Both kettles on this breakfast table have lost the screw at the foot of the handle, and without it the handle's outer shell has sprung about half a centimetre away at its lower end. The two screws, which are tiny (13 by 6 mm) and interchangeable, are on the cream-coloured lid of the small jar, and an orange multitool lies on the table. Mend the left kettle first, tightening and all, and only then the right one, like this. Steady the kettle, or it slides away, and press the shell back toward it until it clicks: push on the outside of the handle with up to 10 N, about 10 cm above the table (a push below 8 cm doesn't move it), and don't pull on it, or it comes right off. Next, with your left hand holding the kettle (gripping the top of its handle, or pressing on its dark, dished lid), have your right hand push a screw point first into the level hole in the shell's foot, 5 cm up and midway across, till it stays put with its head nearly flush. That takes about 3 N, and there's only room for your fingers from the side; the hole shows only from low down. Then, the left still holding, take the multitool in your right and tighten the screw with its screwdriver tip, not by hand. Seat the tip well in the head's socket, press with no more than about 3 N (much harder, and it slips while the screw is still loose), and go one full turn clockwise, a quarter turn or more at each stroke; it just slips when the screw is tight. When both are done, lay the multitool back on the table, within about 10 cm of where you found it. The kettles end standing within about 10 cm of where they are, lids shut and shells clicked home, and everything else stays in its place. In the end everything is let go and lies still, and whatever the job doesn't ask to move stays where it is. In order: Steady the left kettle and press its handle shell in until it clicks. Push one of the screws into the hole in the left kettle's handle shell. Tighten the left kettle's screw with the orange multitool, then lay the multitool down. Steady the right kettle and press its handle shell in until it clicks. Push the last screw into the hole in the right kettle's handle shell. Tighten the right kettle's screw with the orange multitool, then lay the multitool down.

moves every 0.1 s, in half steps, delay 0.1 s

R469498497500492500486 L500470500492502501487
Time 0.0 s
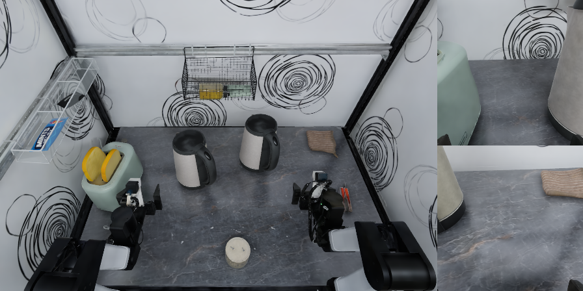C550 R581703373497533594600502503093 L434691363502512599600502497094

R438496494498484498486 L500442500484506503487
R415496489498476498492 L500410502482508503493
R440492493498484498500 L501442504480508503500
R446486494500486498486 L504480499464508506486
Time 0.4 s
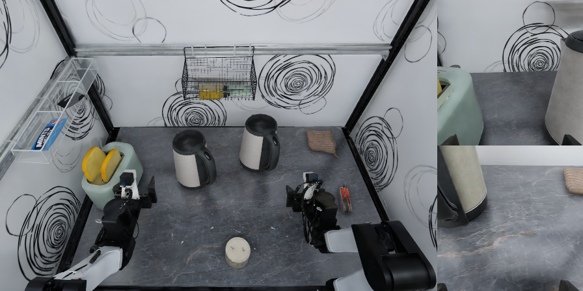C550 R571704371487535593599502513080 L434676363504510599600502496082

R437482496500484498486 L505498495455510507486
R420478497502480498492 L503458495459512507492
R439478502504486497500 L501452494474510504500
R443480501502488498485 L516460499472510504484
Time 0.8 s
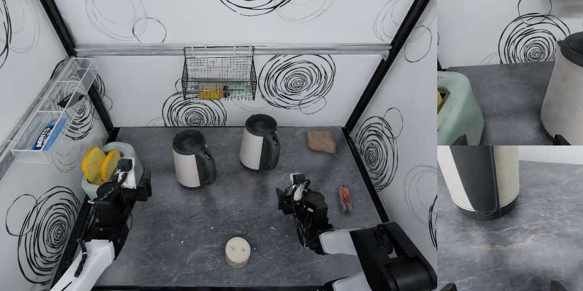C550 R559704369477538590597501524066 L434669364507524597600503492068

R439480500502486498486 L531476503464512506485
R423478498502482498492 L541454514464512506492
R439480500502486500500 L534460509475510506500
R441482501502486500485 L543478513475508506486
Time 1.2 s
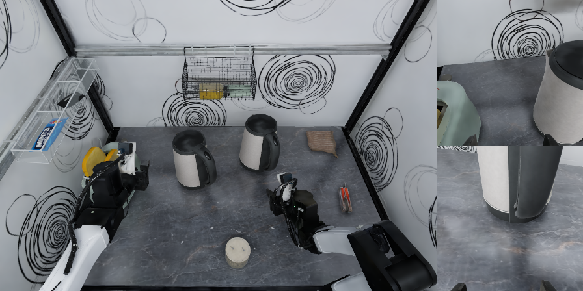C550 R548703368468539587594501534052 L438659367511536593599503487053

R437488500500484498486 L550496520469508507486
R421488499499480496492 L564486534469510507493
R437492498498484498500 L542480524479504505500
R439496498497484496485 L537486526481502505486
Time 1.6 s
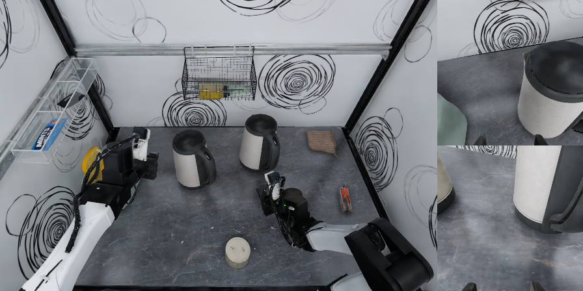C550 R536701367459539583590500544038 L447656372517548586598503479039

R433498497497482496486 L540496534476502504486
R416496495497478496493 L553496552474504504493
R432494495497482496500 L540496536480502503500
R434494494497482496486 L536502535480502503487
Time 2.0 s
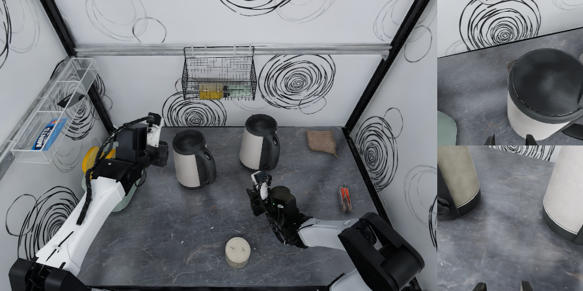C550 R525700366452541578585500552024 L455655379519557580597503475026

R430496495497480496486 L537506541478502504487
R420498493497478496492 L545504555478504504493
R432498493497480496500 L539510540480504503500
R448496494498484498489 L531512527482504503487
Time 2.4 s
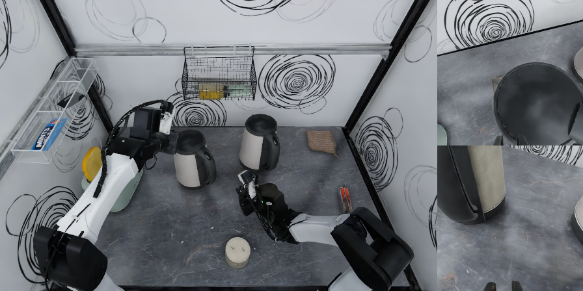C550 R515700365445542572580500560011 L461655388520565574596502472013

R461496496498488498489 L528508520484502503487
R463498498500488498500 L528502524486504502500
R465498496500488498500 L528506520486504502500
R471498497500490498500 L523508515488502502500
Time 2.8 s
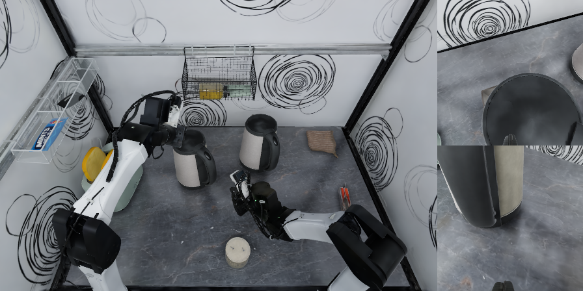C550 R509700365442543569576500565000 L465656393520570569596501471000

R475496498500492498500 L520508509488502502500
R476496500500492500500 L519506507490502502500
R476496500500494500500 L518504509492502499500
R478498500500494500500 L518506509492502499500
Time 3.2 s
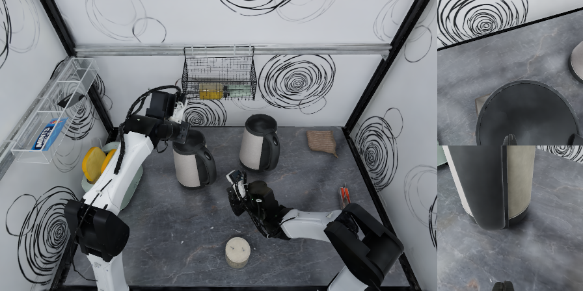C550 R506700364440544567574500567000 L468657396520573565595501470000

R477496498500494500500 L518506509492502499500
R482494501 L515506506494502499500
R486494502 L512504500
R488496502 L510502496
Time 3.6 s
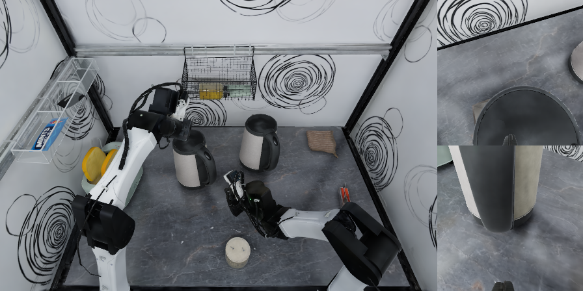C550 R504700364439544566573500568000 L469657397520575564595501469000

R490496502 L510500498
R490496502 L510500500
R492496501 L510498500
R494498499 L510498500
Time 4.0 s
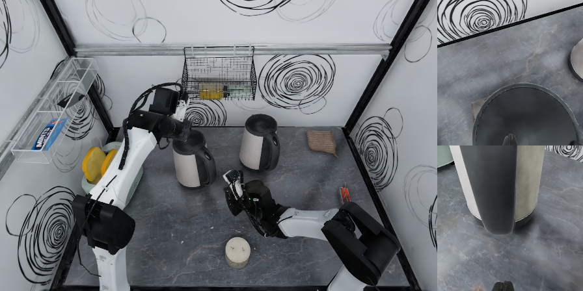C550 R504699364439544565573501568000 L469657397520575563595501469000

L508500499
hold
hold
hold
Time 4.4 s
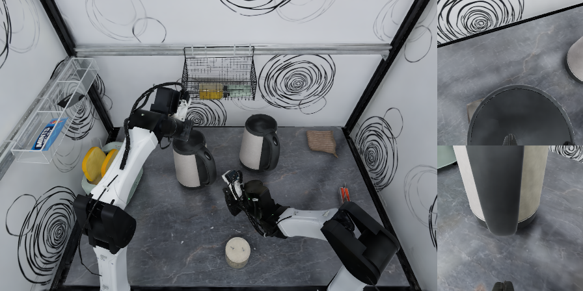C550 R503699364438544565572500569000 L470657397521575563595500469000

hold
R493498507 L496516499494500503500
R486498512502498500500 L493530495490500504500
R481498517 L493536495488500504500
R478498516 L491536493488500504500
R478498516 L491534493489498506500
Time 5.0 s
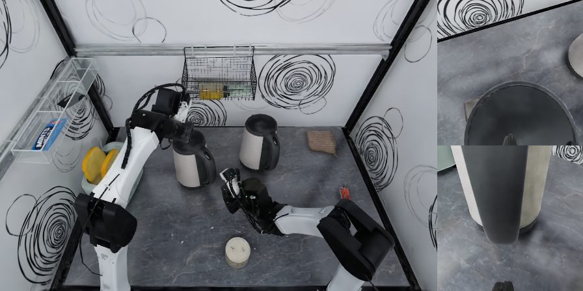C550 R501699366438544565572500569000 L470660397520577560595500469000

R480498513 L489534494489498506500
R487502510 L489530496491498506500
R491504508498498498500 L489528494492498503500
R493504507 L489526494492498503500
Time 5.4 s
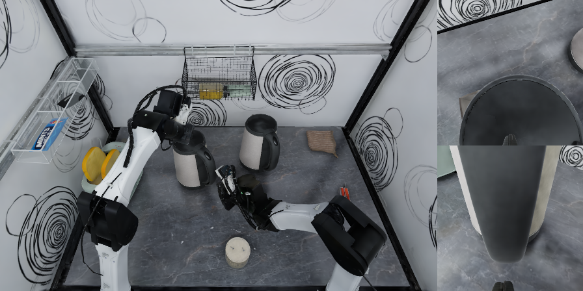C550 R497698369437543564571500570000 L470663396519580557595499469000

R491504508 L489530492492498503500
R491502508 L489524494494498503500
R495504505 L489522496
R498504502 L489508498
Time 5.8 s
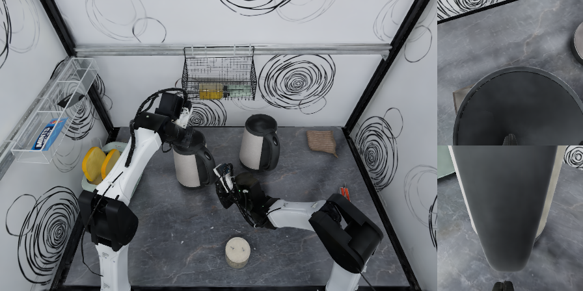C550 R496698370437544564571500571000 L470666395519582554595499469000

R500504500 L489508498
R502504500 L489508498
R502504500 L491508497
L491508497
L491508495
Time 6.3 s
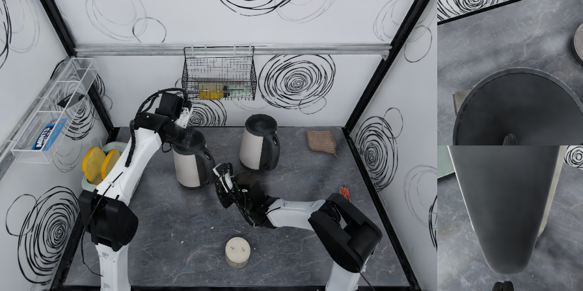C550 R495698370437544564571500571000 L470666395519581555595499469000

L493508495
L495508493
L497508492
L497508492
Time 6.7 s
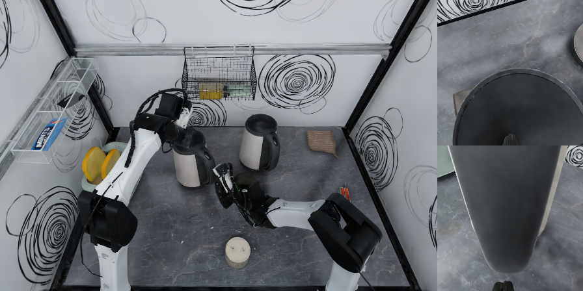C550 R495699370437544564571500571000 L470666395519581556595499469000

L497508492
L497508492
L497508492
L497508494
L497508494
L497508494
L497506494
L497504496
L497504496
L497504496
L497504496
L499504496
L499504496
L497504496
R498500500 L497516492492500503500
R494500503 L496526486488500504500
R495500505 L495536483485500505500
R493498509 L494546477481500505500
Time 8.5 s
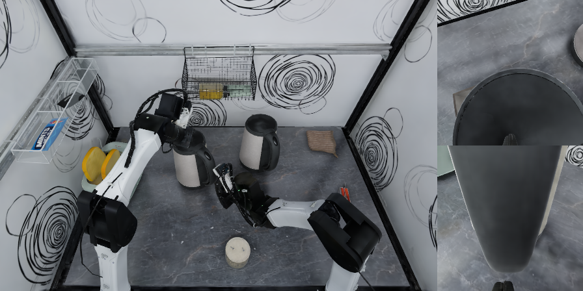C550 R495699370437545563571500571000 L470666395519581556595499469000

R491492509 L494556473477500508500
R490488512 L493564469473500508500
R491488509 L493566467473500508500
R493490507 L492572465471502509500
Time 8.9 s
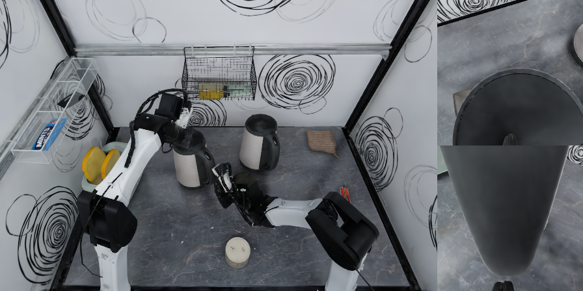C550 R495700371437545563571500571000 L470666395519581556595499469000

R493492507 L490578463467502509500
R493492507 L490582461465500510500
R493492507 L489588457463500512500
R493490507 L489586459463500512500
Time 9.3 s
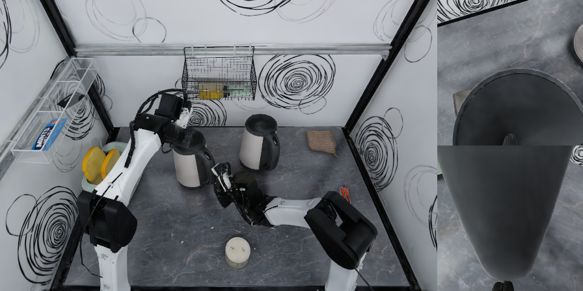C550 R494700371437545563571500571000 L470666395519581556595499469000

R493490507 L489586457463500512500
R491490508 L489586457463500510500
R491488509 L489586459463502510500
R491486509 L489586459463502510500
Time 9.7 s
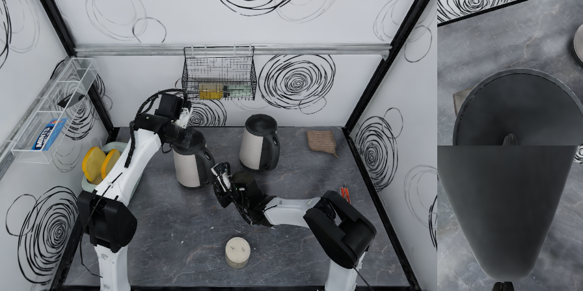C550 R494701371437546563571500571000 L470666395519581556595499469000

R491484508 L489586459463500512500
R491482508 L489586459463500512500
R493480507505500503500 L489586459463500512500
R493480507505500503500 L489586457463500512500
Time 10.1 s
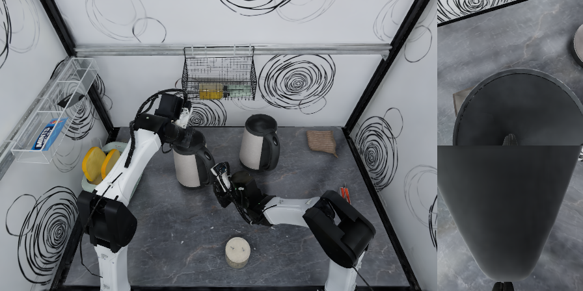C550 R494701371438547562571500571000 L470666395519581556595499469000

R493482507505500505500 L489586457463500510500
R493482507505500505500 L489586457463502510500
R493482507505500505500 L489586459463502510500
R493482507505500505500 L489586459463500512500
R493482507505500505500 L489586459463500512500
R495482505505500505500 L489586459463500512500
R495482505505500505500 L489586457463500512500
R495482505505500505500 L489586457463502510500
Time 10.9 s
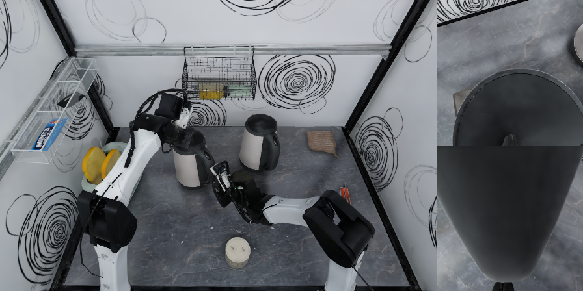C550 R494701372438547562571500571000 L470666395519581556595499469000

R495484505505500505500 L491586457463502510500
R495484505505500505500 L489586457463500510500
R497484505505500503500 L489586459463500512500
R498492502 L489586459463500512500
R498494500 L489586459463500512500
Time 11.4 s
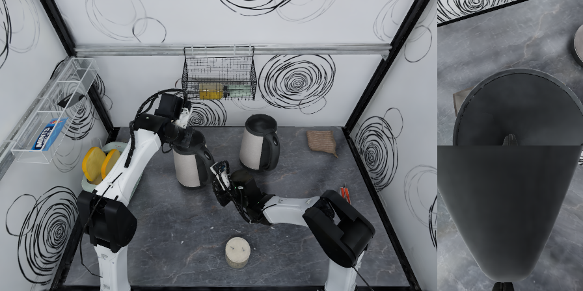C550 R493700372437546563571500571000 L470666395519581556595499469000

R498494500 L489586459463502512500
R500494500 L491586457463502510500
R500494500 L491586457463502510500
R500494500 L489586457463500510500
R500494500 L489586459463500512500
R500494500 L489586459463500512500
R500494500 L489586457463500512500
R516492475498498498514 L489586457463502512500
R532490450495494495507 L491586457463502510500
R549488425492492489500 L491586457463502510500
R548512432488494486500 L489586459463500510500
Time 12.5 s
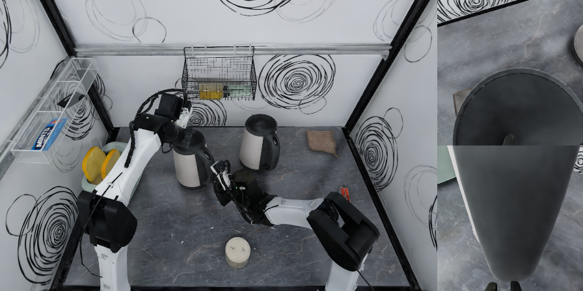C550 R494694371435541564570500571007 L469666395519581556595499469000

R547552415476492476505 L489586459463500512500
R549588401466492465505 L489586459463500512500
R548606411463494461500 L489586459463500512500
R552594407463494461500 L491586459463502512500
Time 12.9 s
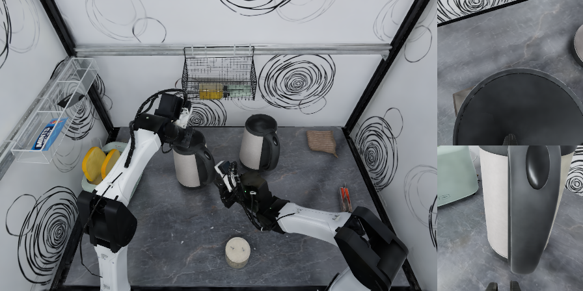C550 R495683362431536563567498574008 L470666395519581556595499469000

R551596429466498465500 L491586459463502510500
R558600410463496461500 L491586459463502510500
R562600397463496459500 L491586459463500510500
R559602412465498459500 L489586459463500512500
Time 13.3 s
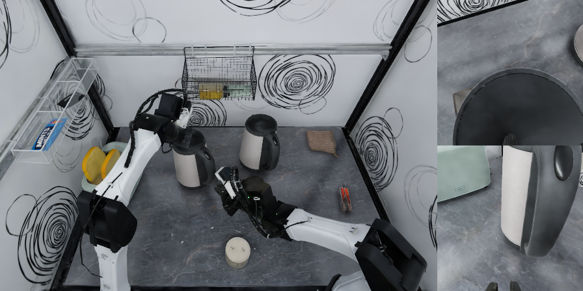C550 R497681354430540559564498577008 L470666395519581556595499469000

R562600409465498459500 L489586459463500512500
R560610432465502459500 L489586459463500512500
R567618414463500457508 L491586459463502510500
R562616431467502461508 L491586459463502510500
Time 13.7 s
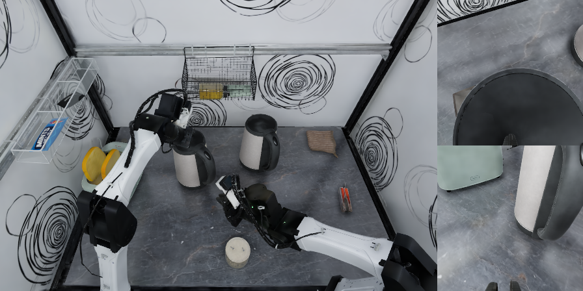C550 R498680345429544555561498579010 L470666395519581556595499469000

R567618416465500459505 L491586459463502510500
R570618408465500457500 L489586459463500512500
R566614420467502459500 L489586459463500512500
R563610439471504460500 L489586459463500512500
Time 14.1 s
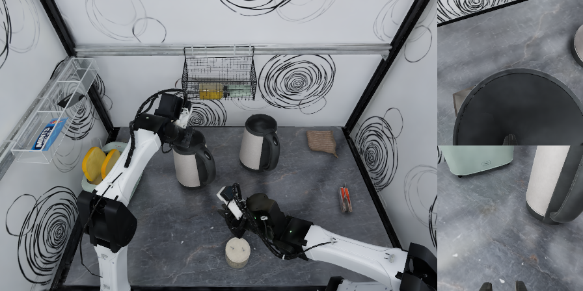C550 R500682335429549550558499582016 L470666395519581556595499469000

R568614442471506460500 L491586459463500510500
R570618432471504458500 L491586459463502510500
R567612437471502460500 L491586459463502510500
R566606443473504460500 L489586459463500512500
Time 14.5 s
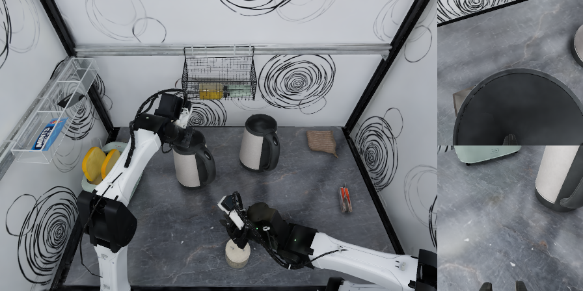C550 R501684328430553548556500583016 L470666395519581556595499469000

R566608447473504460500 L489586459463500512500
R568608446475504459500 L489586459463500512500
R569606450475504459505 L491586459463502510500
R568604457478506461505 L491586459463502510500
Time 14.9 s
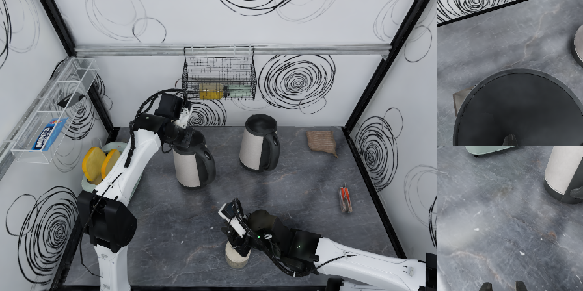C550 R502685323430556545555501584017 L469666395519581556595499469000

R566604459478504461500 L491586459463502510500
R566604459478504461500 L489586459463500512500
R567602461478504461500 L489586459463500512500
R567600461479504461500 L489586459463500512500
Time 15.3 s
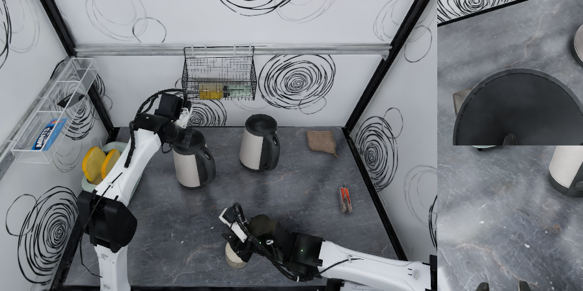C550 R503686320431557543554502584021 L469666395519581556595499469000

R567600465479506461500 L491586459463500510500
R564600471481506460500 L491586459463502510500
R563598476481506460500 L491586459463502510500
R564598480482506462500 L489586459463500512500
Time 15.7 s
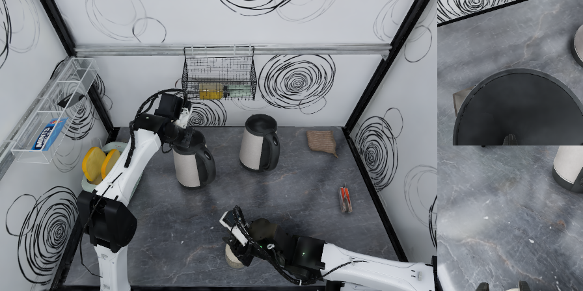C550 R504686318431558542554502584021 L469666395519581556595499469000

R562596480482506462500 L489586459463500512500
R562596480482506462500 L489586459463500512500
R562594480482504462500 L491586459463502510500
R558586481484504466500 L491586459463502510500
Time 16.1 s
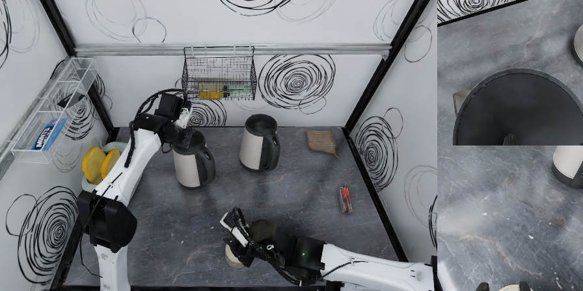C550 R505689317433561542554502584021 L469666395519581556595499469000

R546564484487502472500 L491586459463502510500
R533542489491502479500 L489586459463500512500
R523526492493502485500 L489586459463500512500
R515518493496500490500 L489586459463500512500
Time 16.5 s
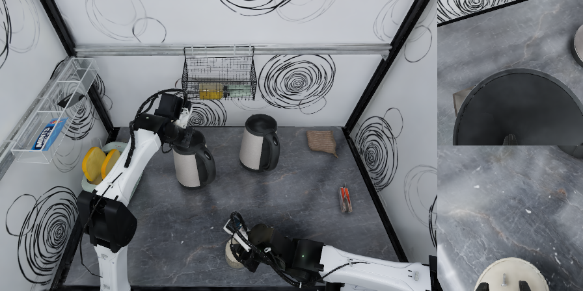C550 R510697315440569540555500583021 L469666395519581556595499469000

R510512496497500494500 L491586459463500510500
R504506499 L491586459463502510500
L491586459463502510500
L491586459463502512500
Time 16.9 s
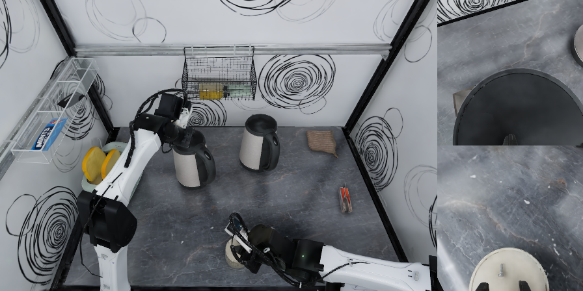C550 R512698315442572539556500583021 L469666395519581556595499469000

L489586459463500512500
L489586459463500512500
R494508499500500500500 L489586459463500512500
R488516500500502500500 L491586459463502510500
R484522503500504500500 L491586459463502510500
R483518505502506502500 L491586459463502510500
R483510507503506506500 L489586459463500512500
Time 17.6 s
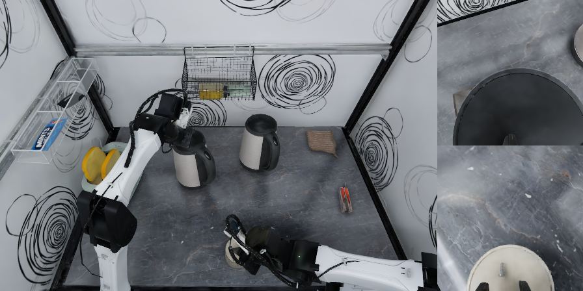C550 R512702314445574538556499583021 L469666395519581556595499469000

R483504509503506508500 L489586459463500512500
R485506508503506508500 L489586459463500512500
R487504506503504506500 L489586459463500510500
R489502506503504506500 L491586459463502510500
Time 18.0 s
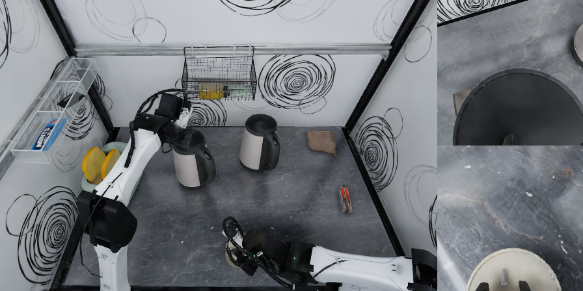C550 R511705314445574539558500582021 L469666395519581556595499469000

R491502506503502506500 L491586459463502510500
R491500506505502505500 L489586459463500512500
R493498505 L489586459463500512500
R491494506 L489586459463500512500
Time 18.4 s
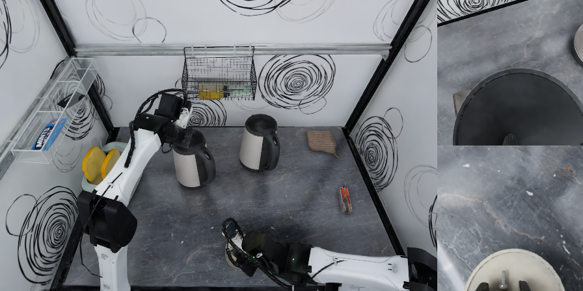C550 R510706315445574540558500581021 L469666395519581556595499469000

R491492506 L489586459463502512500
R493494505 L491586459463502510500
R492494503 L491586459463502510500
R494496503 L491586459463500510500
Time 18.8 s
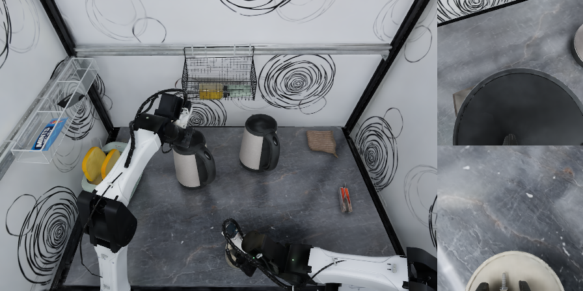C550 R510706315444573540558499581021 L469666395519581556595499469000

R496496503 L489586459463500512500
L489586459463500512500
L489586459463500512500
L491586459463502512500
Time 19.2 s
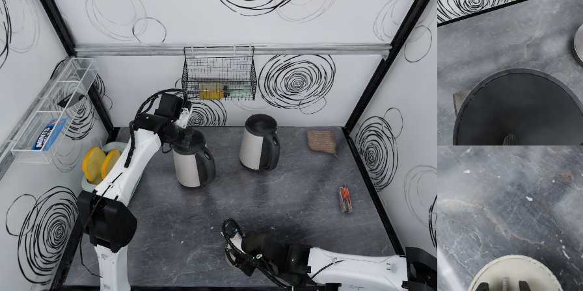C550 R509705315444572541559499581021 L469666395519581556595499469000

L491586459463502510500
R500500500498500500479 L491586459463502510500
R500500500498500500479 L491586459463500510500
R500500500500500500493 L489586459463500512500
R504506497 L489586459463500512500
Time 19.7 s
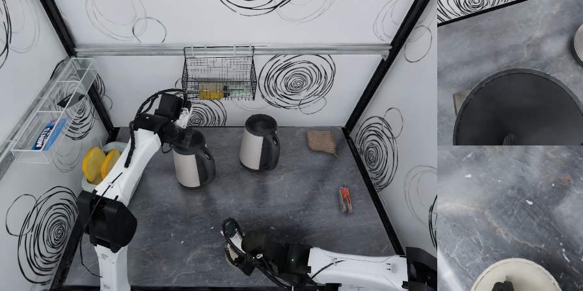C550 R509704315443571542559500581000 L469666395519581556595499469000

R504506497 L489586459463502512500
R504504497 L491586459463502512500
R504504497 L491586459463502510500
L491586459463500510500
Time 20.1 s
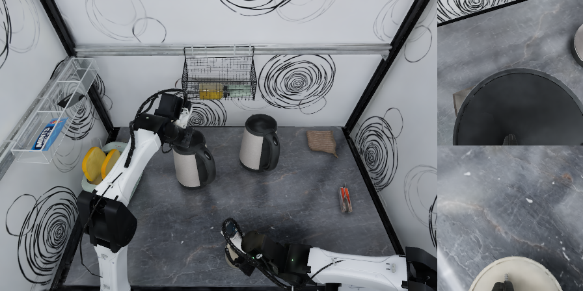C550 R509705315444571541559499581000 L469666395519581556595499469000

L491586459463500510500
L489586459465500512500
L489586459463500512500
L489588459463500512500
L491586459463502510500
L491586459463502510500
R500498500500500500514 L491586459463502510500
R500498500500500500512 L489586459463500512500
R500498500500500500519 L489586459463500512500
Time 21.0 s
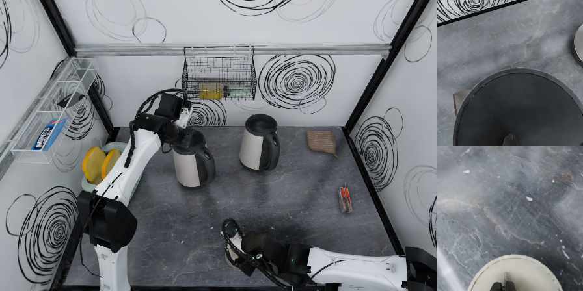C550 R509705315444572541559499581007 L469666395519581556595499469000

R498498500500500500510 L489586459463500512500
R498498500500500500506 L491586459463502510500
L491586459463502510500
R498496500 L491586459463502510500
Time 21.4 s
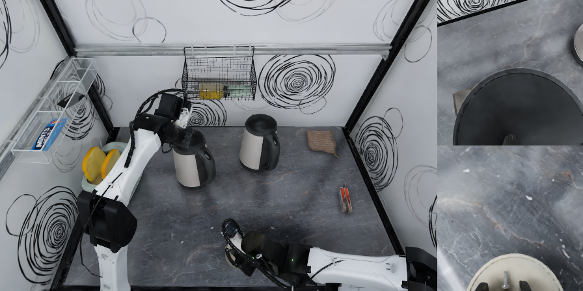C550 R509705315444572541559499581021 L469666395519581556595499469000

R498496500 L489586459463500512500
R496498503 L489586459463500512500
R495500505 L489586459463500512500
R493500505 L491586459463500510500
R491502506 L491586459463502510500
R491498506 L491586459463502510500
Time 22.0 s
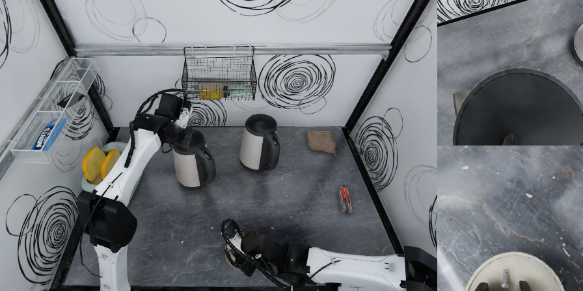C550 R510706315445573541559499581021 L469666395519581556595499469000

R492500503 L489586459463500512500
R494500503 L489586459463500512500
R494500503 L489586459463500512500
R494500503 L491586459463502510500
R494500503 L491586459463502510500
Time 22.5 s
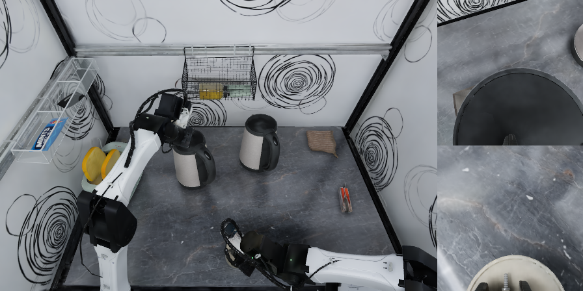C550 R509706315445572541559499581021 L469666395519581556595499469000

R496500501 L491586459463502510500
L489586459463500512500
L489586459463500512500
L489586459463500512500
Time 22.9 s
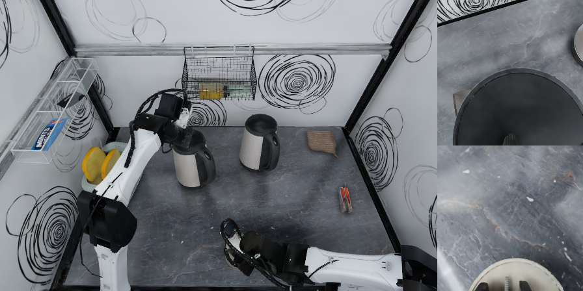C550 R509706315444572541559499581021 L469666395519581556595499469000

R500500500500498500478 L491586459463500510500
R500500500500498500478 L491586459463502510500
R500500500500498500493 L491586459463502510500
L489586459463500512500
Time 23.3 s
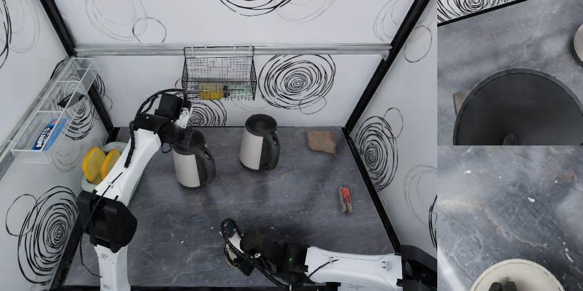C550 R508706315444572540558500581004 L469666395519581556595499469000

L489586459463500512500
L489586459463500512500
L491586459463502510500
L491586459463502510500
L491586459463502510500
L489586459463500512500
L489586459463500512500
L489586459463500512500
L491586459463500512500
L491586459463502510500
R502490500 L491586459463502510500
R502482500 L491586459463502510500
R502466500 L489586459463500512500
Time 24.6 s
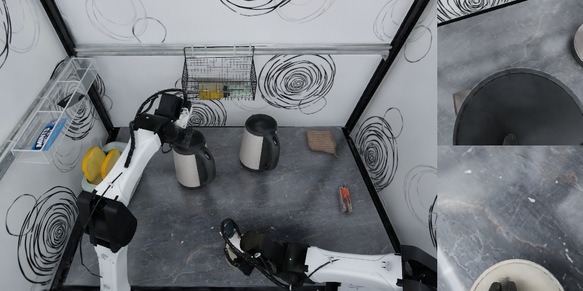C550 R508706315443572540558500582004 L469666395519581556595499469000

R500448500 L489586459463500512500
R494438513490502512497 L489586459463500512500
R492440526477504522497 L491586459463500510500
R491464546468506527497 L491586459463502510500
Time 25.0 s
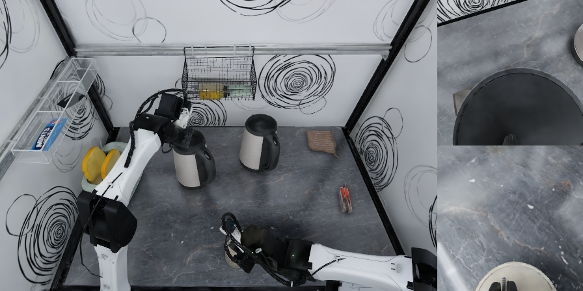C550 R508700317442571539559503581004 L469666395519581556595499469000

R482482552462502530497 L491586459463502510500
R470492555459500535497 L489586459463500512500
R459492559460498539497 L489586459465500512500
R453480562463496545497 L489586459463500512500
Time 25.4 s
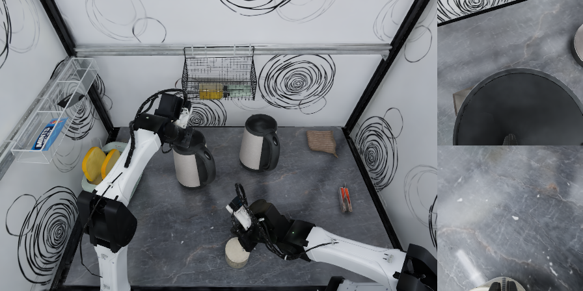C550 R509701328437571531563524574004 L469666395519581556595499469000

R450472565465496548497 L491586459463502510500
R450472565465498548497 L491586459463502510500
R452476565465498548497 L491586459463502510500
R456484564465498546497 L489586459463500512500
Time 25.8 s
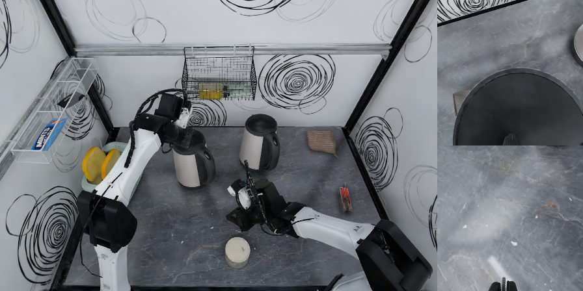C550 R505702340426564520559549564004 L469666395519581556595499469000

R458492566465500546497 L489586459463500512500
R460498563465500546497 L489586459463500512500
R462502563465500546497 L491586459463500510500
R462502565465500546497 L491586459463502510500
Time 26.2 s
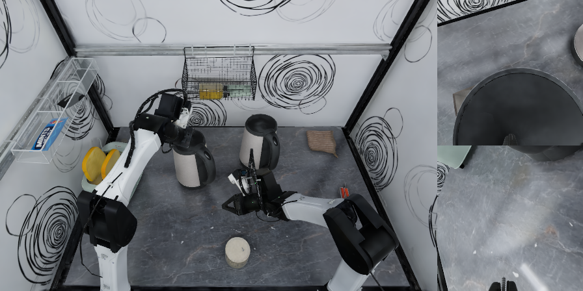C550 R502706352416552512551571549004 L469666395519581556595499469000

R464498565467500544497 L491586459463502510500
R471488545477500536497 L489586459463500512500
R474486539481498531497 L489586459465500512500
R477486534482498529497 L489586459463500512500
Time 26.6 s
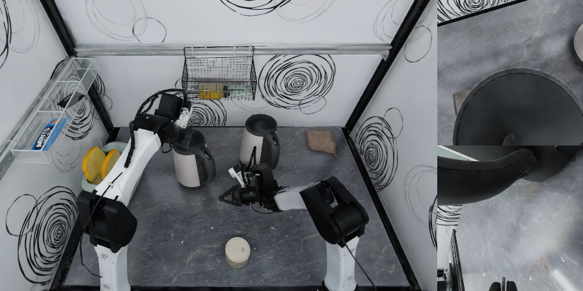C550 R498711361408539508539585534004 L469666395519581556595499469000

R478492540482498527497 L491586459463502510500
R485498533483500521497 L491586459463502510500
R486496525485500519497 L491586459463502510500
R487494520488498516497 L489586459463500512500
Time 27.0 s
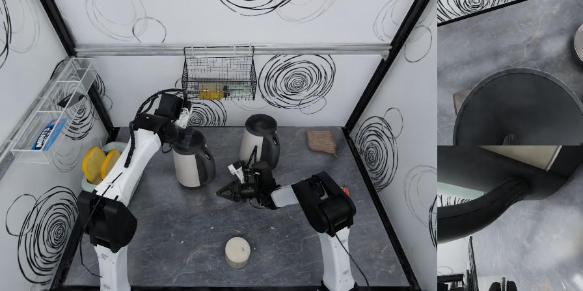C550 R496712367405530506530592526004 L469666395519581556595499469000

R487494518490498516497 L489586459463500512500
R489498518492498513497 L489586459463500512500
R491500518492500511497 L491586459463500510500
R491502518492500511497 L491586459463502510500
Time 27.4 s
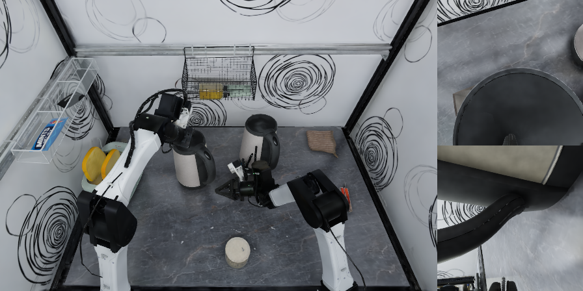C550 R495712370403524505525595521004 L469666395519581556595499469000

R492500513493498509497 L491586459463502510500
R495498509495498507497 L489586459463500512500
R497496505 L489586459465500512500
R496496503 L489586459463500512500
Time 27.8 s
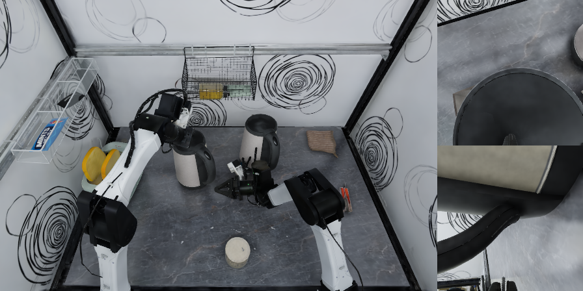C550 R494713371403522505522596517004 L469666395519581556595499469000

R496496503 L491586459463502510500
R496498503 L491586459463502510500
R496500503 L491586459463502510500
L489586459463500512500
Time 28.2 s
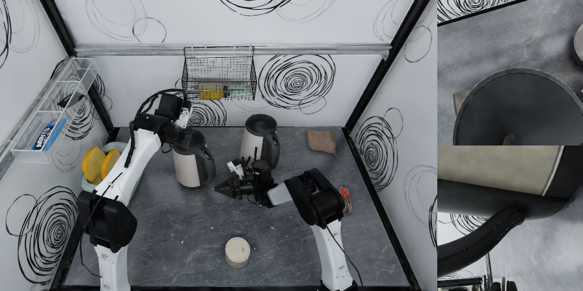C550 R494712372402520504521596518004 L469666395519581556595499469000

L489586459463500512500
L489586459463500512500
L491586459463500512500
L491586459463502510500
R494502511 L491586459463502510500
R487506518 L491586459463502510500
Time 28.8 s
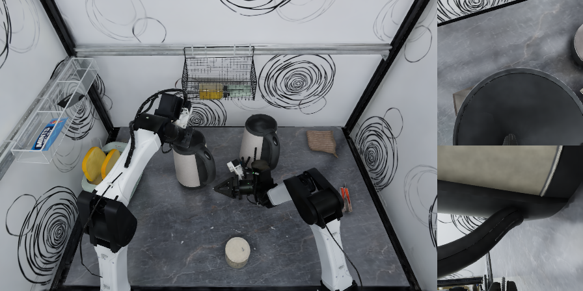C550 R494712372402520504520596517004 L469666395519581556595499469000

R487508518 L489586459463500512500
R488510514 L489586459465500512500
R487510510 L489586459465500512500
R487510510 L491586459463500510500
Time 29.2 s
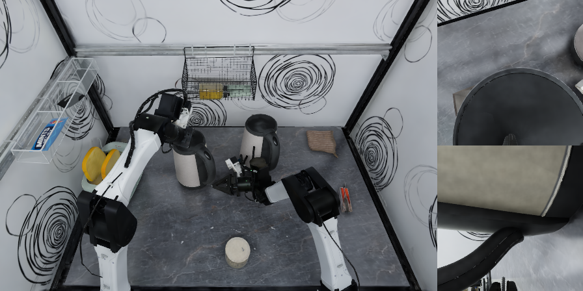C550 R492712376402519504519596519004 L469666395519581556595499469000

R489512510 L491586459463502510500
R489514508495502497497 L491586459463502510500
R487514508495502497497 L491586459463502512500
R489512506493502497497 L489586459463500512500
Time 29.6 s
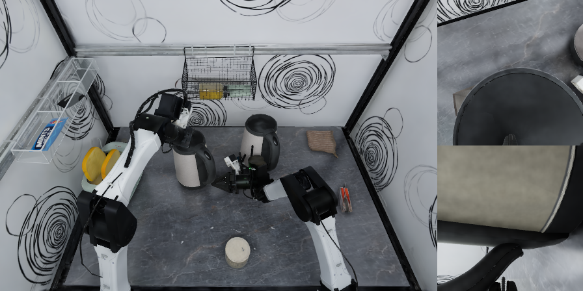C550 R491712378402518505519596520004 L469666395519581556595499469000

R492510503495502497497 L489586459463500512500
R494510499495502495497 L489586459463500512500
R495512497495502495497 L491586459463500510500
R495510497495502495497 L491586459463502510500
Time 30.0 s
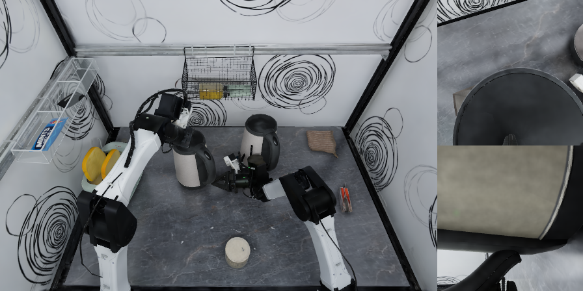C550 R490712379402518505519596519004 L469666395519581556595499469000

R495508497 L491586459463502510500
R496506499 L489586459463502512500
R498504498 L489586459463500512500
L489586459463500512500
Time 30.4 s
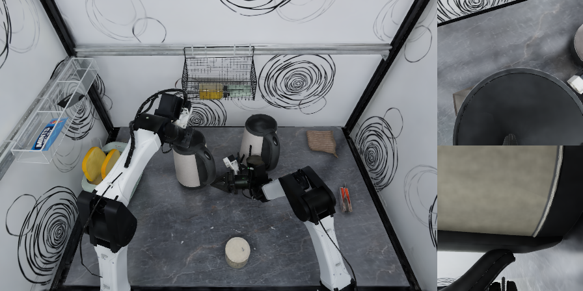C550 R490714379402520505521596517004 L469666395519581556595499469000

L489586459463500512500
L491586459463500510500
R500496500 L491586459463502510500
R500496500 L491586459463502510500
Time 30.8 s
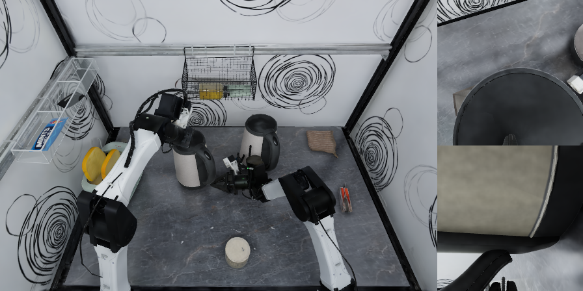C550 R490714379402521505521596517004 L469666395519581556595499469000

R500496500 L489586459463502512500
R500496500 L489586459463500512500
R500496500 L489586459463500512500
R500496500 L491586459463500512500
L491586459463500510500
R500496500 L491586459463502510500
L491586459463502510500
L489586459463502512500
L489586459463500512500
L489586459463500512500
L489586459463500512500
L491586459463502510500
L491586459463502510500
R496496501 L491586459463502510500
R494494499 L489586459463500512500
R492494499 L489586459463500512500
R492492499 L489586459465500512500
R492492503 L491586459463500510500
R493492505 L491586459463502510500
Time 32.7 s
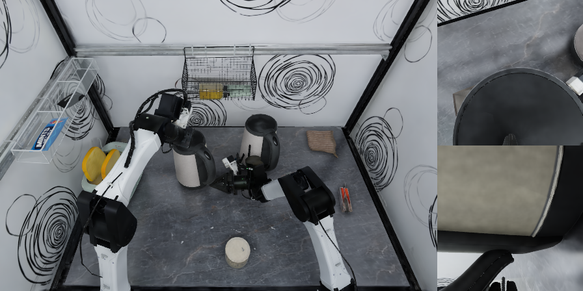C550 R489714378402521505521596517004 L469666395519581556595499469000

R495494507 L491586459463502510500
R497496505 L491586459463502512500
R496498503 L489586459463500512500
R496500503 L489586459463500512500
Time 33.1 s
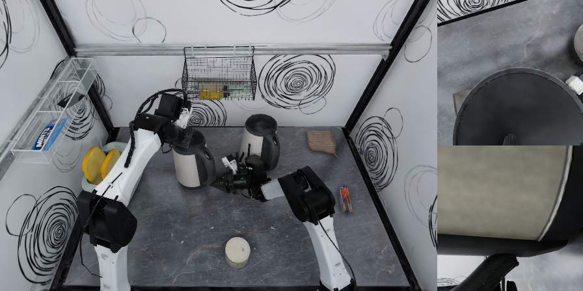C550 R489713379402520505521596518004 L469666395519581556595499469000

L489586459465500512500
L491586459463502510500
L491586459463502510500
L491586459463502510500
L489586459463500512500
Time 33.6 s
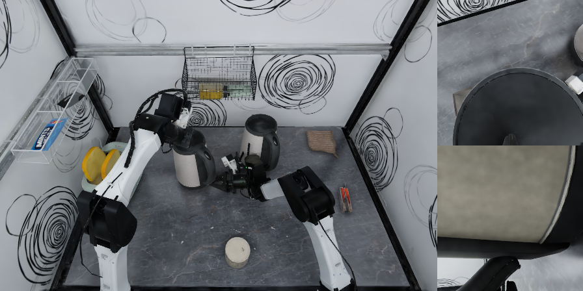C550 R488713379402520505521596518004 L469666395519581556595499469000

L489586459463500512500
L489586459463500512500
R500502500 L491586459463500510500
R498504502 L491586459463502510500
R496504503 L491586459463502510500
R497504505 L491586459463502512500
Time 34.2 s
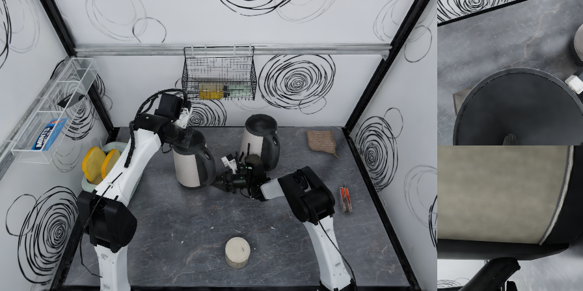C550 R488713379402520505521596517004 L469666395519581556595499469000

R497506505 L489586459463500512500
R495506505 L489586459463500512500
R495504507 L489586459463500512500
R493504509 L491586459463500510500
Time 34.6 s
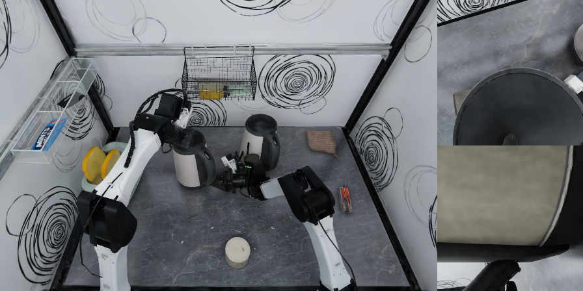C550 R488713379402521505522596516004 L469666395519581556595499469000

R494502511505502503497 L491586459463502510500
R492500513507502503497 L491586459463502510500
R494500511507502503497 L489586459463502512500
R496498511509502503497 L489586459463500512500
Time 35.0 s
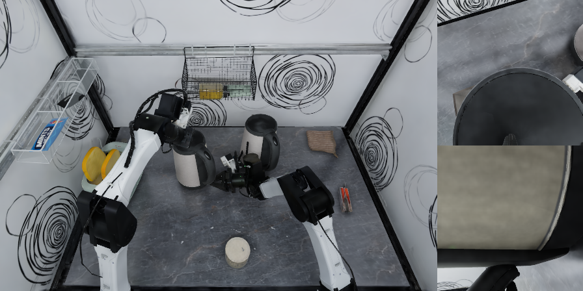C550 R487713380402521505522596515004 L469666395519581556595499469000

R497500509507502503497 L489586459463500512500
R497498509507502503497 L489586459463500512500
R497498509507500503497 L491586459463502510500
R499498506507500503497 L491586459463502510500
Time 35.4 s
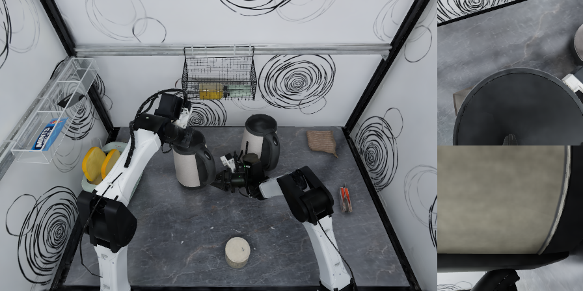C550 R487713380403522506523596515004 L469666395519581556595499469000

R499498506507500503497 L491586459463502510500
R499498506507500503497 L489586459463500512500
R499498506 L489586459463500512500
R501498506 L489586459463500512500
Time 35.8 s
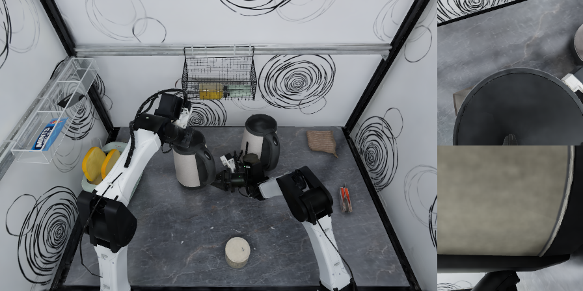C550 R487713381402521506521596517004 L469666395519581556595499469000

R501498504 L491586459463500510500
L491586459463502510500
L491586459463502510500
R498498502 L489586459465500512500
R496498503 L489586459463500512500
R496498503 L489586459463500512500
R499498504 L491586459463502510500
L491586459463502510500
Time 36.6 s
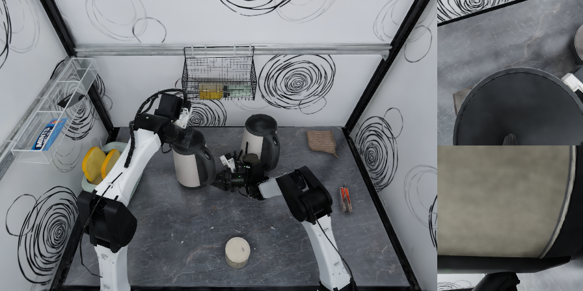C550 R487713381402520506521596517004 L469666395519581556595500469000

L491586459465502510500
L491586459465500510500
L491586459465500510500
L491586459465502510500
L491586459465502512500
R500500502500500500514 L491588459463502512500
R500500500500500500506 L491586459463502510500
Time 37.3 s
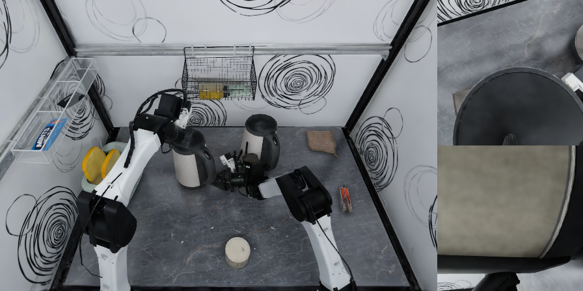C550 R487713381402520506521596518005 L469666395518581556595500469000

R500500500500500500509 L494586461463502510500
R501504492 L494586461465502510500
R501506492 L494586461465502510500
R501504492 L494586461465502510500
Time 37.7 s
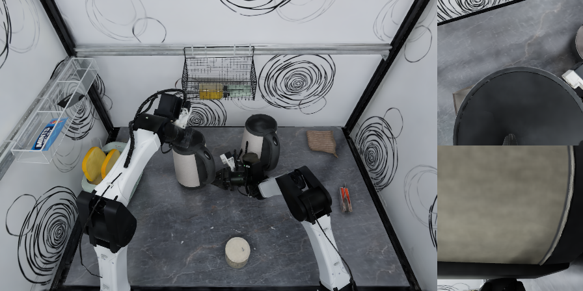C550 R486713382402520507521596519014 L469666395518581556595500469000

R501504492 L494586461465502510500
R501504492 L494586461465502510500
R503502493 L494586461465502510500
R505502495 L494586461465502510500
R512500498 L494586461465502510500
R518500499 L494586461465502510500
R537494478497500496500 L494586461465502510500
R558490456499500494500 L494586461465502510500
R573482440501502492500 L494586461465502510500
R552468461505502495500 L494586461465502510500
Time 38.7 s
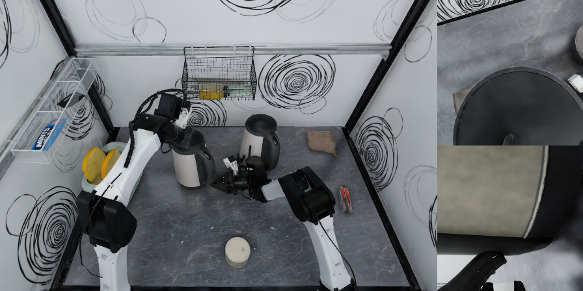C550 R491715378403523508524596516014 L469666395518581555595500469000

R546458460509504491506 L494586461465502510500
R547462452510508484506 L494586461465502510500
R560468436506514475500 L494586461465502510500
R548478458505514479500 L494586461465502510500
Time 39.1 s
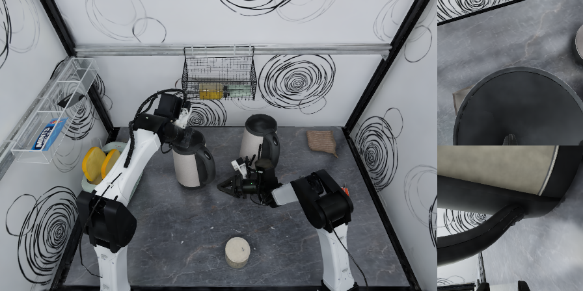C550 R499709371404526511528594521020 L469666395518581555595500469000

R553484463504516477500 L494580464467502509500
R560496456502518473500 L495574466469502509500
R573498440499520468500 L495568468473500508500
R583492448503522467509 L496562472475500508500
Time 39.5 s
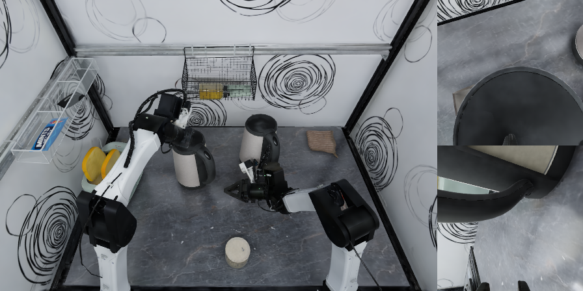C550 R506704364408534519538589524020 L469666395518581555595500469000

R593496461506524465509 L496556476477500506500
R594512467502524465500 L498552478479502505500
R599530476498522464500 L499546480483502505500
R600540482496520464500 L497540482485500505500
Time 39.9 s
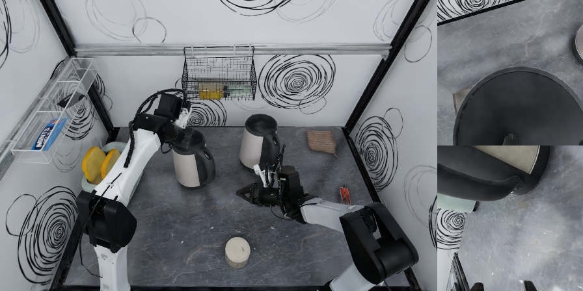C550 R517698359415543532551582527028 L469666395518581555595500469000

R606542489496520464500 L498534486486500504500
R607544487499520466508 L498528488488500504500
R605540487499518466508 L501522492492500501500
R605538487499518466505 L501516494494500501500
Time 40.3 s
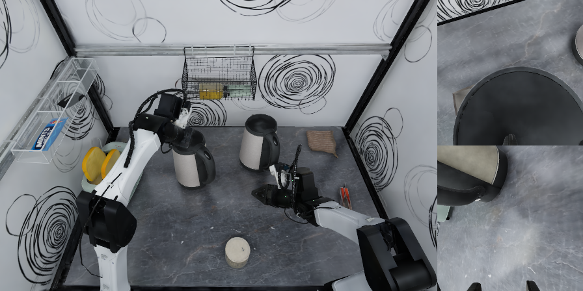C550 R533700360427552543565572523033 L469666395518581555595500469000

R574532484496512474500 L501518494494500501500
R574534482496510474500 L501518494494500501500
R578534481496512474500 L501518494494500501500
R597534486498516472500 L501518494494500501500
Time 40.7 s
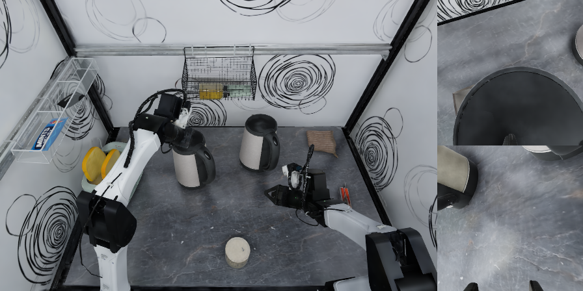C550 R545702362437559550575563520036 L469666395518581555595500469000

R572528482496512478500 L501518494494500501500
R570528483498510478508 L501518494494500501500
R574530482498512476508 L501518494494500501500
R591532485499516472505 L501518494494500501500
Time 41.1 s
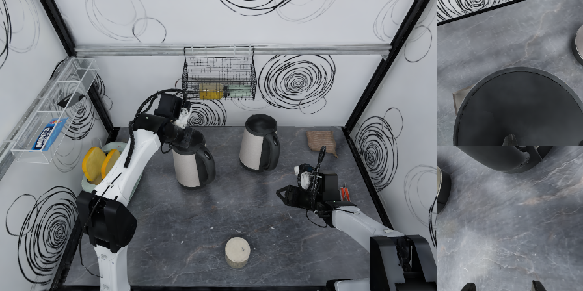C550 R557704363447563557582554517041 L469666395518581555595500469000

R570526485496512478500 L501518494494500501500
R568526483496510478500 L501518494494500501500
R574526484498512478500 L501518494494500501500
R591528485500516474500 L501518494494500501500
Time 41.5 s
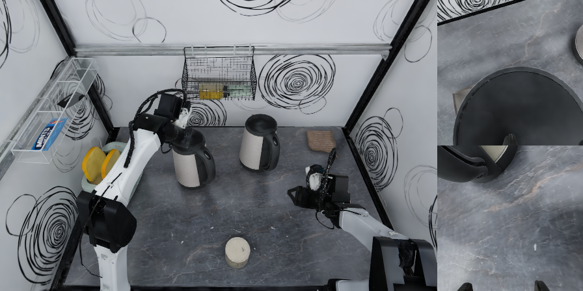C550 R569705365459566563589544512044 L469666395518581555595500469000

R564524484497512480500 L501518494494500501500
R565520488501510480508 L501518494494500501500
R572518492502512477508 L501518494494500501500
R590522494504516475500 L501518494494500501500
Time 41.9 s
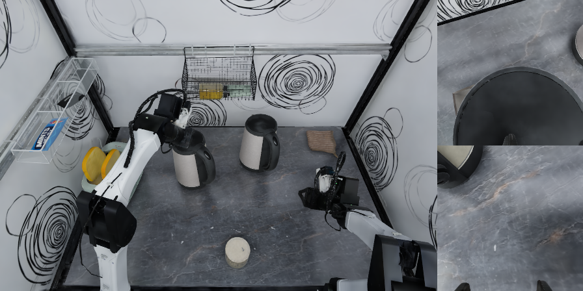C550 R580707365470568567594534507049 L469666395518581555595500469000

R565522491501512482500 L501518494494500501500
R563526492499512482505 L501518494494500501500
R570530493499512480505 L501518494494500501500
R588532494500516476500 L501518494494500501500
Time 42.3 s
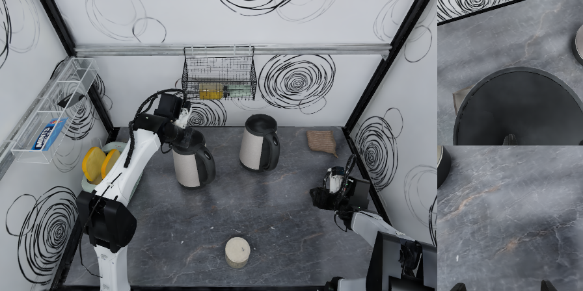C550 R592707367483567573597524501054 L469666395518581555595500469000

R565530489497512482500 L501518494494500501500
R559528490499512482500 L501518494494500501500
R558524493499510484500 L501518494494500501500
R563526492499512484500 L501518494494500501500
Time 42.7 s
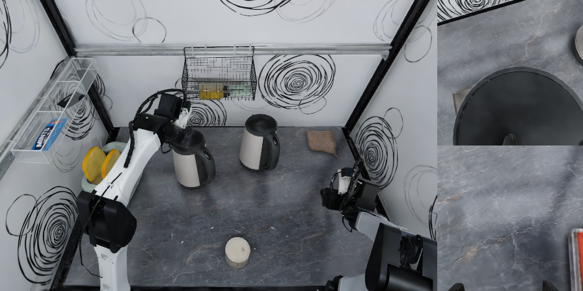C550 R603709368495565575599514495056 L469666395518581555595500469000

R557526491500512486500 L501518494494500501500
R537520492498508488500 L501518494494500501500
R531520491498506490506 L501518494494500501500
R527520490497506492506 L501518494494500501500
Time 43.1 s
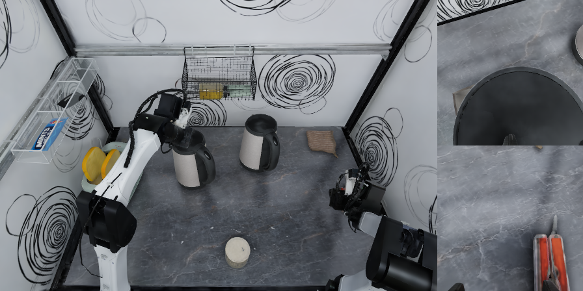C550 R611710369503563577599506491057 L469666395518581555595500469000

R528522487495508495500 L501518494494500501500
R524522486495508497500 L501518494494500501500
R522522486495506497500 L501518494494500501500
R520522487495506497500 L501518494494500501500
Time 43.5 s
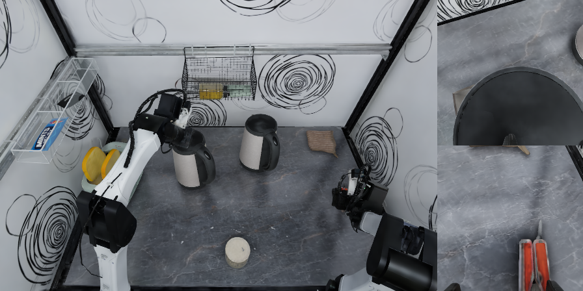C550 R615710369508562578599502488061 L469666395518581555595500469000

R518524487493506497500 L501518494494500501500
R514524486494506499500 L501518494494500501500
R510522484494506501500 L501518494494500501500
R506520485494504503500 L501518494494500501500
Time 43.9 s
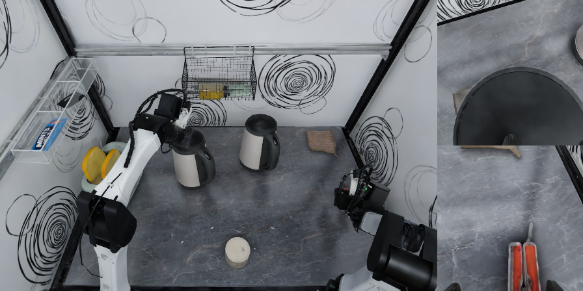C550 R618711370511561579599500487061 L469666395518581555595500469000

R503522483492504503500 L501518494494500501500
R501524482490504504500 L501518494494500501500
R499524482490502504500 L501518494494500501500
R499524484492502503500 L501518494494500501500
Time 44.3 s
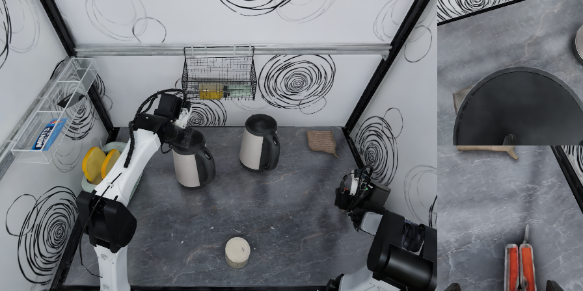C550 R619711370512560579599499486061 L469666395518581555595500469000

R498520486492502503500 L501518494494500501500
R496514490494502503500 L501518494494500501500
R497504496 L501518494494500501500
L501518494494500501500
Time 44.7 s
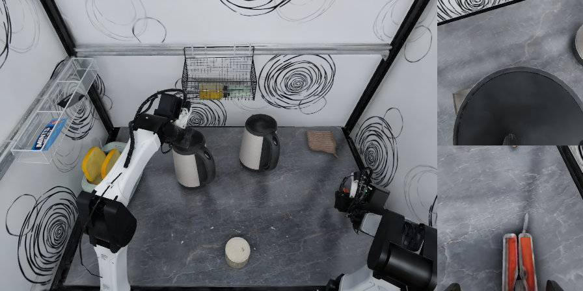C550 R619713368512563577599500485061 L469666395518581555595500469000

L501518494494500501500
L501518494494500501500
L501518494494500501500
L501518494494500501500
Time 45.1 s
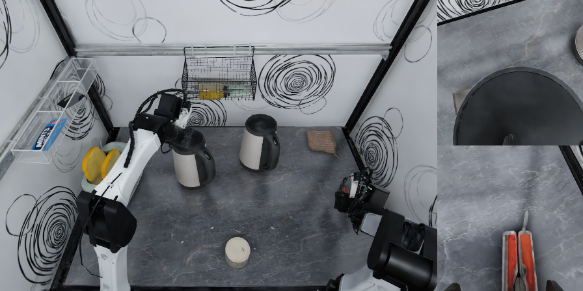C550 R619714368512563576599500485061 L469666395518581555595500469000

R512510500 L501518494494500501500
R520522501 L501518494494500501500
R522526500 L501518494494500501500
R517524503504498499491 L501518494494500501500
R508514509506494499491 L501518494494500501500
R504512512508494497494 L501518494494500501500
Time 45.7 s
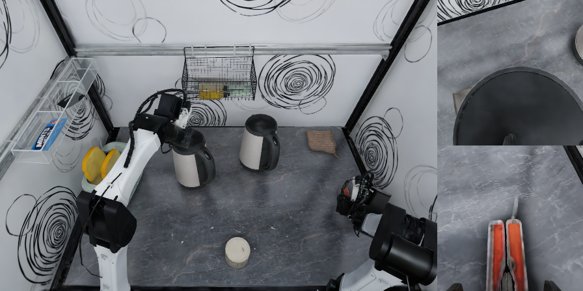C550 R622719366513566574598501482055 L469666395518581555595500469000

R504510510508494497500 L501518494494500501500
R503504508508496497500 L501518494494500501500
R503504508508496497500 L501518494494500501500
R504506510508496497500 L501518494494500501500
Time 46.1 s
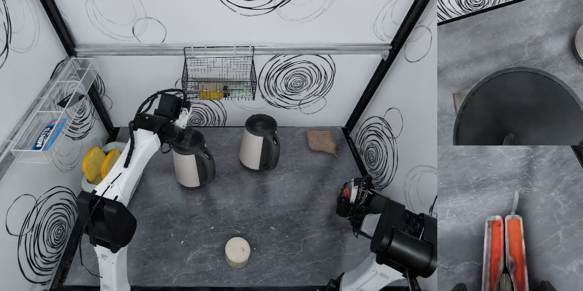C550 R622722366512565575599501483052 L469666395518581555595500469000

R501510508506496499500 L501518494494500501500
R501508506504496499500 L501518494494500501500
R501500508506496499500 L501518494494500501500
R503494508506496497500 L501518494494500501500
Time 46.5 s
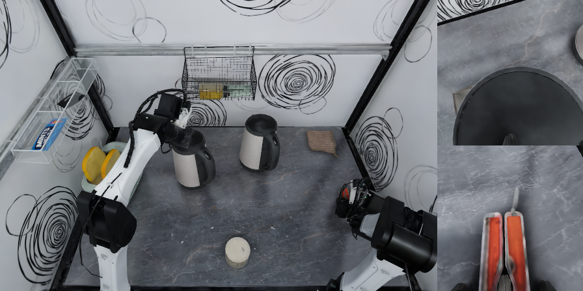C550 R622724367512565575599501483052 L469666395518581555595500469000

R501494506506496497500 L501518494494500501500
R501496506504496499500 L501518494494500501500
R501496506 L501518494494500501500
R501498504 L501518494494500501500
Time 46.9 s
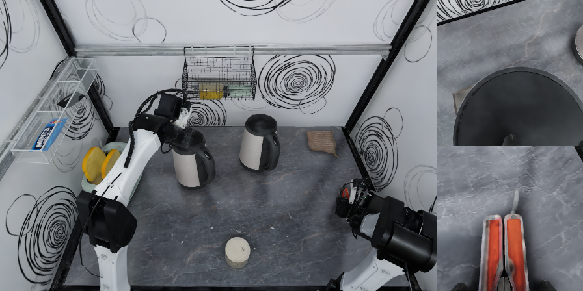C550 R622724367512564576599501484052 L469666395518581555595500469000

R501498504 L501518494494500501500
R501496504 L501518494494500501500
L501518494494500501500
R500498502502500500460 L501518494494500501500
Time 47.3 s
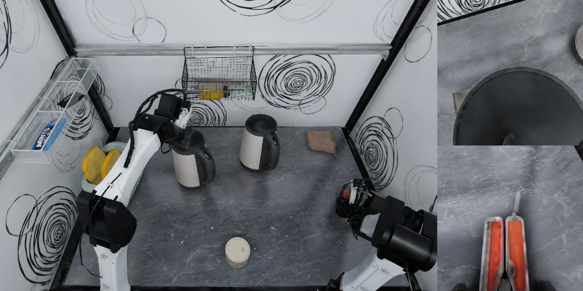C550 R622723367511564576599501485052 L469666395518581555595500469000

R502500502502500500460 L501518494494500501500
R502500502500502500466 L501518494494500501500
R500500502500500500467 L501518494494500501500
R500500502500502500467 L501518494494500501500
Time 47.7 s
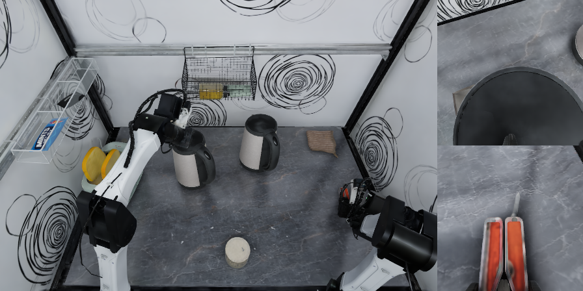C550 R622723367511563577599501485033 L469666395518581555595500469000

L501518494494500501500
L501518494494500501500
L501518494494500501500
L501518494494500501500
L501518494494500501500
L501518494494500501500
L501518494494500501500
L501518494494500501500
R502486500 L501518494494500501500
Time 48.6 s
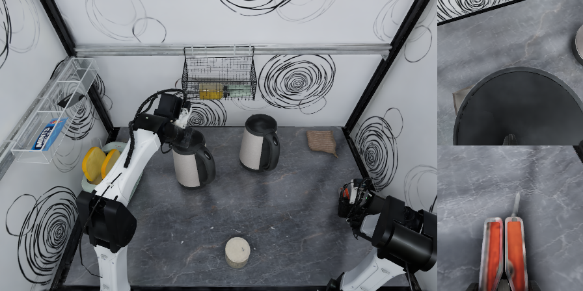C550 R622723367511563577599501485033 L469666395518581555595500469000

R502476500 L501518494494500501500
R502454500 L501518494494500501500
R502432500 L501518494494500501500
R470430501503488493490 L501518494494500501500
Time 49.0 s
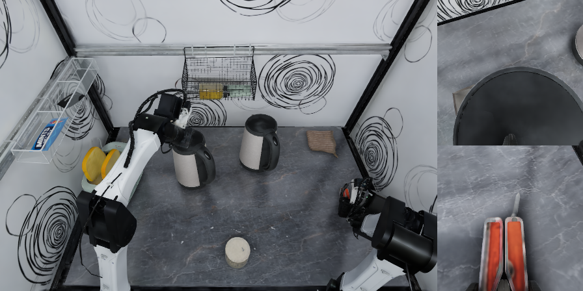C550 R622723367511564576599501484033 L469666395518581555595500469000

R440436504507474491490 L501518494494500501500
R423454502507468491490 L501518494494500501500
R408476495503466491490 L501518494494500501500
R403486489503464491490 L501518494494500501500
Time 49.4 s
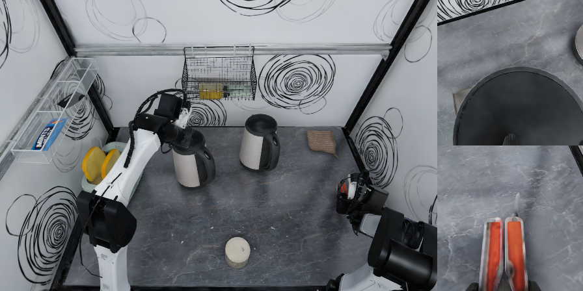C550 R616715368508563577600498492033 L469666395518581555595500469000

R397484490504464489490 L501518494494500501500
R426478496507472491490 L501518494494500501500
R431476497509474491490 L501518494494500501500
R429476499510474488490 L501518494494500501500
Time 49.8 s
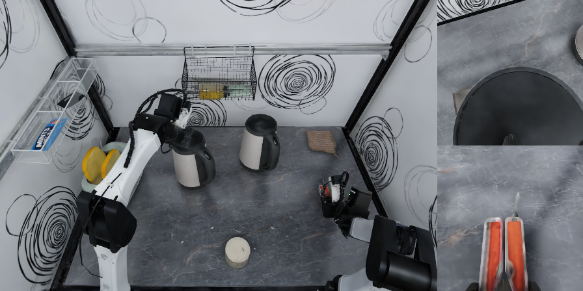C550 R601717366497565576600496507033 L469666395518581555595500469000

R414478496510470488490 L501518494494500501500
R431476501511474490490 L501518494494500501500
R436470504515474490490 L501518494494500501500
R430470505515474490490 L501518494494500501500
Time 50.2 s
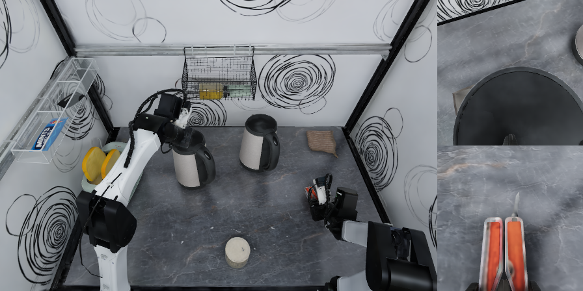C550 R588718365488566574597493522033 L469666395518581555595500469000

R417470501514470488490 L501518494494500501500
R432470503515474490490 L501518494494500501500
R436470504515476492490 L501518494494500501500
R432472503515476492490 L501518494494500501500
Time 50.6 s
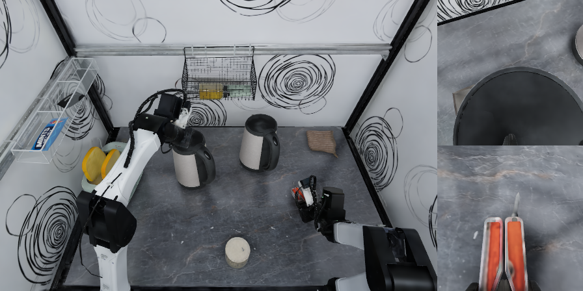C550 R576718364480566573593489535033 L469666395518581555595500469000

R417472503515472490490 L501518494494500501500
R432474503515476492490 L501518494494500501500
R436474504513478492490 L501518494494500501500
R430476505513476492490 L501518494494500501500
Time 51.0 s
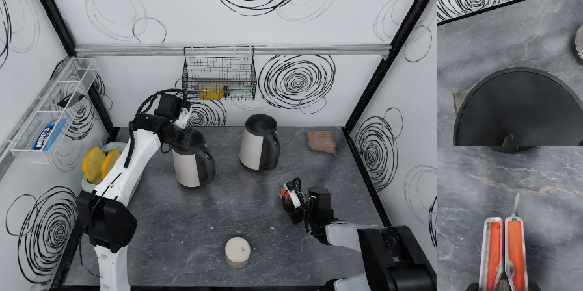C550 R564717363473565571587485547033 L469666395518581555595500469000

R418478505513472492490 L501518494494500501500
R431476509513476494490 L501518494494500501500
R432470515515478495490 L501518494494500501500
R426466518515476495490 L501518494494500501500
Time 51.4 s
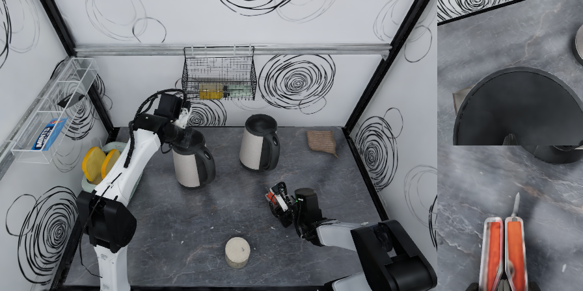C550 R553719361467567567580482558033 L469666395518581555595500469000

R412468518515472493490 L501518494494500501500
R428468516515476495490 L501518494494500501500
R429472513514476496490 L501518494494500501500
R425474510512474496490 L501518494494500501500
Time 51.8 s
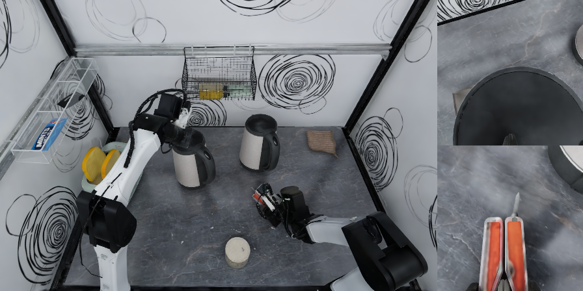C550 R541718361461567563571478567033 L469666395518581555595500469000

R409474511511470494490 L501516494494500501500
R424474508512476496490 L501518494494500501500
R428478504509476494490 L501518494494500501500
R427482502507474495490 L501518494494500501500
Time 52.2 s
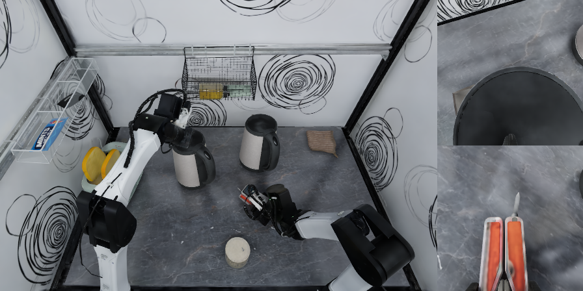C550 R529718361455566560561474575033 L469666395518581555595500469000

R414482504507472493490 L501518494494500501500
R432480503507476495490 L501518494494500501500
R437480500508478497490 L501518494494500501500
R447484500505480495490 L501518494494500501500
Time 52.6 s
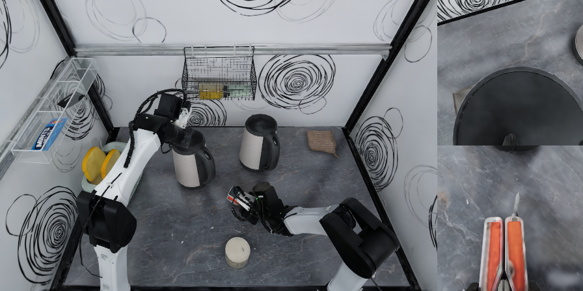C550 R518718361450567555551471581033 L469666395518581555595500469000

R445486501505480495490 L501518494494500501500
R456482501506482497490 L501518494494500501500
R464480506515484490490 L501518494494500501500
R474480512523484480490 L501518494494500501500
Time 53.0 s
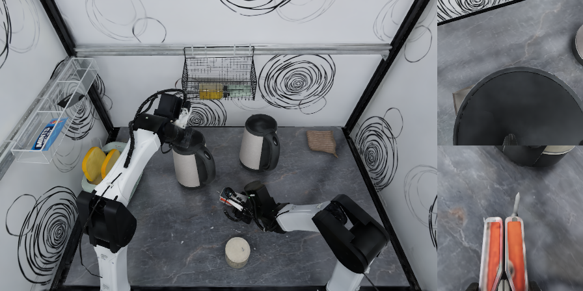C550 R511718361449568552544469584033 L469666395518581555595500469000

R478480514521486482490 L501518494494500501500
R482476517527486479490 L501518494494500501500
R487476520529488479490 L501518494494500501500
R487476522529488479490 L501518494494500501500
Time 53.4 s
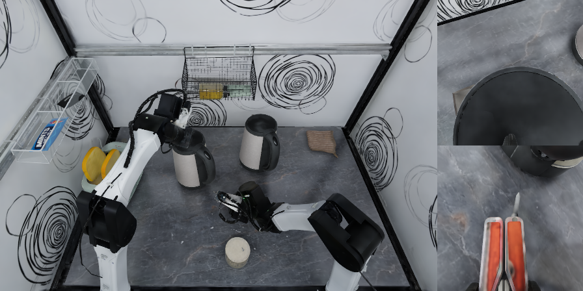C550 R509718362452569555535458584033 L469666395518581555595500469000

R485472521533486476490 L501518494494500501500
R485464523538486474490 L501518494494500501500
R485460521533490480490 L501518494494500501500
R483458521527494490490 L501518494494500501500
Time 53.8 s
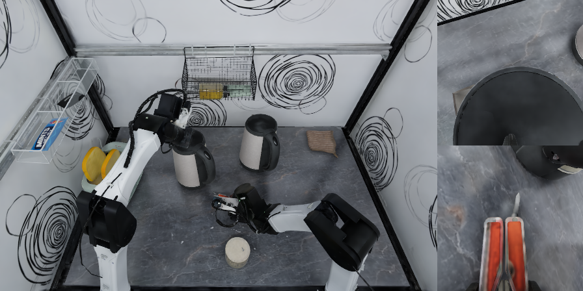C550 R509719363458568560523444580033 L469666395518581555595500469000

R485460523520498497490 L501518494494500501500
R485460523516498501490 L501518494494500501500
R483464519512498502490 L501518494494500501500
R482466515511498504490 L501518494494500501500
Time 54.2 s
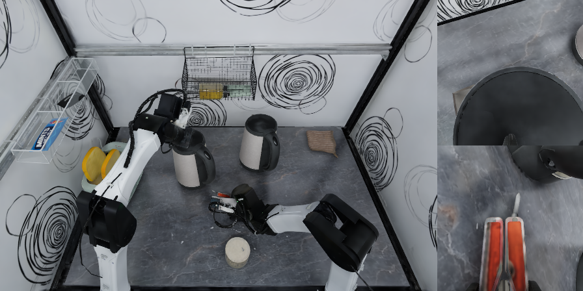C550 R509718364461567563519439577033 L469666395518581555595500469000

R484468513509498505490 L501518494494500501500
R485470508509496505490 L501516494494500501500
R485472508509496505490 L501518494494500501500
R485470508509496505490 L501518494494500501500
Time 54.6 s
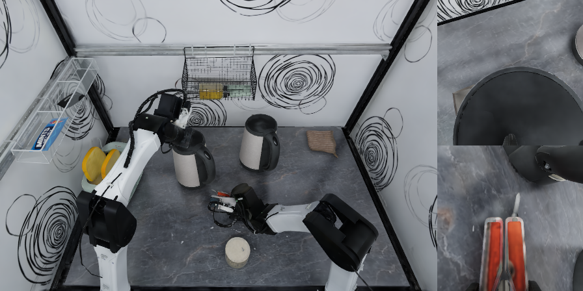C550 R508717365461566564519438576033 L469666395518581555595500469000

R487472508509498505490 L501518494494500501500
R489474508507498505490 L501518494494500501500
R493478507505500503490 L501518494494500501500
R497484505 L501518494494500501500
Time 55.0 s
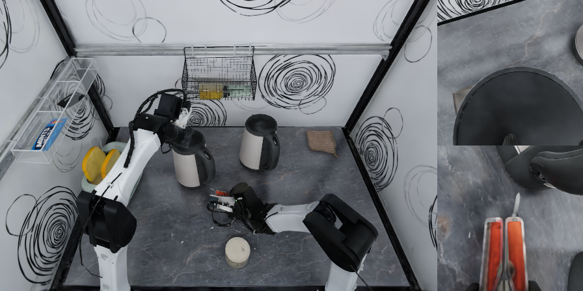C550 R507716365460565565519436575033 L469666395518581555595500469000

R498488502 L501518494494500501500
R502492500 L501518494494500501500
R502492500 L501518494494500501500
R500492500 L501518494494500501500
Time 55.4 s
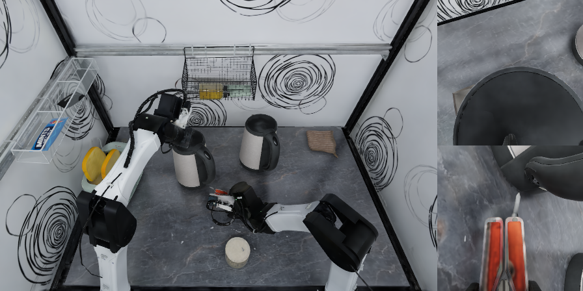C550 R506715366460564565519436574033 L469666395518581555595500469000

R502496498 L501518494494500501500
L501518494494500501500
R502504498 L501518494494500501500
R502504498 L501518494494500501500
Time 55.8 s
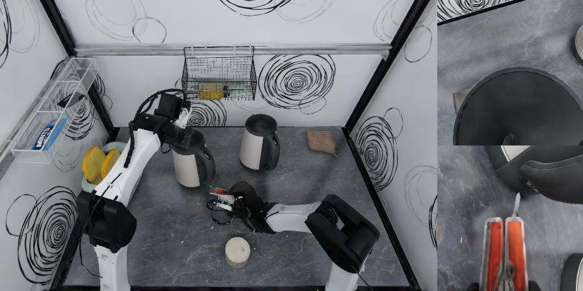C550 R506713366459563566520435574033 L469666395518581555595500469000

R502504498 L501518494494500501500
R502504498 L501518494494500501500
R502504498 L501518494494500501500
L501518494494500501500
L501518494494500501500
L501518494494500501500
R500500500 L499514496
L495510497496500503500
R498498502 L495510497
R498498502502500502490 L495510497
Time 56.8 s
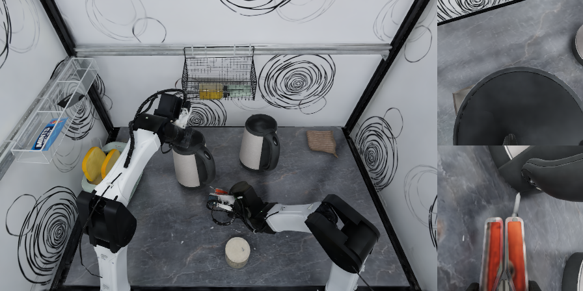C550 R506714366460564566519436574033 L469666395518581555595500469000

R496496503 L497510496
R497494505 L497510496
R495494505 L497510496
R495494505504502501490 L497510496
R495492505 L497510496
R495492507 L497510496
R495492509 L497510496
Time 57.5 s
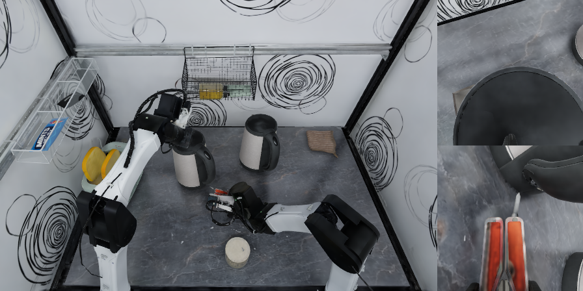C550 R506714366460564566519435574033 L469666395518581555595500469000

R495490509 L497510496
R493490509 L497510496
R493490509504502501490 L497510496
R493490509 L497510496
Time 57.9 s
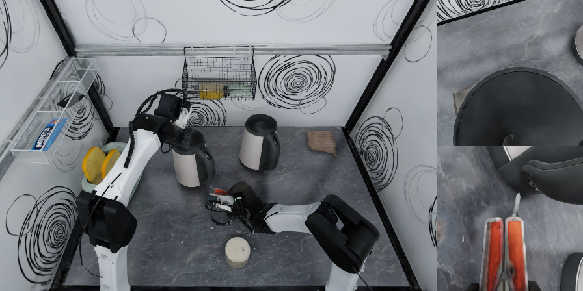C550 R506713366460563567519435573033 L469666395518581555595500469000

R495492507 L497510496
R495494507 L497510496
R495494507 L497510496
R495496507 L497510496
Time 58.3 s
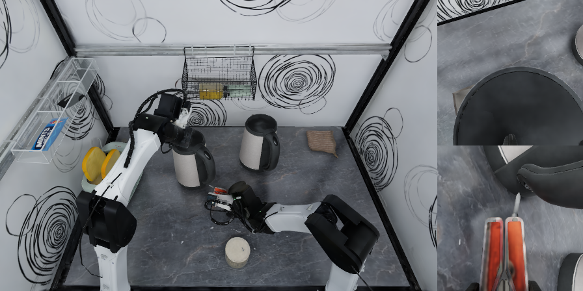C550 R506712366460563567520434573033 L469666395518581555595500469000

R497496507 L497510496
R497498505 L497510496
R499500504 L497510496
R499500504 L497510496
R499500504 L497510496
L497510496
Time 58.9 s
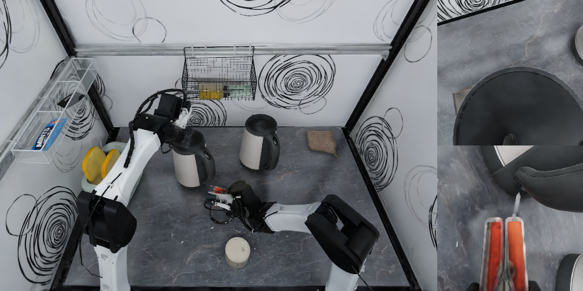C550 R505712367460562568520434572033 L469666395518581555595500469000

L497510496
R500504500 L497510496
R502506500 L497510496
R502506500 L497510496
R500506500 L497510496
R500506500 L497510496
R500504500 L497510496
R500504500 L497510496
R500504500 L497510496
R502504500 L497510496
R500504500 L497510496
R500504500 L497510496
R500504500 L497510496
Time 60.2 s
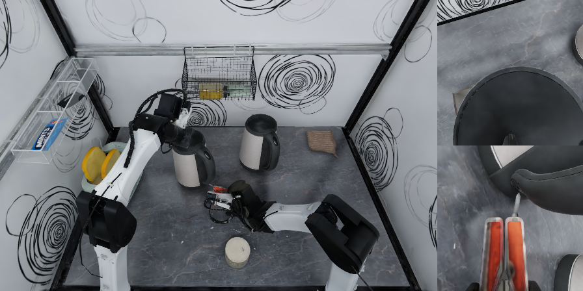C550 R505711367460562568520434572033 L469666395518581555595500469000

L497510496
L497510496
L497510496
L497510496
R500498500502500500490 L497510496
L497510496
R498498500 L497510496
L497510496
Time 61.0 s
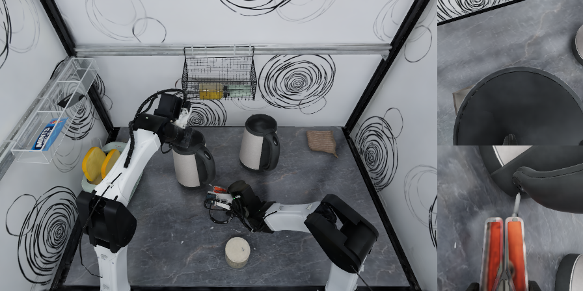C550 R505712367461562568520434572033 L469666395518581555595500469000

R498498500 L497510496
R496496501502500502490 L497510496
R496496501 L497510496
R496496501 L497510496
R496496503 L497510496
R498498502502502500490 L497510496
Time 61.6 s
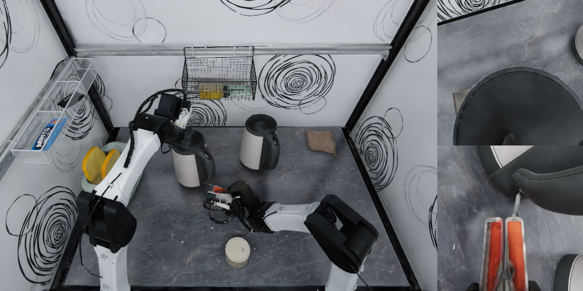C550 R505711367461561568520433572033 L469666395518581555595500469000

L497510496
R498498502 L497510496
R496496503 L497510496
R497496505 L497510496
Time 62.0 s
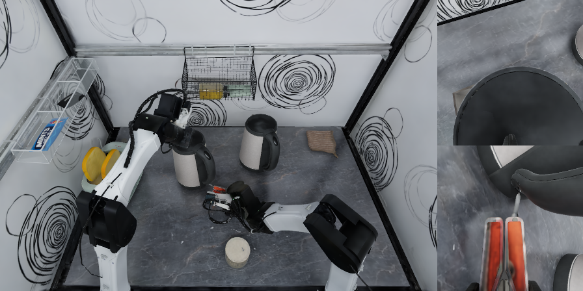C550 R505711367461561569520433571033 L469666395518581555595500469000

L497510496
L497510496
L497510496
L497510496
L497510496
L497510496
L497510496
L497510496
L497510496
L497510496
R506500497500498500490 L497510496
R511500494498494500490 L497510496
R516500489 L497510496
R517500481498494500490 L497510496
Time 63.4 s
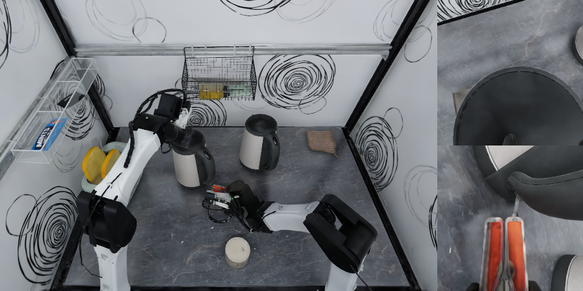C550 R504711368461561569521432571033 L469666395518581555595500469000

R517508481491494506490 L497510496
R515512481484496511490 L497510496
R514512488477498518490 L497510496
R512518486473498521490 L497510496
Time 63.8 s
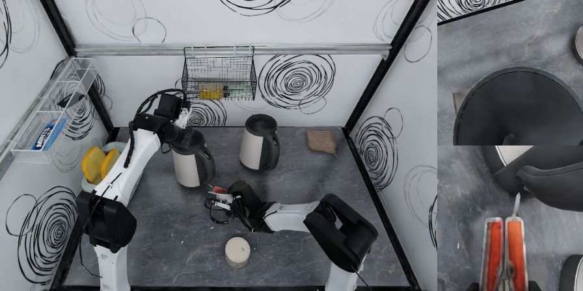C550 R505713367459563566522436574033 L469666395518581555595500469000

R509518480468500525490 L497510496
R502516477462504530490 L497510496
R500514474459506535490 L497510496
R498512474457506535490 L497510496
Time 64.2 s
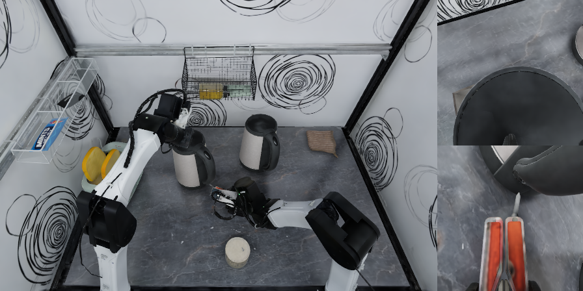C550 R506714367454565561530447579033 L469666395518581555595500469000

R498510478462506530490 L497510496
R498508478466504528490 L497510496
R497506480477502518490 L497510496
R497504484484498511490 L497510496
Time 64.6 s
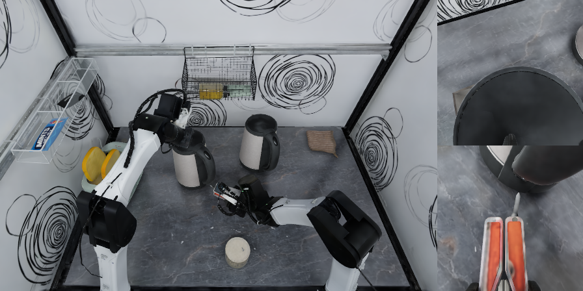C550 R506715366446566552542467585033 L469666395518581555595500469000

R500504486494496501490 L497510496
R502504489503492493490 L497510496
R505502493514490484490 L497510496
R510502496524488474490 L497510496
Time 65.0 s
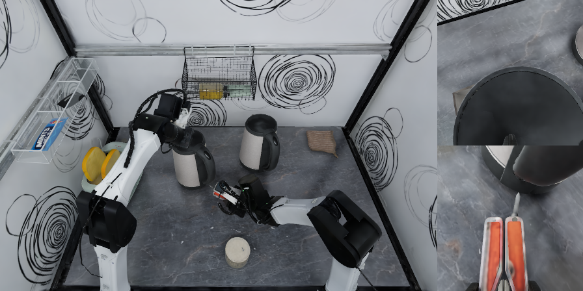C550 R506715366445566551542469585033 L469666395518581555595500469000

R510500496531486467490 L497510496
R510498496535484464490 L497510496
R510494500538484461490 L497510496
R511490506540486461490 L497510496
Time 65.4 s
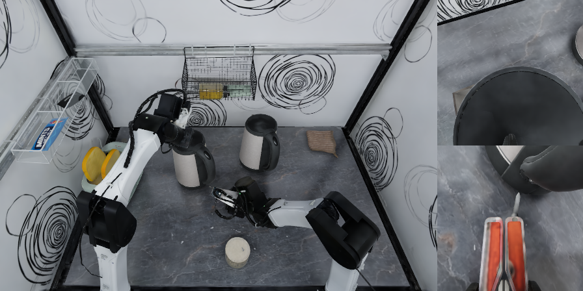C550 R505715366451566557532453582033 L469666395518581555595500469000

R511490504532490471490 L497510496
R511492502521494480490 L497510496
R511494502512496488490 L497510496
R508496501509498492490 L497510496
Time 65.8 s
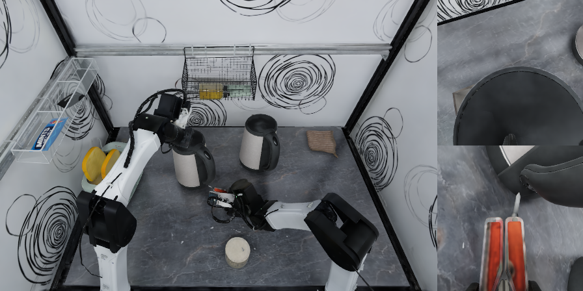C550 R505714367457564563522439576033 L469666395518581555595500469000

R504496497507498495490 L497510496
R504496497506498497490 L497510496
R503498495 L497510496
R504498497 L497510496
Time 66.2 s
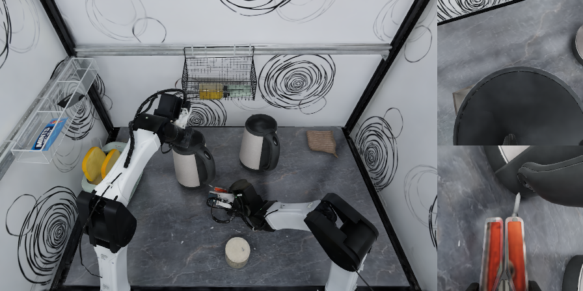C550 R506713367458564565520437575033 L469666395518581555595500469000

R503498495 L497510496
R503500495 L497510496
R505502495 L497510496
R505502495 L497510496
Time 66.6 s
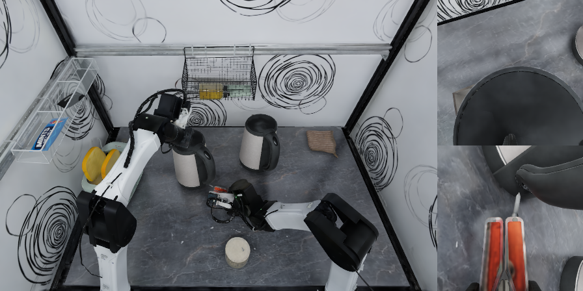C550 R506713367458563566520436574033 L469666395518581555595500469000

R503500495 L497510496
R502496498 L497510496
R500494500 L497510496
R500494500 L497510496
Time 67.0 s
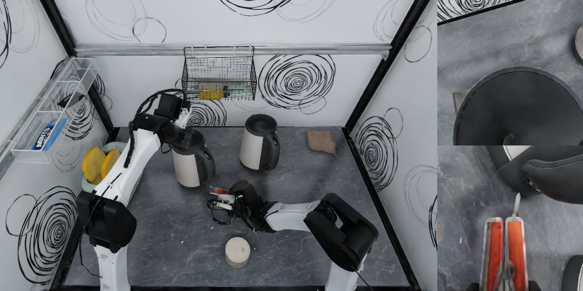C550 R506714367459563565519436574033 L469666395518581555595500469000

R500494500 L497510496
R500494500 L497510496
R500494500 L497510496
R500494500 L497510496
R498494500 L497510496
R498494500 L497510496
R498496500 L497510496
L497510496
L497510496
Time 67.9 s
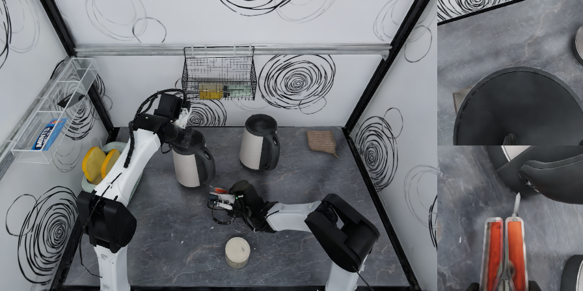C550 R506713367458563565519436574033 L469666395518581555595500469000

L497510496
L497510496
R498498500 L495510497
R498498502 L495510497
R496496503 L495510497
R496496503 L495510497
R496496503 L495510497
R494494503502500500490 L495510497
R494494503 L495510497
R495494505 L495510497
R497494507 L495510497
R499494506 L495510497
R501498504502502498490 L495510497
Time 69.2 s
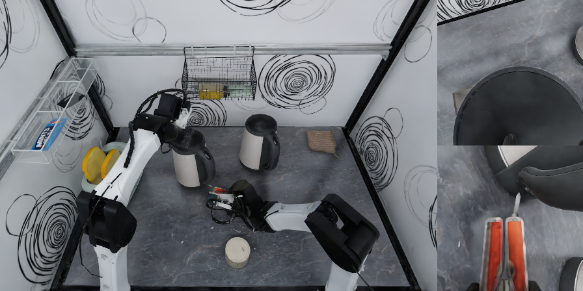C550 R505712367458562566519435574033 L469666395518581555595500469000

R501498504 L495510497
R501498504 L495510497
R498500502 L495510497
R500502502502502498490 L495510497
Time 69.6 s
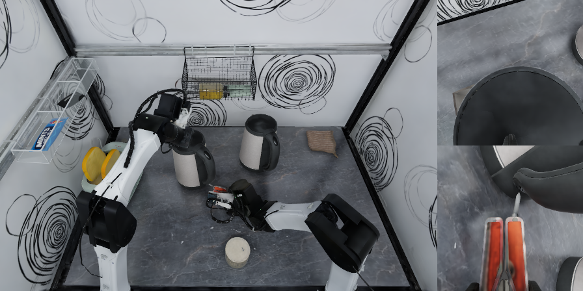C550 R505712367458562567519435573033 L469666395518581555595500469000

R498502500 L495510497
R498502502 L495510497
R498502502 L497510496
L495510497
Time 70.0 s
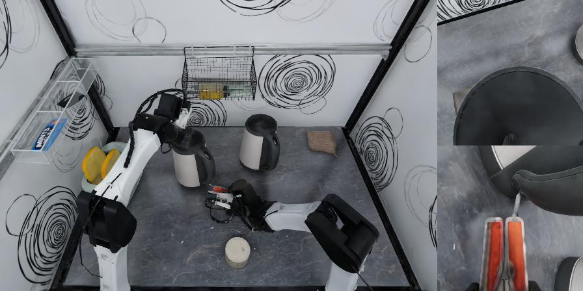C550 R505711367459562567519434573033 L469666395518581555595500469000

R502506500 L495510497
R502506500 L495510497
R502506500 L495510497
R502506500 L495510497
R502506500 L495510497
R500506500 L495510497
R500506500 L495510497
R500504500 L495510497
R500504500 L495510497
R500504500 L495510497
R500504500 L495510497
R500504500 L495510497
R500504500 L495510497
R502506500 L497510496
R502506498 L495510497
R502506498 L495510497
R502506498 L495510497
R502504498 L497510496
L495510497
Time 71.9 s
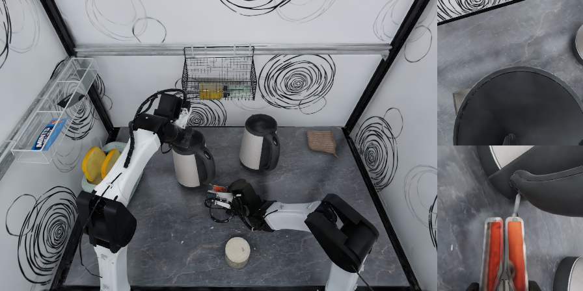C550 R505711368459562567519434572033 L469666395518581555595500469000

L495510497
L495510497
R500502500 L497510496
L495510497
L495510497
L495510497
L495510497
R498500500 L495510497
L497510496
L495510497
R498498502502502500490 L495510497
R498498502 L495510497
R498498502 L495510497
R497496505 L495510497
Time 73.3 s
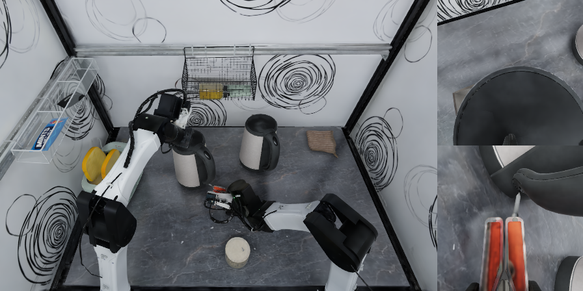C550 R505712368460562568519434572033 L469666395518581555595500469000

R497494505 L495510497
R497494505 L495510497
R495494505 L495510497
R495494505 L495510497
R496496503 L495510497
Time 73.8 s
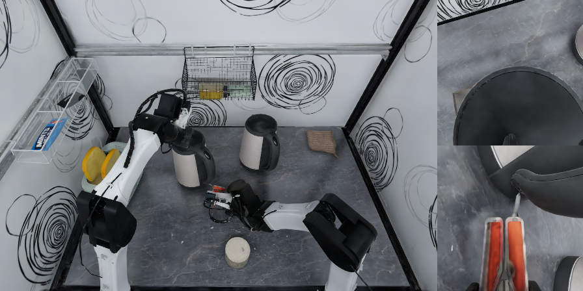C550 R505712368460562568519433572033 L469666395518581555595500469000

L497510496
L495510497
L495510497
L495510497
L495510497
L497510496
L495510497
R503500495 L495510497
R511502490 L495510497
R514502488 L495510497
R518502483 L495510497
R519508483493498507490 L495510497
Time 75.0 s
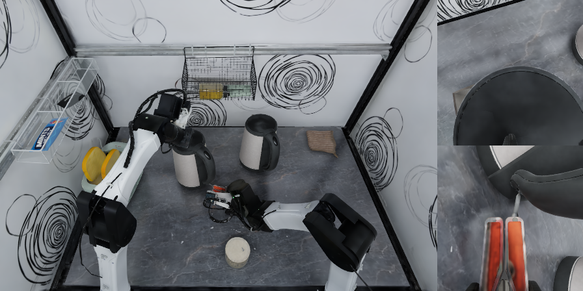C550 R504712368460562568520433572033 L469666395518581555595500469000

R518510485484498513490 L495510497
R512508488479498520490 L495510497
R512510488473500523490 L495510497
R510510484468502527490 L495510497
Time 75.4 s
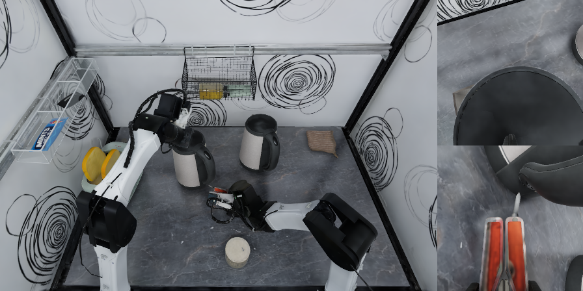C550 R506714367457564564523439576033 L469666395518581555595500469000

R505510479462504530490 L497510496
R500508478461506533490 L497510496
R498506476459508535490 L495510497
R496502478462506530490 L495510497
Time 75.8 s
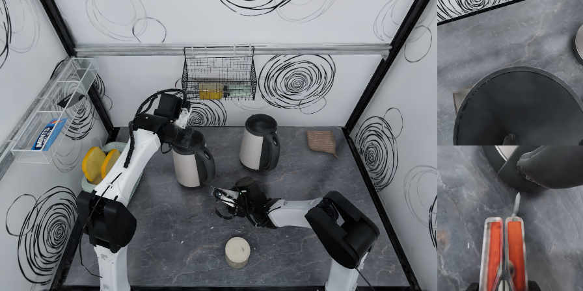C550 R506715367452566558532452582033 L469666395518581555595500469000

R497500482468506527490 L495510497
R497500484477502518490 L495510497
R500502486484500511490 L495510497
R502502488496496501490 L497510496
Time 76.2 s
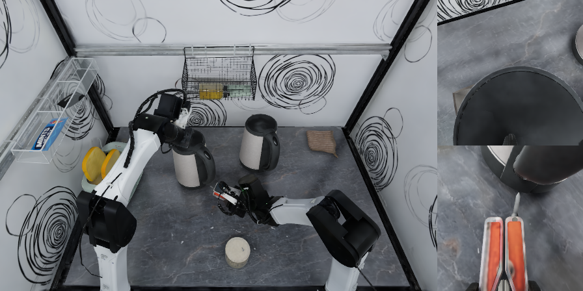C550 R506716366446566551542469585033 L469666395518581555595500469000

R507500491503494493490 L497510496
R509500492516490483490 L495510497
R512500496524488474490 L495510497
R512496498531486467490 L497510496
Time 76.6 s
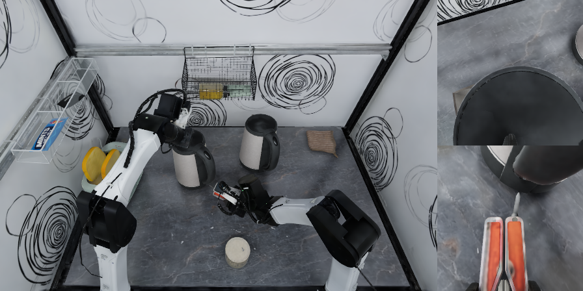C550 R506716366447567552541467585033 L469666395518581555595500469000

R512494498535484464490 L497510496
R512490502538484461490 L495510497
R513486506542486461490 L495510497
R511486504534490470490 L497510496
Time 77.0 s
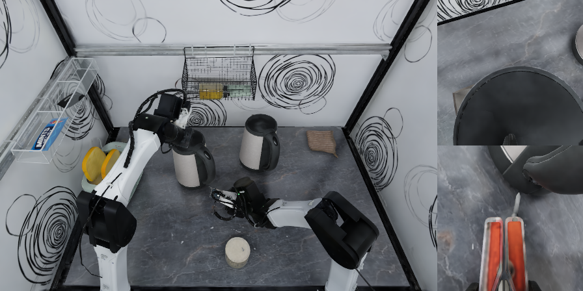C550 R505715366453566558528448581033 L469666395518581555595500469000

R511488502523494480490 L495510497
R512492502512498488490 L495510497
R510494500509498492490 L495510497
R508496499505498495490 L495510497
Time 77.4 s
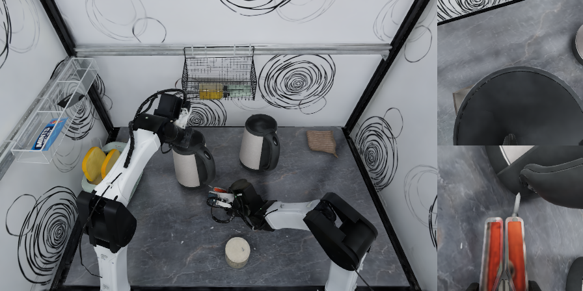C550 R505714367458564564521438576033 L469666395518581555595500469000

R506496497505498495490 L497510496
R505496495 L495510497
R505496495 L495510497
R505496495 L495510497
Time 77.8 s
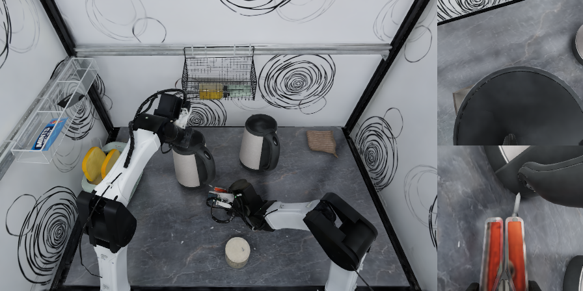C550 R505714367459564565520437575033 L469666395518581555595500469000

R506496497 L495510497
R506496497 L497510496
R505498495 L496510499
R506496497 L495510497
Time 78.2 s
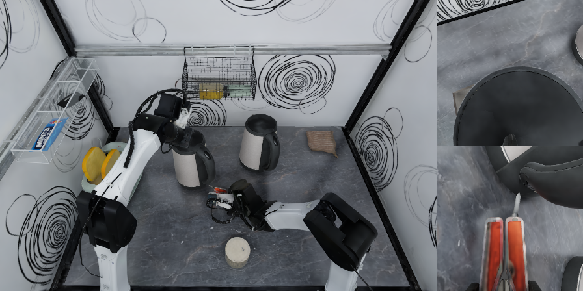C550 R506714367459564565519436574033 L469666395518581555595500469000

R504494497 L495510497
R500490502 L495510497
R500492502 L495510497
L495510497
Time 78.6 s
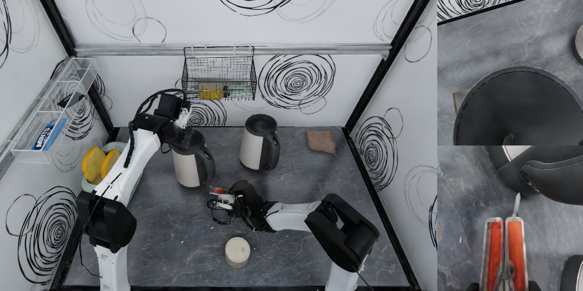C550 R506713367459563565518436574033 L469666395518581555595500469000

L495510497
L497510496
R498502500 L495510497
R498502502 L495510497
R496502503 L495510497
R497500505502502500490 L495510497
R495500505 L495510497
R495500507 L495510497
R493498507 L495510497
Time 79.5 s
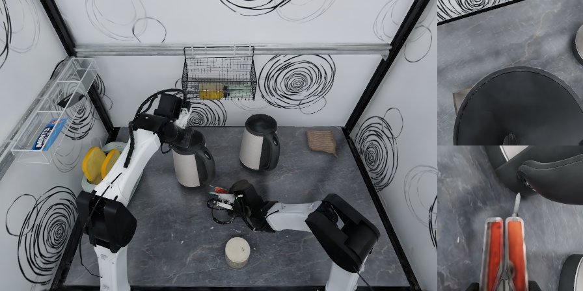C550 R506713367459563566519435574033 L469666395518581555595500469000

R491496508502502500490 L495510497
R489494508 L495510497
R487492508504502499490 L495510497
R485492508 L495510497
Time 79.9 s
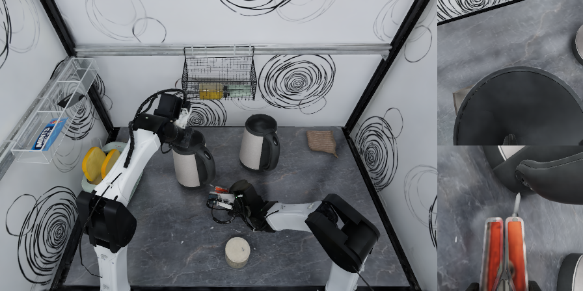C550 R506713367460563567519434573033 L469666395518581555595500469000

R487494508504502499490 L495510497
R487494508 L495510497
R489496508 L495510497
R489496508 L495510497
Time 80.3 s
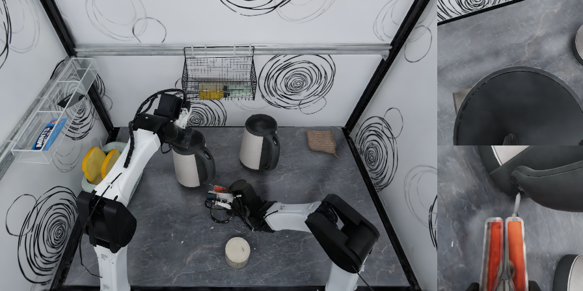C550 R505711368460562568519433572033 L469666395518581555595500469000

R491498508 L495510497
R493502505 L495510497
R493502505 L495510497
R492502503 L495510497
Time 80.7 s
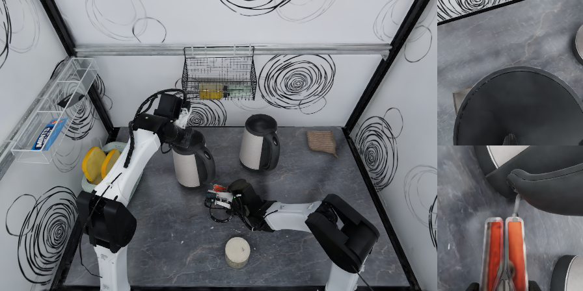C550 R505711368460561568520433571033 L469666395518581555595500469000

R494504503 L495510497
R498510500 L495510497
R502516498 L495510497
R502516498 L495510497
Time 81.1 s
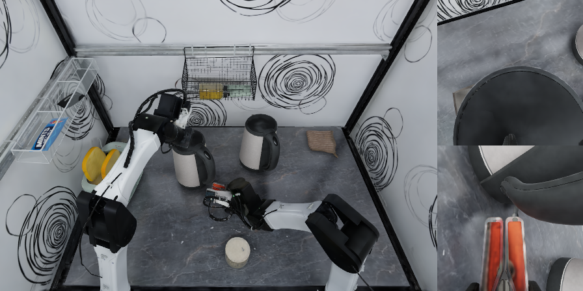C550 R504709369460560569520432571033 L469666395518581555595500469000

R502512498 L495510497
R502506498 L495510497
R500504498 L495510497
R500504498 L495510497
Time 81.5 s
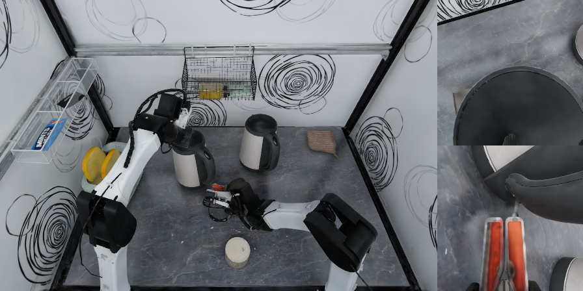C550 R504710369460561569520432571033 L469666395518581555595500469000

R500504498 L495510497
L495510497
L495510497
L495510497
L495510497
L495510497
R504502497 L495510497
R509500494498498502490 L495510497
R511502492 L495510497
R515504490496498503490 L495510497
R514510486494496501490 L495510497
R514514484492494501490 L495510497
R512518484492494499490 L495510497
R512520484492496499490 L495510497
R510520484493496497490 L495510497
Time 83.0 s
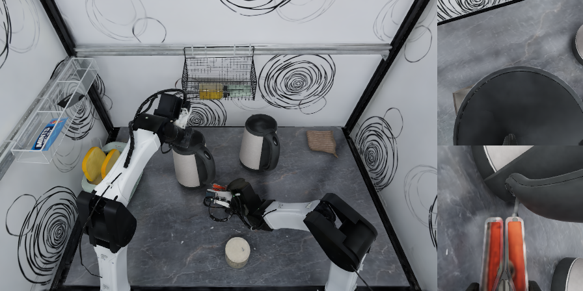C550 R504711369459561568520433572033 L469666395518581555595500469000

R510518486495496497490 L495510497
R508518487495496497490 L495510497
R508516489 L495510497
R508516489 L495510497
R509514491 L495510497
R507514491497498496490 L495510497
R507512491 L495510497
R507512493 L495510497
R507512495 L495510497
R507512495 L495510497
R507512493 L495510497
R507512493 L495510497
R507512495 L495510497
R507512495 L495510497
R507512495 L495510497
R505512493 L495510497
R505512493 L495510497
R505510493 L495510497
R505510493 L495510497
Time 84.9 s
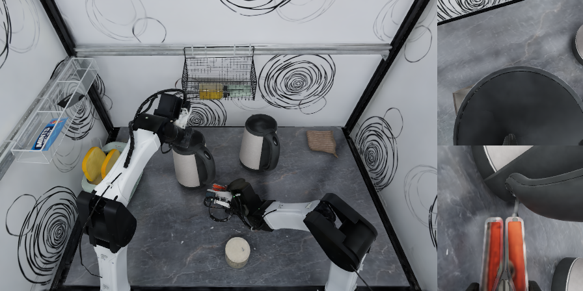C550 R504711369459560568521433571033 L469666395518581555595500469000

R505510493 L495510497
R505510493 L495510497
R505510493 L495510497
R503510493 L495510497
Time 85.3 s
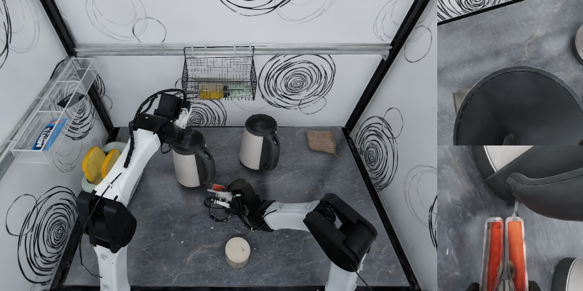C550 R504711369459560568520433571033 L469666395518581555595500469000

R503510493 L495510497
R505508495 L495510497
R505508495 L495510497
R503508495 L495510497
R503508493 L495510497
R503508495 L495510497
R503508495 L495510497
R501506496 L495510497
R501506496 L495510497
R504506497 L495510497
R504506497 L495510497
R502498498 L496510499
R500490498 L495510497
R502486498 L496510499
R502484498 L495510497
R503486495 L495510497
R502482498 L495510497
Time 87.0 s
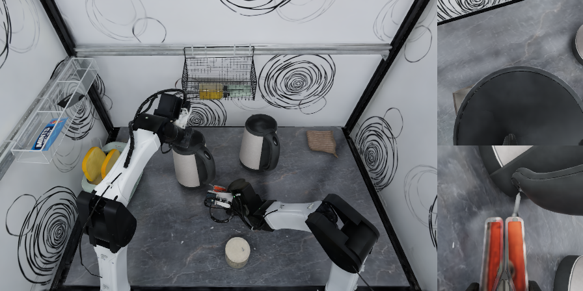C550 R506714366462566564516436575033 L469666395518581555595500469000

R487448520517504516490 L496510499
R480432529524506521490 L495510497
R482434527522506521490 L495510497
R482436527522506521490 L495510497
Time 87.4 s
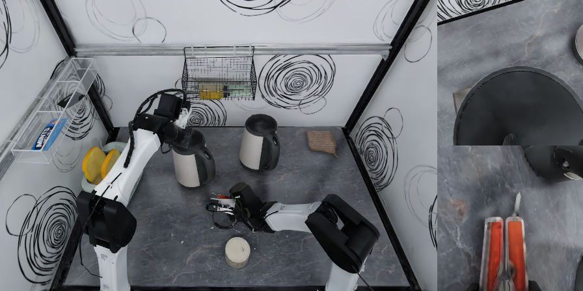C550 R509718363464571560512440579033 L469666395518581555595500469000

R483436531522506521490 L496510499
R481436531522506521490 L495510497
R479436532521506519490 L495510497
R479434532521506519490 L495510497
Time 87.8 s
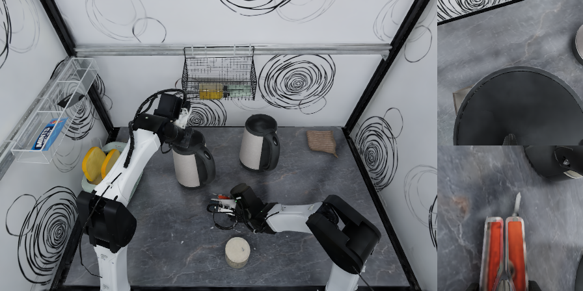C550 R509718362464571560512439579033 L469666395518581555595500469000

R479434532521506519490 L495510497
R479436532521506519490 L495510497
R477436532521504519490 L495510497
R477440532519504519490 L496510499
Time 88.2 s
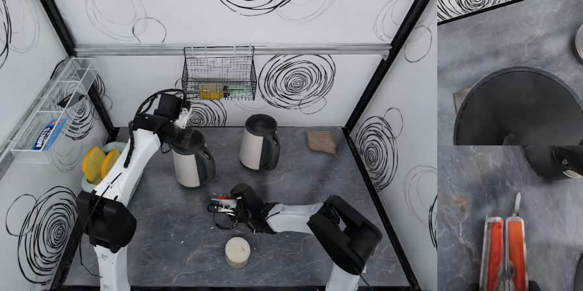C550 R509717362464571561512439578033 L469666395518581555595500469000

R478448530519504517490 L495510497
R480458526515504516490 L495510497
R481466521512502512490 L496510499
R486474516510502511490 L495510497
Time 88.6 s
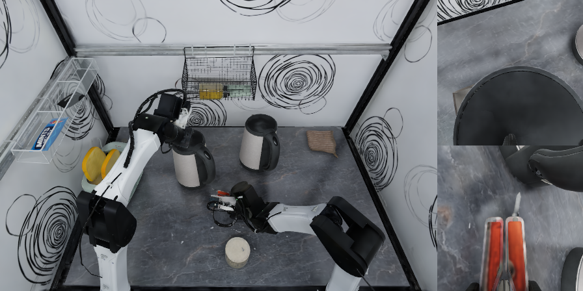C550 R508713364462566565516436575033 L469666395518581555595500469000

R488480512507500507490 L495510497
R491486509505500505490 L496510499
R495492505 L495510497
L495510497
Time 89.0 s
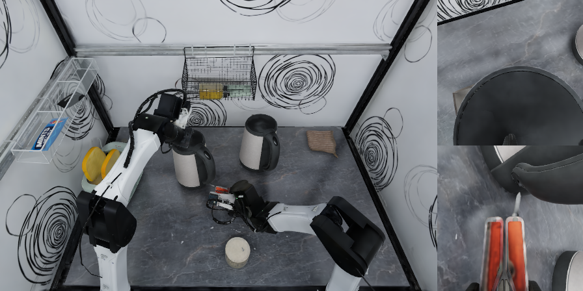C550 R507710366460562567519434572033 L469666395518581555595500469000

R500504498 L496510499
R502504498 L496510499
R502504498 L495510497
R502504498 L495510497
R502504498 L496510499
R500504498 L496510499
R499504496 L496510499
R500504498 L495510497
R502504498 L495510497
R502510498498500498490 L495510497
R502514498495498497490 L495510497
R502518498 L495510497
R500522498495500495490 L496510499
R498524498495500495490 L496510499
R496526501497500492490 L495510497
R496528501497500492490 L496510499
R498530500497502492490 L496510499
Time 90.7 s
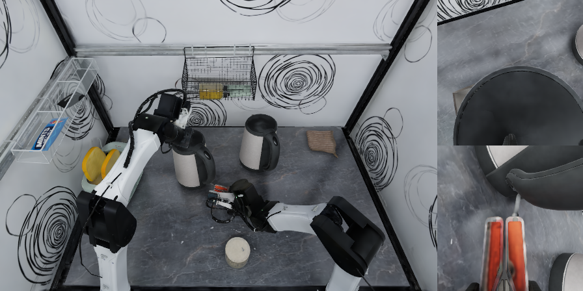C550 R506709367459561568520433572033 L469666395518581555595500469000

R498528500497502492490 L495510497
R498524500497502492490 L495510497
R498522502497502492490 L495510497
R500524500497502492490 L496510499
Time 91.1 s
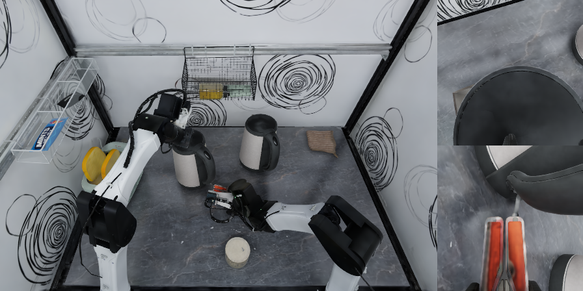C550 R505709367460561568520433571033 L469666395518581555595500469000

R502528498497502492490 L496510499
R502528498497502492490 L496510499
R500528498497502492490 L496510499
R500524500497502494490 L496510499
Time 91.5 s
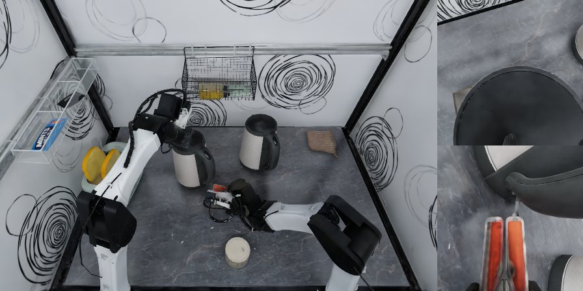C550 R505710367461561569519432571033 L469666395518581555595500469000

R500512500 L495510497
R500504502 L495510497
L496510499
L495510497
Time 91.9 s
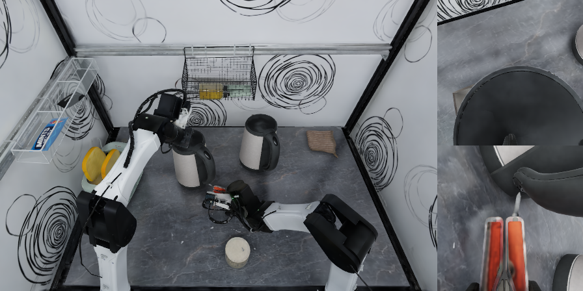C550 R505712367462562568518433572033 L469666395518581555595500469000

R500504500 L496510499
R500506500 L495510497
R500504500 L495510497
L496510499
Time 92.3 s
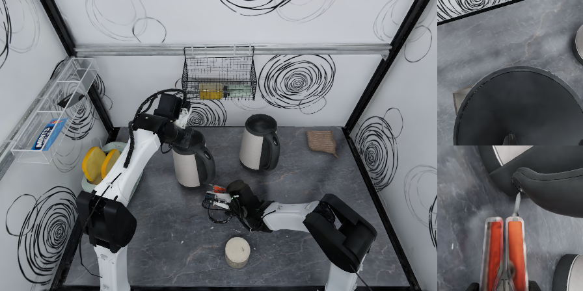C550 R505712368462562568519433572033 L469666395518581555595500469000

L496510499
L496510499
L495510497
L496510499
R498498500 L496510499
R498496500502500500490 L495510497
R498496502 L495510497
R498494502502500502490 L496510499
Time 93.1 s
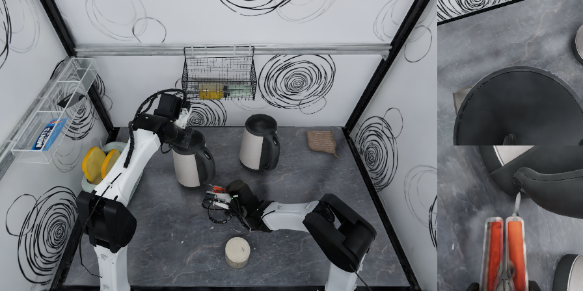C550 R505712368463563568518433572033 L469666395518581555595500469000

R498494502 L496510499
R497492505505500503490 L496510499
R497492505 L496510499
R497490505 L496510499
R495490505505500503490 L496510499
R495492505 L496510499
R495492505 L496510499
R497492505 L496510499
R497494505 L496510499
R497494505 L496510499
R498498502 L496510499
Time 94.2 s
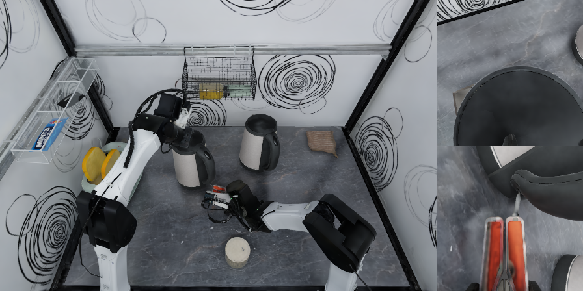C550 R504712368462562569519432571033 L469666395518581555595500469000

L495510497
L496510499
L496510499
L495510497
L496510499
L498510498
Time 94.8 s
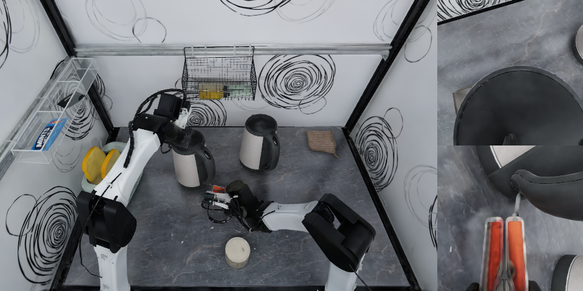C550 R504712368462561569519432571033 L469666395518581555595500469000

L498510498
L496510499
R498496502 L496510499
L498510498
L498510498
L498510498
L496510499
L496510499
L498510498
L498510498
L496510499
L496510499
R502500498498500498490 L498510498
R503500495 L498510498
R503504495495500497490 L498510498
R505506495 L498510498
R505504495 L498510498
R503504495 L498510498
R503506493 L498510498
R503506493 L498510498
R505504495 L498510498
R505504495 L498510498
R505504495 L498510498
R503504495 L498510498
R503504493 L496510499
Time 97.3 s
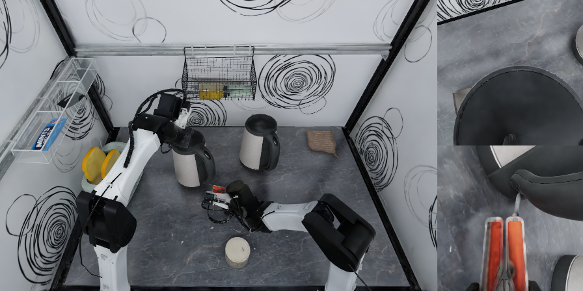C550 R504712368462561569519432571033 L469666395518581555595500469000

R503504495 L498510498
R505506495 L498510498
R505506495 L498510498
R503504495 L498510498
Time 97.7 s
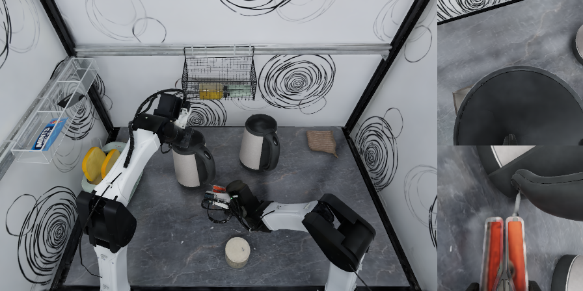C550 R504712368463562569518432571033 L469666395518581555595500469000

L498510498
L496510499
L498510498
R500496500 L498510498
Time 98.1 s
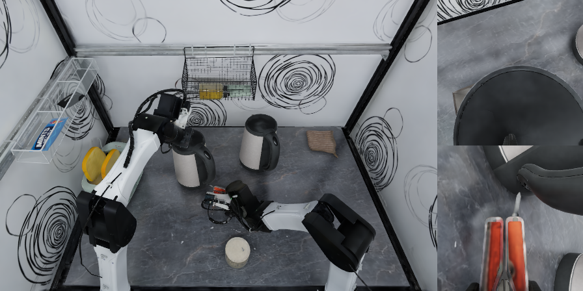C550 R505713367464564568517433572033 L469666395518581555595500469000

R504502497500500500490 L498510498
R505508495498500498490 L498510498
R507514493 L496510499
R509516491497498496490 L498510498
R509516491 L498510498
R511516490 L498510498
R507512493500500498490 L496510499
R505508495500500500490 L496510499
R502502498502500502490 L498510498
R500500500505500503490 L498510498
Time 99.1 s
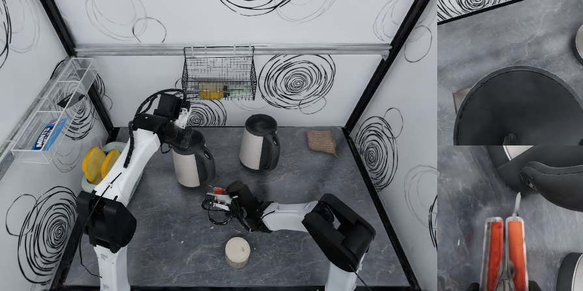C550 R505713367464564568517433573033 L469666395518581555595500469000

L498510498
L498510498
R504504499 L498510498
R504506497 L498510498
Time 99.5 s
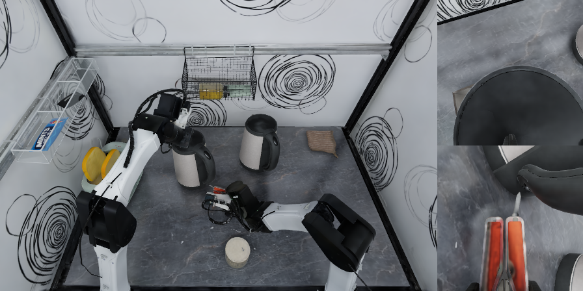C550 R505713367463563568518433572033 L469666395518581555595500469000

R504504497 L496510499
L498510498
L498510498
L498510498
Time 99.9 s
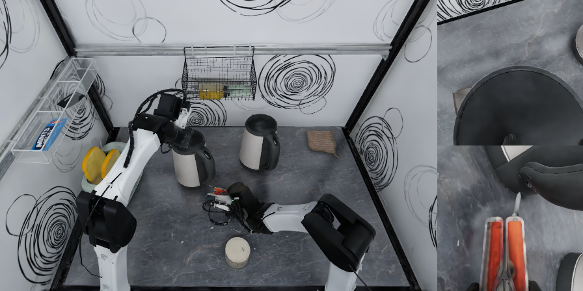C550 R505713367463562569518432571033 L469666395518581555595500469000

L496510499
L498510498
L498510498
R498496502500500502490 L496510499
R495492505501502504490 L498510498
R493490505 L496510499
R491488506501502506490 L496510499
R493488507501502506490 L498510498
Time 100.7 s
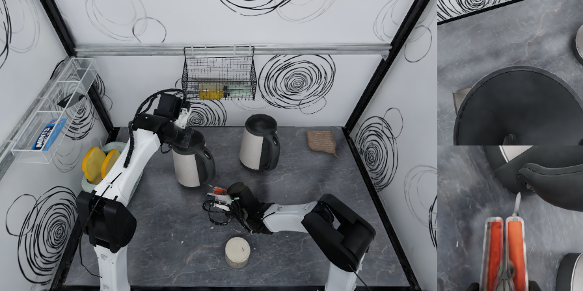C550 R505713367462562569519432571033 L469666395518581555595500469000

R493488507501502506490 L498510498
R493488507501502506490 L498510498
R493490505 L496510499
R491488506 L496510499
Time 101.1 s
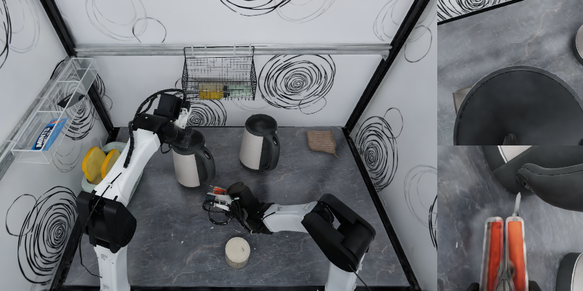C550 R505713367462562569520433571033 L469666395518581555595500469000

R491488506 L498510498
R493488507503500504490 L498510498
R493488507 L498510498
R495490505 L498510498
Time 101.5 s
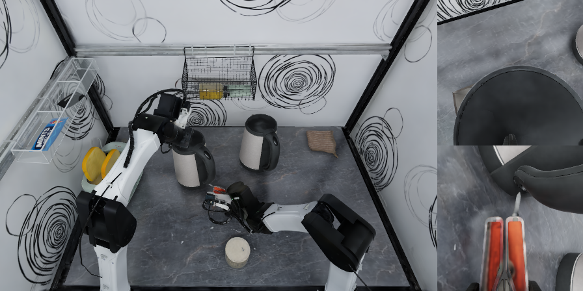C550 R505713367462561569521433571033 L469666395518581555595500469000

R495492505 L498510498
R495494505 L496510499
R494494503 L498510498
R496498503 L498510498
L498510498
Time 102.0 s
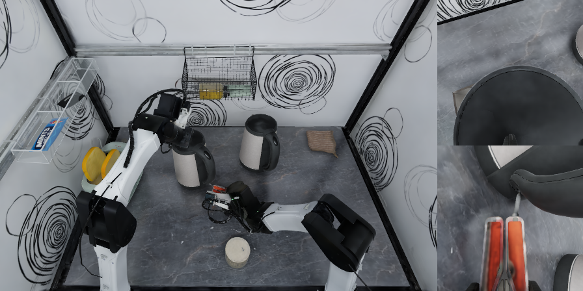C550 R504712368461560570522432570033 L469666395518581555595500469000

L498510498
L498510498
L498510498
L496510499
L498510498
L498510498
L498510498
L498510498
R498508498495500505490 L498510498
R495512495487502510490 L498510498
R492514491481504517490 L498510498
R490518487475504522490 L496510499
R490516487470504525490 L498510498
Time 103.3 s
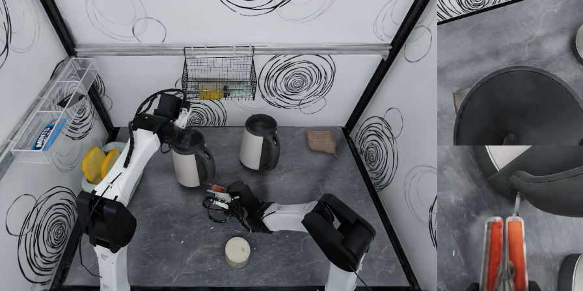C550 R504712368460561568526436572033 L469666395518581555595500469000

R490516485466504528490 L498510498
R488514486464504528490 L496510499
R487512484464504530490 L498510498
R487510484462502530490 L498510498
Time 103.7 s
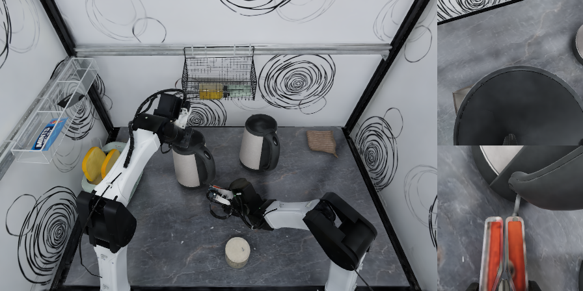C550 R503713367454563563536449578033 L469666395518581555595500469000

R487510484462502530490 L498510498
R487508484462502530490 L498510498
R487506482462502530490 L498510498
R485506482462502530490 L498510498
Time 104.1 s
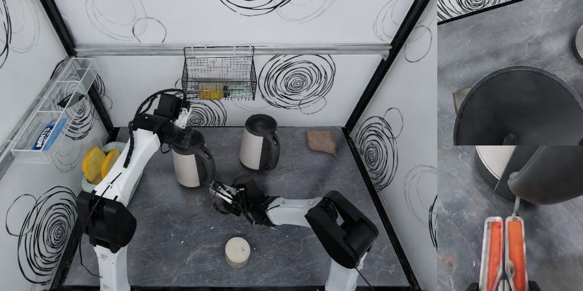C550 R503713367447565555545467583033 L469666395518581555595500469000

R485504482462502530490 L498510498
R485502484463502532490 L498510498
R485502484461502533490 L496510499
R485502482461502533490 L498510498
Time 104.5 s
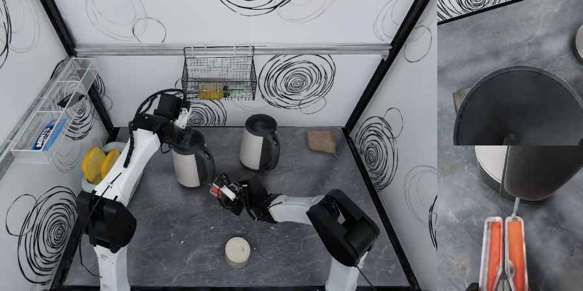C550 R502713366440565548552486584033 L469666395518581555595500469000

R483502484460502531490 L498510498
R485504484460502531490 L498510498
R485506484460502531490 L498510498
R487506482460502531490 L498510498
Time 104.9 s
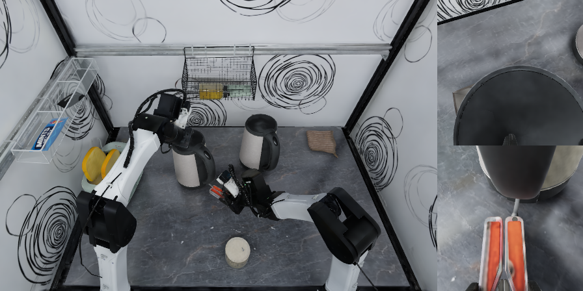C550 R502713365433562540556507583033 L469666395518581555595500469000

R489508484460502531490 L498510498
R493512481458502529490 L498510498
R497516480458502527490 L498510498
R496516478455502525490 L498510498
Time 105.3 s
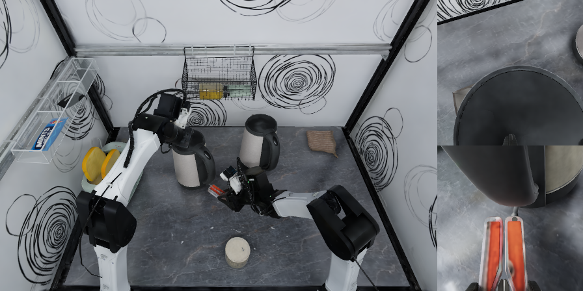C550 R500711365425557534556527579033 L469666395518581555595500469000

R496516476455502525490 L498510498
R498516476455502525490 L498510498
R498518478455502525490 L498510498
R500516478454502526490 L498510498
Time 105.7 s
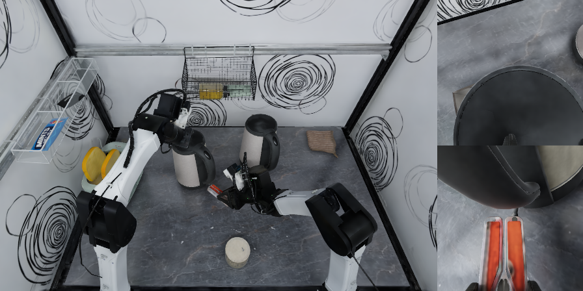C550 R500710365419551528553546571033 L469666395518581555595500469000

R500516478454502526490 L498510498
R502516477453502524490 L498510498
R502514477453502524490 L498510498
R507522481458502519490 L498510498
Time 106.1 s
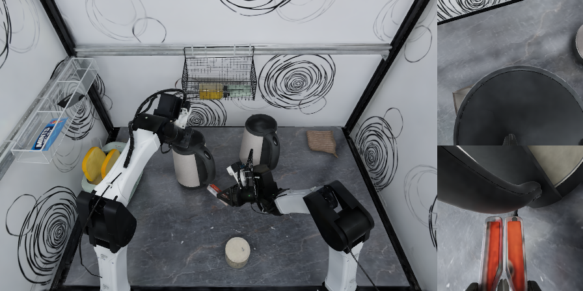C550 R499709364413544522548564560033 L469666395518581555595500469000

R511530480466500514490 L498510498
R511532482473500508490 L498510498
R506524487482500503490 L498510498
R501514492490498502490 L498510498
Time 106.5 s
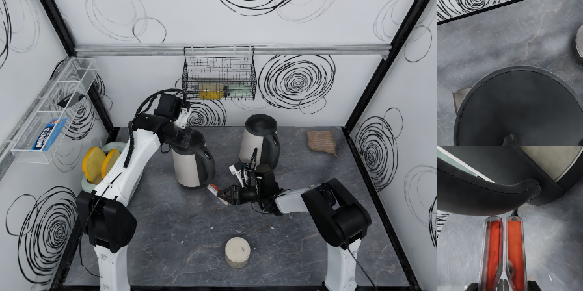C550 R499709365410540519544574551033 L469666395518581555595500469000

R501514492492498499490 L498510498
R501514492492498499490 L498510498
R501514494492498499490 L498510498
R501514494492498499490 L498510498
R501514492494498499490 L498510498
R501514494494498499490 L498510498
R501514494494498499490 L498510498
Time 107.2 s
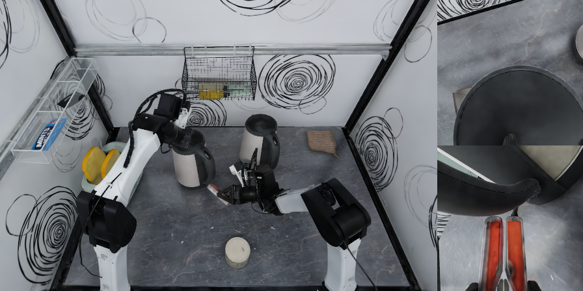C550 R499709364410539519543575550033 L469666395518581555595500469000

R501514494494498499490 L498510498
R501510494 L498510498
R501506494 L498510498
R501504496 L498510498
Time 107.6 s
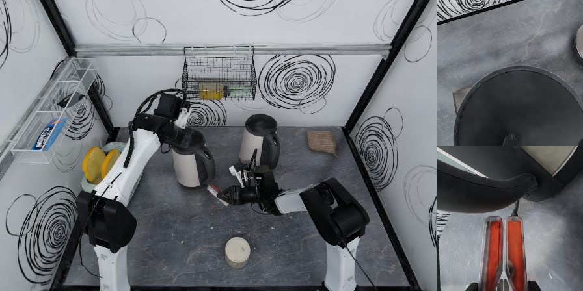C550 R499710364410540518543576549033 L469666395518581555595500469000

R501504496 L498510498
R502504498 L498510498
R504504497 L498510498
R504504497 L498510498
R502504498 L498510498
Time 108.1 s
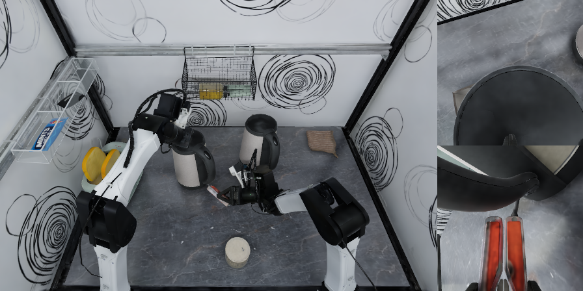C550 R499710364410540518543576549033 L469666395518581555595500469000

L498510498
L498510498
L498510498
R504502497496500503490 L498510498
R505504495493502505490 L498510498
R507504493489502508490 L498510498
R506504489489502510490 L498510498
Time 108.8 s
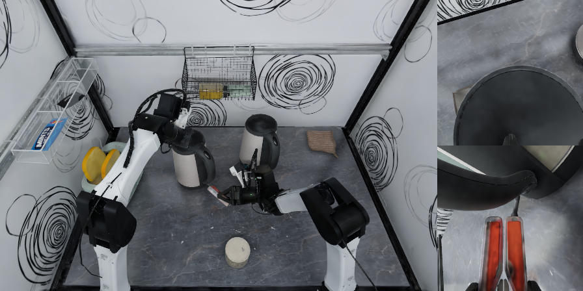C550 R499711364410539517543577547033 L469666395518581555595500469000

R506504489489502508490 L498510498
R506502489491500509490 L498510498
R503500493495500507490 L498510498
R501500496 L498510498
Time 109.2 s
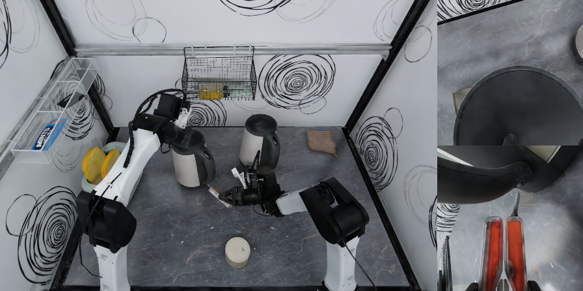C550 R500711363409537516541581541033 L469666395518581555595500469000

R499500496 L498510498
R499500494 L498510498
R501500494 L498510498
R501500496 L498510498
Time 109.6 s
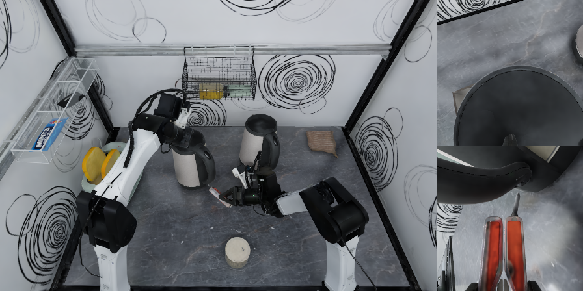C550 R500711362408536516540582541033 L469666395518581555595500469000

L498510498
L498510498
L498510498
L498510498
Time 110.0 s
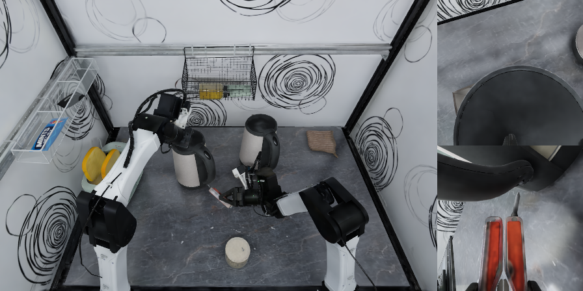C550 R501711362408536516539582541033 L469666395518581555595500469000

L498510498
L498510498
R508510497505496493490 L498510498
R517518495510492486490 L498510498
R517520495521490478490 L498510498
R514518496530490473490 L498510498
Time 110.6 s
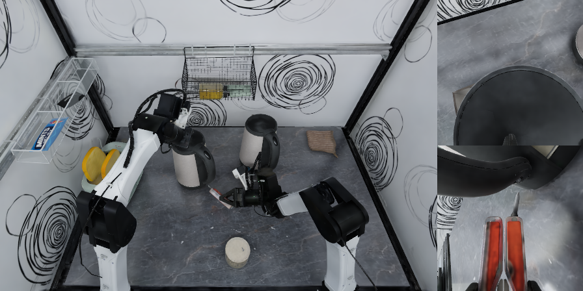C550 R502713362409538515540580544033 L469666395518581555595500469000

R508508501538490472490 L498510498
R505498507544490471490 L498510498
R504488510548490470490 L496510499
R500480512550490470490 L498510498
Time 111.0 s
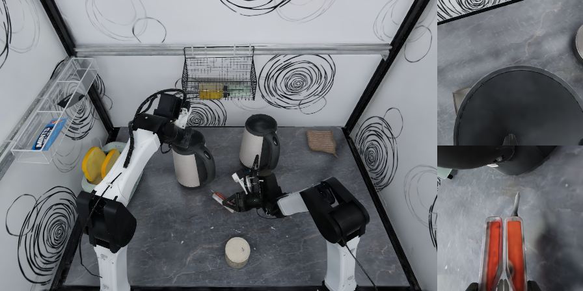C550 R504718361413547516548568555033 L469666395518581555595500469000

R500476514551490467490 L498510498
R503476518551490467490 L498510498
R503478518549490468490 L498510498
R503476520549490468490 L498510498
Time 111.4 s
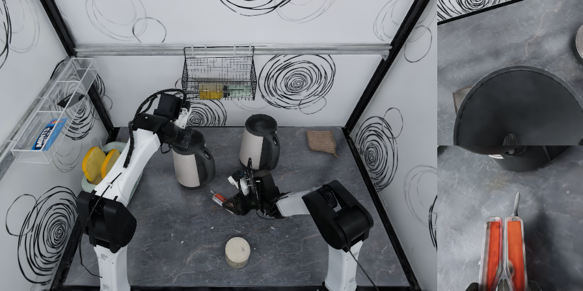C550 R505719360420556521552549570033 L469666395518581555595500469000

R504474522549490468490 L498510498
R504472524551490467490 L498510498
R504468524551490465490 L498510498
R504468526551488465490 L498510498
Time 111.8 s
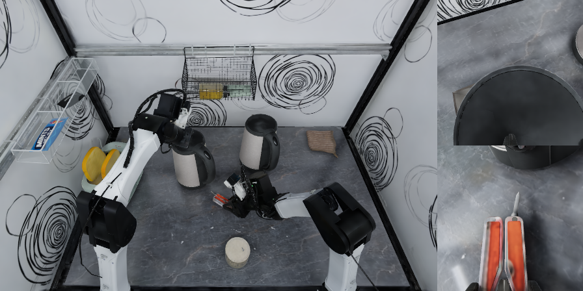C550 R505720361427563527553526581033 L469666395518581555595500469000

R506466523549488466490 L498510498
R506466525549488466490 L498510498
R506464525549490466490 L498510498
R504462526549490466490 L498510498
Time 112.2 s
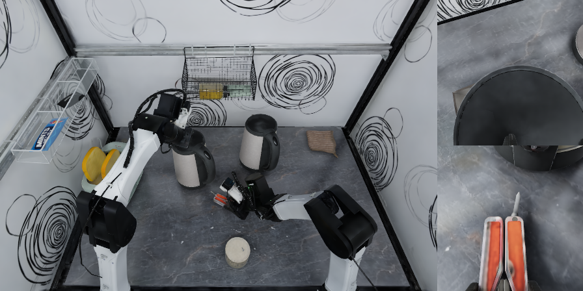C550 R506721362435568534548502587033 L469666395518581555595500469000

R506462525549490466490 L498510498
R508460525549490466490 L498510498
R508460525549490466490 L498510498
R510460523549490464490 L498510498
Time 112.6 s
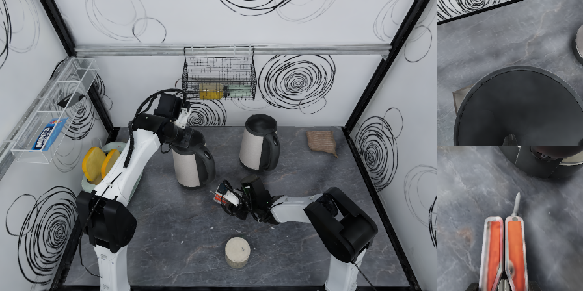C550 R506720363443570543540478589033 L469666395518581555595500469000

R509462521549490464490 L498510498
R509460521549490464490 L498510498
R509460521549490464490 L498510498
R510458523549490464490 L498510498
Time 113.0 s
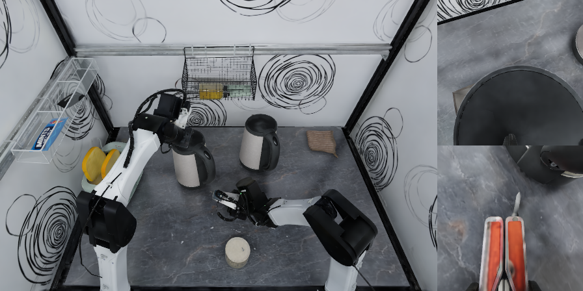C550 R507719364451570551527456586033 L469666395518581555595500469000

R508454523541496475490 L498510498
R504454522532500485490 L498510498
R502456522523504492490 L498510498
R499456518519506495490 L498510498
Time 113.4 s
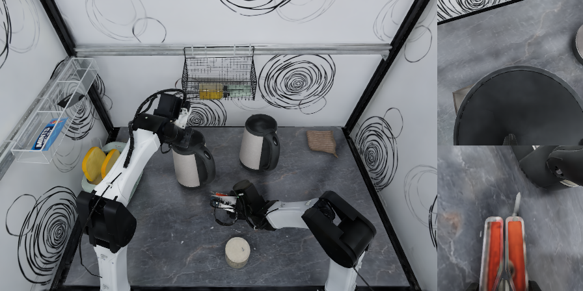C550 R507719365456569558516443580033 L469666395518581555595500469000

R495456519518506497490 L498510498
R493454519516506499490 L498510498
R493454519516504499490 L498510498
R491452522516506501490 L498510498
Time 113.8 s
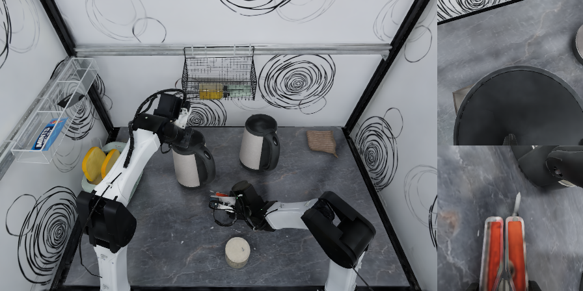C550 R507719365458569560515441579033 L469666395518581555595500469000

R489452522516504501490 L498510498
R489452522514504502490 L498510498
R489452522514504502490 L498510498
R489452522514506502490 L498510498
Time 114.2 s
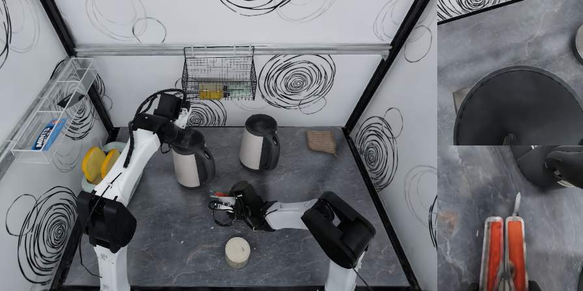C550 R507718365459568560515440578033 L469666395518581555595500469000

R491456520514506502490 L498510498
R493456519514506502490 L498510498
R495462517511504502490 L498510498
R498468512509502503490 L498510498
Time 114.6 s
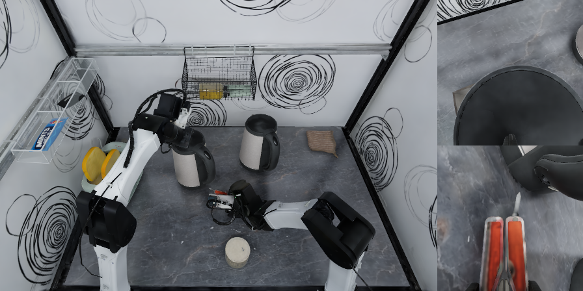C550 R506716367459566563516437576033 L469666395518581555595500469000

R499478506506502501490 L498510498
R500492502 L498510498
L498510498
R500504498 L498510498
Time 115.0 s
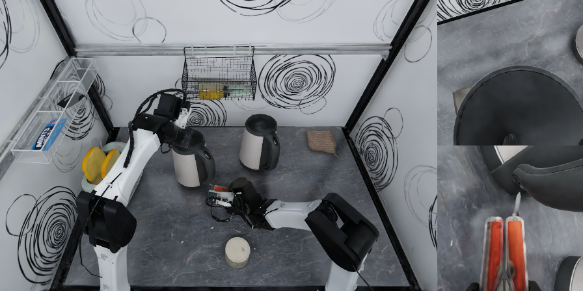C550 R506712368460563566518435574033 L469666395518581555595500469000

R500504498 L498510498
R500504498 L498510498
R500504498 L498510498
R500504498 L498510498
R500504498 L498510498
R500504498 L498510498
L498510498
L498510498
L498510498
L498510498
L498510498
L498510498
L498510498
L498510498
R502504498497498496490 L498510498
R502506498499496492490 L498510498
R498500500501496492490 L498510498
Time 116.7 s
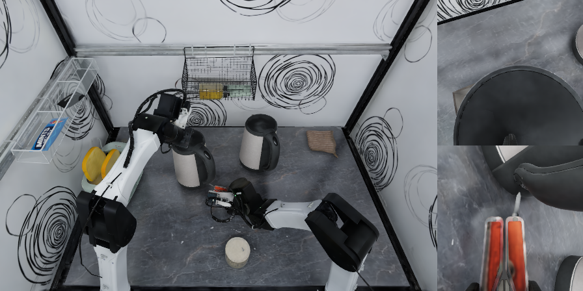C550 R506712368460564566517435574033 L469666395518581555595500469000

R497492505503494493490 L498510498
R495492505504496497490 L498510498
R497494505 L498510498
R499496504 L498510498
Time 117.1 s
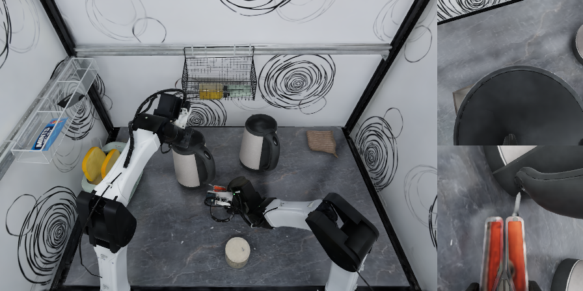C550 R505712368460564565513434574033 L469666395518581555595500469000

R499496504502500502490 L498510498
R499494504 L498510498
R497494505 L498510498
R497492505505500503490 L498510498
R497492507 L498510498
R497494507 L498510498
R497494507 L498510498
R497494507 L498510498
R497496507 L498510498
R497498507 L498510498
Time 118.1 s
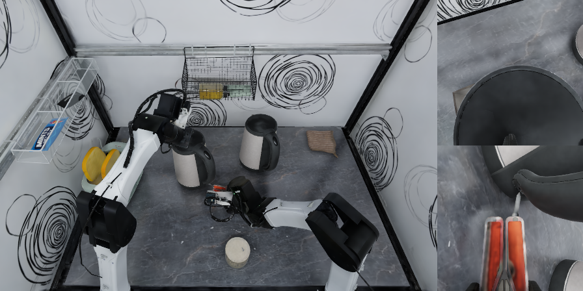C550 R505711369460564566513433573033 L469666395518581555595500469000

R499502504 L498510498
R499502504 L498510498
R499502504 L498510498
R499502504 L498510498
R498502502 L498510498
R496502503 L498510498
R496502503 L498510498
R498502502 L498510498
L498510498
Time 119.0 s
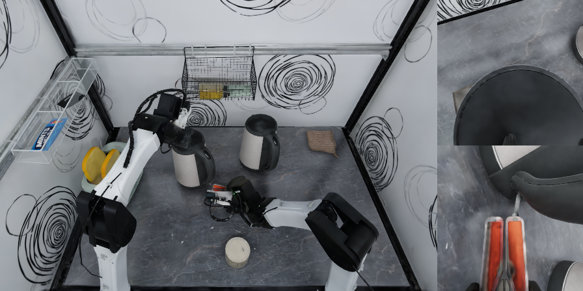C550 R505711369460563566513432572033 L468666395518581555595500469000

L500510498
L500510498
L500510498
R500504498495502505490 L500510498
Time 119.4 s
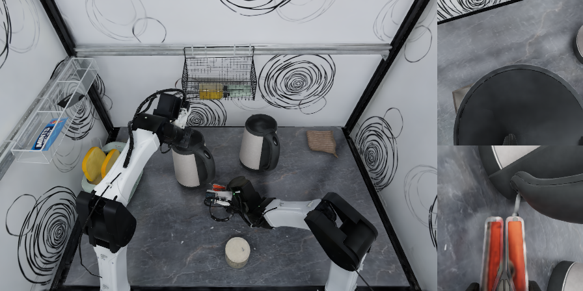C550 R504711369459563567514432572033 L468666395518581555595500469000

R499506496488502512490 L500510498
R497508494481504517490 L500510498
R492512489474502525490 L500510498
R492512487470504527490 L500510498
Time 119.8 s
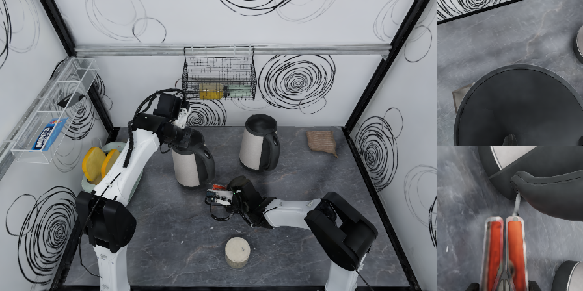C550 R504711369458563565517435574033 L468666395518581555595500470000

R492510485466506530490 L502510498
R492510485464506530490 L502510498
R489510484462506530490 L502510498
R489508484460506531490 L502510498
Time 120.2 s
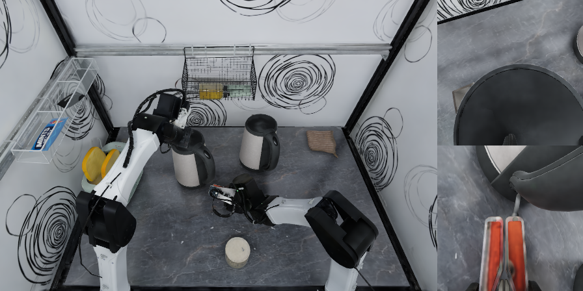C550 R504712369451564559529448580033 L468666395518581555595500470000

R489506484460508531490 L502510498
R489504482458506531490 L502510498
R489504482458506531490 L502510498
R489502482458506529490 L502510498
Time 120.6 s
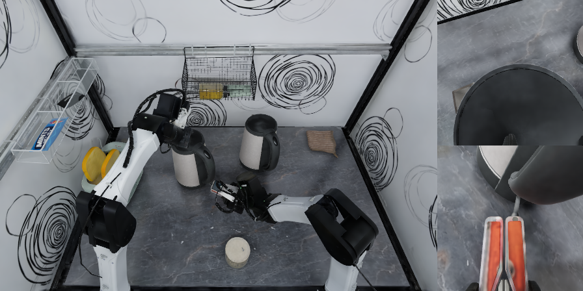C550 R503713368444564552540465585033 L468666395518581555595500470000

R489500482458506529490 L502510498
R489500482458506529490 L502510498
R489498482456506529490 L502510498
R489498482456504529490 L502510498
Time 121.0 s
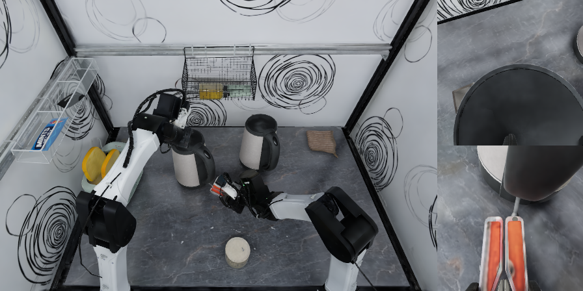C550 R503714368438564545547485587033 L468666395518581555595500470000

R489498482456504529490 L502510498
R491496479456504527490 L502510498
R491496479456504527490 L502510498
R491496479456504527490 L502510498
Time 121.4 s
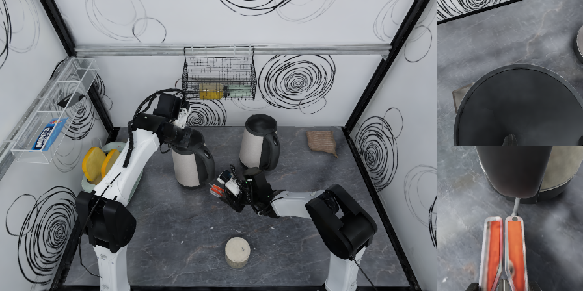C550 R502714367431561538552506585033 L468666395518581555595500470000

R491496479456504527490 L502510498
R491496479454504528490 L502510498
R493496479454504528490 L502510498
R493496479454504528490 L502510498
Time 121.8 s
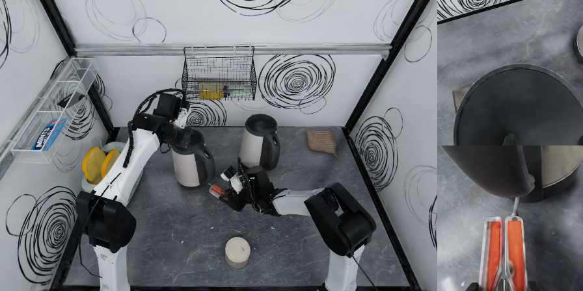C550 R502713366425558532554526580033 L468666395518581555595500470000

R495496479454504528490 L502510498
R495496479454502526490 L502510498
R496496478454502526490 L502510498
R496496478454502526490 L502510498
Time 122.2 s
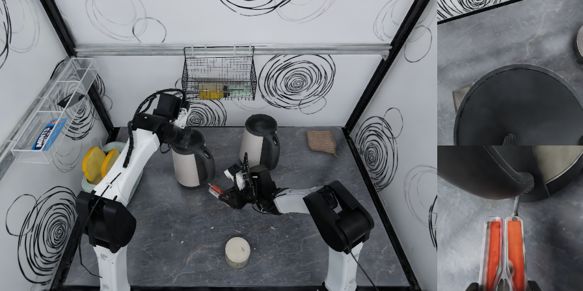C550 R501713365419552526552546572033 L468666395518581555595500470000

R496494478452502526490 L502510498
R497492480452502526490 L502510498
R497492480454502526490 L502510498
R501500482459502521490 L502510498
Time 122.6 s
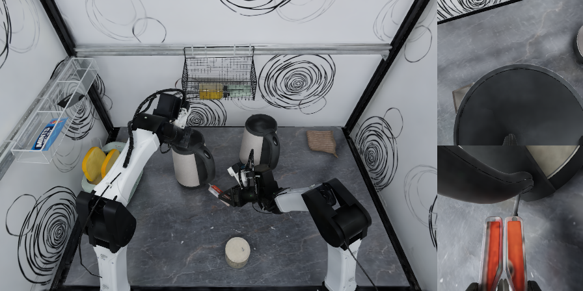C550 R500712365413546520548564561033 L468666395518581555595500470000

R506508485464500516490 L502510498
R506510485473500510490 L502510498
R498502490483498505490 L502510498
R493494493490500502490 L502510498
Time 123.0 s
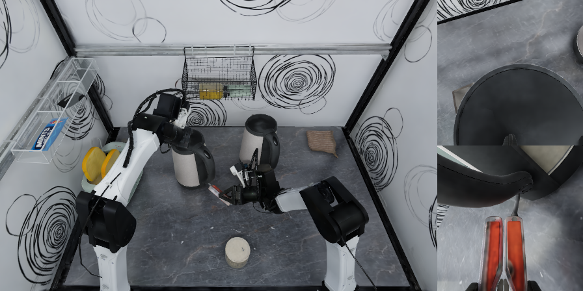C550 R500711365410540517543573553033 L468666395518581555595500470000

R493496495492498499490 L502510498
R495496497492500499490 L502510498
R498496498492500499490 L502510498
R498496498494500499490 L502510498
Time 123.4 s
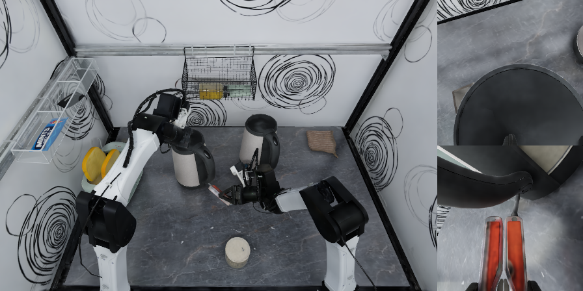C550 R500711365410540517542575551033 L468666395518581555595500470000

R498496498494500499490 L502510498
R498496498494500499490 L502510498
R498496498494500499490 L502510498
L502510498
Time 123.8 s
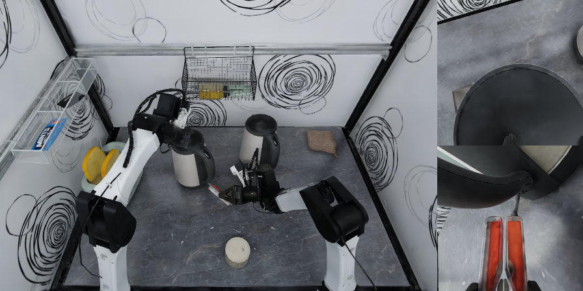C550 R500711365410540517542575551033 L468666395518581555595500470000

L502510498
L502510500
L502510498
L504510499
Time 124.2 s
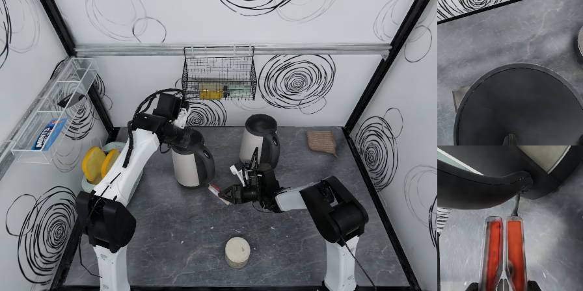C550 R500711365410540516542576550033 L468666395518582555595500470000

L504510499
R503500495494498503490 L504510499
R505502493491498506490 L504510499
R507502491489500506490 L504510499
R506504485487498508490 L504510499
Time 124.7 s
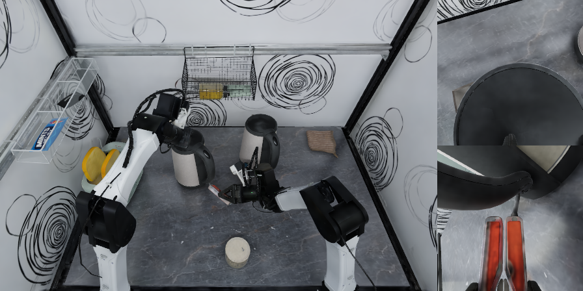C550 R500711365410540516542577548033 L468666395518582555595500470000

R507506483487498510490 L504510499
R509506480487498510490 L504510499
R509508480491496508490 L504510499
R509508482493494507490 L504510499
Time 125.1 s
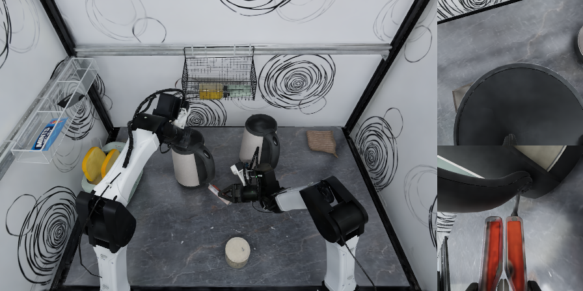C550 R500710365409538516541580543033 L468666395518582555595500470000

R509510482495494505490 L504510499
R509510482497494505490 L504510499
R509510482497494505490 L504510499
R507510483497494505490 L504510499
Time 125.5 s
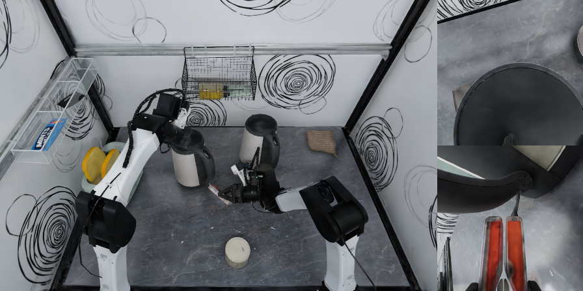C550 R500710365408537516540581542033 L468666394518582555595499470000

R506508485496494503490 L502510502
R504506487496494501490 L501510504
R502506489 L501510504
R500506490 L499510506
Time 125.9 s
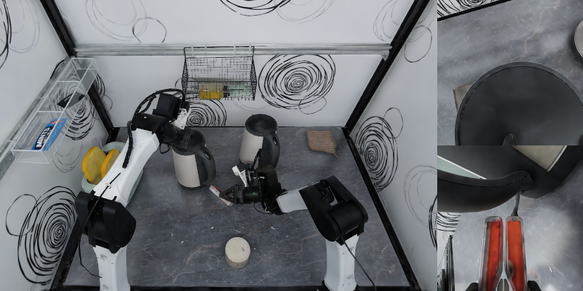C550 R501711364408535514538582543033 L468666394519582554595498469000

R498506490 L499510506
R498506490 L499508506
R500506490494498501490 L499510506
R500504490490500504490 L499508506
R500504490489500506490 L499510506
R500504490485500507490 L499510508
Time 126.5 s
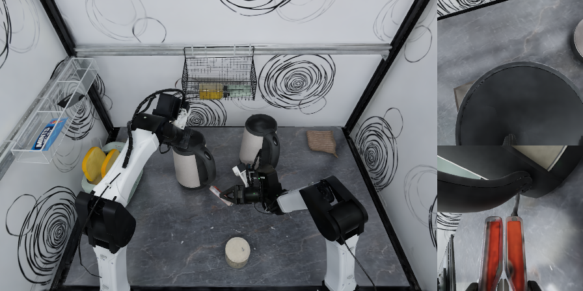C550 R501711364407535514537583542033 L468666393519582554595498469000

R499504492485500507490 L499510508
R499504492485502507490 L500508510
R499504492488502504490 L500508510
R499504494490500502490 L500508510
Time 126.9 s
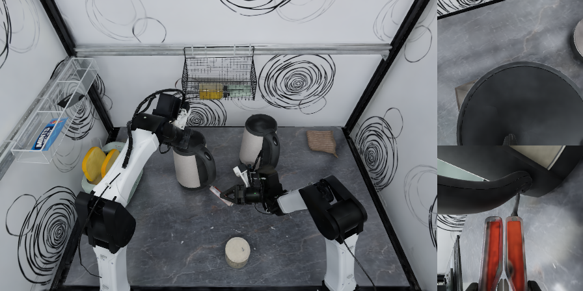C550 R501710363406533513535585539033 L468666393519582553595498469000

R499506494492500501490 L500508510
R499506494492500501490 L500508510
R499506494494500501490 L500508510
R499506494 L500508510
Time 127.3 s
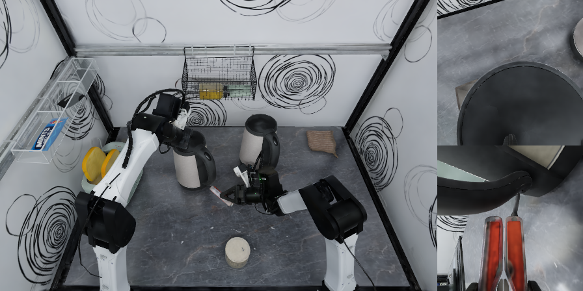C550 R501710363406532513534586537033 L468666393519582553595498469000

R499506494 L500508510
R499506494 L500508510
R499506494494502501490 L500508510
R499506494490504502490 L500508510
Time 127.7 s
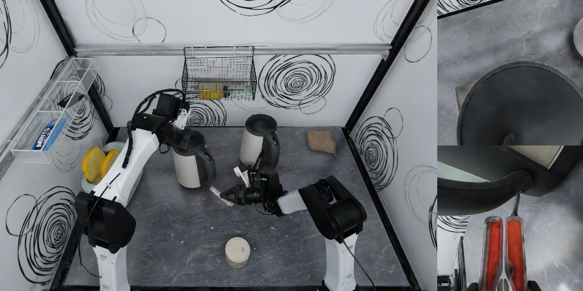C550 R501710363406531513534587536033 L468666393519582553595498469000

R501506496490504504490 L500508510
R502506498488504504490 L498508511
R502506498490504504490 L498508512
R502506498490502502490 L498508512
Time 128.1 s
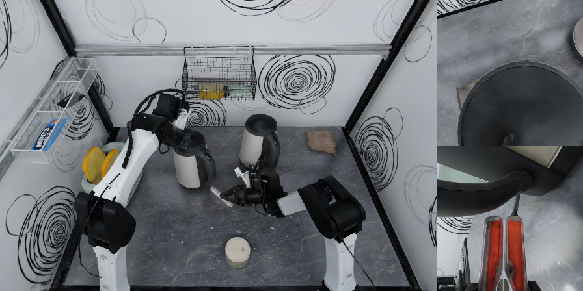C550 R501710363405529513532589533033 L468666393519583553595498469000

R502506498492502501490 L498508512
R502506498494502499490 L500508512
R502506498 L498508512
R502506498 L498508512
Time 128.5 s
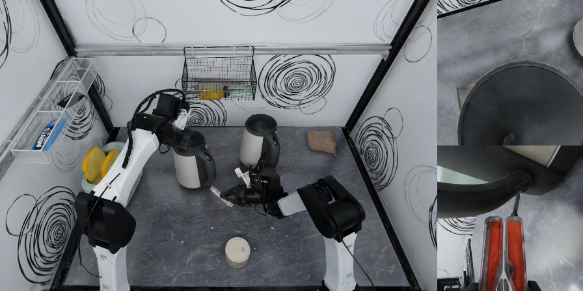C550 R501710363405528513531590531033 L468666393519583553595498469000

R502506498 L498508512
R502506498 L498508512
R500498514504504499490 L498508512
R498490525510508500490 L498508512
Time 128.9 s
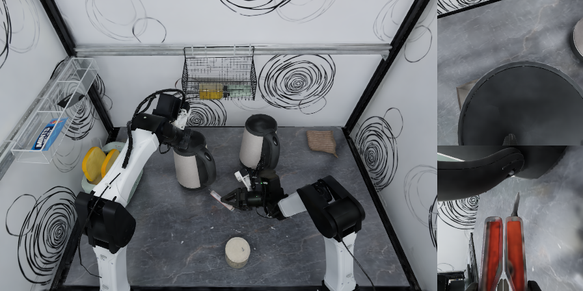C550 R502712359405530508531592526033 L468666393519583553595498469000

R498488523510506500490 L498508512
R496488523510506500490 L498508512
R498488523510506500490 L498508512
R497488519510504500490 L498508512
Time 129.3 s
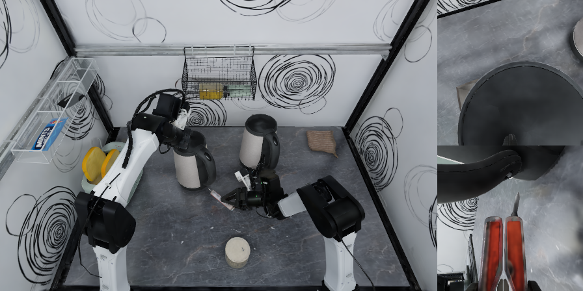C550 R502712360405530510531591526033 L468666393519583553595498469000

R498492512506504501490 L498508512
R499496504 L498508512
L498508512
L498508512
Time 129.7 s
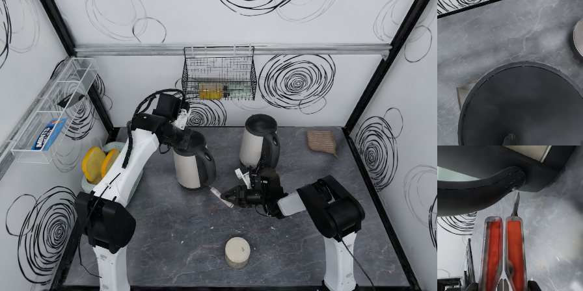C550 R501711362405529513532590529033 L468666393519583553595498469000

L498508512
L498508512
L498508512
R508508487505496493490 L498508512
R516516475510492486490 L498508512
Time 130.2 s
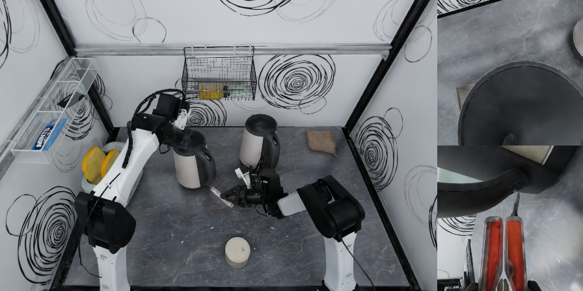C550 R501711363405529513532590529033 L468666393519583553595498469000

R516518475521490478490 L498508512
R513514478528490473490 L498508512
R508502487538492472490 L498508512
R507494491544490471490 L498508512
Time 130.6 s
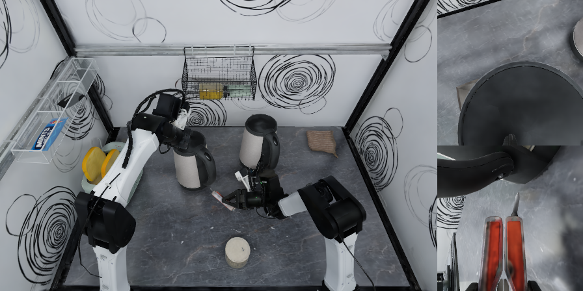C550 R503715361408537513539584538033 L468666393519583553595498469000

R505496491544490469490 L498508512
R507498493544490469490 L500508512
R508498497543490467490 L498508512
R508496499543488467490 L498508512
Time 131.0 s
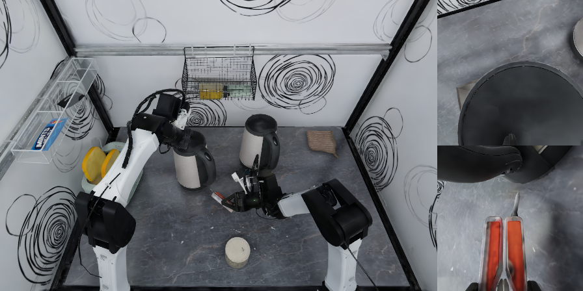C550 R503716360413546517547569555033 L468666393519583553595498469000

R508494501543488467490 L498508512
R509490503546488468490 L498508512
R507486505546488468490 L498508512
R507482507546488468490 L498508512
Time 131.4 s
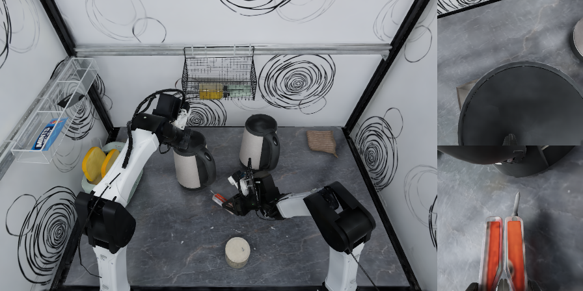C550 R504718360420556522553549569033 L468666393519583553595498469000

R507482507545488466490 L498508512
R509482509545488466490 L498508512
R509482509545486466490 L498508512
R510480511545486466490 L498508512
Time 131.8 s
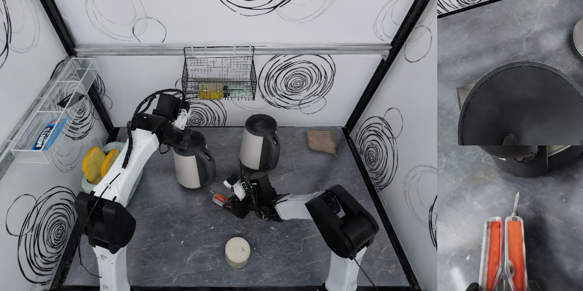C550 R505719360428563529554525580033 L468666393519583553595498469000

R510480511545486466490 L498508512
R510476511543488467490 L498508512
R510476511543488467490 L498508512
R510476511543488465490 L498508512
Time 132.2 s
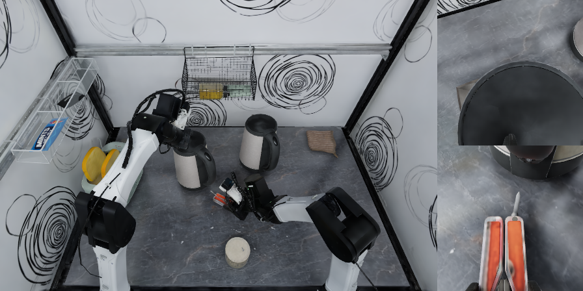C550 R506719361436567537550500586033 L468666393519583553595498469000

R512476510543488465490 L498508512
R512476510543488465490 L498508512
R514474512543488465490 L498508512
R514474512543488463490 L498508512
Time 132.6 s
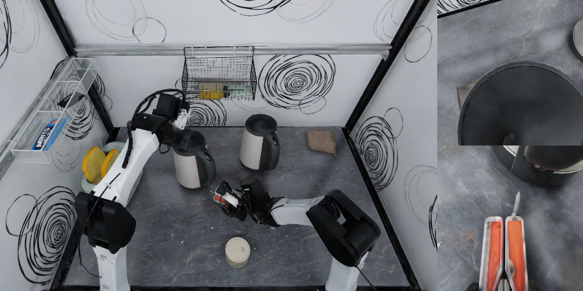C550 R506718362444569546542476588033 L468666393519583553595498469000

R514474510543488463490 L498508512
R514472510543488463490 L498508512
R514470510543488463490 L498508512
R516468510543488465490 L498508512
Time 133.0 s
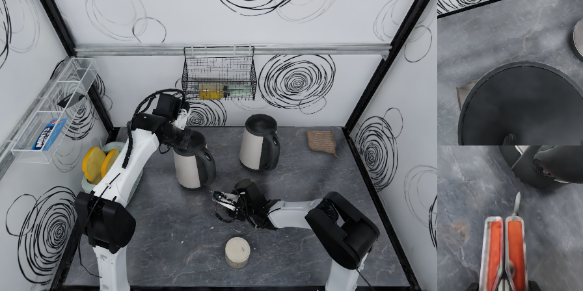C550 R506718363453570554529455584033 L468666393519583553595498469000

R512468510534492474490 L500508512
R508468511524496484490 L498508512
R504468512517500493490 L498508512
R500468510514502498490 L498508512
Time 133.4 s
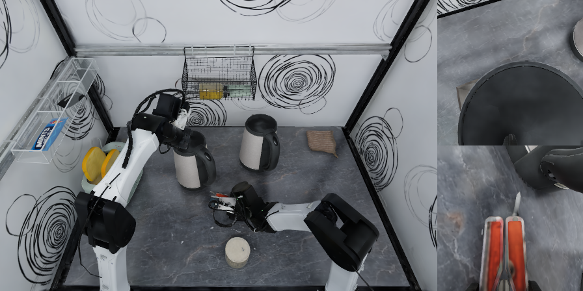C550 R507717364458569560517442579033 L468666393519583553595498469000

R495468509512502500490 L498508512
R493468509512502500490 L498508512
R493468509512502500490 L498508512
R494468511510504500490 L498508512
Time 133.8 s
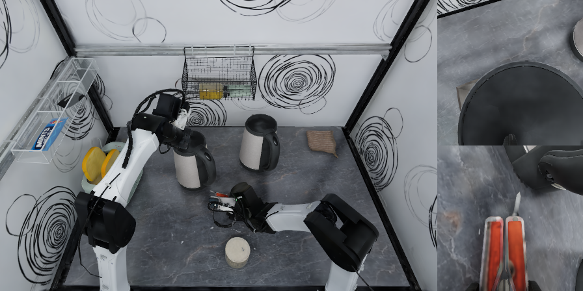C550 R507717364459568561517440578033 L468666393519583553595498469000

R494468511510504500490 L498508512
R494468511511502502490 L498508512
R494470511509502503490 L498508512
R496472511509502503490 L498508512
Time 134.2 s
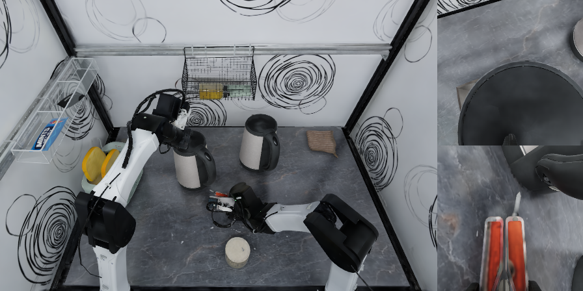C550 R507716364460567562516438577033 L468666393519583553595498469000

R496472511509502503490 L498508512
R496472511509502503490 L498508512
R495472509507502503490 L498508512
R495474507507502503490 L498508512
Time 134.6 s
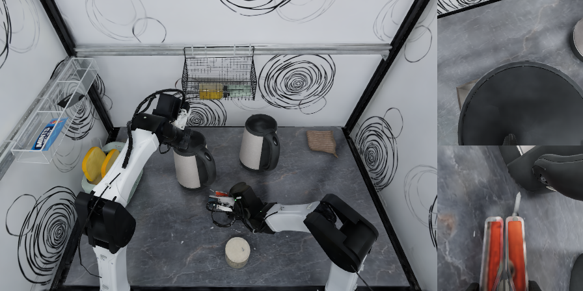C550 R507716365461566563517437576033 L468666393519583553595498469000

R497480505 L498508512
R498488502 L498508512
R500496500 L500508512
L498508512
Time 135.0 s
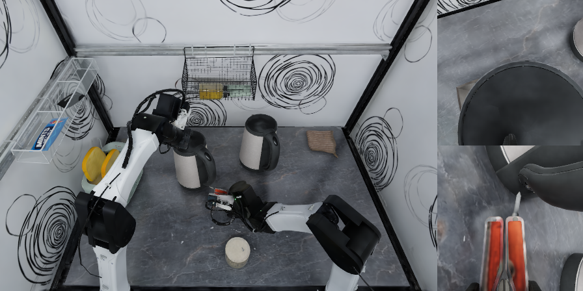C550 R506713366460564565518435574033 L468666393519583553595498469000

L498508512
R500502498498500498490 L498508512
R502502498496502499490 L498508512
R498498500 L498508512
R498498502496504503490 L498508512
R500500500 L498508512
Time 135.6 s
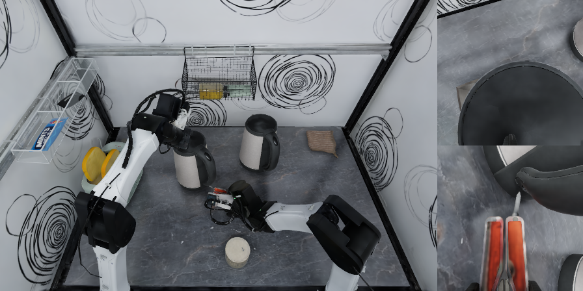C550 R506712366460564566518435574033 L468666393519583553595498469000

R502502500 L498508512
R500502500498502502490 L498508512
R500500500 L498508512
R498498502 L498508512
R498496502501502504490 L498508512
R498496502 L498508512
R498496502 L498508512
R498498502 L498508512
L498508512
L498508512
R496500503 L498508512
L498508512
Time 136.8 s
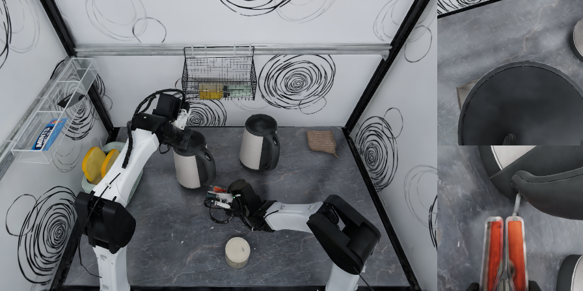C550 R505711366460563566520435574033 L468666393519583553595498469000

L500508512
L498508512
L498508512
L498508512
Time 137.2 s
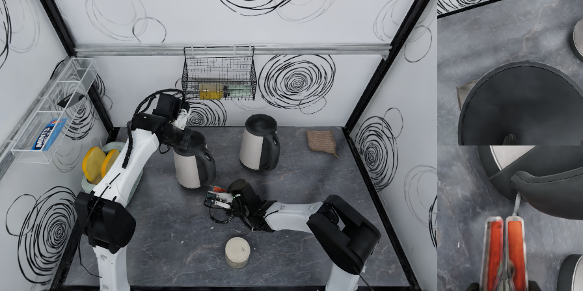C550 R505711366460563566520436574033 L468666393519583553595498469000

L498508512
L498508512
L498508512
L498508512
L498508512
L498508512
L498508512
L498508512
L498508512
L498508512
L498508512
L500508512
L500508512
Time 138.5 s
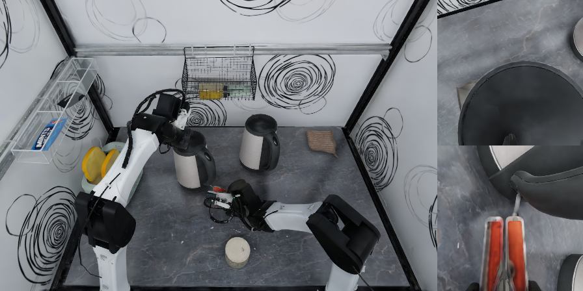C550 R505711367460563566521436574033 L468666393519583553595498469000

R498502500495500507490 L500508512
R498504498490502512490 L498508512
R495506497483502519490 L500508512
R492508491478502524490 L500508512
R492508491472502529490 L500508512
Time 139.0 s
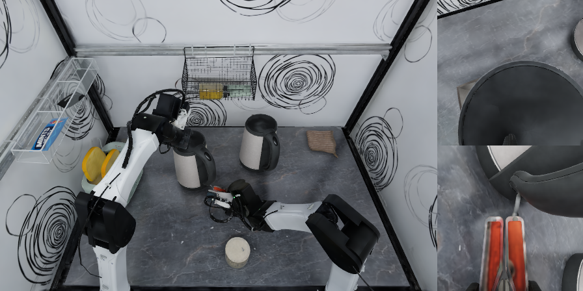C550 R505712367458563565525439575033 L468666393519583553595498469000

R492510489469504531490 L502508512
R492510487467504532490 L502508512
R492508487467506532490 L502508512
R492508485464504530490 L502508512
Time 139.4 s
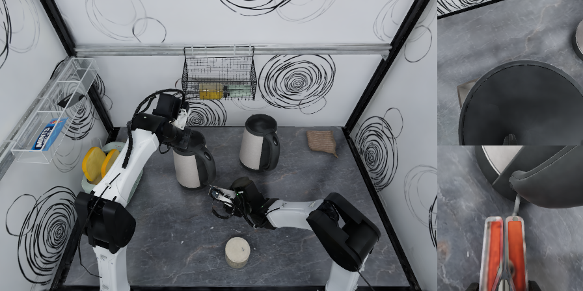C550 R504713366452565559536453580033 L468666393518583553595499469000

R492506485464504530490 L504508510
R492506485464504530490 L504508512
R489504484462504530490 L504508510
R491504483462504528490 L502508510
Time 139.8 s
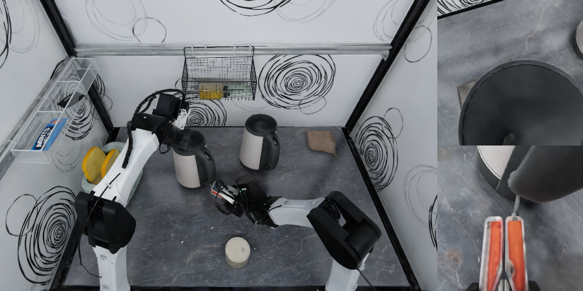C550 R504713366445565553546470584033 L468666393518583553595499469000

R491502483462504528490 L501510508
R491502483462504528490 L501510508
R491502483462504528490 L503510506
R491502483462502528490 L503510506
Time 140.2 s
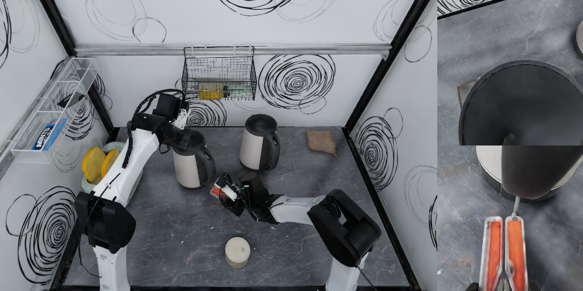C550 R503713365439564546553490584033 L468666393518583553595499469000

R493502481462502528490 L503510506
R493500481462502528490 L501510506
R493500481460502529490 L501510508
R493500481460502529490 L501510506
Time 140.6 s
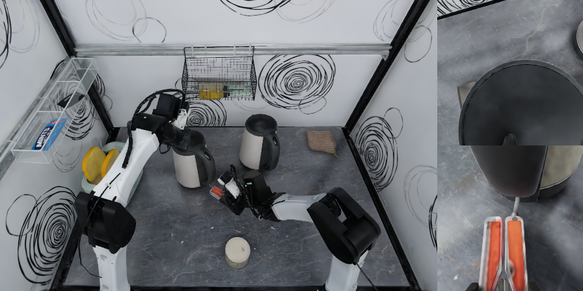C550 R502713364432562539557510582033 L468666393518583553595499469000

R495500481460502529490 L501510506
R495500481460502529490 L501510506
R496498478460500529490 L503510506
R498500478460500527490 L503510506
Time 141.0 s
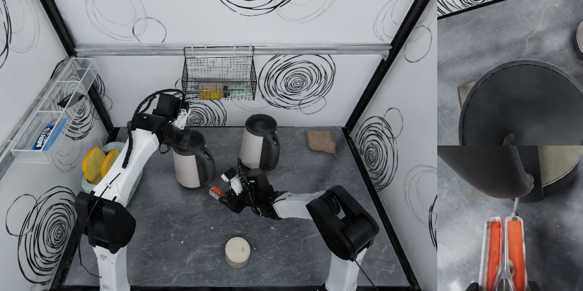C550 R501713364426558533558531576033 L468666393518583554595499469000

R500500476460500527490 L503510506
R500500478460500527490 L501510506
R500498478460500527490 L501510506
R501498480460500527490 L501510506
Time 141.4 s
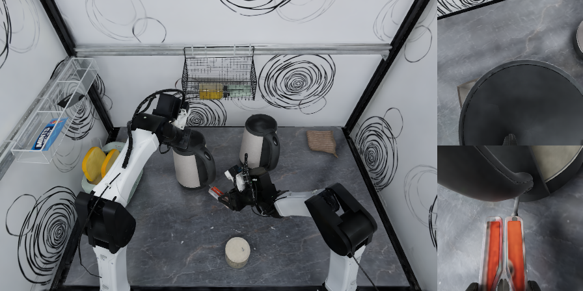C550 R501712363420553527555549567033 L468666393518583554595499469000

R501496480460500529490 L501510506
R501494480460500529490 L503510506
R501494482460500529490 L503510506
R503492481462500528490 L503510506
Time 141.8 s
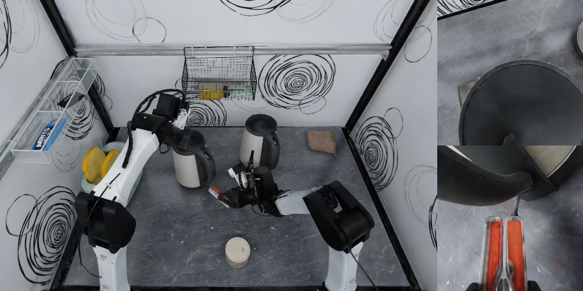C550 R500711363414546522550567556033 L468666393518582554595500469000

R503492481462500528490 L503510506
R507500483467498522490 L503510506
R512508484472498517490 L503510506
R512512484479498509490 L503510506
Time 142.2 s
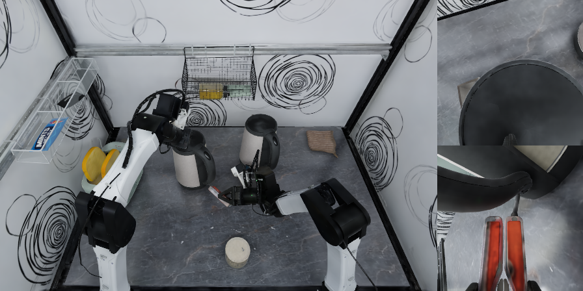C550 R500710363409538518542580543033 L468666393517582554595500469000

R504506487487498506490 L503510506
R498498490494498503490 L503510506
R498498490 L505510503
R501500492 L505510503
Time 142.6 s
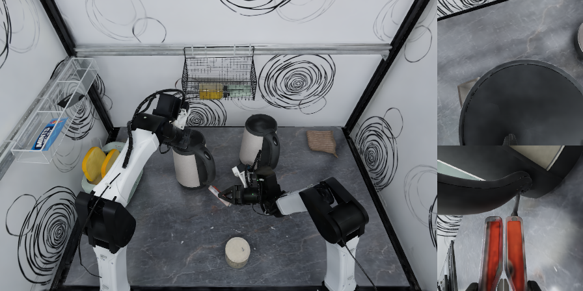C550 R500710364408536517540583538033 L468666394517582554595500469000

R503500493 L503510504
R503500493 L503510506
R503500493 L503510504
R503500493 L505510503
R503502493 L503510504
R503502493 L503510504
R503502493 L503510504
R501500492 L505510503
R501500492 L505510503
R501502492 L505510503
R501502492 L503510504
R503500493496494503490 L503510504
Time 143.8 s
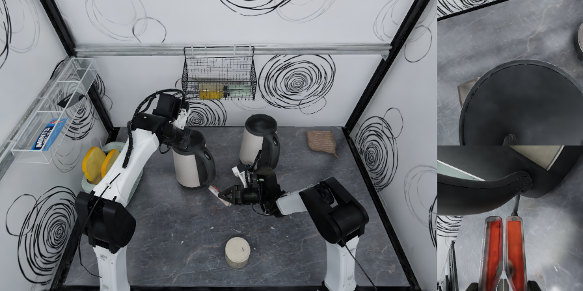C550 R500710364408536517540583538033 L468666394517582554595500469000

R505500493493494505490 L503510504
R505500493491494506490 L503510504
R505500493487494508490 L503510504
R505500493485494510490 L503510504
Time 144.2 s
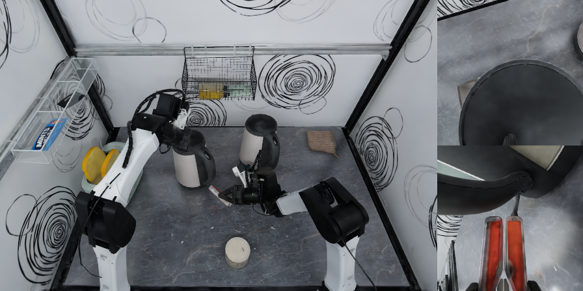C550 R500710364408535517539584538033 L468666394518582554595500469000

R505500493484496511490 L503510504
R505498493482496511490 L503510504
R507498493482498511490 L503510504
R507500491484496511490 L501510504
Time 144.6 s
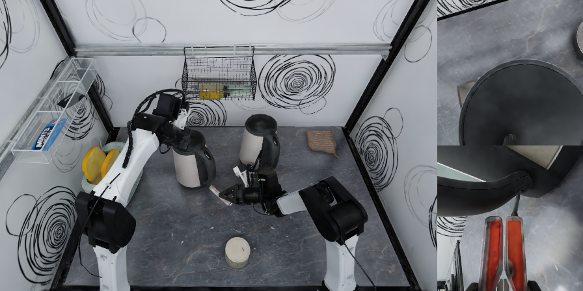C550 R500710364407534516537586536033 L468666394518582554595500469000

R505500491487496508490 L501510504
R505500491489496506490 L501510504
R505500491491496506490 L501510504
R505502491491496506490 L501510504
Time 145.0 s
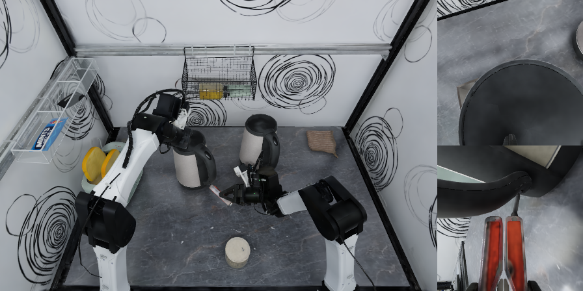C550 R501710364406532515535588533033 L468666393518582554595499469000

R503502491492496503490 L501510504
R503502491492496503490 L501510504
R501502492494496503490 L501510504
R501502492496496503490 L499510504
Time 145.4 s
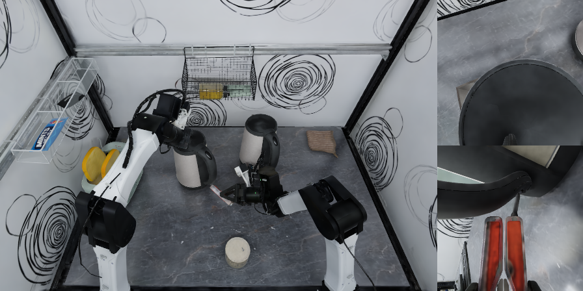C550 R501710364406531515534589531033 L468666393519582554595499469000

R499502492 L499510504
R499502492 L499510506
R499502492 L499510506
R499502492494494501490 L499510506
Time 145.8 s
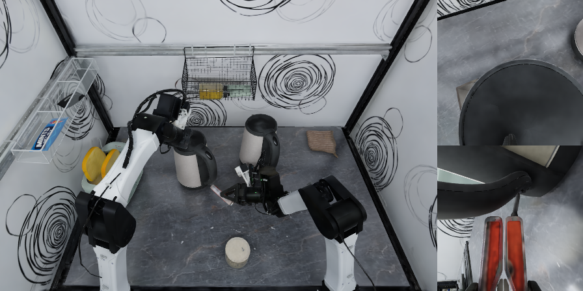C550 R501710364406530514533589531033 L468666393519582554595499469000

R501502494492494503490 L497510507
R501502494490494504490 L497510505
R499502494489496506490 L497510507
R497502492487496506490 L497510507
R497502492487498506490 L497510507
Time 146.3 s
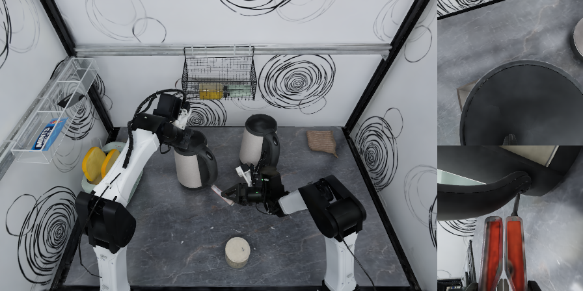C550 R502710364405528513531591529033 L469666393519582553595499468000

R497502492487498506490 L495510507
R497502492487498506490 L495510507
R497504492490498504490 L495510507
R495504493494498501490 L497510507
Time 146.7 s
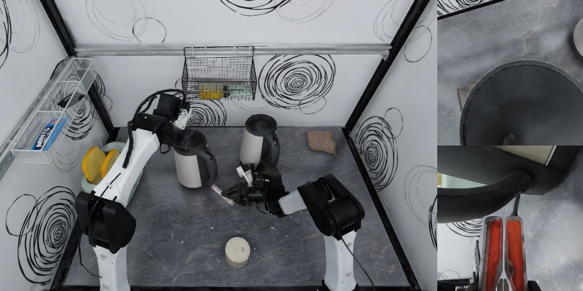C550 R502709364404526512528593524033 L469666393519582553595499468000

R495504493 L497510507
R495504493 L495510507
R497504492 L495510507
R497504494 L497510507
R499504496 L495510507
R499504496 L495510507
R502506498501498496490 L495510507
R502506498505496493490 L495510507
R501508496509496491490 L495510507
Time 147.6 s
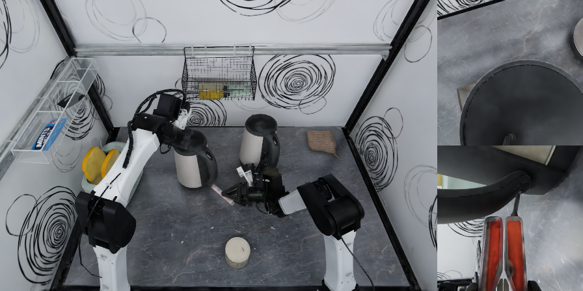C550 R502709364404525512527593524033 L469666393519582553595499468000

R501506496511496490490 L495510507
R501506496510498488490 L495510507
R501506496510498486490 L497510507
R501504496510498486490 L495510507
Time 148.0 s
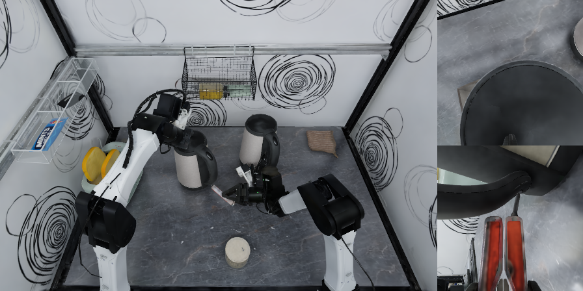C550 R503710364404527511529591531033 L469666393519582553595499468000

R501504496510500484490 L495510507
R499504496510500484490 L495510507
R499504496511502482490 L495510507
R499504496508502485490 L497510507
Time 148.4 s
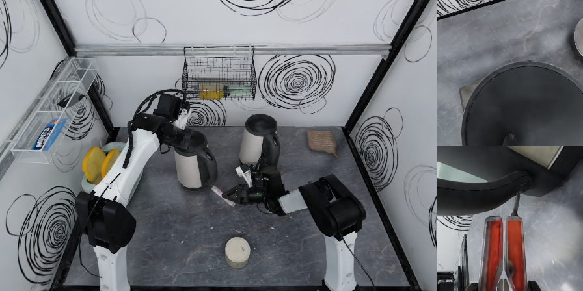C550 R503711363405529511531587537033 L469666393519582553595499468000

R500502498504504487490 L497510507
R500502498500504490490 L497510507
R500502498498504490490 L497510507
R500500498498504490490 L497510505
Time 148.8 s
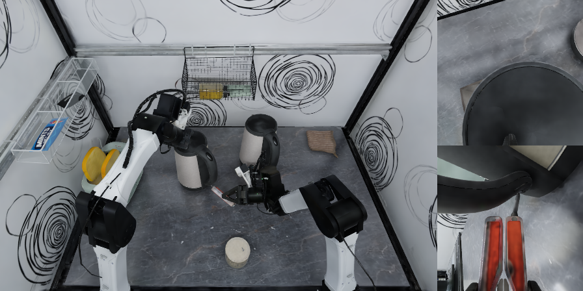C550 R503711363406531511533585540033 L469667393519582553595499468000

R500500498496504490490 L497510507
R500502500497504492490 L497510505
R500502500497502494490 L497510505
L497508505
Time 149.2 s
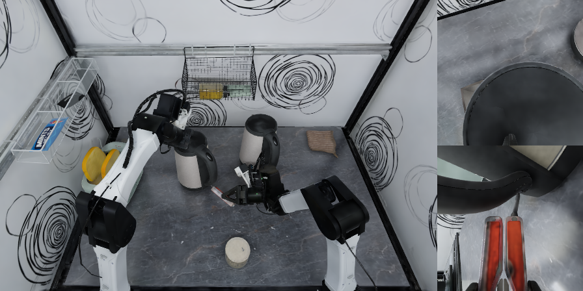C550 R503710363406533512535585540033 L469667393519582553595499468000

L497510505
R500504500 L497510507
R500504502 L497510505
R500506502 L497510505
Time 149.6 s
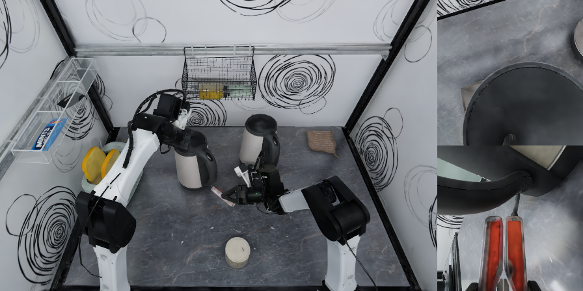C550 R503710363407534512536584540033 L469667393519582553595499468000

R500506502 L497508505
R500504500494506503490 L497510505
R500504498492508503490 L497508505
R500502498489508506490 L497508505
R502502500487508508490 L497510505
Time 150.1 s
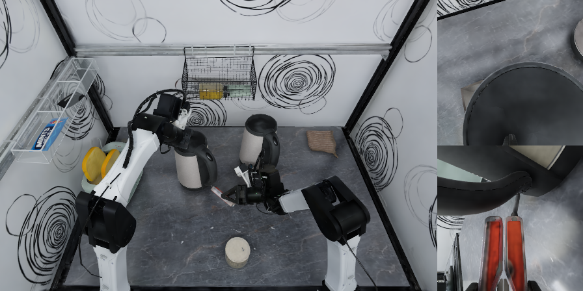C550 R503710363407534512536585538033 L469667393519582553595499468000

R502502500487506508490 L497508505
R504502499487504510490 L497510505
R504504499487504510490 L497510505
R506504499488504512490 L497510505
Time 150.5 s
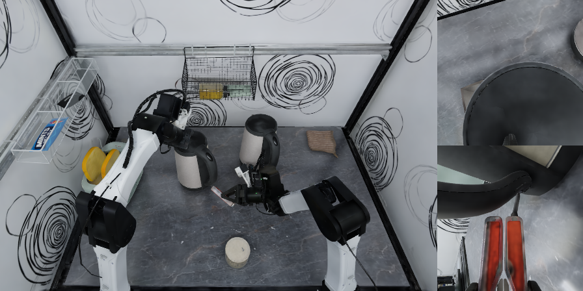C550 R502709363406533513535588532033 L469667393519582553595499468000

R506504499488502512490 L497510505
R508506501488502512490 L497510505
R506506501488500514490 L497508505
R506506499486500514490 L497508505
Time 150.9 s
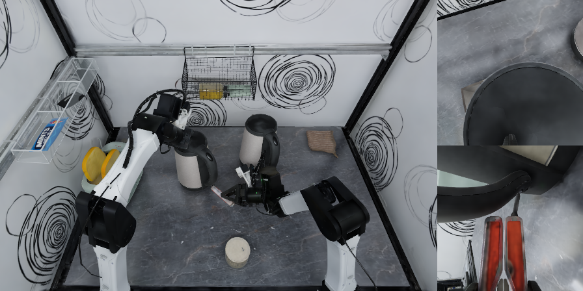C550 R502709363406530513533591526033 L469667393519582553595499468000

R506506497486498514490 L497508505
R508506499488500514490 L497510505
R508506499492500511490 L497510505
R506508497495498509490 L497508505
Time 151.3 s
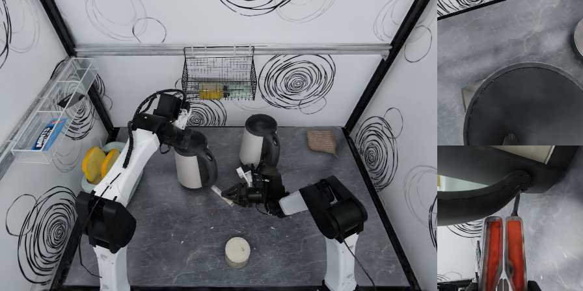C550 R502709363405527512529593521033 L469667393519582553595499468000

R506508497497498507490 L497508505
R508508497499498506490 L497508505
R508508497499498506490 L497508505
R505508495499496506490 L497510505
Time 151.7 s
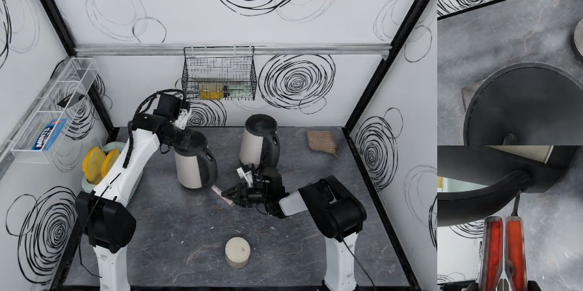C550 R502709363404526512528594519033 L469667393519582553595499468000

R503506495 L497510505
R503504495 L497510505
R501504496 L497508505
R501504496 L497510505
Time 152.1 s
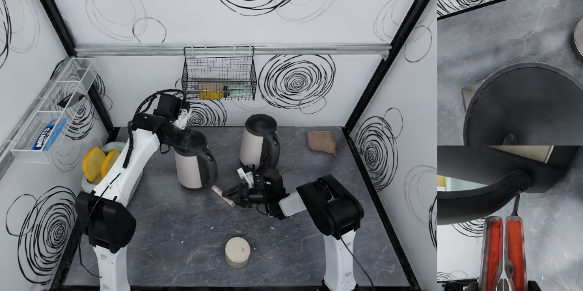C550 R503709362403523511525595520033 L469667393519582553595499468000

R501502504 L497508505
R501500516504508497490 L497508505
R501500518503510495490 L497508505
R501500518503508495490 L497510505
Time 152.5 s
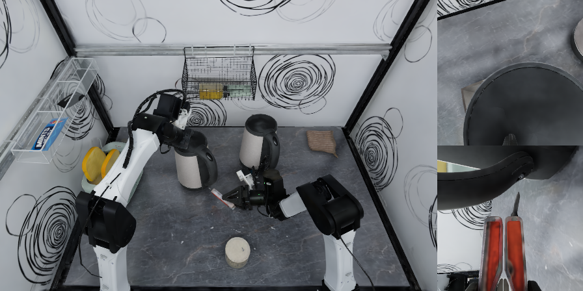C550 R503709360403522507523596518033 L469667393519582553595499468000

R501500516504508497490 L497510505
R500496514504506497490 L497508505
R498494512506504499490 L497508505
R497492509 L497508505
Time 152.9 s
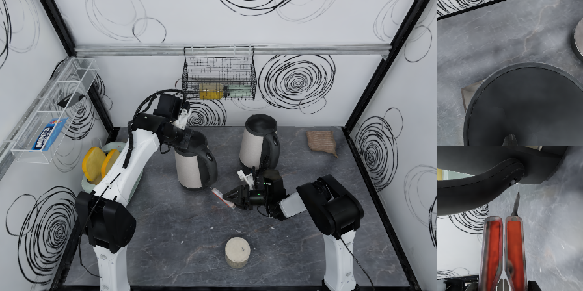C550 R503711361403524510526595517033 L469667393519582553595499468000

R497490505 L497510505
R498492502 L497508505
R498494500 L497510505
R498494500 L497508505
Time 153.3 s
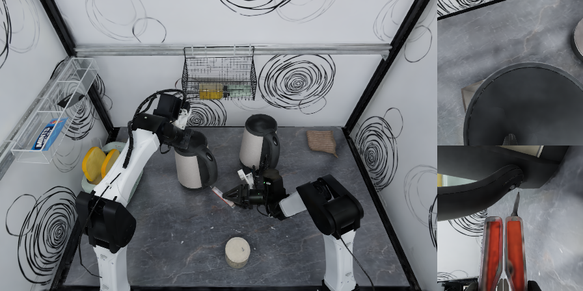C550 R503710362404525511526595518033 L469667393519582553595499468000

R507502493507496495490 L496510501
R516510485514492488490 L495510497496500503500
R514512484523490480490 L495510497
R512506488533492476490 L496510499
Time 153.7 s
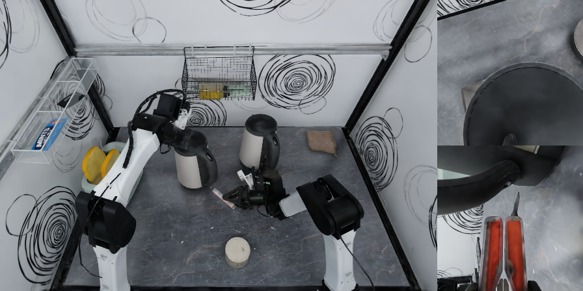C550 R503712361404526510528594521033 L469667393519582554595499468000

R509500492539492476490 L496508501
R505502495542492473490 L496508501
R506504497542492471490 L496508501
R501506496542492471490 L496508501
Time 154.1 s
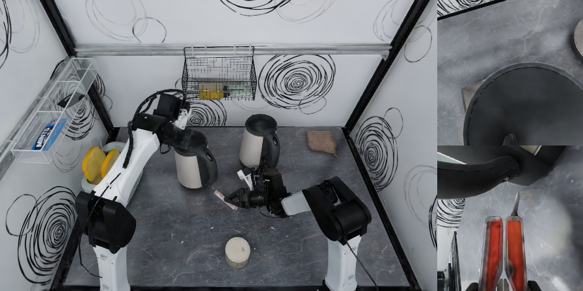C550 R505713361408537513539584539033 L469667393519582554595499468000

R502504498542492471490 L496508501
R504502499542492471490 L496508501
R506502501542490469490 L496508501
R507498503544490469490 L496508501
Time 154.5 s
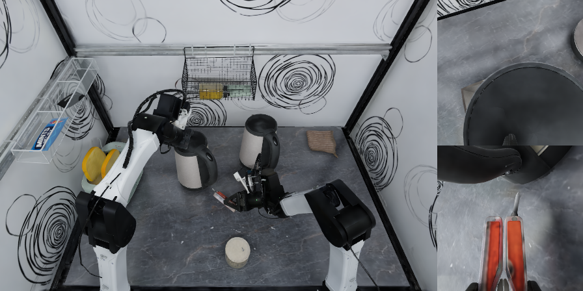C550 R505715360413547517548568556033 L469667393519582554595499468000

R507498503544490469490 L496508501
R507498503544490469490 L496508501
R507498503542490469490 L496508501
R507496505542490469490 L496508501
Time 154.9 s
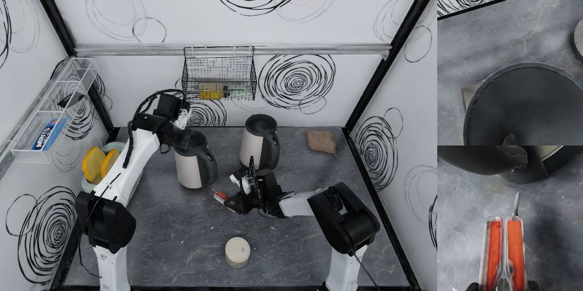C550 R506716361419555522553549569033 L469667393519582554595499468000

R509496507542490469490 L496508501
R509494507542490469490 L496508501
R509492507542490469490 L496508501
R509492507542490469490 L496508501
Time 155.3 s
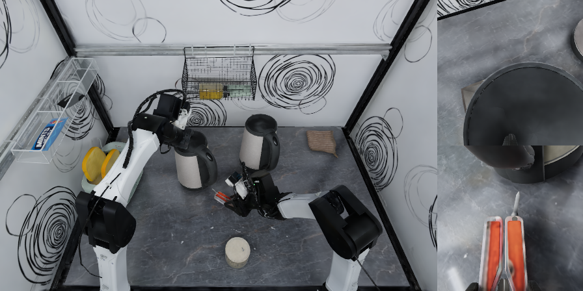C550 R507717361428562530554523581033 L469667393519582554595499468000

R509492507541490467490 L496508501
R511494508541490467490 L496508501
R513494506539490465490 L496508501
R515494506539490465490 L496508501
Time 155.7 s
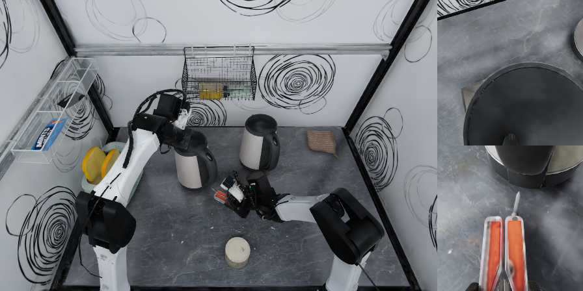C550 R507716362436566538550498587033 L469667393519582554595499468000

R515492506539490465490 L496508501
R515490508539490465490 L496508501
R515490506539490465490 L496508501
R517492505539492465490 L496508501
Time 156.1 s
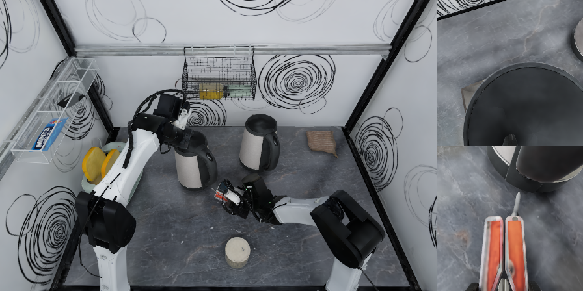C550 R507716364444568547541474587033 L469667393519582554595499468000

R517490505539492465490 L496508501
R517490505539492465490 L496508501
R516484510541492465490 L496508501
R514480510541490467490 L496508501
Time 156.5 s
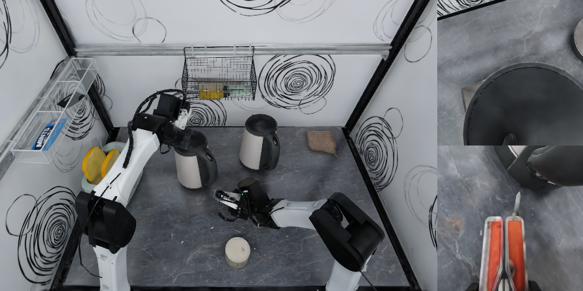C550 R508716364453569554528453584033 L469667393519582554595499468000

R510478511533494476490 L496508501
R506478511522500486490 L496508501
R504478512515504495490 L496508501
R500478510512504500490 L496508501
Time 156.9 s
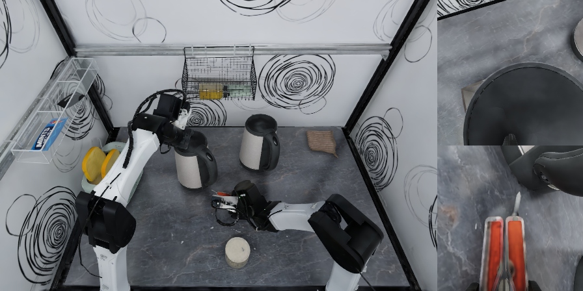C550 R509716364458568560516440579033 L469667393519582554595499468000

R498478511511504502490 L496508501
R493478509511504502490 L496508501
R493478509509504503490 L496508501
R491478509509504505490 L496508501
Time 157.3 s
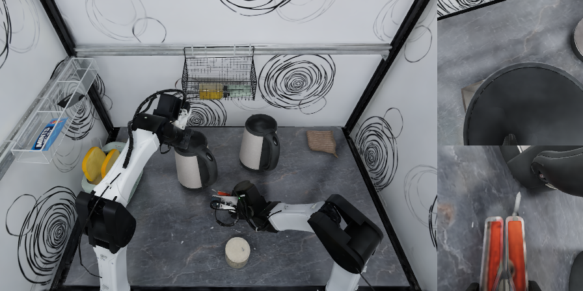C550 R509716365459567562515439577033 L469667393519582554595499468000

R492478511509504505490 L496508501
R492478513509506505490 L496508501
R492478511509504505490 L496508501
R492478511507504505490 L496508501
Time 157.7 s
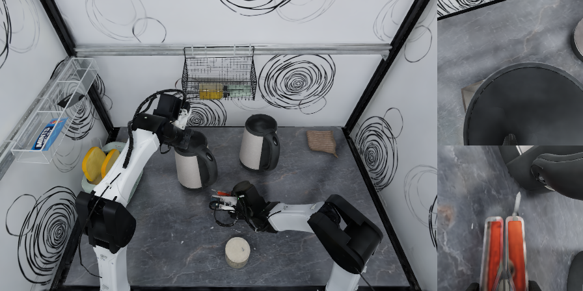C550 R508715365460567562515438577033 L469667393519582554595499468000

R494480511507504505490 L496508501
R496482511507504505490 L496508501
R495484509505504505490 L496508501
R497488505505504503490 L496508501
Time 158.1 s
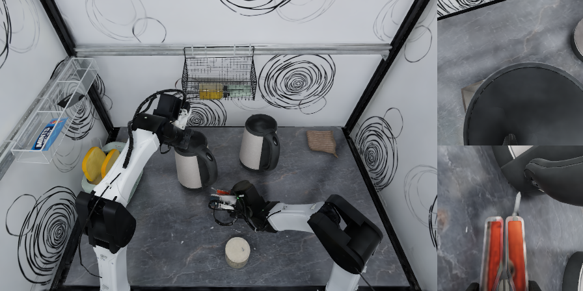C550 R508714366460566564516436575033 L469667393519582554595499468000

R498490502 L496508501
R498492502 L496508501
R500494502 L496508501
R500496502 L496508501
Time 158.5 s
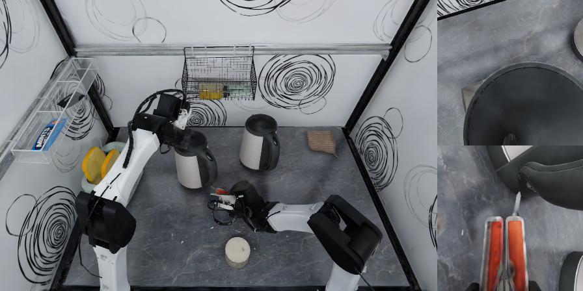C550 R508713366460564565517435574033 L469667393519582554595499468000

R500496502 L496508501
R500496502 L496508501
L496508501
L496508501
R504502497 L496508501
R505508495498500498490 L496508501
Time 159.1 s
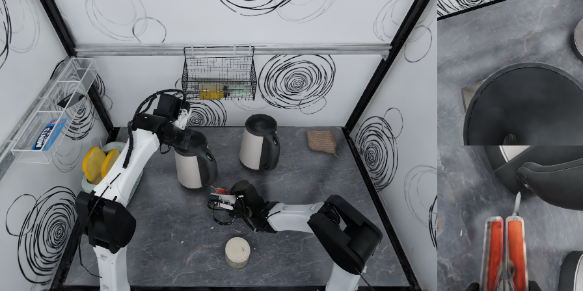C550 R508713366460564566518435574033 L469667393519582554595499468000

R507514493 L496508501
R507516493 L496508501
R507516491 L496508501
R507514493498500498490 L496508501
R505510495498500500490 L496508501
R506508497500500500490 L496508501
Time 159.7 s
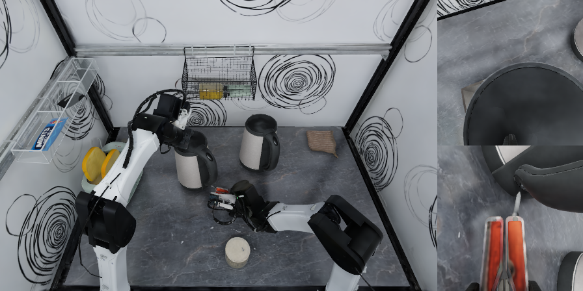C550 R507712366460563566518435574033 L469667393519582554595499468000

R503508495 L496508501
R503510493 L496508501
R505512493 L496508501
R505512495 L496508501
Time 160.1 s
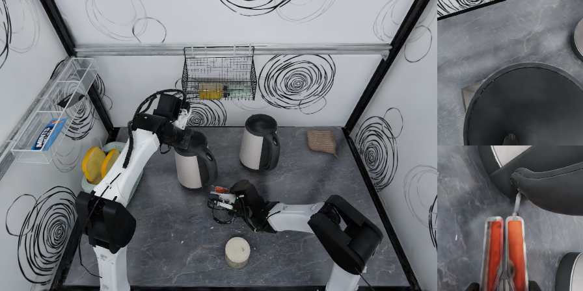C550 R507712367459562567519434573033 L469667393519582554595499468000

R507512495 L496508501
R505512495 L496508501
R505512493 L496508501
R505512493 L496508501
R505510495 L496508501
R504506497 L496508501
L496508501
L496508501
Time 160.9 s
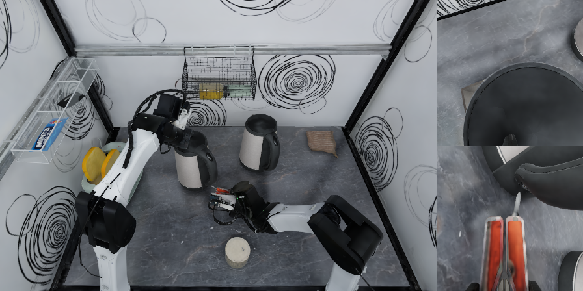C550 R508713366460563566519435574033 L469667393519582554595499468000

L496508501
R498500500 L496508501
R496496503502498498490 L496508501
R496494503 L496508501
R497494505504496497490 L496508501
R497492505 L496508501
R497492505 L496508501
R495492505 L496508501
R495492505 L496508501
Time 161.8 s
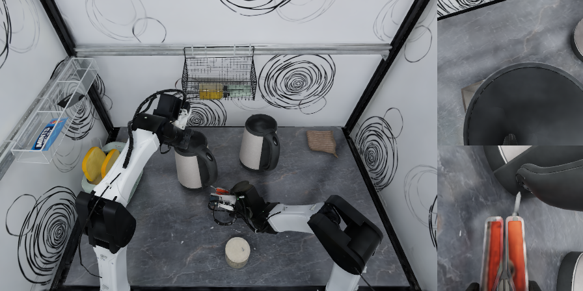C550 R508713366460563566517434573033 L469667393519582554595499468000

R493490505504498501490 L496508501
R493488505 L496508501
R491488506 L496508501
R493488507505500503490 L496508501
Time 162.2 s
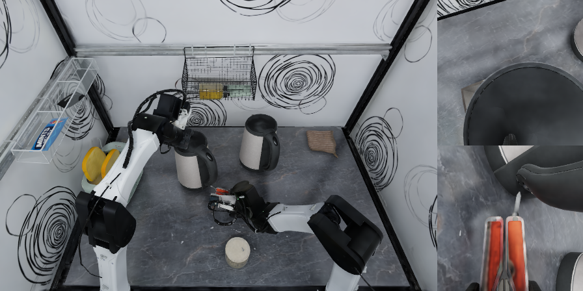C550 R507713366459563566517434573033 L469667393519582554595499468000

R493488507 L496508501
R493488509 L496508501
R493490507 L496508501
R493492507 L496508501
R495494507 L496508501
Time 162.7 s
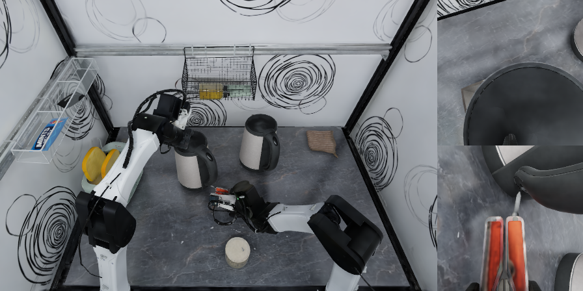C550 R507712366459562567517433573033 L469667393519582554595499468000

R495496507 L496508501
R495496505 L496508501
R497500505 L496508501
L496508501
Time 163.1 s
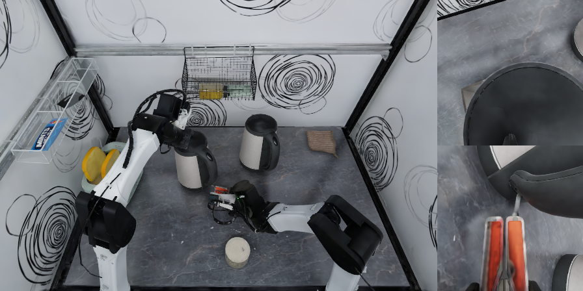C550 R507711367458561567518433572033 L469667393519582554595499468000

L496508501
L496508501
L496508501
L496508501
L496508501
L496508501
L496508501
L498508500
L498508500
L498508498
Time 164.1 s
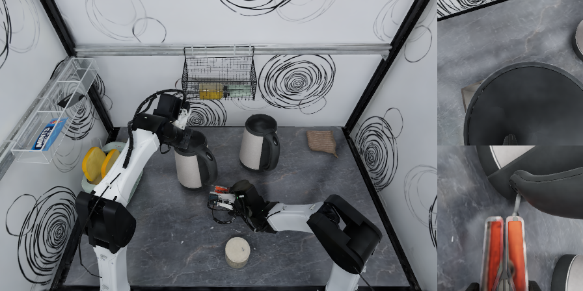C550 R507711367459561568518432572033 L468667394518582554595500469000

L498508498
R500504498495500507490 L498508498
R499506496488502514490 L498508498
R497508494481504519490 L498508498
R494510489476502526490 L498508498
R494510489470504529490 L498508498
R494510487467506532490 L500508498
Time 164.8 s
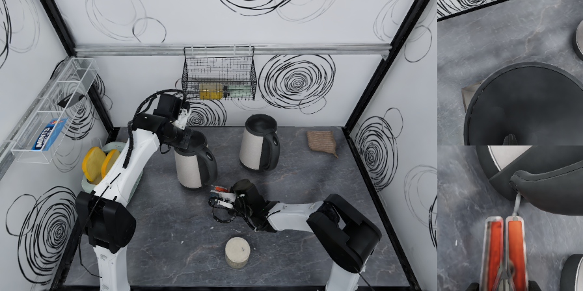C550 R506712367456562565524438575033 L468667394518582554595500469000

R493510485465506532490 L500508498
R493510485465508532490 L500508498
R493508485463508532490 L500508498
R492508485463508532490 L498508498
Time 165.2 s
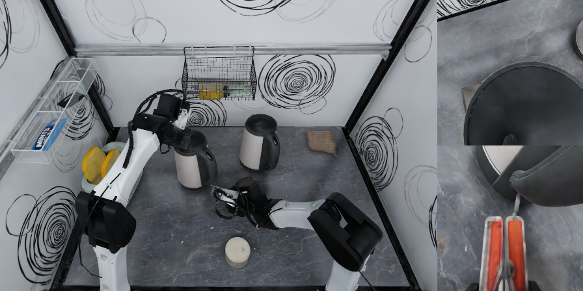C550 R506713366450564559535453581033 L468667394518582554595500469000

R492506485461506533490 L500508498
R491506483461506533490 L500508498
R491504483461506533490 L500508498
R491502483461506533490 L500508498
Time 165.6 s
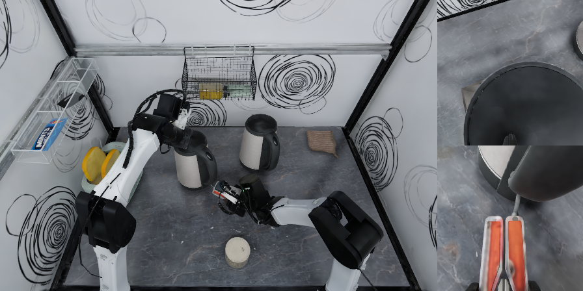C550 R505714366443564552544471585033 L468667394518582554595500469000

R491502483460506531490 L500508498
R491500483460506531490 L500508498
R491498483460506531490 L500508498
R491498483460506531490 L500508498
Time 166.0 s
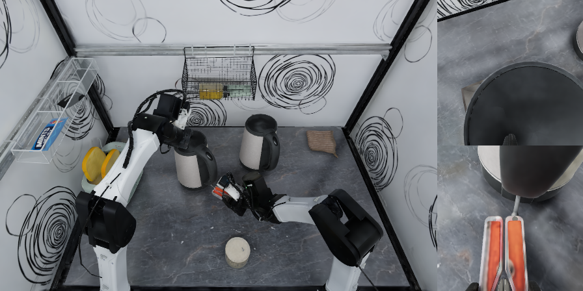C550 R504714365437564545551491585033 L468667394518582554595500469000

R491496483460506531490 L500508498
R491496483460504531490 L500508498
R491494483460504531490 L500508498
R493494483460504531490 L500508498
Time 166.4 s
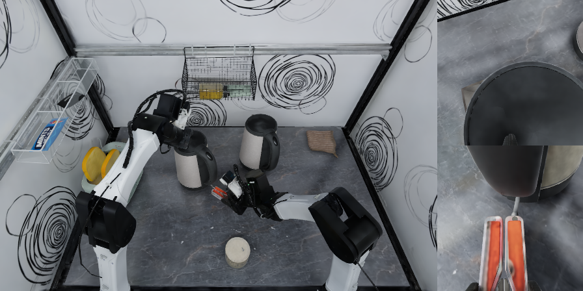C550 R504713364431561538555512583033 L468667394518582554595500469000

R495494481460504531490 L500508498
R495494481458504531490 L500508498
R496494478458504531490 L500508498
R498496478458502531490 L500508498
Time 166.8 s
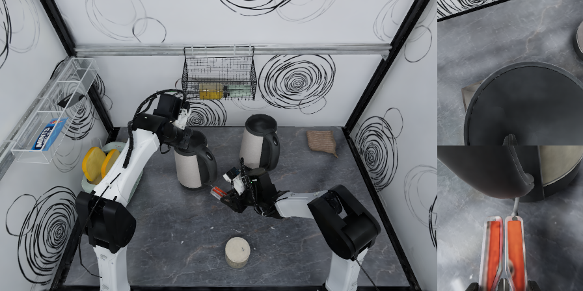C550 R503713364424557532556532576033 L468667394518582554595500469000

R500498478458502531490 L500508498
R500498476456502529490 L500508498
R500496476458502529490 L500508498
R500496478458502529490 L500508498
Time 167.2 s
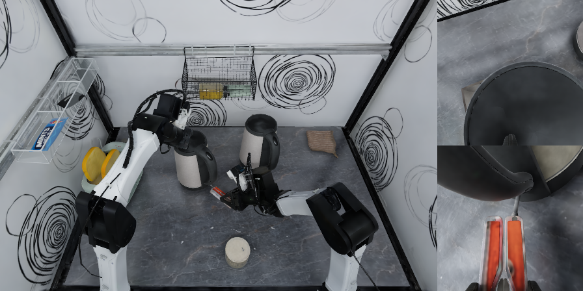C550 R502712363418552525553551567033 L468667394518582554595500469000

R502494477458502529490 L500508498
R503492479458502529490 L500508498
R507502481463502524490 L500508498
R509508482469502519490 L500508498
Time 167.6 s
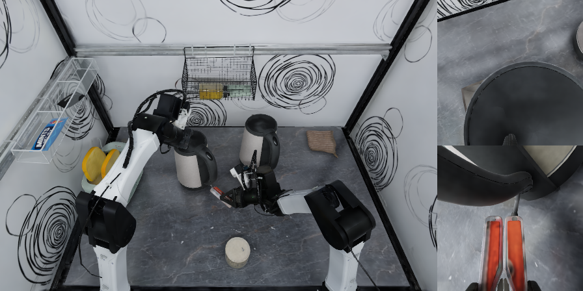C550 R502711363413545520548568556033 L468667394518582554595500469000

R511512482476500512490 L500508498
R504504487485500508490 L500508498
R498496490493500505490 L500508498
R498498490 L500508498
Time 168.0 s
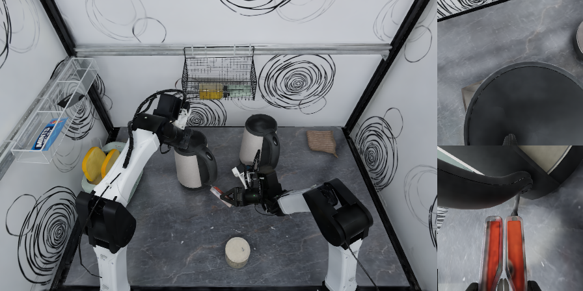C550 R502711363411541518544575550033 L468667394518582554595500469000

R501498492 L500508498
R503498493 L500508498
R503498493 L500508498
R503498493 L500508498
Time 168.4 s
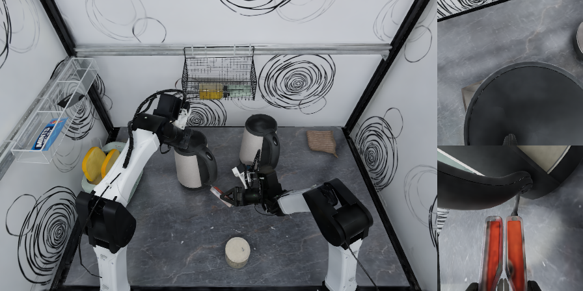C550 R502711363410541518544576548033 L468667394518582554595500469000

R503500495 L500508498
R503500493 L500508498
R503500493 L500508498
R501500494 L500508498
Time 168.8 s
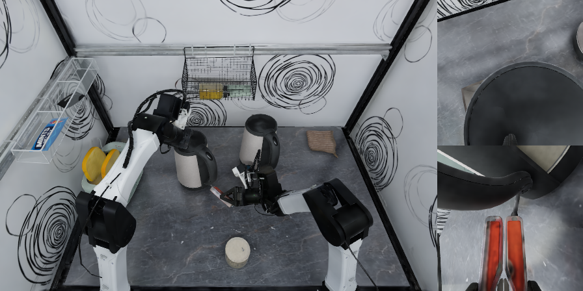C550 R502711363410540518544576548033 L468667394518582554595500469000

R501500492 L500508498
R501500492 L500508498
R501500492 L500508498
R501500492 L500508498
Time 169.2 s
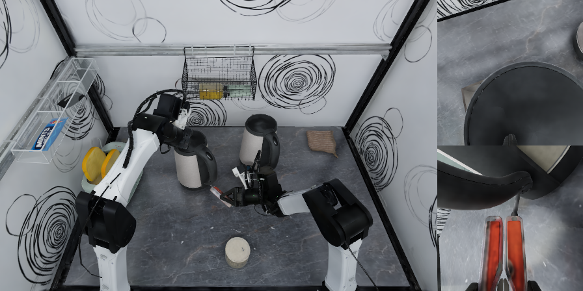C550 R502711363410540519544576548033 L468667394518582554595500469000

R501500494 L500508498
R501500494494496503490 L500508498
R503502491491496506490 L500508498
R505504491487498508490 L500508498
R505504491485498510490 L500508498
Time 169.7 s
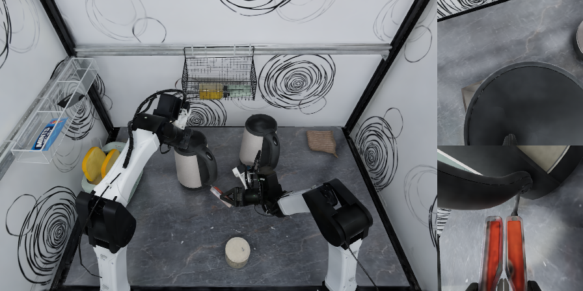C550 R502711363410540519544577547033 L468667394518582554595500469000

R505506491485498510490 L500508498
R503508491485498508490 L498508498
R503506491485498508490 L498508498
R503506491485498508490 L498508498
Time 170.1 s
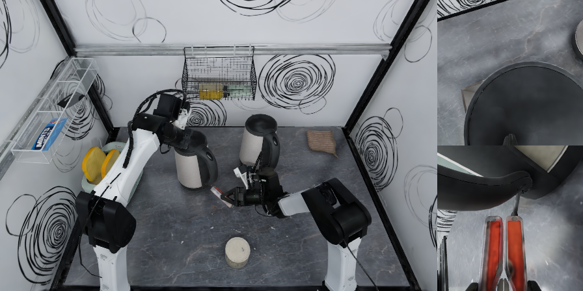C550 R502711363409537518541580544033 L468667394518582554595500468000

R505504491485498507490 L498508498
R505504491485498507490 L498508498
R505504491485498507490 L498508498
R505504491485498507490 L498508498
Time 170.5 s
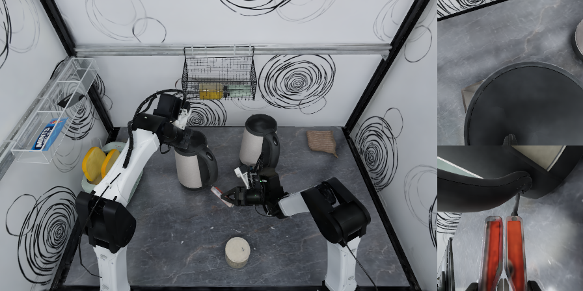C550 R502711363408535517539582541033 L468667394519582554595499468000

R505504491485496508490 L498508498
R504504489485496508490 L498508498
R504504489485496508490 L498508498
R502504489485498507490 L496508501
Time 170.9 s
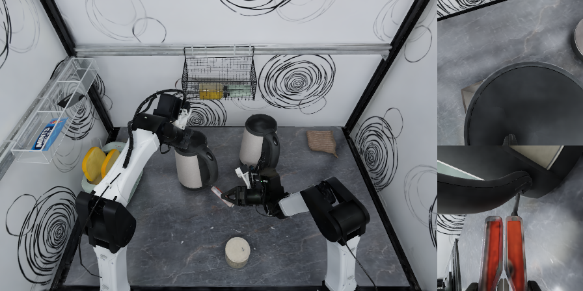C550 R502710363407533516537585538033 L469667394519582554595499468000

R502504489485498507490 L496508501
R502502489485496508490 L496508501
R505504491485496508490 L496508501
R504502489485496508490 L496508501
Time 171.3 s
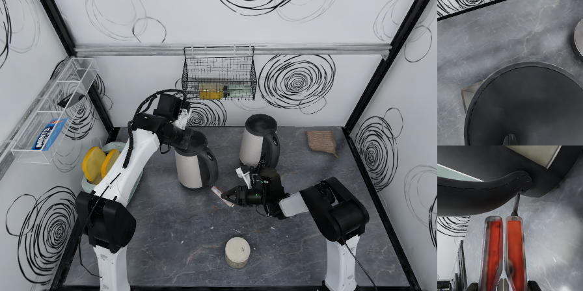C550 R502710363406531516535587534033 L469667394519582554595499468000

R504502489485496508490 L496508501
R504502489485496507490 L496508501
R504502489485496508490 L496508501
R502502489487496508490 L496508501
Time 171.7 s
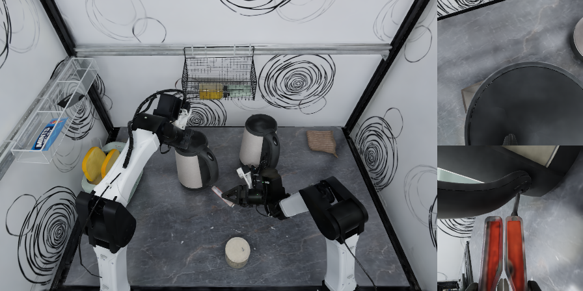C550 R503710363406529515533590530033 L469667393519582553595499468000

R502502489487496508490 L496508501
R502502489487496508490 L496508501
R503502491489496506490 L496508501
R503502491491494506490 L496508501
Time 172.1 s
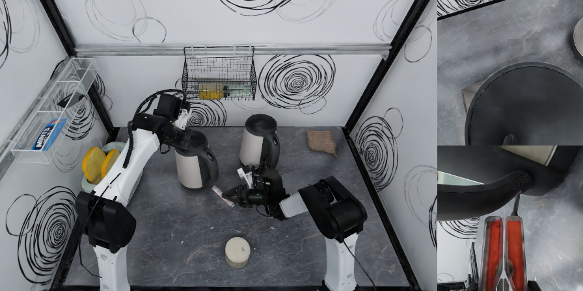C550 R503709363405527515530592526033 L469667393519582553595499468000

R503504491492494503490 L496508501
R503504491494494503490 L496508501
R503504491494494503490 L496508501
R502504489494494503490 L496508501
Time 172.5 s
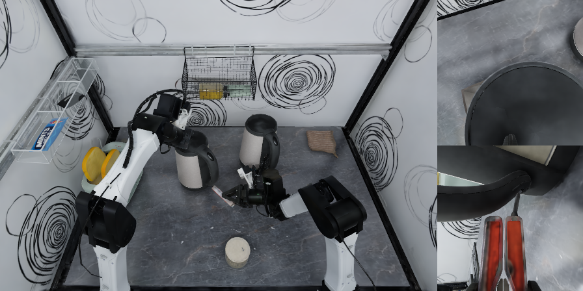C550 R503709363405527515530592525033 L469667393519582553595499468000

R502504489494494503490 L494508501
R501504492494496501490 L494508501
R501504492496496501490 L494508501
R503504491494494503490 L494508501
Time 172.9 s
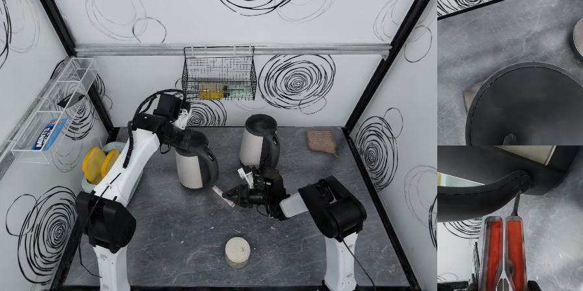C550 R503709362405526514529592525033 L469667393519582553595499468000

R503504491492494503490 L494508501
R501504492490496504490 L494508501
R499504492490496504490 L494508501
R499504492490498504490 L494508501
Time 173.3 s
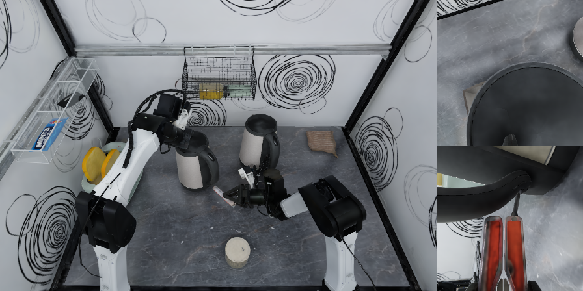C550 R503709362404525513528593523033 L469667393520582553595498468000

R499504492490498504490 L494508501
R499506492490498504490 L494506501
R501506492490498504490 L494508501
R501506492490498504490 L494508501
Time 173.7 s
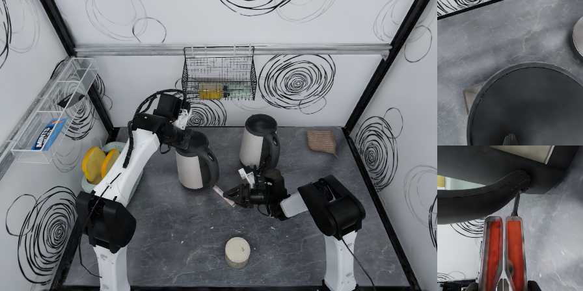C550 R504709362404523513526594521033 L469667393520582553595498468000

R501506492490498504490 L494506501
R501506492490498504490 L494506501
R501508492490498504490 L494508501
R501508492490498504490 L494508501
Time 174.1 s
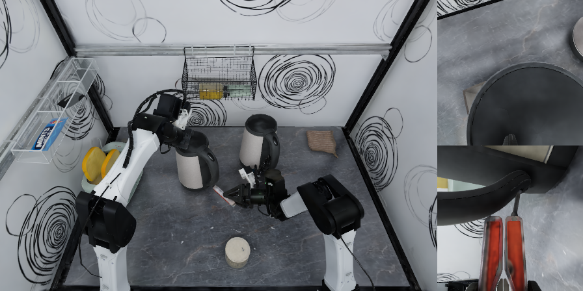C550 R504709363403522512524595518033 L469667393520582553595498468000

R501508492490498504490 L494506501
R501508492490498504490 L494508501
R501508492492498501490 L494506501
R501508492494498501490 L494506501
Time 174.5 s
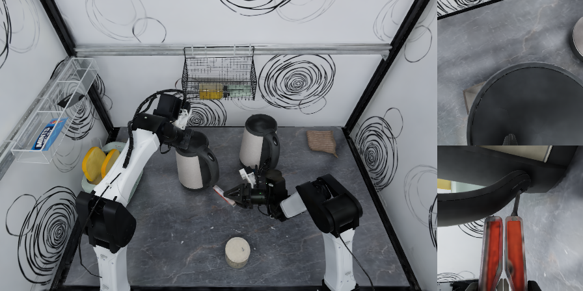C550 R504709363403520512522596516033 L469667393520582553595498468000

R500508490 L494506501
R501508492 L494506501
R498508500 L494508501
R498506514499508496490 L494506501
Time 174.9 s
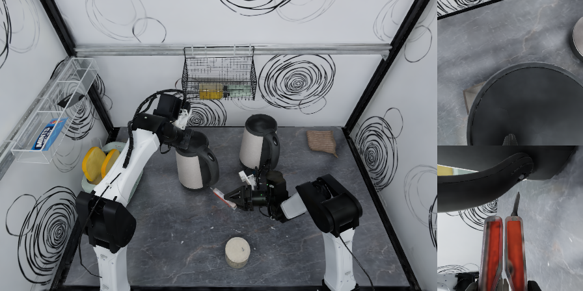C550 R504709359402518507519597514033 L469667393520582553595498468000

R499508516501510496490 L494508501
R501506518501510496490 L494506501
R501506516501510496490 L494506501
R500504514500506498490 L494506501
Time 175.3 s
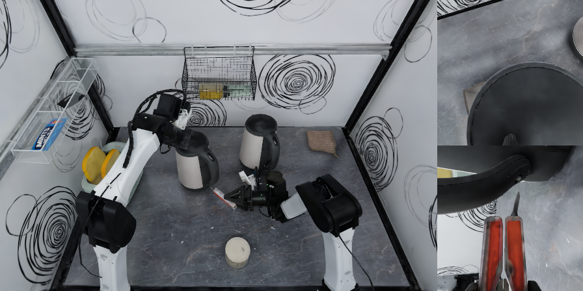C550 R504710360402519509520597514033 L469667393520582553595498468000

R499502508 L494508501
R499500506 L494506501
R498498502 L494508501
R498496502 L494506501
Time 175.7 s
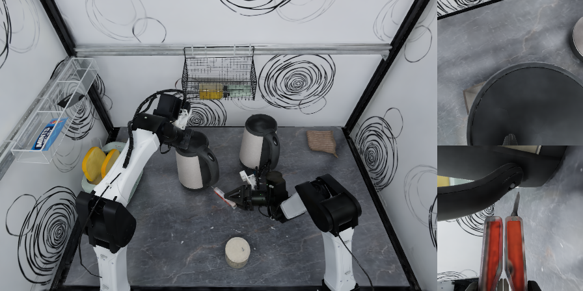C550 R504710362403520511521597513033 L469667393520582553595498468000

L494508501
L494508501
L494508501
L494508501
L494508501
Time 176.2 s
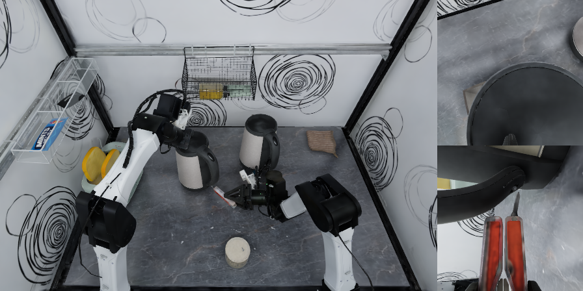C550 R504710362403520511521597513033 L469667393520582553595498468000

L494506501
L494508501
R509506491507494493490 L496508499
R516512483514490486490 L495510497496500503500
R513512482525488480490 L495510497
R510500486539488476490 L495510497
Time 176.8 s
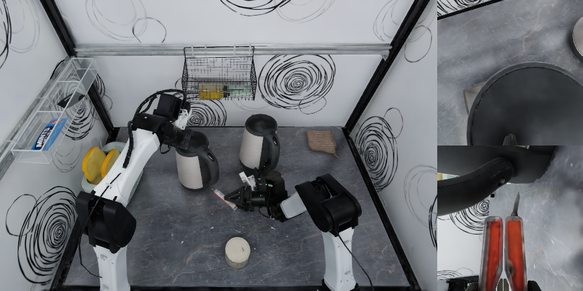C550 R505714360403525509526596514033 L469667393520582553595498468000

R505486495549490476490 L495510497
R502482502552490473490 L495510497
R505488503554492473490 L495510497
R502494502552490471490 L495510497
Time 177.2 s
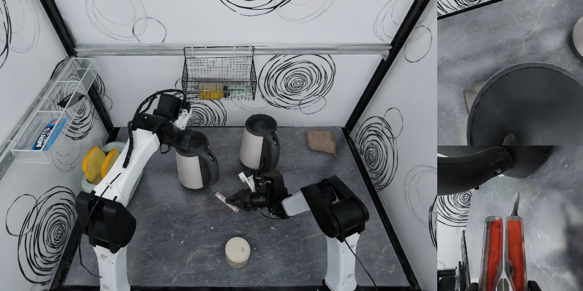C550 R506714360407534510536588532033 L469667393520582553595499468000

R504498499552490469490 L495510497
R504496501551490467490 L495510497
R505490505554490469490 L495510497
R505486507554488469490 L495510497
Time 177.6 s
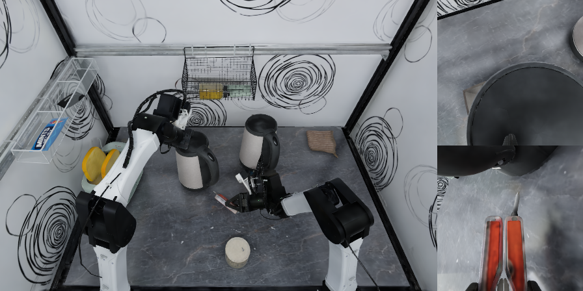C550 R507717359412546513546573550033 L469667393520582553595499468000

R506486509554488469490 L495510497
R506486509551488467490 L495510497
R506484511551488467490 L495510497
R506484511551488467490 L495510497
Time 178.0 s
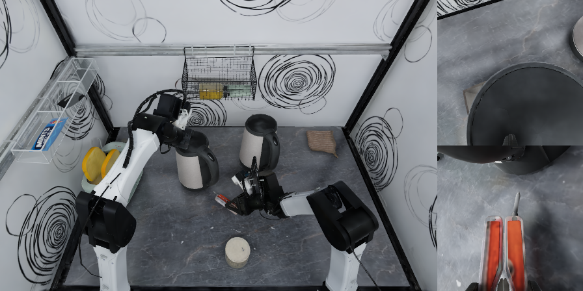C550 R507718359419555518552553567033 L469667393520582553595499467000

R508482513551488467490 L495510497
R508480513551488467490 L495510497
R510478515551486467490 L495510497
R510478515551486467490 L495510497
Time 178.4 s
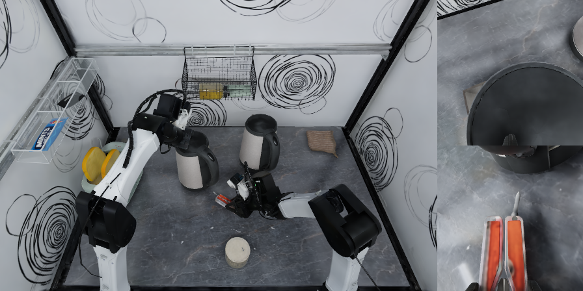C550 R508719360427563525553530579033 L469667393520582553595499467000

R511478516551486465490 L495510497
R511478516551486465490 L495510497
R510476515551486465490 L495510497
R511474516551488465490 L495510497
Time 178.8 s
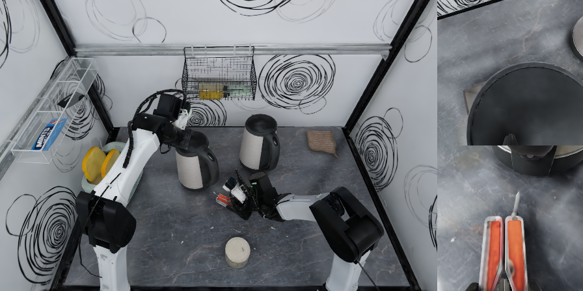C550 R508719361435569533549504587033 L469667393520582553595499467000

R511472516551488465490 L495510497
R512474514549488466490 L495510497
R516476514549488464490 L495510497
R516476514549488464490 L495510497
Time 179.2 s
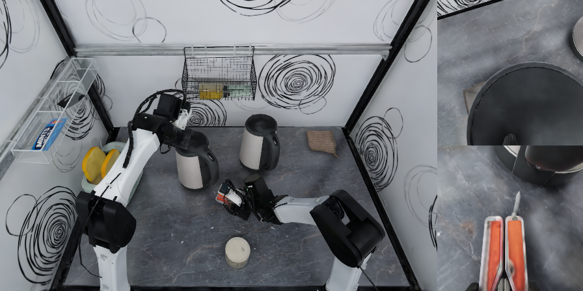C550 R508718362444571543541479589033 L469667393520582553595499467000

R516474514549488464490 L495510497
R514470514549488464490 L495510497
R513466516549488466490 L495510497
R513462518551488465490 L495510497
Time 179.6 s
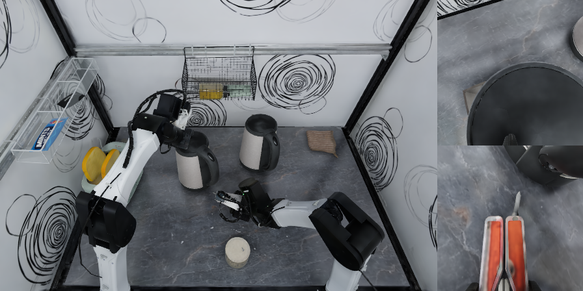C550 R509719362453572551527457586033 L469667393520582553595499467000

R511462516541492475490 L495510497
R507462517530498485490 L495510497
R505462517523502494490 L495510497
R501462516520502499490 L495510497
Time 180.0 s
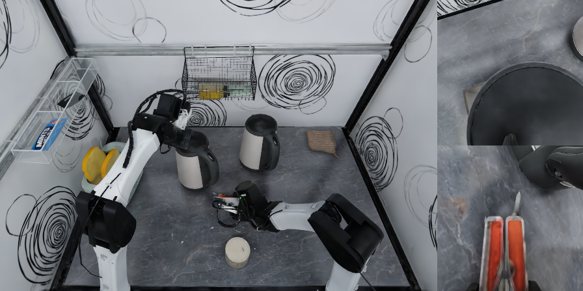C550 R510718363459571557515443581033 L469667393520582553595499467000

R496460515518502501490 L495510497
R494462513516502501490 L495510497
R494462513514502502490 L495510497
R494462515515504504490 L495510497
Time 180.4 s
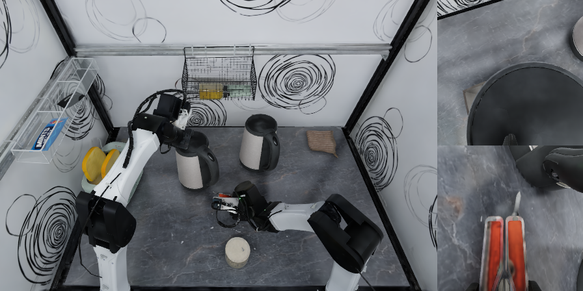C550 R510718363460570559514441579033 L469667393520582553595499467000

R494462515515504504490 L495510497
R492460515515504504490 L495510497
R492460515515504504490 L495510497
R493460517515504506490 L495510497
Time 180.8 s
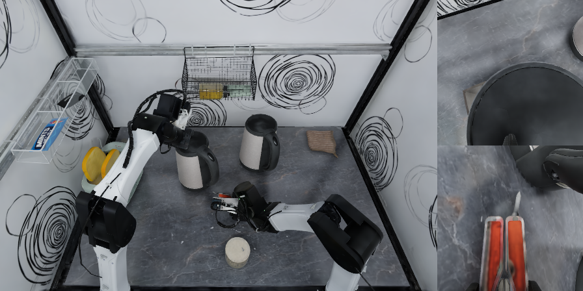C550 R510717363460570560514440579033 L469667393520582553595499467000

R493460517513504506490 L495510497
R495462517513502506490 L495510497
R495462517513502504490 L495510497
R494464515513502504490 L495510497
R494464515513502504490 L495510497
R496468511511502504490 L495510497
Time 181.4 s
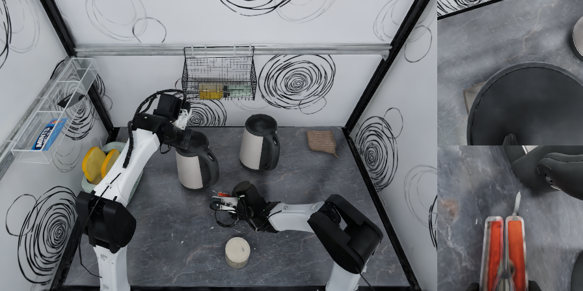C550 R509716364460568562515438577033 L469667393520582553595499467000

R495478507507502503490 L495510497
R496490503 L495510497
L495510497
R502504498 L495510497
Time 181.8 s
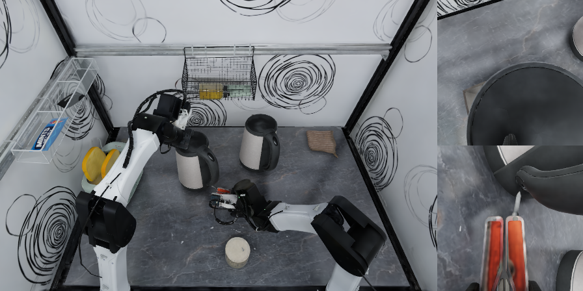C550 R509712366460565565516435575033 L469667393520582553595499467000

R504506497 L495510497
R504506497 L495510497
R502506498 L495510497
R502506498 L495510497
R502506498 L495510497
R502506498 L495510497
R502506498 L495510497
R502506498 L495510497
R502506498 L495510497
R502504498 L495510497
R502504498 L495510497
R502504498 L495510497
R502504498 L495510497
L495510497
L495510497
R500502500 L495510497
R500500500496502501490 L495510497
R498496502 L495510497
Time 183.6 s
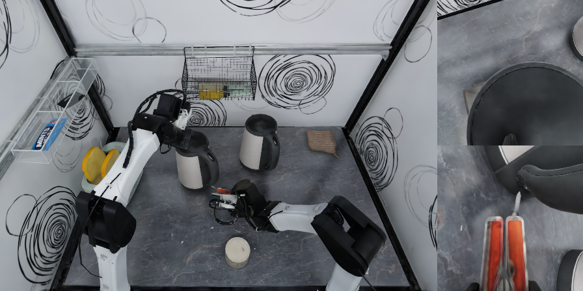C550 R509712366460565565516436575033 L469667393520582553595499467000

R495492505498502502490 L495510497
R493488507 L495510497
R493490507 L495510497
R495490505 L495510497
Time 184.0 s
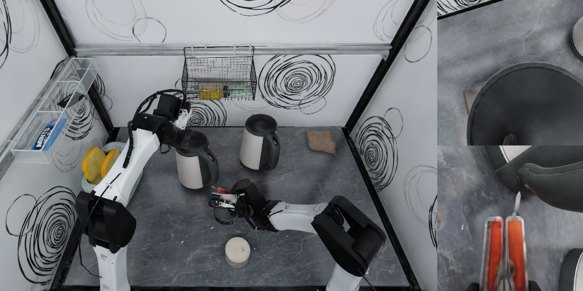C550 R509712366461566564517437576033 L469667393520582553595499467000

R495490505503500504490 L495510497
R493490507 L495510497
R493488507505500505490 L495510497
R493488507505500505490 L495510497
R493486507505500505490 L495510497
R493488507505500505490 L495510497
R493488507505500505490 L495510497
R491490508505500505490 L495510497
R493490507505500505490 L495510497
R493492507 L495510497
R495496507 L495510497
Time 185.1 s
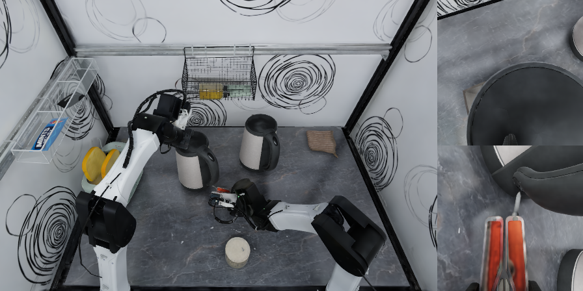C550 R508712366460565565518437575033 L469667393520582553595499467000

R495498505 L495510497
R497498505 L495510497
L495510497
L495510497
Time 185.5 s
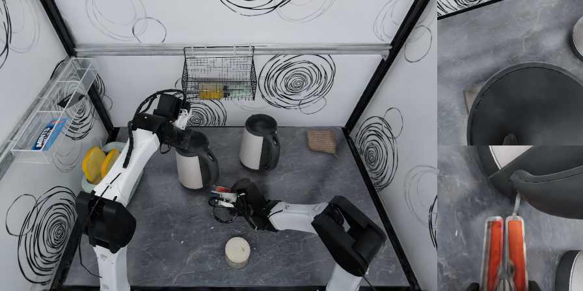C550 R508711366459564565519436574033 L469667393519582553595499467000

L495510497
L495510497
L495510497
L495510497
L495510497
L495510497
L495510497
L495510497
R498502500495500505490 L495510497
R498506498490502512490 L495510497
R495508493482504517490 L497510496
R492508489475504522490 L497510496
R492508489472504527490 L497510496
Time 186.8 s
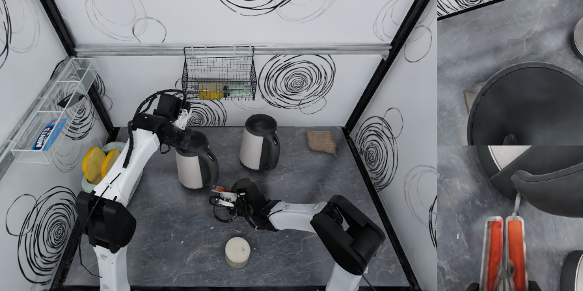C550 R508711367458564564522438576033 L469667393519582553595499468000

R494508489468504527490 L497510496
R492508487466506530490 L497510496
R492508487464506530490 L497510496
R492506485464506528490 L497510496
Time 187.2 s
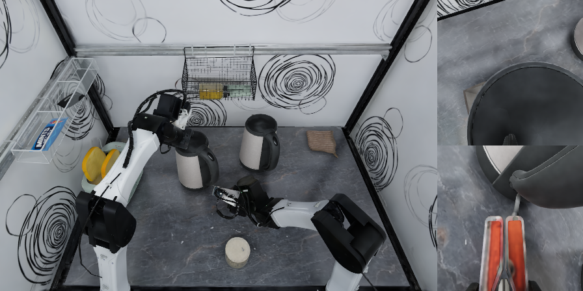C550 R507712366451565558533453582033 L469667393519582553595499468000

R492504485464506528490 L497510496
R490504485464506528490 L497510496
R490502485462506528490 L499510496
R490502485462506528490 L499510496
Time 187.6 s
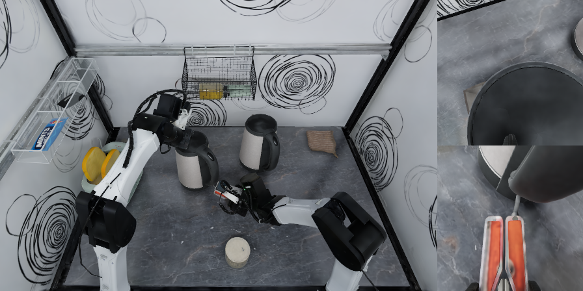C550 R507713365445566551543470585033 L469667394519582554595500468000

R492500485462506528490 L499510496
R492500485462506528490 L499510496
R492498485462506528490 L499510494
R492496485462506528490 L499510494
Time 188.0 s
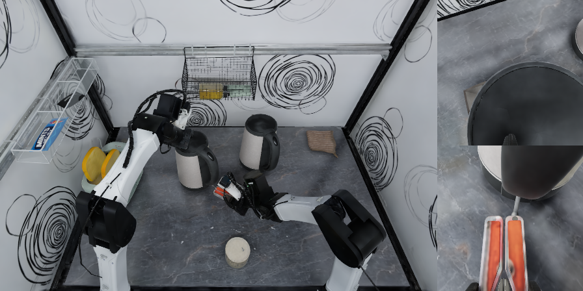C550 R506713365438565543549490586033 L468667394518582554595500468000

R492496485462506528490 L499510494
R492496485462504528490 L499510494
R491496483462504528490 L499510494
R493496483462504528490 L499510494
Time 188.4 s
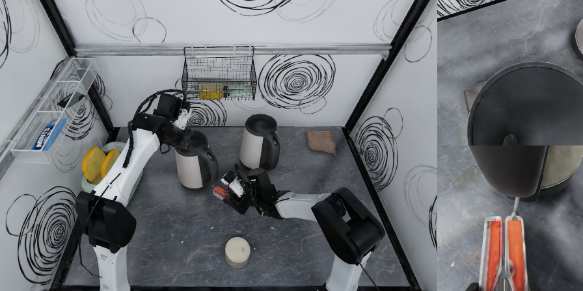C550 R505713364431563536553510584033 L468667394518582554595500468000

R493494483462504528490 L499510494
R495494481462504526490 L499510494
R495494481460504527490 L499510494
R497494480460504527490 L499510494
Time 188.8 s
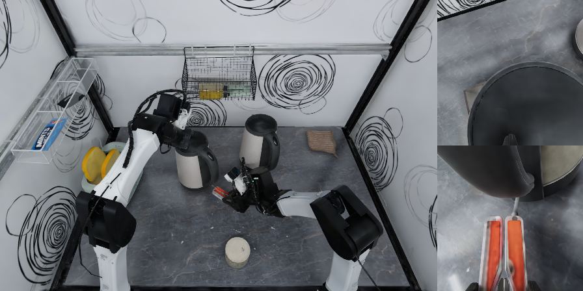C550 R505713364425559530555529578033 L468667394518582554595500468000

R497496480460502527490 L499510494
R499496480460502527490 L499510494
R500498478458502527490 L499510494
R501496480458502527490 L499510494
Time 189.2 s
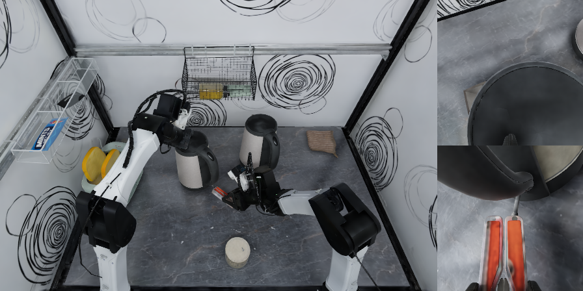C550 R504712363419553525553548570033 L468667394518582554595500468000

R501494480458502527490 L499510494
R501494480460502527490 L499510494
R501492482460502527490 L499510494
R505500483465502520490 L499510494
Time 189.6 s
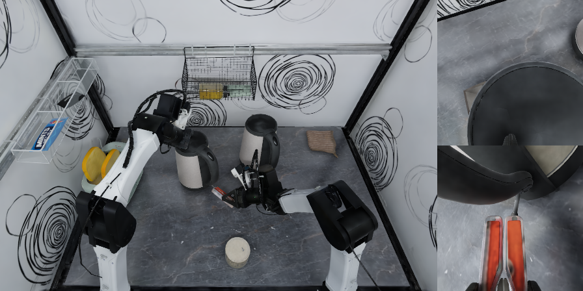C550 R504711363413546519548565558033 L468667394518582554595500468000

R510508484470502515490 L499510494
R510510484477500510490 L499510494
R504504489487500506490 L499510494
R497496494494500503490 L499510494
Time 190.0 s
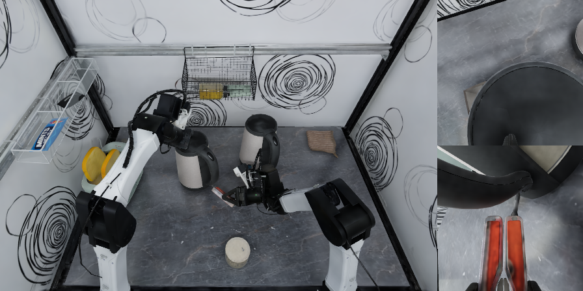C550 R504711363410541516543575550033 L468667394518582554595500468000

R497498494 L499510494
R499498494 L499510494
R501498496 L499510494
R501498496 L499510494
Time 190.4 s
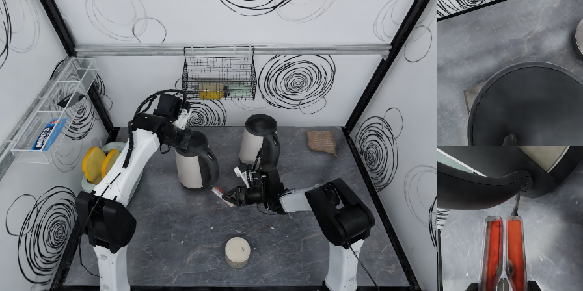C550 R504711363410541515543576548033 L468667394518582554595500468000

R501498496 L499510494
R501498496 L499510494
L499510494
L499510494
L499510494
L499510494
L499510494
L499510494
L499510494
L499510494
L499510494
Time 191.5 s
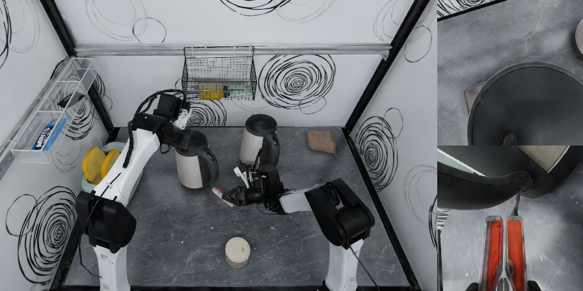C550 R504711363410541516543576548033 L468667394518582554595500468000

L499510494
L499510494
L499510494
L499510494
L499510494
L499510494
L499510494
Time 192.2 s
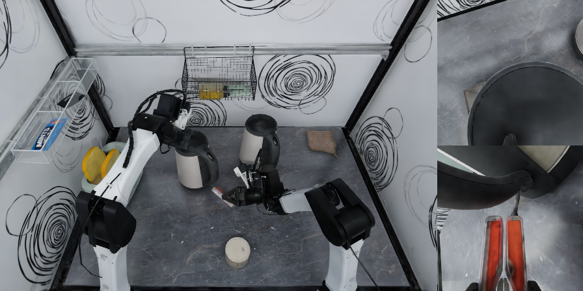C550 R504711363410541516543576549033 L468667394518582554595500468000

R499500496 L499510494
R499500496 L499510494
R501502496494498503490 L499510494
R503504495491496506490 L499510494
R505506493487498508490 L499510494
R505508491484498511490 L499510494
R507510491484498511490 L499510494
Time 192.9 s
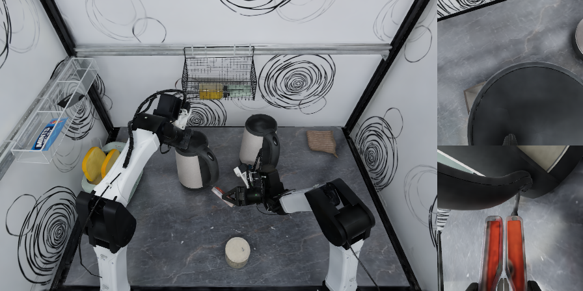C550 R504711363410540516543577547033 L468667394518582554595500468000

R507512491484496511490 L499510494
R505512491485496510490 L497510496
R503512491485496510490 L497510496
R503512491487496510490 L495510497
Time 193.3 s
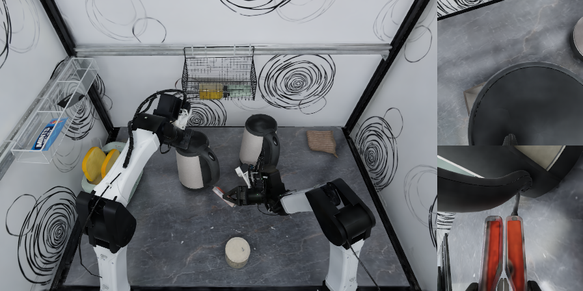C550 R504710363409539516542580542033 L469667393519582553594499467000

R503512493487494510490 L495510497
R503512493487494510490 L495510497
R503512493488494512490 L495510497
R503514493488494512490 L495510497
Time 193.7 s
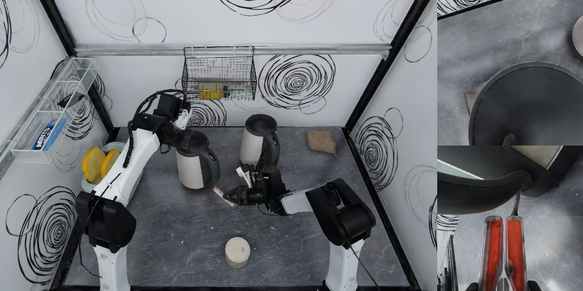C550 R504710362408537515540583539033 L469667393520582553594499467000

R503514491490494512490 L495510497
R503512493489494510490 L495510497
R501512492489494510490 L495510497
R503512491489494510490 L493510497
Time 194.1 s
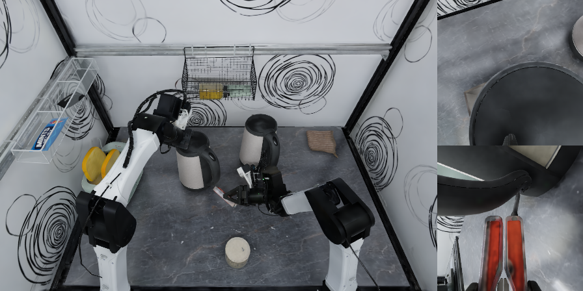C550 R505709362407535514538586536033 L469667393520582553594499467000

R499516494489496510490 L495510497
R502522498487498506490 L495510497
R502524500486500504490 L495510497
R504528501486500504490 L495510497
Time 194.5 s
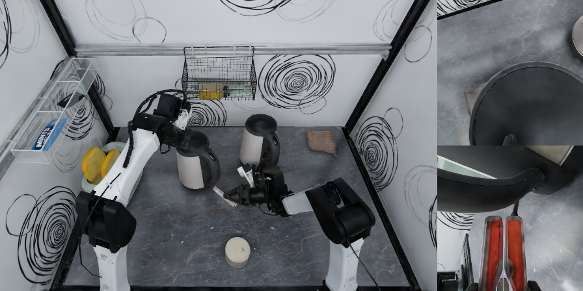C550 R504707361405530512533588534033 L469667393520582553594499467000

R504530501486500504490 L495510497
R504532499486500504490 L495510497
R504534499484502503490 L495510497
R504534499484502503490 L493510497
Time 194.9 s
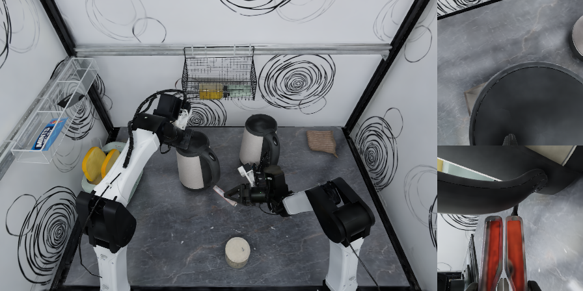C550 R504706361405528511530590532033 L469667393520583553594499467000

R504534501484502503490 L495510497
R504534501484502503490 L495510497
R506536501484502503490 L495510497
R506534501486500502490 L493510497
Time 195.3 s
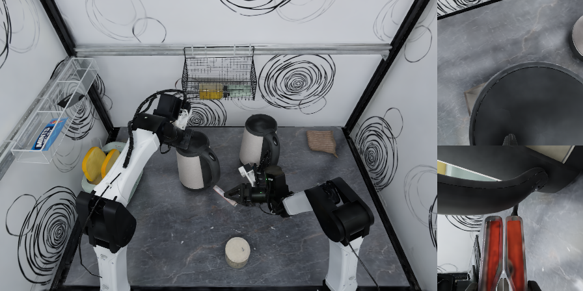C550 R504706361404526510528592528033 L469667393520583553594499467000

R504536501490500500490 L495510497
R504536499492500499490 L495510497
R502536500492500499490 L495510497
R502536500491500497490 L495510497
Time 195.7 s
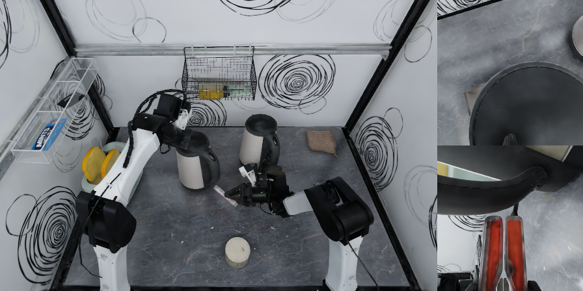C550 R505706361404525510527592527033 L469667393520583553594499467000

R502532500491500497490 L495510497
R502518502 L495510497
R502506502 L495510497
L495510497
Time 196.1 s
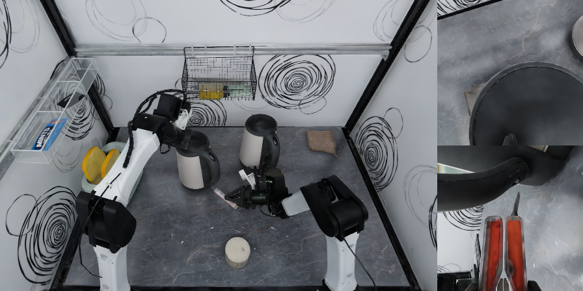C550 R505710361404526509528593524033 L469667393520583553594499467000

L493510497
L495510497
L495510497
R507498493 L495510497
R516498485 L495510497
R542498473505508491490 L498502498498498500500
R565494463509514482490 L498496498
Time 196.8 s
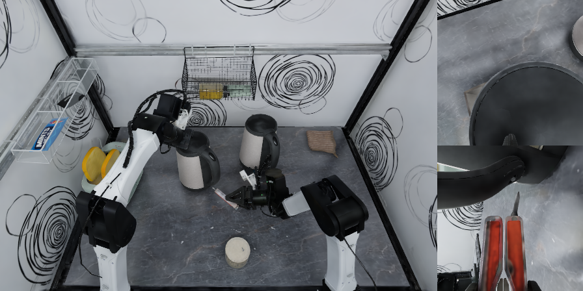C550 R507712360404527509528593522033 L469667393520583553594499467000

R571480464515516477490 L500492500500500500500
R576468482520518474490 L502478500
R583476489520518471490 L502464500
R587494488515520467490 L504452499
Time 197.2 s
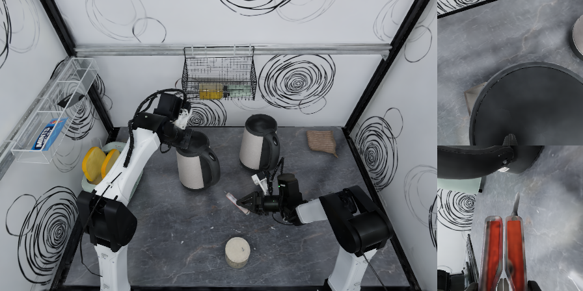C550 R518708355408534517538590524033 L469667393519584552594498467000

R592504483511520466490 L504440499514498496500
R594506479508520464490 L504426501529496491500
R592506477506518465490 L505414503541496487500
R592510481506518465490 L531404515546498484500
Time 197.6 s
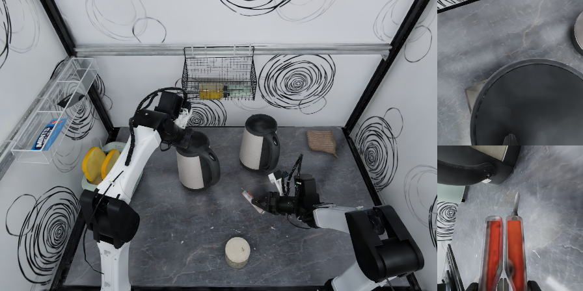C550 R532706355416544530552582525033 L468667393518584550595499467000

R595516485506518465490 L561396529550504482500
R591524487504516465490 L584390541551508478500
R589526490504516465490 L601392547552512473500
R586524494506514465490 L603396550554512471500
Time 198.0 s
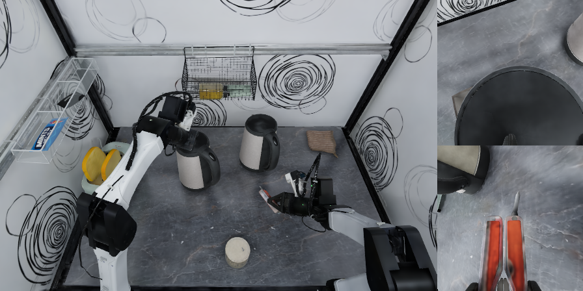C550 R546706356427554541565572522033 L474665393521580557594501465000

R589522498506516465490 L606404556552512471500
R562516496506510473490 L583414549545508475500
R562514496506510473490 L585412549544508473500
R567512499508510472490 L587400551548510470500
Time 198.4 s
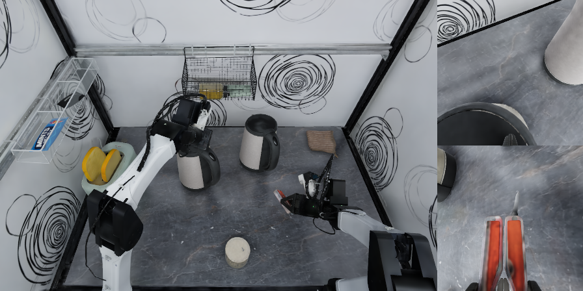C550 R558708357438561549576563518033 L486666397528573562591500459000

R584512505509514468490 L602392552552512469500
R563508502508510474490 L586394543546510470500
R561508502508510472490 L590390544548510470500
R567508503508512472490 L593378548551512467500
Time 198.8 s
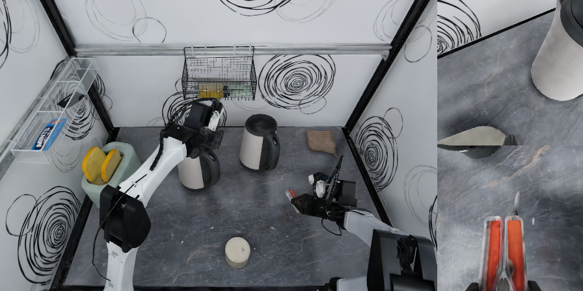C550 R569710358448566555583554514033 L497669401533568565589500454000

R555506501506510477490 L578370542548510468500
R563506504506512475490 L588370541549512468500
R541504502505506481490 L566372530544508471500
R528502499504504485490 L551372526540506471500
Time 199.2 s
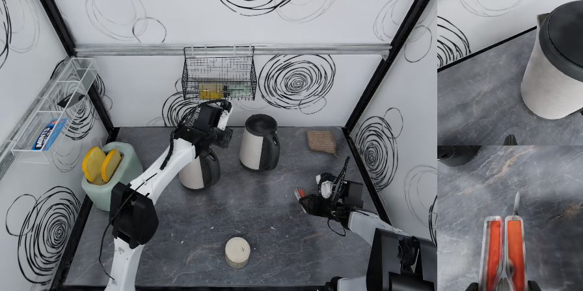C550 R578712359458568559588546510033 L506669405538562568587500451000

R543504505507508481490 L565374526542510471500
R564506510508512474490 L585372535548512468500
R558506509508510476490 L580376532546512468500
R566512508506512475490 L590378528546514468500
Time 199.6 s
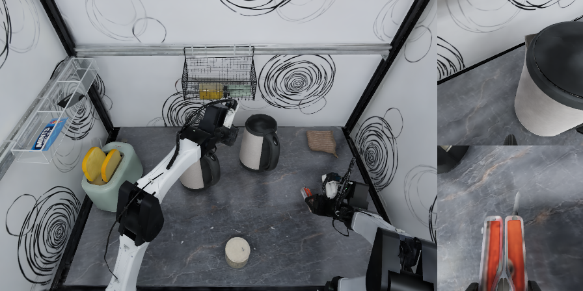C550 R584712361465569563592539507033 L512668408542557571586500449000

R543510503505506481490 L566374520542512471500
R531508501502506486490 L548364519540508471500
R543510505505508481490 L553366516540510471500
R566514510506512475490 L571366523544514469500
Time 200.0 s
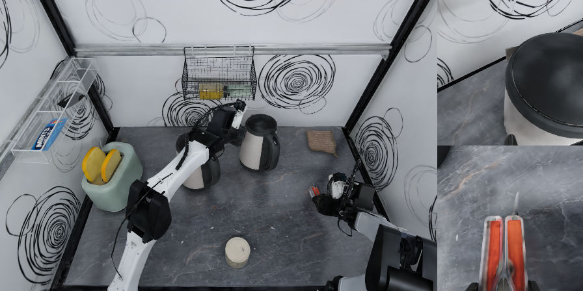C550 R591712362472569566594533504033 L519669411545553572585500447000

R562514506504512477490 L568370519542512471500
R566512508506514475490 L571380513540514473500
R571508511507514470490 L552380506536512474500
R589512514509518466490 L541374503534510474500
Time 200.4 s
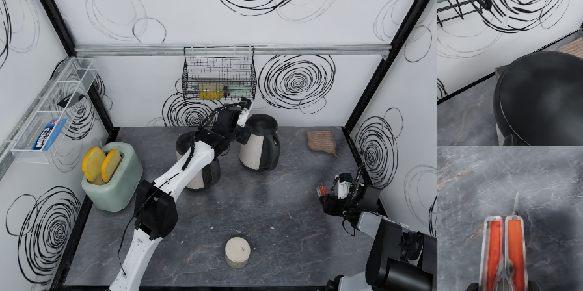C550 R599714364482570570597525499033 L524668414549547574583501445000

R595514513509520466490 L538378496532510475500
R591510514509518466490 L538378494530510475500
R581504515511516468490 L538378494531510477500
R571500515509514470490 L538380494531510477500
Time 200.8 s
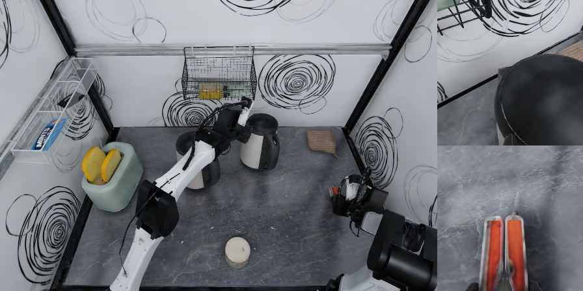C550 R611717365495569572598515492033 L525668415549546574583501445000

R553496514508510474490 L534388495529510477500
R540502510507508479490 L516416501523506482500
R532506509505506483490 L499438506518500487500
R529512505504506485490 L491448508513498492500
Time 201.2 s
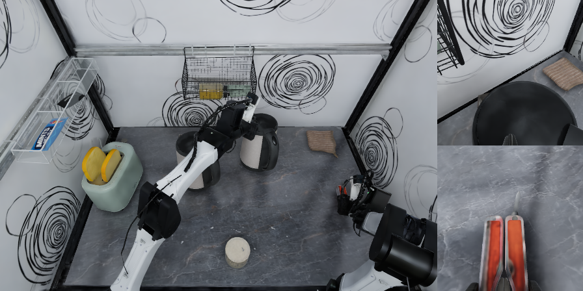C550 R618719367505566575599506488033 L531659413556536574580499440000

R524512500502506488490 L489460506509498494500
R518510499502506489490 L488470502506498497500
R514510498503504491490 L492474499
R512512498503504491490 L492476499
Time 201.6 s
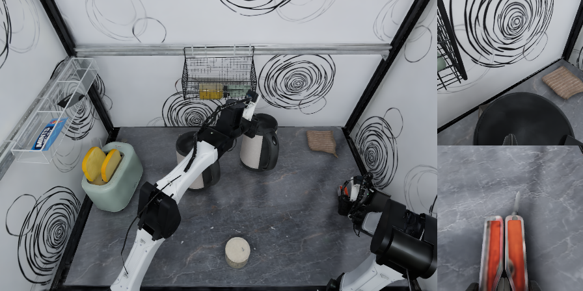C550 R620721368507566575599504487033 L532656414557532576580500440000

R512514496501504492490 L492484499
R510514496501504492490 L492494501
R510508496501504492490 L494502503
R510504496501504492490 L496506503
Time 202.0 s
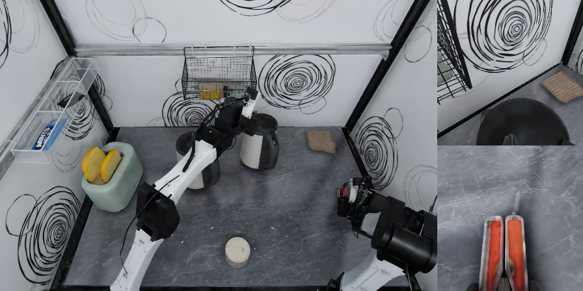C550 R621723368508565575599504487033 L531653413558530576580500440000

R509504494499504494490 L498508502
R507502495499504494490 L500508500
R507502495499504494490 L500508500
R507502495499504494490 L500508500
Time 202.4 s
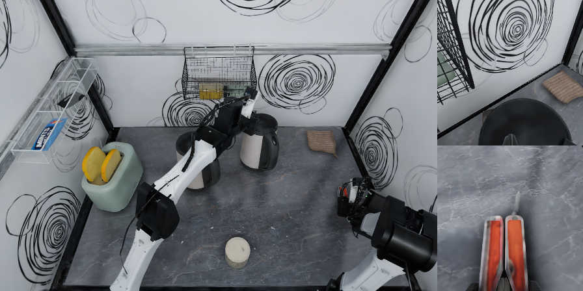C550 R621723368508565576599503486033 L531653414557530576580500440000

R507502495499504494490 L500508500
R506502497 L500508500
R504502497 L500506500
L500506500
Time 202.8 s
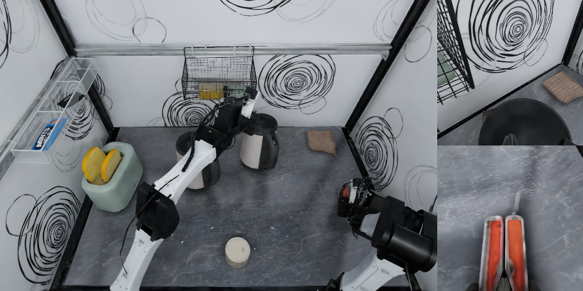C550 R622723367511564576599501485033 L531653414557530576580500440000

L500506500
L500506500
L500506500
L500506500
L500506500
L500506500
L500506500
L500506500
L500506500
L500506500
L500504500
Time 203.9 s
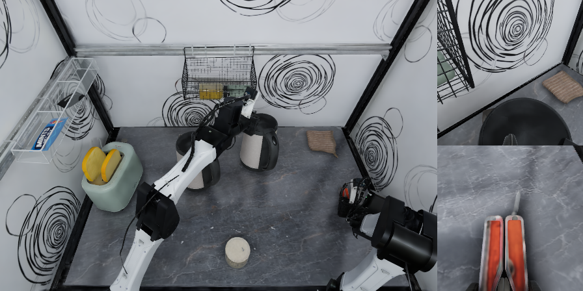C550 R622723367512564576599500485033 L531653414557530576580500440000

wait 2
R500500498
R500498500
R500498500500500500517
R500498500500500500517
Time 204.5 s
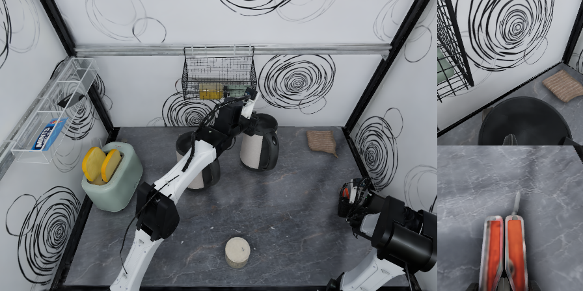C550 R622723367512564576599500485034 L531653414557530576580500440000

R500498500500500500516
hold
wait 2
R500484500500500500506
R498472500500500502506
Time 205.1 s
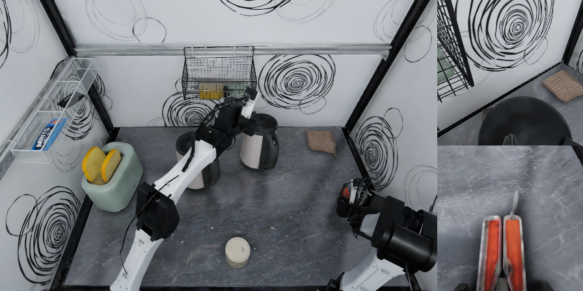C550 R622723367512564576599500484051 L531653414557530576580500440000

R480438503504490501500
R462410506511480502500
R437420512511474502488
R415446516509472505488
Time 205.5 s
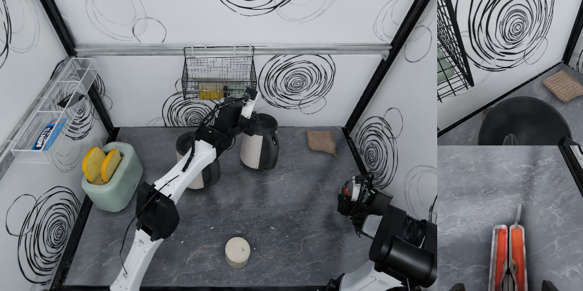C550 R620714367511561578599499487052 L531653414557530576580500440000

R401480514505472507493
R400492508503476508490
R403490503503478508490
R410478508509482507495
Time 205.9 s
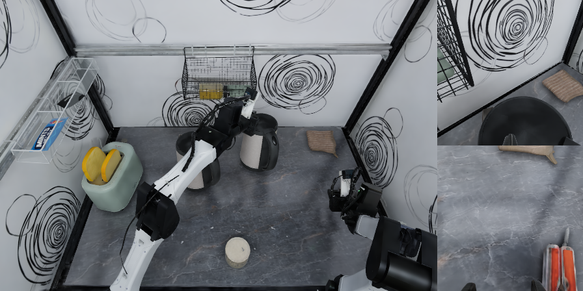C550 R605710370498559581600499503037 L531653414557530576580500440000

R415472512511484506490
R417474511511486506490
R419474513511486504495
R419472513511486504490
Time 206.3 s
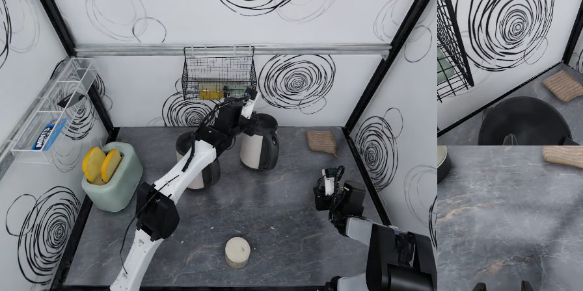C550 R590707371487555582599501516025 L531653414557530576580500440000

R421472513513486504490
R421472513513488504495
R421472515513488504493
R428470516511490504493
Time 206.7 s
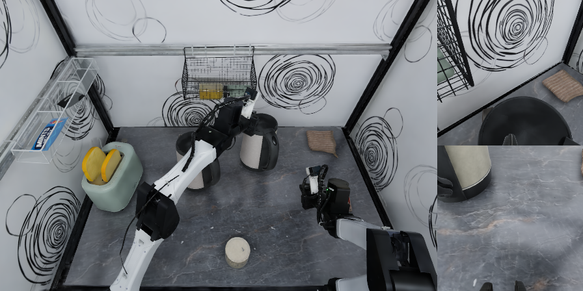C550 R575705373477552582596500527014 L531653414557530576580500440000

R440472516511492504500
R452474516509494505500
R460474519509496505492
R467476520509496505492
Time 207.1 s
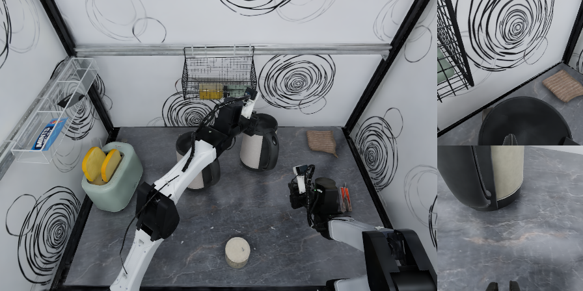C550 R565703373471549582594500534008 L531653414557530576580500440000

R471478521509498505500
R477480520507498505500
R479480518507498505500
R481480519507500505500
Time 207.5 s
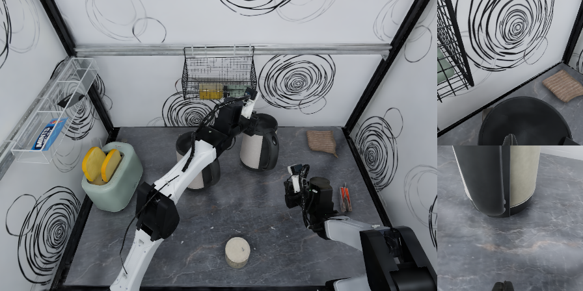C550 R560702373467547582593500537000 L531653414557530576580500440000

R481482517505500503500
R479482518505498503500
R484484517
R492488515
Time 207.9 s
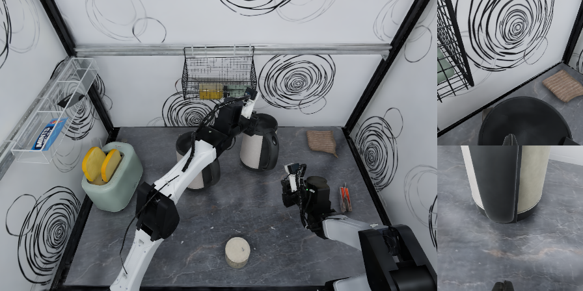C550 R557701374465546582592499539000 L531653414557530576580500440000

R496490513
R496488513
R496488515
R496488515
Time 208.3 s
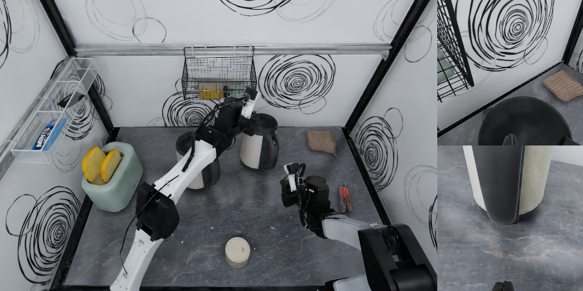C550 R557701374465546582592499540000 L531653414557530576580500440000

R498490511
R497492507
R498496502
hold
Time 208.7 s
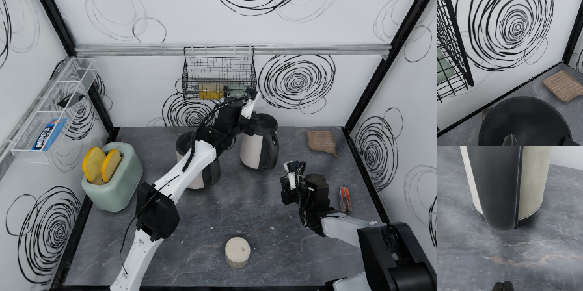C550 R556699376465544582592500539000 L531653414557530576580500440000

hold
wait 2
R496502511500502500500 L502520500494500503500
R489502520 L504540499491500506500
R484500529500506500500 L506556501487500510500
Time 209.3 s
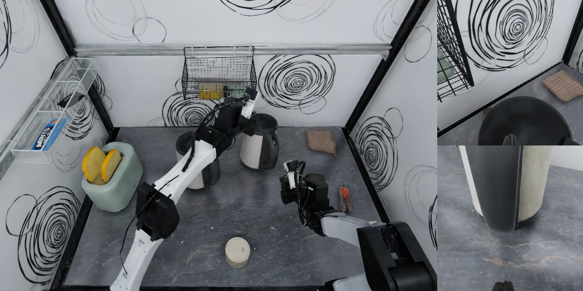C550 R556699377465544583592500539000 L531653413557531576580500440000

R486500529500506500500 L508570501484498513500
R493498519502506500500 L508566501485500510500
R495500519500506500500 L511570504485500510500
R491502522500506500500 L511572504485498510500
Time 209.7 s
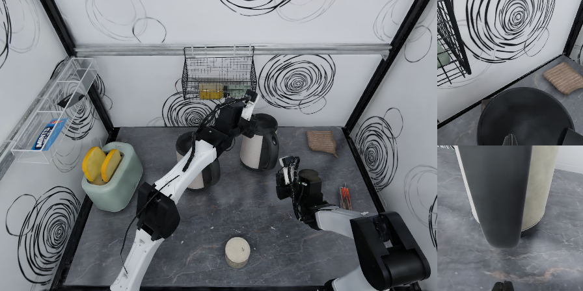C550 R553699381467544583593500537000 L530657413556536575580500440000

R488502526 L513572504485498510500
R490502524500506500500 L511566504487498510500
R493502519500506500500 L509556505489498508500
R498500512 L507550503491498506500
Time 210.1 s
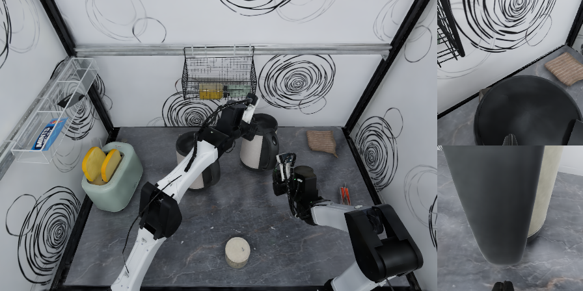C550 R551700385468544584594500535000 L530662413555541573580500440000

R501500506 L507550503493500505500
L507554503493498505500
L508558501491500506500
L508548501495500505500
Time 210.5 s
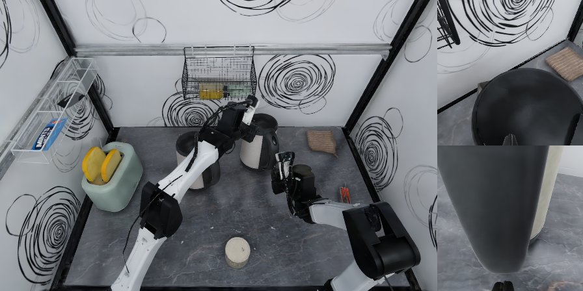C550 R551700386470544584594500534000 L530665413554543572580500440000

L509534503
L509532503
L508530501
L508530501
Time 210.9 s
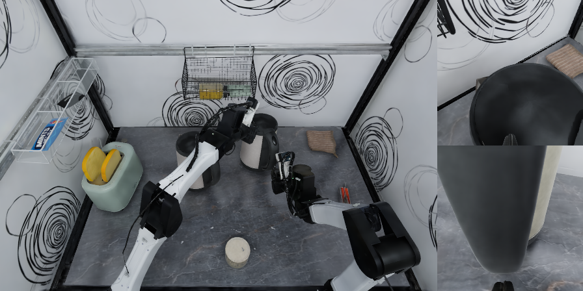C550 R551700386470544585594500534000 L530667413554544572580500440000

L508528501
L505528503
L504528501
L504528501
L504528501
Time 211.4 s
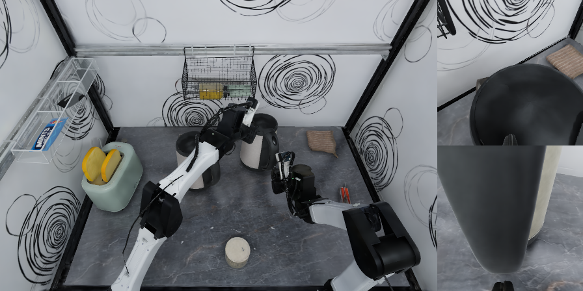C550 R551700386470544585594500533000 L530667414554543573581500441000

L504526499494500503500
L504526497494500503500
L503526495492500503500
L503526495492500503500
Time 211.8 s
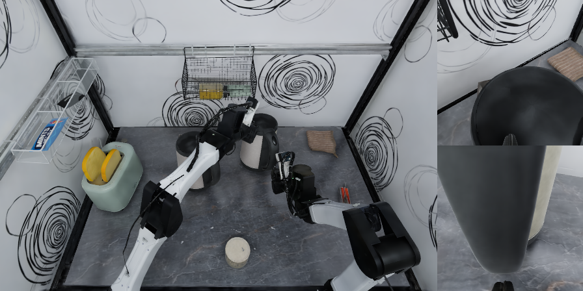C550 R551700386470544585594500533000 L530667414553542573581500441000

L503526495492500503500
L501526494492500503500
L501524494493502505500
L501524494493502505500
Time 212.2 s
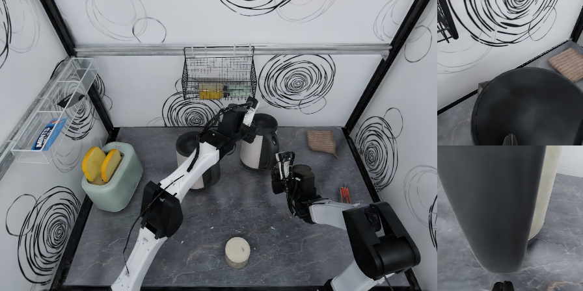C550 R551700386470544585594500533000 L531667414553542574581500441000

R498502502 L499536492489502506500
R497502505 L498550490487502508500
R497502507 L496560488484502511500
R495498509 L494570487482502513500
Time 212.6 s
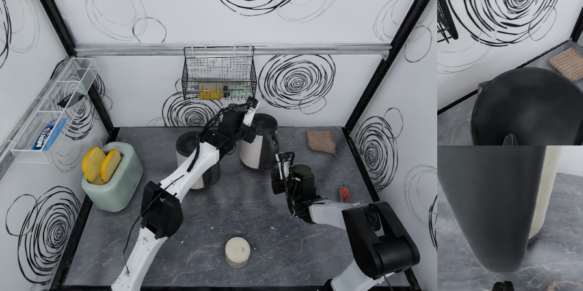C550 R551700386470545584594500533000 L531667415553542574581500441000

R496494511 L494572487480502513500
R496490511 L494576487480502513500
R495492509 L494582487478502514500
R495492509 L493588485478502516500
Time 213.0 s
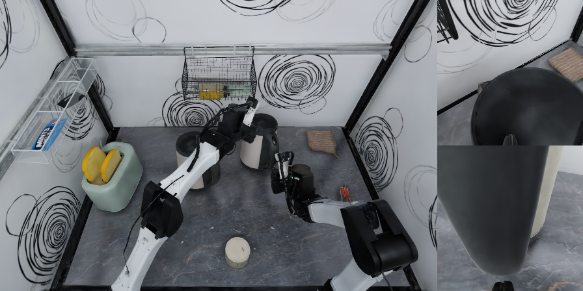C550 R551701387470545584594500533000 L531667415553542574581500441000

R495494509 L492592485476502516500
R495492509 L492592485476502516500
R496492511 L492592485476502516500
R496492511 L492592485476502516500
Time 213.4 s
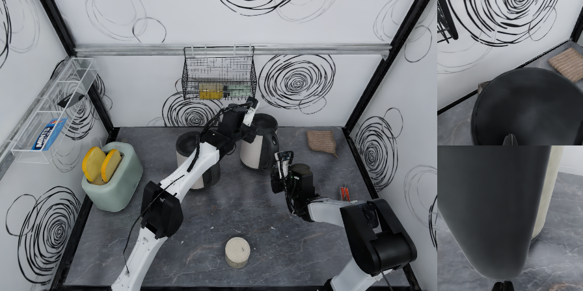C550 R551701387470545584594500533000 L531667415553542574581500441000

R495496509 L492592485476502516500
R494494511 L492592485476502516500
R494492513 L492592485476502516500
R494488511 L492592485476500516500
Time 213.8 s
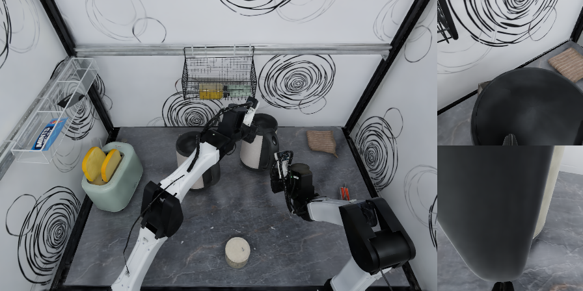C550 R551701388470545584594500533000 L531667415553542574581500441000

R494486511 L492592485476502516500
R493484509 L492592485476502516500
R495484509 L492592485476502516500
R495484509 L492592485476502516500
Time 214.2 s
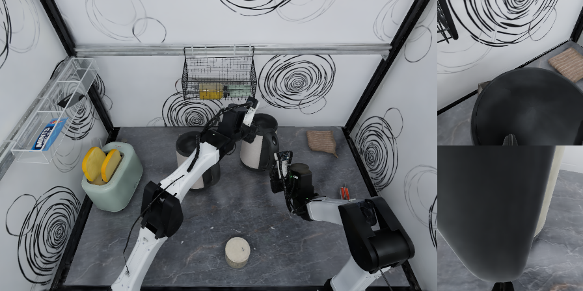C550 R551702388471546584594500533000 L531667415553542574581500441000

R493484509 L492592485476502516500
R495484509 L492592485476502516500
R495484509 L492592485476502516500
R495484507506500501500 L492592485476502516500
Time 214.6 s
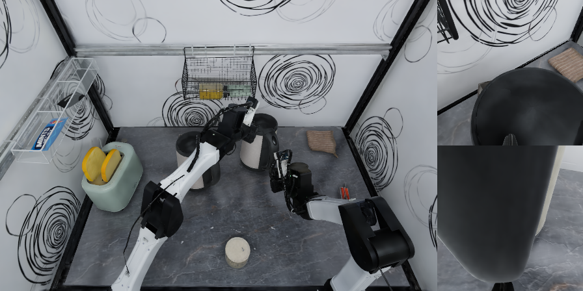C550 R550702388471547583594500533000 L531667415553542574581500442000

R495484507506500501500 L492592485476502516500
R497486507506500501500 L492592485476500516500
R497486507507498503500 L491592483476500516500
R497486507507498503500 L491592483476502516500
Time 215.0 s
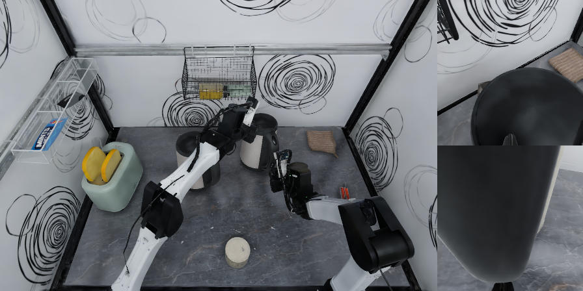C550 R550702388472547584595500532000 L531667415553541574581500442000

R497486505 L491592483474502516500
R497490505 L491592481474502516500
R496490503 L491592481474502516500
R498492502 L491592481475502518500
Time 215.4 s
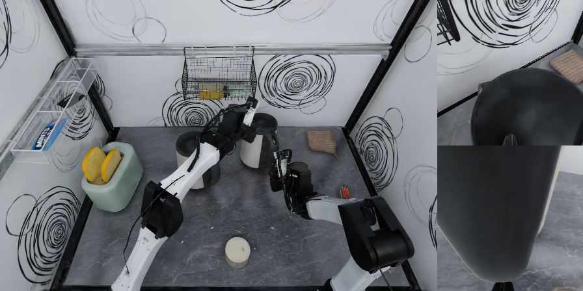C550 R550701389471546584595500532000 L531667415553541575581501442000

R498494502 L491592481475502518500
L491592481474502516500
L491592481474502516500
R501498469496500499514 L491592481474502516500
R502496439491498497507 L491592481474502516500
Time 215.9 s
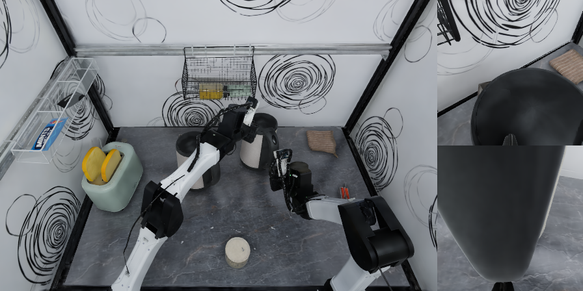C550 R550700389470544585594500533001 L531667415553541575581501442000

R504496410487498496500 L491592481474502516500
R497510391481500493500 L491592481474502516500
R489544384468502489500 L491592481475502518500
R487572381457504485500 L491592481475502518500
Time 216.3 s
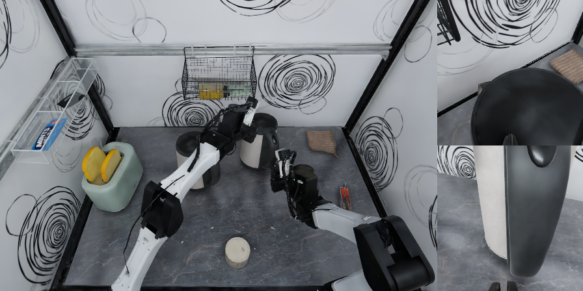C550 R547688383466535587593500537004 L531667415553541575581501442000

R505588404456508481500 L491592481474502516500
R513586403456510479505 L491592481474502516500
R512586399456512477505 L491592481474502516500
R508584385456512477500 L491592481474502516500
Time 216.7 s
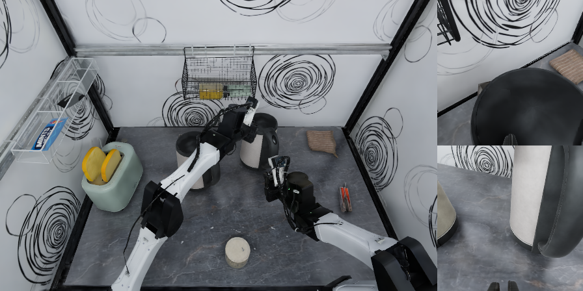C550 R539685371462539584591502541007 L531667415553541575581501442000

R517582404460510478500 L491592481474502516500
R525588407461514474500 L491592481474502516500
R525594403459514472500 L491592481475502518500
R516592388459512470500 L491592481475502518500
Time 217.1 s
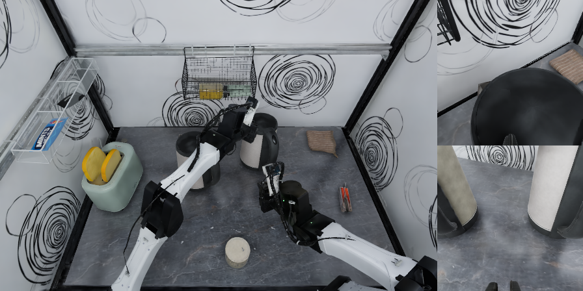C550 R532684360460543581591504542008 L531667415553541575581501442000

R528586408463512472500 L491592481474502516500
R537588413467516469507 L491592481474502516500
R534590411466516467507 L491592481474502516500
R524588399468514467500 L491592481474502516500
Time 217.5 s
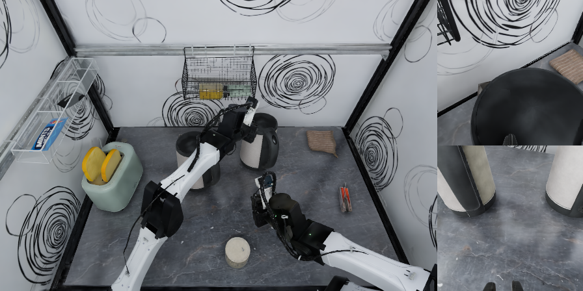C550 R526686347459550576590507544013 L531667415553541575581501442000

R536578421473514468500 L491592481474502516500
R541572431476516467500 L491592481474502516500
R539564429479516469500 L491592481475502518500
R529562414481514469500 L491592481475502518500
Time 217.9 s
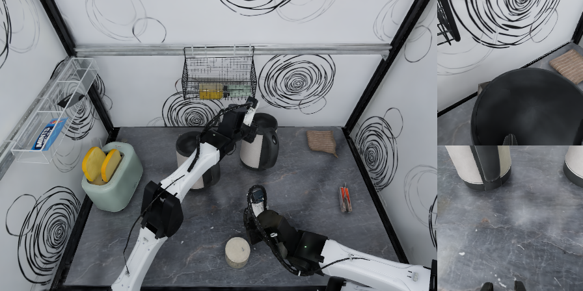C550 R521690335459557571589508545015 L531667415553541575581501442000

R538560433485514468500 L491592481474502516500
R546562446486518466506 L491592481474502516500
R552562455488518463506 L491592481474502516500
R550558456490516463500 L491592481474502516500
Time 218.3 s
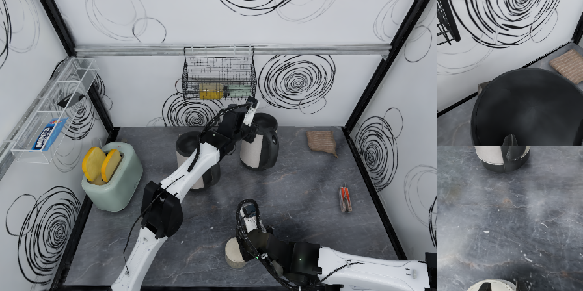C550 R516692324458562567588511545019 L531667415553541575581501442000

R550554459492514463500 L491592481474502516500
R558550472494514464500 L491592481474502516500
R562548480496514464500 L491592481475502518500
R562546484498512464500 L491592481475502518500
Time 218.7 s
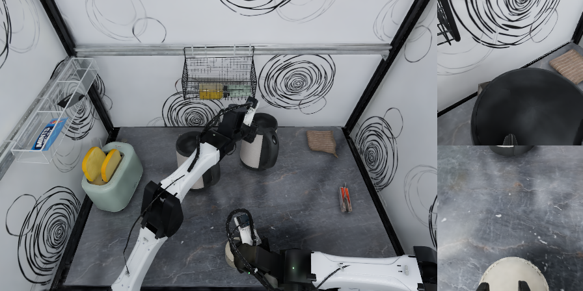C550 R513694317459565563589513544020 L531667415553541575581501442000

R561544486500510464500 L491592481474502516500
R561542488502510463500 L491592481474502516500
R561542490502510463500 L491592481474502516500
R559540490502508463500 L491592481474502516500
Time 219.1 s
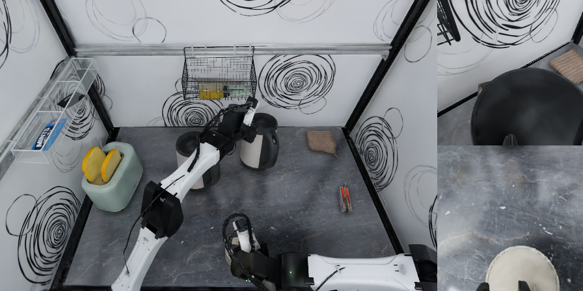C550 R511695314459567562589514543020 L531667415553541575581501442000

R562540494504508463500 L491592481474502516500
R565538500506508465500 L491592481474502516500
R568536505506508465500 L491592481475502518500
R568536509506508465500 L491592481475502518500
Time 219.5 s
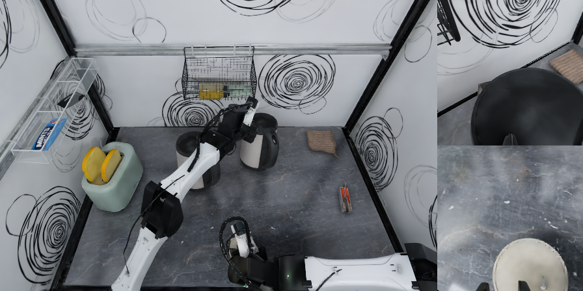C550 R510696311459568561589514543020 L531667415553541575581501442000

R568536509506508463500 L491592481474502516500
R568536509506508463500 L491592481474502516500
R564534508506508465500 L491592481474502516500
R556530505503504469500 L491592481474502516500
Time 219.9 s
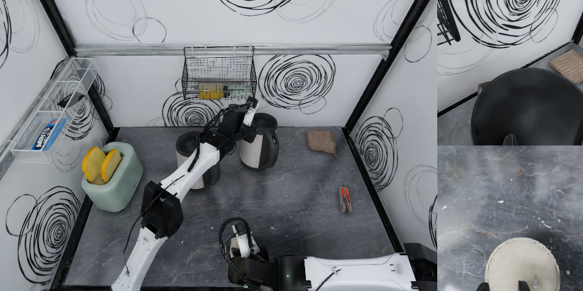C550 R513697312463569563590510542020 L531667415553541575582501442000

R547526501502502475500 L491592481474502516500
R538524498501500480500 L491592481474502516500
R528520498499500484500 L491592481475502518500
R518510497498500490500 L491592481475502518500
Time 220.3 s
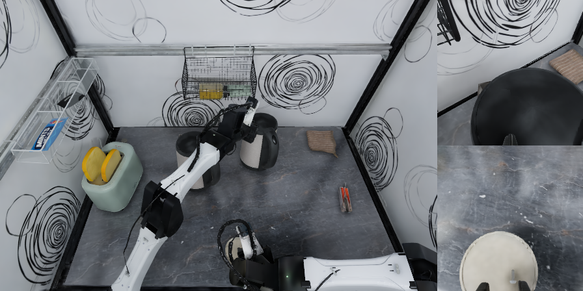C550 R517699313471570565592501540020 L531667415553541575582501442000

R508504497 L491592481474502516500
L491592481474502516500
L491592481474502516500
R496498499 L491592481474502516500
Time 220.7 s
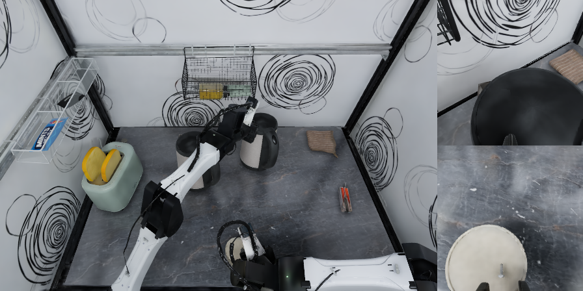C550 R520700313474572565592498540020 L531667415553541575582501442000

R496498499 L491592481474502516500
R496498499 L491592481475502518500
R496498499 L491592481475502518500
R496498501 L491592481474502516500
L491592481474502516500
L491592481474502516500
L491592481474502516500
L491592481474502516500
L491592481474502516500
L491592481475502518500
L491592481475502518500
L491592481474502516500
L491592481474502516500
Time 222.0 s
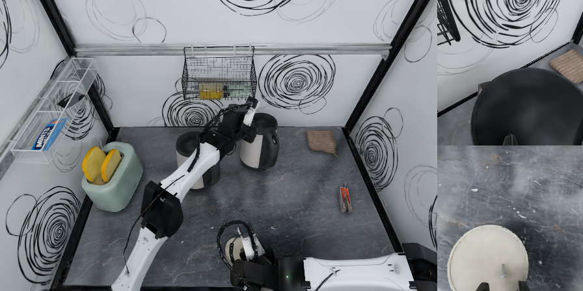C550 R519700312473572565592498540020 L531667415553541575582501442000

L491592481474502516500
R496508503 L491592481474502516500
R495514507 L491592481474502516500
R493520509500502500500 L491592481475502518500
R498526511 L491592481475502518500
R501528508 L491592481474502516500
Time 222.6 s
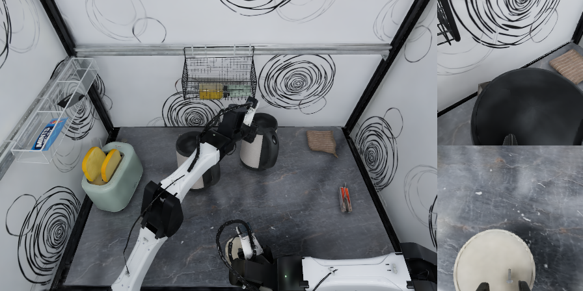C550 R517701313472571565592501540020 L531667415553541575582501442000

R505526507 L491592481474502516500
R505526505 L491592481474502516500
R507526503 L491592481474502516500
R507524503 L491592481474502516500
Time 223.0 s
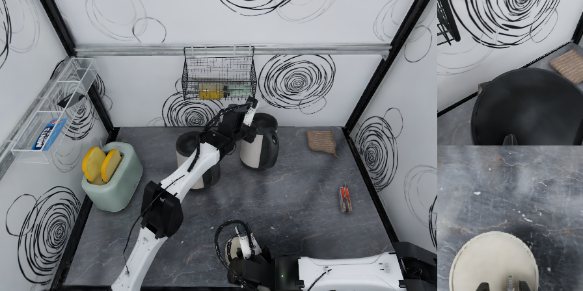C550 R517703314472571565592501539020 L531667415553541575582501442000

R507520503 L491592481474502516500
R507516503 L491592481475502518500
R508514501499500494500 L491592481475502518500
R510514500499500494500 L491592481474502516500
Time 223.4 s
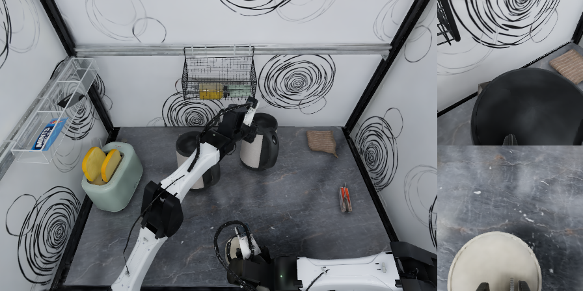C550 R516704314471571565592502539020 L531667415553541575582501442000

R510514500499500492500 L491592481474502516500
R510512500499500494500 L491592481474502516500
R508508501 L491592481474502516500
R506506499 L491592481474502516500
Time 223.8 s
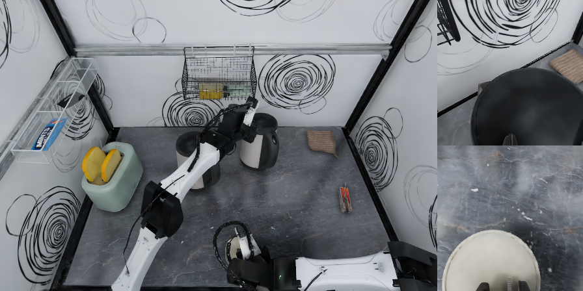C550 R517705314473571565592500539020 L531667415553541575582501442000

L491592481475502518500
L491592481475502518500
L491592481474502516500
R502500500500500498480 L491592481474502516500
R500500500500500498480 L491592481474502516500
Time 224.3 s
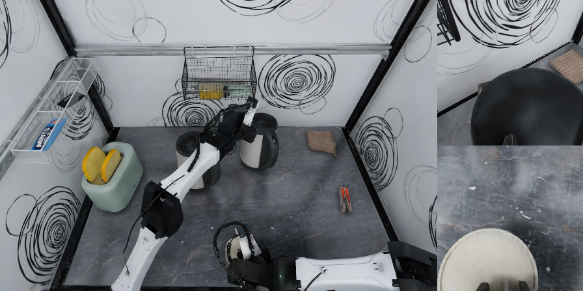C550 R518706314473572565592499539013 L531667415553541575582501442000

R500500500500500500493 L491592481474502516500
L491592481474502516500
L491592481475502518500
L491592481475502518500
L491592481474502516500
L491592481474502516500
L491592481474502516500
L491592481474502516500
L491592481474502516500
L491592481474502516500
L491592481475502518500
L491592481475502518500
R500490500 L491592481474502516500
R500482500 L491592481474502516500
R500464500 L491592481474502516500
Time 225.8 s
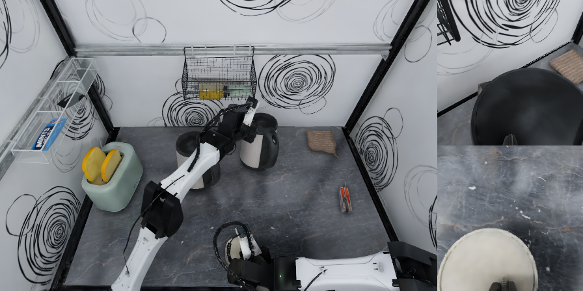C550 R518706314474572565592499539004 L531667415553541575582501442000

R498448500 L491592481474502516500
R504438522495500519497 L491592481474502516500
R511436543492502536497 L491592481475502518500
R525454565489502542497 L491592481475502518500
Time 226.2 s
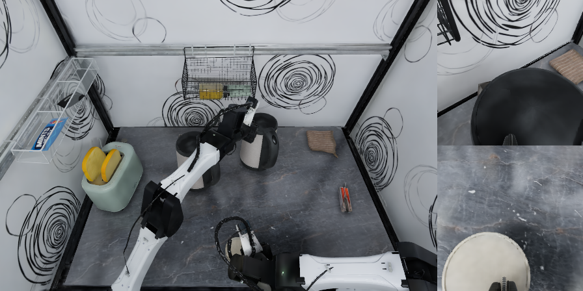C550 R519701316473572564593501537004 L531667415553541575582501442000

R523478567487496543497 L491592481474502516500
R507494554488490536497 L491592481474502516500
R496492553490486540497 L491592481474502516500
R489482558493484546497 L491592481474502516500
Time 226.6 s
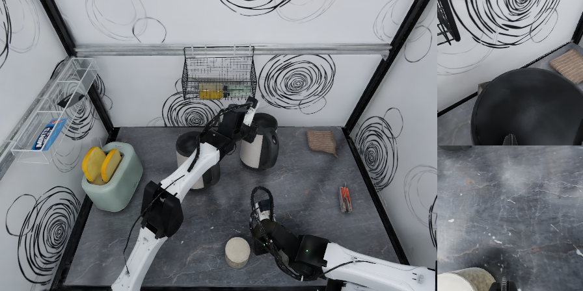C550 R528700328467573560594519529004 L531667415553541575582501442000

R489476556497484545497 L491592481474502516500
R488470561498484549497 L491592481475502518500
R486470565498482551497 L491592481475502518500
R488474561499484545497 L491592481474502516500
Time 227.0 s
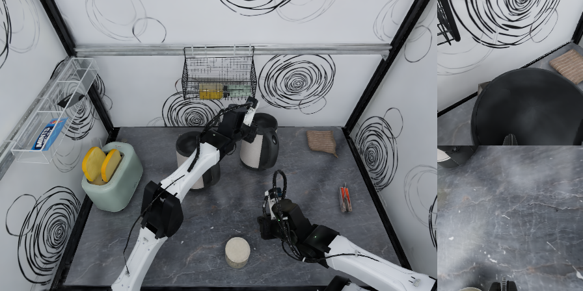C550 R532701337457571556590535525004 L531667415553541575582501442000

R492478562501484544497 L491592481474502516500
R492474564502484548497 L491592481474502516500
R491472560503486544497 L491592481474502516500
R494476566505488546497 L491592481474502516500
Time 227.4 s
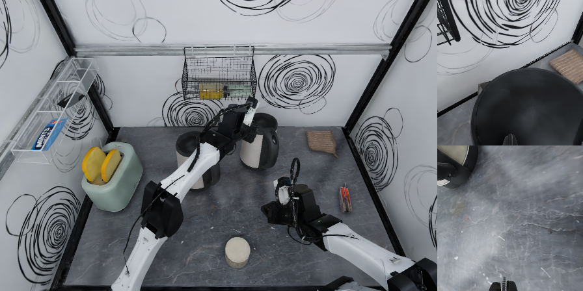C550 R538704349444566551582554519004 L531667415553541575582501442000

R492472574508486547497 L491592481474502516500
R492468574509488545497 L491592481475502518500
R499466581512490547497 L491592481475502518500
R499462583512490549497 L491592481474502516500
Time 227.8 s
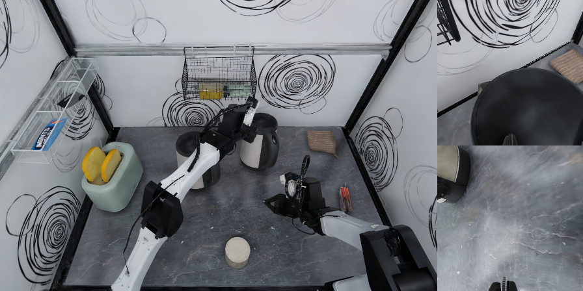C550 R541709358434559547571569513004 L531667415553541575582501442000

R501464579511492545497 L491592481474502516500
R505470578509492543497 L491592481474502516500
R505470580509492545497 L491592481474502516500
R508472574509494541497 L491592481474502516500
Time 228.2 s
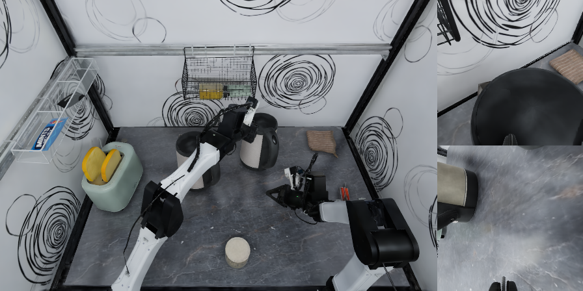C550 R544711369425547546557582510004 L531667415553541575582501442000

R509474567506494539497 L491592481474502516500
R505472558508492535497 L491592481475502518500
R505472554509492531497 L491592481475502518500
R505474546508494527497 L491592481474502516500
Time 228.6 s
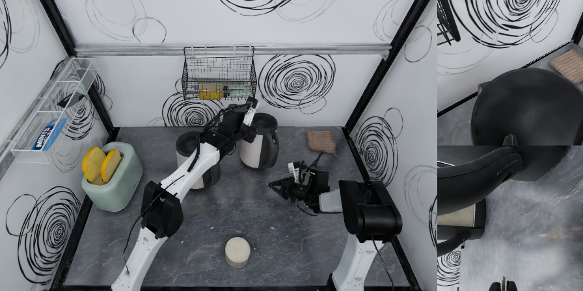C550 R548714379419536547543590506004 L531667415553541575582501442000

R501474530507494521497 L491592481474502516500
R500474526509494519497 L491592481474502516500
R500476524509494517497 L491592481474502516500
R502478526508494515497 L491592481474502516500
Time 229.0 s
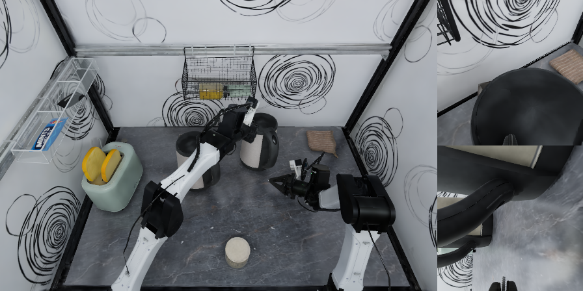C550 R549714383416529546535594504004 L531667415553541575582501442000

R502480524508494513497 L491592481475502518500
R502480524508494513497 L491592481475502518500
R502484522508494513497 L491592481474502516500
R501484518508494511497 L491592481474502516500
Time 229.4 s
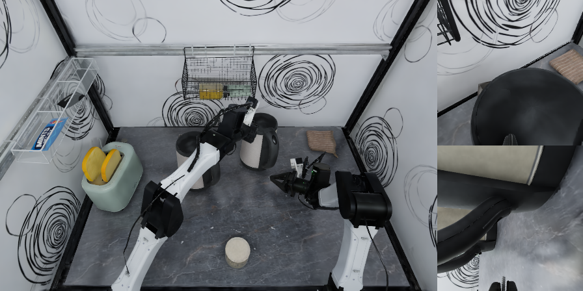C550 R550714386415525546530595504004 L531667415553541575582501442000

R500482512508496509497 L491592481474502516500
R497478509509496507497 L491592481474502516500
R497478507509494505497 L491592481474502516500
R497482505509494503497 L491592481475502518500
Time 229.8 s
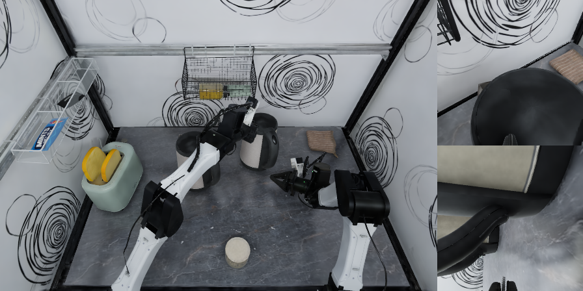C550 R550714388414523546527596503004 L531667415553541575582501442000

R497482505509494503497 L491592481475502518500
R499486504509496503497 L491592481474502516500
R498490502506498501497 L491592481474502516500
R500496502 L491592481474502516500
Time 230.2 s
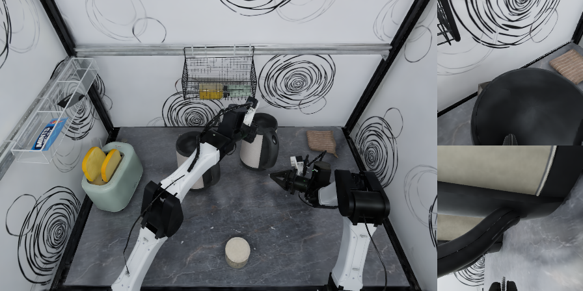C550 R550712388413521545526596506004 L531667415553541575582501442000

L491592481474502516500
L491592481474502516500
L491592481475502518500
L491592481475502518500
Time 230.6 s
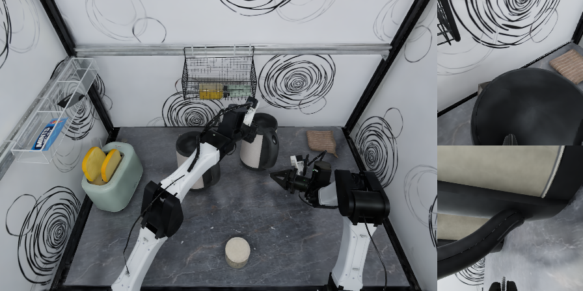C550 R550712388413520545526596508004 L531667415553541575582501442000

R496504513 L491592481474502516500
R493506521 L491592481474502516500
R492506524500502500497 L491592481474502516500
R489506520 L491592481474502516500
R491504518 L491592481474502516500
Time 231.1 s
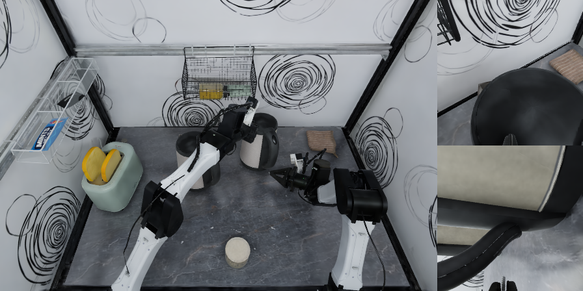C550 R550712391413519545526596508004 L531667415553541575582501442000

R489504520498504498497 L491592481474502516500
R489502518 L491592481475502518500
R489504518 L491592481475502518500
R489506518 L491592481474502516500
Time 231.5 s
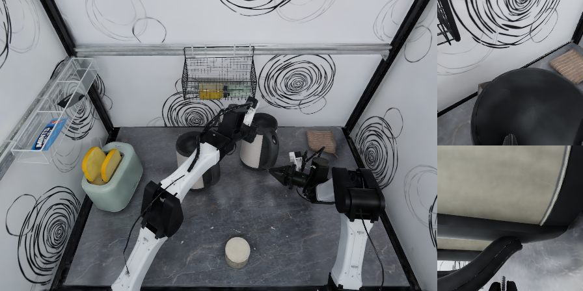C550 R549712394413519546525596509004 L531667415553541575582501442000

R492508513 L491592481474502516500
R493510507496504499497 L491592479474502516500
R494510501494504499497 L491592481474502516500
R494510501496504499497 L491592481475502518500
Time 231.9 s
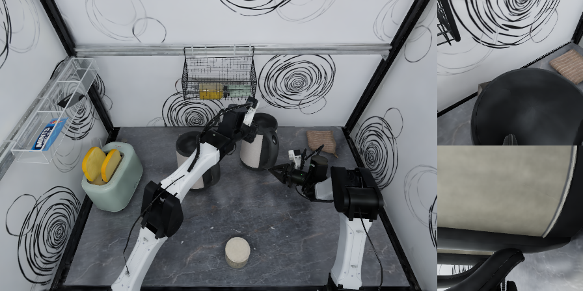C550 R549712396413519546525596509004 L531667415553541575582501442000

R494508501 L491594479473502519500
R494508499 L491592479473502519500
R494508499 L491592479472502517500
R498506498 L491592479474502516500
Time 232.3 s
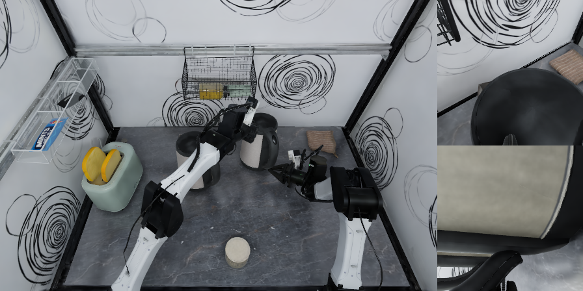C550 R548712396414519547526596508004 L531667415553541575582501442000

R500506498 L491592479474502516500
R502504498 L491592479475502518500
R501504496 L491592479473502519500
R499502496 L491592479473502519500
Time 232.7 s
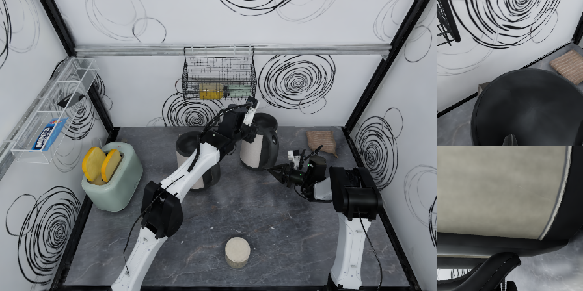C550 R548713396414520548526596507004 L531667415553540575582501442000

L491592479472502517500
L491592479472502517500
L491592479474502516500
R498500502 L491592479475502518500
R495502505 L491592479475502518500
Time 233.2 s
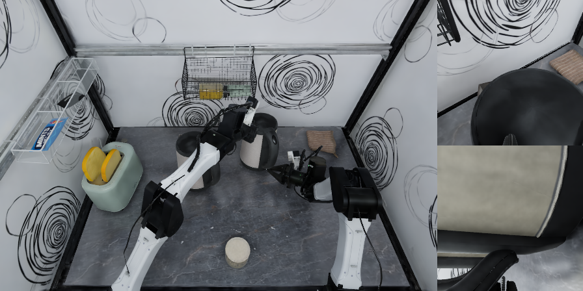C550 R548713396414520548526596507004 L531667415553541575582501442000

R495502507 L491592479473502519500
R493500509 L491592479472502517500
R496496513 L491592479472502517500
R497492517 L491592479472502517500
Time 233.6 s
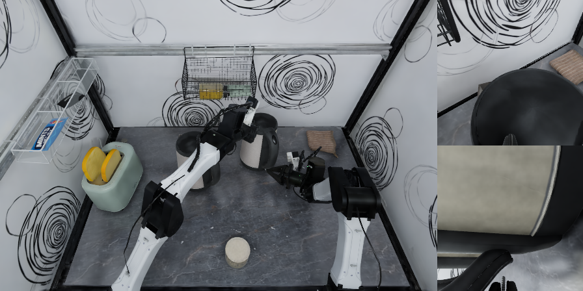C550 R547714396414521547526596506004 L531667415553541575582501442000

R497490521 L491592479475502518500
R497490521 L491592479475502518500
R498490525 L489592480475502518500
R497488529 L491592479472502517500
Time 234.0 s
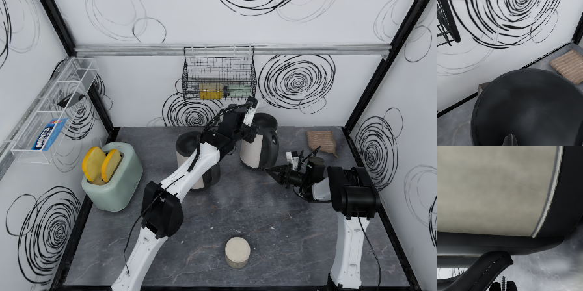C550 R547714396413520546525597506004 L531666415553540575582501442000

R499488529506504497497 L491592479472502517500
R501488528506506497497 L490592477472504517500
R500490524506506497497 L492594477472504517500
R499494518 L492592477472504517500
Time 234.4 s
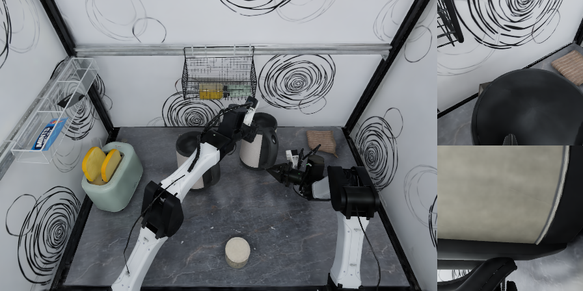C550 R547713398414519547526596507004 L530666416552540575582501443000

R498498512 L492594477472504517500
R498498511 L492592477472504517500
R497498509 L492594477472504517500
R499498506 L492592477472504517500
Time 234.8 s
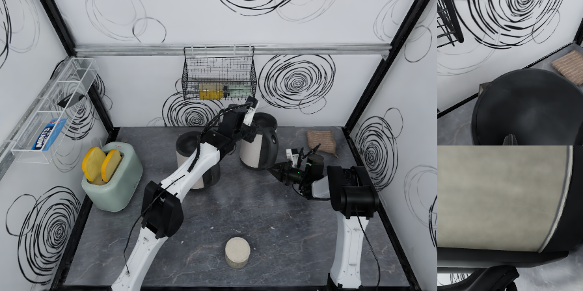C550 R547713399414519548526596508004 L530666416552540575582501443000

L492592477472504517500
L492594477472504517500
L492592477472504517500
L492592477472504517500
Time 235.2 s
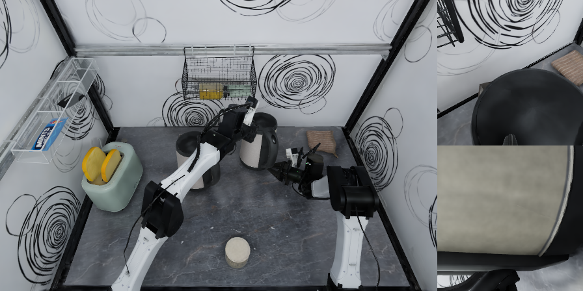C550 R547713400415520548526596508004 L530666416552540575582501443000

R498498502 L492592477472504517500
R499498504 L492592477472504517500
R499498504 L492594477472504517500
R499498504 L492592477472504517500
R499498504 L492592477472504517500
R499500504 L492592477472504517500
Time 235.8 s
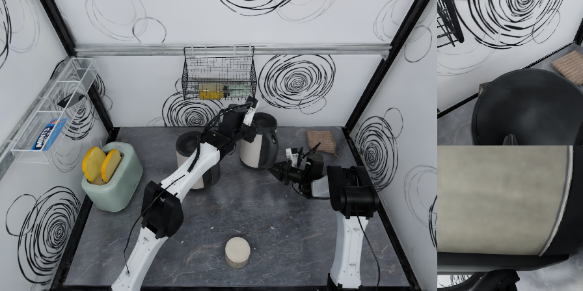C550 R547713400414520548526596507004 L530666416552540575582501443000

R499498504 L492592477472504517500
R499498504 L492592477472504517500
R499498504 L492592477472504517500
R499498504 L492592477472504517500
R498500502500500500514 L492592477472504517500
R500500500500500500506 L492592477472504517500
R500500500500500500509 L492594477472504517500
R501500496 L492592477472504517500
R503500493 L492592477472504517500
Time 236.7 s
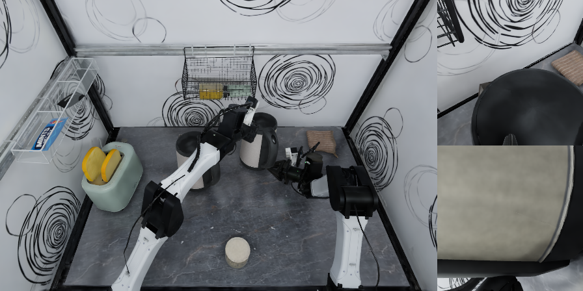C550 R547713401415520548527596507013 L530666416552540576582501443000

R503500493 L492592477472504517500
R503500493 L492594477472504517500
R503500493 L492592477472504517500
R503500493 L492592477472504517500
R505498493 L492594477472504517500
R509498492 L492592477472504517500
R515496493 L492592477472504517500
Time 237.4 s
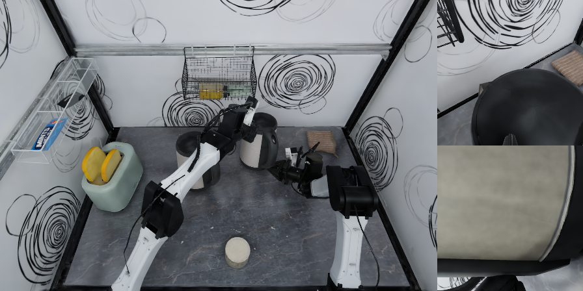C550 R546713400414520548526596507014 L530666416552540576582501443000

R534492472501500496500 L492592477472504517500
R551488449503502491500 L492592477472504517500
R551482441504502489500 L492592477472504517500
R561460454513506478507 L492592477472504517500
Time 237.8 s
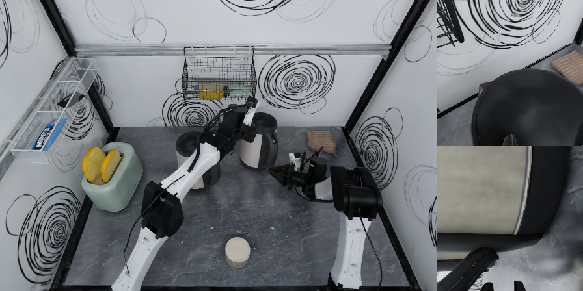C550 R552716395415524548527596501014 L530666416552540576582501443000

R568452469519508465507 L492592477472504517500
R551462480517506469500 L492592477472504517500
R559474478514508461505 L493582481476504516500
R568490469507510458505 L495572485480502513500
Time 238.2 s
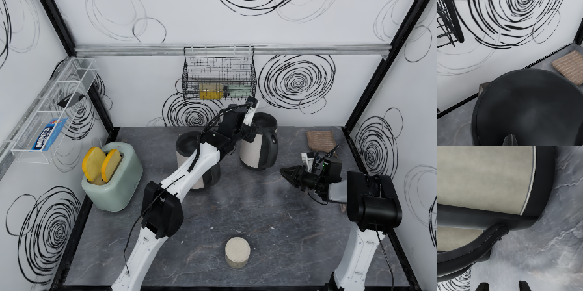C550 R560710391420529552537593506021 L530666416552540576582501443000

R556494471504510465500 L495572485480502513500
R566486471506512461505 L496562488484502511500
R570486468507512456505 L497552492487500508500
R554490471504510465500 L497552492487500508500
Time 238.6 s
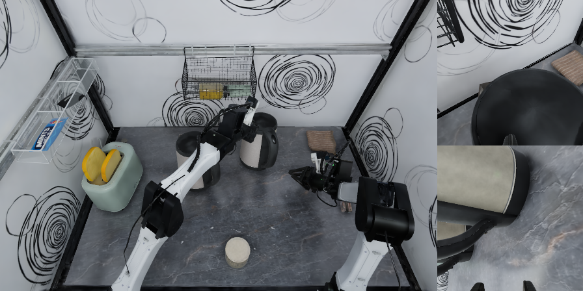C550 R570709387429541558554584506028 L530666416552540576582501443000

R566486469506512461505 L499552492487500508500
R572486468507512456505 L498556490485502510500
R558488472504510465500 L496556490485502510500
R566482471506512461506 L496556490485502510500
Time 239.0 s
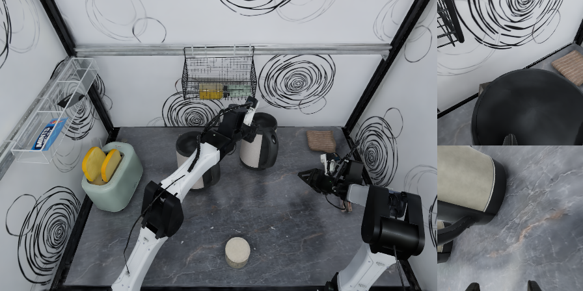C550 R580707384441551563568574504034 L530666416552540576582501443000

R572484468505512457506 L498554490485502508500
R558488470504510463500 L498554490485502508500
R568482471505510459505 L498554490485502508500
R572484468505512457505 L498554490485502508500
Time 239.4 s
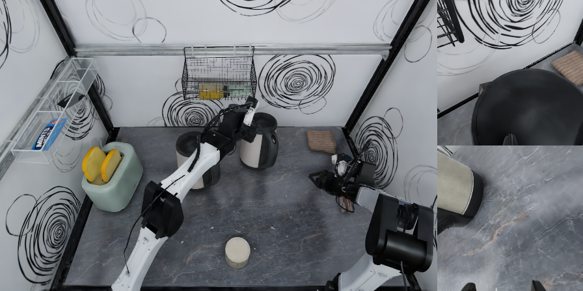C550 R589705380454558567579561501040 L530666416552540576582501443000

R558486472504510465500 L496554490485502508500
R566486469506512461505 L499554492485502508500
R572488468505512455505 L497554492485502508500
R583506462506516448508 L497554492485500508500
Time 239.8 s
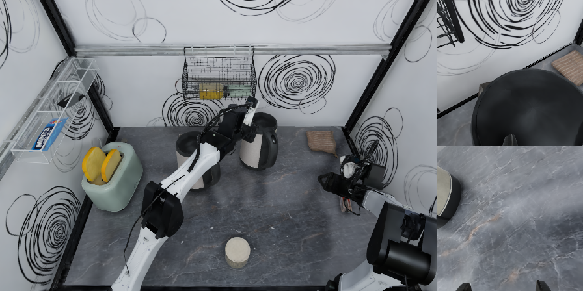C550 R598703377468563571588547497047 L530666416552540576582501443000

R588520466508516446505 L497552492487500508500
R563518478507512458500 L497552492487500508500
R561514486510510460505 L498554490485502508500
R558504495514510459505 L496556490485502510500
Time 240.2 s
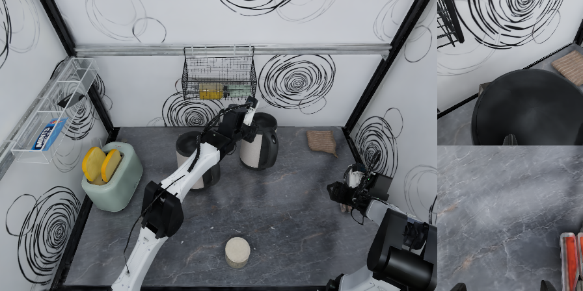C550 R608709371486568572595530491054 L530666416552540576582501443000

R560506492512510460500 L498556490485502510500
R550502496511508466500 L498554490485502508500
R547496501511508470505 L498554490485502508500
R541498502510506474505 L498554490485502508500
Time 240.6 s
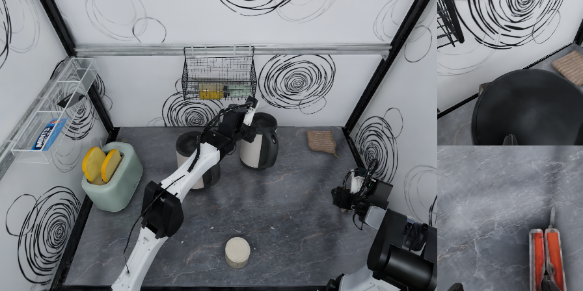C550 R614712369498567574598516488058 L530666416552540576582501443000

R536502498506506477500 L496554490485502508500
R534504497505506479500 L498554490485502508500
R532504495505506481500 L496554490485502510500
R530504495505506483500 L496554490485502510500
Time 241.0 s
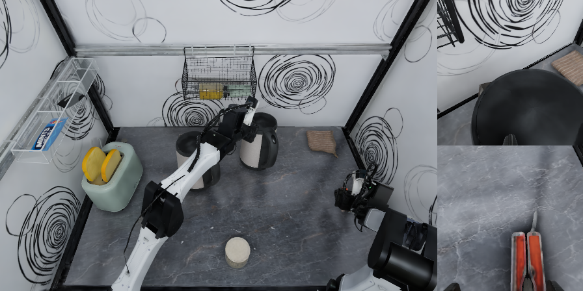C550 R618713369505566575599508486061 L530666416552540576582501443000

R528506496505506483500 L498552490485502508500
R524502498506504485500 L499552492485502508500
R520498499504504487500 L498552490485502508500
R516494501505504491500 L496552490487502508500
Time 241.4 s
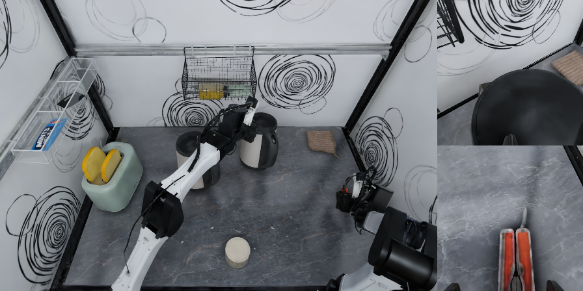C550 R620715368509565576599504485061 L530666416552540576582501443000

R514492500503504491500 L496552490487500508500
R512494498503502493500 L496554490485500510500
R512496498501502494500 L496554488484502511500
R510496498 L496554486484502511500
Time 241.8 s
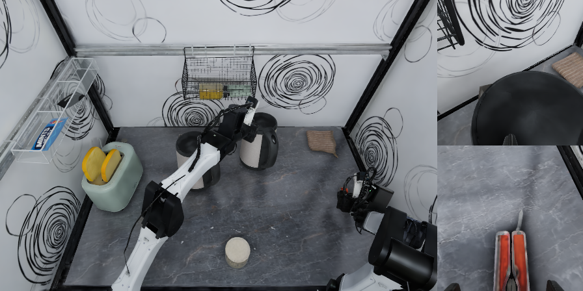C550 R621714368510564576599503484061 L531666416552539576582501443000

R506496499 L496554486484502511500
R502496500 L496552486484502511500
L496554486484502511500
L496552486484502511500
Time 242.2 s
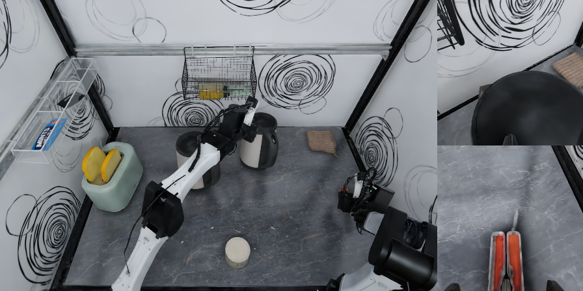C550 R622714368512564576599500484061 L531666416552539576582501443000

L496552486484502511500
L496552486484502511500
R500512502502500500495 L496554486484502511500
R502524502502500500495 L496554486484502511500
R502530502 L496554486484502511500
R502534502500500502494 L496554486484502511500
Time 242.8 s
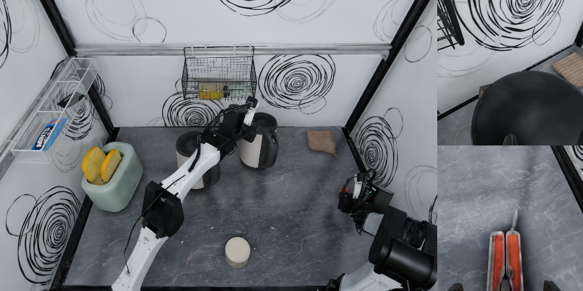C550 R622716368513563577599500484057 L531666416552539576582501443000

R501528504500500500494 L496552486484502511500
R501522504 L496554486484502511500
R499522504 L496552486483502509500
R498522502 L496554486484502511500
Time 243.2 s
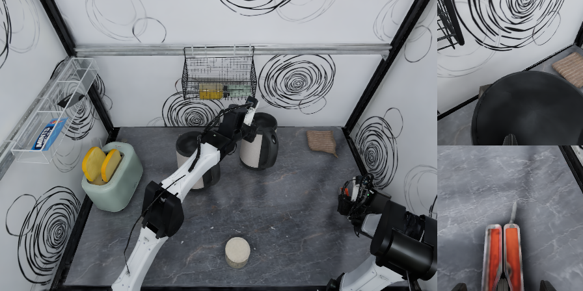C550 R622719367513563576599500483052 L531666416552539576582501443000

R498524502 L496552486484502511500
R498524502 L496552486484502511500
R498518502 L496554486484502511500
R498512502 L496552486484502511500
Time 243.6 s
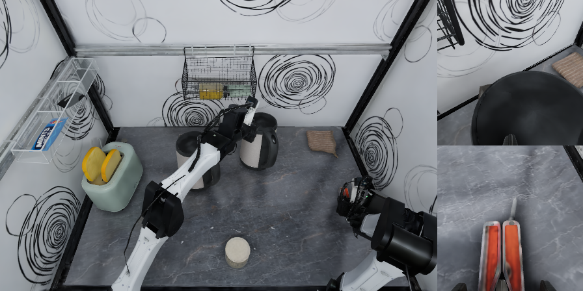C550 R623722368513563577599500483052 L531666416552539576582501443000

R498508500 L496554486484502511500
R496510501 L496552486484502511500
R496510501 L496552486484502511500
R496510499 L496552486484502511500
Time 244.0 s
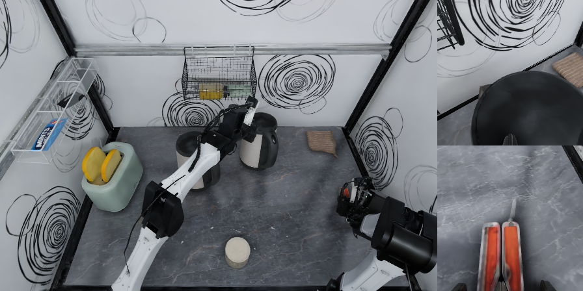C550 R623722368513562577599499483052 L531666416552539576582501443000

R496510499 L496554486484502511500
R498508500 L496552486483502509500
R498506500 L496554486483502509500
L496554486484502511500
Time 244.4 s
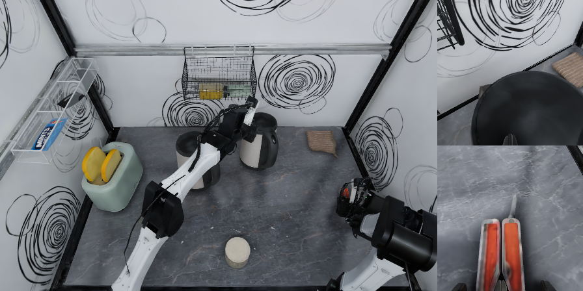C550 R623723368513563576599500483052 L531666416552539576582501443000

L496554486484502511500
L496554486484502511500
R500498500500500502460 L496554486484502511500
R500498500500500502460 L496552486484502511500
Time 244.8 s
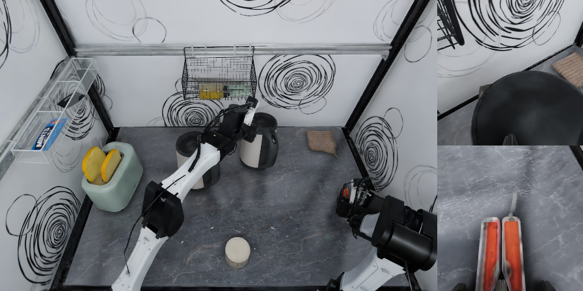C550 R622723368513563576599500483043 L531666416552539576582501443000

R500498500500500500467 L496554486484502511500
R500498500500500500467 L496554486484502511500
R500498500500500500467 L496554486484502511500
L496554486484502511500
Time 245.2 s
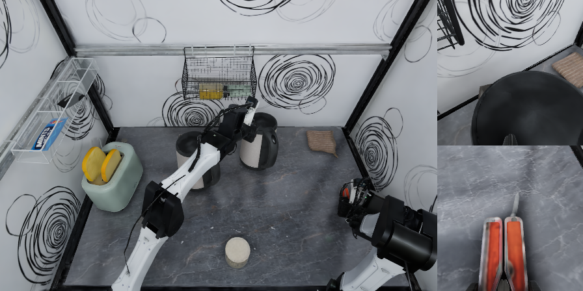C550 R622723368512563576599500484033 L531666416552539576582501443000

L496552486484502511500
L496552486484502511500
L496554486484502511500
L496554486484502511500
L496552486484502511500
L496554486483502509500
L496554486483502509500
R500486500 L496554486484502511500
R500474500 L496554486484502511500
R500454502 L496552486484502511500
R503432506 L496554486484502511500
R476430514507486491490 L496554486484502511500
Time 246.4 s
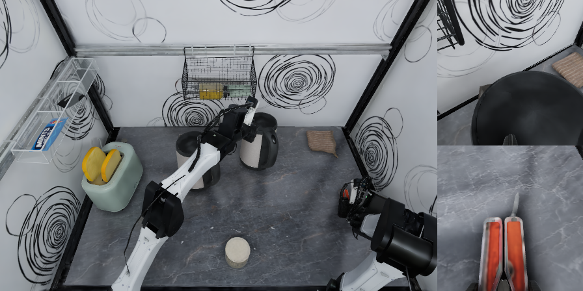C550 R621722366511566574599502483033 L531666416552539576582501443000

R449436520510474484490 L496552486484502511500
R448460517508474485490 L496552486484502511500
R433480513504470485490 L496554486484502511500
R428490508504470485490 L496554486484502511500
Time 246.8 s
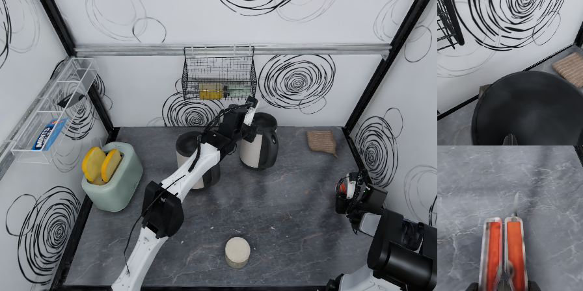C550 R615715368507565576600497493033 L531666416552539576582501443000

R426490508505470483490 L496554486484502511500
R421484513507468481490 L496552486484502511500
R422480517511468480490 L496552486484502511500
R430478517511472480490 L496552486484502511500
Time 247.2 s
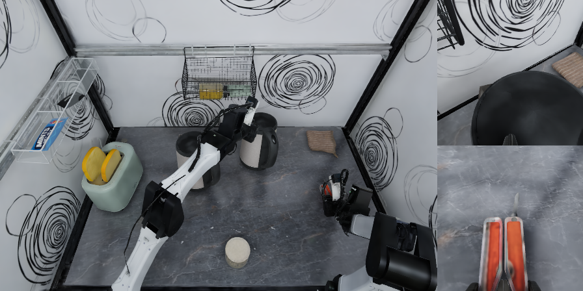C550 R602717367498567574599492510033 L531666416552539576582501443000

R428478518511470482490 L496554486484502511500
R428476520513470480490 L496554486483502509500
R430476519513472482490 L496554486483502509500
R426478518513472482490 L496552486484502511500
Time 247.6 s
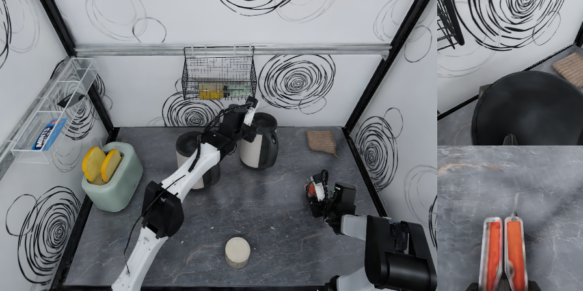C550 R590718368491568573596486524033 L531666416552539576582501443000

R426480518513472482490 L496554486484502511500
R430478519514472484490 L496552486485502510500
R428480520514472484490 L496554486484502511500
R427480522514472484490 L496554486484502511500
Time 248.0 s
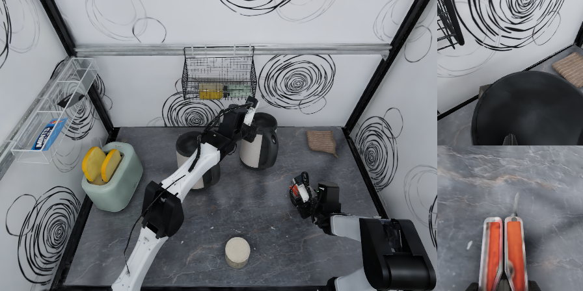C550 R575718368483569571588478542033 L531666416552539576582501443000

R429482526512474486490 L496554486484502511500
R438482530512476486490 L496552486484502511500
R449480533510480488490 L496554486484502511500
R456482531511482490490 L496554486484502511500
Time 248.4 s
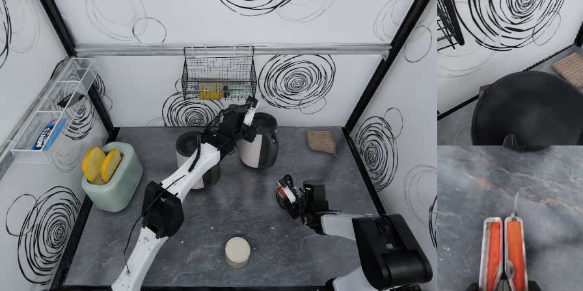C550 R563718368477569568579472554033 L531666416552539576582501443000

R470482527509488494490 L496552486484502511500
R484484529513490482490 L496552486483502509500
R491482532520490471490 L496554486484502511500
R492480538522488462490 L496554486484502511500
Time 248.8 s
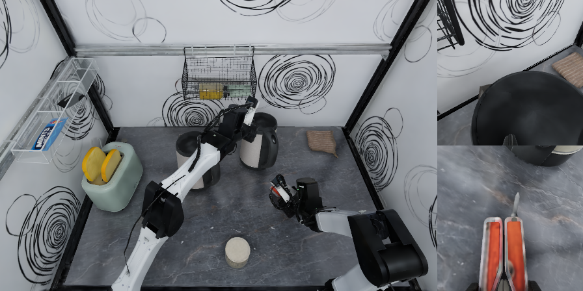C550 R559718370477570568573467559033 L531666416552539576582501443000

R495476543524488460490 L496552486484502511500
R499472545525490466490 L496554486484502511500
R503468542527490465490 L496554486484502511500
R502466538528490461490 L496552486484502511500
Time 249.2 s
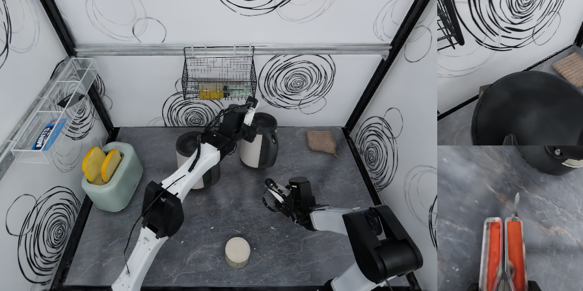C550 R558719371484570569561452563033 L531666416552539576582501443000

R498464539525494470490 L496554486484502511500
R496464537523496480490 L496554486484502511500
R498466537521500491490 L496554486484502511500
R496464537520502497490 L496552486484502511500
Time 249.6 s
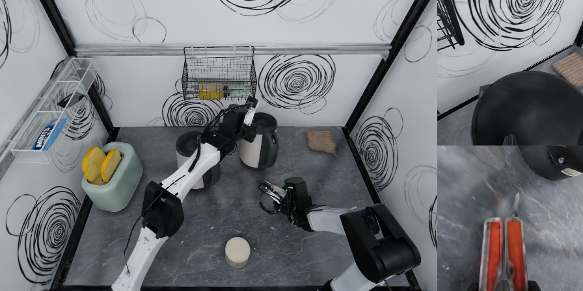C550 R559718372491569572551441563033 L531666416552539576582501443000

R494466535518502499490 L496554486484502511500
R491468534516500501490 L496554486484502511500
R491470532514500502490 L496554486484502511500
R491470532514500502490 L496554486484502511500
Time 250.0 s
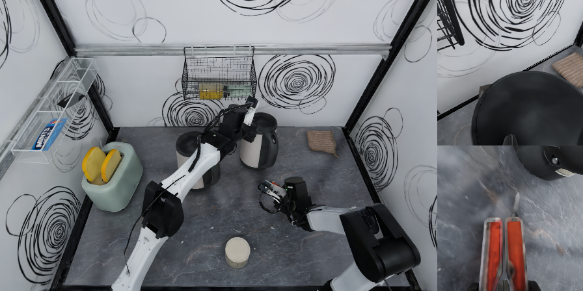C550 R559717373493568573550439562033 L531666416552539576582501443000

R493472530514500502490 L496554486484502511500
R492472528514500502490 L496554486484502511500
R494476523512500502490 L496552486484502511500
R495480517510500500490 L496554486484502511500
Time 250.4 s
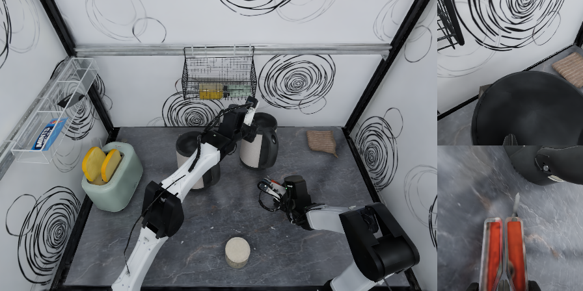C550 R559716375493566575550437560033 L531666416552539576582501443000

R496488511506500501490 L496554486484502511500
R499496504 L496554486484502511500
L496552486483502509500
L496554486484502511500
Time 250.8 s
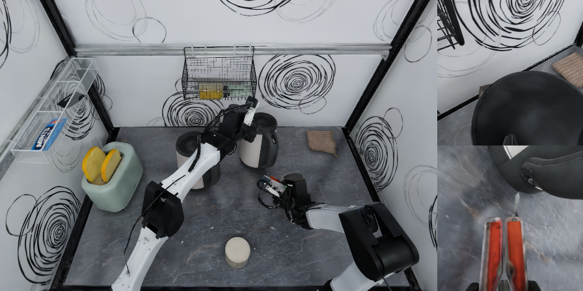C550 R558714377492563578550435557033 L531666416552539576582501443000

L496554486484502511500
R500500500 L496546490487502508500
R500500502 L495538493489500508500
L495538493489500508500
R498500502500502498490 L495532495491500506500
R498500502 L495528497493500505500
L496524499495498505500
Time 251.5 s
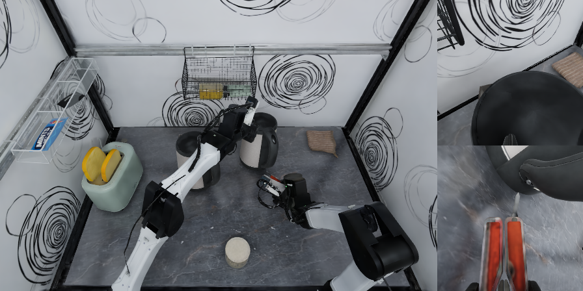C550 R558713378493562578550435557033 L531666416552539576582501443000

R498498502 L494526499493498505500
R498500502500502498490 L496526499493500505500
R498500502 L496526499493500505500
L496526499493500505500
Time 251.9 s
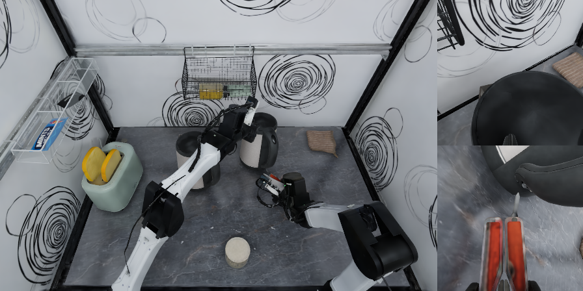C550 R557713379493561579550434556033 L531666416552539576583502444000

R500502500 L495526497493500505500
R500502500 L495526497493500505500
R500502500 L493526497493500505500
L493526497493500505500
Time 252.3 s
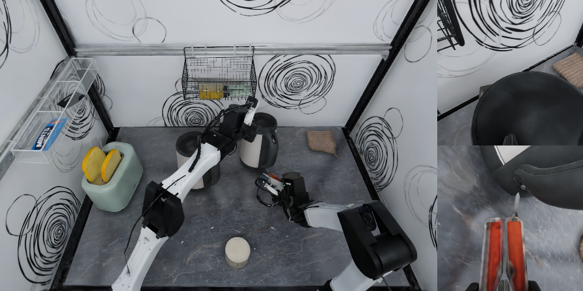C550 R557712379494561579550433556033 L531666416552539576583502444000

R500504498 L495526497493500505500
R499504496 L495526497493500505500
R499504496 L495526497493500505500
L495526497493500505500
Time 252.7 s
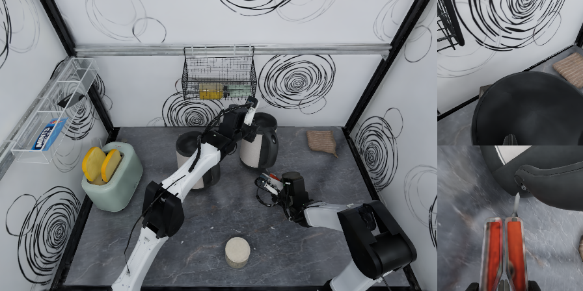C550 R557713379494562578549434556033 L531666416552539576583502444000

L493526497493500505500
L493526497493500505500
L495526497493500505500
L493526497493500505500
R500498502 L495526497493500505500
R498498502 L495526497493500505500
R497494507 L493526497493500505500
R497492507500502502490 L495526497493500505500
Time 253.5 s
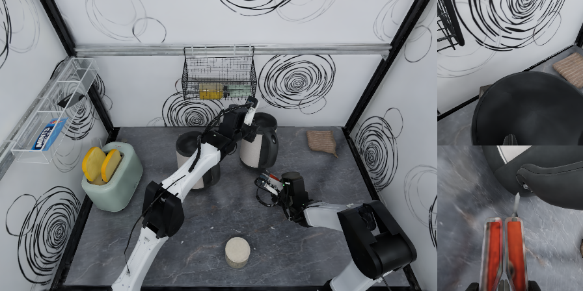C550 R557713379494562578550434556033 L531666416552539576583502444000

R499494506 L493526497493500505500
R500498502 L493526497493500505500
R500500500500500502490 L493526497493500505500
L495526497493500505500
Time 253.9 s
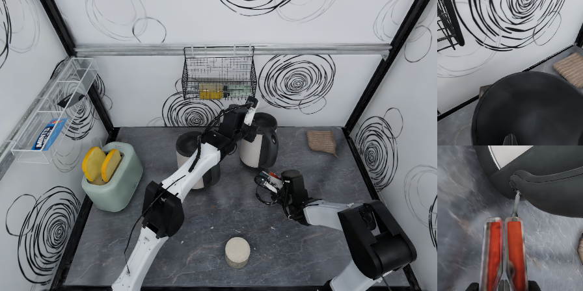C550 R557711380494562579551434556033 L531666416552539576583502444000

R500498500 L495526497493500505500
R500496502504500501490 L495526497493500505500
R498496502 L493526497493500505500
R498496502 L493526497493500505500
R498496502 L495526497493500505500
R498496502 L495526497493500505500
R499498504 L495526497493500505500
L493526497493500505500
L493526497493500505500
L495526497493500505500
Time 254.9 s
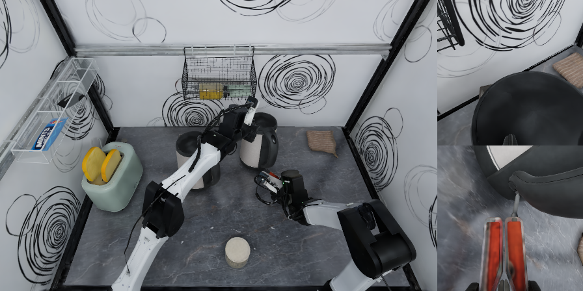C550 R557711380494561579551434555033 L531666416552539576583502444000

L495526497493500505500
L495526497493500505500
L493526497493500505500
L493526497493500505500
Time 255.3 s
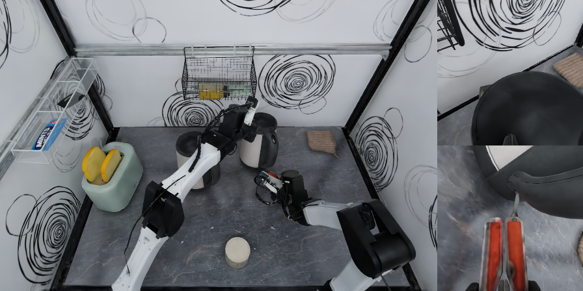C550 R557711380494561579551434555033 L531666416552539576583502444000

L493526497493500505500
L493526497493500505500
L493526497493500505500
L495526497493500505500
R498502500497500509490 L495526497493500505500
R496504499495502517490 L493526497493500505500
R493506497492502526490 L493526497493500505500
R487508496489502532490 L495526497493500505500
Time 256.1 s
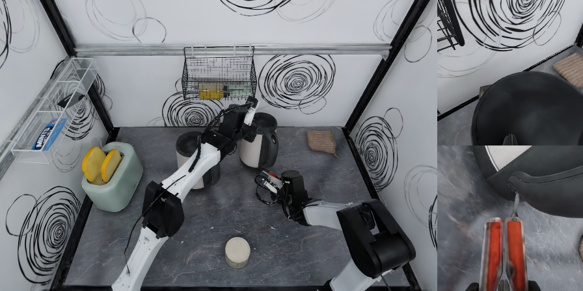C550 R556711380494561579553434554033 L531666416551539576583502444000

R487508494486504537490 L495526497493500505500
R485508494484504539490 L495526497493500505500
R485508494482504541490 L493526497493500505500
R485508494480504542490 L493526497493500505500
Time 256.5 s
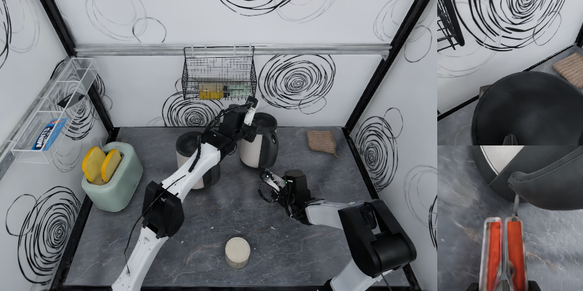C550 R556712380486562577565447555033 L531666416551539576583502444000

R485506494481504544490 L493526497493500505500
R483506495478504542490 L495526497493500505500
R483504495478504542490 L495526497493500505500
R483504497478502542490 L495526497493500505500
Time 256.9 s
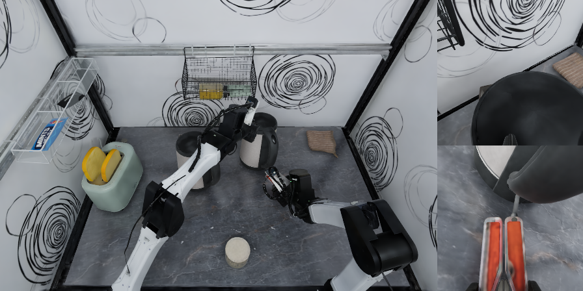C550 R555713380477563574576464554033 L531666416551539576583502444000

R483502497479502544490 L495526497493500505500
R483500497479502544490 L493526497493500505500
R481498497477502544490 L493526497493500505500
R481498497477502544490 L493526497493500505500
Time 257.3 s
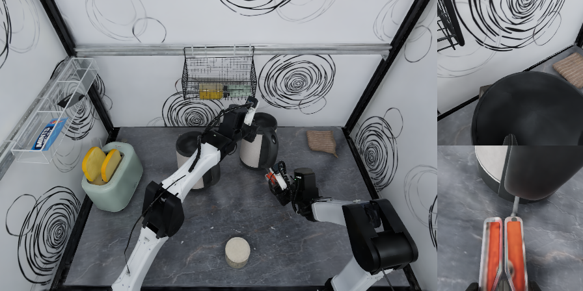C550 R555713379468563570583483553033 L531666416551539576583502444000

R483496497477502544490 L493526497493500505500
R483494495479502544490 L495526497493500505500
R483494495478502542490 L495526497493500505500
R483494497478502542490 L493526497493500505500
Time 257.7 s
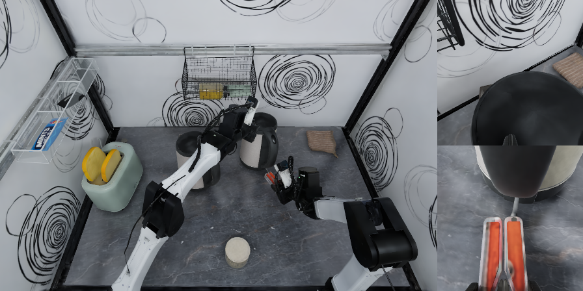C550 R554713379458562567586503551033 L531666416551539576583502444000

R483494497479502544490 L495526497493500505500
R483494495477502544490 L495526497493500505500
R485494494477500544490 L493526497493500505500
R485494492477500544490 L493526497493500505500
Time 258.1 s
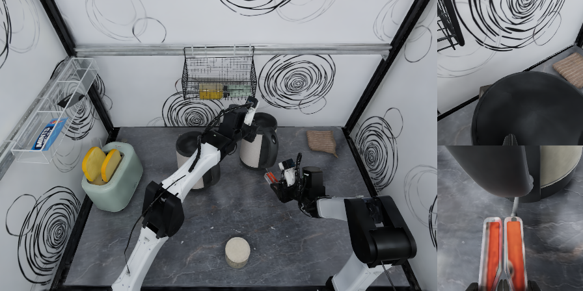C550 R553713379450559564586523546033 L531666416551539576583502444000

R485494492477500544490 L495526497493500505500
R486494490477500544490 L495526497493500505500
R486494490475500545490 L493526497493500505500
R488496490474500543490 L493526497493500505500
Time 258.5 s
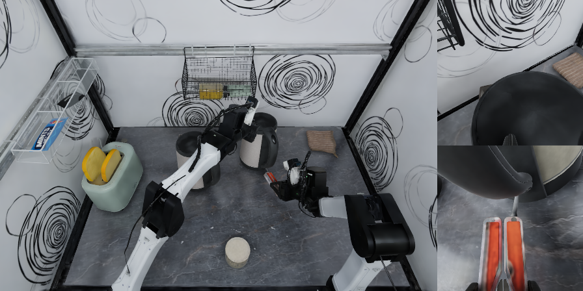C550 R552713379441553561581543540033 L531666416551539576583502444000

R488494490474500543490 L495526497493500505500
R488494490474500543490 L495526497493500505500
R488492490475500545490 L495526497493500505500
R490492489475500545490 L495526497493500505500
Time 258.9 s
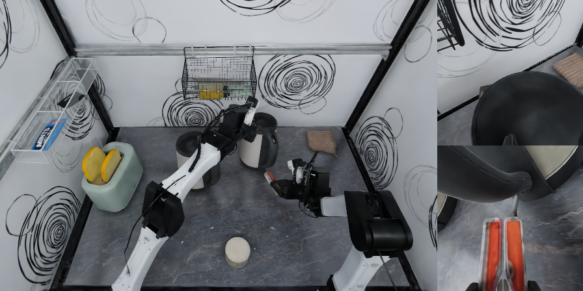C550 R552712379434547559573560533033 L531666416551539576583502444000

R494500489475500536490 L493526497493500505500
R498506488478500528490 L495526497493500505500
R500510488483500519490 L493526497493500505500
R497502496490498512490 L493526497493500505500
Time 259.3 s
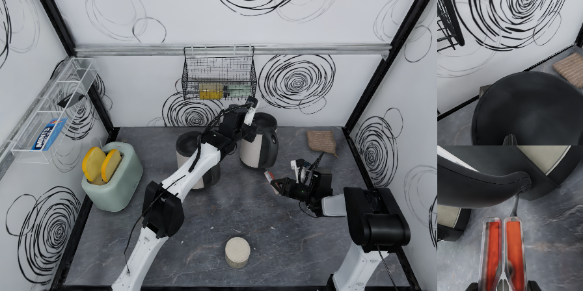C550 R551711379429541557563573526033 L531666416551539576583502444000

R494496503495498507490 L495526497493500505500
R494498503 L495526497493500505500
R496498503 L493526497493500505500
R499498504 L495526497493500505500
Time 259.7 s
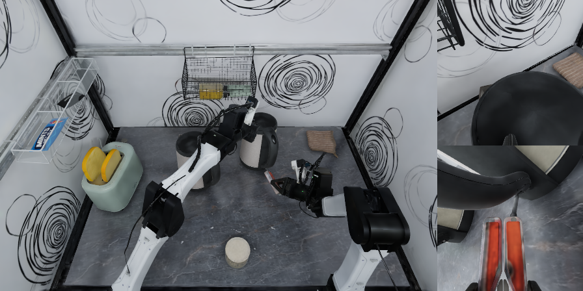C550 R551711379428540556561575524033 L531666416551539576583502444000

R499498504 L493526497493500505500
R496498503 L493526497493500505500
R496498503 L493526497493500505500
R496498503 L495526497493500505500
R496498503 L495526497493500505500
L495526497493500505500
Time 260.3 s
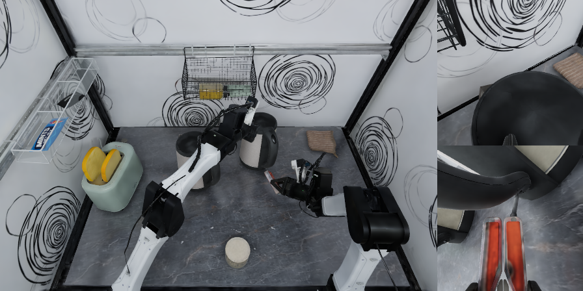C550 R551711379428540556561576524033 L530666417551539577583502444000

L495526497493500505500
L497526494493502505500
L497526494492502503500
L497526494492502503500
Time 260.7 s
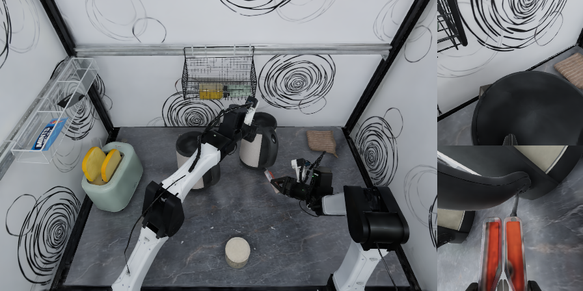C550 R551711379427540556560576524033 L530666417551539577583502444000

L495524495493500505500
L495522495493502505500
L495522495491502506500
R501502496499498504490 L495522495491500506500
R503506493497498509490 L495522495493500505500
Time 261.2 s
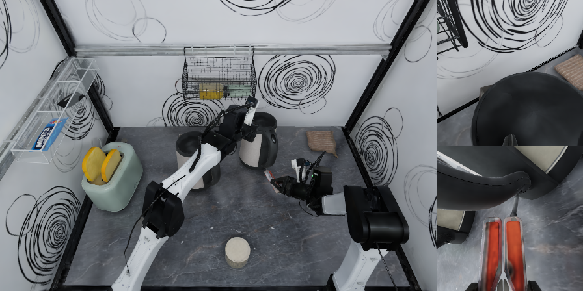C550 R551711379427540556560576524033 L531666417551538577583502444000

R503508491494498511490 L495522495493502505500
R500508488492498513490 L495522495492502503500
R500510488492500513490 L495522495493502505500
R500512486490500514490 L495522495493502505500
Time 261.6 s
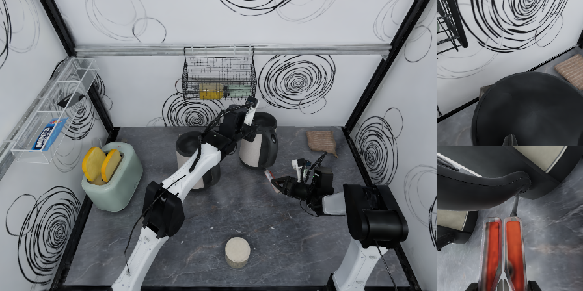C550 R552711380425538555557579523033 L531666417551538577583502444000

R500510486490500514490 L495522495493502505500
R499510484490502512490 L495522495493500505500
R499510484490502512490 L495522495493500505500
R501510484490502512490 L495522495493502505500
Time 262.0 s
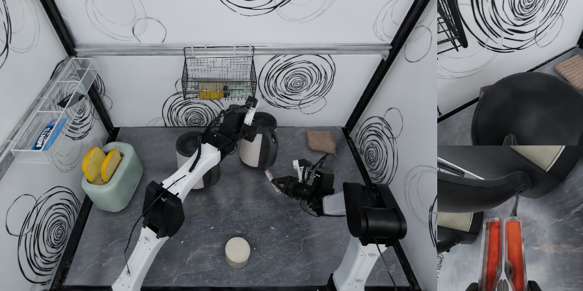C550 R552711380423535554552583521033 L531666417551538577583502444000

R501510484488502514490 L495522495493502505500
R501510482488502514490 L495522495493502505500
R501510482488502514490 L495522495493500505500
R501510482488500514490 L495522495493500505500
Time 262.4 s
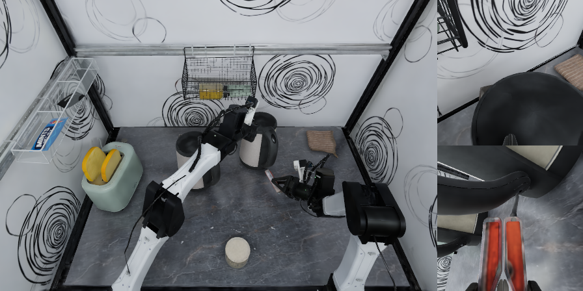C550 R552710380422532554548586518033 L531666417551538577583502444000

R503508481488500514490 L495522495493502505500
R503508479488500514490 L495522495493502505500
R503508479488500514490 L495522493493502505500
R503508479488500514490 L495522495493500505500
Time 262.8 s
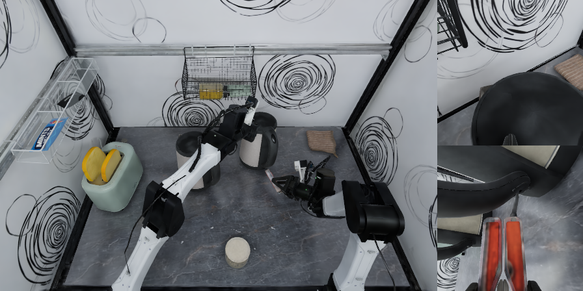C550 R552710380421529554543589515033 L531666417551538577583502444000

R503508479488500514490 L495524495493500505500
R502508477488500514490 L495522493493502505500
R502510477490500512490 L495522493491502506500
R502510477491500509490 L495524493491502506500
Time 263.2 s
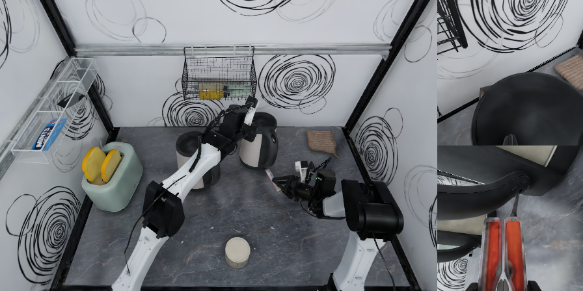C550 R552710380420527554539591512033 L531666417551538577583502444000

R503510479493498507490 L495522493491500506500
R502510477493498505490 L495522493491500506500
R503510479494498503490 L495522493491500506500
R502512486494500501490 L495522493491502506500
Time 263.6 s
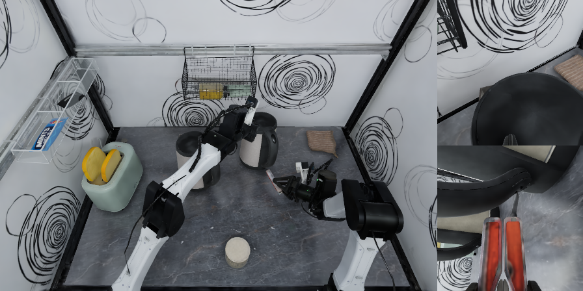C550 R552710378419525553536593511033 L531666417551538577583502444000

R501508494 L495522493491502506500
R502506498 L495522493491502506500
R502504500 L495522493491500506500
R502504500 L495522493491500506500
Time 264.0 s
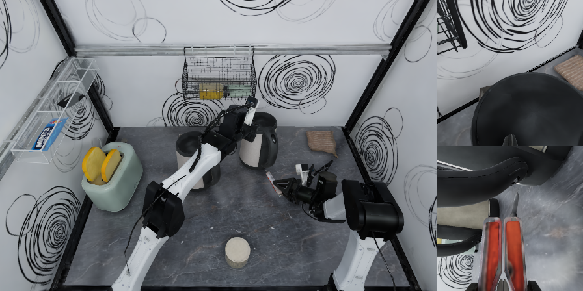C550 R552711377418525552535593510033 L531666417551538577583502444000

L495522493491500506500
L495522493491502506500
L495522493491502506500
L495522493491502506500
L495522493491500506500
L495522493491500506500
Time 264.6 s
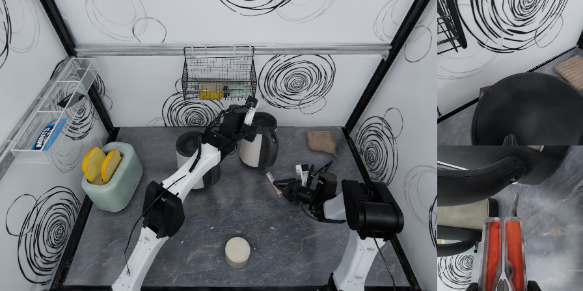C550 R552711377419526552536593509033 L531666417551538577583502444000

L495522493491500506500
L495522493491502506500
L495522493491502506500
L495522493491502506500
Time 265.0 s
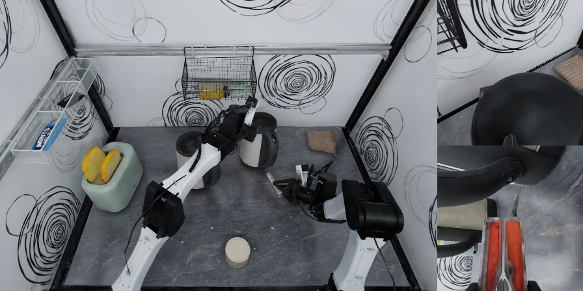C550 R552711377419526552536593508033 L531666417551538577583502444000

R502502498503496491490 L495522497493500505500
R503508495506494485490 L496522501495498505500
R504508497514492473490 L496522501495498505500
R504502501523492464490 L496522499494500503500
R503498506528492459490 L498522498494500503500
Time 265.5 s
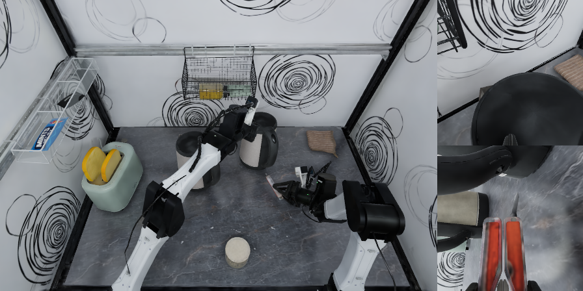C550 R552714375420531551540591508033 L531666417551538577583502444000

R502496510531490456490 L496524499495500505500
R502500510531490454490 L496526499493500505500
R500502510529488455490 L496524499493500505500
R502500510529488455490 L496524499493500505500
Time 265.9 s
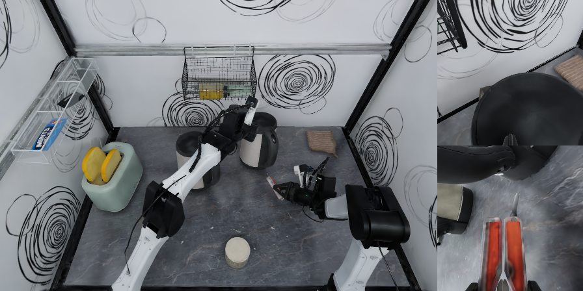C550 R554715375426542553559578521033 L531666417551538577583502444000

R504498512529488455490 L498522498494500503500
R504496514531488452490 L496522499494500503500
R504494514531488452490 L496522499494500503500
R505492515531488452490 L495526497493500505500
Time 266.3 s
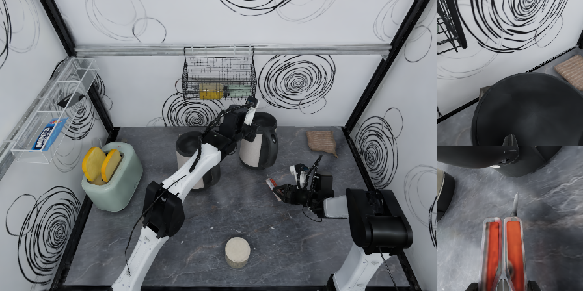C550 R554717374433551554572561532033 L531666417551538577583502444000

R507492515531488452490 L495526497493500505500
R507492517529488453490 L495526497493500505500
R508492515529488453490 L495524497493500505500
R508492515527488453490 L495524497493500505500
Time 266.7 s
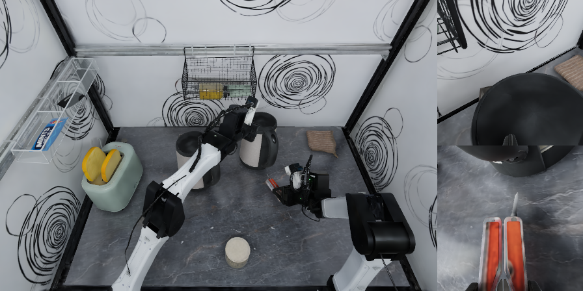C550 R555717375442559556581539543033 L531666417551538577583502444000

R509490517529488453490 L496524499495500505500
R508490515527486453490 L496522499494500503500
R510488515527486453490 L496524499495500505500
R510488515527488453490 L495526497493500505500
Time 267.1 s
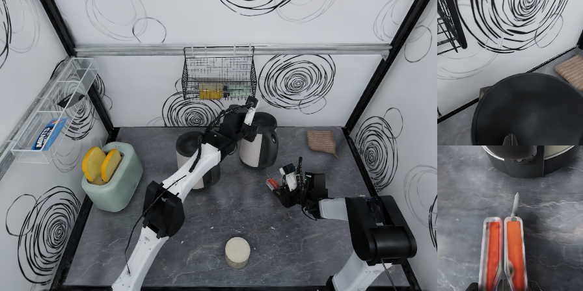C550 R556718375450563559584519550033 L531666417551538577583502444000

R510488515527488451490 L495526497493500505500
R510488513525488451490 L495526497493500505500
R512490510525488451490 L495526497493500505500
R514490510523488452490 L495524497493500505500
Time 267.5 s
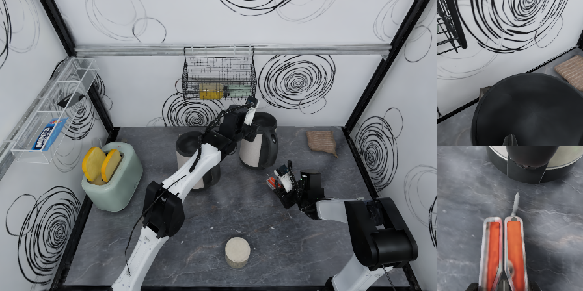C550 R556717376462567564581492558033 L531666417551538577583502444000

R514490510523488452490 L495524497493500505500
R512486512525488451490 L495524497495500505500
R512486512525488451490 L496522499495500505500
R512482512525488451490 L495524497495500505500
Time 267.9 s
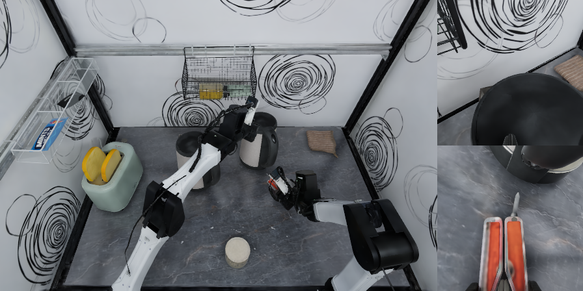C550 R558718376473569567573469562033 L531666417551537578583502444000

R511476516527488451490 L495522497493500505500
R509472521529488451490 L495522497493500505500
R510468523529488451490 L495522497493500505500
R508470523525492466490 L495522497493500505500
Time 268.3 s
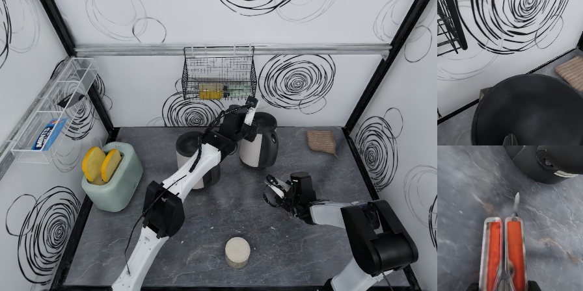C550 R559718376483569570558449564033 L531666418551537578583502445000

R505470521521498478490 L495522497493500505500
R502472522516500487490 L495522497493500505500
R498472523515502492490 L495522497493500505500
R495474521514502496490 L495522497493500505500
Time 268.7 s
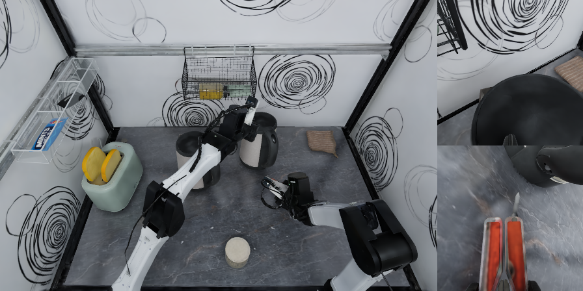C550 R559717377488567573549440563033 L531666418551537578583502445000

R494472523514502498490 L495522497493500505500
R494472525512502498490 L495522497493500505500
R494472525512502498490 L495522497493500505500
R492472526512502498490 L495522497493500505500
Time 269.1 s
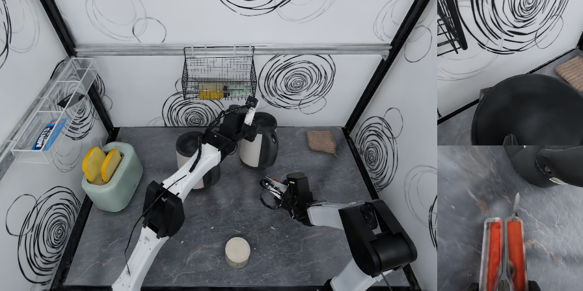C550 R559717377490567573548439563033 L531666418551537578583502445000

R492472526512502498490 L495522497493500505500
R492472528512500500490 L495522497493500505500
R494472527512500500490 L495522497493500505500
R494472525512502500490 L495522497493500505500
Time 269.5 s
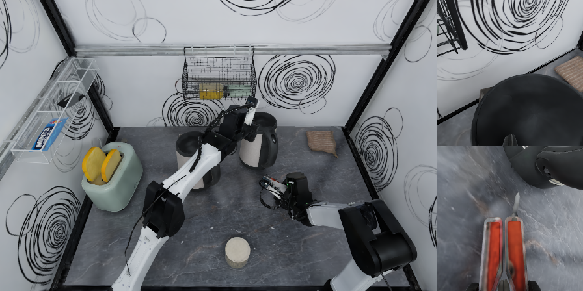C550 R559716377490567574548438562033 L531666418551537578583502445000

R496476523510502500490 L495522497493500505500
R496484515508502501490 L495522497493500505500
R497494507 L495522497493500505500
L495522497493500505500
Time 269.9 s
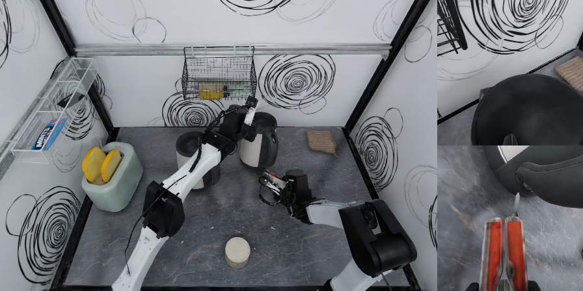C550 R558713380490563577548435559033 L531666418551537578583502445000

R500504500 L495522497493500505500
R502506498 L495522497493500505500
R502506498 L495522497493500505500
R502508498 L495522497493500505500
R502508498 L495522497493500505500
R502506498 L495522497493500505500
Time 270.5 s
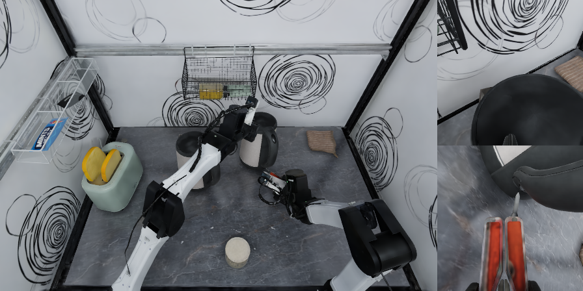C550 R558712381490562578548435558033 L531666418551537578583502445000

R502504498 L495522497493500505500
L495522497493500505500
L495522497493500505500
R500502498 L495522497493500505500
R500500500500498498490 L495522497493500505500
L495522497493500505500
L495522497493500505500
R498498500502498498490 L495522497493500505500
R498496502 L495522497493500505500
R499494504 L495522497493500505500
R499492504504498497490 L495522497493500505500
R497490507 L495522497493500505500
R497488509506498499490 L495522497493500505500
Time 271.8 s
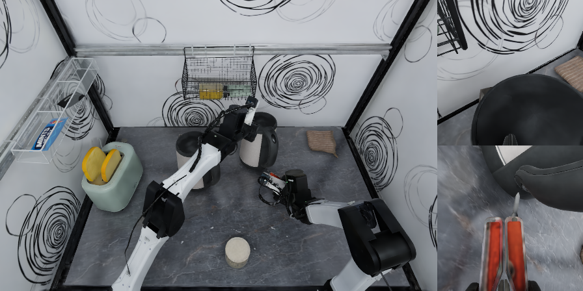C550 R558713381490562578548434558033 L531666418551537578583502445000

R497488509506498499490 L495522497493500505500
R497486509506498501490 L495522497493500505500
R499490508 L495522497493500505500
R499492506 L495522497493500505500
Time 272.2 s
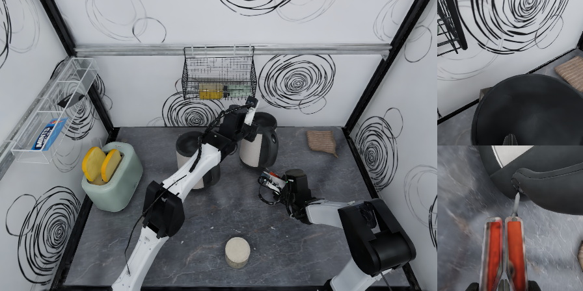C550 R558712381490561578548434558033 L531666418551537578583502445000

R497494505 L495522497493500505500
R497496505 L495522497493500505500
R497498505 L495522497493500505500
R499498504 L495522497493500505500
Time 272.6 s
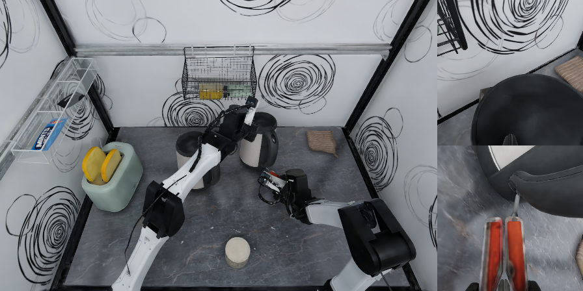C550 R558711382490560579547433557033 L531666418551537578583502445000

L495522497493500505500
L495522497493500505500
R496498503 L495522497493500505500
L495522497493500505500
L495522497493500505500
L495522497493500505500
L495522497493500505500
L495522497493500505500
L495522497493500505500
R498502500499502508490 L495522497493500505500
R496506499496502515490 L495522497493500505500
R493508497492504524490 L495522497493500505500
R489510494489504532490 L495522497493500505500
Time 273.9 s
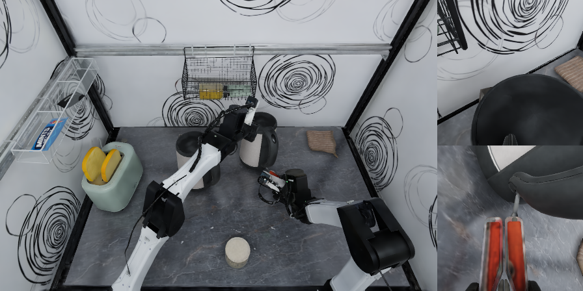C550 R557712382489560579549434557033 L531666418551537578583502445000

R489510494486506537490 L495522497493500505500
R489510492484506541490 L495522497493500505500
R487510492481508544490 L495522497493500505500
R487510492481508544490 L495522497493500505500
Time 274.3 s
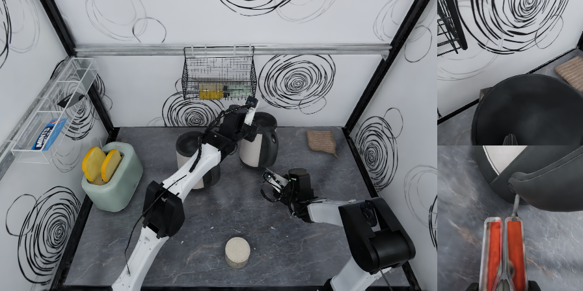C550 R557713382482562577560445558033 L531666418551537578583502445000

R484510490479508544490 L495522497493500505500
R484508490481508544490 L495522497493500505500
R484506490479508544490 L495522497493500505500
R484506490479508544490 L495522497493500505500
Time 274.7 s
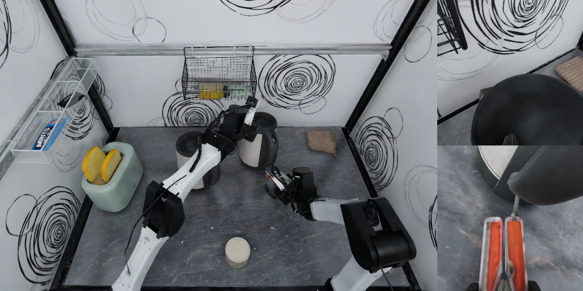C550 R556713381474563573572462558033 L531666418551537578583502445000

R484504490479508544490 L495522497493500505500
R484504490479508544490 L495522497493500505500
R485502492479506544490 L495522497493500505500
R485500492477506544490 L495522497493500505500
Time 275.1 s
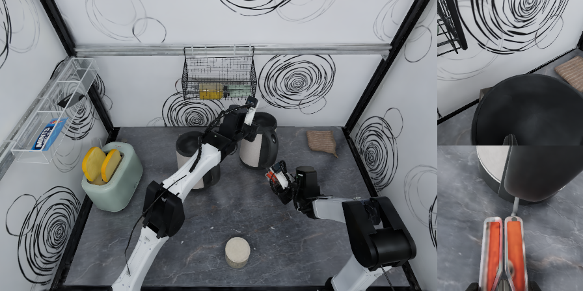C550 R555714381466563570580481557033 L531666418551537578583502445000

R483500493477506544490 L495522497493500505500
R483498493477508544490 L495522497493500505500
R483498493477508544490 L495522497493500505500
R483496493477506544490 L495522497493500505500
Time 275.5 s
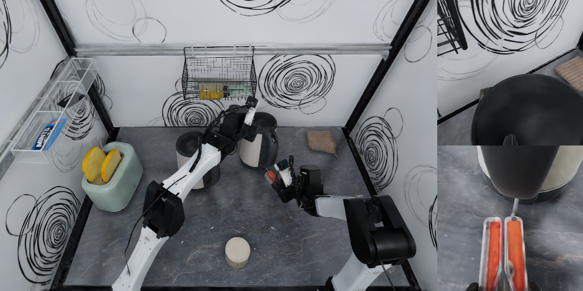C550 R554714380457562566584501554033 L531666418551537578583502445000

R485494492477506546490 L495522497493500505500
R485494492477506546490 L495522497493500505500
R485492492477506544490 L495522497493500505500
R485492494477506544490 L495522497493500505500
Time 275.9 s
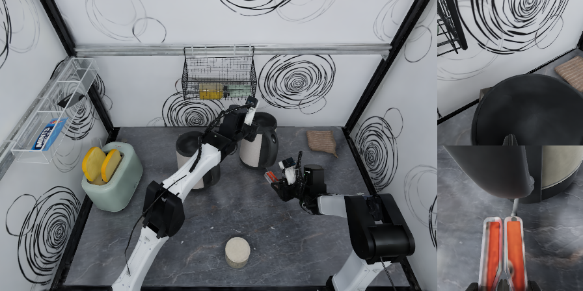C550 R553713380448559562584522549033 L531666418551537578583502445000

R485490492477506544490 L495522497493500505500
R487490492477504544490 L495522497493500505500
R486492490477504544490 L495522497493500505500
R488494488475504545490 L495522497493500505500
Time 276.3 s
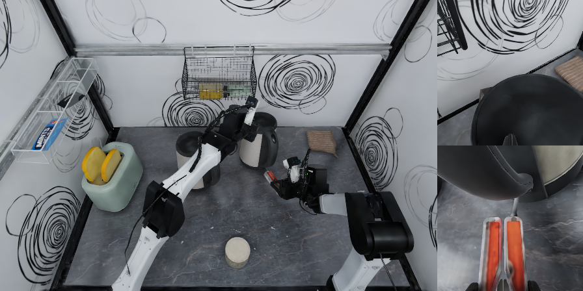C550 R553713380440554559580542543033 L531666418551537578583502445000

R488496486475504545490 L495522497493500505500
R488496486475504545490 L495522497493500505500
R490494485475504545490 L495522497493500505500
R490494485475504545490 L495522497493500505500
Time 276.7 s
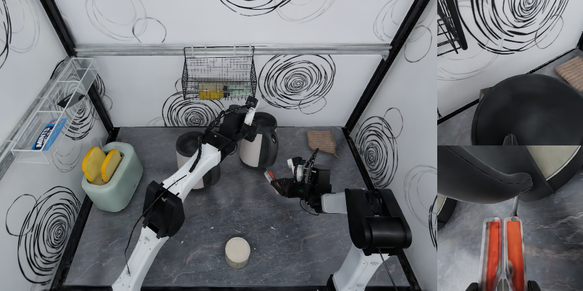C550 R552712380433549557573558536033 L531666418551537578583502445000

R493502485475504536490 L495522497493500505500
R498508486478504530490 L495522497493500505500
R500512486483502519490 L495522497493500505500
R495506493492502511490 L495522497493500505500
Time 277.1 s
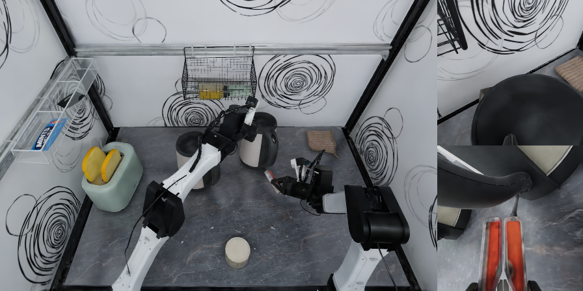C550 R552711380427541554562573528033 L531666418551537578583502445000

R492498499497502505490 L495522497493500505500
R494500501 L495522497493500505500
L495522497493500505500
L495522497493500505500
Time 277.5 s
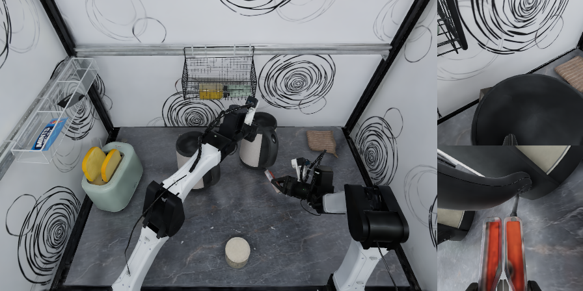C550 R552711380426540554560576526033 L531666418551537578583502445000

L495522497493500505500
L495522497493500505500
L495522497493500505500
L495522497493500505500
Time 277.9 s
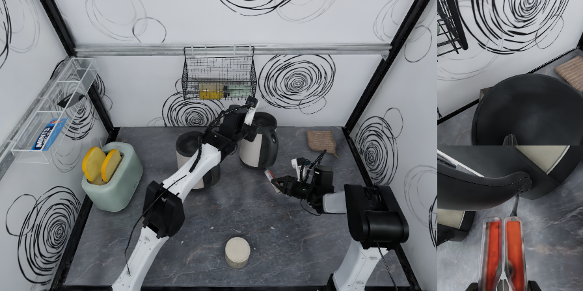C550 R552711380426540554560576525033 L531666418551537578583502445000

L497522496493500505500
L497522494493500505500
L497522494493502505500
L497522494493502505500
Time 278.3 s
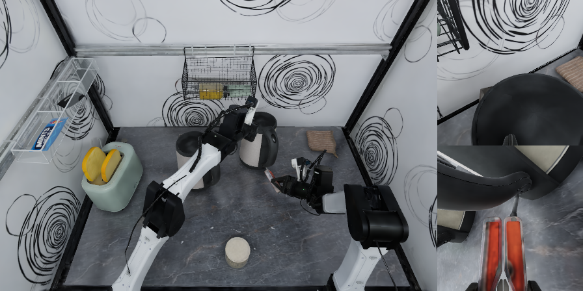C550 R552711380426540555560576525033 L531666418550537578583502445000

L497522494493502505500
R501502496499500504490 L497522494493500505500
R503506493495500509490 L495522497493500505500
R505506491494500511490 L495522497493500505500
R504508489492500513490 L497522494493502505500
R499508484490498514490 L497522494493502505500
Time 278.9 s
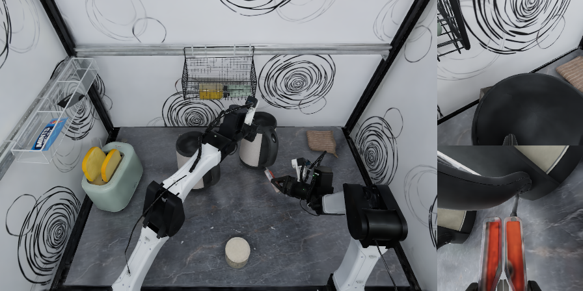C550 R552711380426538555558577525033 L531666418550537578584502445000

R501508484488498514490 L497522494493502505500
R501508484486498516490 L497522494493502505500
R501508482484498517490 L497522494493502505500
R501506482484498517490 L497522494493502505500
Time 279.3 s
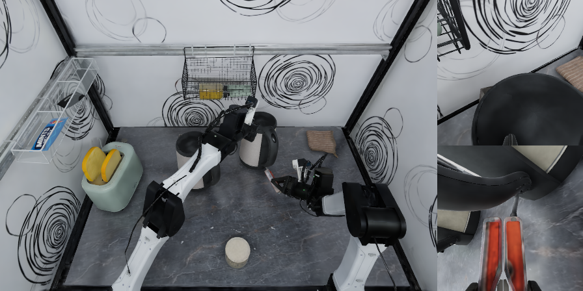C550 R552711380424535555555580524033 L531666418550537578584502445000

R501506482484498517490 L497522494492502503500
R503506479484498517490 L497522494493502505500
R503506479484498517490 L497522494493502505500
R503506479482498517490 L497522494493502505500
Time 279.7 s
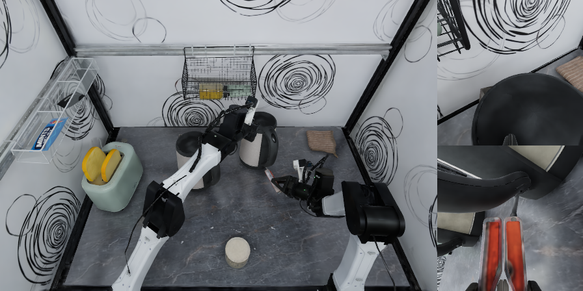C550 R552711380423533555551584521033 L531666418550537578584502445000

R503506479483498519490 L497522494493502505500
R503506479483496519490 L497522494493502505500
R504506477483496519490 L497522494493502505500
R504506477482496517490 L497522494493502505500
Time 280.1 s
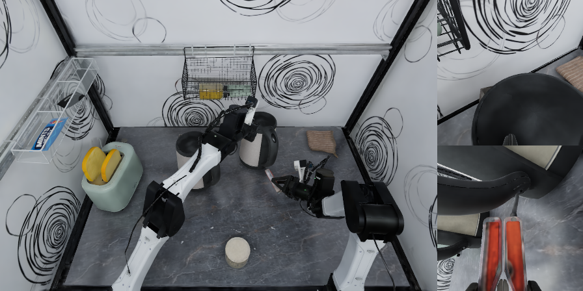C550 R552711380422530555546587518033 L531666418550537578584502445000

R504504477482496517490 L497522494493502505500
R504506477483496519490 L497522494493502505500
R504506477483496519490 L497522494493502505500
R504506475486496514490 L497522494493502505500
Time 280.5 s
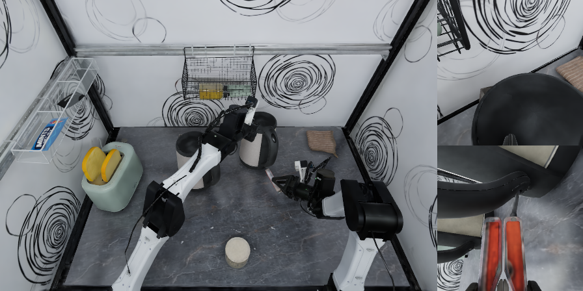C550 R552710380421527555541590514033 L531666418550537578584502445000

R504506475488496512490 L497522494493502505500
R504508477489496508490 L497522494493502505500
R504508477489494508490 L495522495493500505500
R502508477491494506490 L495522497493500505500
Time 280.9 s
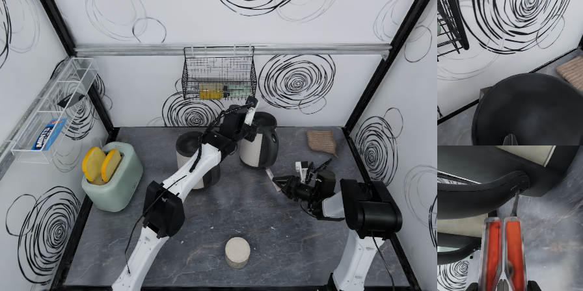C550 R552710380421526555538592512033 L531666418550537578584502445000

R499506482491494506490 L495522497493500505500
R493506485492494503490 L495522495493502505500
R494504491494496503490 L495522495492502503500
R497504494 L495522497493500505500
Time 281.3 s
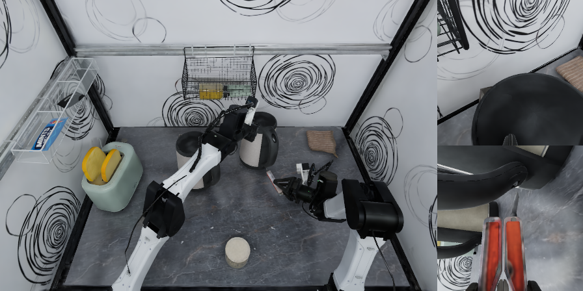C550 R552710378419525552536593511033 L531666418550537578584502445000

L495522497493500505500
L495522497493500505500
L495522497492500503500
L495522497492502503500
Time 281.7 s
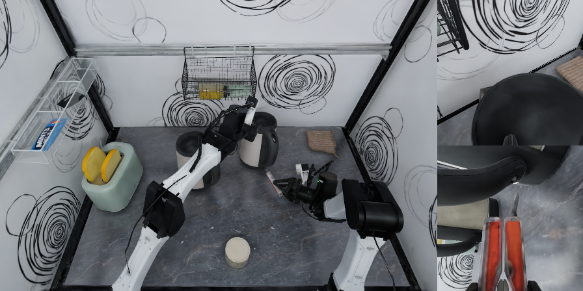C550 R552711377418525552535593510033 L531666418550537578584502445000

L497522494493502505500
R504506497503498491490 L496522499495500505500
R508512497503494483490 L496522501495498505500
R508512497512492472490 L496522501495498505500
R509504503523492464490 L496522501495500505500
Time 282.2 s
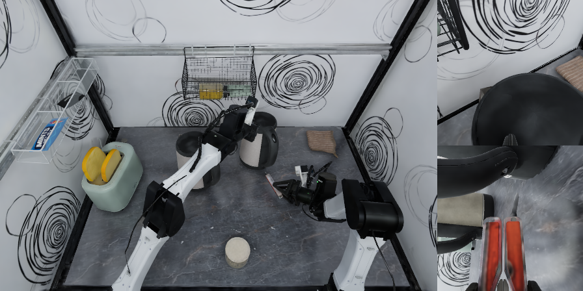C550 R552714375418529549538592508033 L531666418550537578584502445000

R508492511531492456490 L496522501494500503500
R507488515535492454490 L498522498494500503500
R509490517537492452490 L496522499494500503500
R507494515535492452490 L498522498494500503500
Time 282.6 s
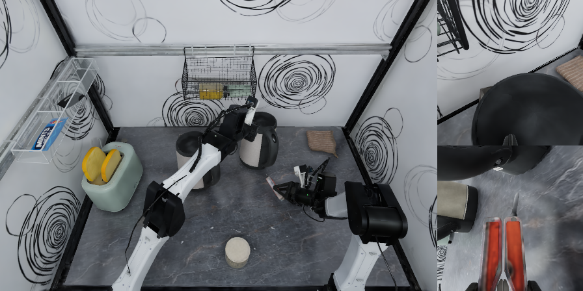C550 R553715375421537549550585516033 L531666418550537578584502445000

R507494515534492450490 L496522499494500503500
R509492517534492450490 L496522499495500505500
R511488516534492450490 L498522498495500505500
R511488518534490450490 L496522501494500503500
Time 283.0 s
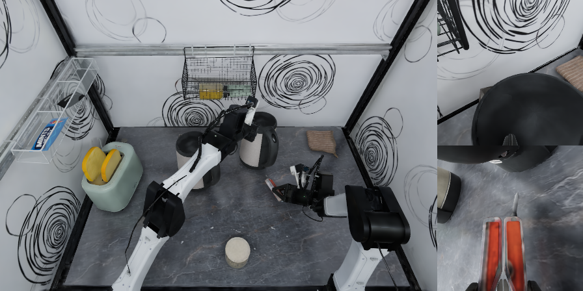C550 R553717374429548551567568530033 L531666418550537578584502445000

R511486520534490450490 L496522501494500503500
R511488520534490450490 L496522499494500503500
R514484522534490448490 L496522499494500503500
R516482522534490448490 L496522499494500503500
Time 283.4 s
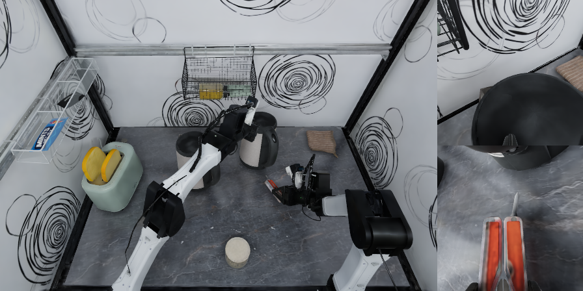C550 R554718374437557553577548541033 L531666418550537578584502445000

R516480522534490448490 L496522499494500503500
R516482522534490450490 L496522499495500505500
R516482522532490448490 L496522499495500505500
R517482519530490449490 L496522499494500503500
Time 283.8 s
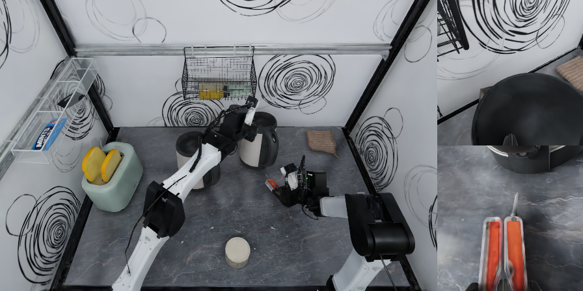C550 R555718375447563556583524551033 L531666418550537578584502445000

R517482518530490449490 L496522499494500503500
R519480517530490449490 L498522498494500503500
R519480517530490449490 L496522499494500503500
R519480515530490449490 L496522499494500503500
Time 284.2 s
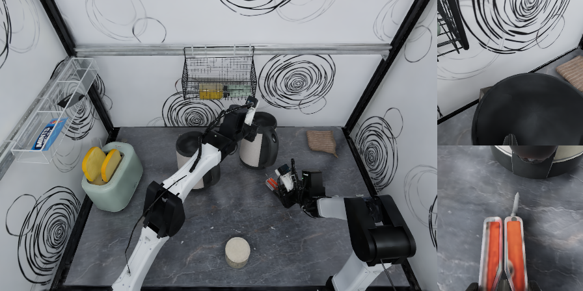C550 R556718376457567560581500558033 L531666418550537578584502445000

R520482513528490449490 L498522498495500505500
R521480515528490447490 L496522499495500505500
R519474517530490447490 L496522499494500503500
R519472519530490449490 L496522499494500503500
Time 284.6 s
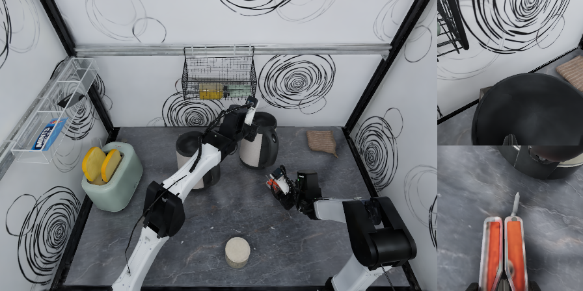C550 R557719376468570564574477563033 L531666418550537578584502445000

R519470519530490449490 L496522499494500503500
R520466523532492448490 L498522498494500503500
R518462525534492448490 L498522498494500503500
R518458525534490448490 L498522498495500505500
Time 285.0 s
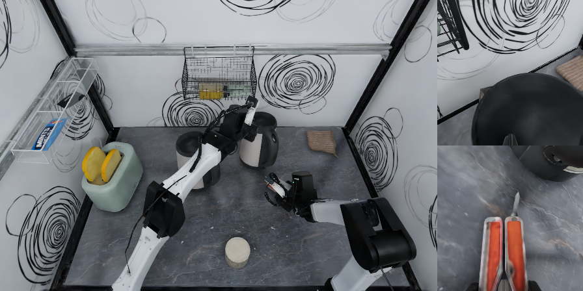C550 R558719376478571567561457566033 L531666418550537578584502445000

R517456528530494461490 L496522499495500505500
R515458528524500474490 L498522498494500503500
R510460527520504485490 L496522499494500503500
R506460527518504489490 L498522498494500503500
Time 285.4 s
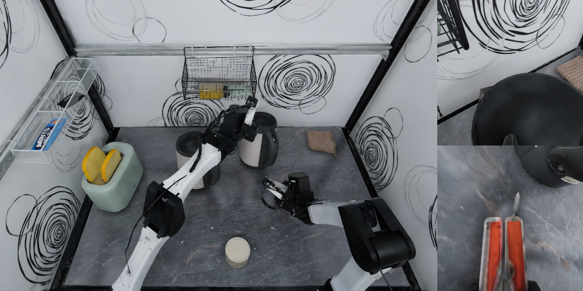C550 R559719377485569570550444566033 L531666418550537578584502445000

R502460528519504493490 L496522499494500503500
R501458528519504493490 L496522499494500503500
R501458530517504495490 L496524499495500505500
R501458530517504495490 L498522498495500505500
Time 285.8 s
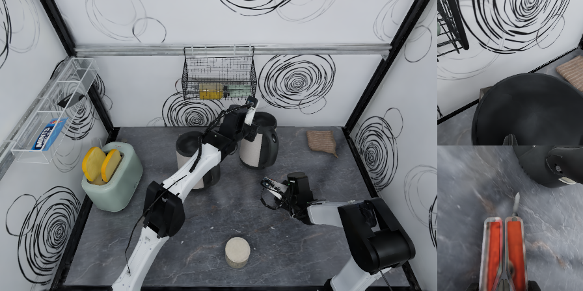C550 R559718377487569571548441565033 L531666418550537578584502445000

R501458530517504495490 L496522499494500503500
R499458531517504495490 L496522499494500503500
R499458531518504497490 L498522498494500503500
R499458533518504497490 L498522498494500503500
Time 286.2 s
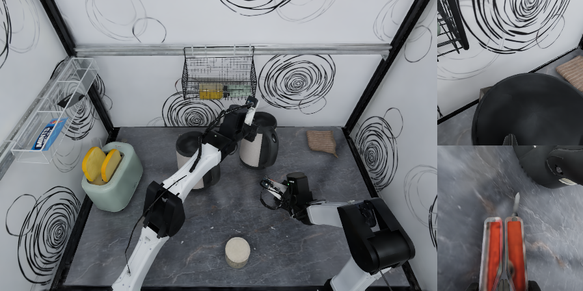C550 R558718377488569572547441565033 L531666418550537578584502445000

R501458532518504497490 L496522499494500503500
R501458532516504497490 L498522498495500505500
R501462528516504497490 L498522498495500505500
R501472518512504498490 L498522498494500503500
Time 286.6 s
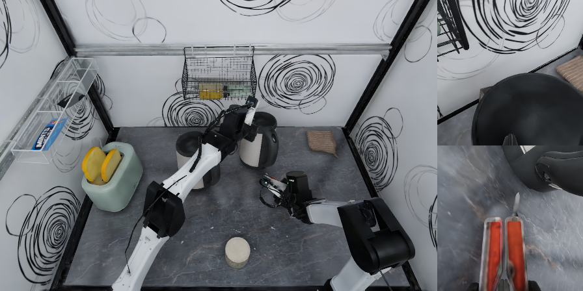C550 R558716379489566574547438562033 L531666418550537578584502445000

R501486508506502499490 L496522499494500503500
R502492502 L496522499494500503500
R500494500 L498522498494500503500
R500496500 L498522498494500503500
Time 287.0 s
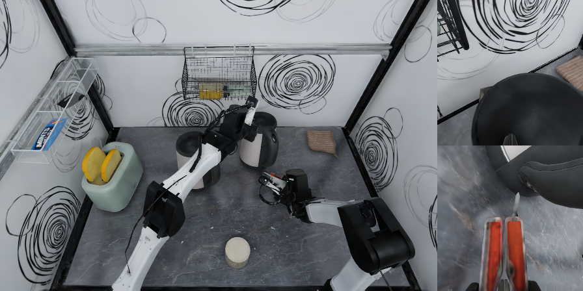C550 R558713381490563577547435560033 L531666418550537578584502445000

L496522499495500505500
L496522499495500505500
L496522499494500503500
R500500500 L496522499494500503500
R500498502500498498490 L498522498494500503500
R500498502 L498522498494500503500
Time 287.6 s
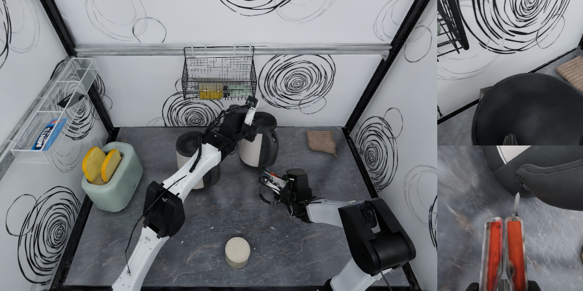C550 R558713381490563577547435559033 L531666418550537578584502445000

R500500500499498496490 L496522499494500503500
R498500498500498498490 L496522499495500505500
R500500500 L498522498495500505500
R500498500502500500490 L496522499494500503500
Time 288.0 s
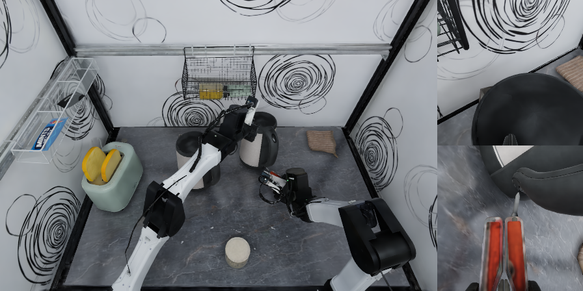C550 R558712382490562578546434559033 L531666418550537578584502445000

R500496502 L496522499494500503500
R500496502504500499490 L496522499494500503500
R499494504 L498522498494500503500
R499492504 L498522498494500503500
R499492504504500501490 L496522499495500505500
R499494504 L498522498495500505500
R499494504 L496522499494500503500
R499496504 L498522498494500503500
R499498504 L496522499494500503500
R499498504 L496522501494500503500
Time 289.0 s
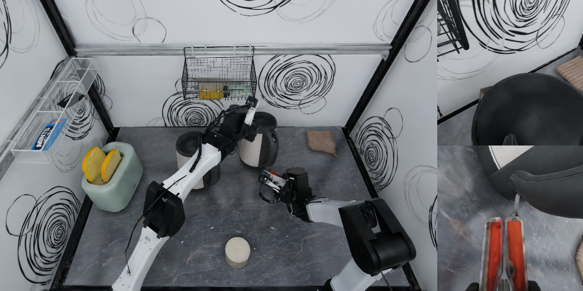C550 R558711382490561578546433558033 L531666418550537578584502445000

R499500504 L496522499494500503500
L496522499495500505500
L496522499495500505500
L496522499494500503500
L496522499494500503500
L496522499494500503500
L498522498494500503500
L496522499494500503500
L496522499494500503500
R498504500499500508490 L496522499495500505500
R496506499496502515490 L496522499495500505500
R493508495492502524490 L496522499495500505500
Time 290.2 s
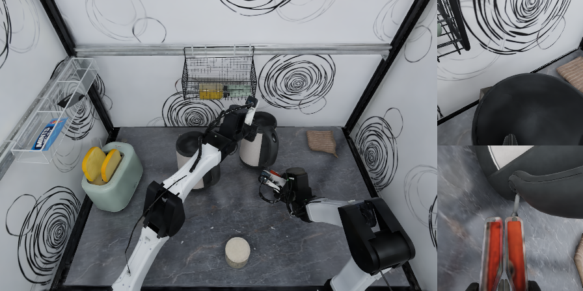C550 R558711383490561579547433558033 L531666418550537578584502445000

R489512492489502532490 L496522499495500505500
R486512490486504539490 L496522499495500505500
R486514490483506543490 L496522499495500505500
R486512488481508544490 L498522498495500505500
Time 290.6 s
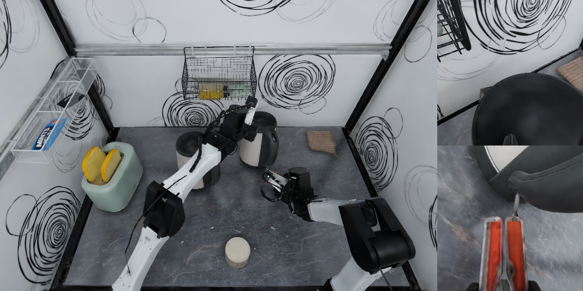C550 R558712383485562577556441558033 L531666418550537579584503446000

R484512488479508546490 L498522498495500505500
R484510488477508544490 L497522496495500505500
R484510488475506545490 L497522496494500503500
R484508488475506545490 L497522496494500503500
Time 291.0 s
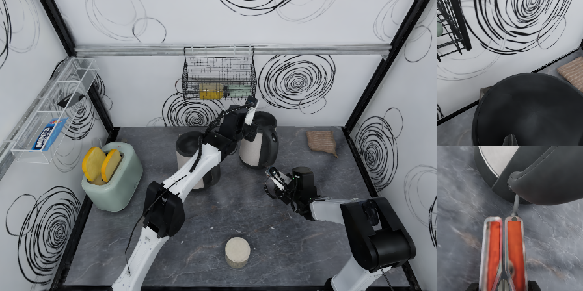C550 R557713382476562575569456558033 L531666418550537579584503446000

R484508488475506545490 L497522496493500505500
R484508486473506545490 L497522494493502505500
R484508486471506545490 L495522495493502505500
R485514480469506544490 L495522495493500505500
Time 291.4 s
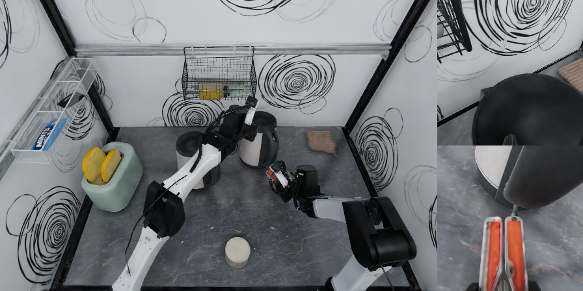C550 R556711383467561572578474557033 L531666418550536579584503446000

R487516480467506544490 L497522494493500505500
R487514480466506542490 L497522494493500505500
R487512480467504544490 L497522494493502505500
R487512480466504542490 L497522494493502505500
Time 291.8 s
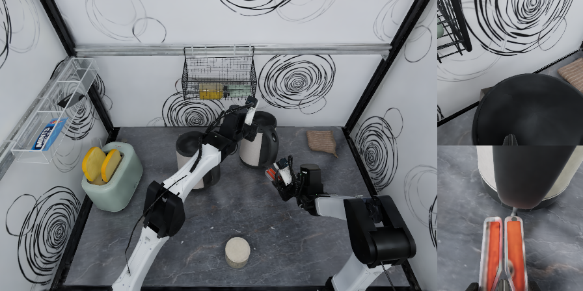C550 R555711383459560569583492556033 L531666418550536579584503446000

R487510480467504544490 L497522494493502505500
R487508480467504544490 L497522494493500505500
R489508480465504544490 L495522495493500505500
R489506482465504544490 L495522495493500505500
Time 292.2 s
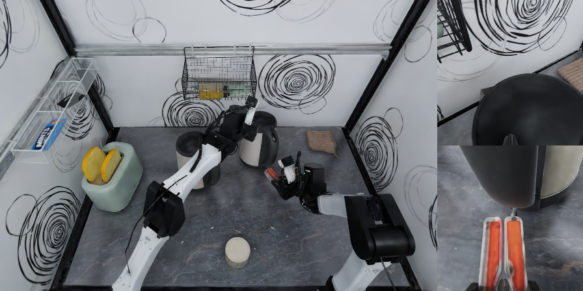C550 R554711382449557565584515552033 L531666418550536579584503446000

R489506482467504544490 L497522494493502505500
R489504482466504542490 L497522494493502505500
R489502484466504542490 L497522494493500505500
R491504481464502542490 L497522494493500505500
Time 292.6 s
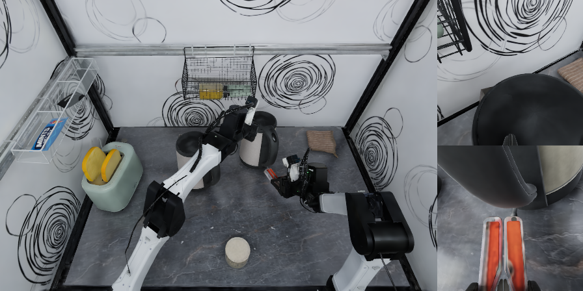C550 R553711382441553561581536547033 L531666418550536579584503446000

R493506479465502544490 L495522495493500505500
R492508477465502544490 L497522494493502505500
R492510475463504545490 L497522494493502505500
R494508475462504543490 L495522495493502505500
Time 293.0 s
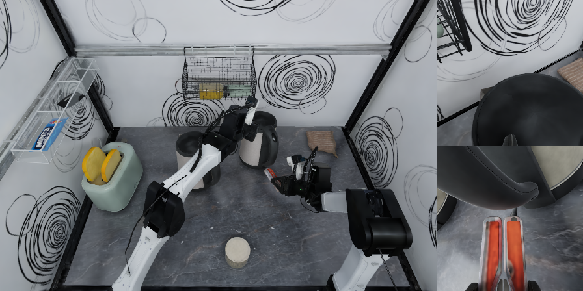C550 R552710382433547558573554540033 L531666418550536579584503446000

R494508475462502543490 L497522494493500505500
R500516474465502536490 L497522494493500505500
R502524475468502529490 L495522495493500505500
R504526475471502521490 L497522494493502505500
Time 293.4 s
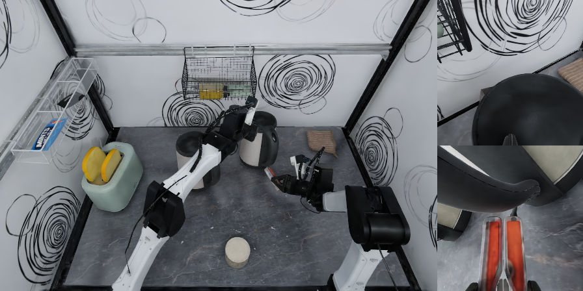C550 R552709381427540555564570533033 L531666418550536579584503446000

R501518482478502514490 L497522494493502505500
R496510488485500507490 L497522494493502505500
R494512487486498504490 L497522494493500505500
R494512487486498504490 L497522494493500505500
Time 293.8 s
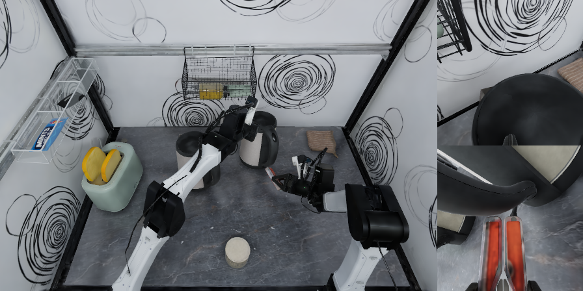C550 R553709382426539556561574530033 L531666418550536579584503446000

R496512486486498504490 L495522495493500505500
R496512486486498504490 L497522494493502505500
R496512486486498504490 L497522494493502505500
R496512486486498504490 L497522494493502505500
R496512486488498504490 L495522495493500505500
R496512488488498504490 L495522495493500505500
R496512488488498502490 L495522495493500505500
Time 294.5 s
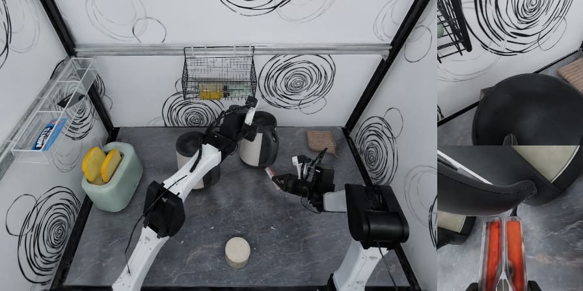C550 R553709382426539555560574528033 L531666418550536579584503446000

R496510488490498502490 L497522494493502505500
R498510490492498501490 L497522494493502505500
R499506492 L497522494493500505500
R499504494 L495522495493500505500
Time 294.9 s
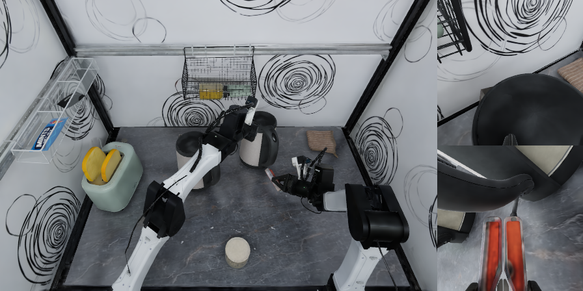C550 R552710381426540554560576526033 L531666418550536579584503446000

R497504494 L495522495493500505500
R499504494 L495522495493502505500
R499504494 L497522494493502505500
R499504494 L497522494493500505500
R499504494 L497522494493500505500
R499506494 L495522495493500505500
R499504494 L497522494493502505500
R499504496 L497522494493502505500
R499504496 L495522495493500505500
R499504496 L495522495493500505500
R499504496 L495522495493500505500
R501504496 L495522495493502505500
R503500495496498503490 L496522499493500505500
R503498495497498505490 L496522501495498505500
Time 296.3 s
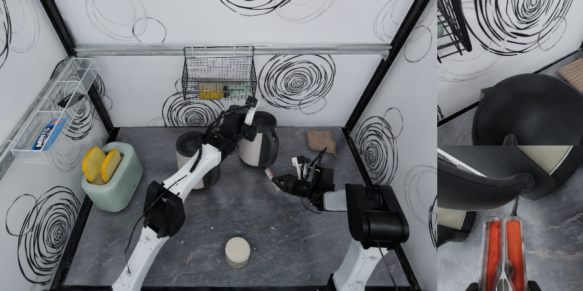C550 R552710381425540553559576526033 L531666418550536579584503446000

R503496491495498507490 L496522501495498505500
R506488499501500508490 L496522501494500503500
R510484500505502507490 L498522500494500503500
R512484500505504507490 L498522498494500503500
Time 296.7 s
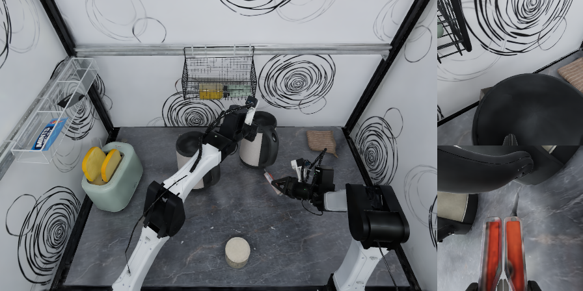C550 R552712378423541549556580522033 L531666418550536579584503446000

R510486500509502505490 L496522501495500505500
R509486505512502502490 L496522501495500505500
R508492511517498493490 L496522501494500503500
R507500515520496485490 L498522500494500503500
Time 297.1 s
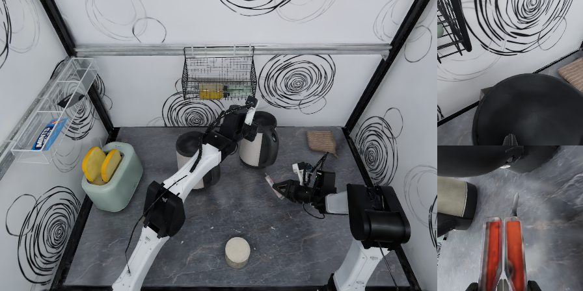C550 R553713375422541547554582518033 L531666418550536579584503446000

R509500519528494473490 L498522500494500503500
R509500521533494464490 L496522501495500505500
R512496524538494457490 L496522501495500505500
R513490528541494453490 L496522501494500503500
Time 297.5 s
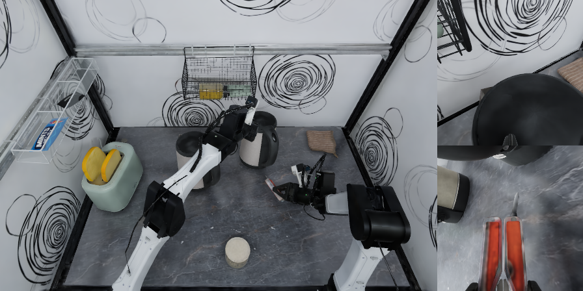C550 R553716373424546546560576524033 L531666418550536579584503446000

R511480531545494450490 L496522501494500503500
R514474534547494450490 L496522501494500503500
R516474536547494450490 L496522501495500505500
R520478533545494450490 L496522501495498505500
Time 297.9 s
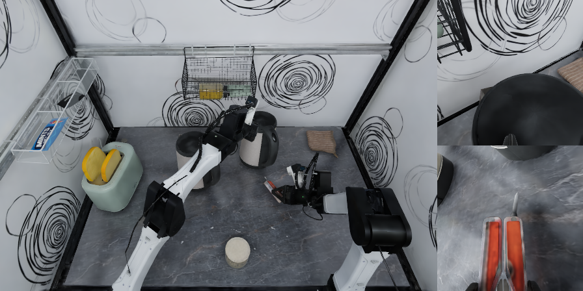C550 R553718373431554548572559536033 L531666418550536579584503446000

R520480533542494449490 L496522501494498503500
R519478531542492449490 L496522501494500503500
R519476531542492449490 L498522500494500503500
R520474533542492449490 L498522500495500505500
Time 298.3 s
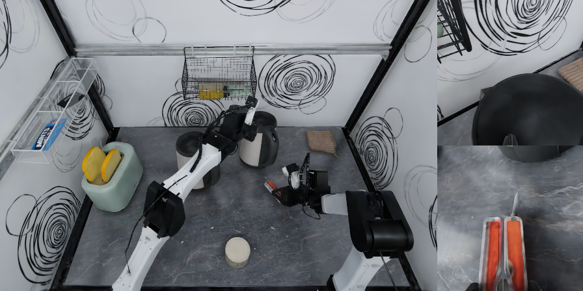C550 R554719374440562550579538548033 L531666418550536579584503446000

R522474533542494449490 L498522500495500505500
R522474533542494449490 L496522501495500505500
R523472531542494449490 L498522498
R524470533542494449490 L498522498
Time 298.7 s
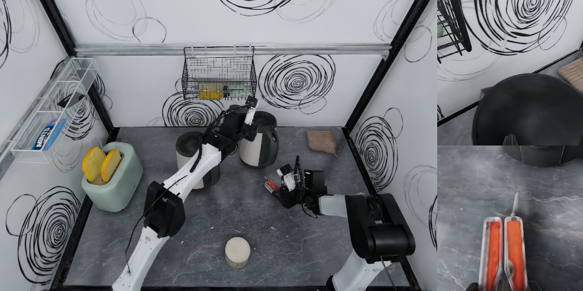C550 R555719374450568554581515557033 L531666418550536579584503446000

R524468535542494449490 L496522501
R524466537542492449490 L498522500
R524464537542492449490 L498522498
R522460539543494451490 L498522498
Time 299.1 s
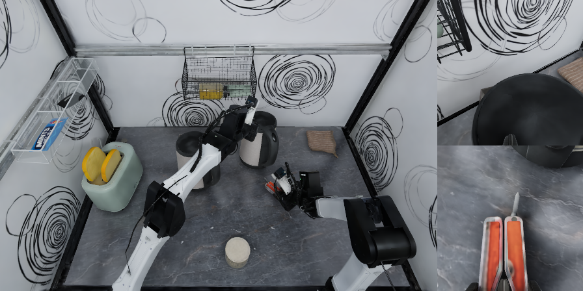C550 R556720374460572557576491564033 L531666418550536579584503446000

R522456539543494451490 L496522501
R521452541545494450490 L498522498
R523450543545494450490 L498522498
R525452543545494450490 L498522498
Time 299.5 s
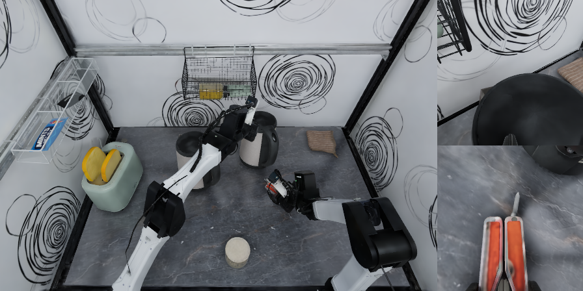C550 R557720374470573561566470569033 L531666418550536579584503446000

R527452542544496448490 L498522498
R527450540544496448490 L498522500
R525452541538502459490 L498522498
R523454541532506473490 L496522501
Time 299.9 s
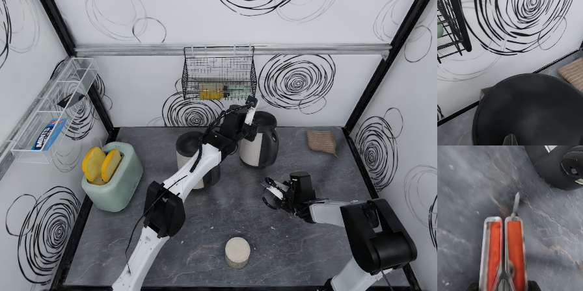C550 R556719375478571567551450570033 L531666418550536579584503446000

R521454541528510483490 L498522498
R519454542526512488490 L498522498
R517454542525512490490 L496522501
R515454542525512492490 L498522498
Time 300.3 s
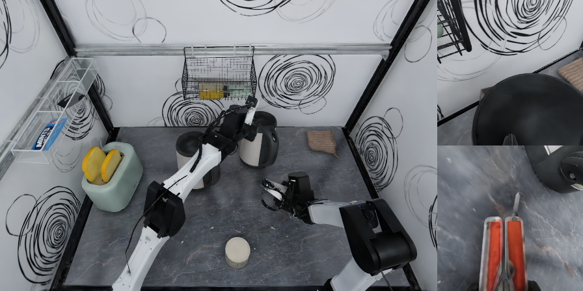C550 R557719376482571568546444570033 L531666418550536579584503446000

R513454542525512494490 L498522498
R511452545525512494490 L498522498
R511452545525512494490 L498522498
R509452545525512494490 L498522498
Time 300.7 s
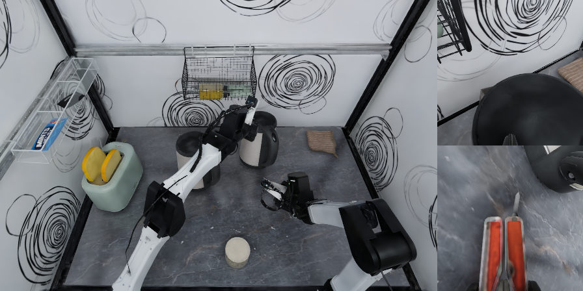C550 R557718376483570569545443569033 L531666418550536579584503446000

R509452545524512496490 L498522498
R509452545524512496490 L498522498
R509452545524510496490 L496522501
R507454543524510498490 L496522501
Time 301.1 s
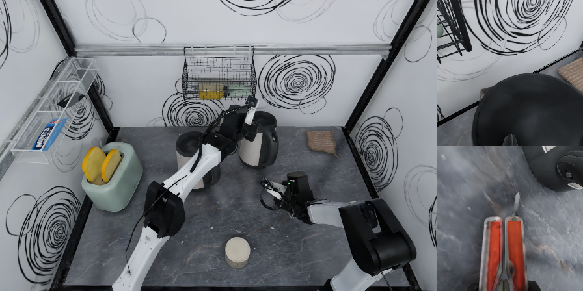C550 R558718376485570570545442568033 L531666418550536579584503446000

R504458540522508498490 L498522498
R503466530518506499490 L498522498
R499476520512504500490 L498522498
R500486510508502501490 L498522498
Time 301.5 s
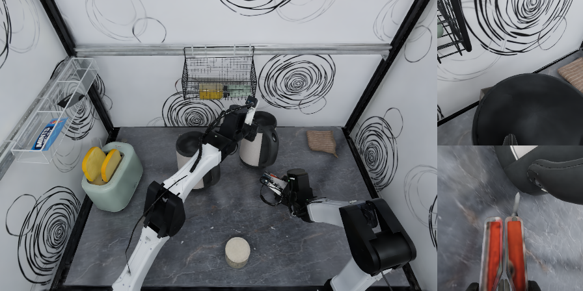C550 R559714381489565575546436562033 L531666418550536579584503446000

R499494504 L498522500
L498522500
L498522498
R499504496 L498522498
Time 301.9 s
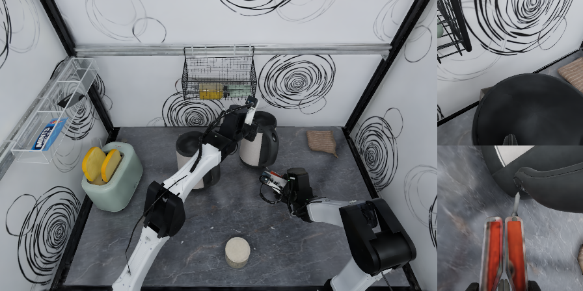C550 R558712382489562578547434559033 L531666418550536579584503446000

R499506496 L496522501
R499506496 L498522500
R499506496 L498522498
R499506496 L498522498
R499506496 L498522498
R499506496 L498522498
R501506496 L498522498
R502504498 L498522498
R502504498 L498522500
R502504498 L498522498
R502504498 L498522498
R502504498 L498522498
L498522498
L498522498
L496522501
L496522501
R499492506502500502490 L498522498
R496482515504500501490 L498522498
R496482515 L498522498
R496484513 L498522498
R498488511500500500490 L498522498
R497492507498500500490 L498522498
R499496504496500499490 L498522498
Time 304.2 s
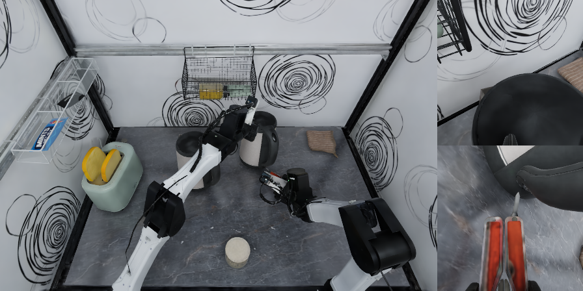C550 R558712382489563577547435560033 L531666418550536579584503446000

R498500502494500499490 L498522498
R499496504 L498522498
R499492506 L498522498
R497490507 L496522501
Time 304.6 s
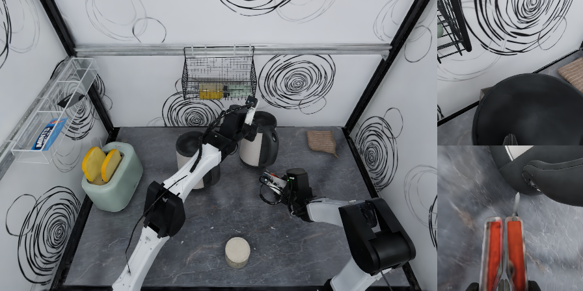C550 R559714381490565575546436561033 L531666418550536579584503446000

R497490509 L498522498
R497488509 L498522498
R498488511 L496522501
R497490509 L498522498
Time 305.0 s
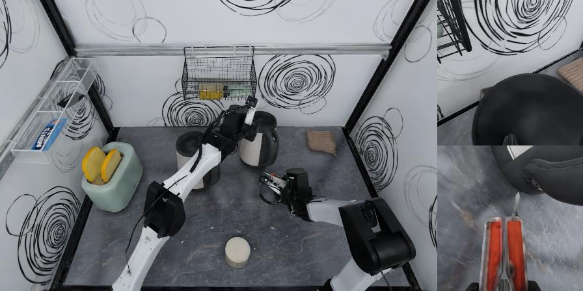C550 R559714381490565575546436562033 L531666418550536579584503446000

R497492505 L498522498
R498498500 L498522500
L498522498
L498522498
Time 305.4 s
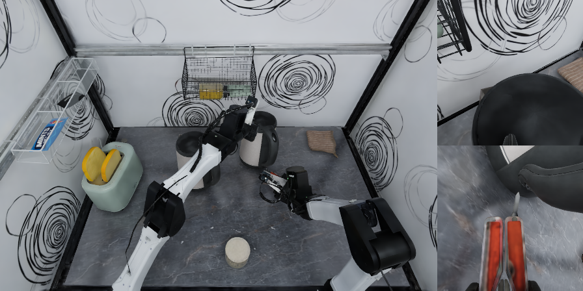C550 R558713382490565575546436562033 L531666418550536579584503446000

L498522498
L498522498
L498522498
L498522498
R498496502500502502490 L498522498
R498496502 L498522500
R501496504501502504490 L498522498
R500496502 L498522498
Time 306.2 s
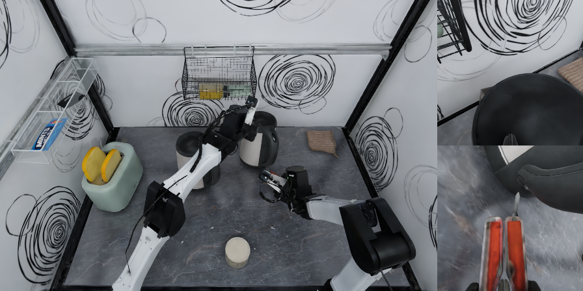C550 R558712382490565575547437561033 L531666418550536579584503446000

R498496502502502502490 L498522498
R496494503 L498522500
R499492504504500501490 L496522501
R499490506 L498522498
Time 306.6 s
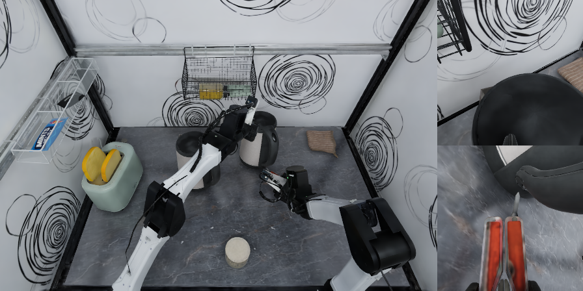C550 R558712382490565575548437561033 L531666418550536579584503446000

R499488508506500501490 L498522498
R497488509506500501490 L498522498
R497486509509500503490 L498522498
R497488509509500503490 L498522498
R497488509507500503490 L498522498
R499492508506500501490 L498522498
R499494506 L496522501
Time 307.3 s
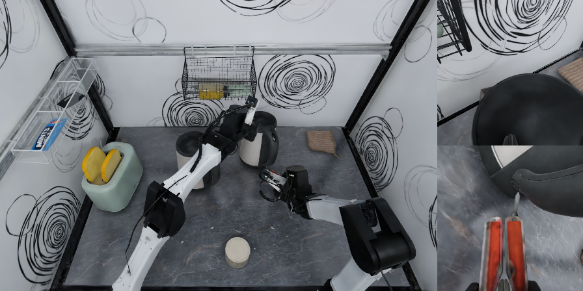C550 R558711383489564576549437560033 L531666418550536579584503446000

R499496506 L498522498
R499498504 L498522498
R499500504 L498522498
R499500504 L496522501
R501500504 L496522499
L498522498
L498522498
L498522498
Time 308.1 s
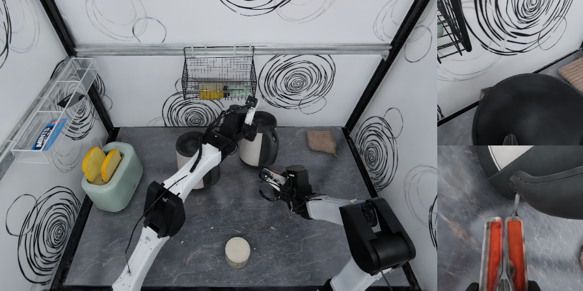C550 R558711383489563577549436559033 L531666418550536579584503446000

L498522498
L498522498
L498522498
L498522498
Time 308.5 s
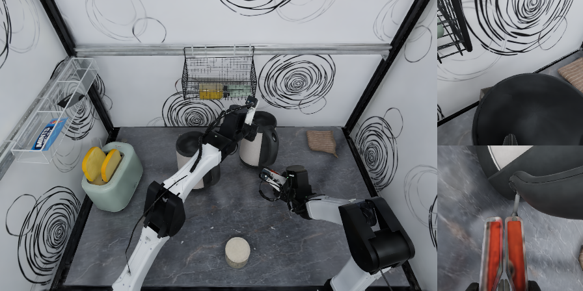C550 R558711383489563577549436559033 L531666419549536579584503446000

L498522498
L498522498
L498522498
L498522498
L498522498
L498522498
L498522498
L498522498
L498522498
L498522498
L498522498
L498522498
L498522498
L498522498
L498522498
R498502498497500509490 L498522498
R495506497494502515490 L498522498
R491508495490502526490 L498522498
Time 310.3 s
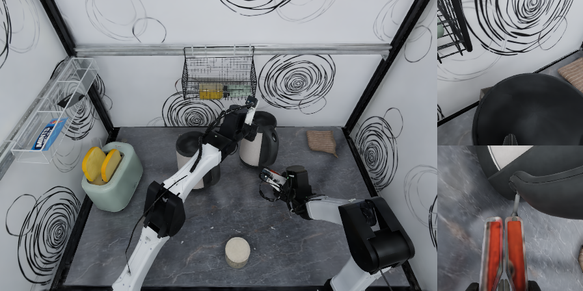C550 R558711383489563577549436559033 L531666419549536579584503446000

R487510492487504532490 L498522498
R487512492484506537490 L498522498
R485512492482506541490 L498522498
R485510492481506544490 L498522498
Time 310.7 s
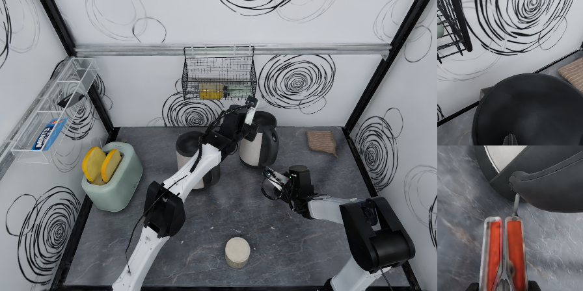C550 R558712383483563576558444560033 L531666419549536579584503446000

R485508492479506544490 L498522498
R483506493479506544490 L498522498
R483506493477506544490 L498522498
R483504493476506542490 L498522498
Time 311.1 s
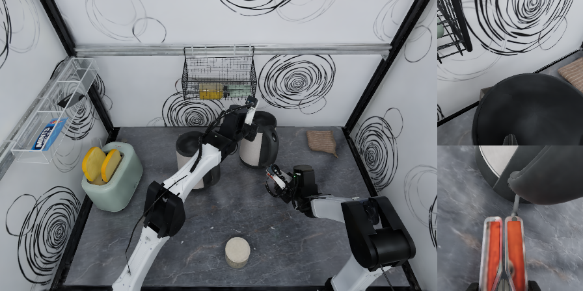C550 R557713383474564573570460560033 L531666419549536579584503446000

R483504493474506543490 L498522498
R483502493474506543490 L498522498
R483502493475506545490 L498522498
R483500493475506545490 L498522498
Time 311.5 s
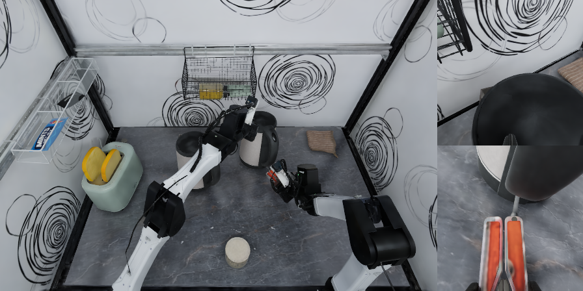C550 R557713382467564569577476559033 L531666419549536579584503446000

R483498493475506545490 L498522498
R483498493474506543490 L498522498
R483496493474506543490 L498522498
R483496495474504543490 L498522498
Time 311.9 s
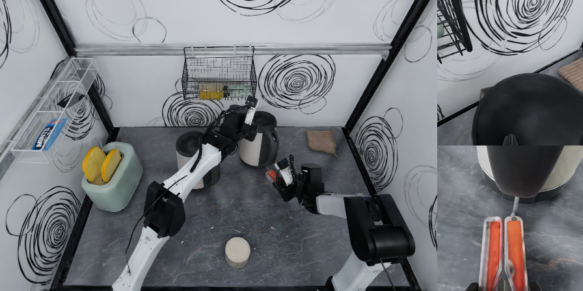C550 R556713382457562566583498556033 L531666419549536579584503446000

R483494495475504545490 L498522498
R483494495475504545490 L498522498
R483492495474504543490 L498522498
R483490495474504543490 L498522498
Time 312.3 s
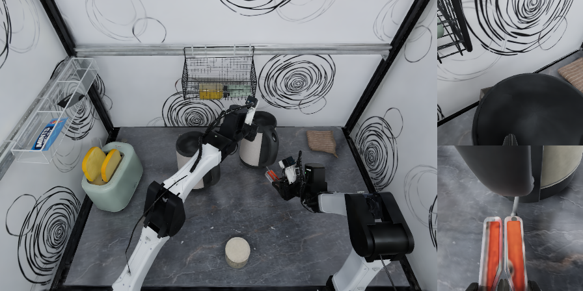C550 R555713382448559562583518552033 L531666419549536579584503446000

R483490497474504543490 L498522498
R485490494472504543490 L498522498
R485492494473504545490 L498522498
R487492492472504543490 L498522498
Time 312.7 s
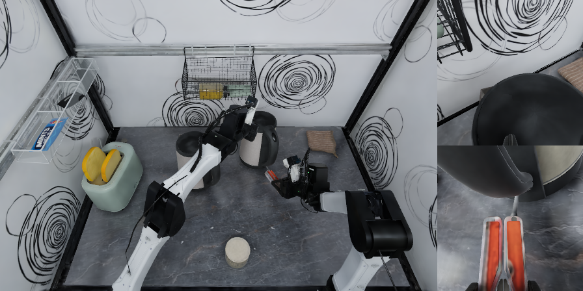C550 R554713381441555559581538546033 L531666419549536579584503446000

R487492492472502543490 L498522498
R487492492472502543490 L498522498
R488494490472502543490 L498522498
R488494490471502543490 L498522498
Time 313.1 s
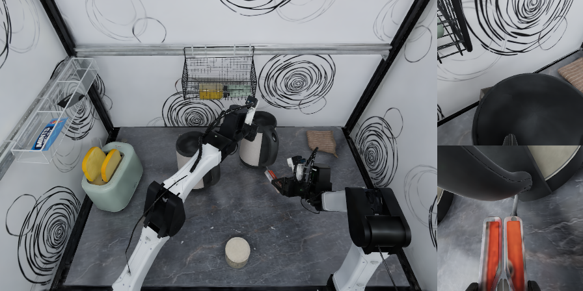C550 R553712381433549556573556538033 L531666419549536579584503446000

R488494488471502543490 L498522498
R492502487472502537490 L498522498
R496508488474502528490 L498522498
R498510488481500519490 L498522498
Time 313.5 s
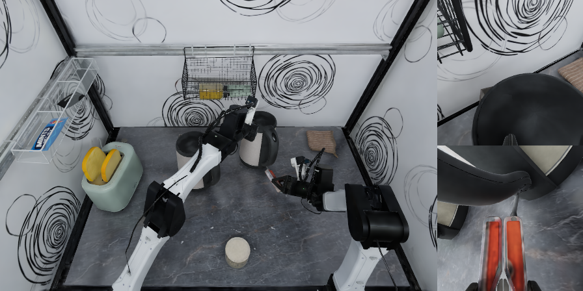C550 R553711381427542554564571530033 L531666419549536579584503446000

R495504495488498512490 L498522498
R492496503493498505490 L498522498
R492498501493498505490 L498522498
R494498503494498503490 L498522498
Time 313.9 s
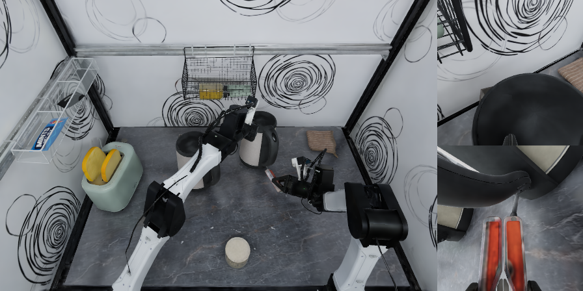C550 R553711381426540554560575528033 L531666419549536579584503446000

R496498503494500503490 L498522498
R498498502494500503490 L498522498
R498498502494500503490 L498522498
L498522498
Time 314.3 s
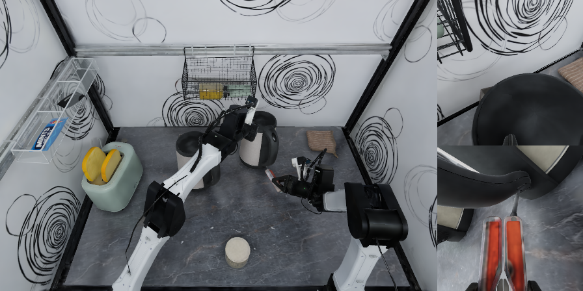C550 R553711381426540554560575527033 L531666419549536579584503446000

R498498502 L498522498
L498522498
L498522498
L498522498
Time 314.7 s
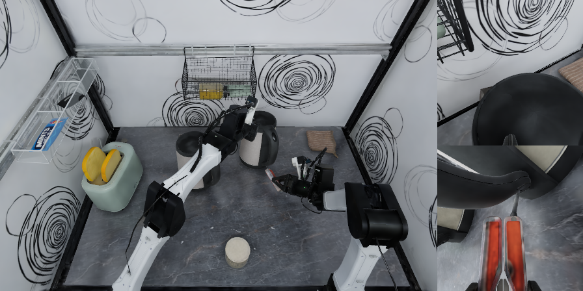C550 R553711381426540553560576526033 L530666419549536579584503447000

L498522498
L498522498
L498522498
R501504496497498505490 L498522498
R503506493495498509490 L498522498
R503508491494498511490 L498522498
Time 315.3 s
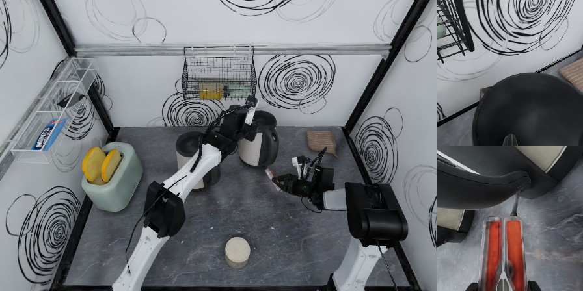C550 R553711382425540553559577526033 L530666419549536579585503447000

R498510488492498513490 L498522498
R498510486490498514490 L498522498
R499512484490500512490 L498522498
R499512484490500512490 L498522498
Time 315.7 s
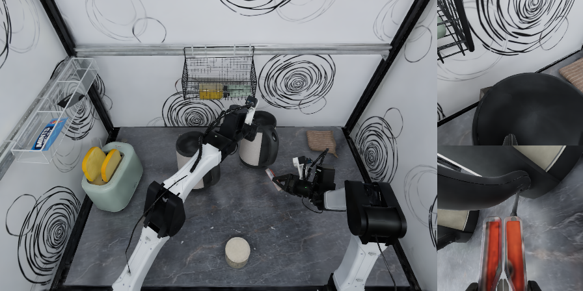C550 R553711382423537552555580525033 L530666419549536579585503447000

R499510484488500514490 L498522498
R499510482488502514490 L498522498
R499510482486502516490 L498522498
R499510480486502516490 L498522498
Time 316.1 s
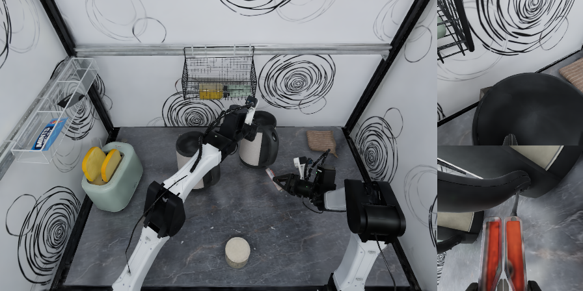C550 R553711382421534551551583522033 L530666419549536579585503447000

R501510480486500516490 L498522498
R501510480486500514490 L498522498
R501510480486500514490 L498522498
R500510478486502514490 L498522498
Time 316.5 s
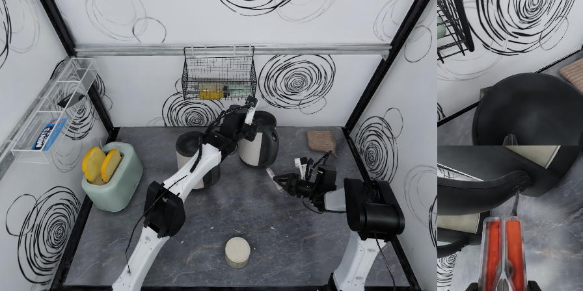C550 R553710382420531551545587518033 L530666419549536579585503447000

R500510478486502516490 L498522498
R500510478486500516490 L498522498
R502510477486500516490 L498522498
R502512477488500512490 L498522498
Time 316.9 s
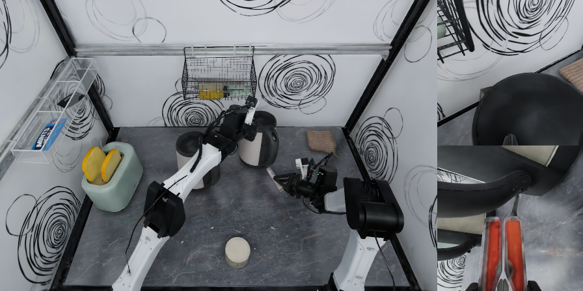C550 R553709382418527551539591515033 L530666419549536579585503447000

R500514478489500508490 L498522498
R500518476489500506490 L498522498
R500522474486500504490 L498522498
R500524474486500504490 L498522498
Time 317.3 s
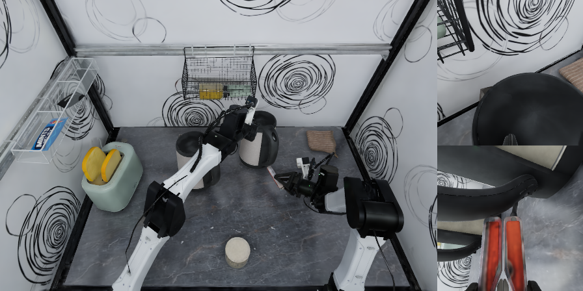C550 R553708382417524551536592515033 L530666419549536579585503447000

R501522480488500502490 L498522498
R500514488492500501490 L498522498
R501508494 L498522498
R499508494 L498522498
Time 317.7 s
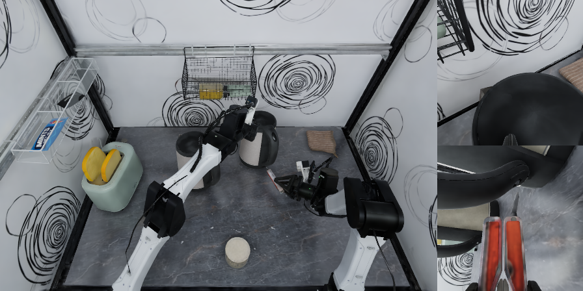C550 R553710379417525550535593512033 L530666419549536579585503447000

R499506496 L498522498
R500506498 L498522498
L498522498
L498522498
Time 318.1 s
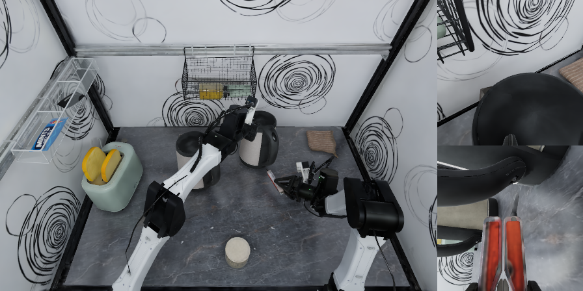C550 R553711379417526549535593510033 L530666419549536579585503447000

L498522498
L498522498
L498522498
R502504500505496491490 L496522499494500503500
R506510497506494485490 L496522501495498505500
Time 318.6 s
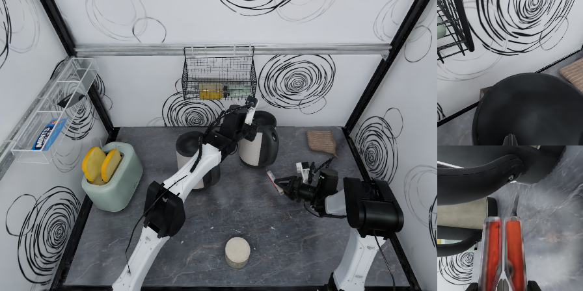C550 R553711379417526549535593509033 L530666419549536579585503447000

R506510499514492473490 L496522501495498505500
R505504503523492466490 L496522501495498505500
R505496507530494459490 L496522499494500503500
R504488510535494454490 L498522498494500503500
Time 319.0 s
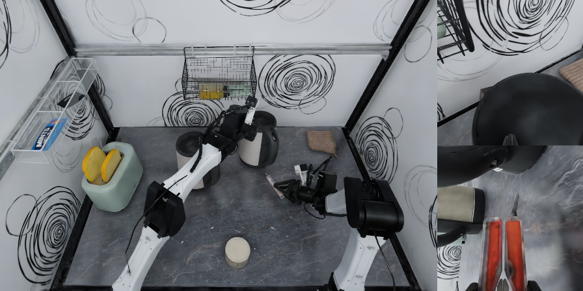C550 R554715377417532546542590511033 L530666419549536579585503447000

R507482515539492453490 L498522498494500503500
R503482516539490451490 L496522499495500505500
R505486515537492452490 L496522499495500505500
R507486515537492452490 L496522499495500505500
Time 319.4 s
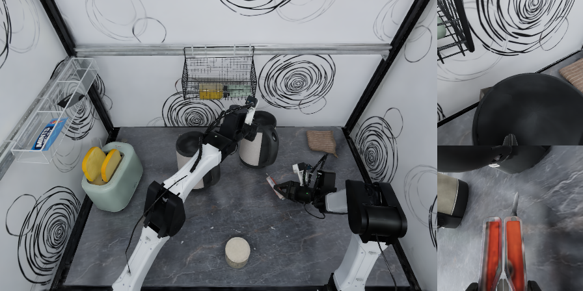C550 R555717376424543548559577525033 L530666419549536580585503447000

R508484515536492450490 L496522499495500505500
R508484515536490450490 L496522499495500505500
R508482515536490450490 L496522499495500505500
R510482515534490450490 L498522498494500503500
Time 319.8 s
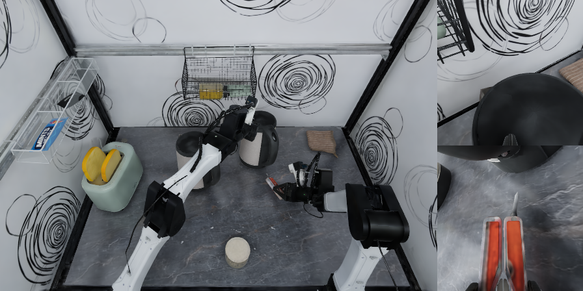C550 R555718377431553550572558538033 L530666419549536580585503447000

R510482515534490450490 L498522498495500505500
R512482514534490450490 L498522498495500505500
R512482514534490450490 L496522499494500503500
R514482514532490450490 L498522498495500505500
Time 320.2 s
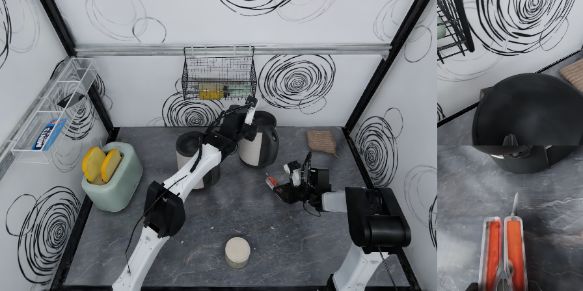C550 R556719377440560553579536549033 L530666419549536580585503447000

R514482512532490450490 L498522498495500505500
R514482510530490449490 L496522499495500505500
R516480510530490449490 L496522499495500505500
R516478512532490448490 L498522498495500505500
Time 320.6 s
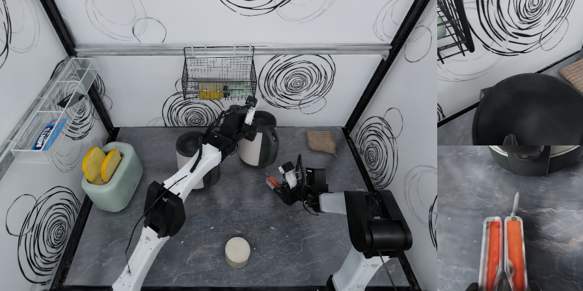C550 R556719378450565556581513557033 L530666419549536580585503447000

R518478511532492450490 L498522498495500505500
R518476513532492450490 L498522498495500505500
R517472516532490450490 L498522498495500505500
R516464522534490450490 L496522499495500505500
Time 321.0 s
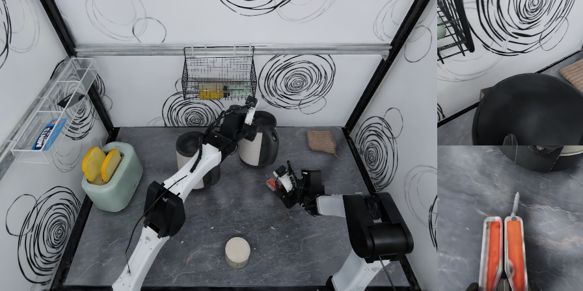C550 R558720377460570559577490563033 L530666419549536580585503447000

R516460524536490450490 L496522499495500505500
R516460524536490450490 L498522498495500505500
R518460523536492450490 L498522498495500505500
R518458523536492450490 L496522499495500505500
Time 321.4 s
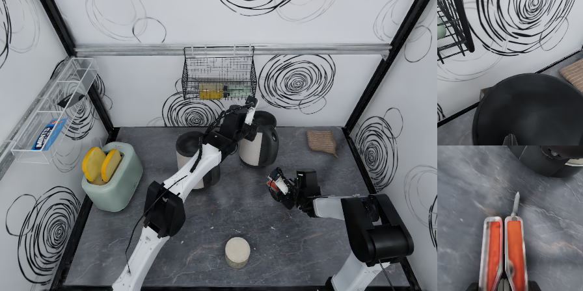C550 R558720378471572563567468567033 L530666419549536580585503447000

R518454523536492448490 L496522499495500505500
R520456523536492448490 L498522498495500505500
R518456525530496461490 L498522498495500505500
R514458524524502474490 L496522499495500505500
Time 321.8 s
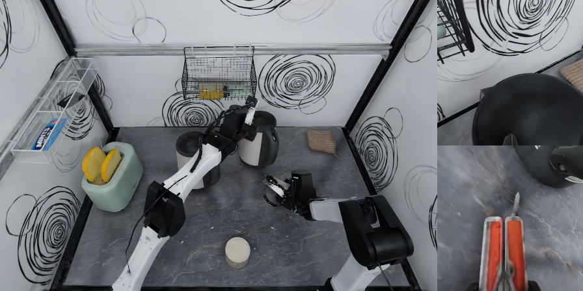C550 R558719378480570569551448568033 L530666419549536580585503447000

R512458524521506482490 L496522499495500505500
R508458525518506489490 L496522499495500505500
R506458525519506491490 L498522498495500505500
R504458526517506493490 L498522498495500505500
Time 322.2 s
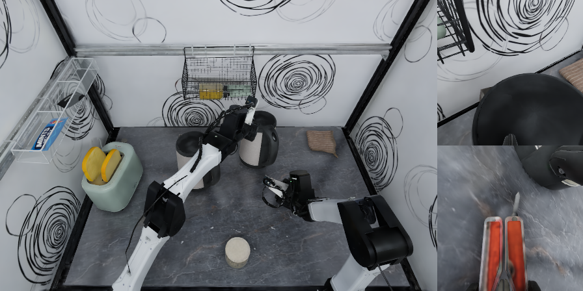C550 R559719379484569570546442567033 L530666419549536580585503447000

R504458528517506493490 L496522499495500505500
R502458528517506495490 L496522499495500505500
R502456528517506495490 L498522498495500505500
R501456528517506495490 L498522498495500505500
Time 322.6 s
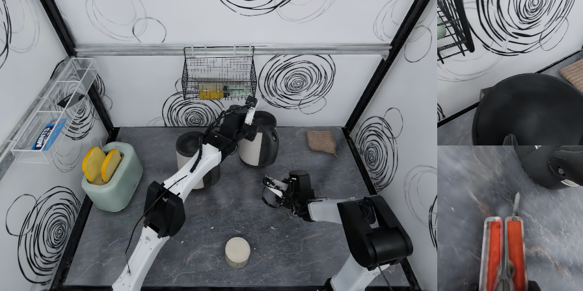C550 R559719379485569571546441567033 L530666419549536580585503447000

R501456530517506495490 L496522499495500505500
R501456530517506495490 L498522498495500505500
R501456528518506497490 L496522499495500505500
R500458526516506497490 L498522498495500505500
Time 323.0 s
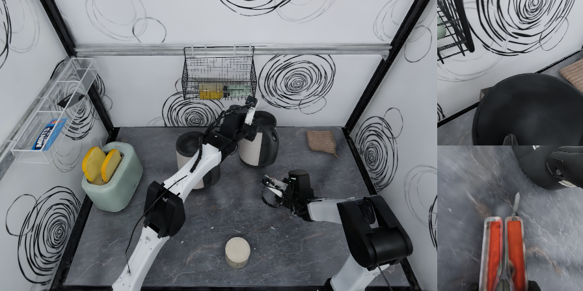C550 R559718379485569571545441566033 L530666419549536580585503447000

R500460526516504497490 L498522498495500505500
R500460526516504497490 L498522498495500505500
R502462524516504497490 L498522498495500505500
R501468518512504500490 L498522498495500505500
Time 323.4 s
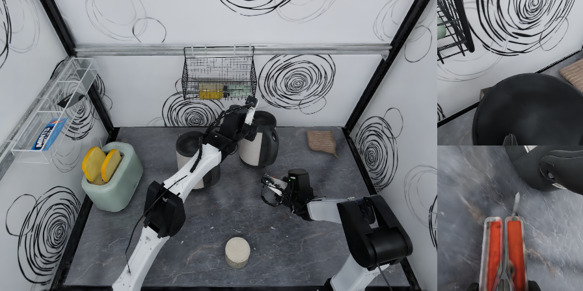C550 R559717381487567573545439565033 L530666419549536580585503447000

R500476512508502501490 L496522499495500505500
R501482506506500501490 L496522499495500505500
R499488504 L498522498495500505500
R500496500 L498522498495500505500
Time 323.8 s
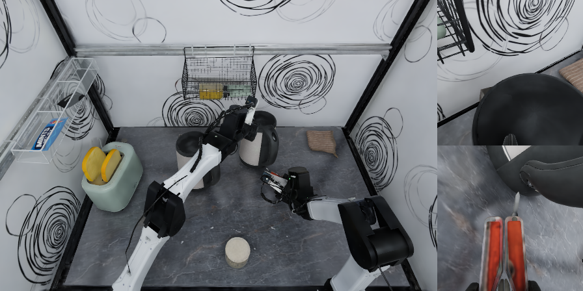C550 R559713383488564576546436561033 L530666419549536580585503447000

L498522498495500505500
R500504498 L496522499495500505500
R500504498 L498522498495500505500
R502504498 L498522498495500505500
R502504498 L496522499495500505500
R502504498 L496522499495500505500
R499504496 L498522498495500505500
R500504498 L498522498495500505500
R500504498 L496522499495500505500
R500504498 L496522499495500505500
R500504498 L498522498495500505500
R500504498 L498522498495500505500
R500504498 L498522498495500505500
R500504498 L496522499495500505500
R500504498 L498522498495500505500
R500502498 L498522498495500505500
R500500498 L496522499495500505500
R500500498500498498490 L496522499495500505500
R500500500 L498522498495500505500
L498522498495500505500
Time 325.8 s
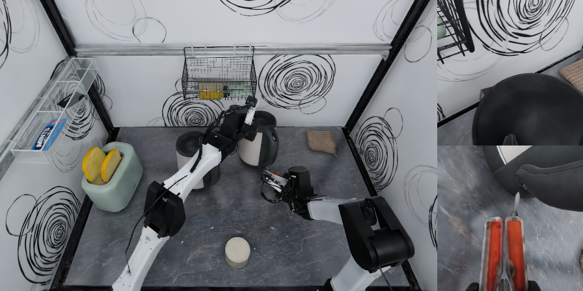C550 R559713383488563577545435561033 L530666419549536580585503447000

R500496502502500500490 L496522499495500505500
R498494502 L496522499495500505500
R499492504504500499490 L498522498495500505500
R499490506 L496522499495500505500
R499488508506500501490 L498522498495500505500
R499488508506500501490 L496522499495500505500
R499486508508500501490 L498522498495500505500
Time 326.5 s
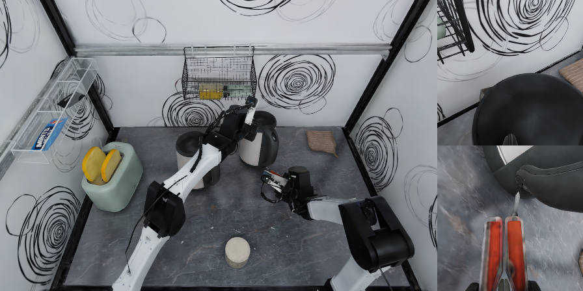C550 R559712383488563577545434561033 L530666419549536580585503447000

R499490508506500501490 L498522498495500505500
R499492506 L498522498495500505500
R499496504 L496522499495500505500
R501498504 L496522499495500505500
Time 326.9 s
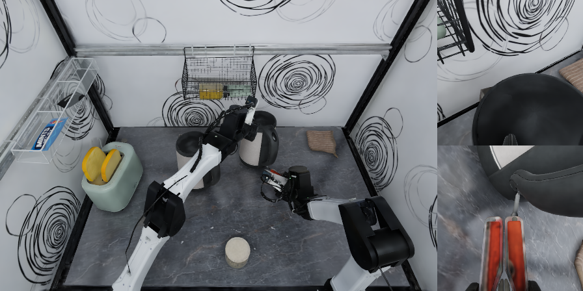C550 R559711384487561578545433559033 L530666419549536580585503447000

L498522498495500505500
R501500504 L498524498495500505500
L498522498495500505500
L496522499495500505500
L496522499495500505500
L498522498495500505500
L498522498495500505500
L496522499495500505500
L496522499495500505500
L498522498495500505500
R498504500499500508490 L498522498495500505500
R498508498494502515490 L498522498495500505500
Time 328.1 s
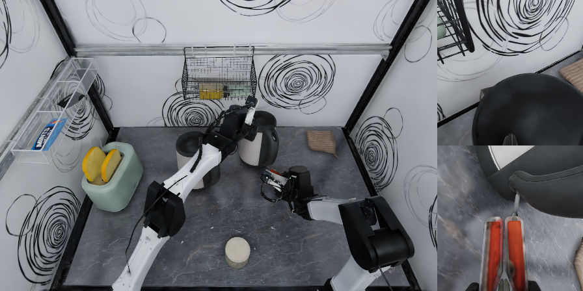C550 R559711384487561579545433559033 L530666419549536580585503447000

R491510497490502524490 L496522499495500505500
R489512494487504531490 L496522499495500505500
R489512492483506535490 L498522498495500505500
R489512492480508540490 L498522498495500505500
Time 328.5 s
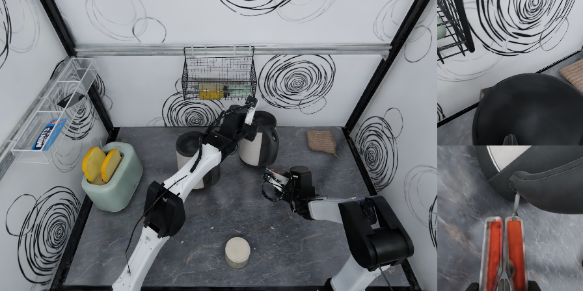C550 R559712384483561578551438560033 L530666419549536580585503447000

R486512490478508542490 L498522498495500505500
R486510490476508542490 L496522499495500505500
R486508490476508542490 L498522498494500503500
R487508492474506541490 L498522498494500503500
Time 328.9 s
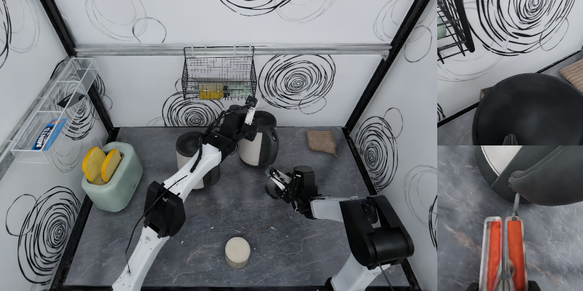C550 R558713384476562575564452560033 L530666419549536580585503447000

R484506490474506541490 L498522498495500505500
R484506490474506541490 L498522498495500505500
R484504490474506543490 L496522499495500505500
R484504490472506543490 L498522498495500505500
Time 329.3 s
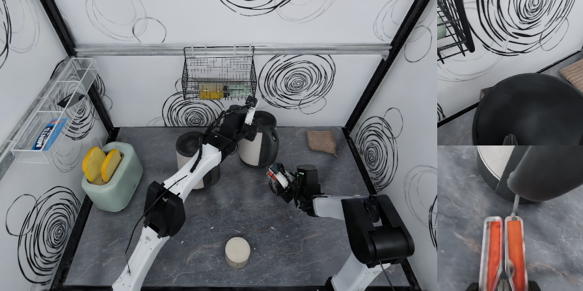C550 R557714383468563571573469560033 L530666419549536580585503447000

R482502491472506543490 L498522498495500505500
R482500491472506543490 L496522499495500505500
R482500491472506543490 L498522498494500503500
R484498488472506543490 L496522499495500505500
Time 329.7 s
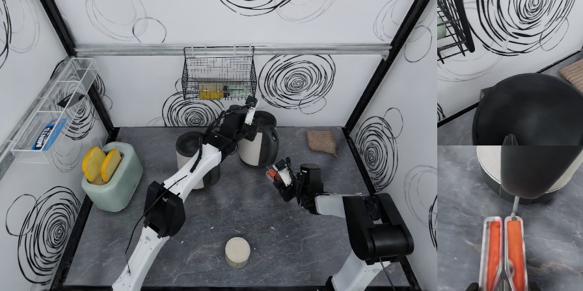C550 R556714383460562567580488559033 L530666419549536580585503447000

R484496488471504543490 L496522499495500505500
R484494488471504543490 L498522498495500505500
R484494490471504543490 L498522498495500505500
R484492490472504541490 L496522499495500505500
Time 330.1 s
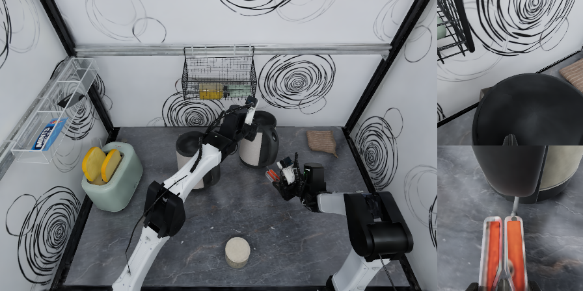C550 R555714383452560564583508556033 L530666419549536580585503447000

R484492490470504541490 L498522498495500505500
R484490490471504543490 L498522498495500505500
R484490490471504543490 L498522498495500505500
R485490492471502543490 L498522498495500505500
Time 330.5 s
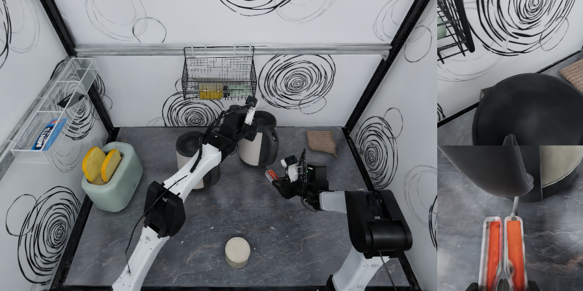C550 R555713382444557560582527551033 L530666419549536580585503447000

R487488492471502543490 L498522498495500505500
R487486494472502543490 L498522498494500503500
R487488492471504543490 L498522498495500505500
R486490490471504543490 L498522498495500505500
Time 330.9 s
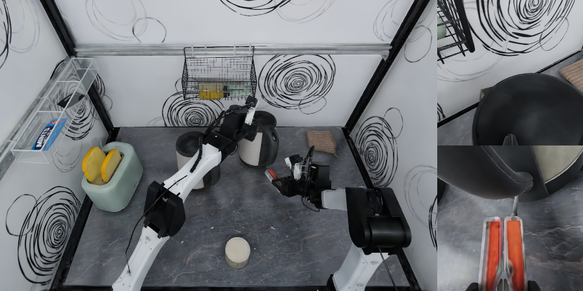C550 R554713382436553556577546544033 L530666419549536580585503447000

R488490488471502543490 L498522498495500505500
R490490487471502543490 L496522499495500505500
R490492485469502544490 L496522499494500503500
R490492485469502544490 L498522498495500505500
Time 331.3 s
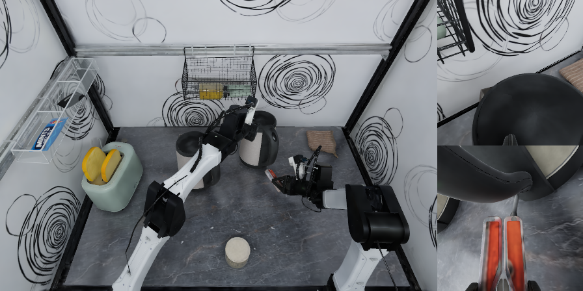C550 R553712382430546554569562537033 L530666419549536580585503447000

R493500485470502537490 L498524498495500505500
R497506484473502531490 L496522499495500505500
R497508484477500522490 L498522498495500505500
R495502493486500512490 L498522498495500505500
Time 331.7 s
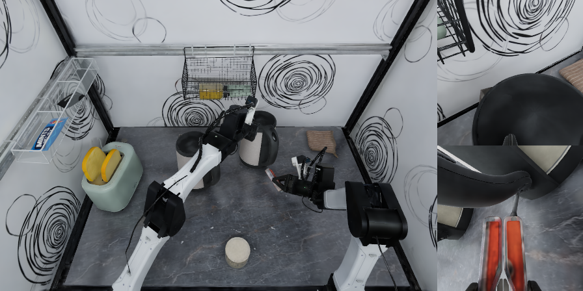C550 R553711382424540552559575529033 L530666419549536580585503447000

R494496501491500508490 L498522498495500505500
R494496501493498505490 L498522498495500505500
R494498501494498503490 L498522498495500505500
R496498501494498503490 L496522499495500505500
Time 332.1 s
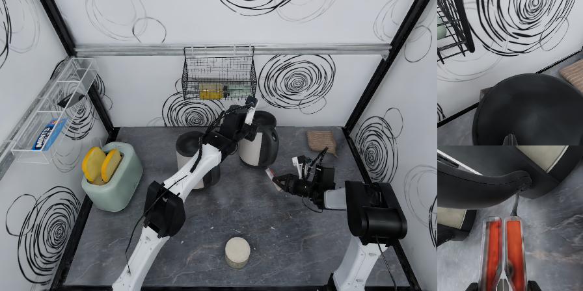C550 R553711382424539552558577527033 L530666419549536580585503447000

R496498503494498503490 L496522499495500505500
R498498502494500503490 L498522498495500505500
R498498502494498503490 L498522498495500505500
R498498502494500503490 L498522498495500505500
L498522498495500505500
L498522498493500505500
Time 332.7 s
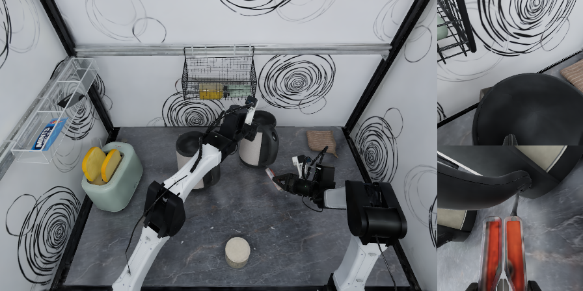C550 R553711382423539551557578526033 L530666419548536580585503447000

L497522496493500505500
L497522496492500503500
L497522496494500503500
L497522496494500503500
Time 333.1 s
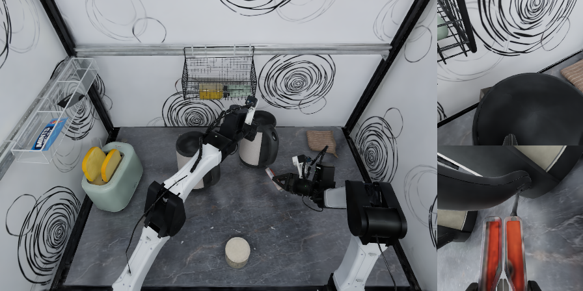C550 R553711382423539551557579525033 L530666419548536580585503447000

R501502496497498505490 L497522496495500505500
R503506493495498507490 L497524494493500505500
R502508489494498511490 L495522495493500505500
R500510488492498513490 L495522495493500505500
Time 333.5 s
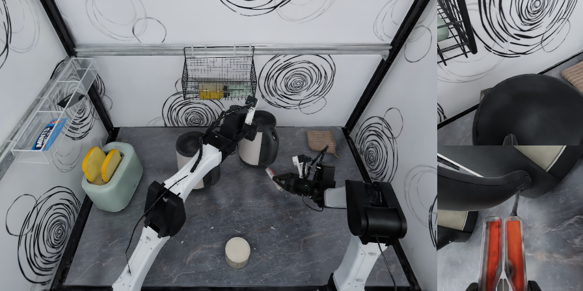C550 R553711382423539551556579525033 L530666419548535580585503448000

R500510486492498513490 L497522494493502505500
R499512484490500512490 L497522494493502505500
R499510484490500514490 L495524495493500505500
R499510482488500514490 L497524494493500505500
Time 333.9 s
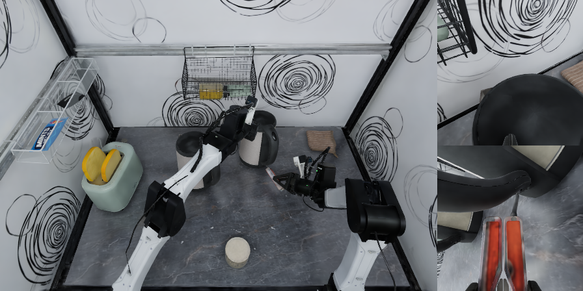C550 R553710382421535550551583523033 L530666419548535580585503448000

R499510482488500514490 L495522495493500505500
R499510482488500514490 L497522494491502506500
R501510480488500514490 L497522494491502506500
R501508480488500516490 L495522495493500505500
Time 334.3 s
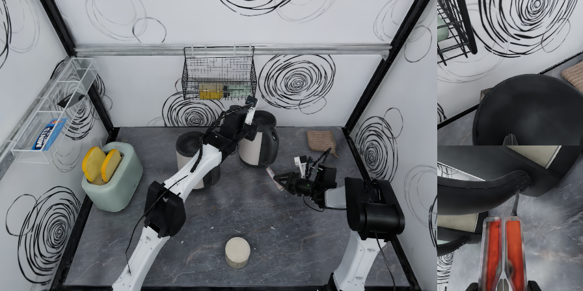C550 R553710383419532549546587519033 L530666419548535580585503448000

R501508480488500516490 L497522494493500505500
R500508478486500516490 L495522495493500505500
R500508478486500516490 L495522495493502505500
R500508478486500516490 L497522494493502505500
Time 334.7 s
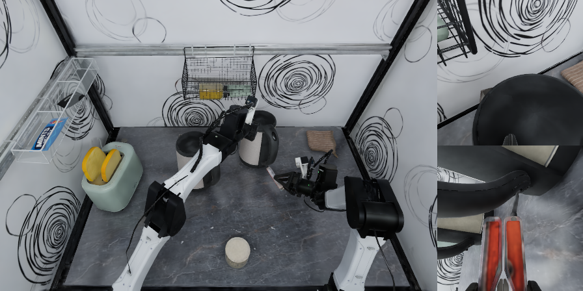C550 R554710382418529549541590516033 L530666420548535580585503448000

R500510478486500516490 L495522495493500505500
R502510477486500514490 L497522494493500505500
R500512478488500512490 L495522495493500505500
R500512478489500508490 L495522495493502505500
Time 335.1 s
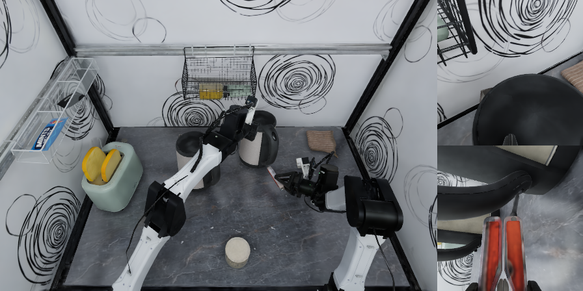C550 R554709382416525549535593513033 L530666420548535580585503448000

R498516478491498506490 L497522494493502505500
R498516478492498503490 L497524494493500505500
R498518478492498503490 L495522495493500505500
R499516482492500503490 L495522495493500505500
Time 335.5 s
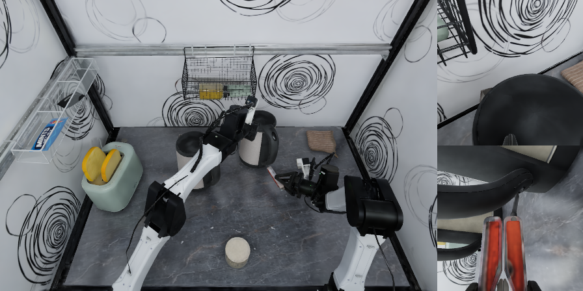C550 R554709381416524548533594511033 L530666420548535580585503448000

R500510490 L497522494493502505500
R501502496 L497524494493502505500
L497524494493500505500
L495522495493500505500
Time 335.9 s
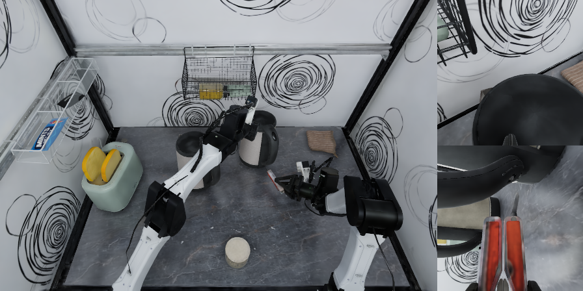C550 R554711380416524548532594508033 L530666420548535580585503448000

L495522495493500505500
L497522494493502505500
R504498489 L499506496496500503500
R509498478 L500490500500500500500
R526498459503506483490 L499470496505502495500
R539492451509510468490 L497452494509504491500
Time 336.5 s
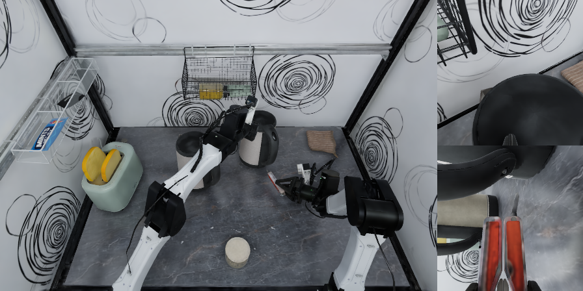C550 R555713377416525548532595505033 L530666420548535580585503448000

R561482464515514453490 L494436491512506488500
R580486483515516445490 L494416487516506483500
R592504493509518442490 L492398485519508481500
R596518491501518443490 L491380483523510478500
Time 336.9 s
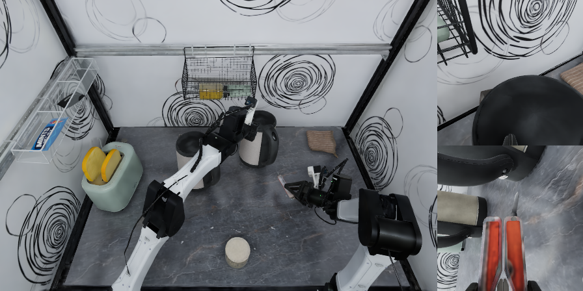C550 R564709372425536556549587509033 L530666419549533581585503447000

R594516493501518441490 L478364467521508480500
R594506495503516441490 L470344452519508481500
R566498497505510455490 L471344458519506483500
R541494502503504469490 L479344473525504480500
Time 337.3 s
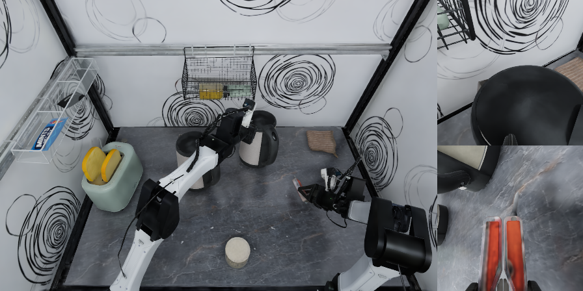C550 R578712370442552563569572504033 L529667415551536578583502444000

R516494501501500482490 L486342488531502477500
R509490505502500488490 L489338492532500475500
R509484507503500491490 L489338494532500475500
R508482509503500491490 L489338494532500475500
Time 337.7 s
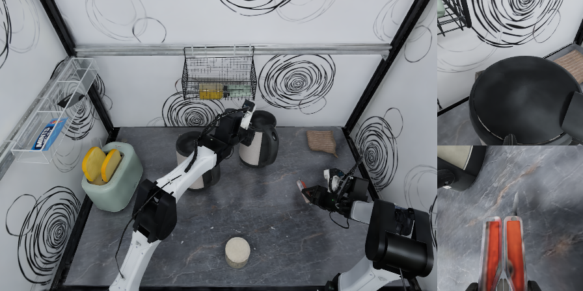C550 R581713370446556563574567503033 L528667413552538577583501444000

R505482507503500493490 L489340494532500475500
R503488506 L491348493531500477500
R502496502 L491372495527500479500
R532504497501506484490 L478402477518498487515
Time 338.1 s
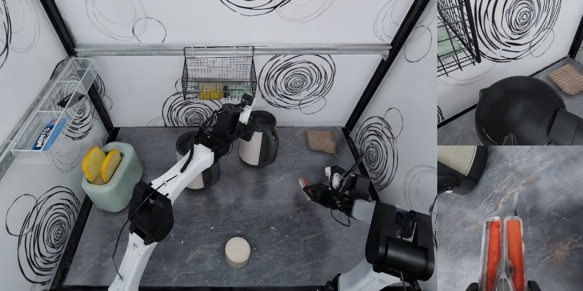C550 R582711371448557564576565504033 L527655412554530578582500443000

R562506496503512469490 L465434461509498492515
R588508496507516456490 L454462443502498500533
R598510494508518450490 L449472437500498500522
R568512495504512465490 L465480461502498500511
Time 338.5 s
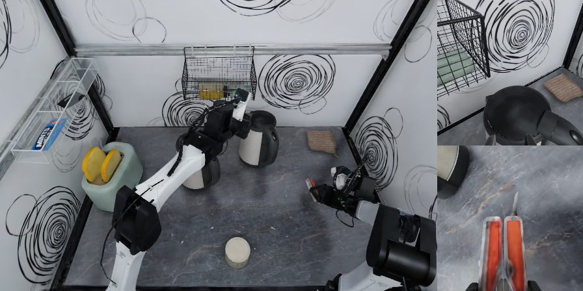C550 R591711370460562568585553501033 L522646404555527579582500443030

R565520491502512463490 L468486463502498500523
R573524490504514461490 L463496457500498500522
R561520490505512467490 L470508466498498502512
R569518491506514463490 L465492461500498502523
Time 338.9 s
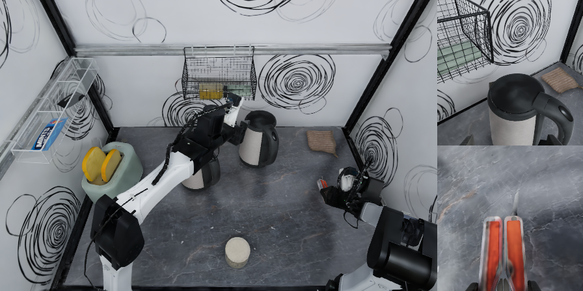C550 R601713369476567570593537496033 L516644395555529578582500443057

R578516493507516458490 L462486455500498502522
R564512496509512466490 L468498465498498502511
R568512495508514464490 L481500485
R564512498508512464490 L494508503
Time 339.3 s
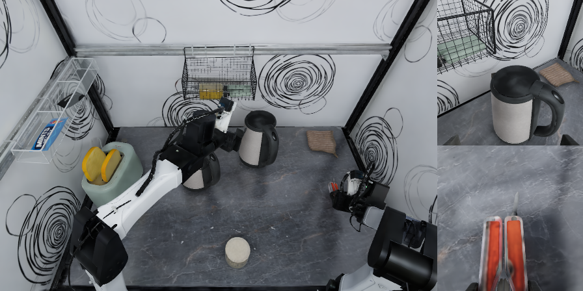C550 R611715368492568572597521491033 L511640387555529579582500443079

R564514498506514465490 L500524510
R554524497505512471490 L500524510
R542534497505510479490 L500524510
R532540495502508486490 L500522510
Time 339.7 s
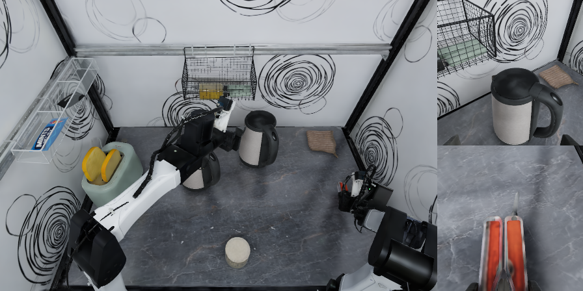C550 R619715368506566575599506487033 L510639387555528579582500443079

R525534494502506489490 L500520510
R518526499503506491490 L502516510
R514524500503504493490 L503516508
R510530498501504496490 L503512506
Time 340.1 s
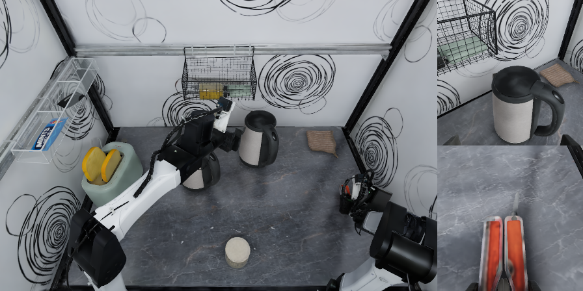C550 R621718368510566575599502485033 L510640387555529579582500443079

R505530495 L503506504
R503530493
R503528493 L500496502
R503526495 L500496502
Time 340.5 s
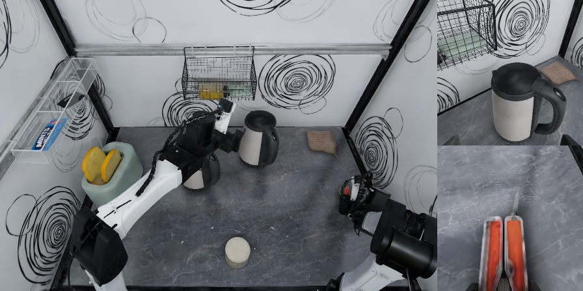C550 R622720368511566575599501485033 L510642387554530578582500443079

R503522495
R503520495
R503518493
R503518493
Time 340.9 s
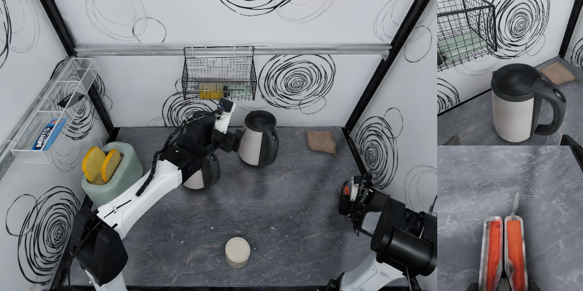C550 R622721368511565575599500485033 L511642388554530578582500443079

R501518494
R501516494
R502508498
hold
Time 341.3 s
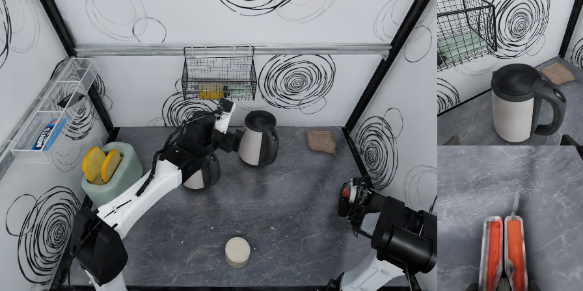C550 R622723367512565575599500485033 L511642388554530578582500443079

hold
hold
hold
hold
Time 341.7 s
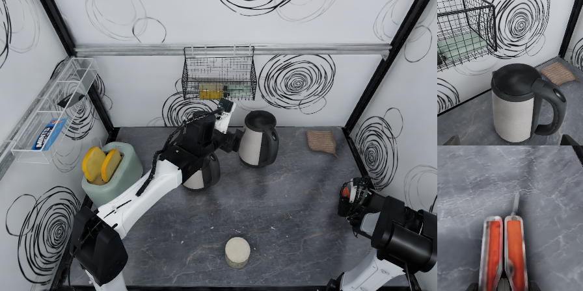C550 R622723368512565575599500484033 L511642388554530578582500443079

R500500498
R498498498
R498498498500498500517
R498498498500498500517
R498498498500498500516
R497500496
R495504495
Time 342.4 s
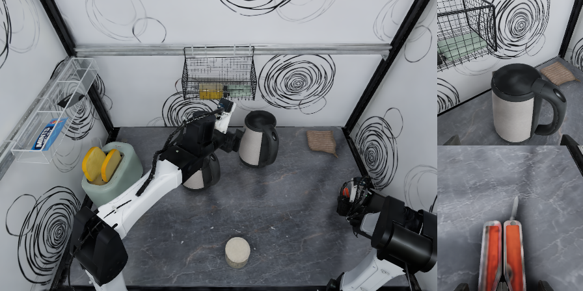C550 R623722368513564576599499484049 L511642388554530578582500443079

R495504493
R495490493496498503506
R495478493496500503506
R497428496498500502516
R498386500498498500513
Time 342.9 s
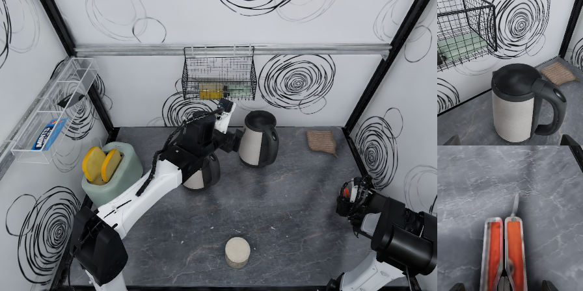C550 R622721367512565575599500484058 L511642388554530578582500443079

R501356504500498500519
R498352500496498503513
R492420487489500506507
R487484480483500509500
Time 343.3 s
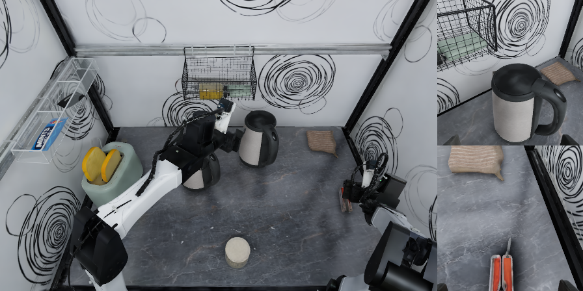C550 R624695370515559579599497484079 L511642388554530579582500443079

R486526478481500509500
R489526484485500507500
R495514493492500503500
R497508496
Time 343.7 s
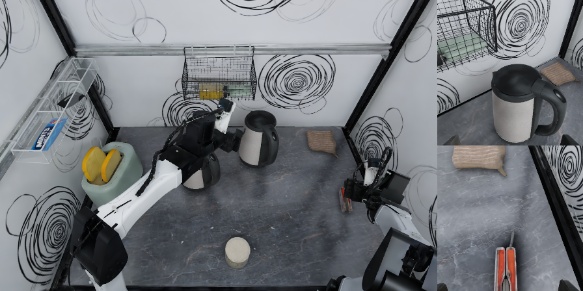C550 R623695368512564576599500484079 L511642388554530579582500443079

R500504500
hold
hold
hold
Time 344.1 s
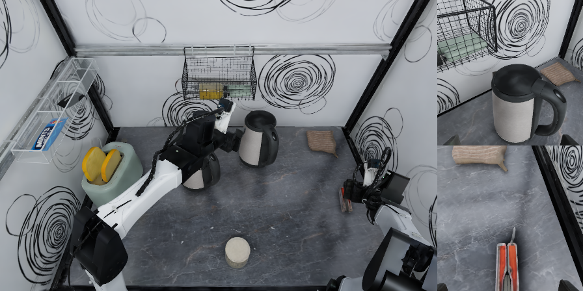C550 R622696367512565575599500484079 L511642388554530579582500443079

R502498502
hold
R502498502
R502496502
R500496502
R501496504
R501496504
R502496502
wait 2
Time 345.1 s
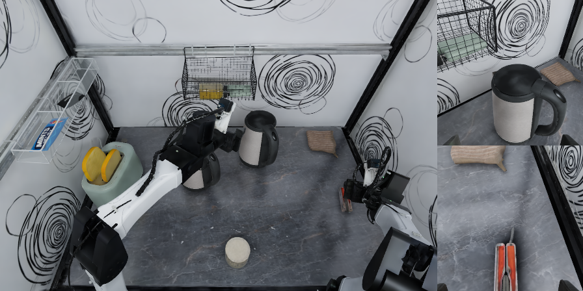C550 R623696367512565575599500484079 L511642388554530579582500443079

hold
hold
hold
hold
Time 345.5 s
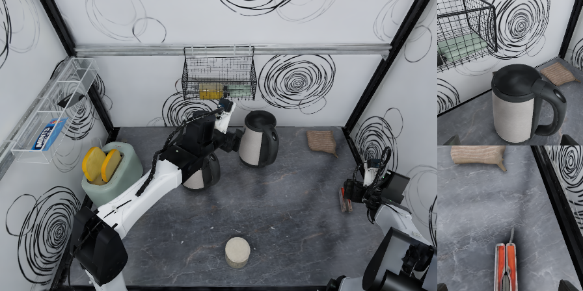C550 R623696367512565575599500484079 L511642388554530579582500443079

hold
hold
hold
hold
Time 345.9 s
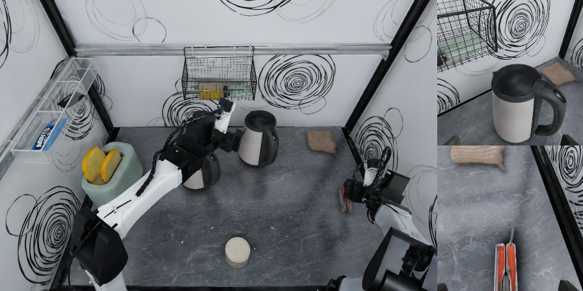C550 R623696367512565575599500484079 L511642388554530579582500443079

hold
hold
hold
hold
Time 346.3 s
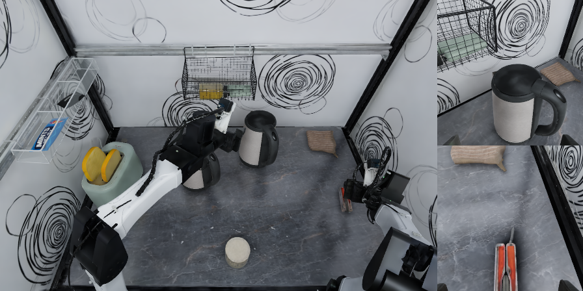C550 R623696367512565575599500484079 L511642388554530579582500443079

done
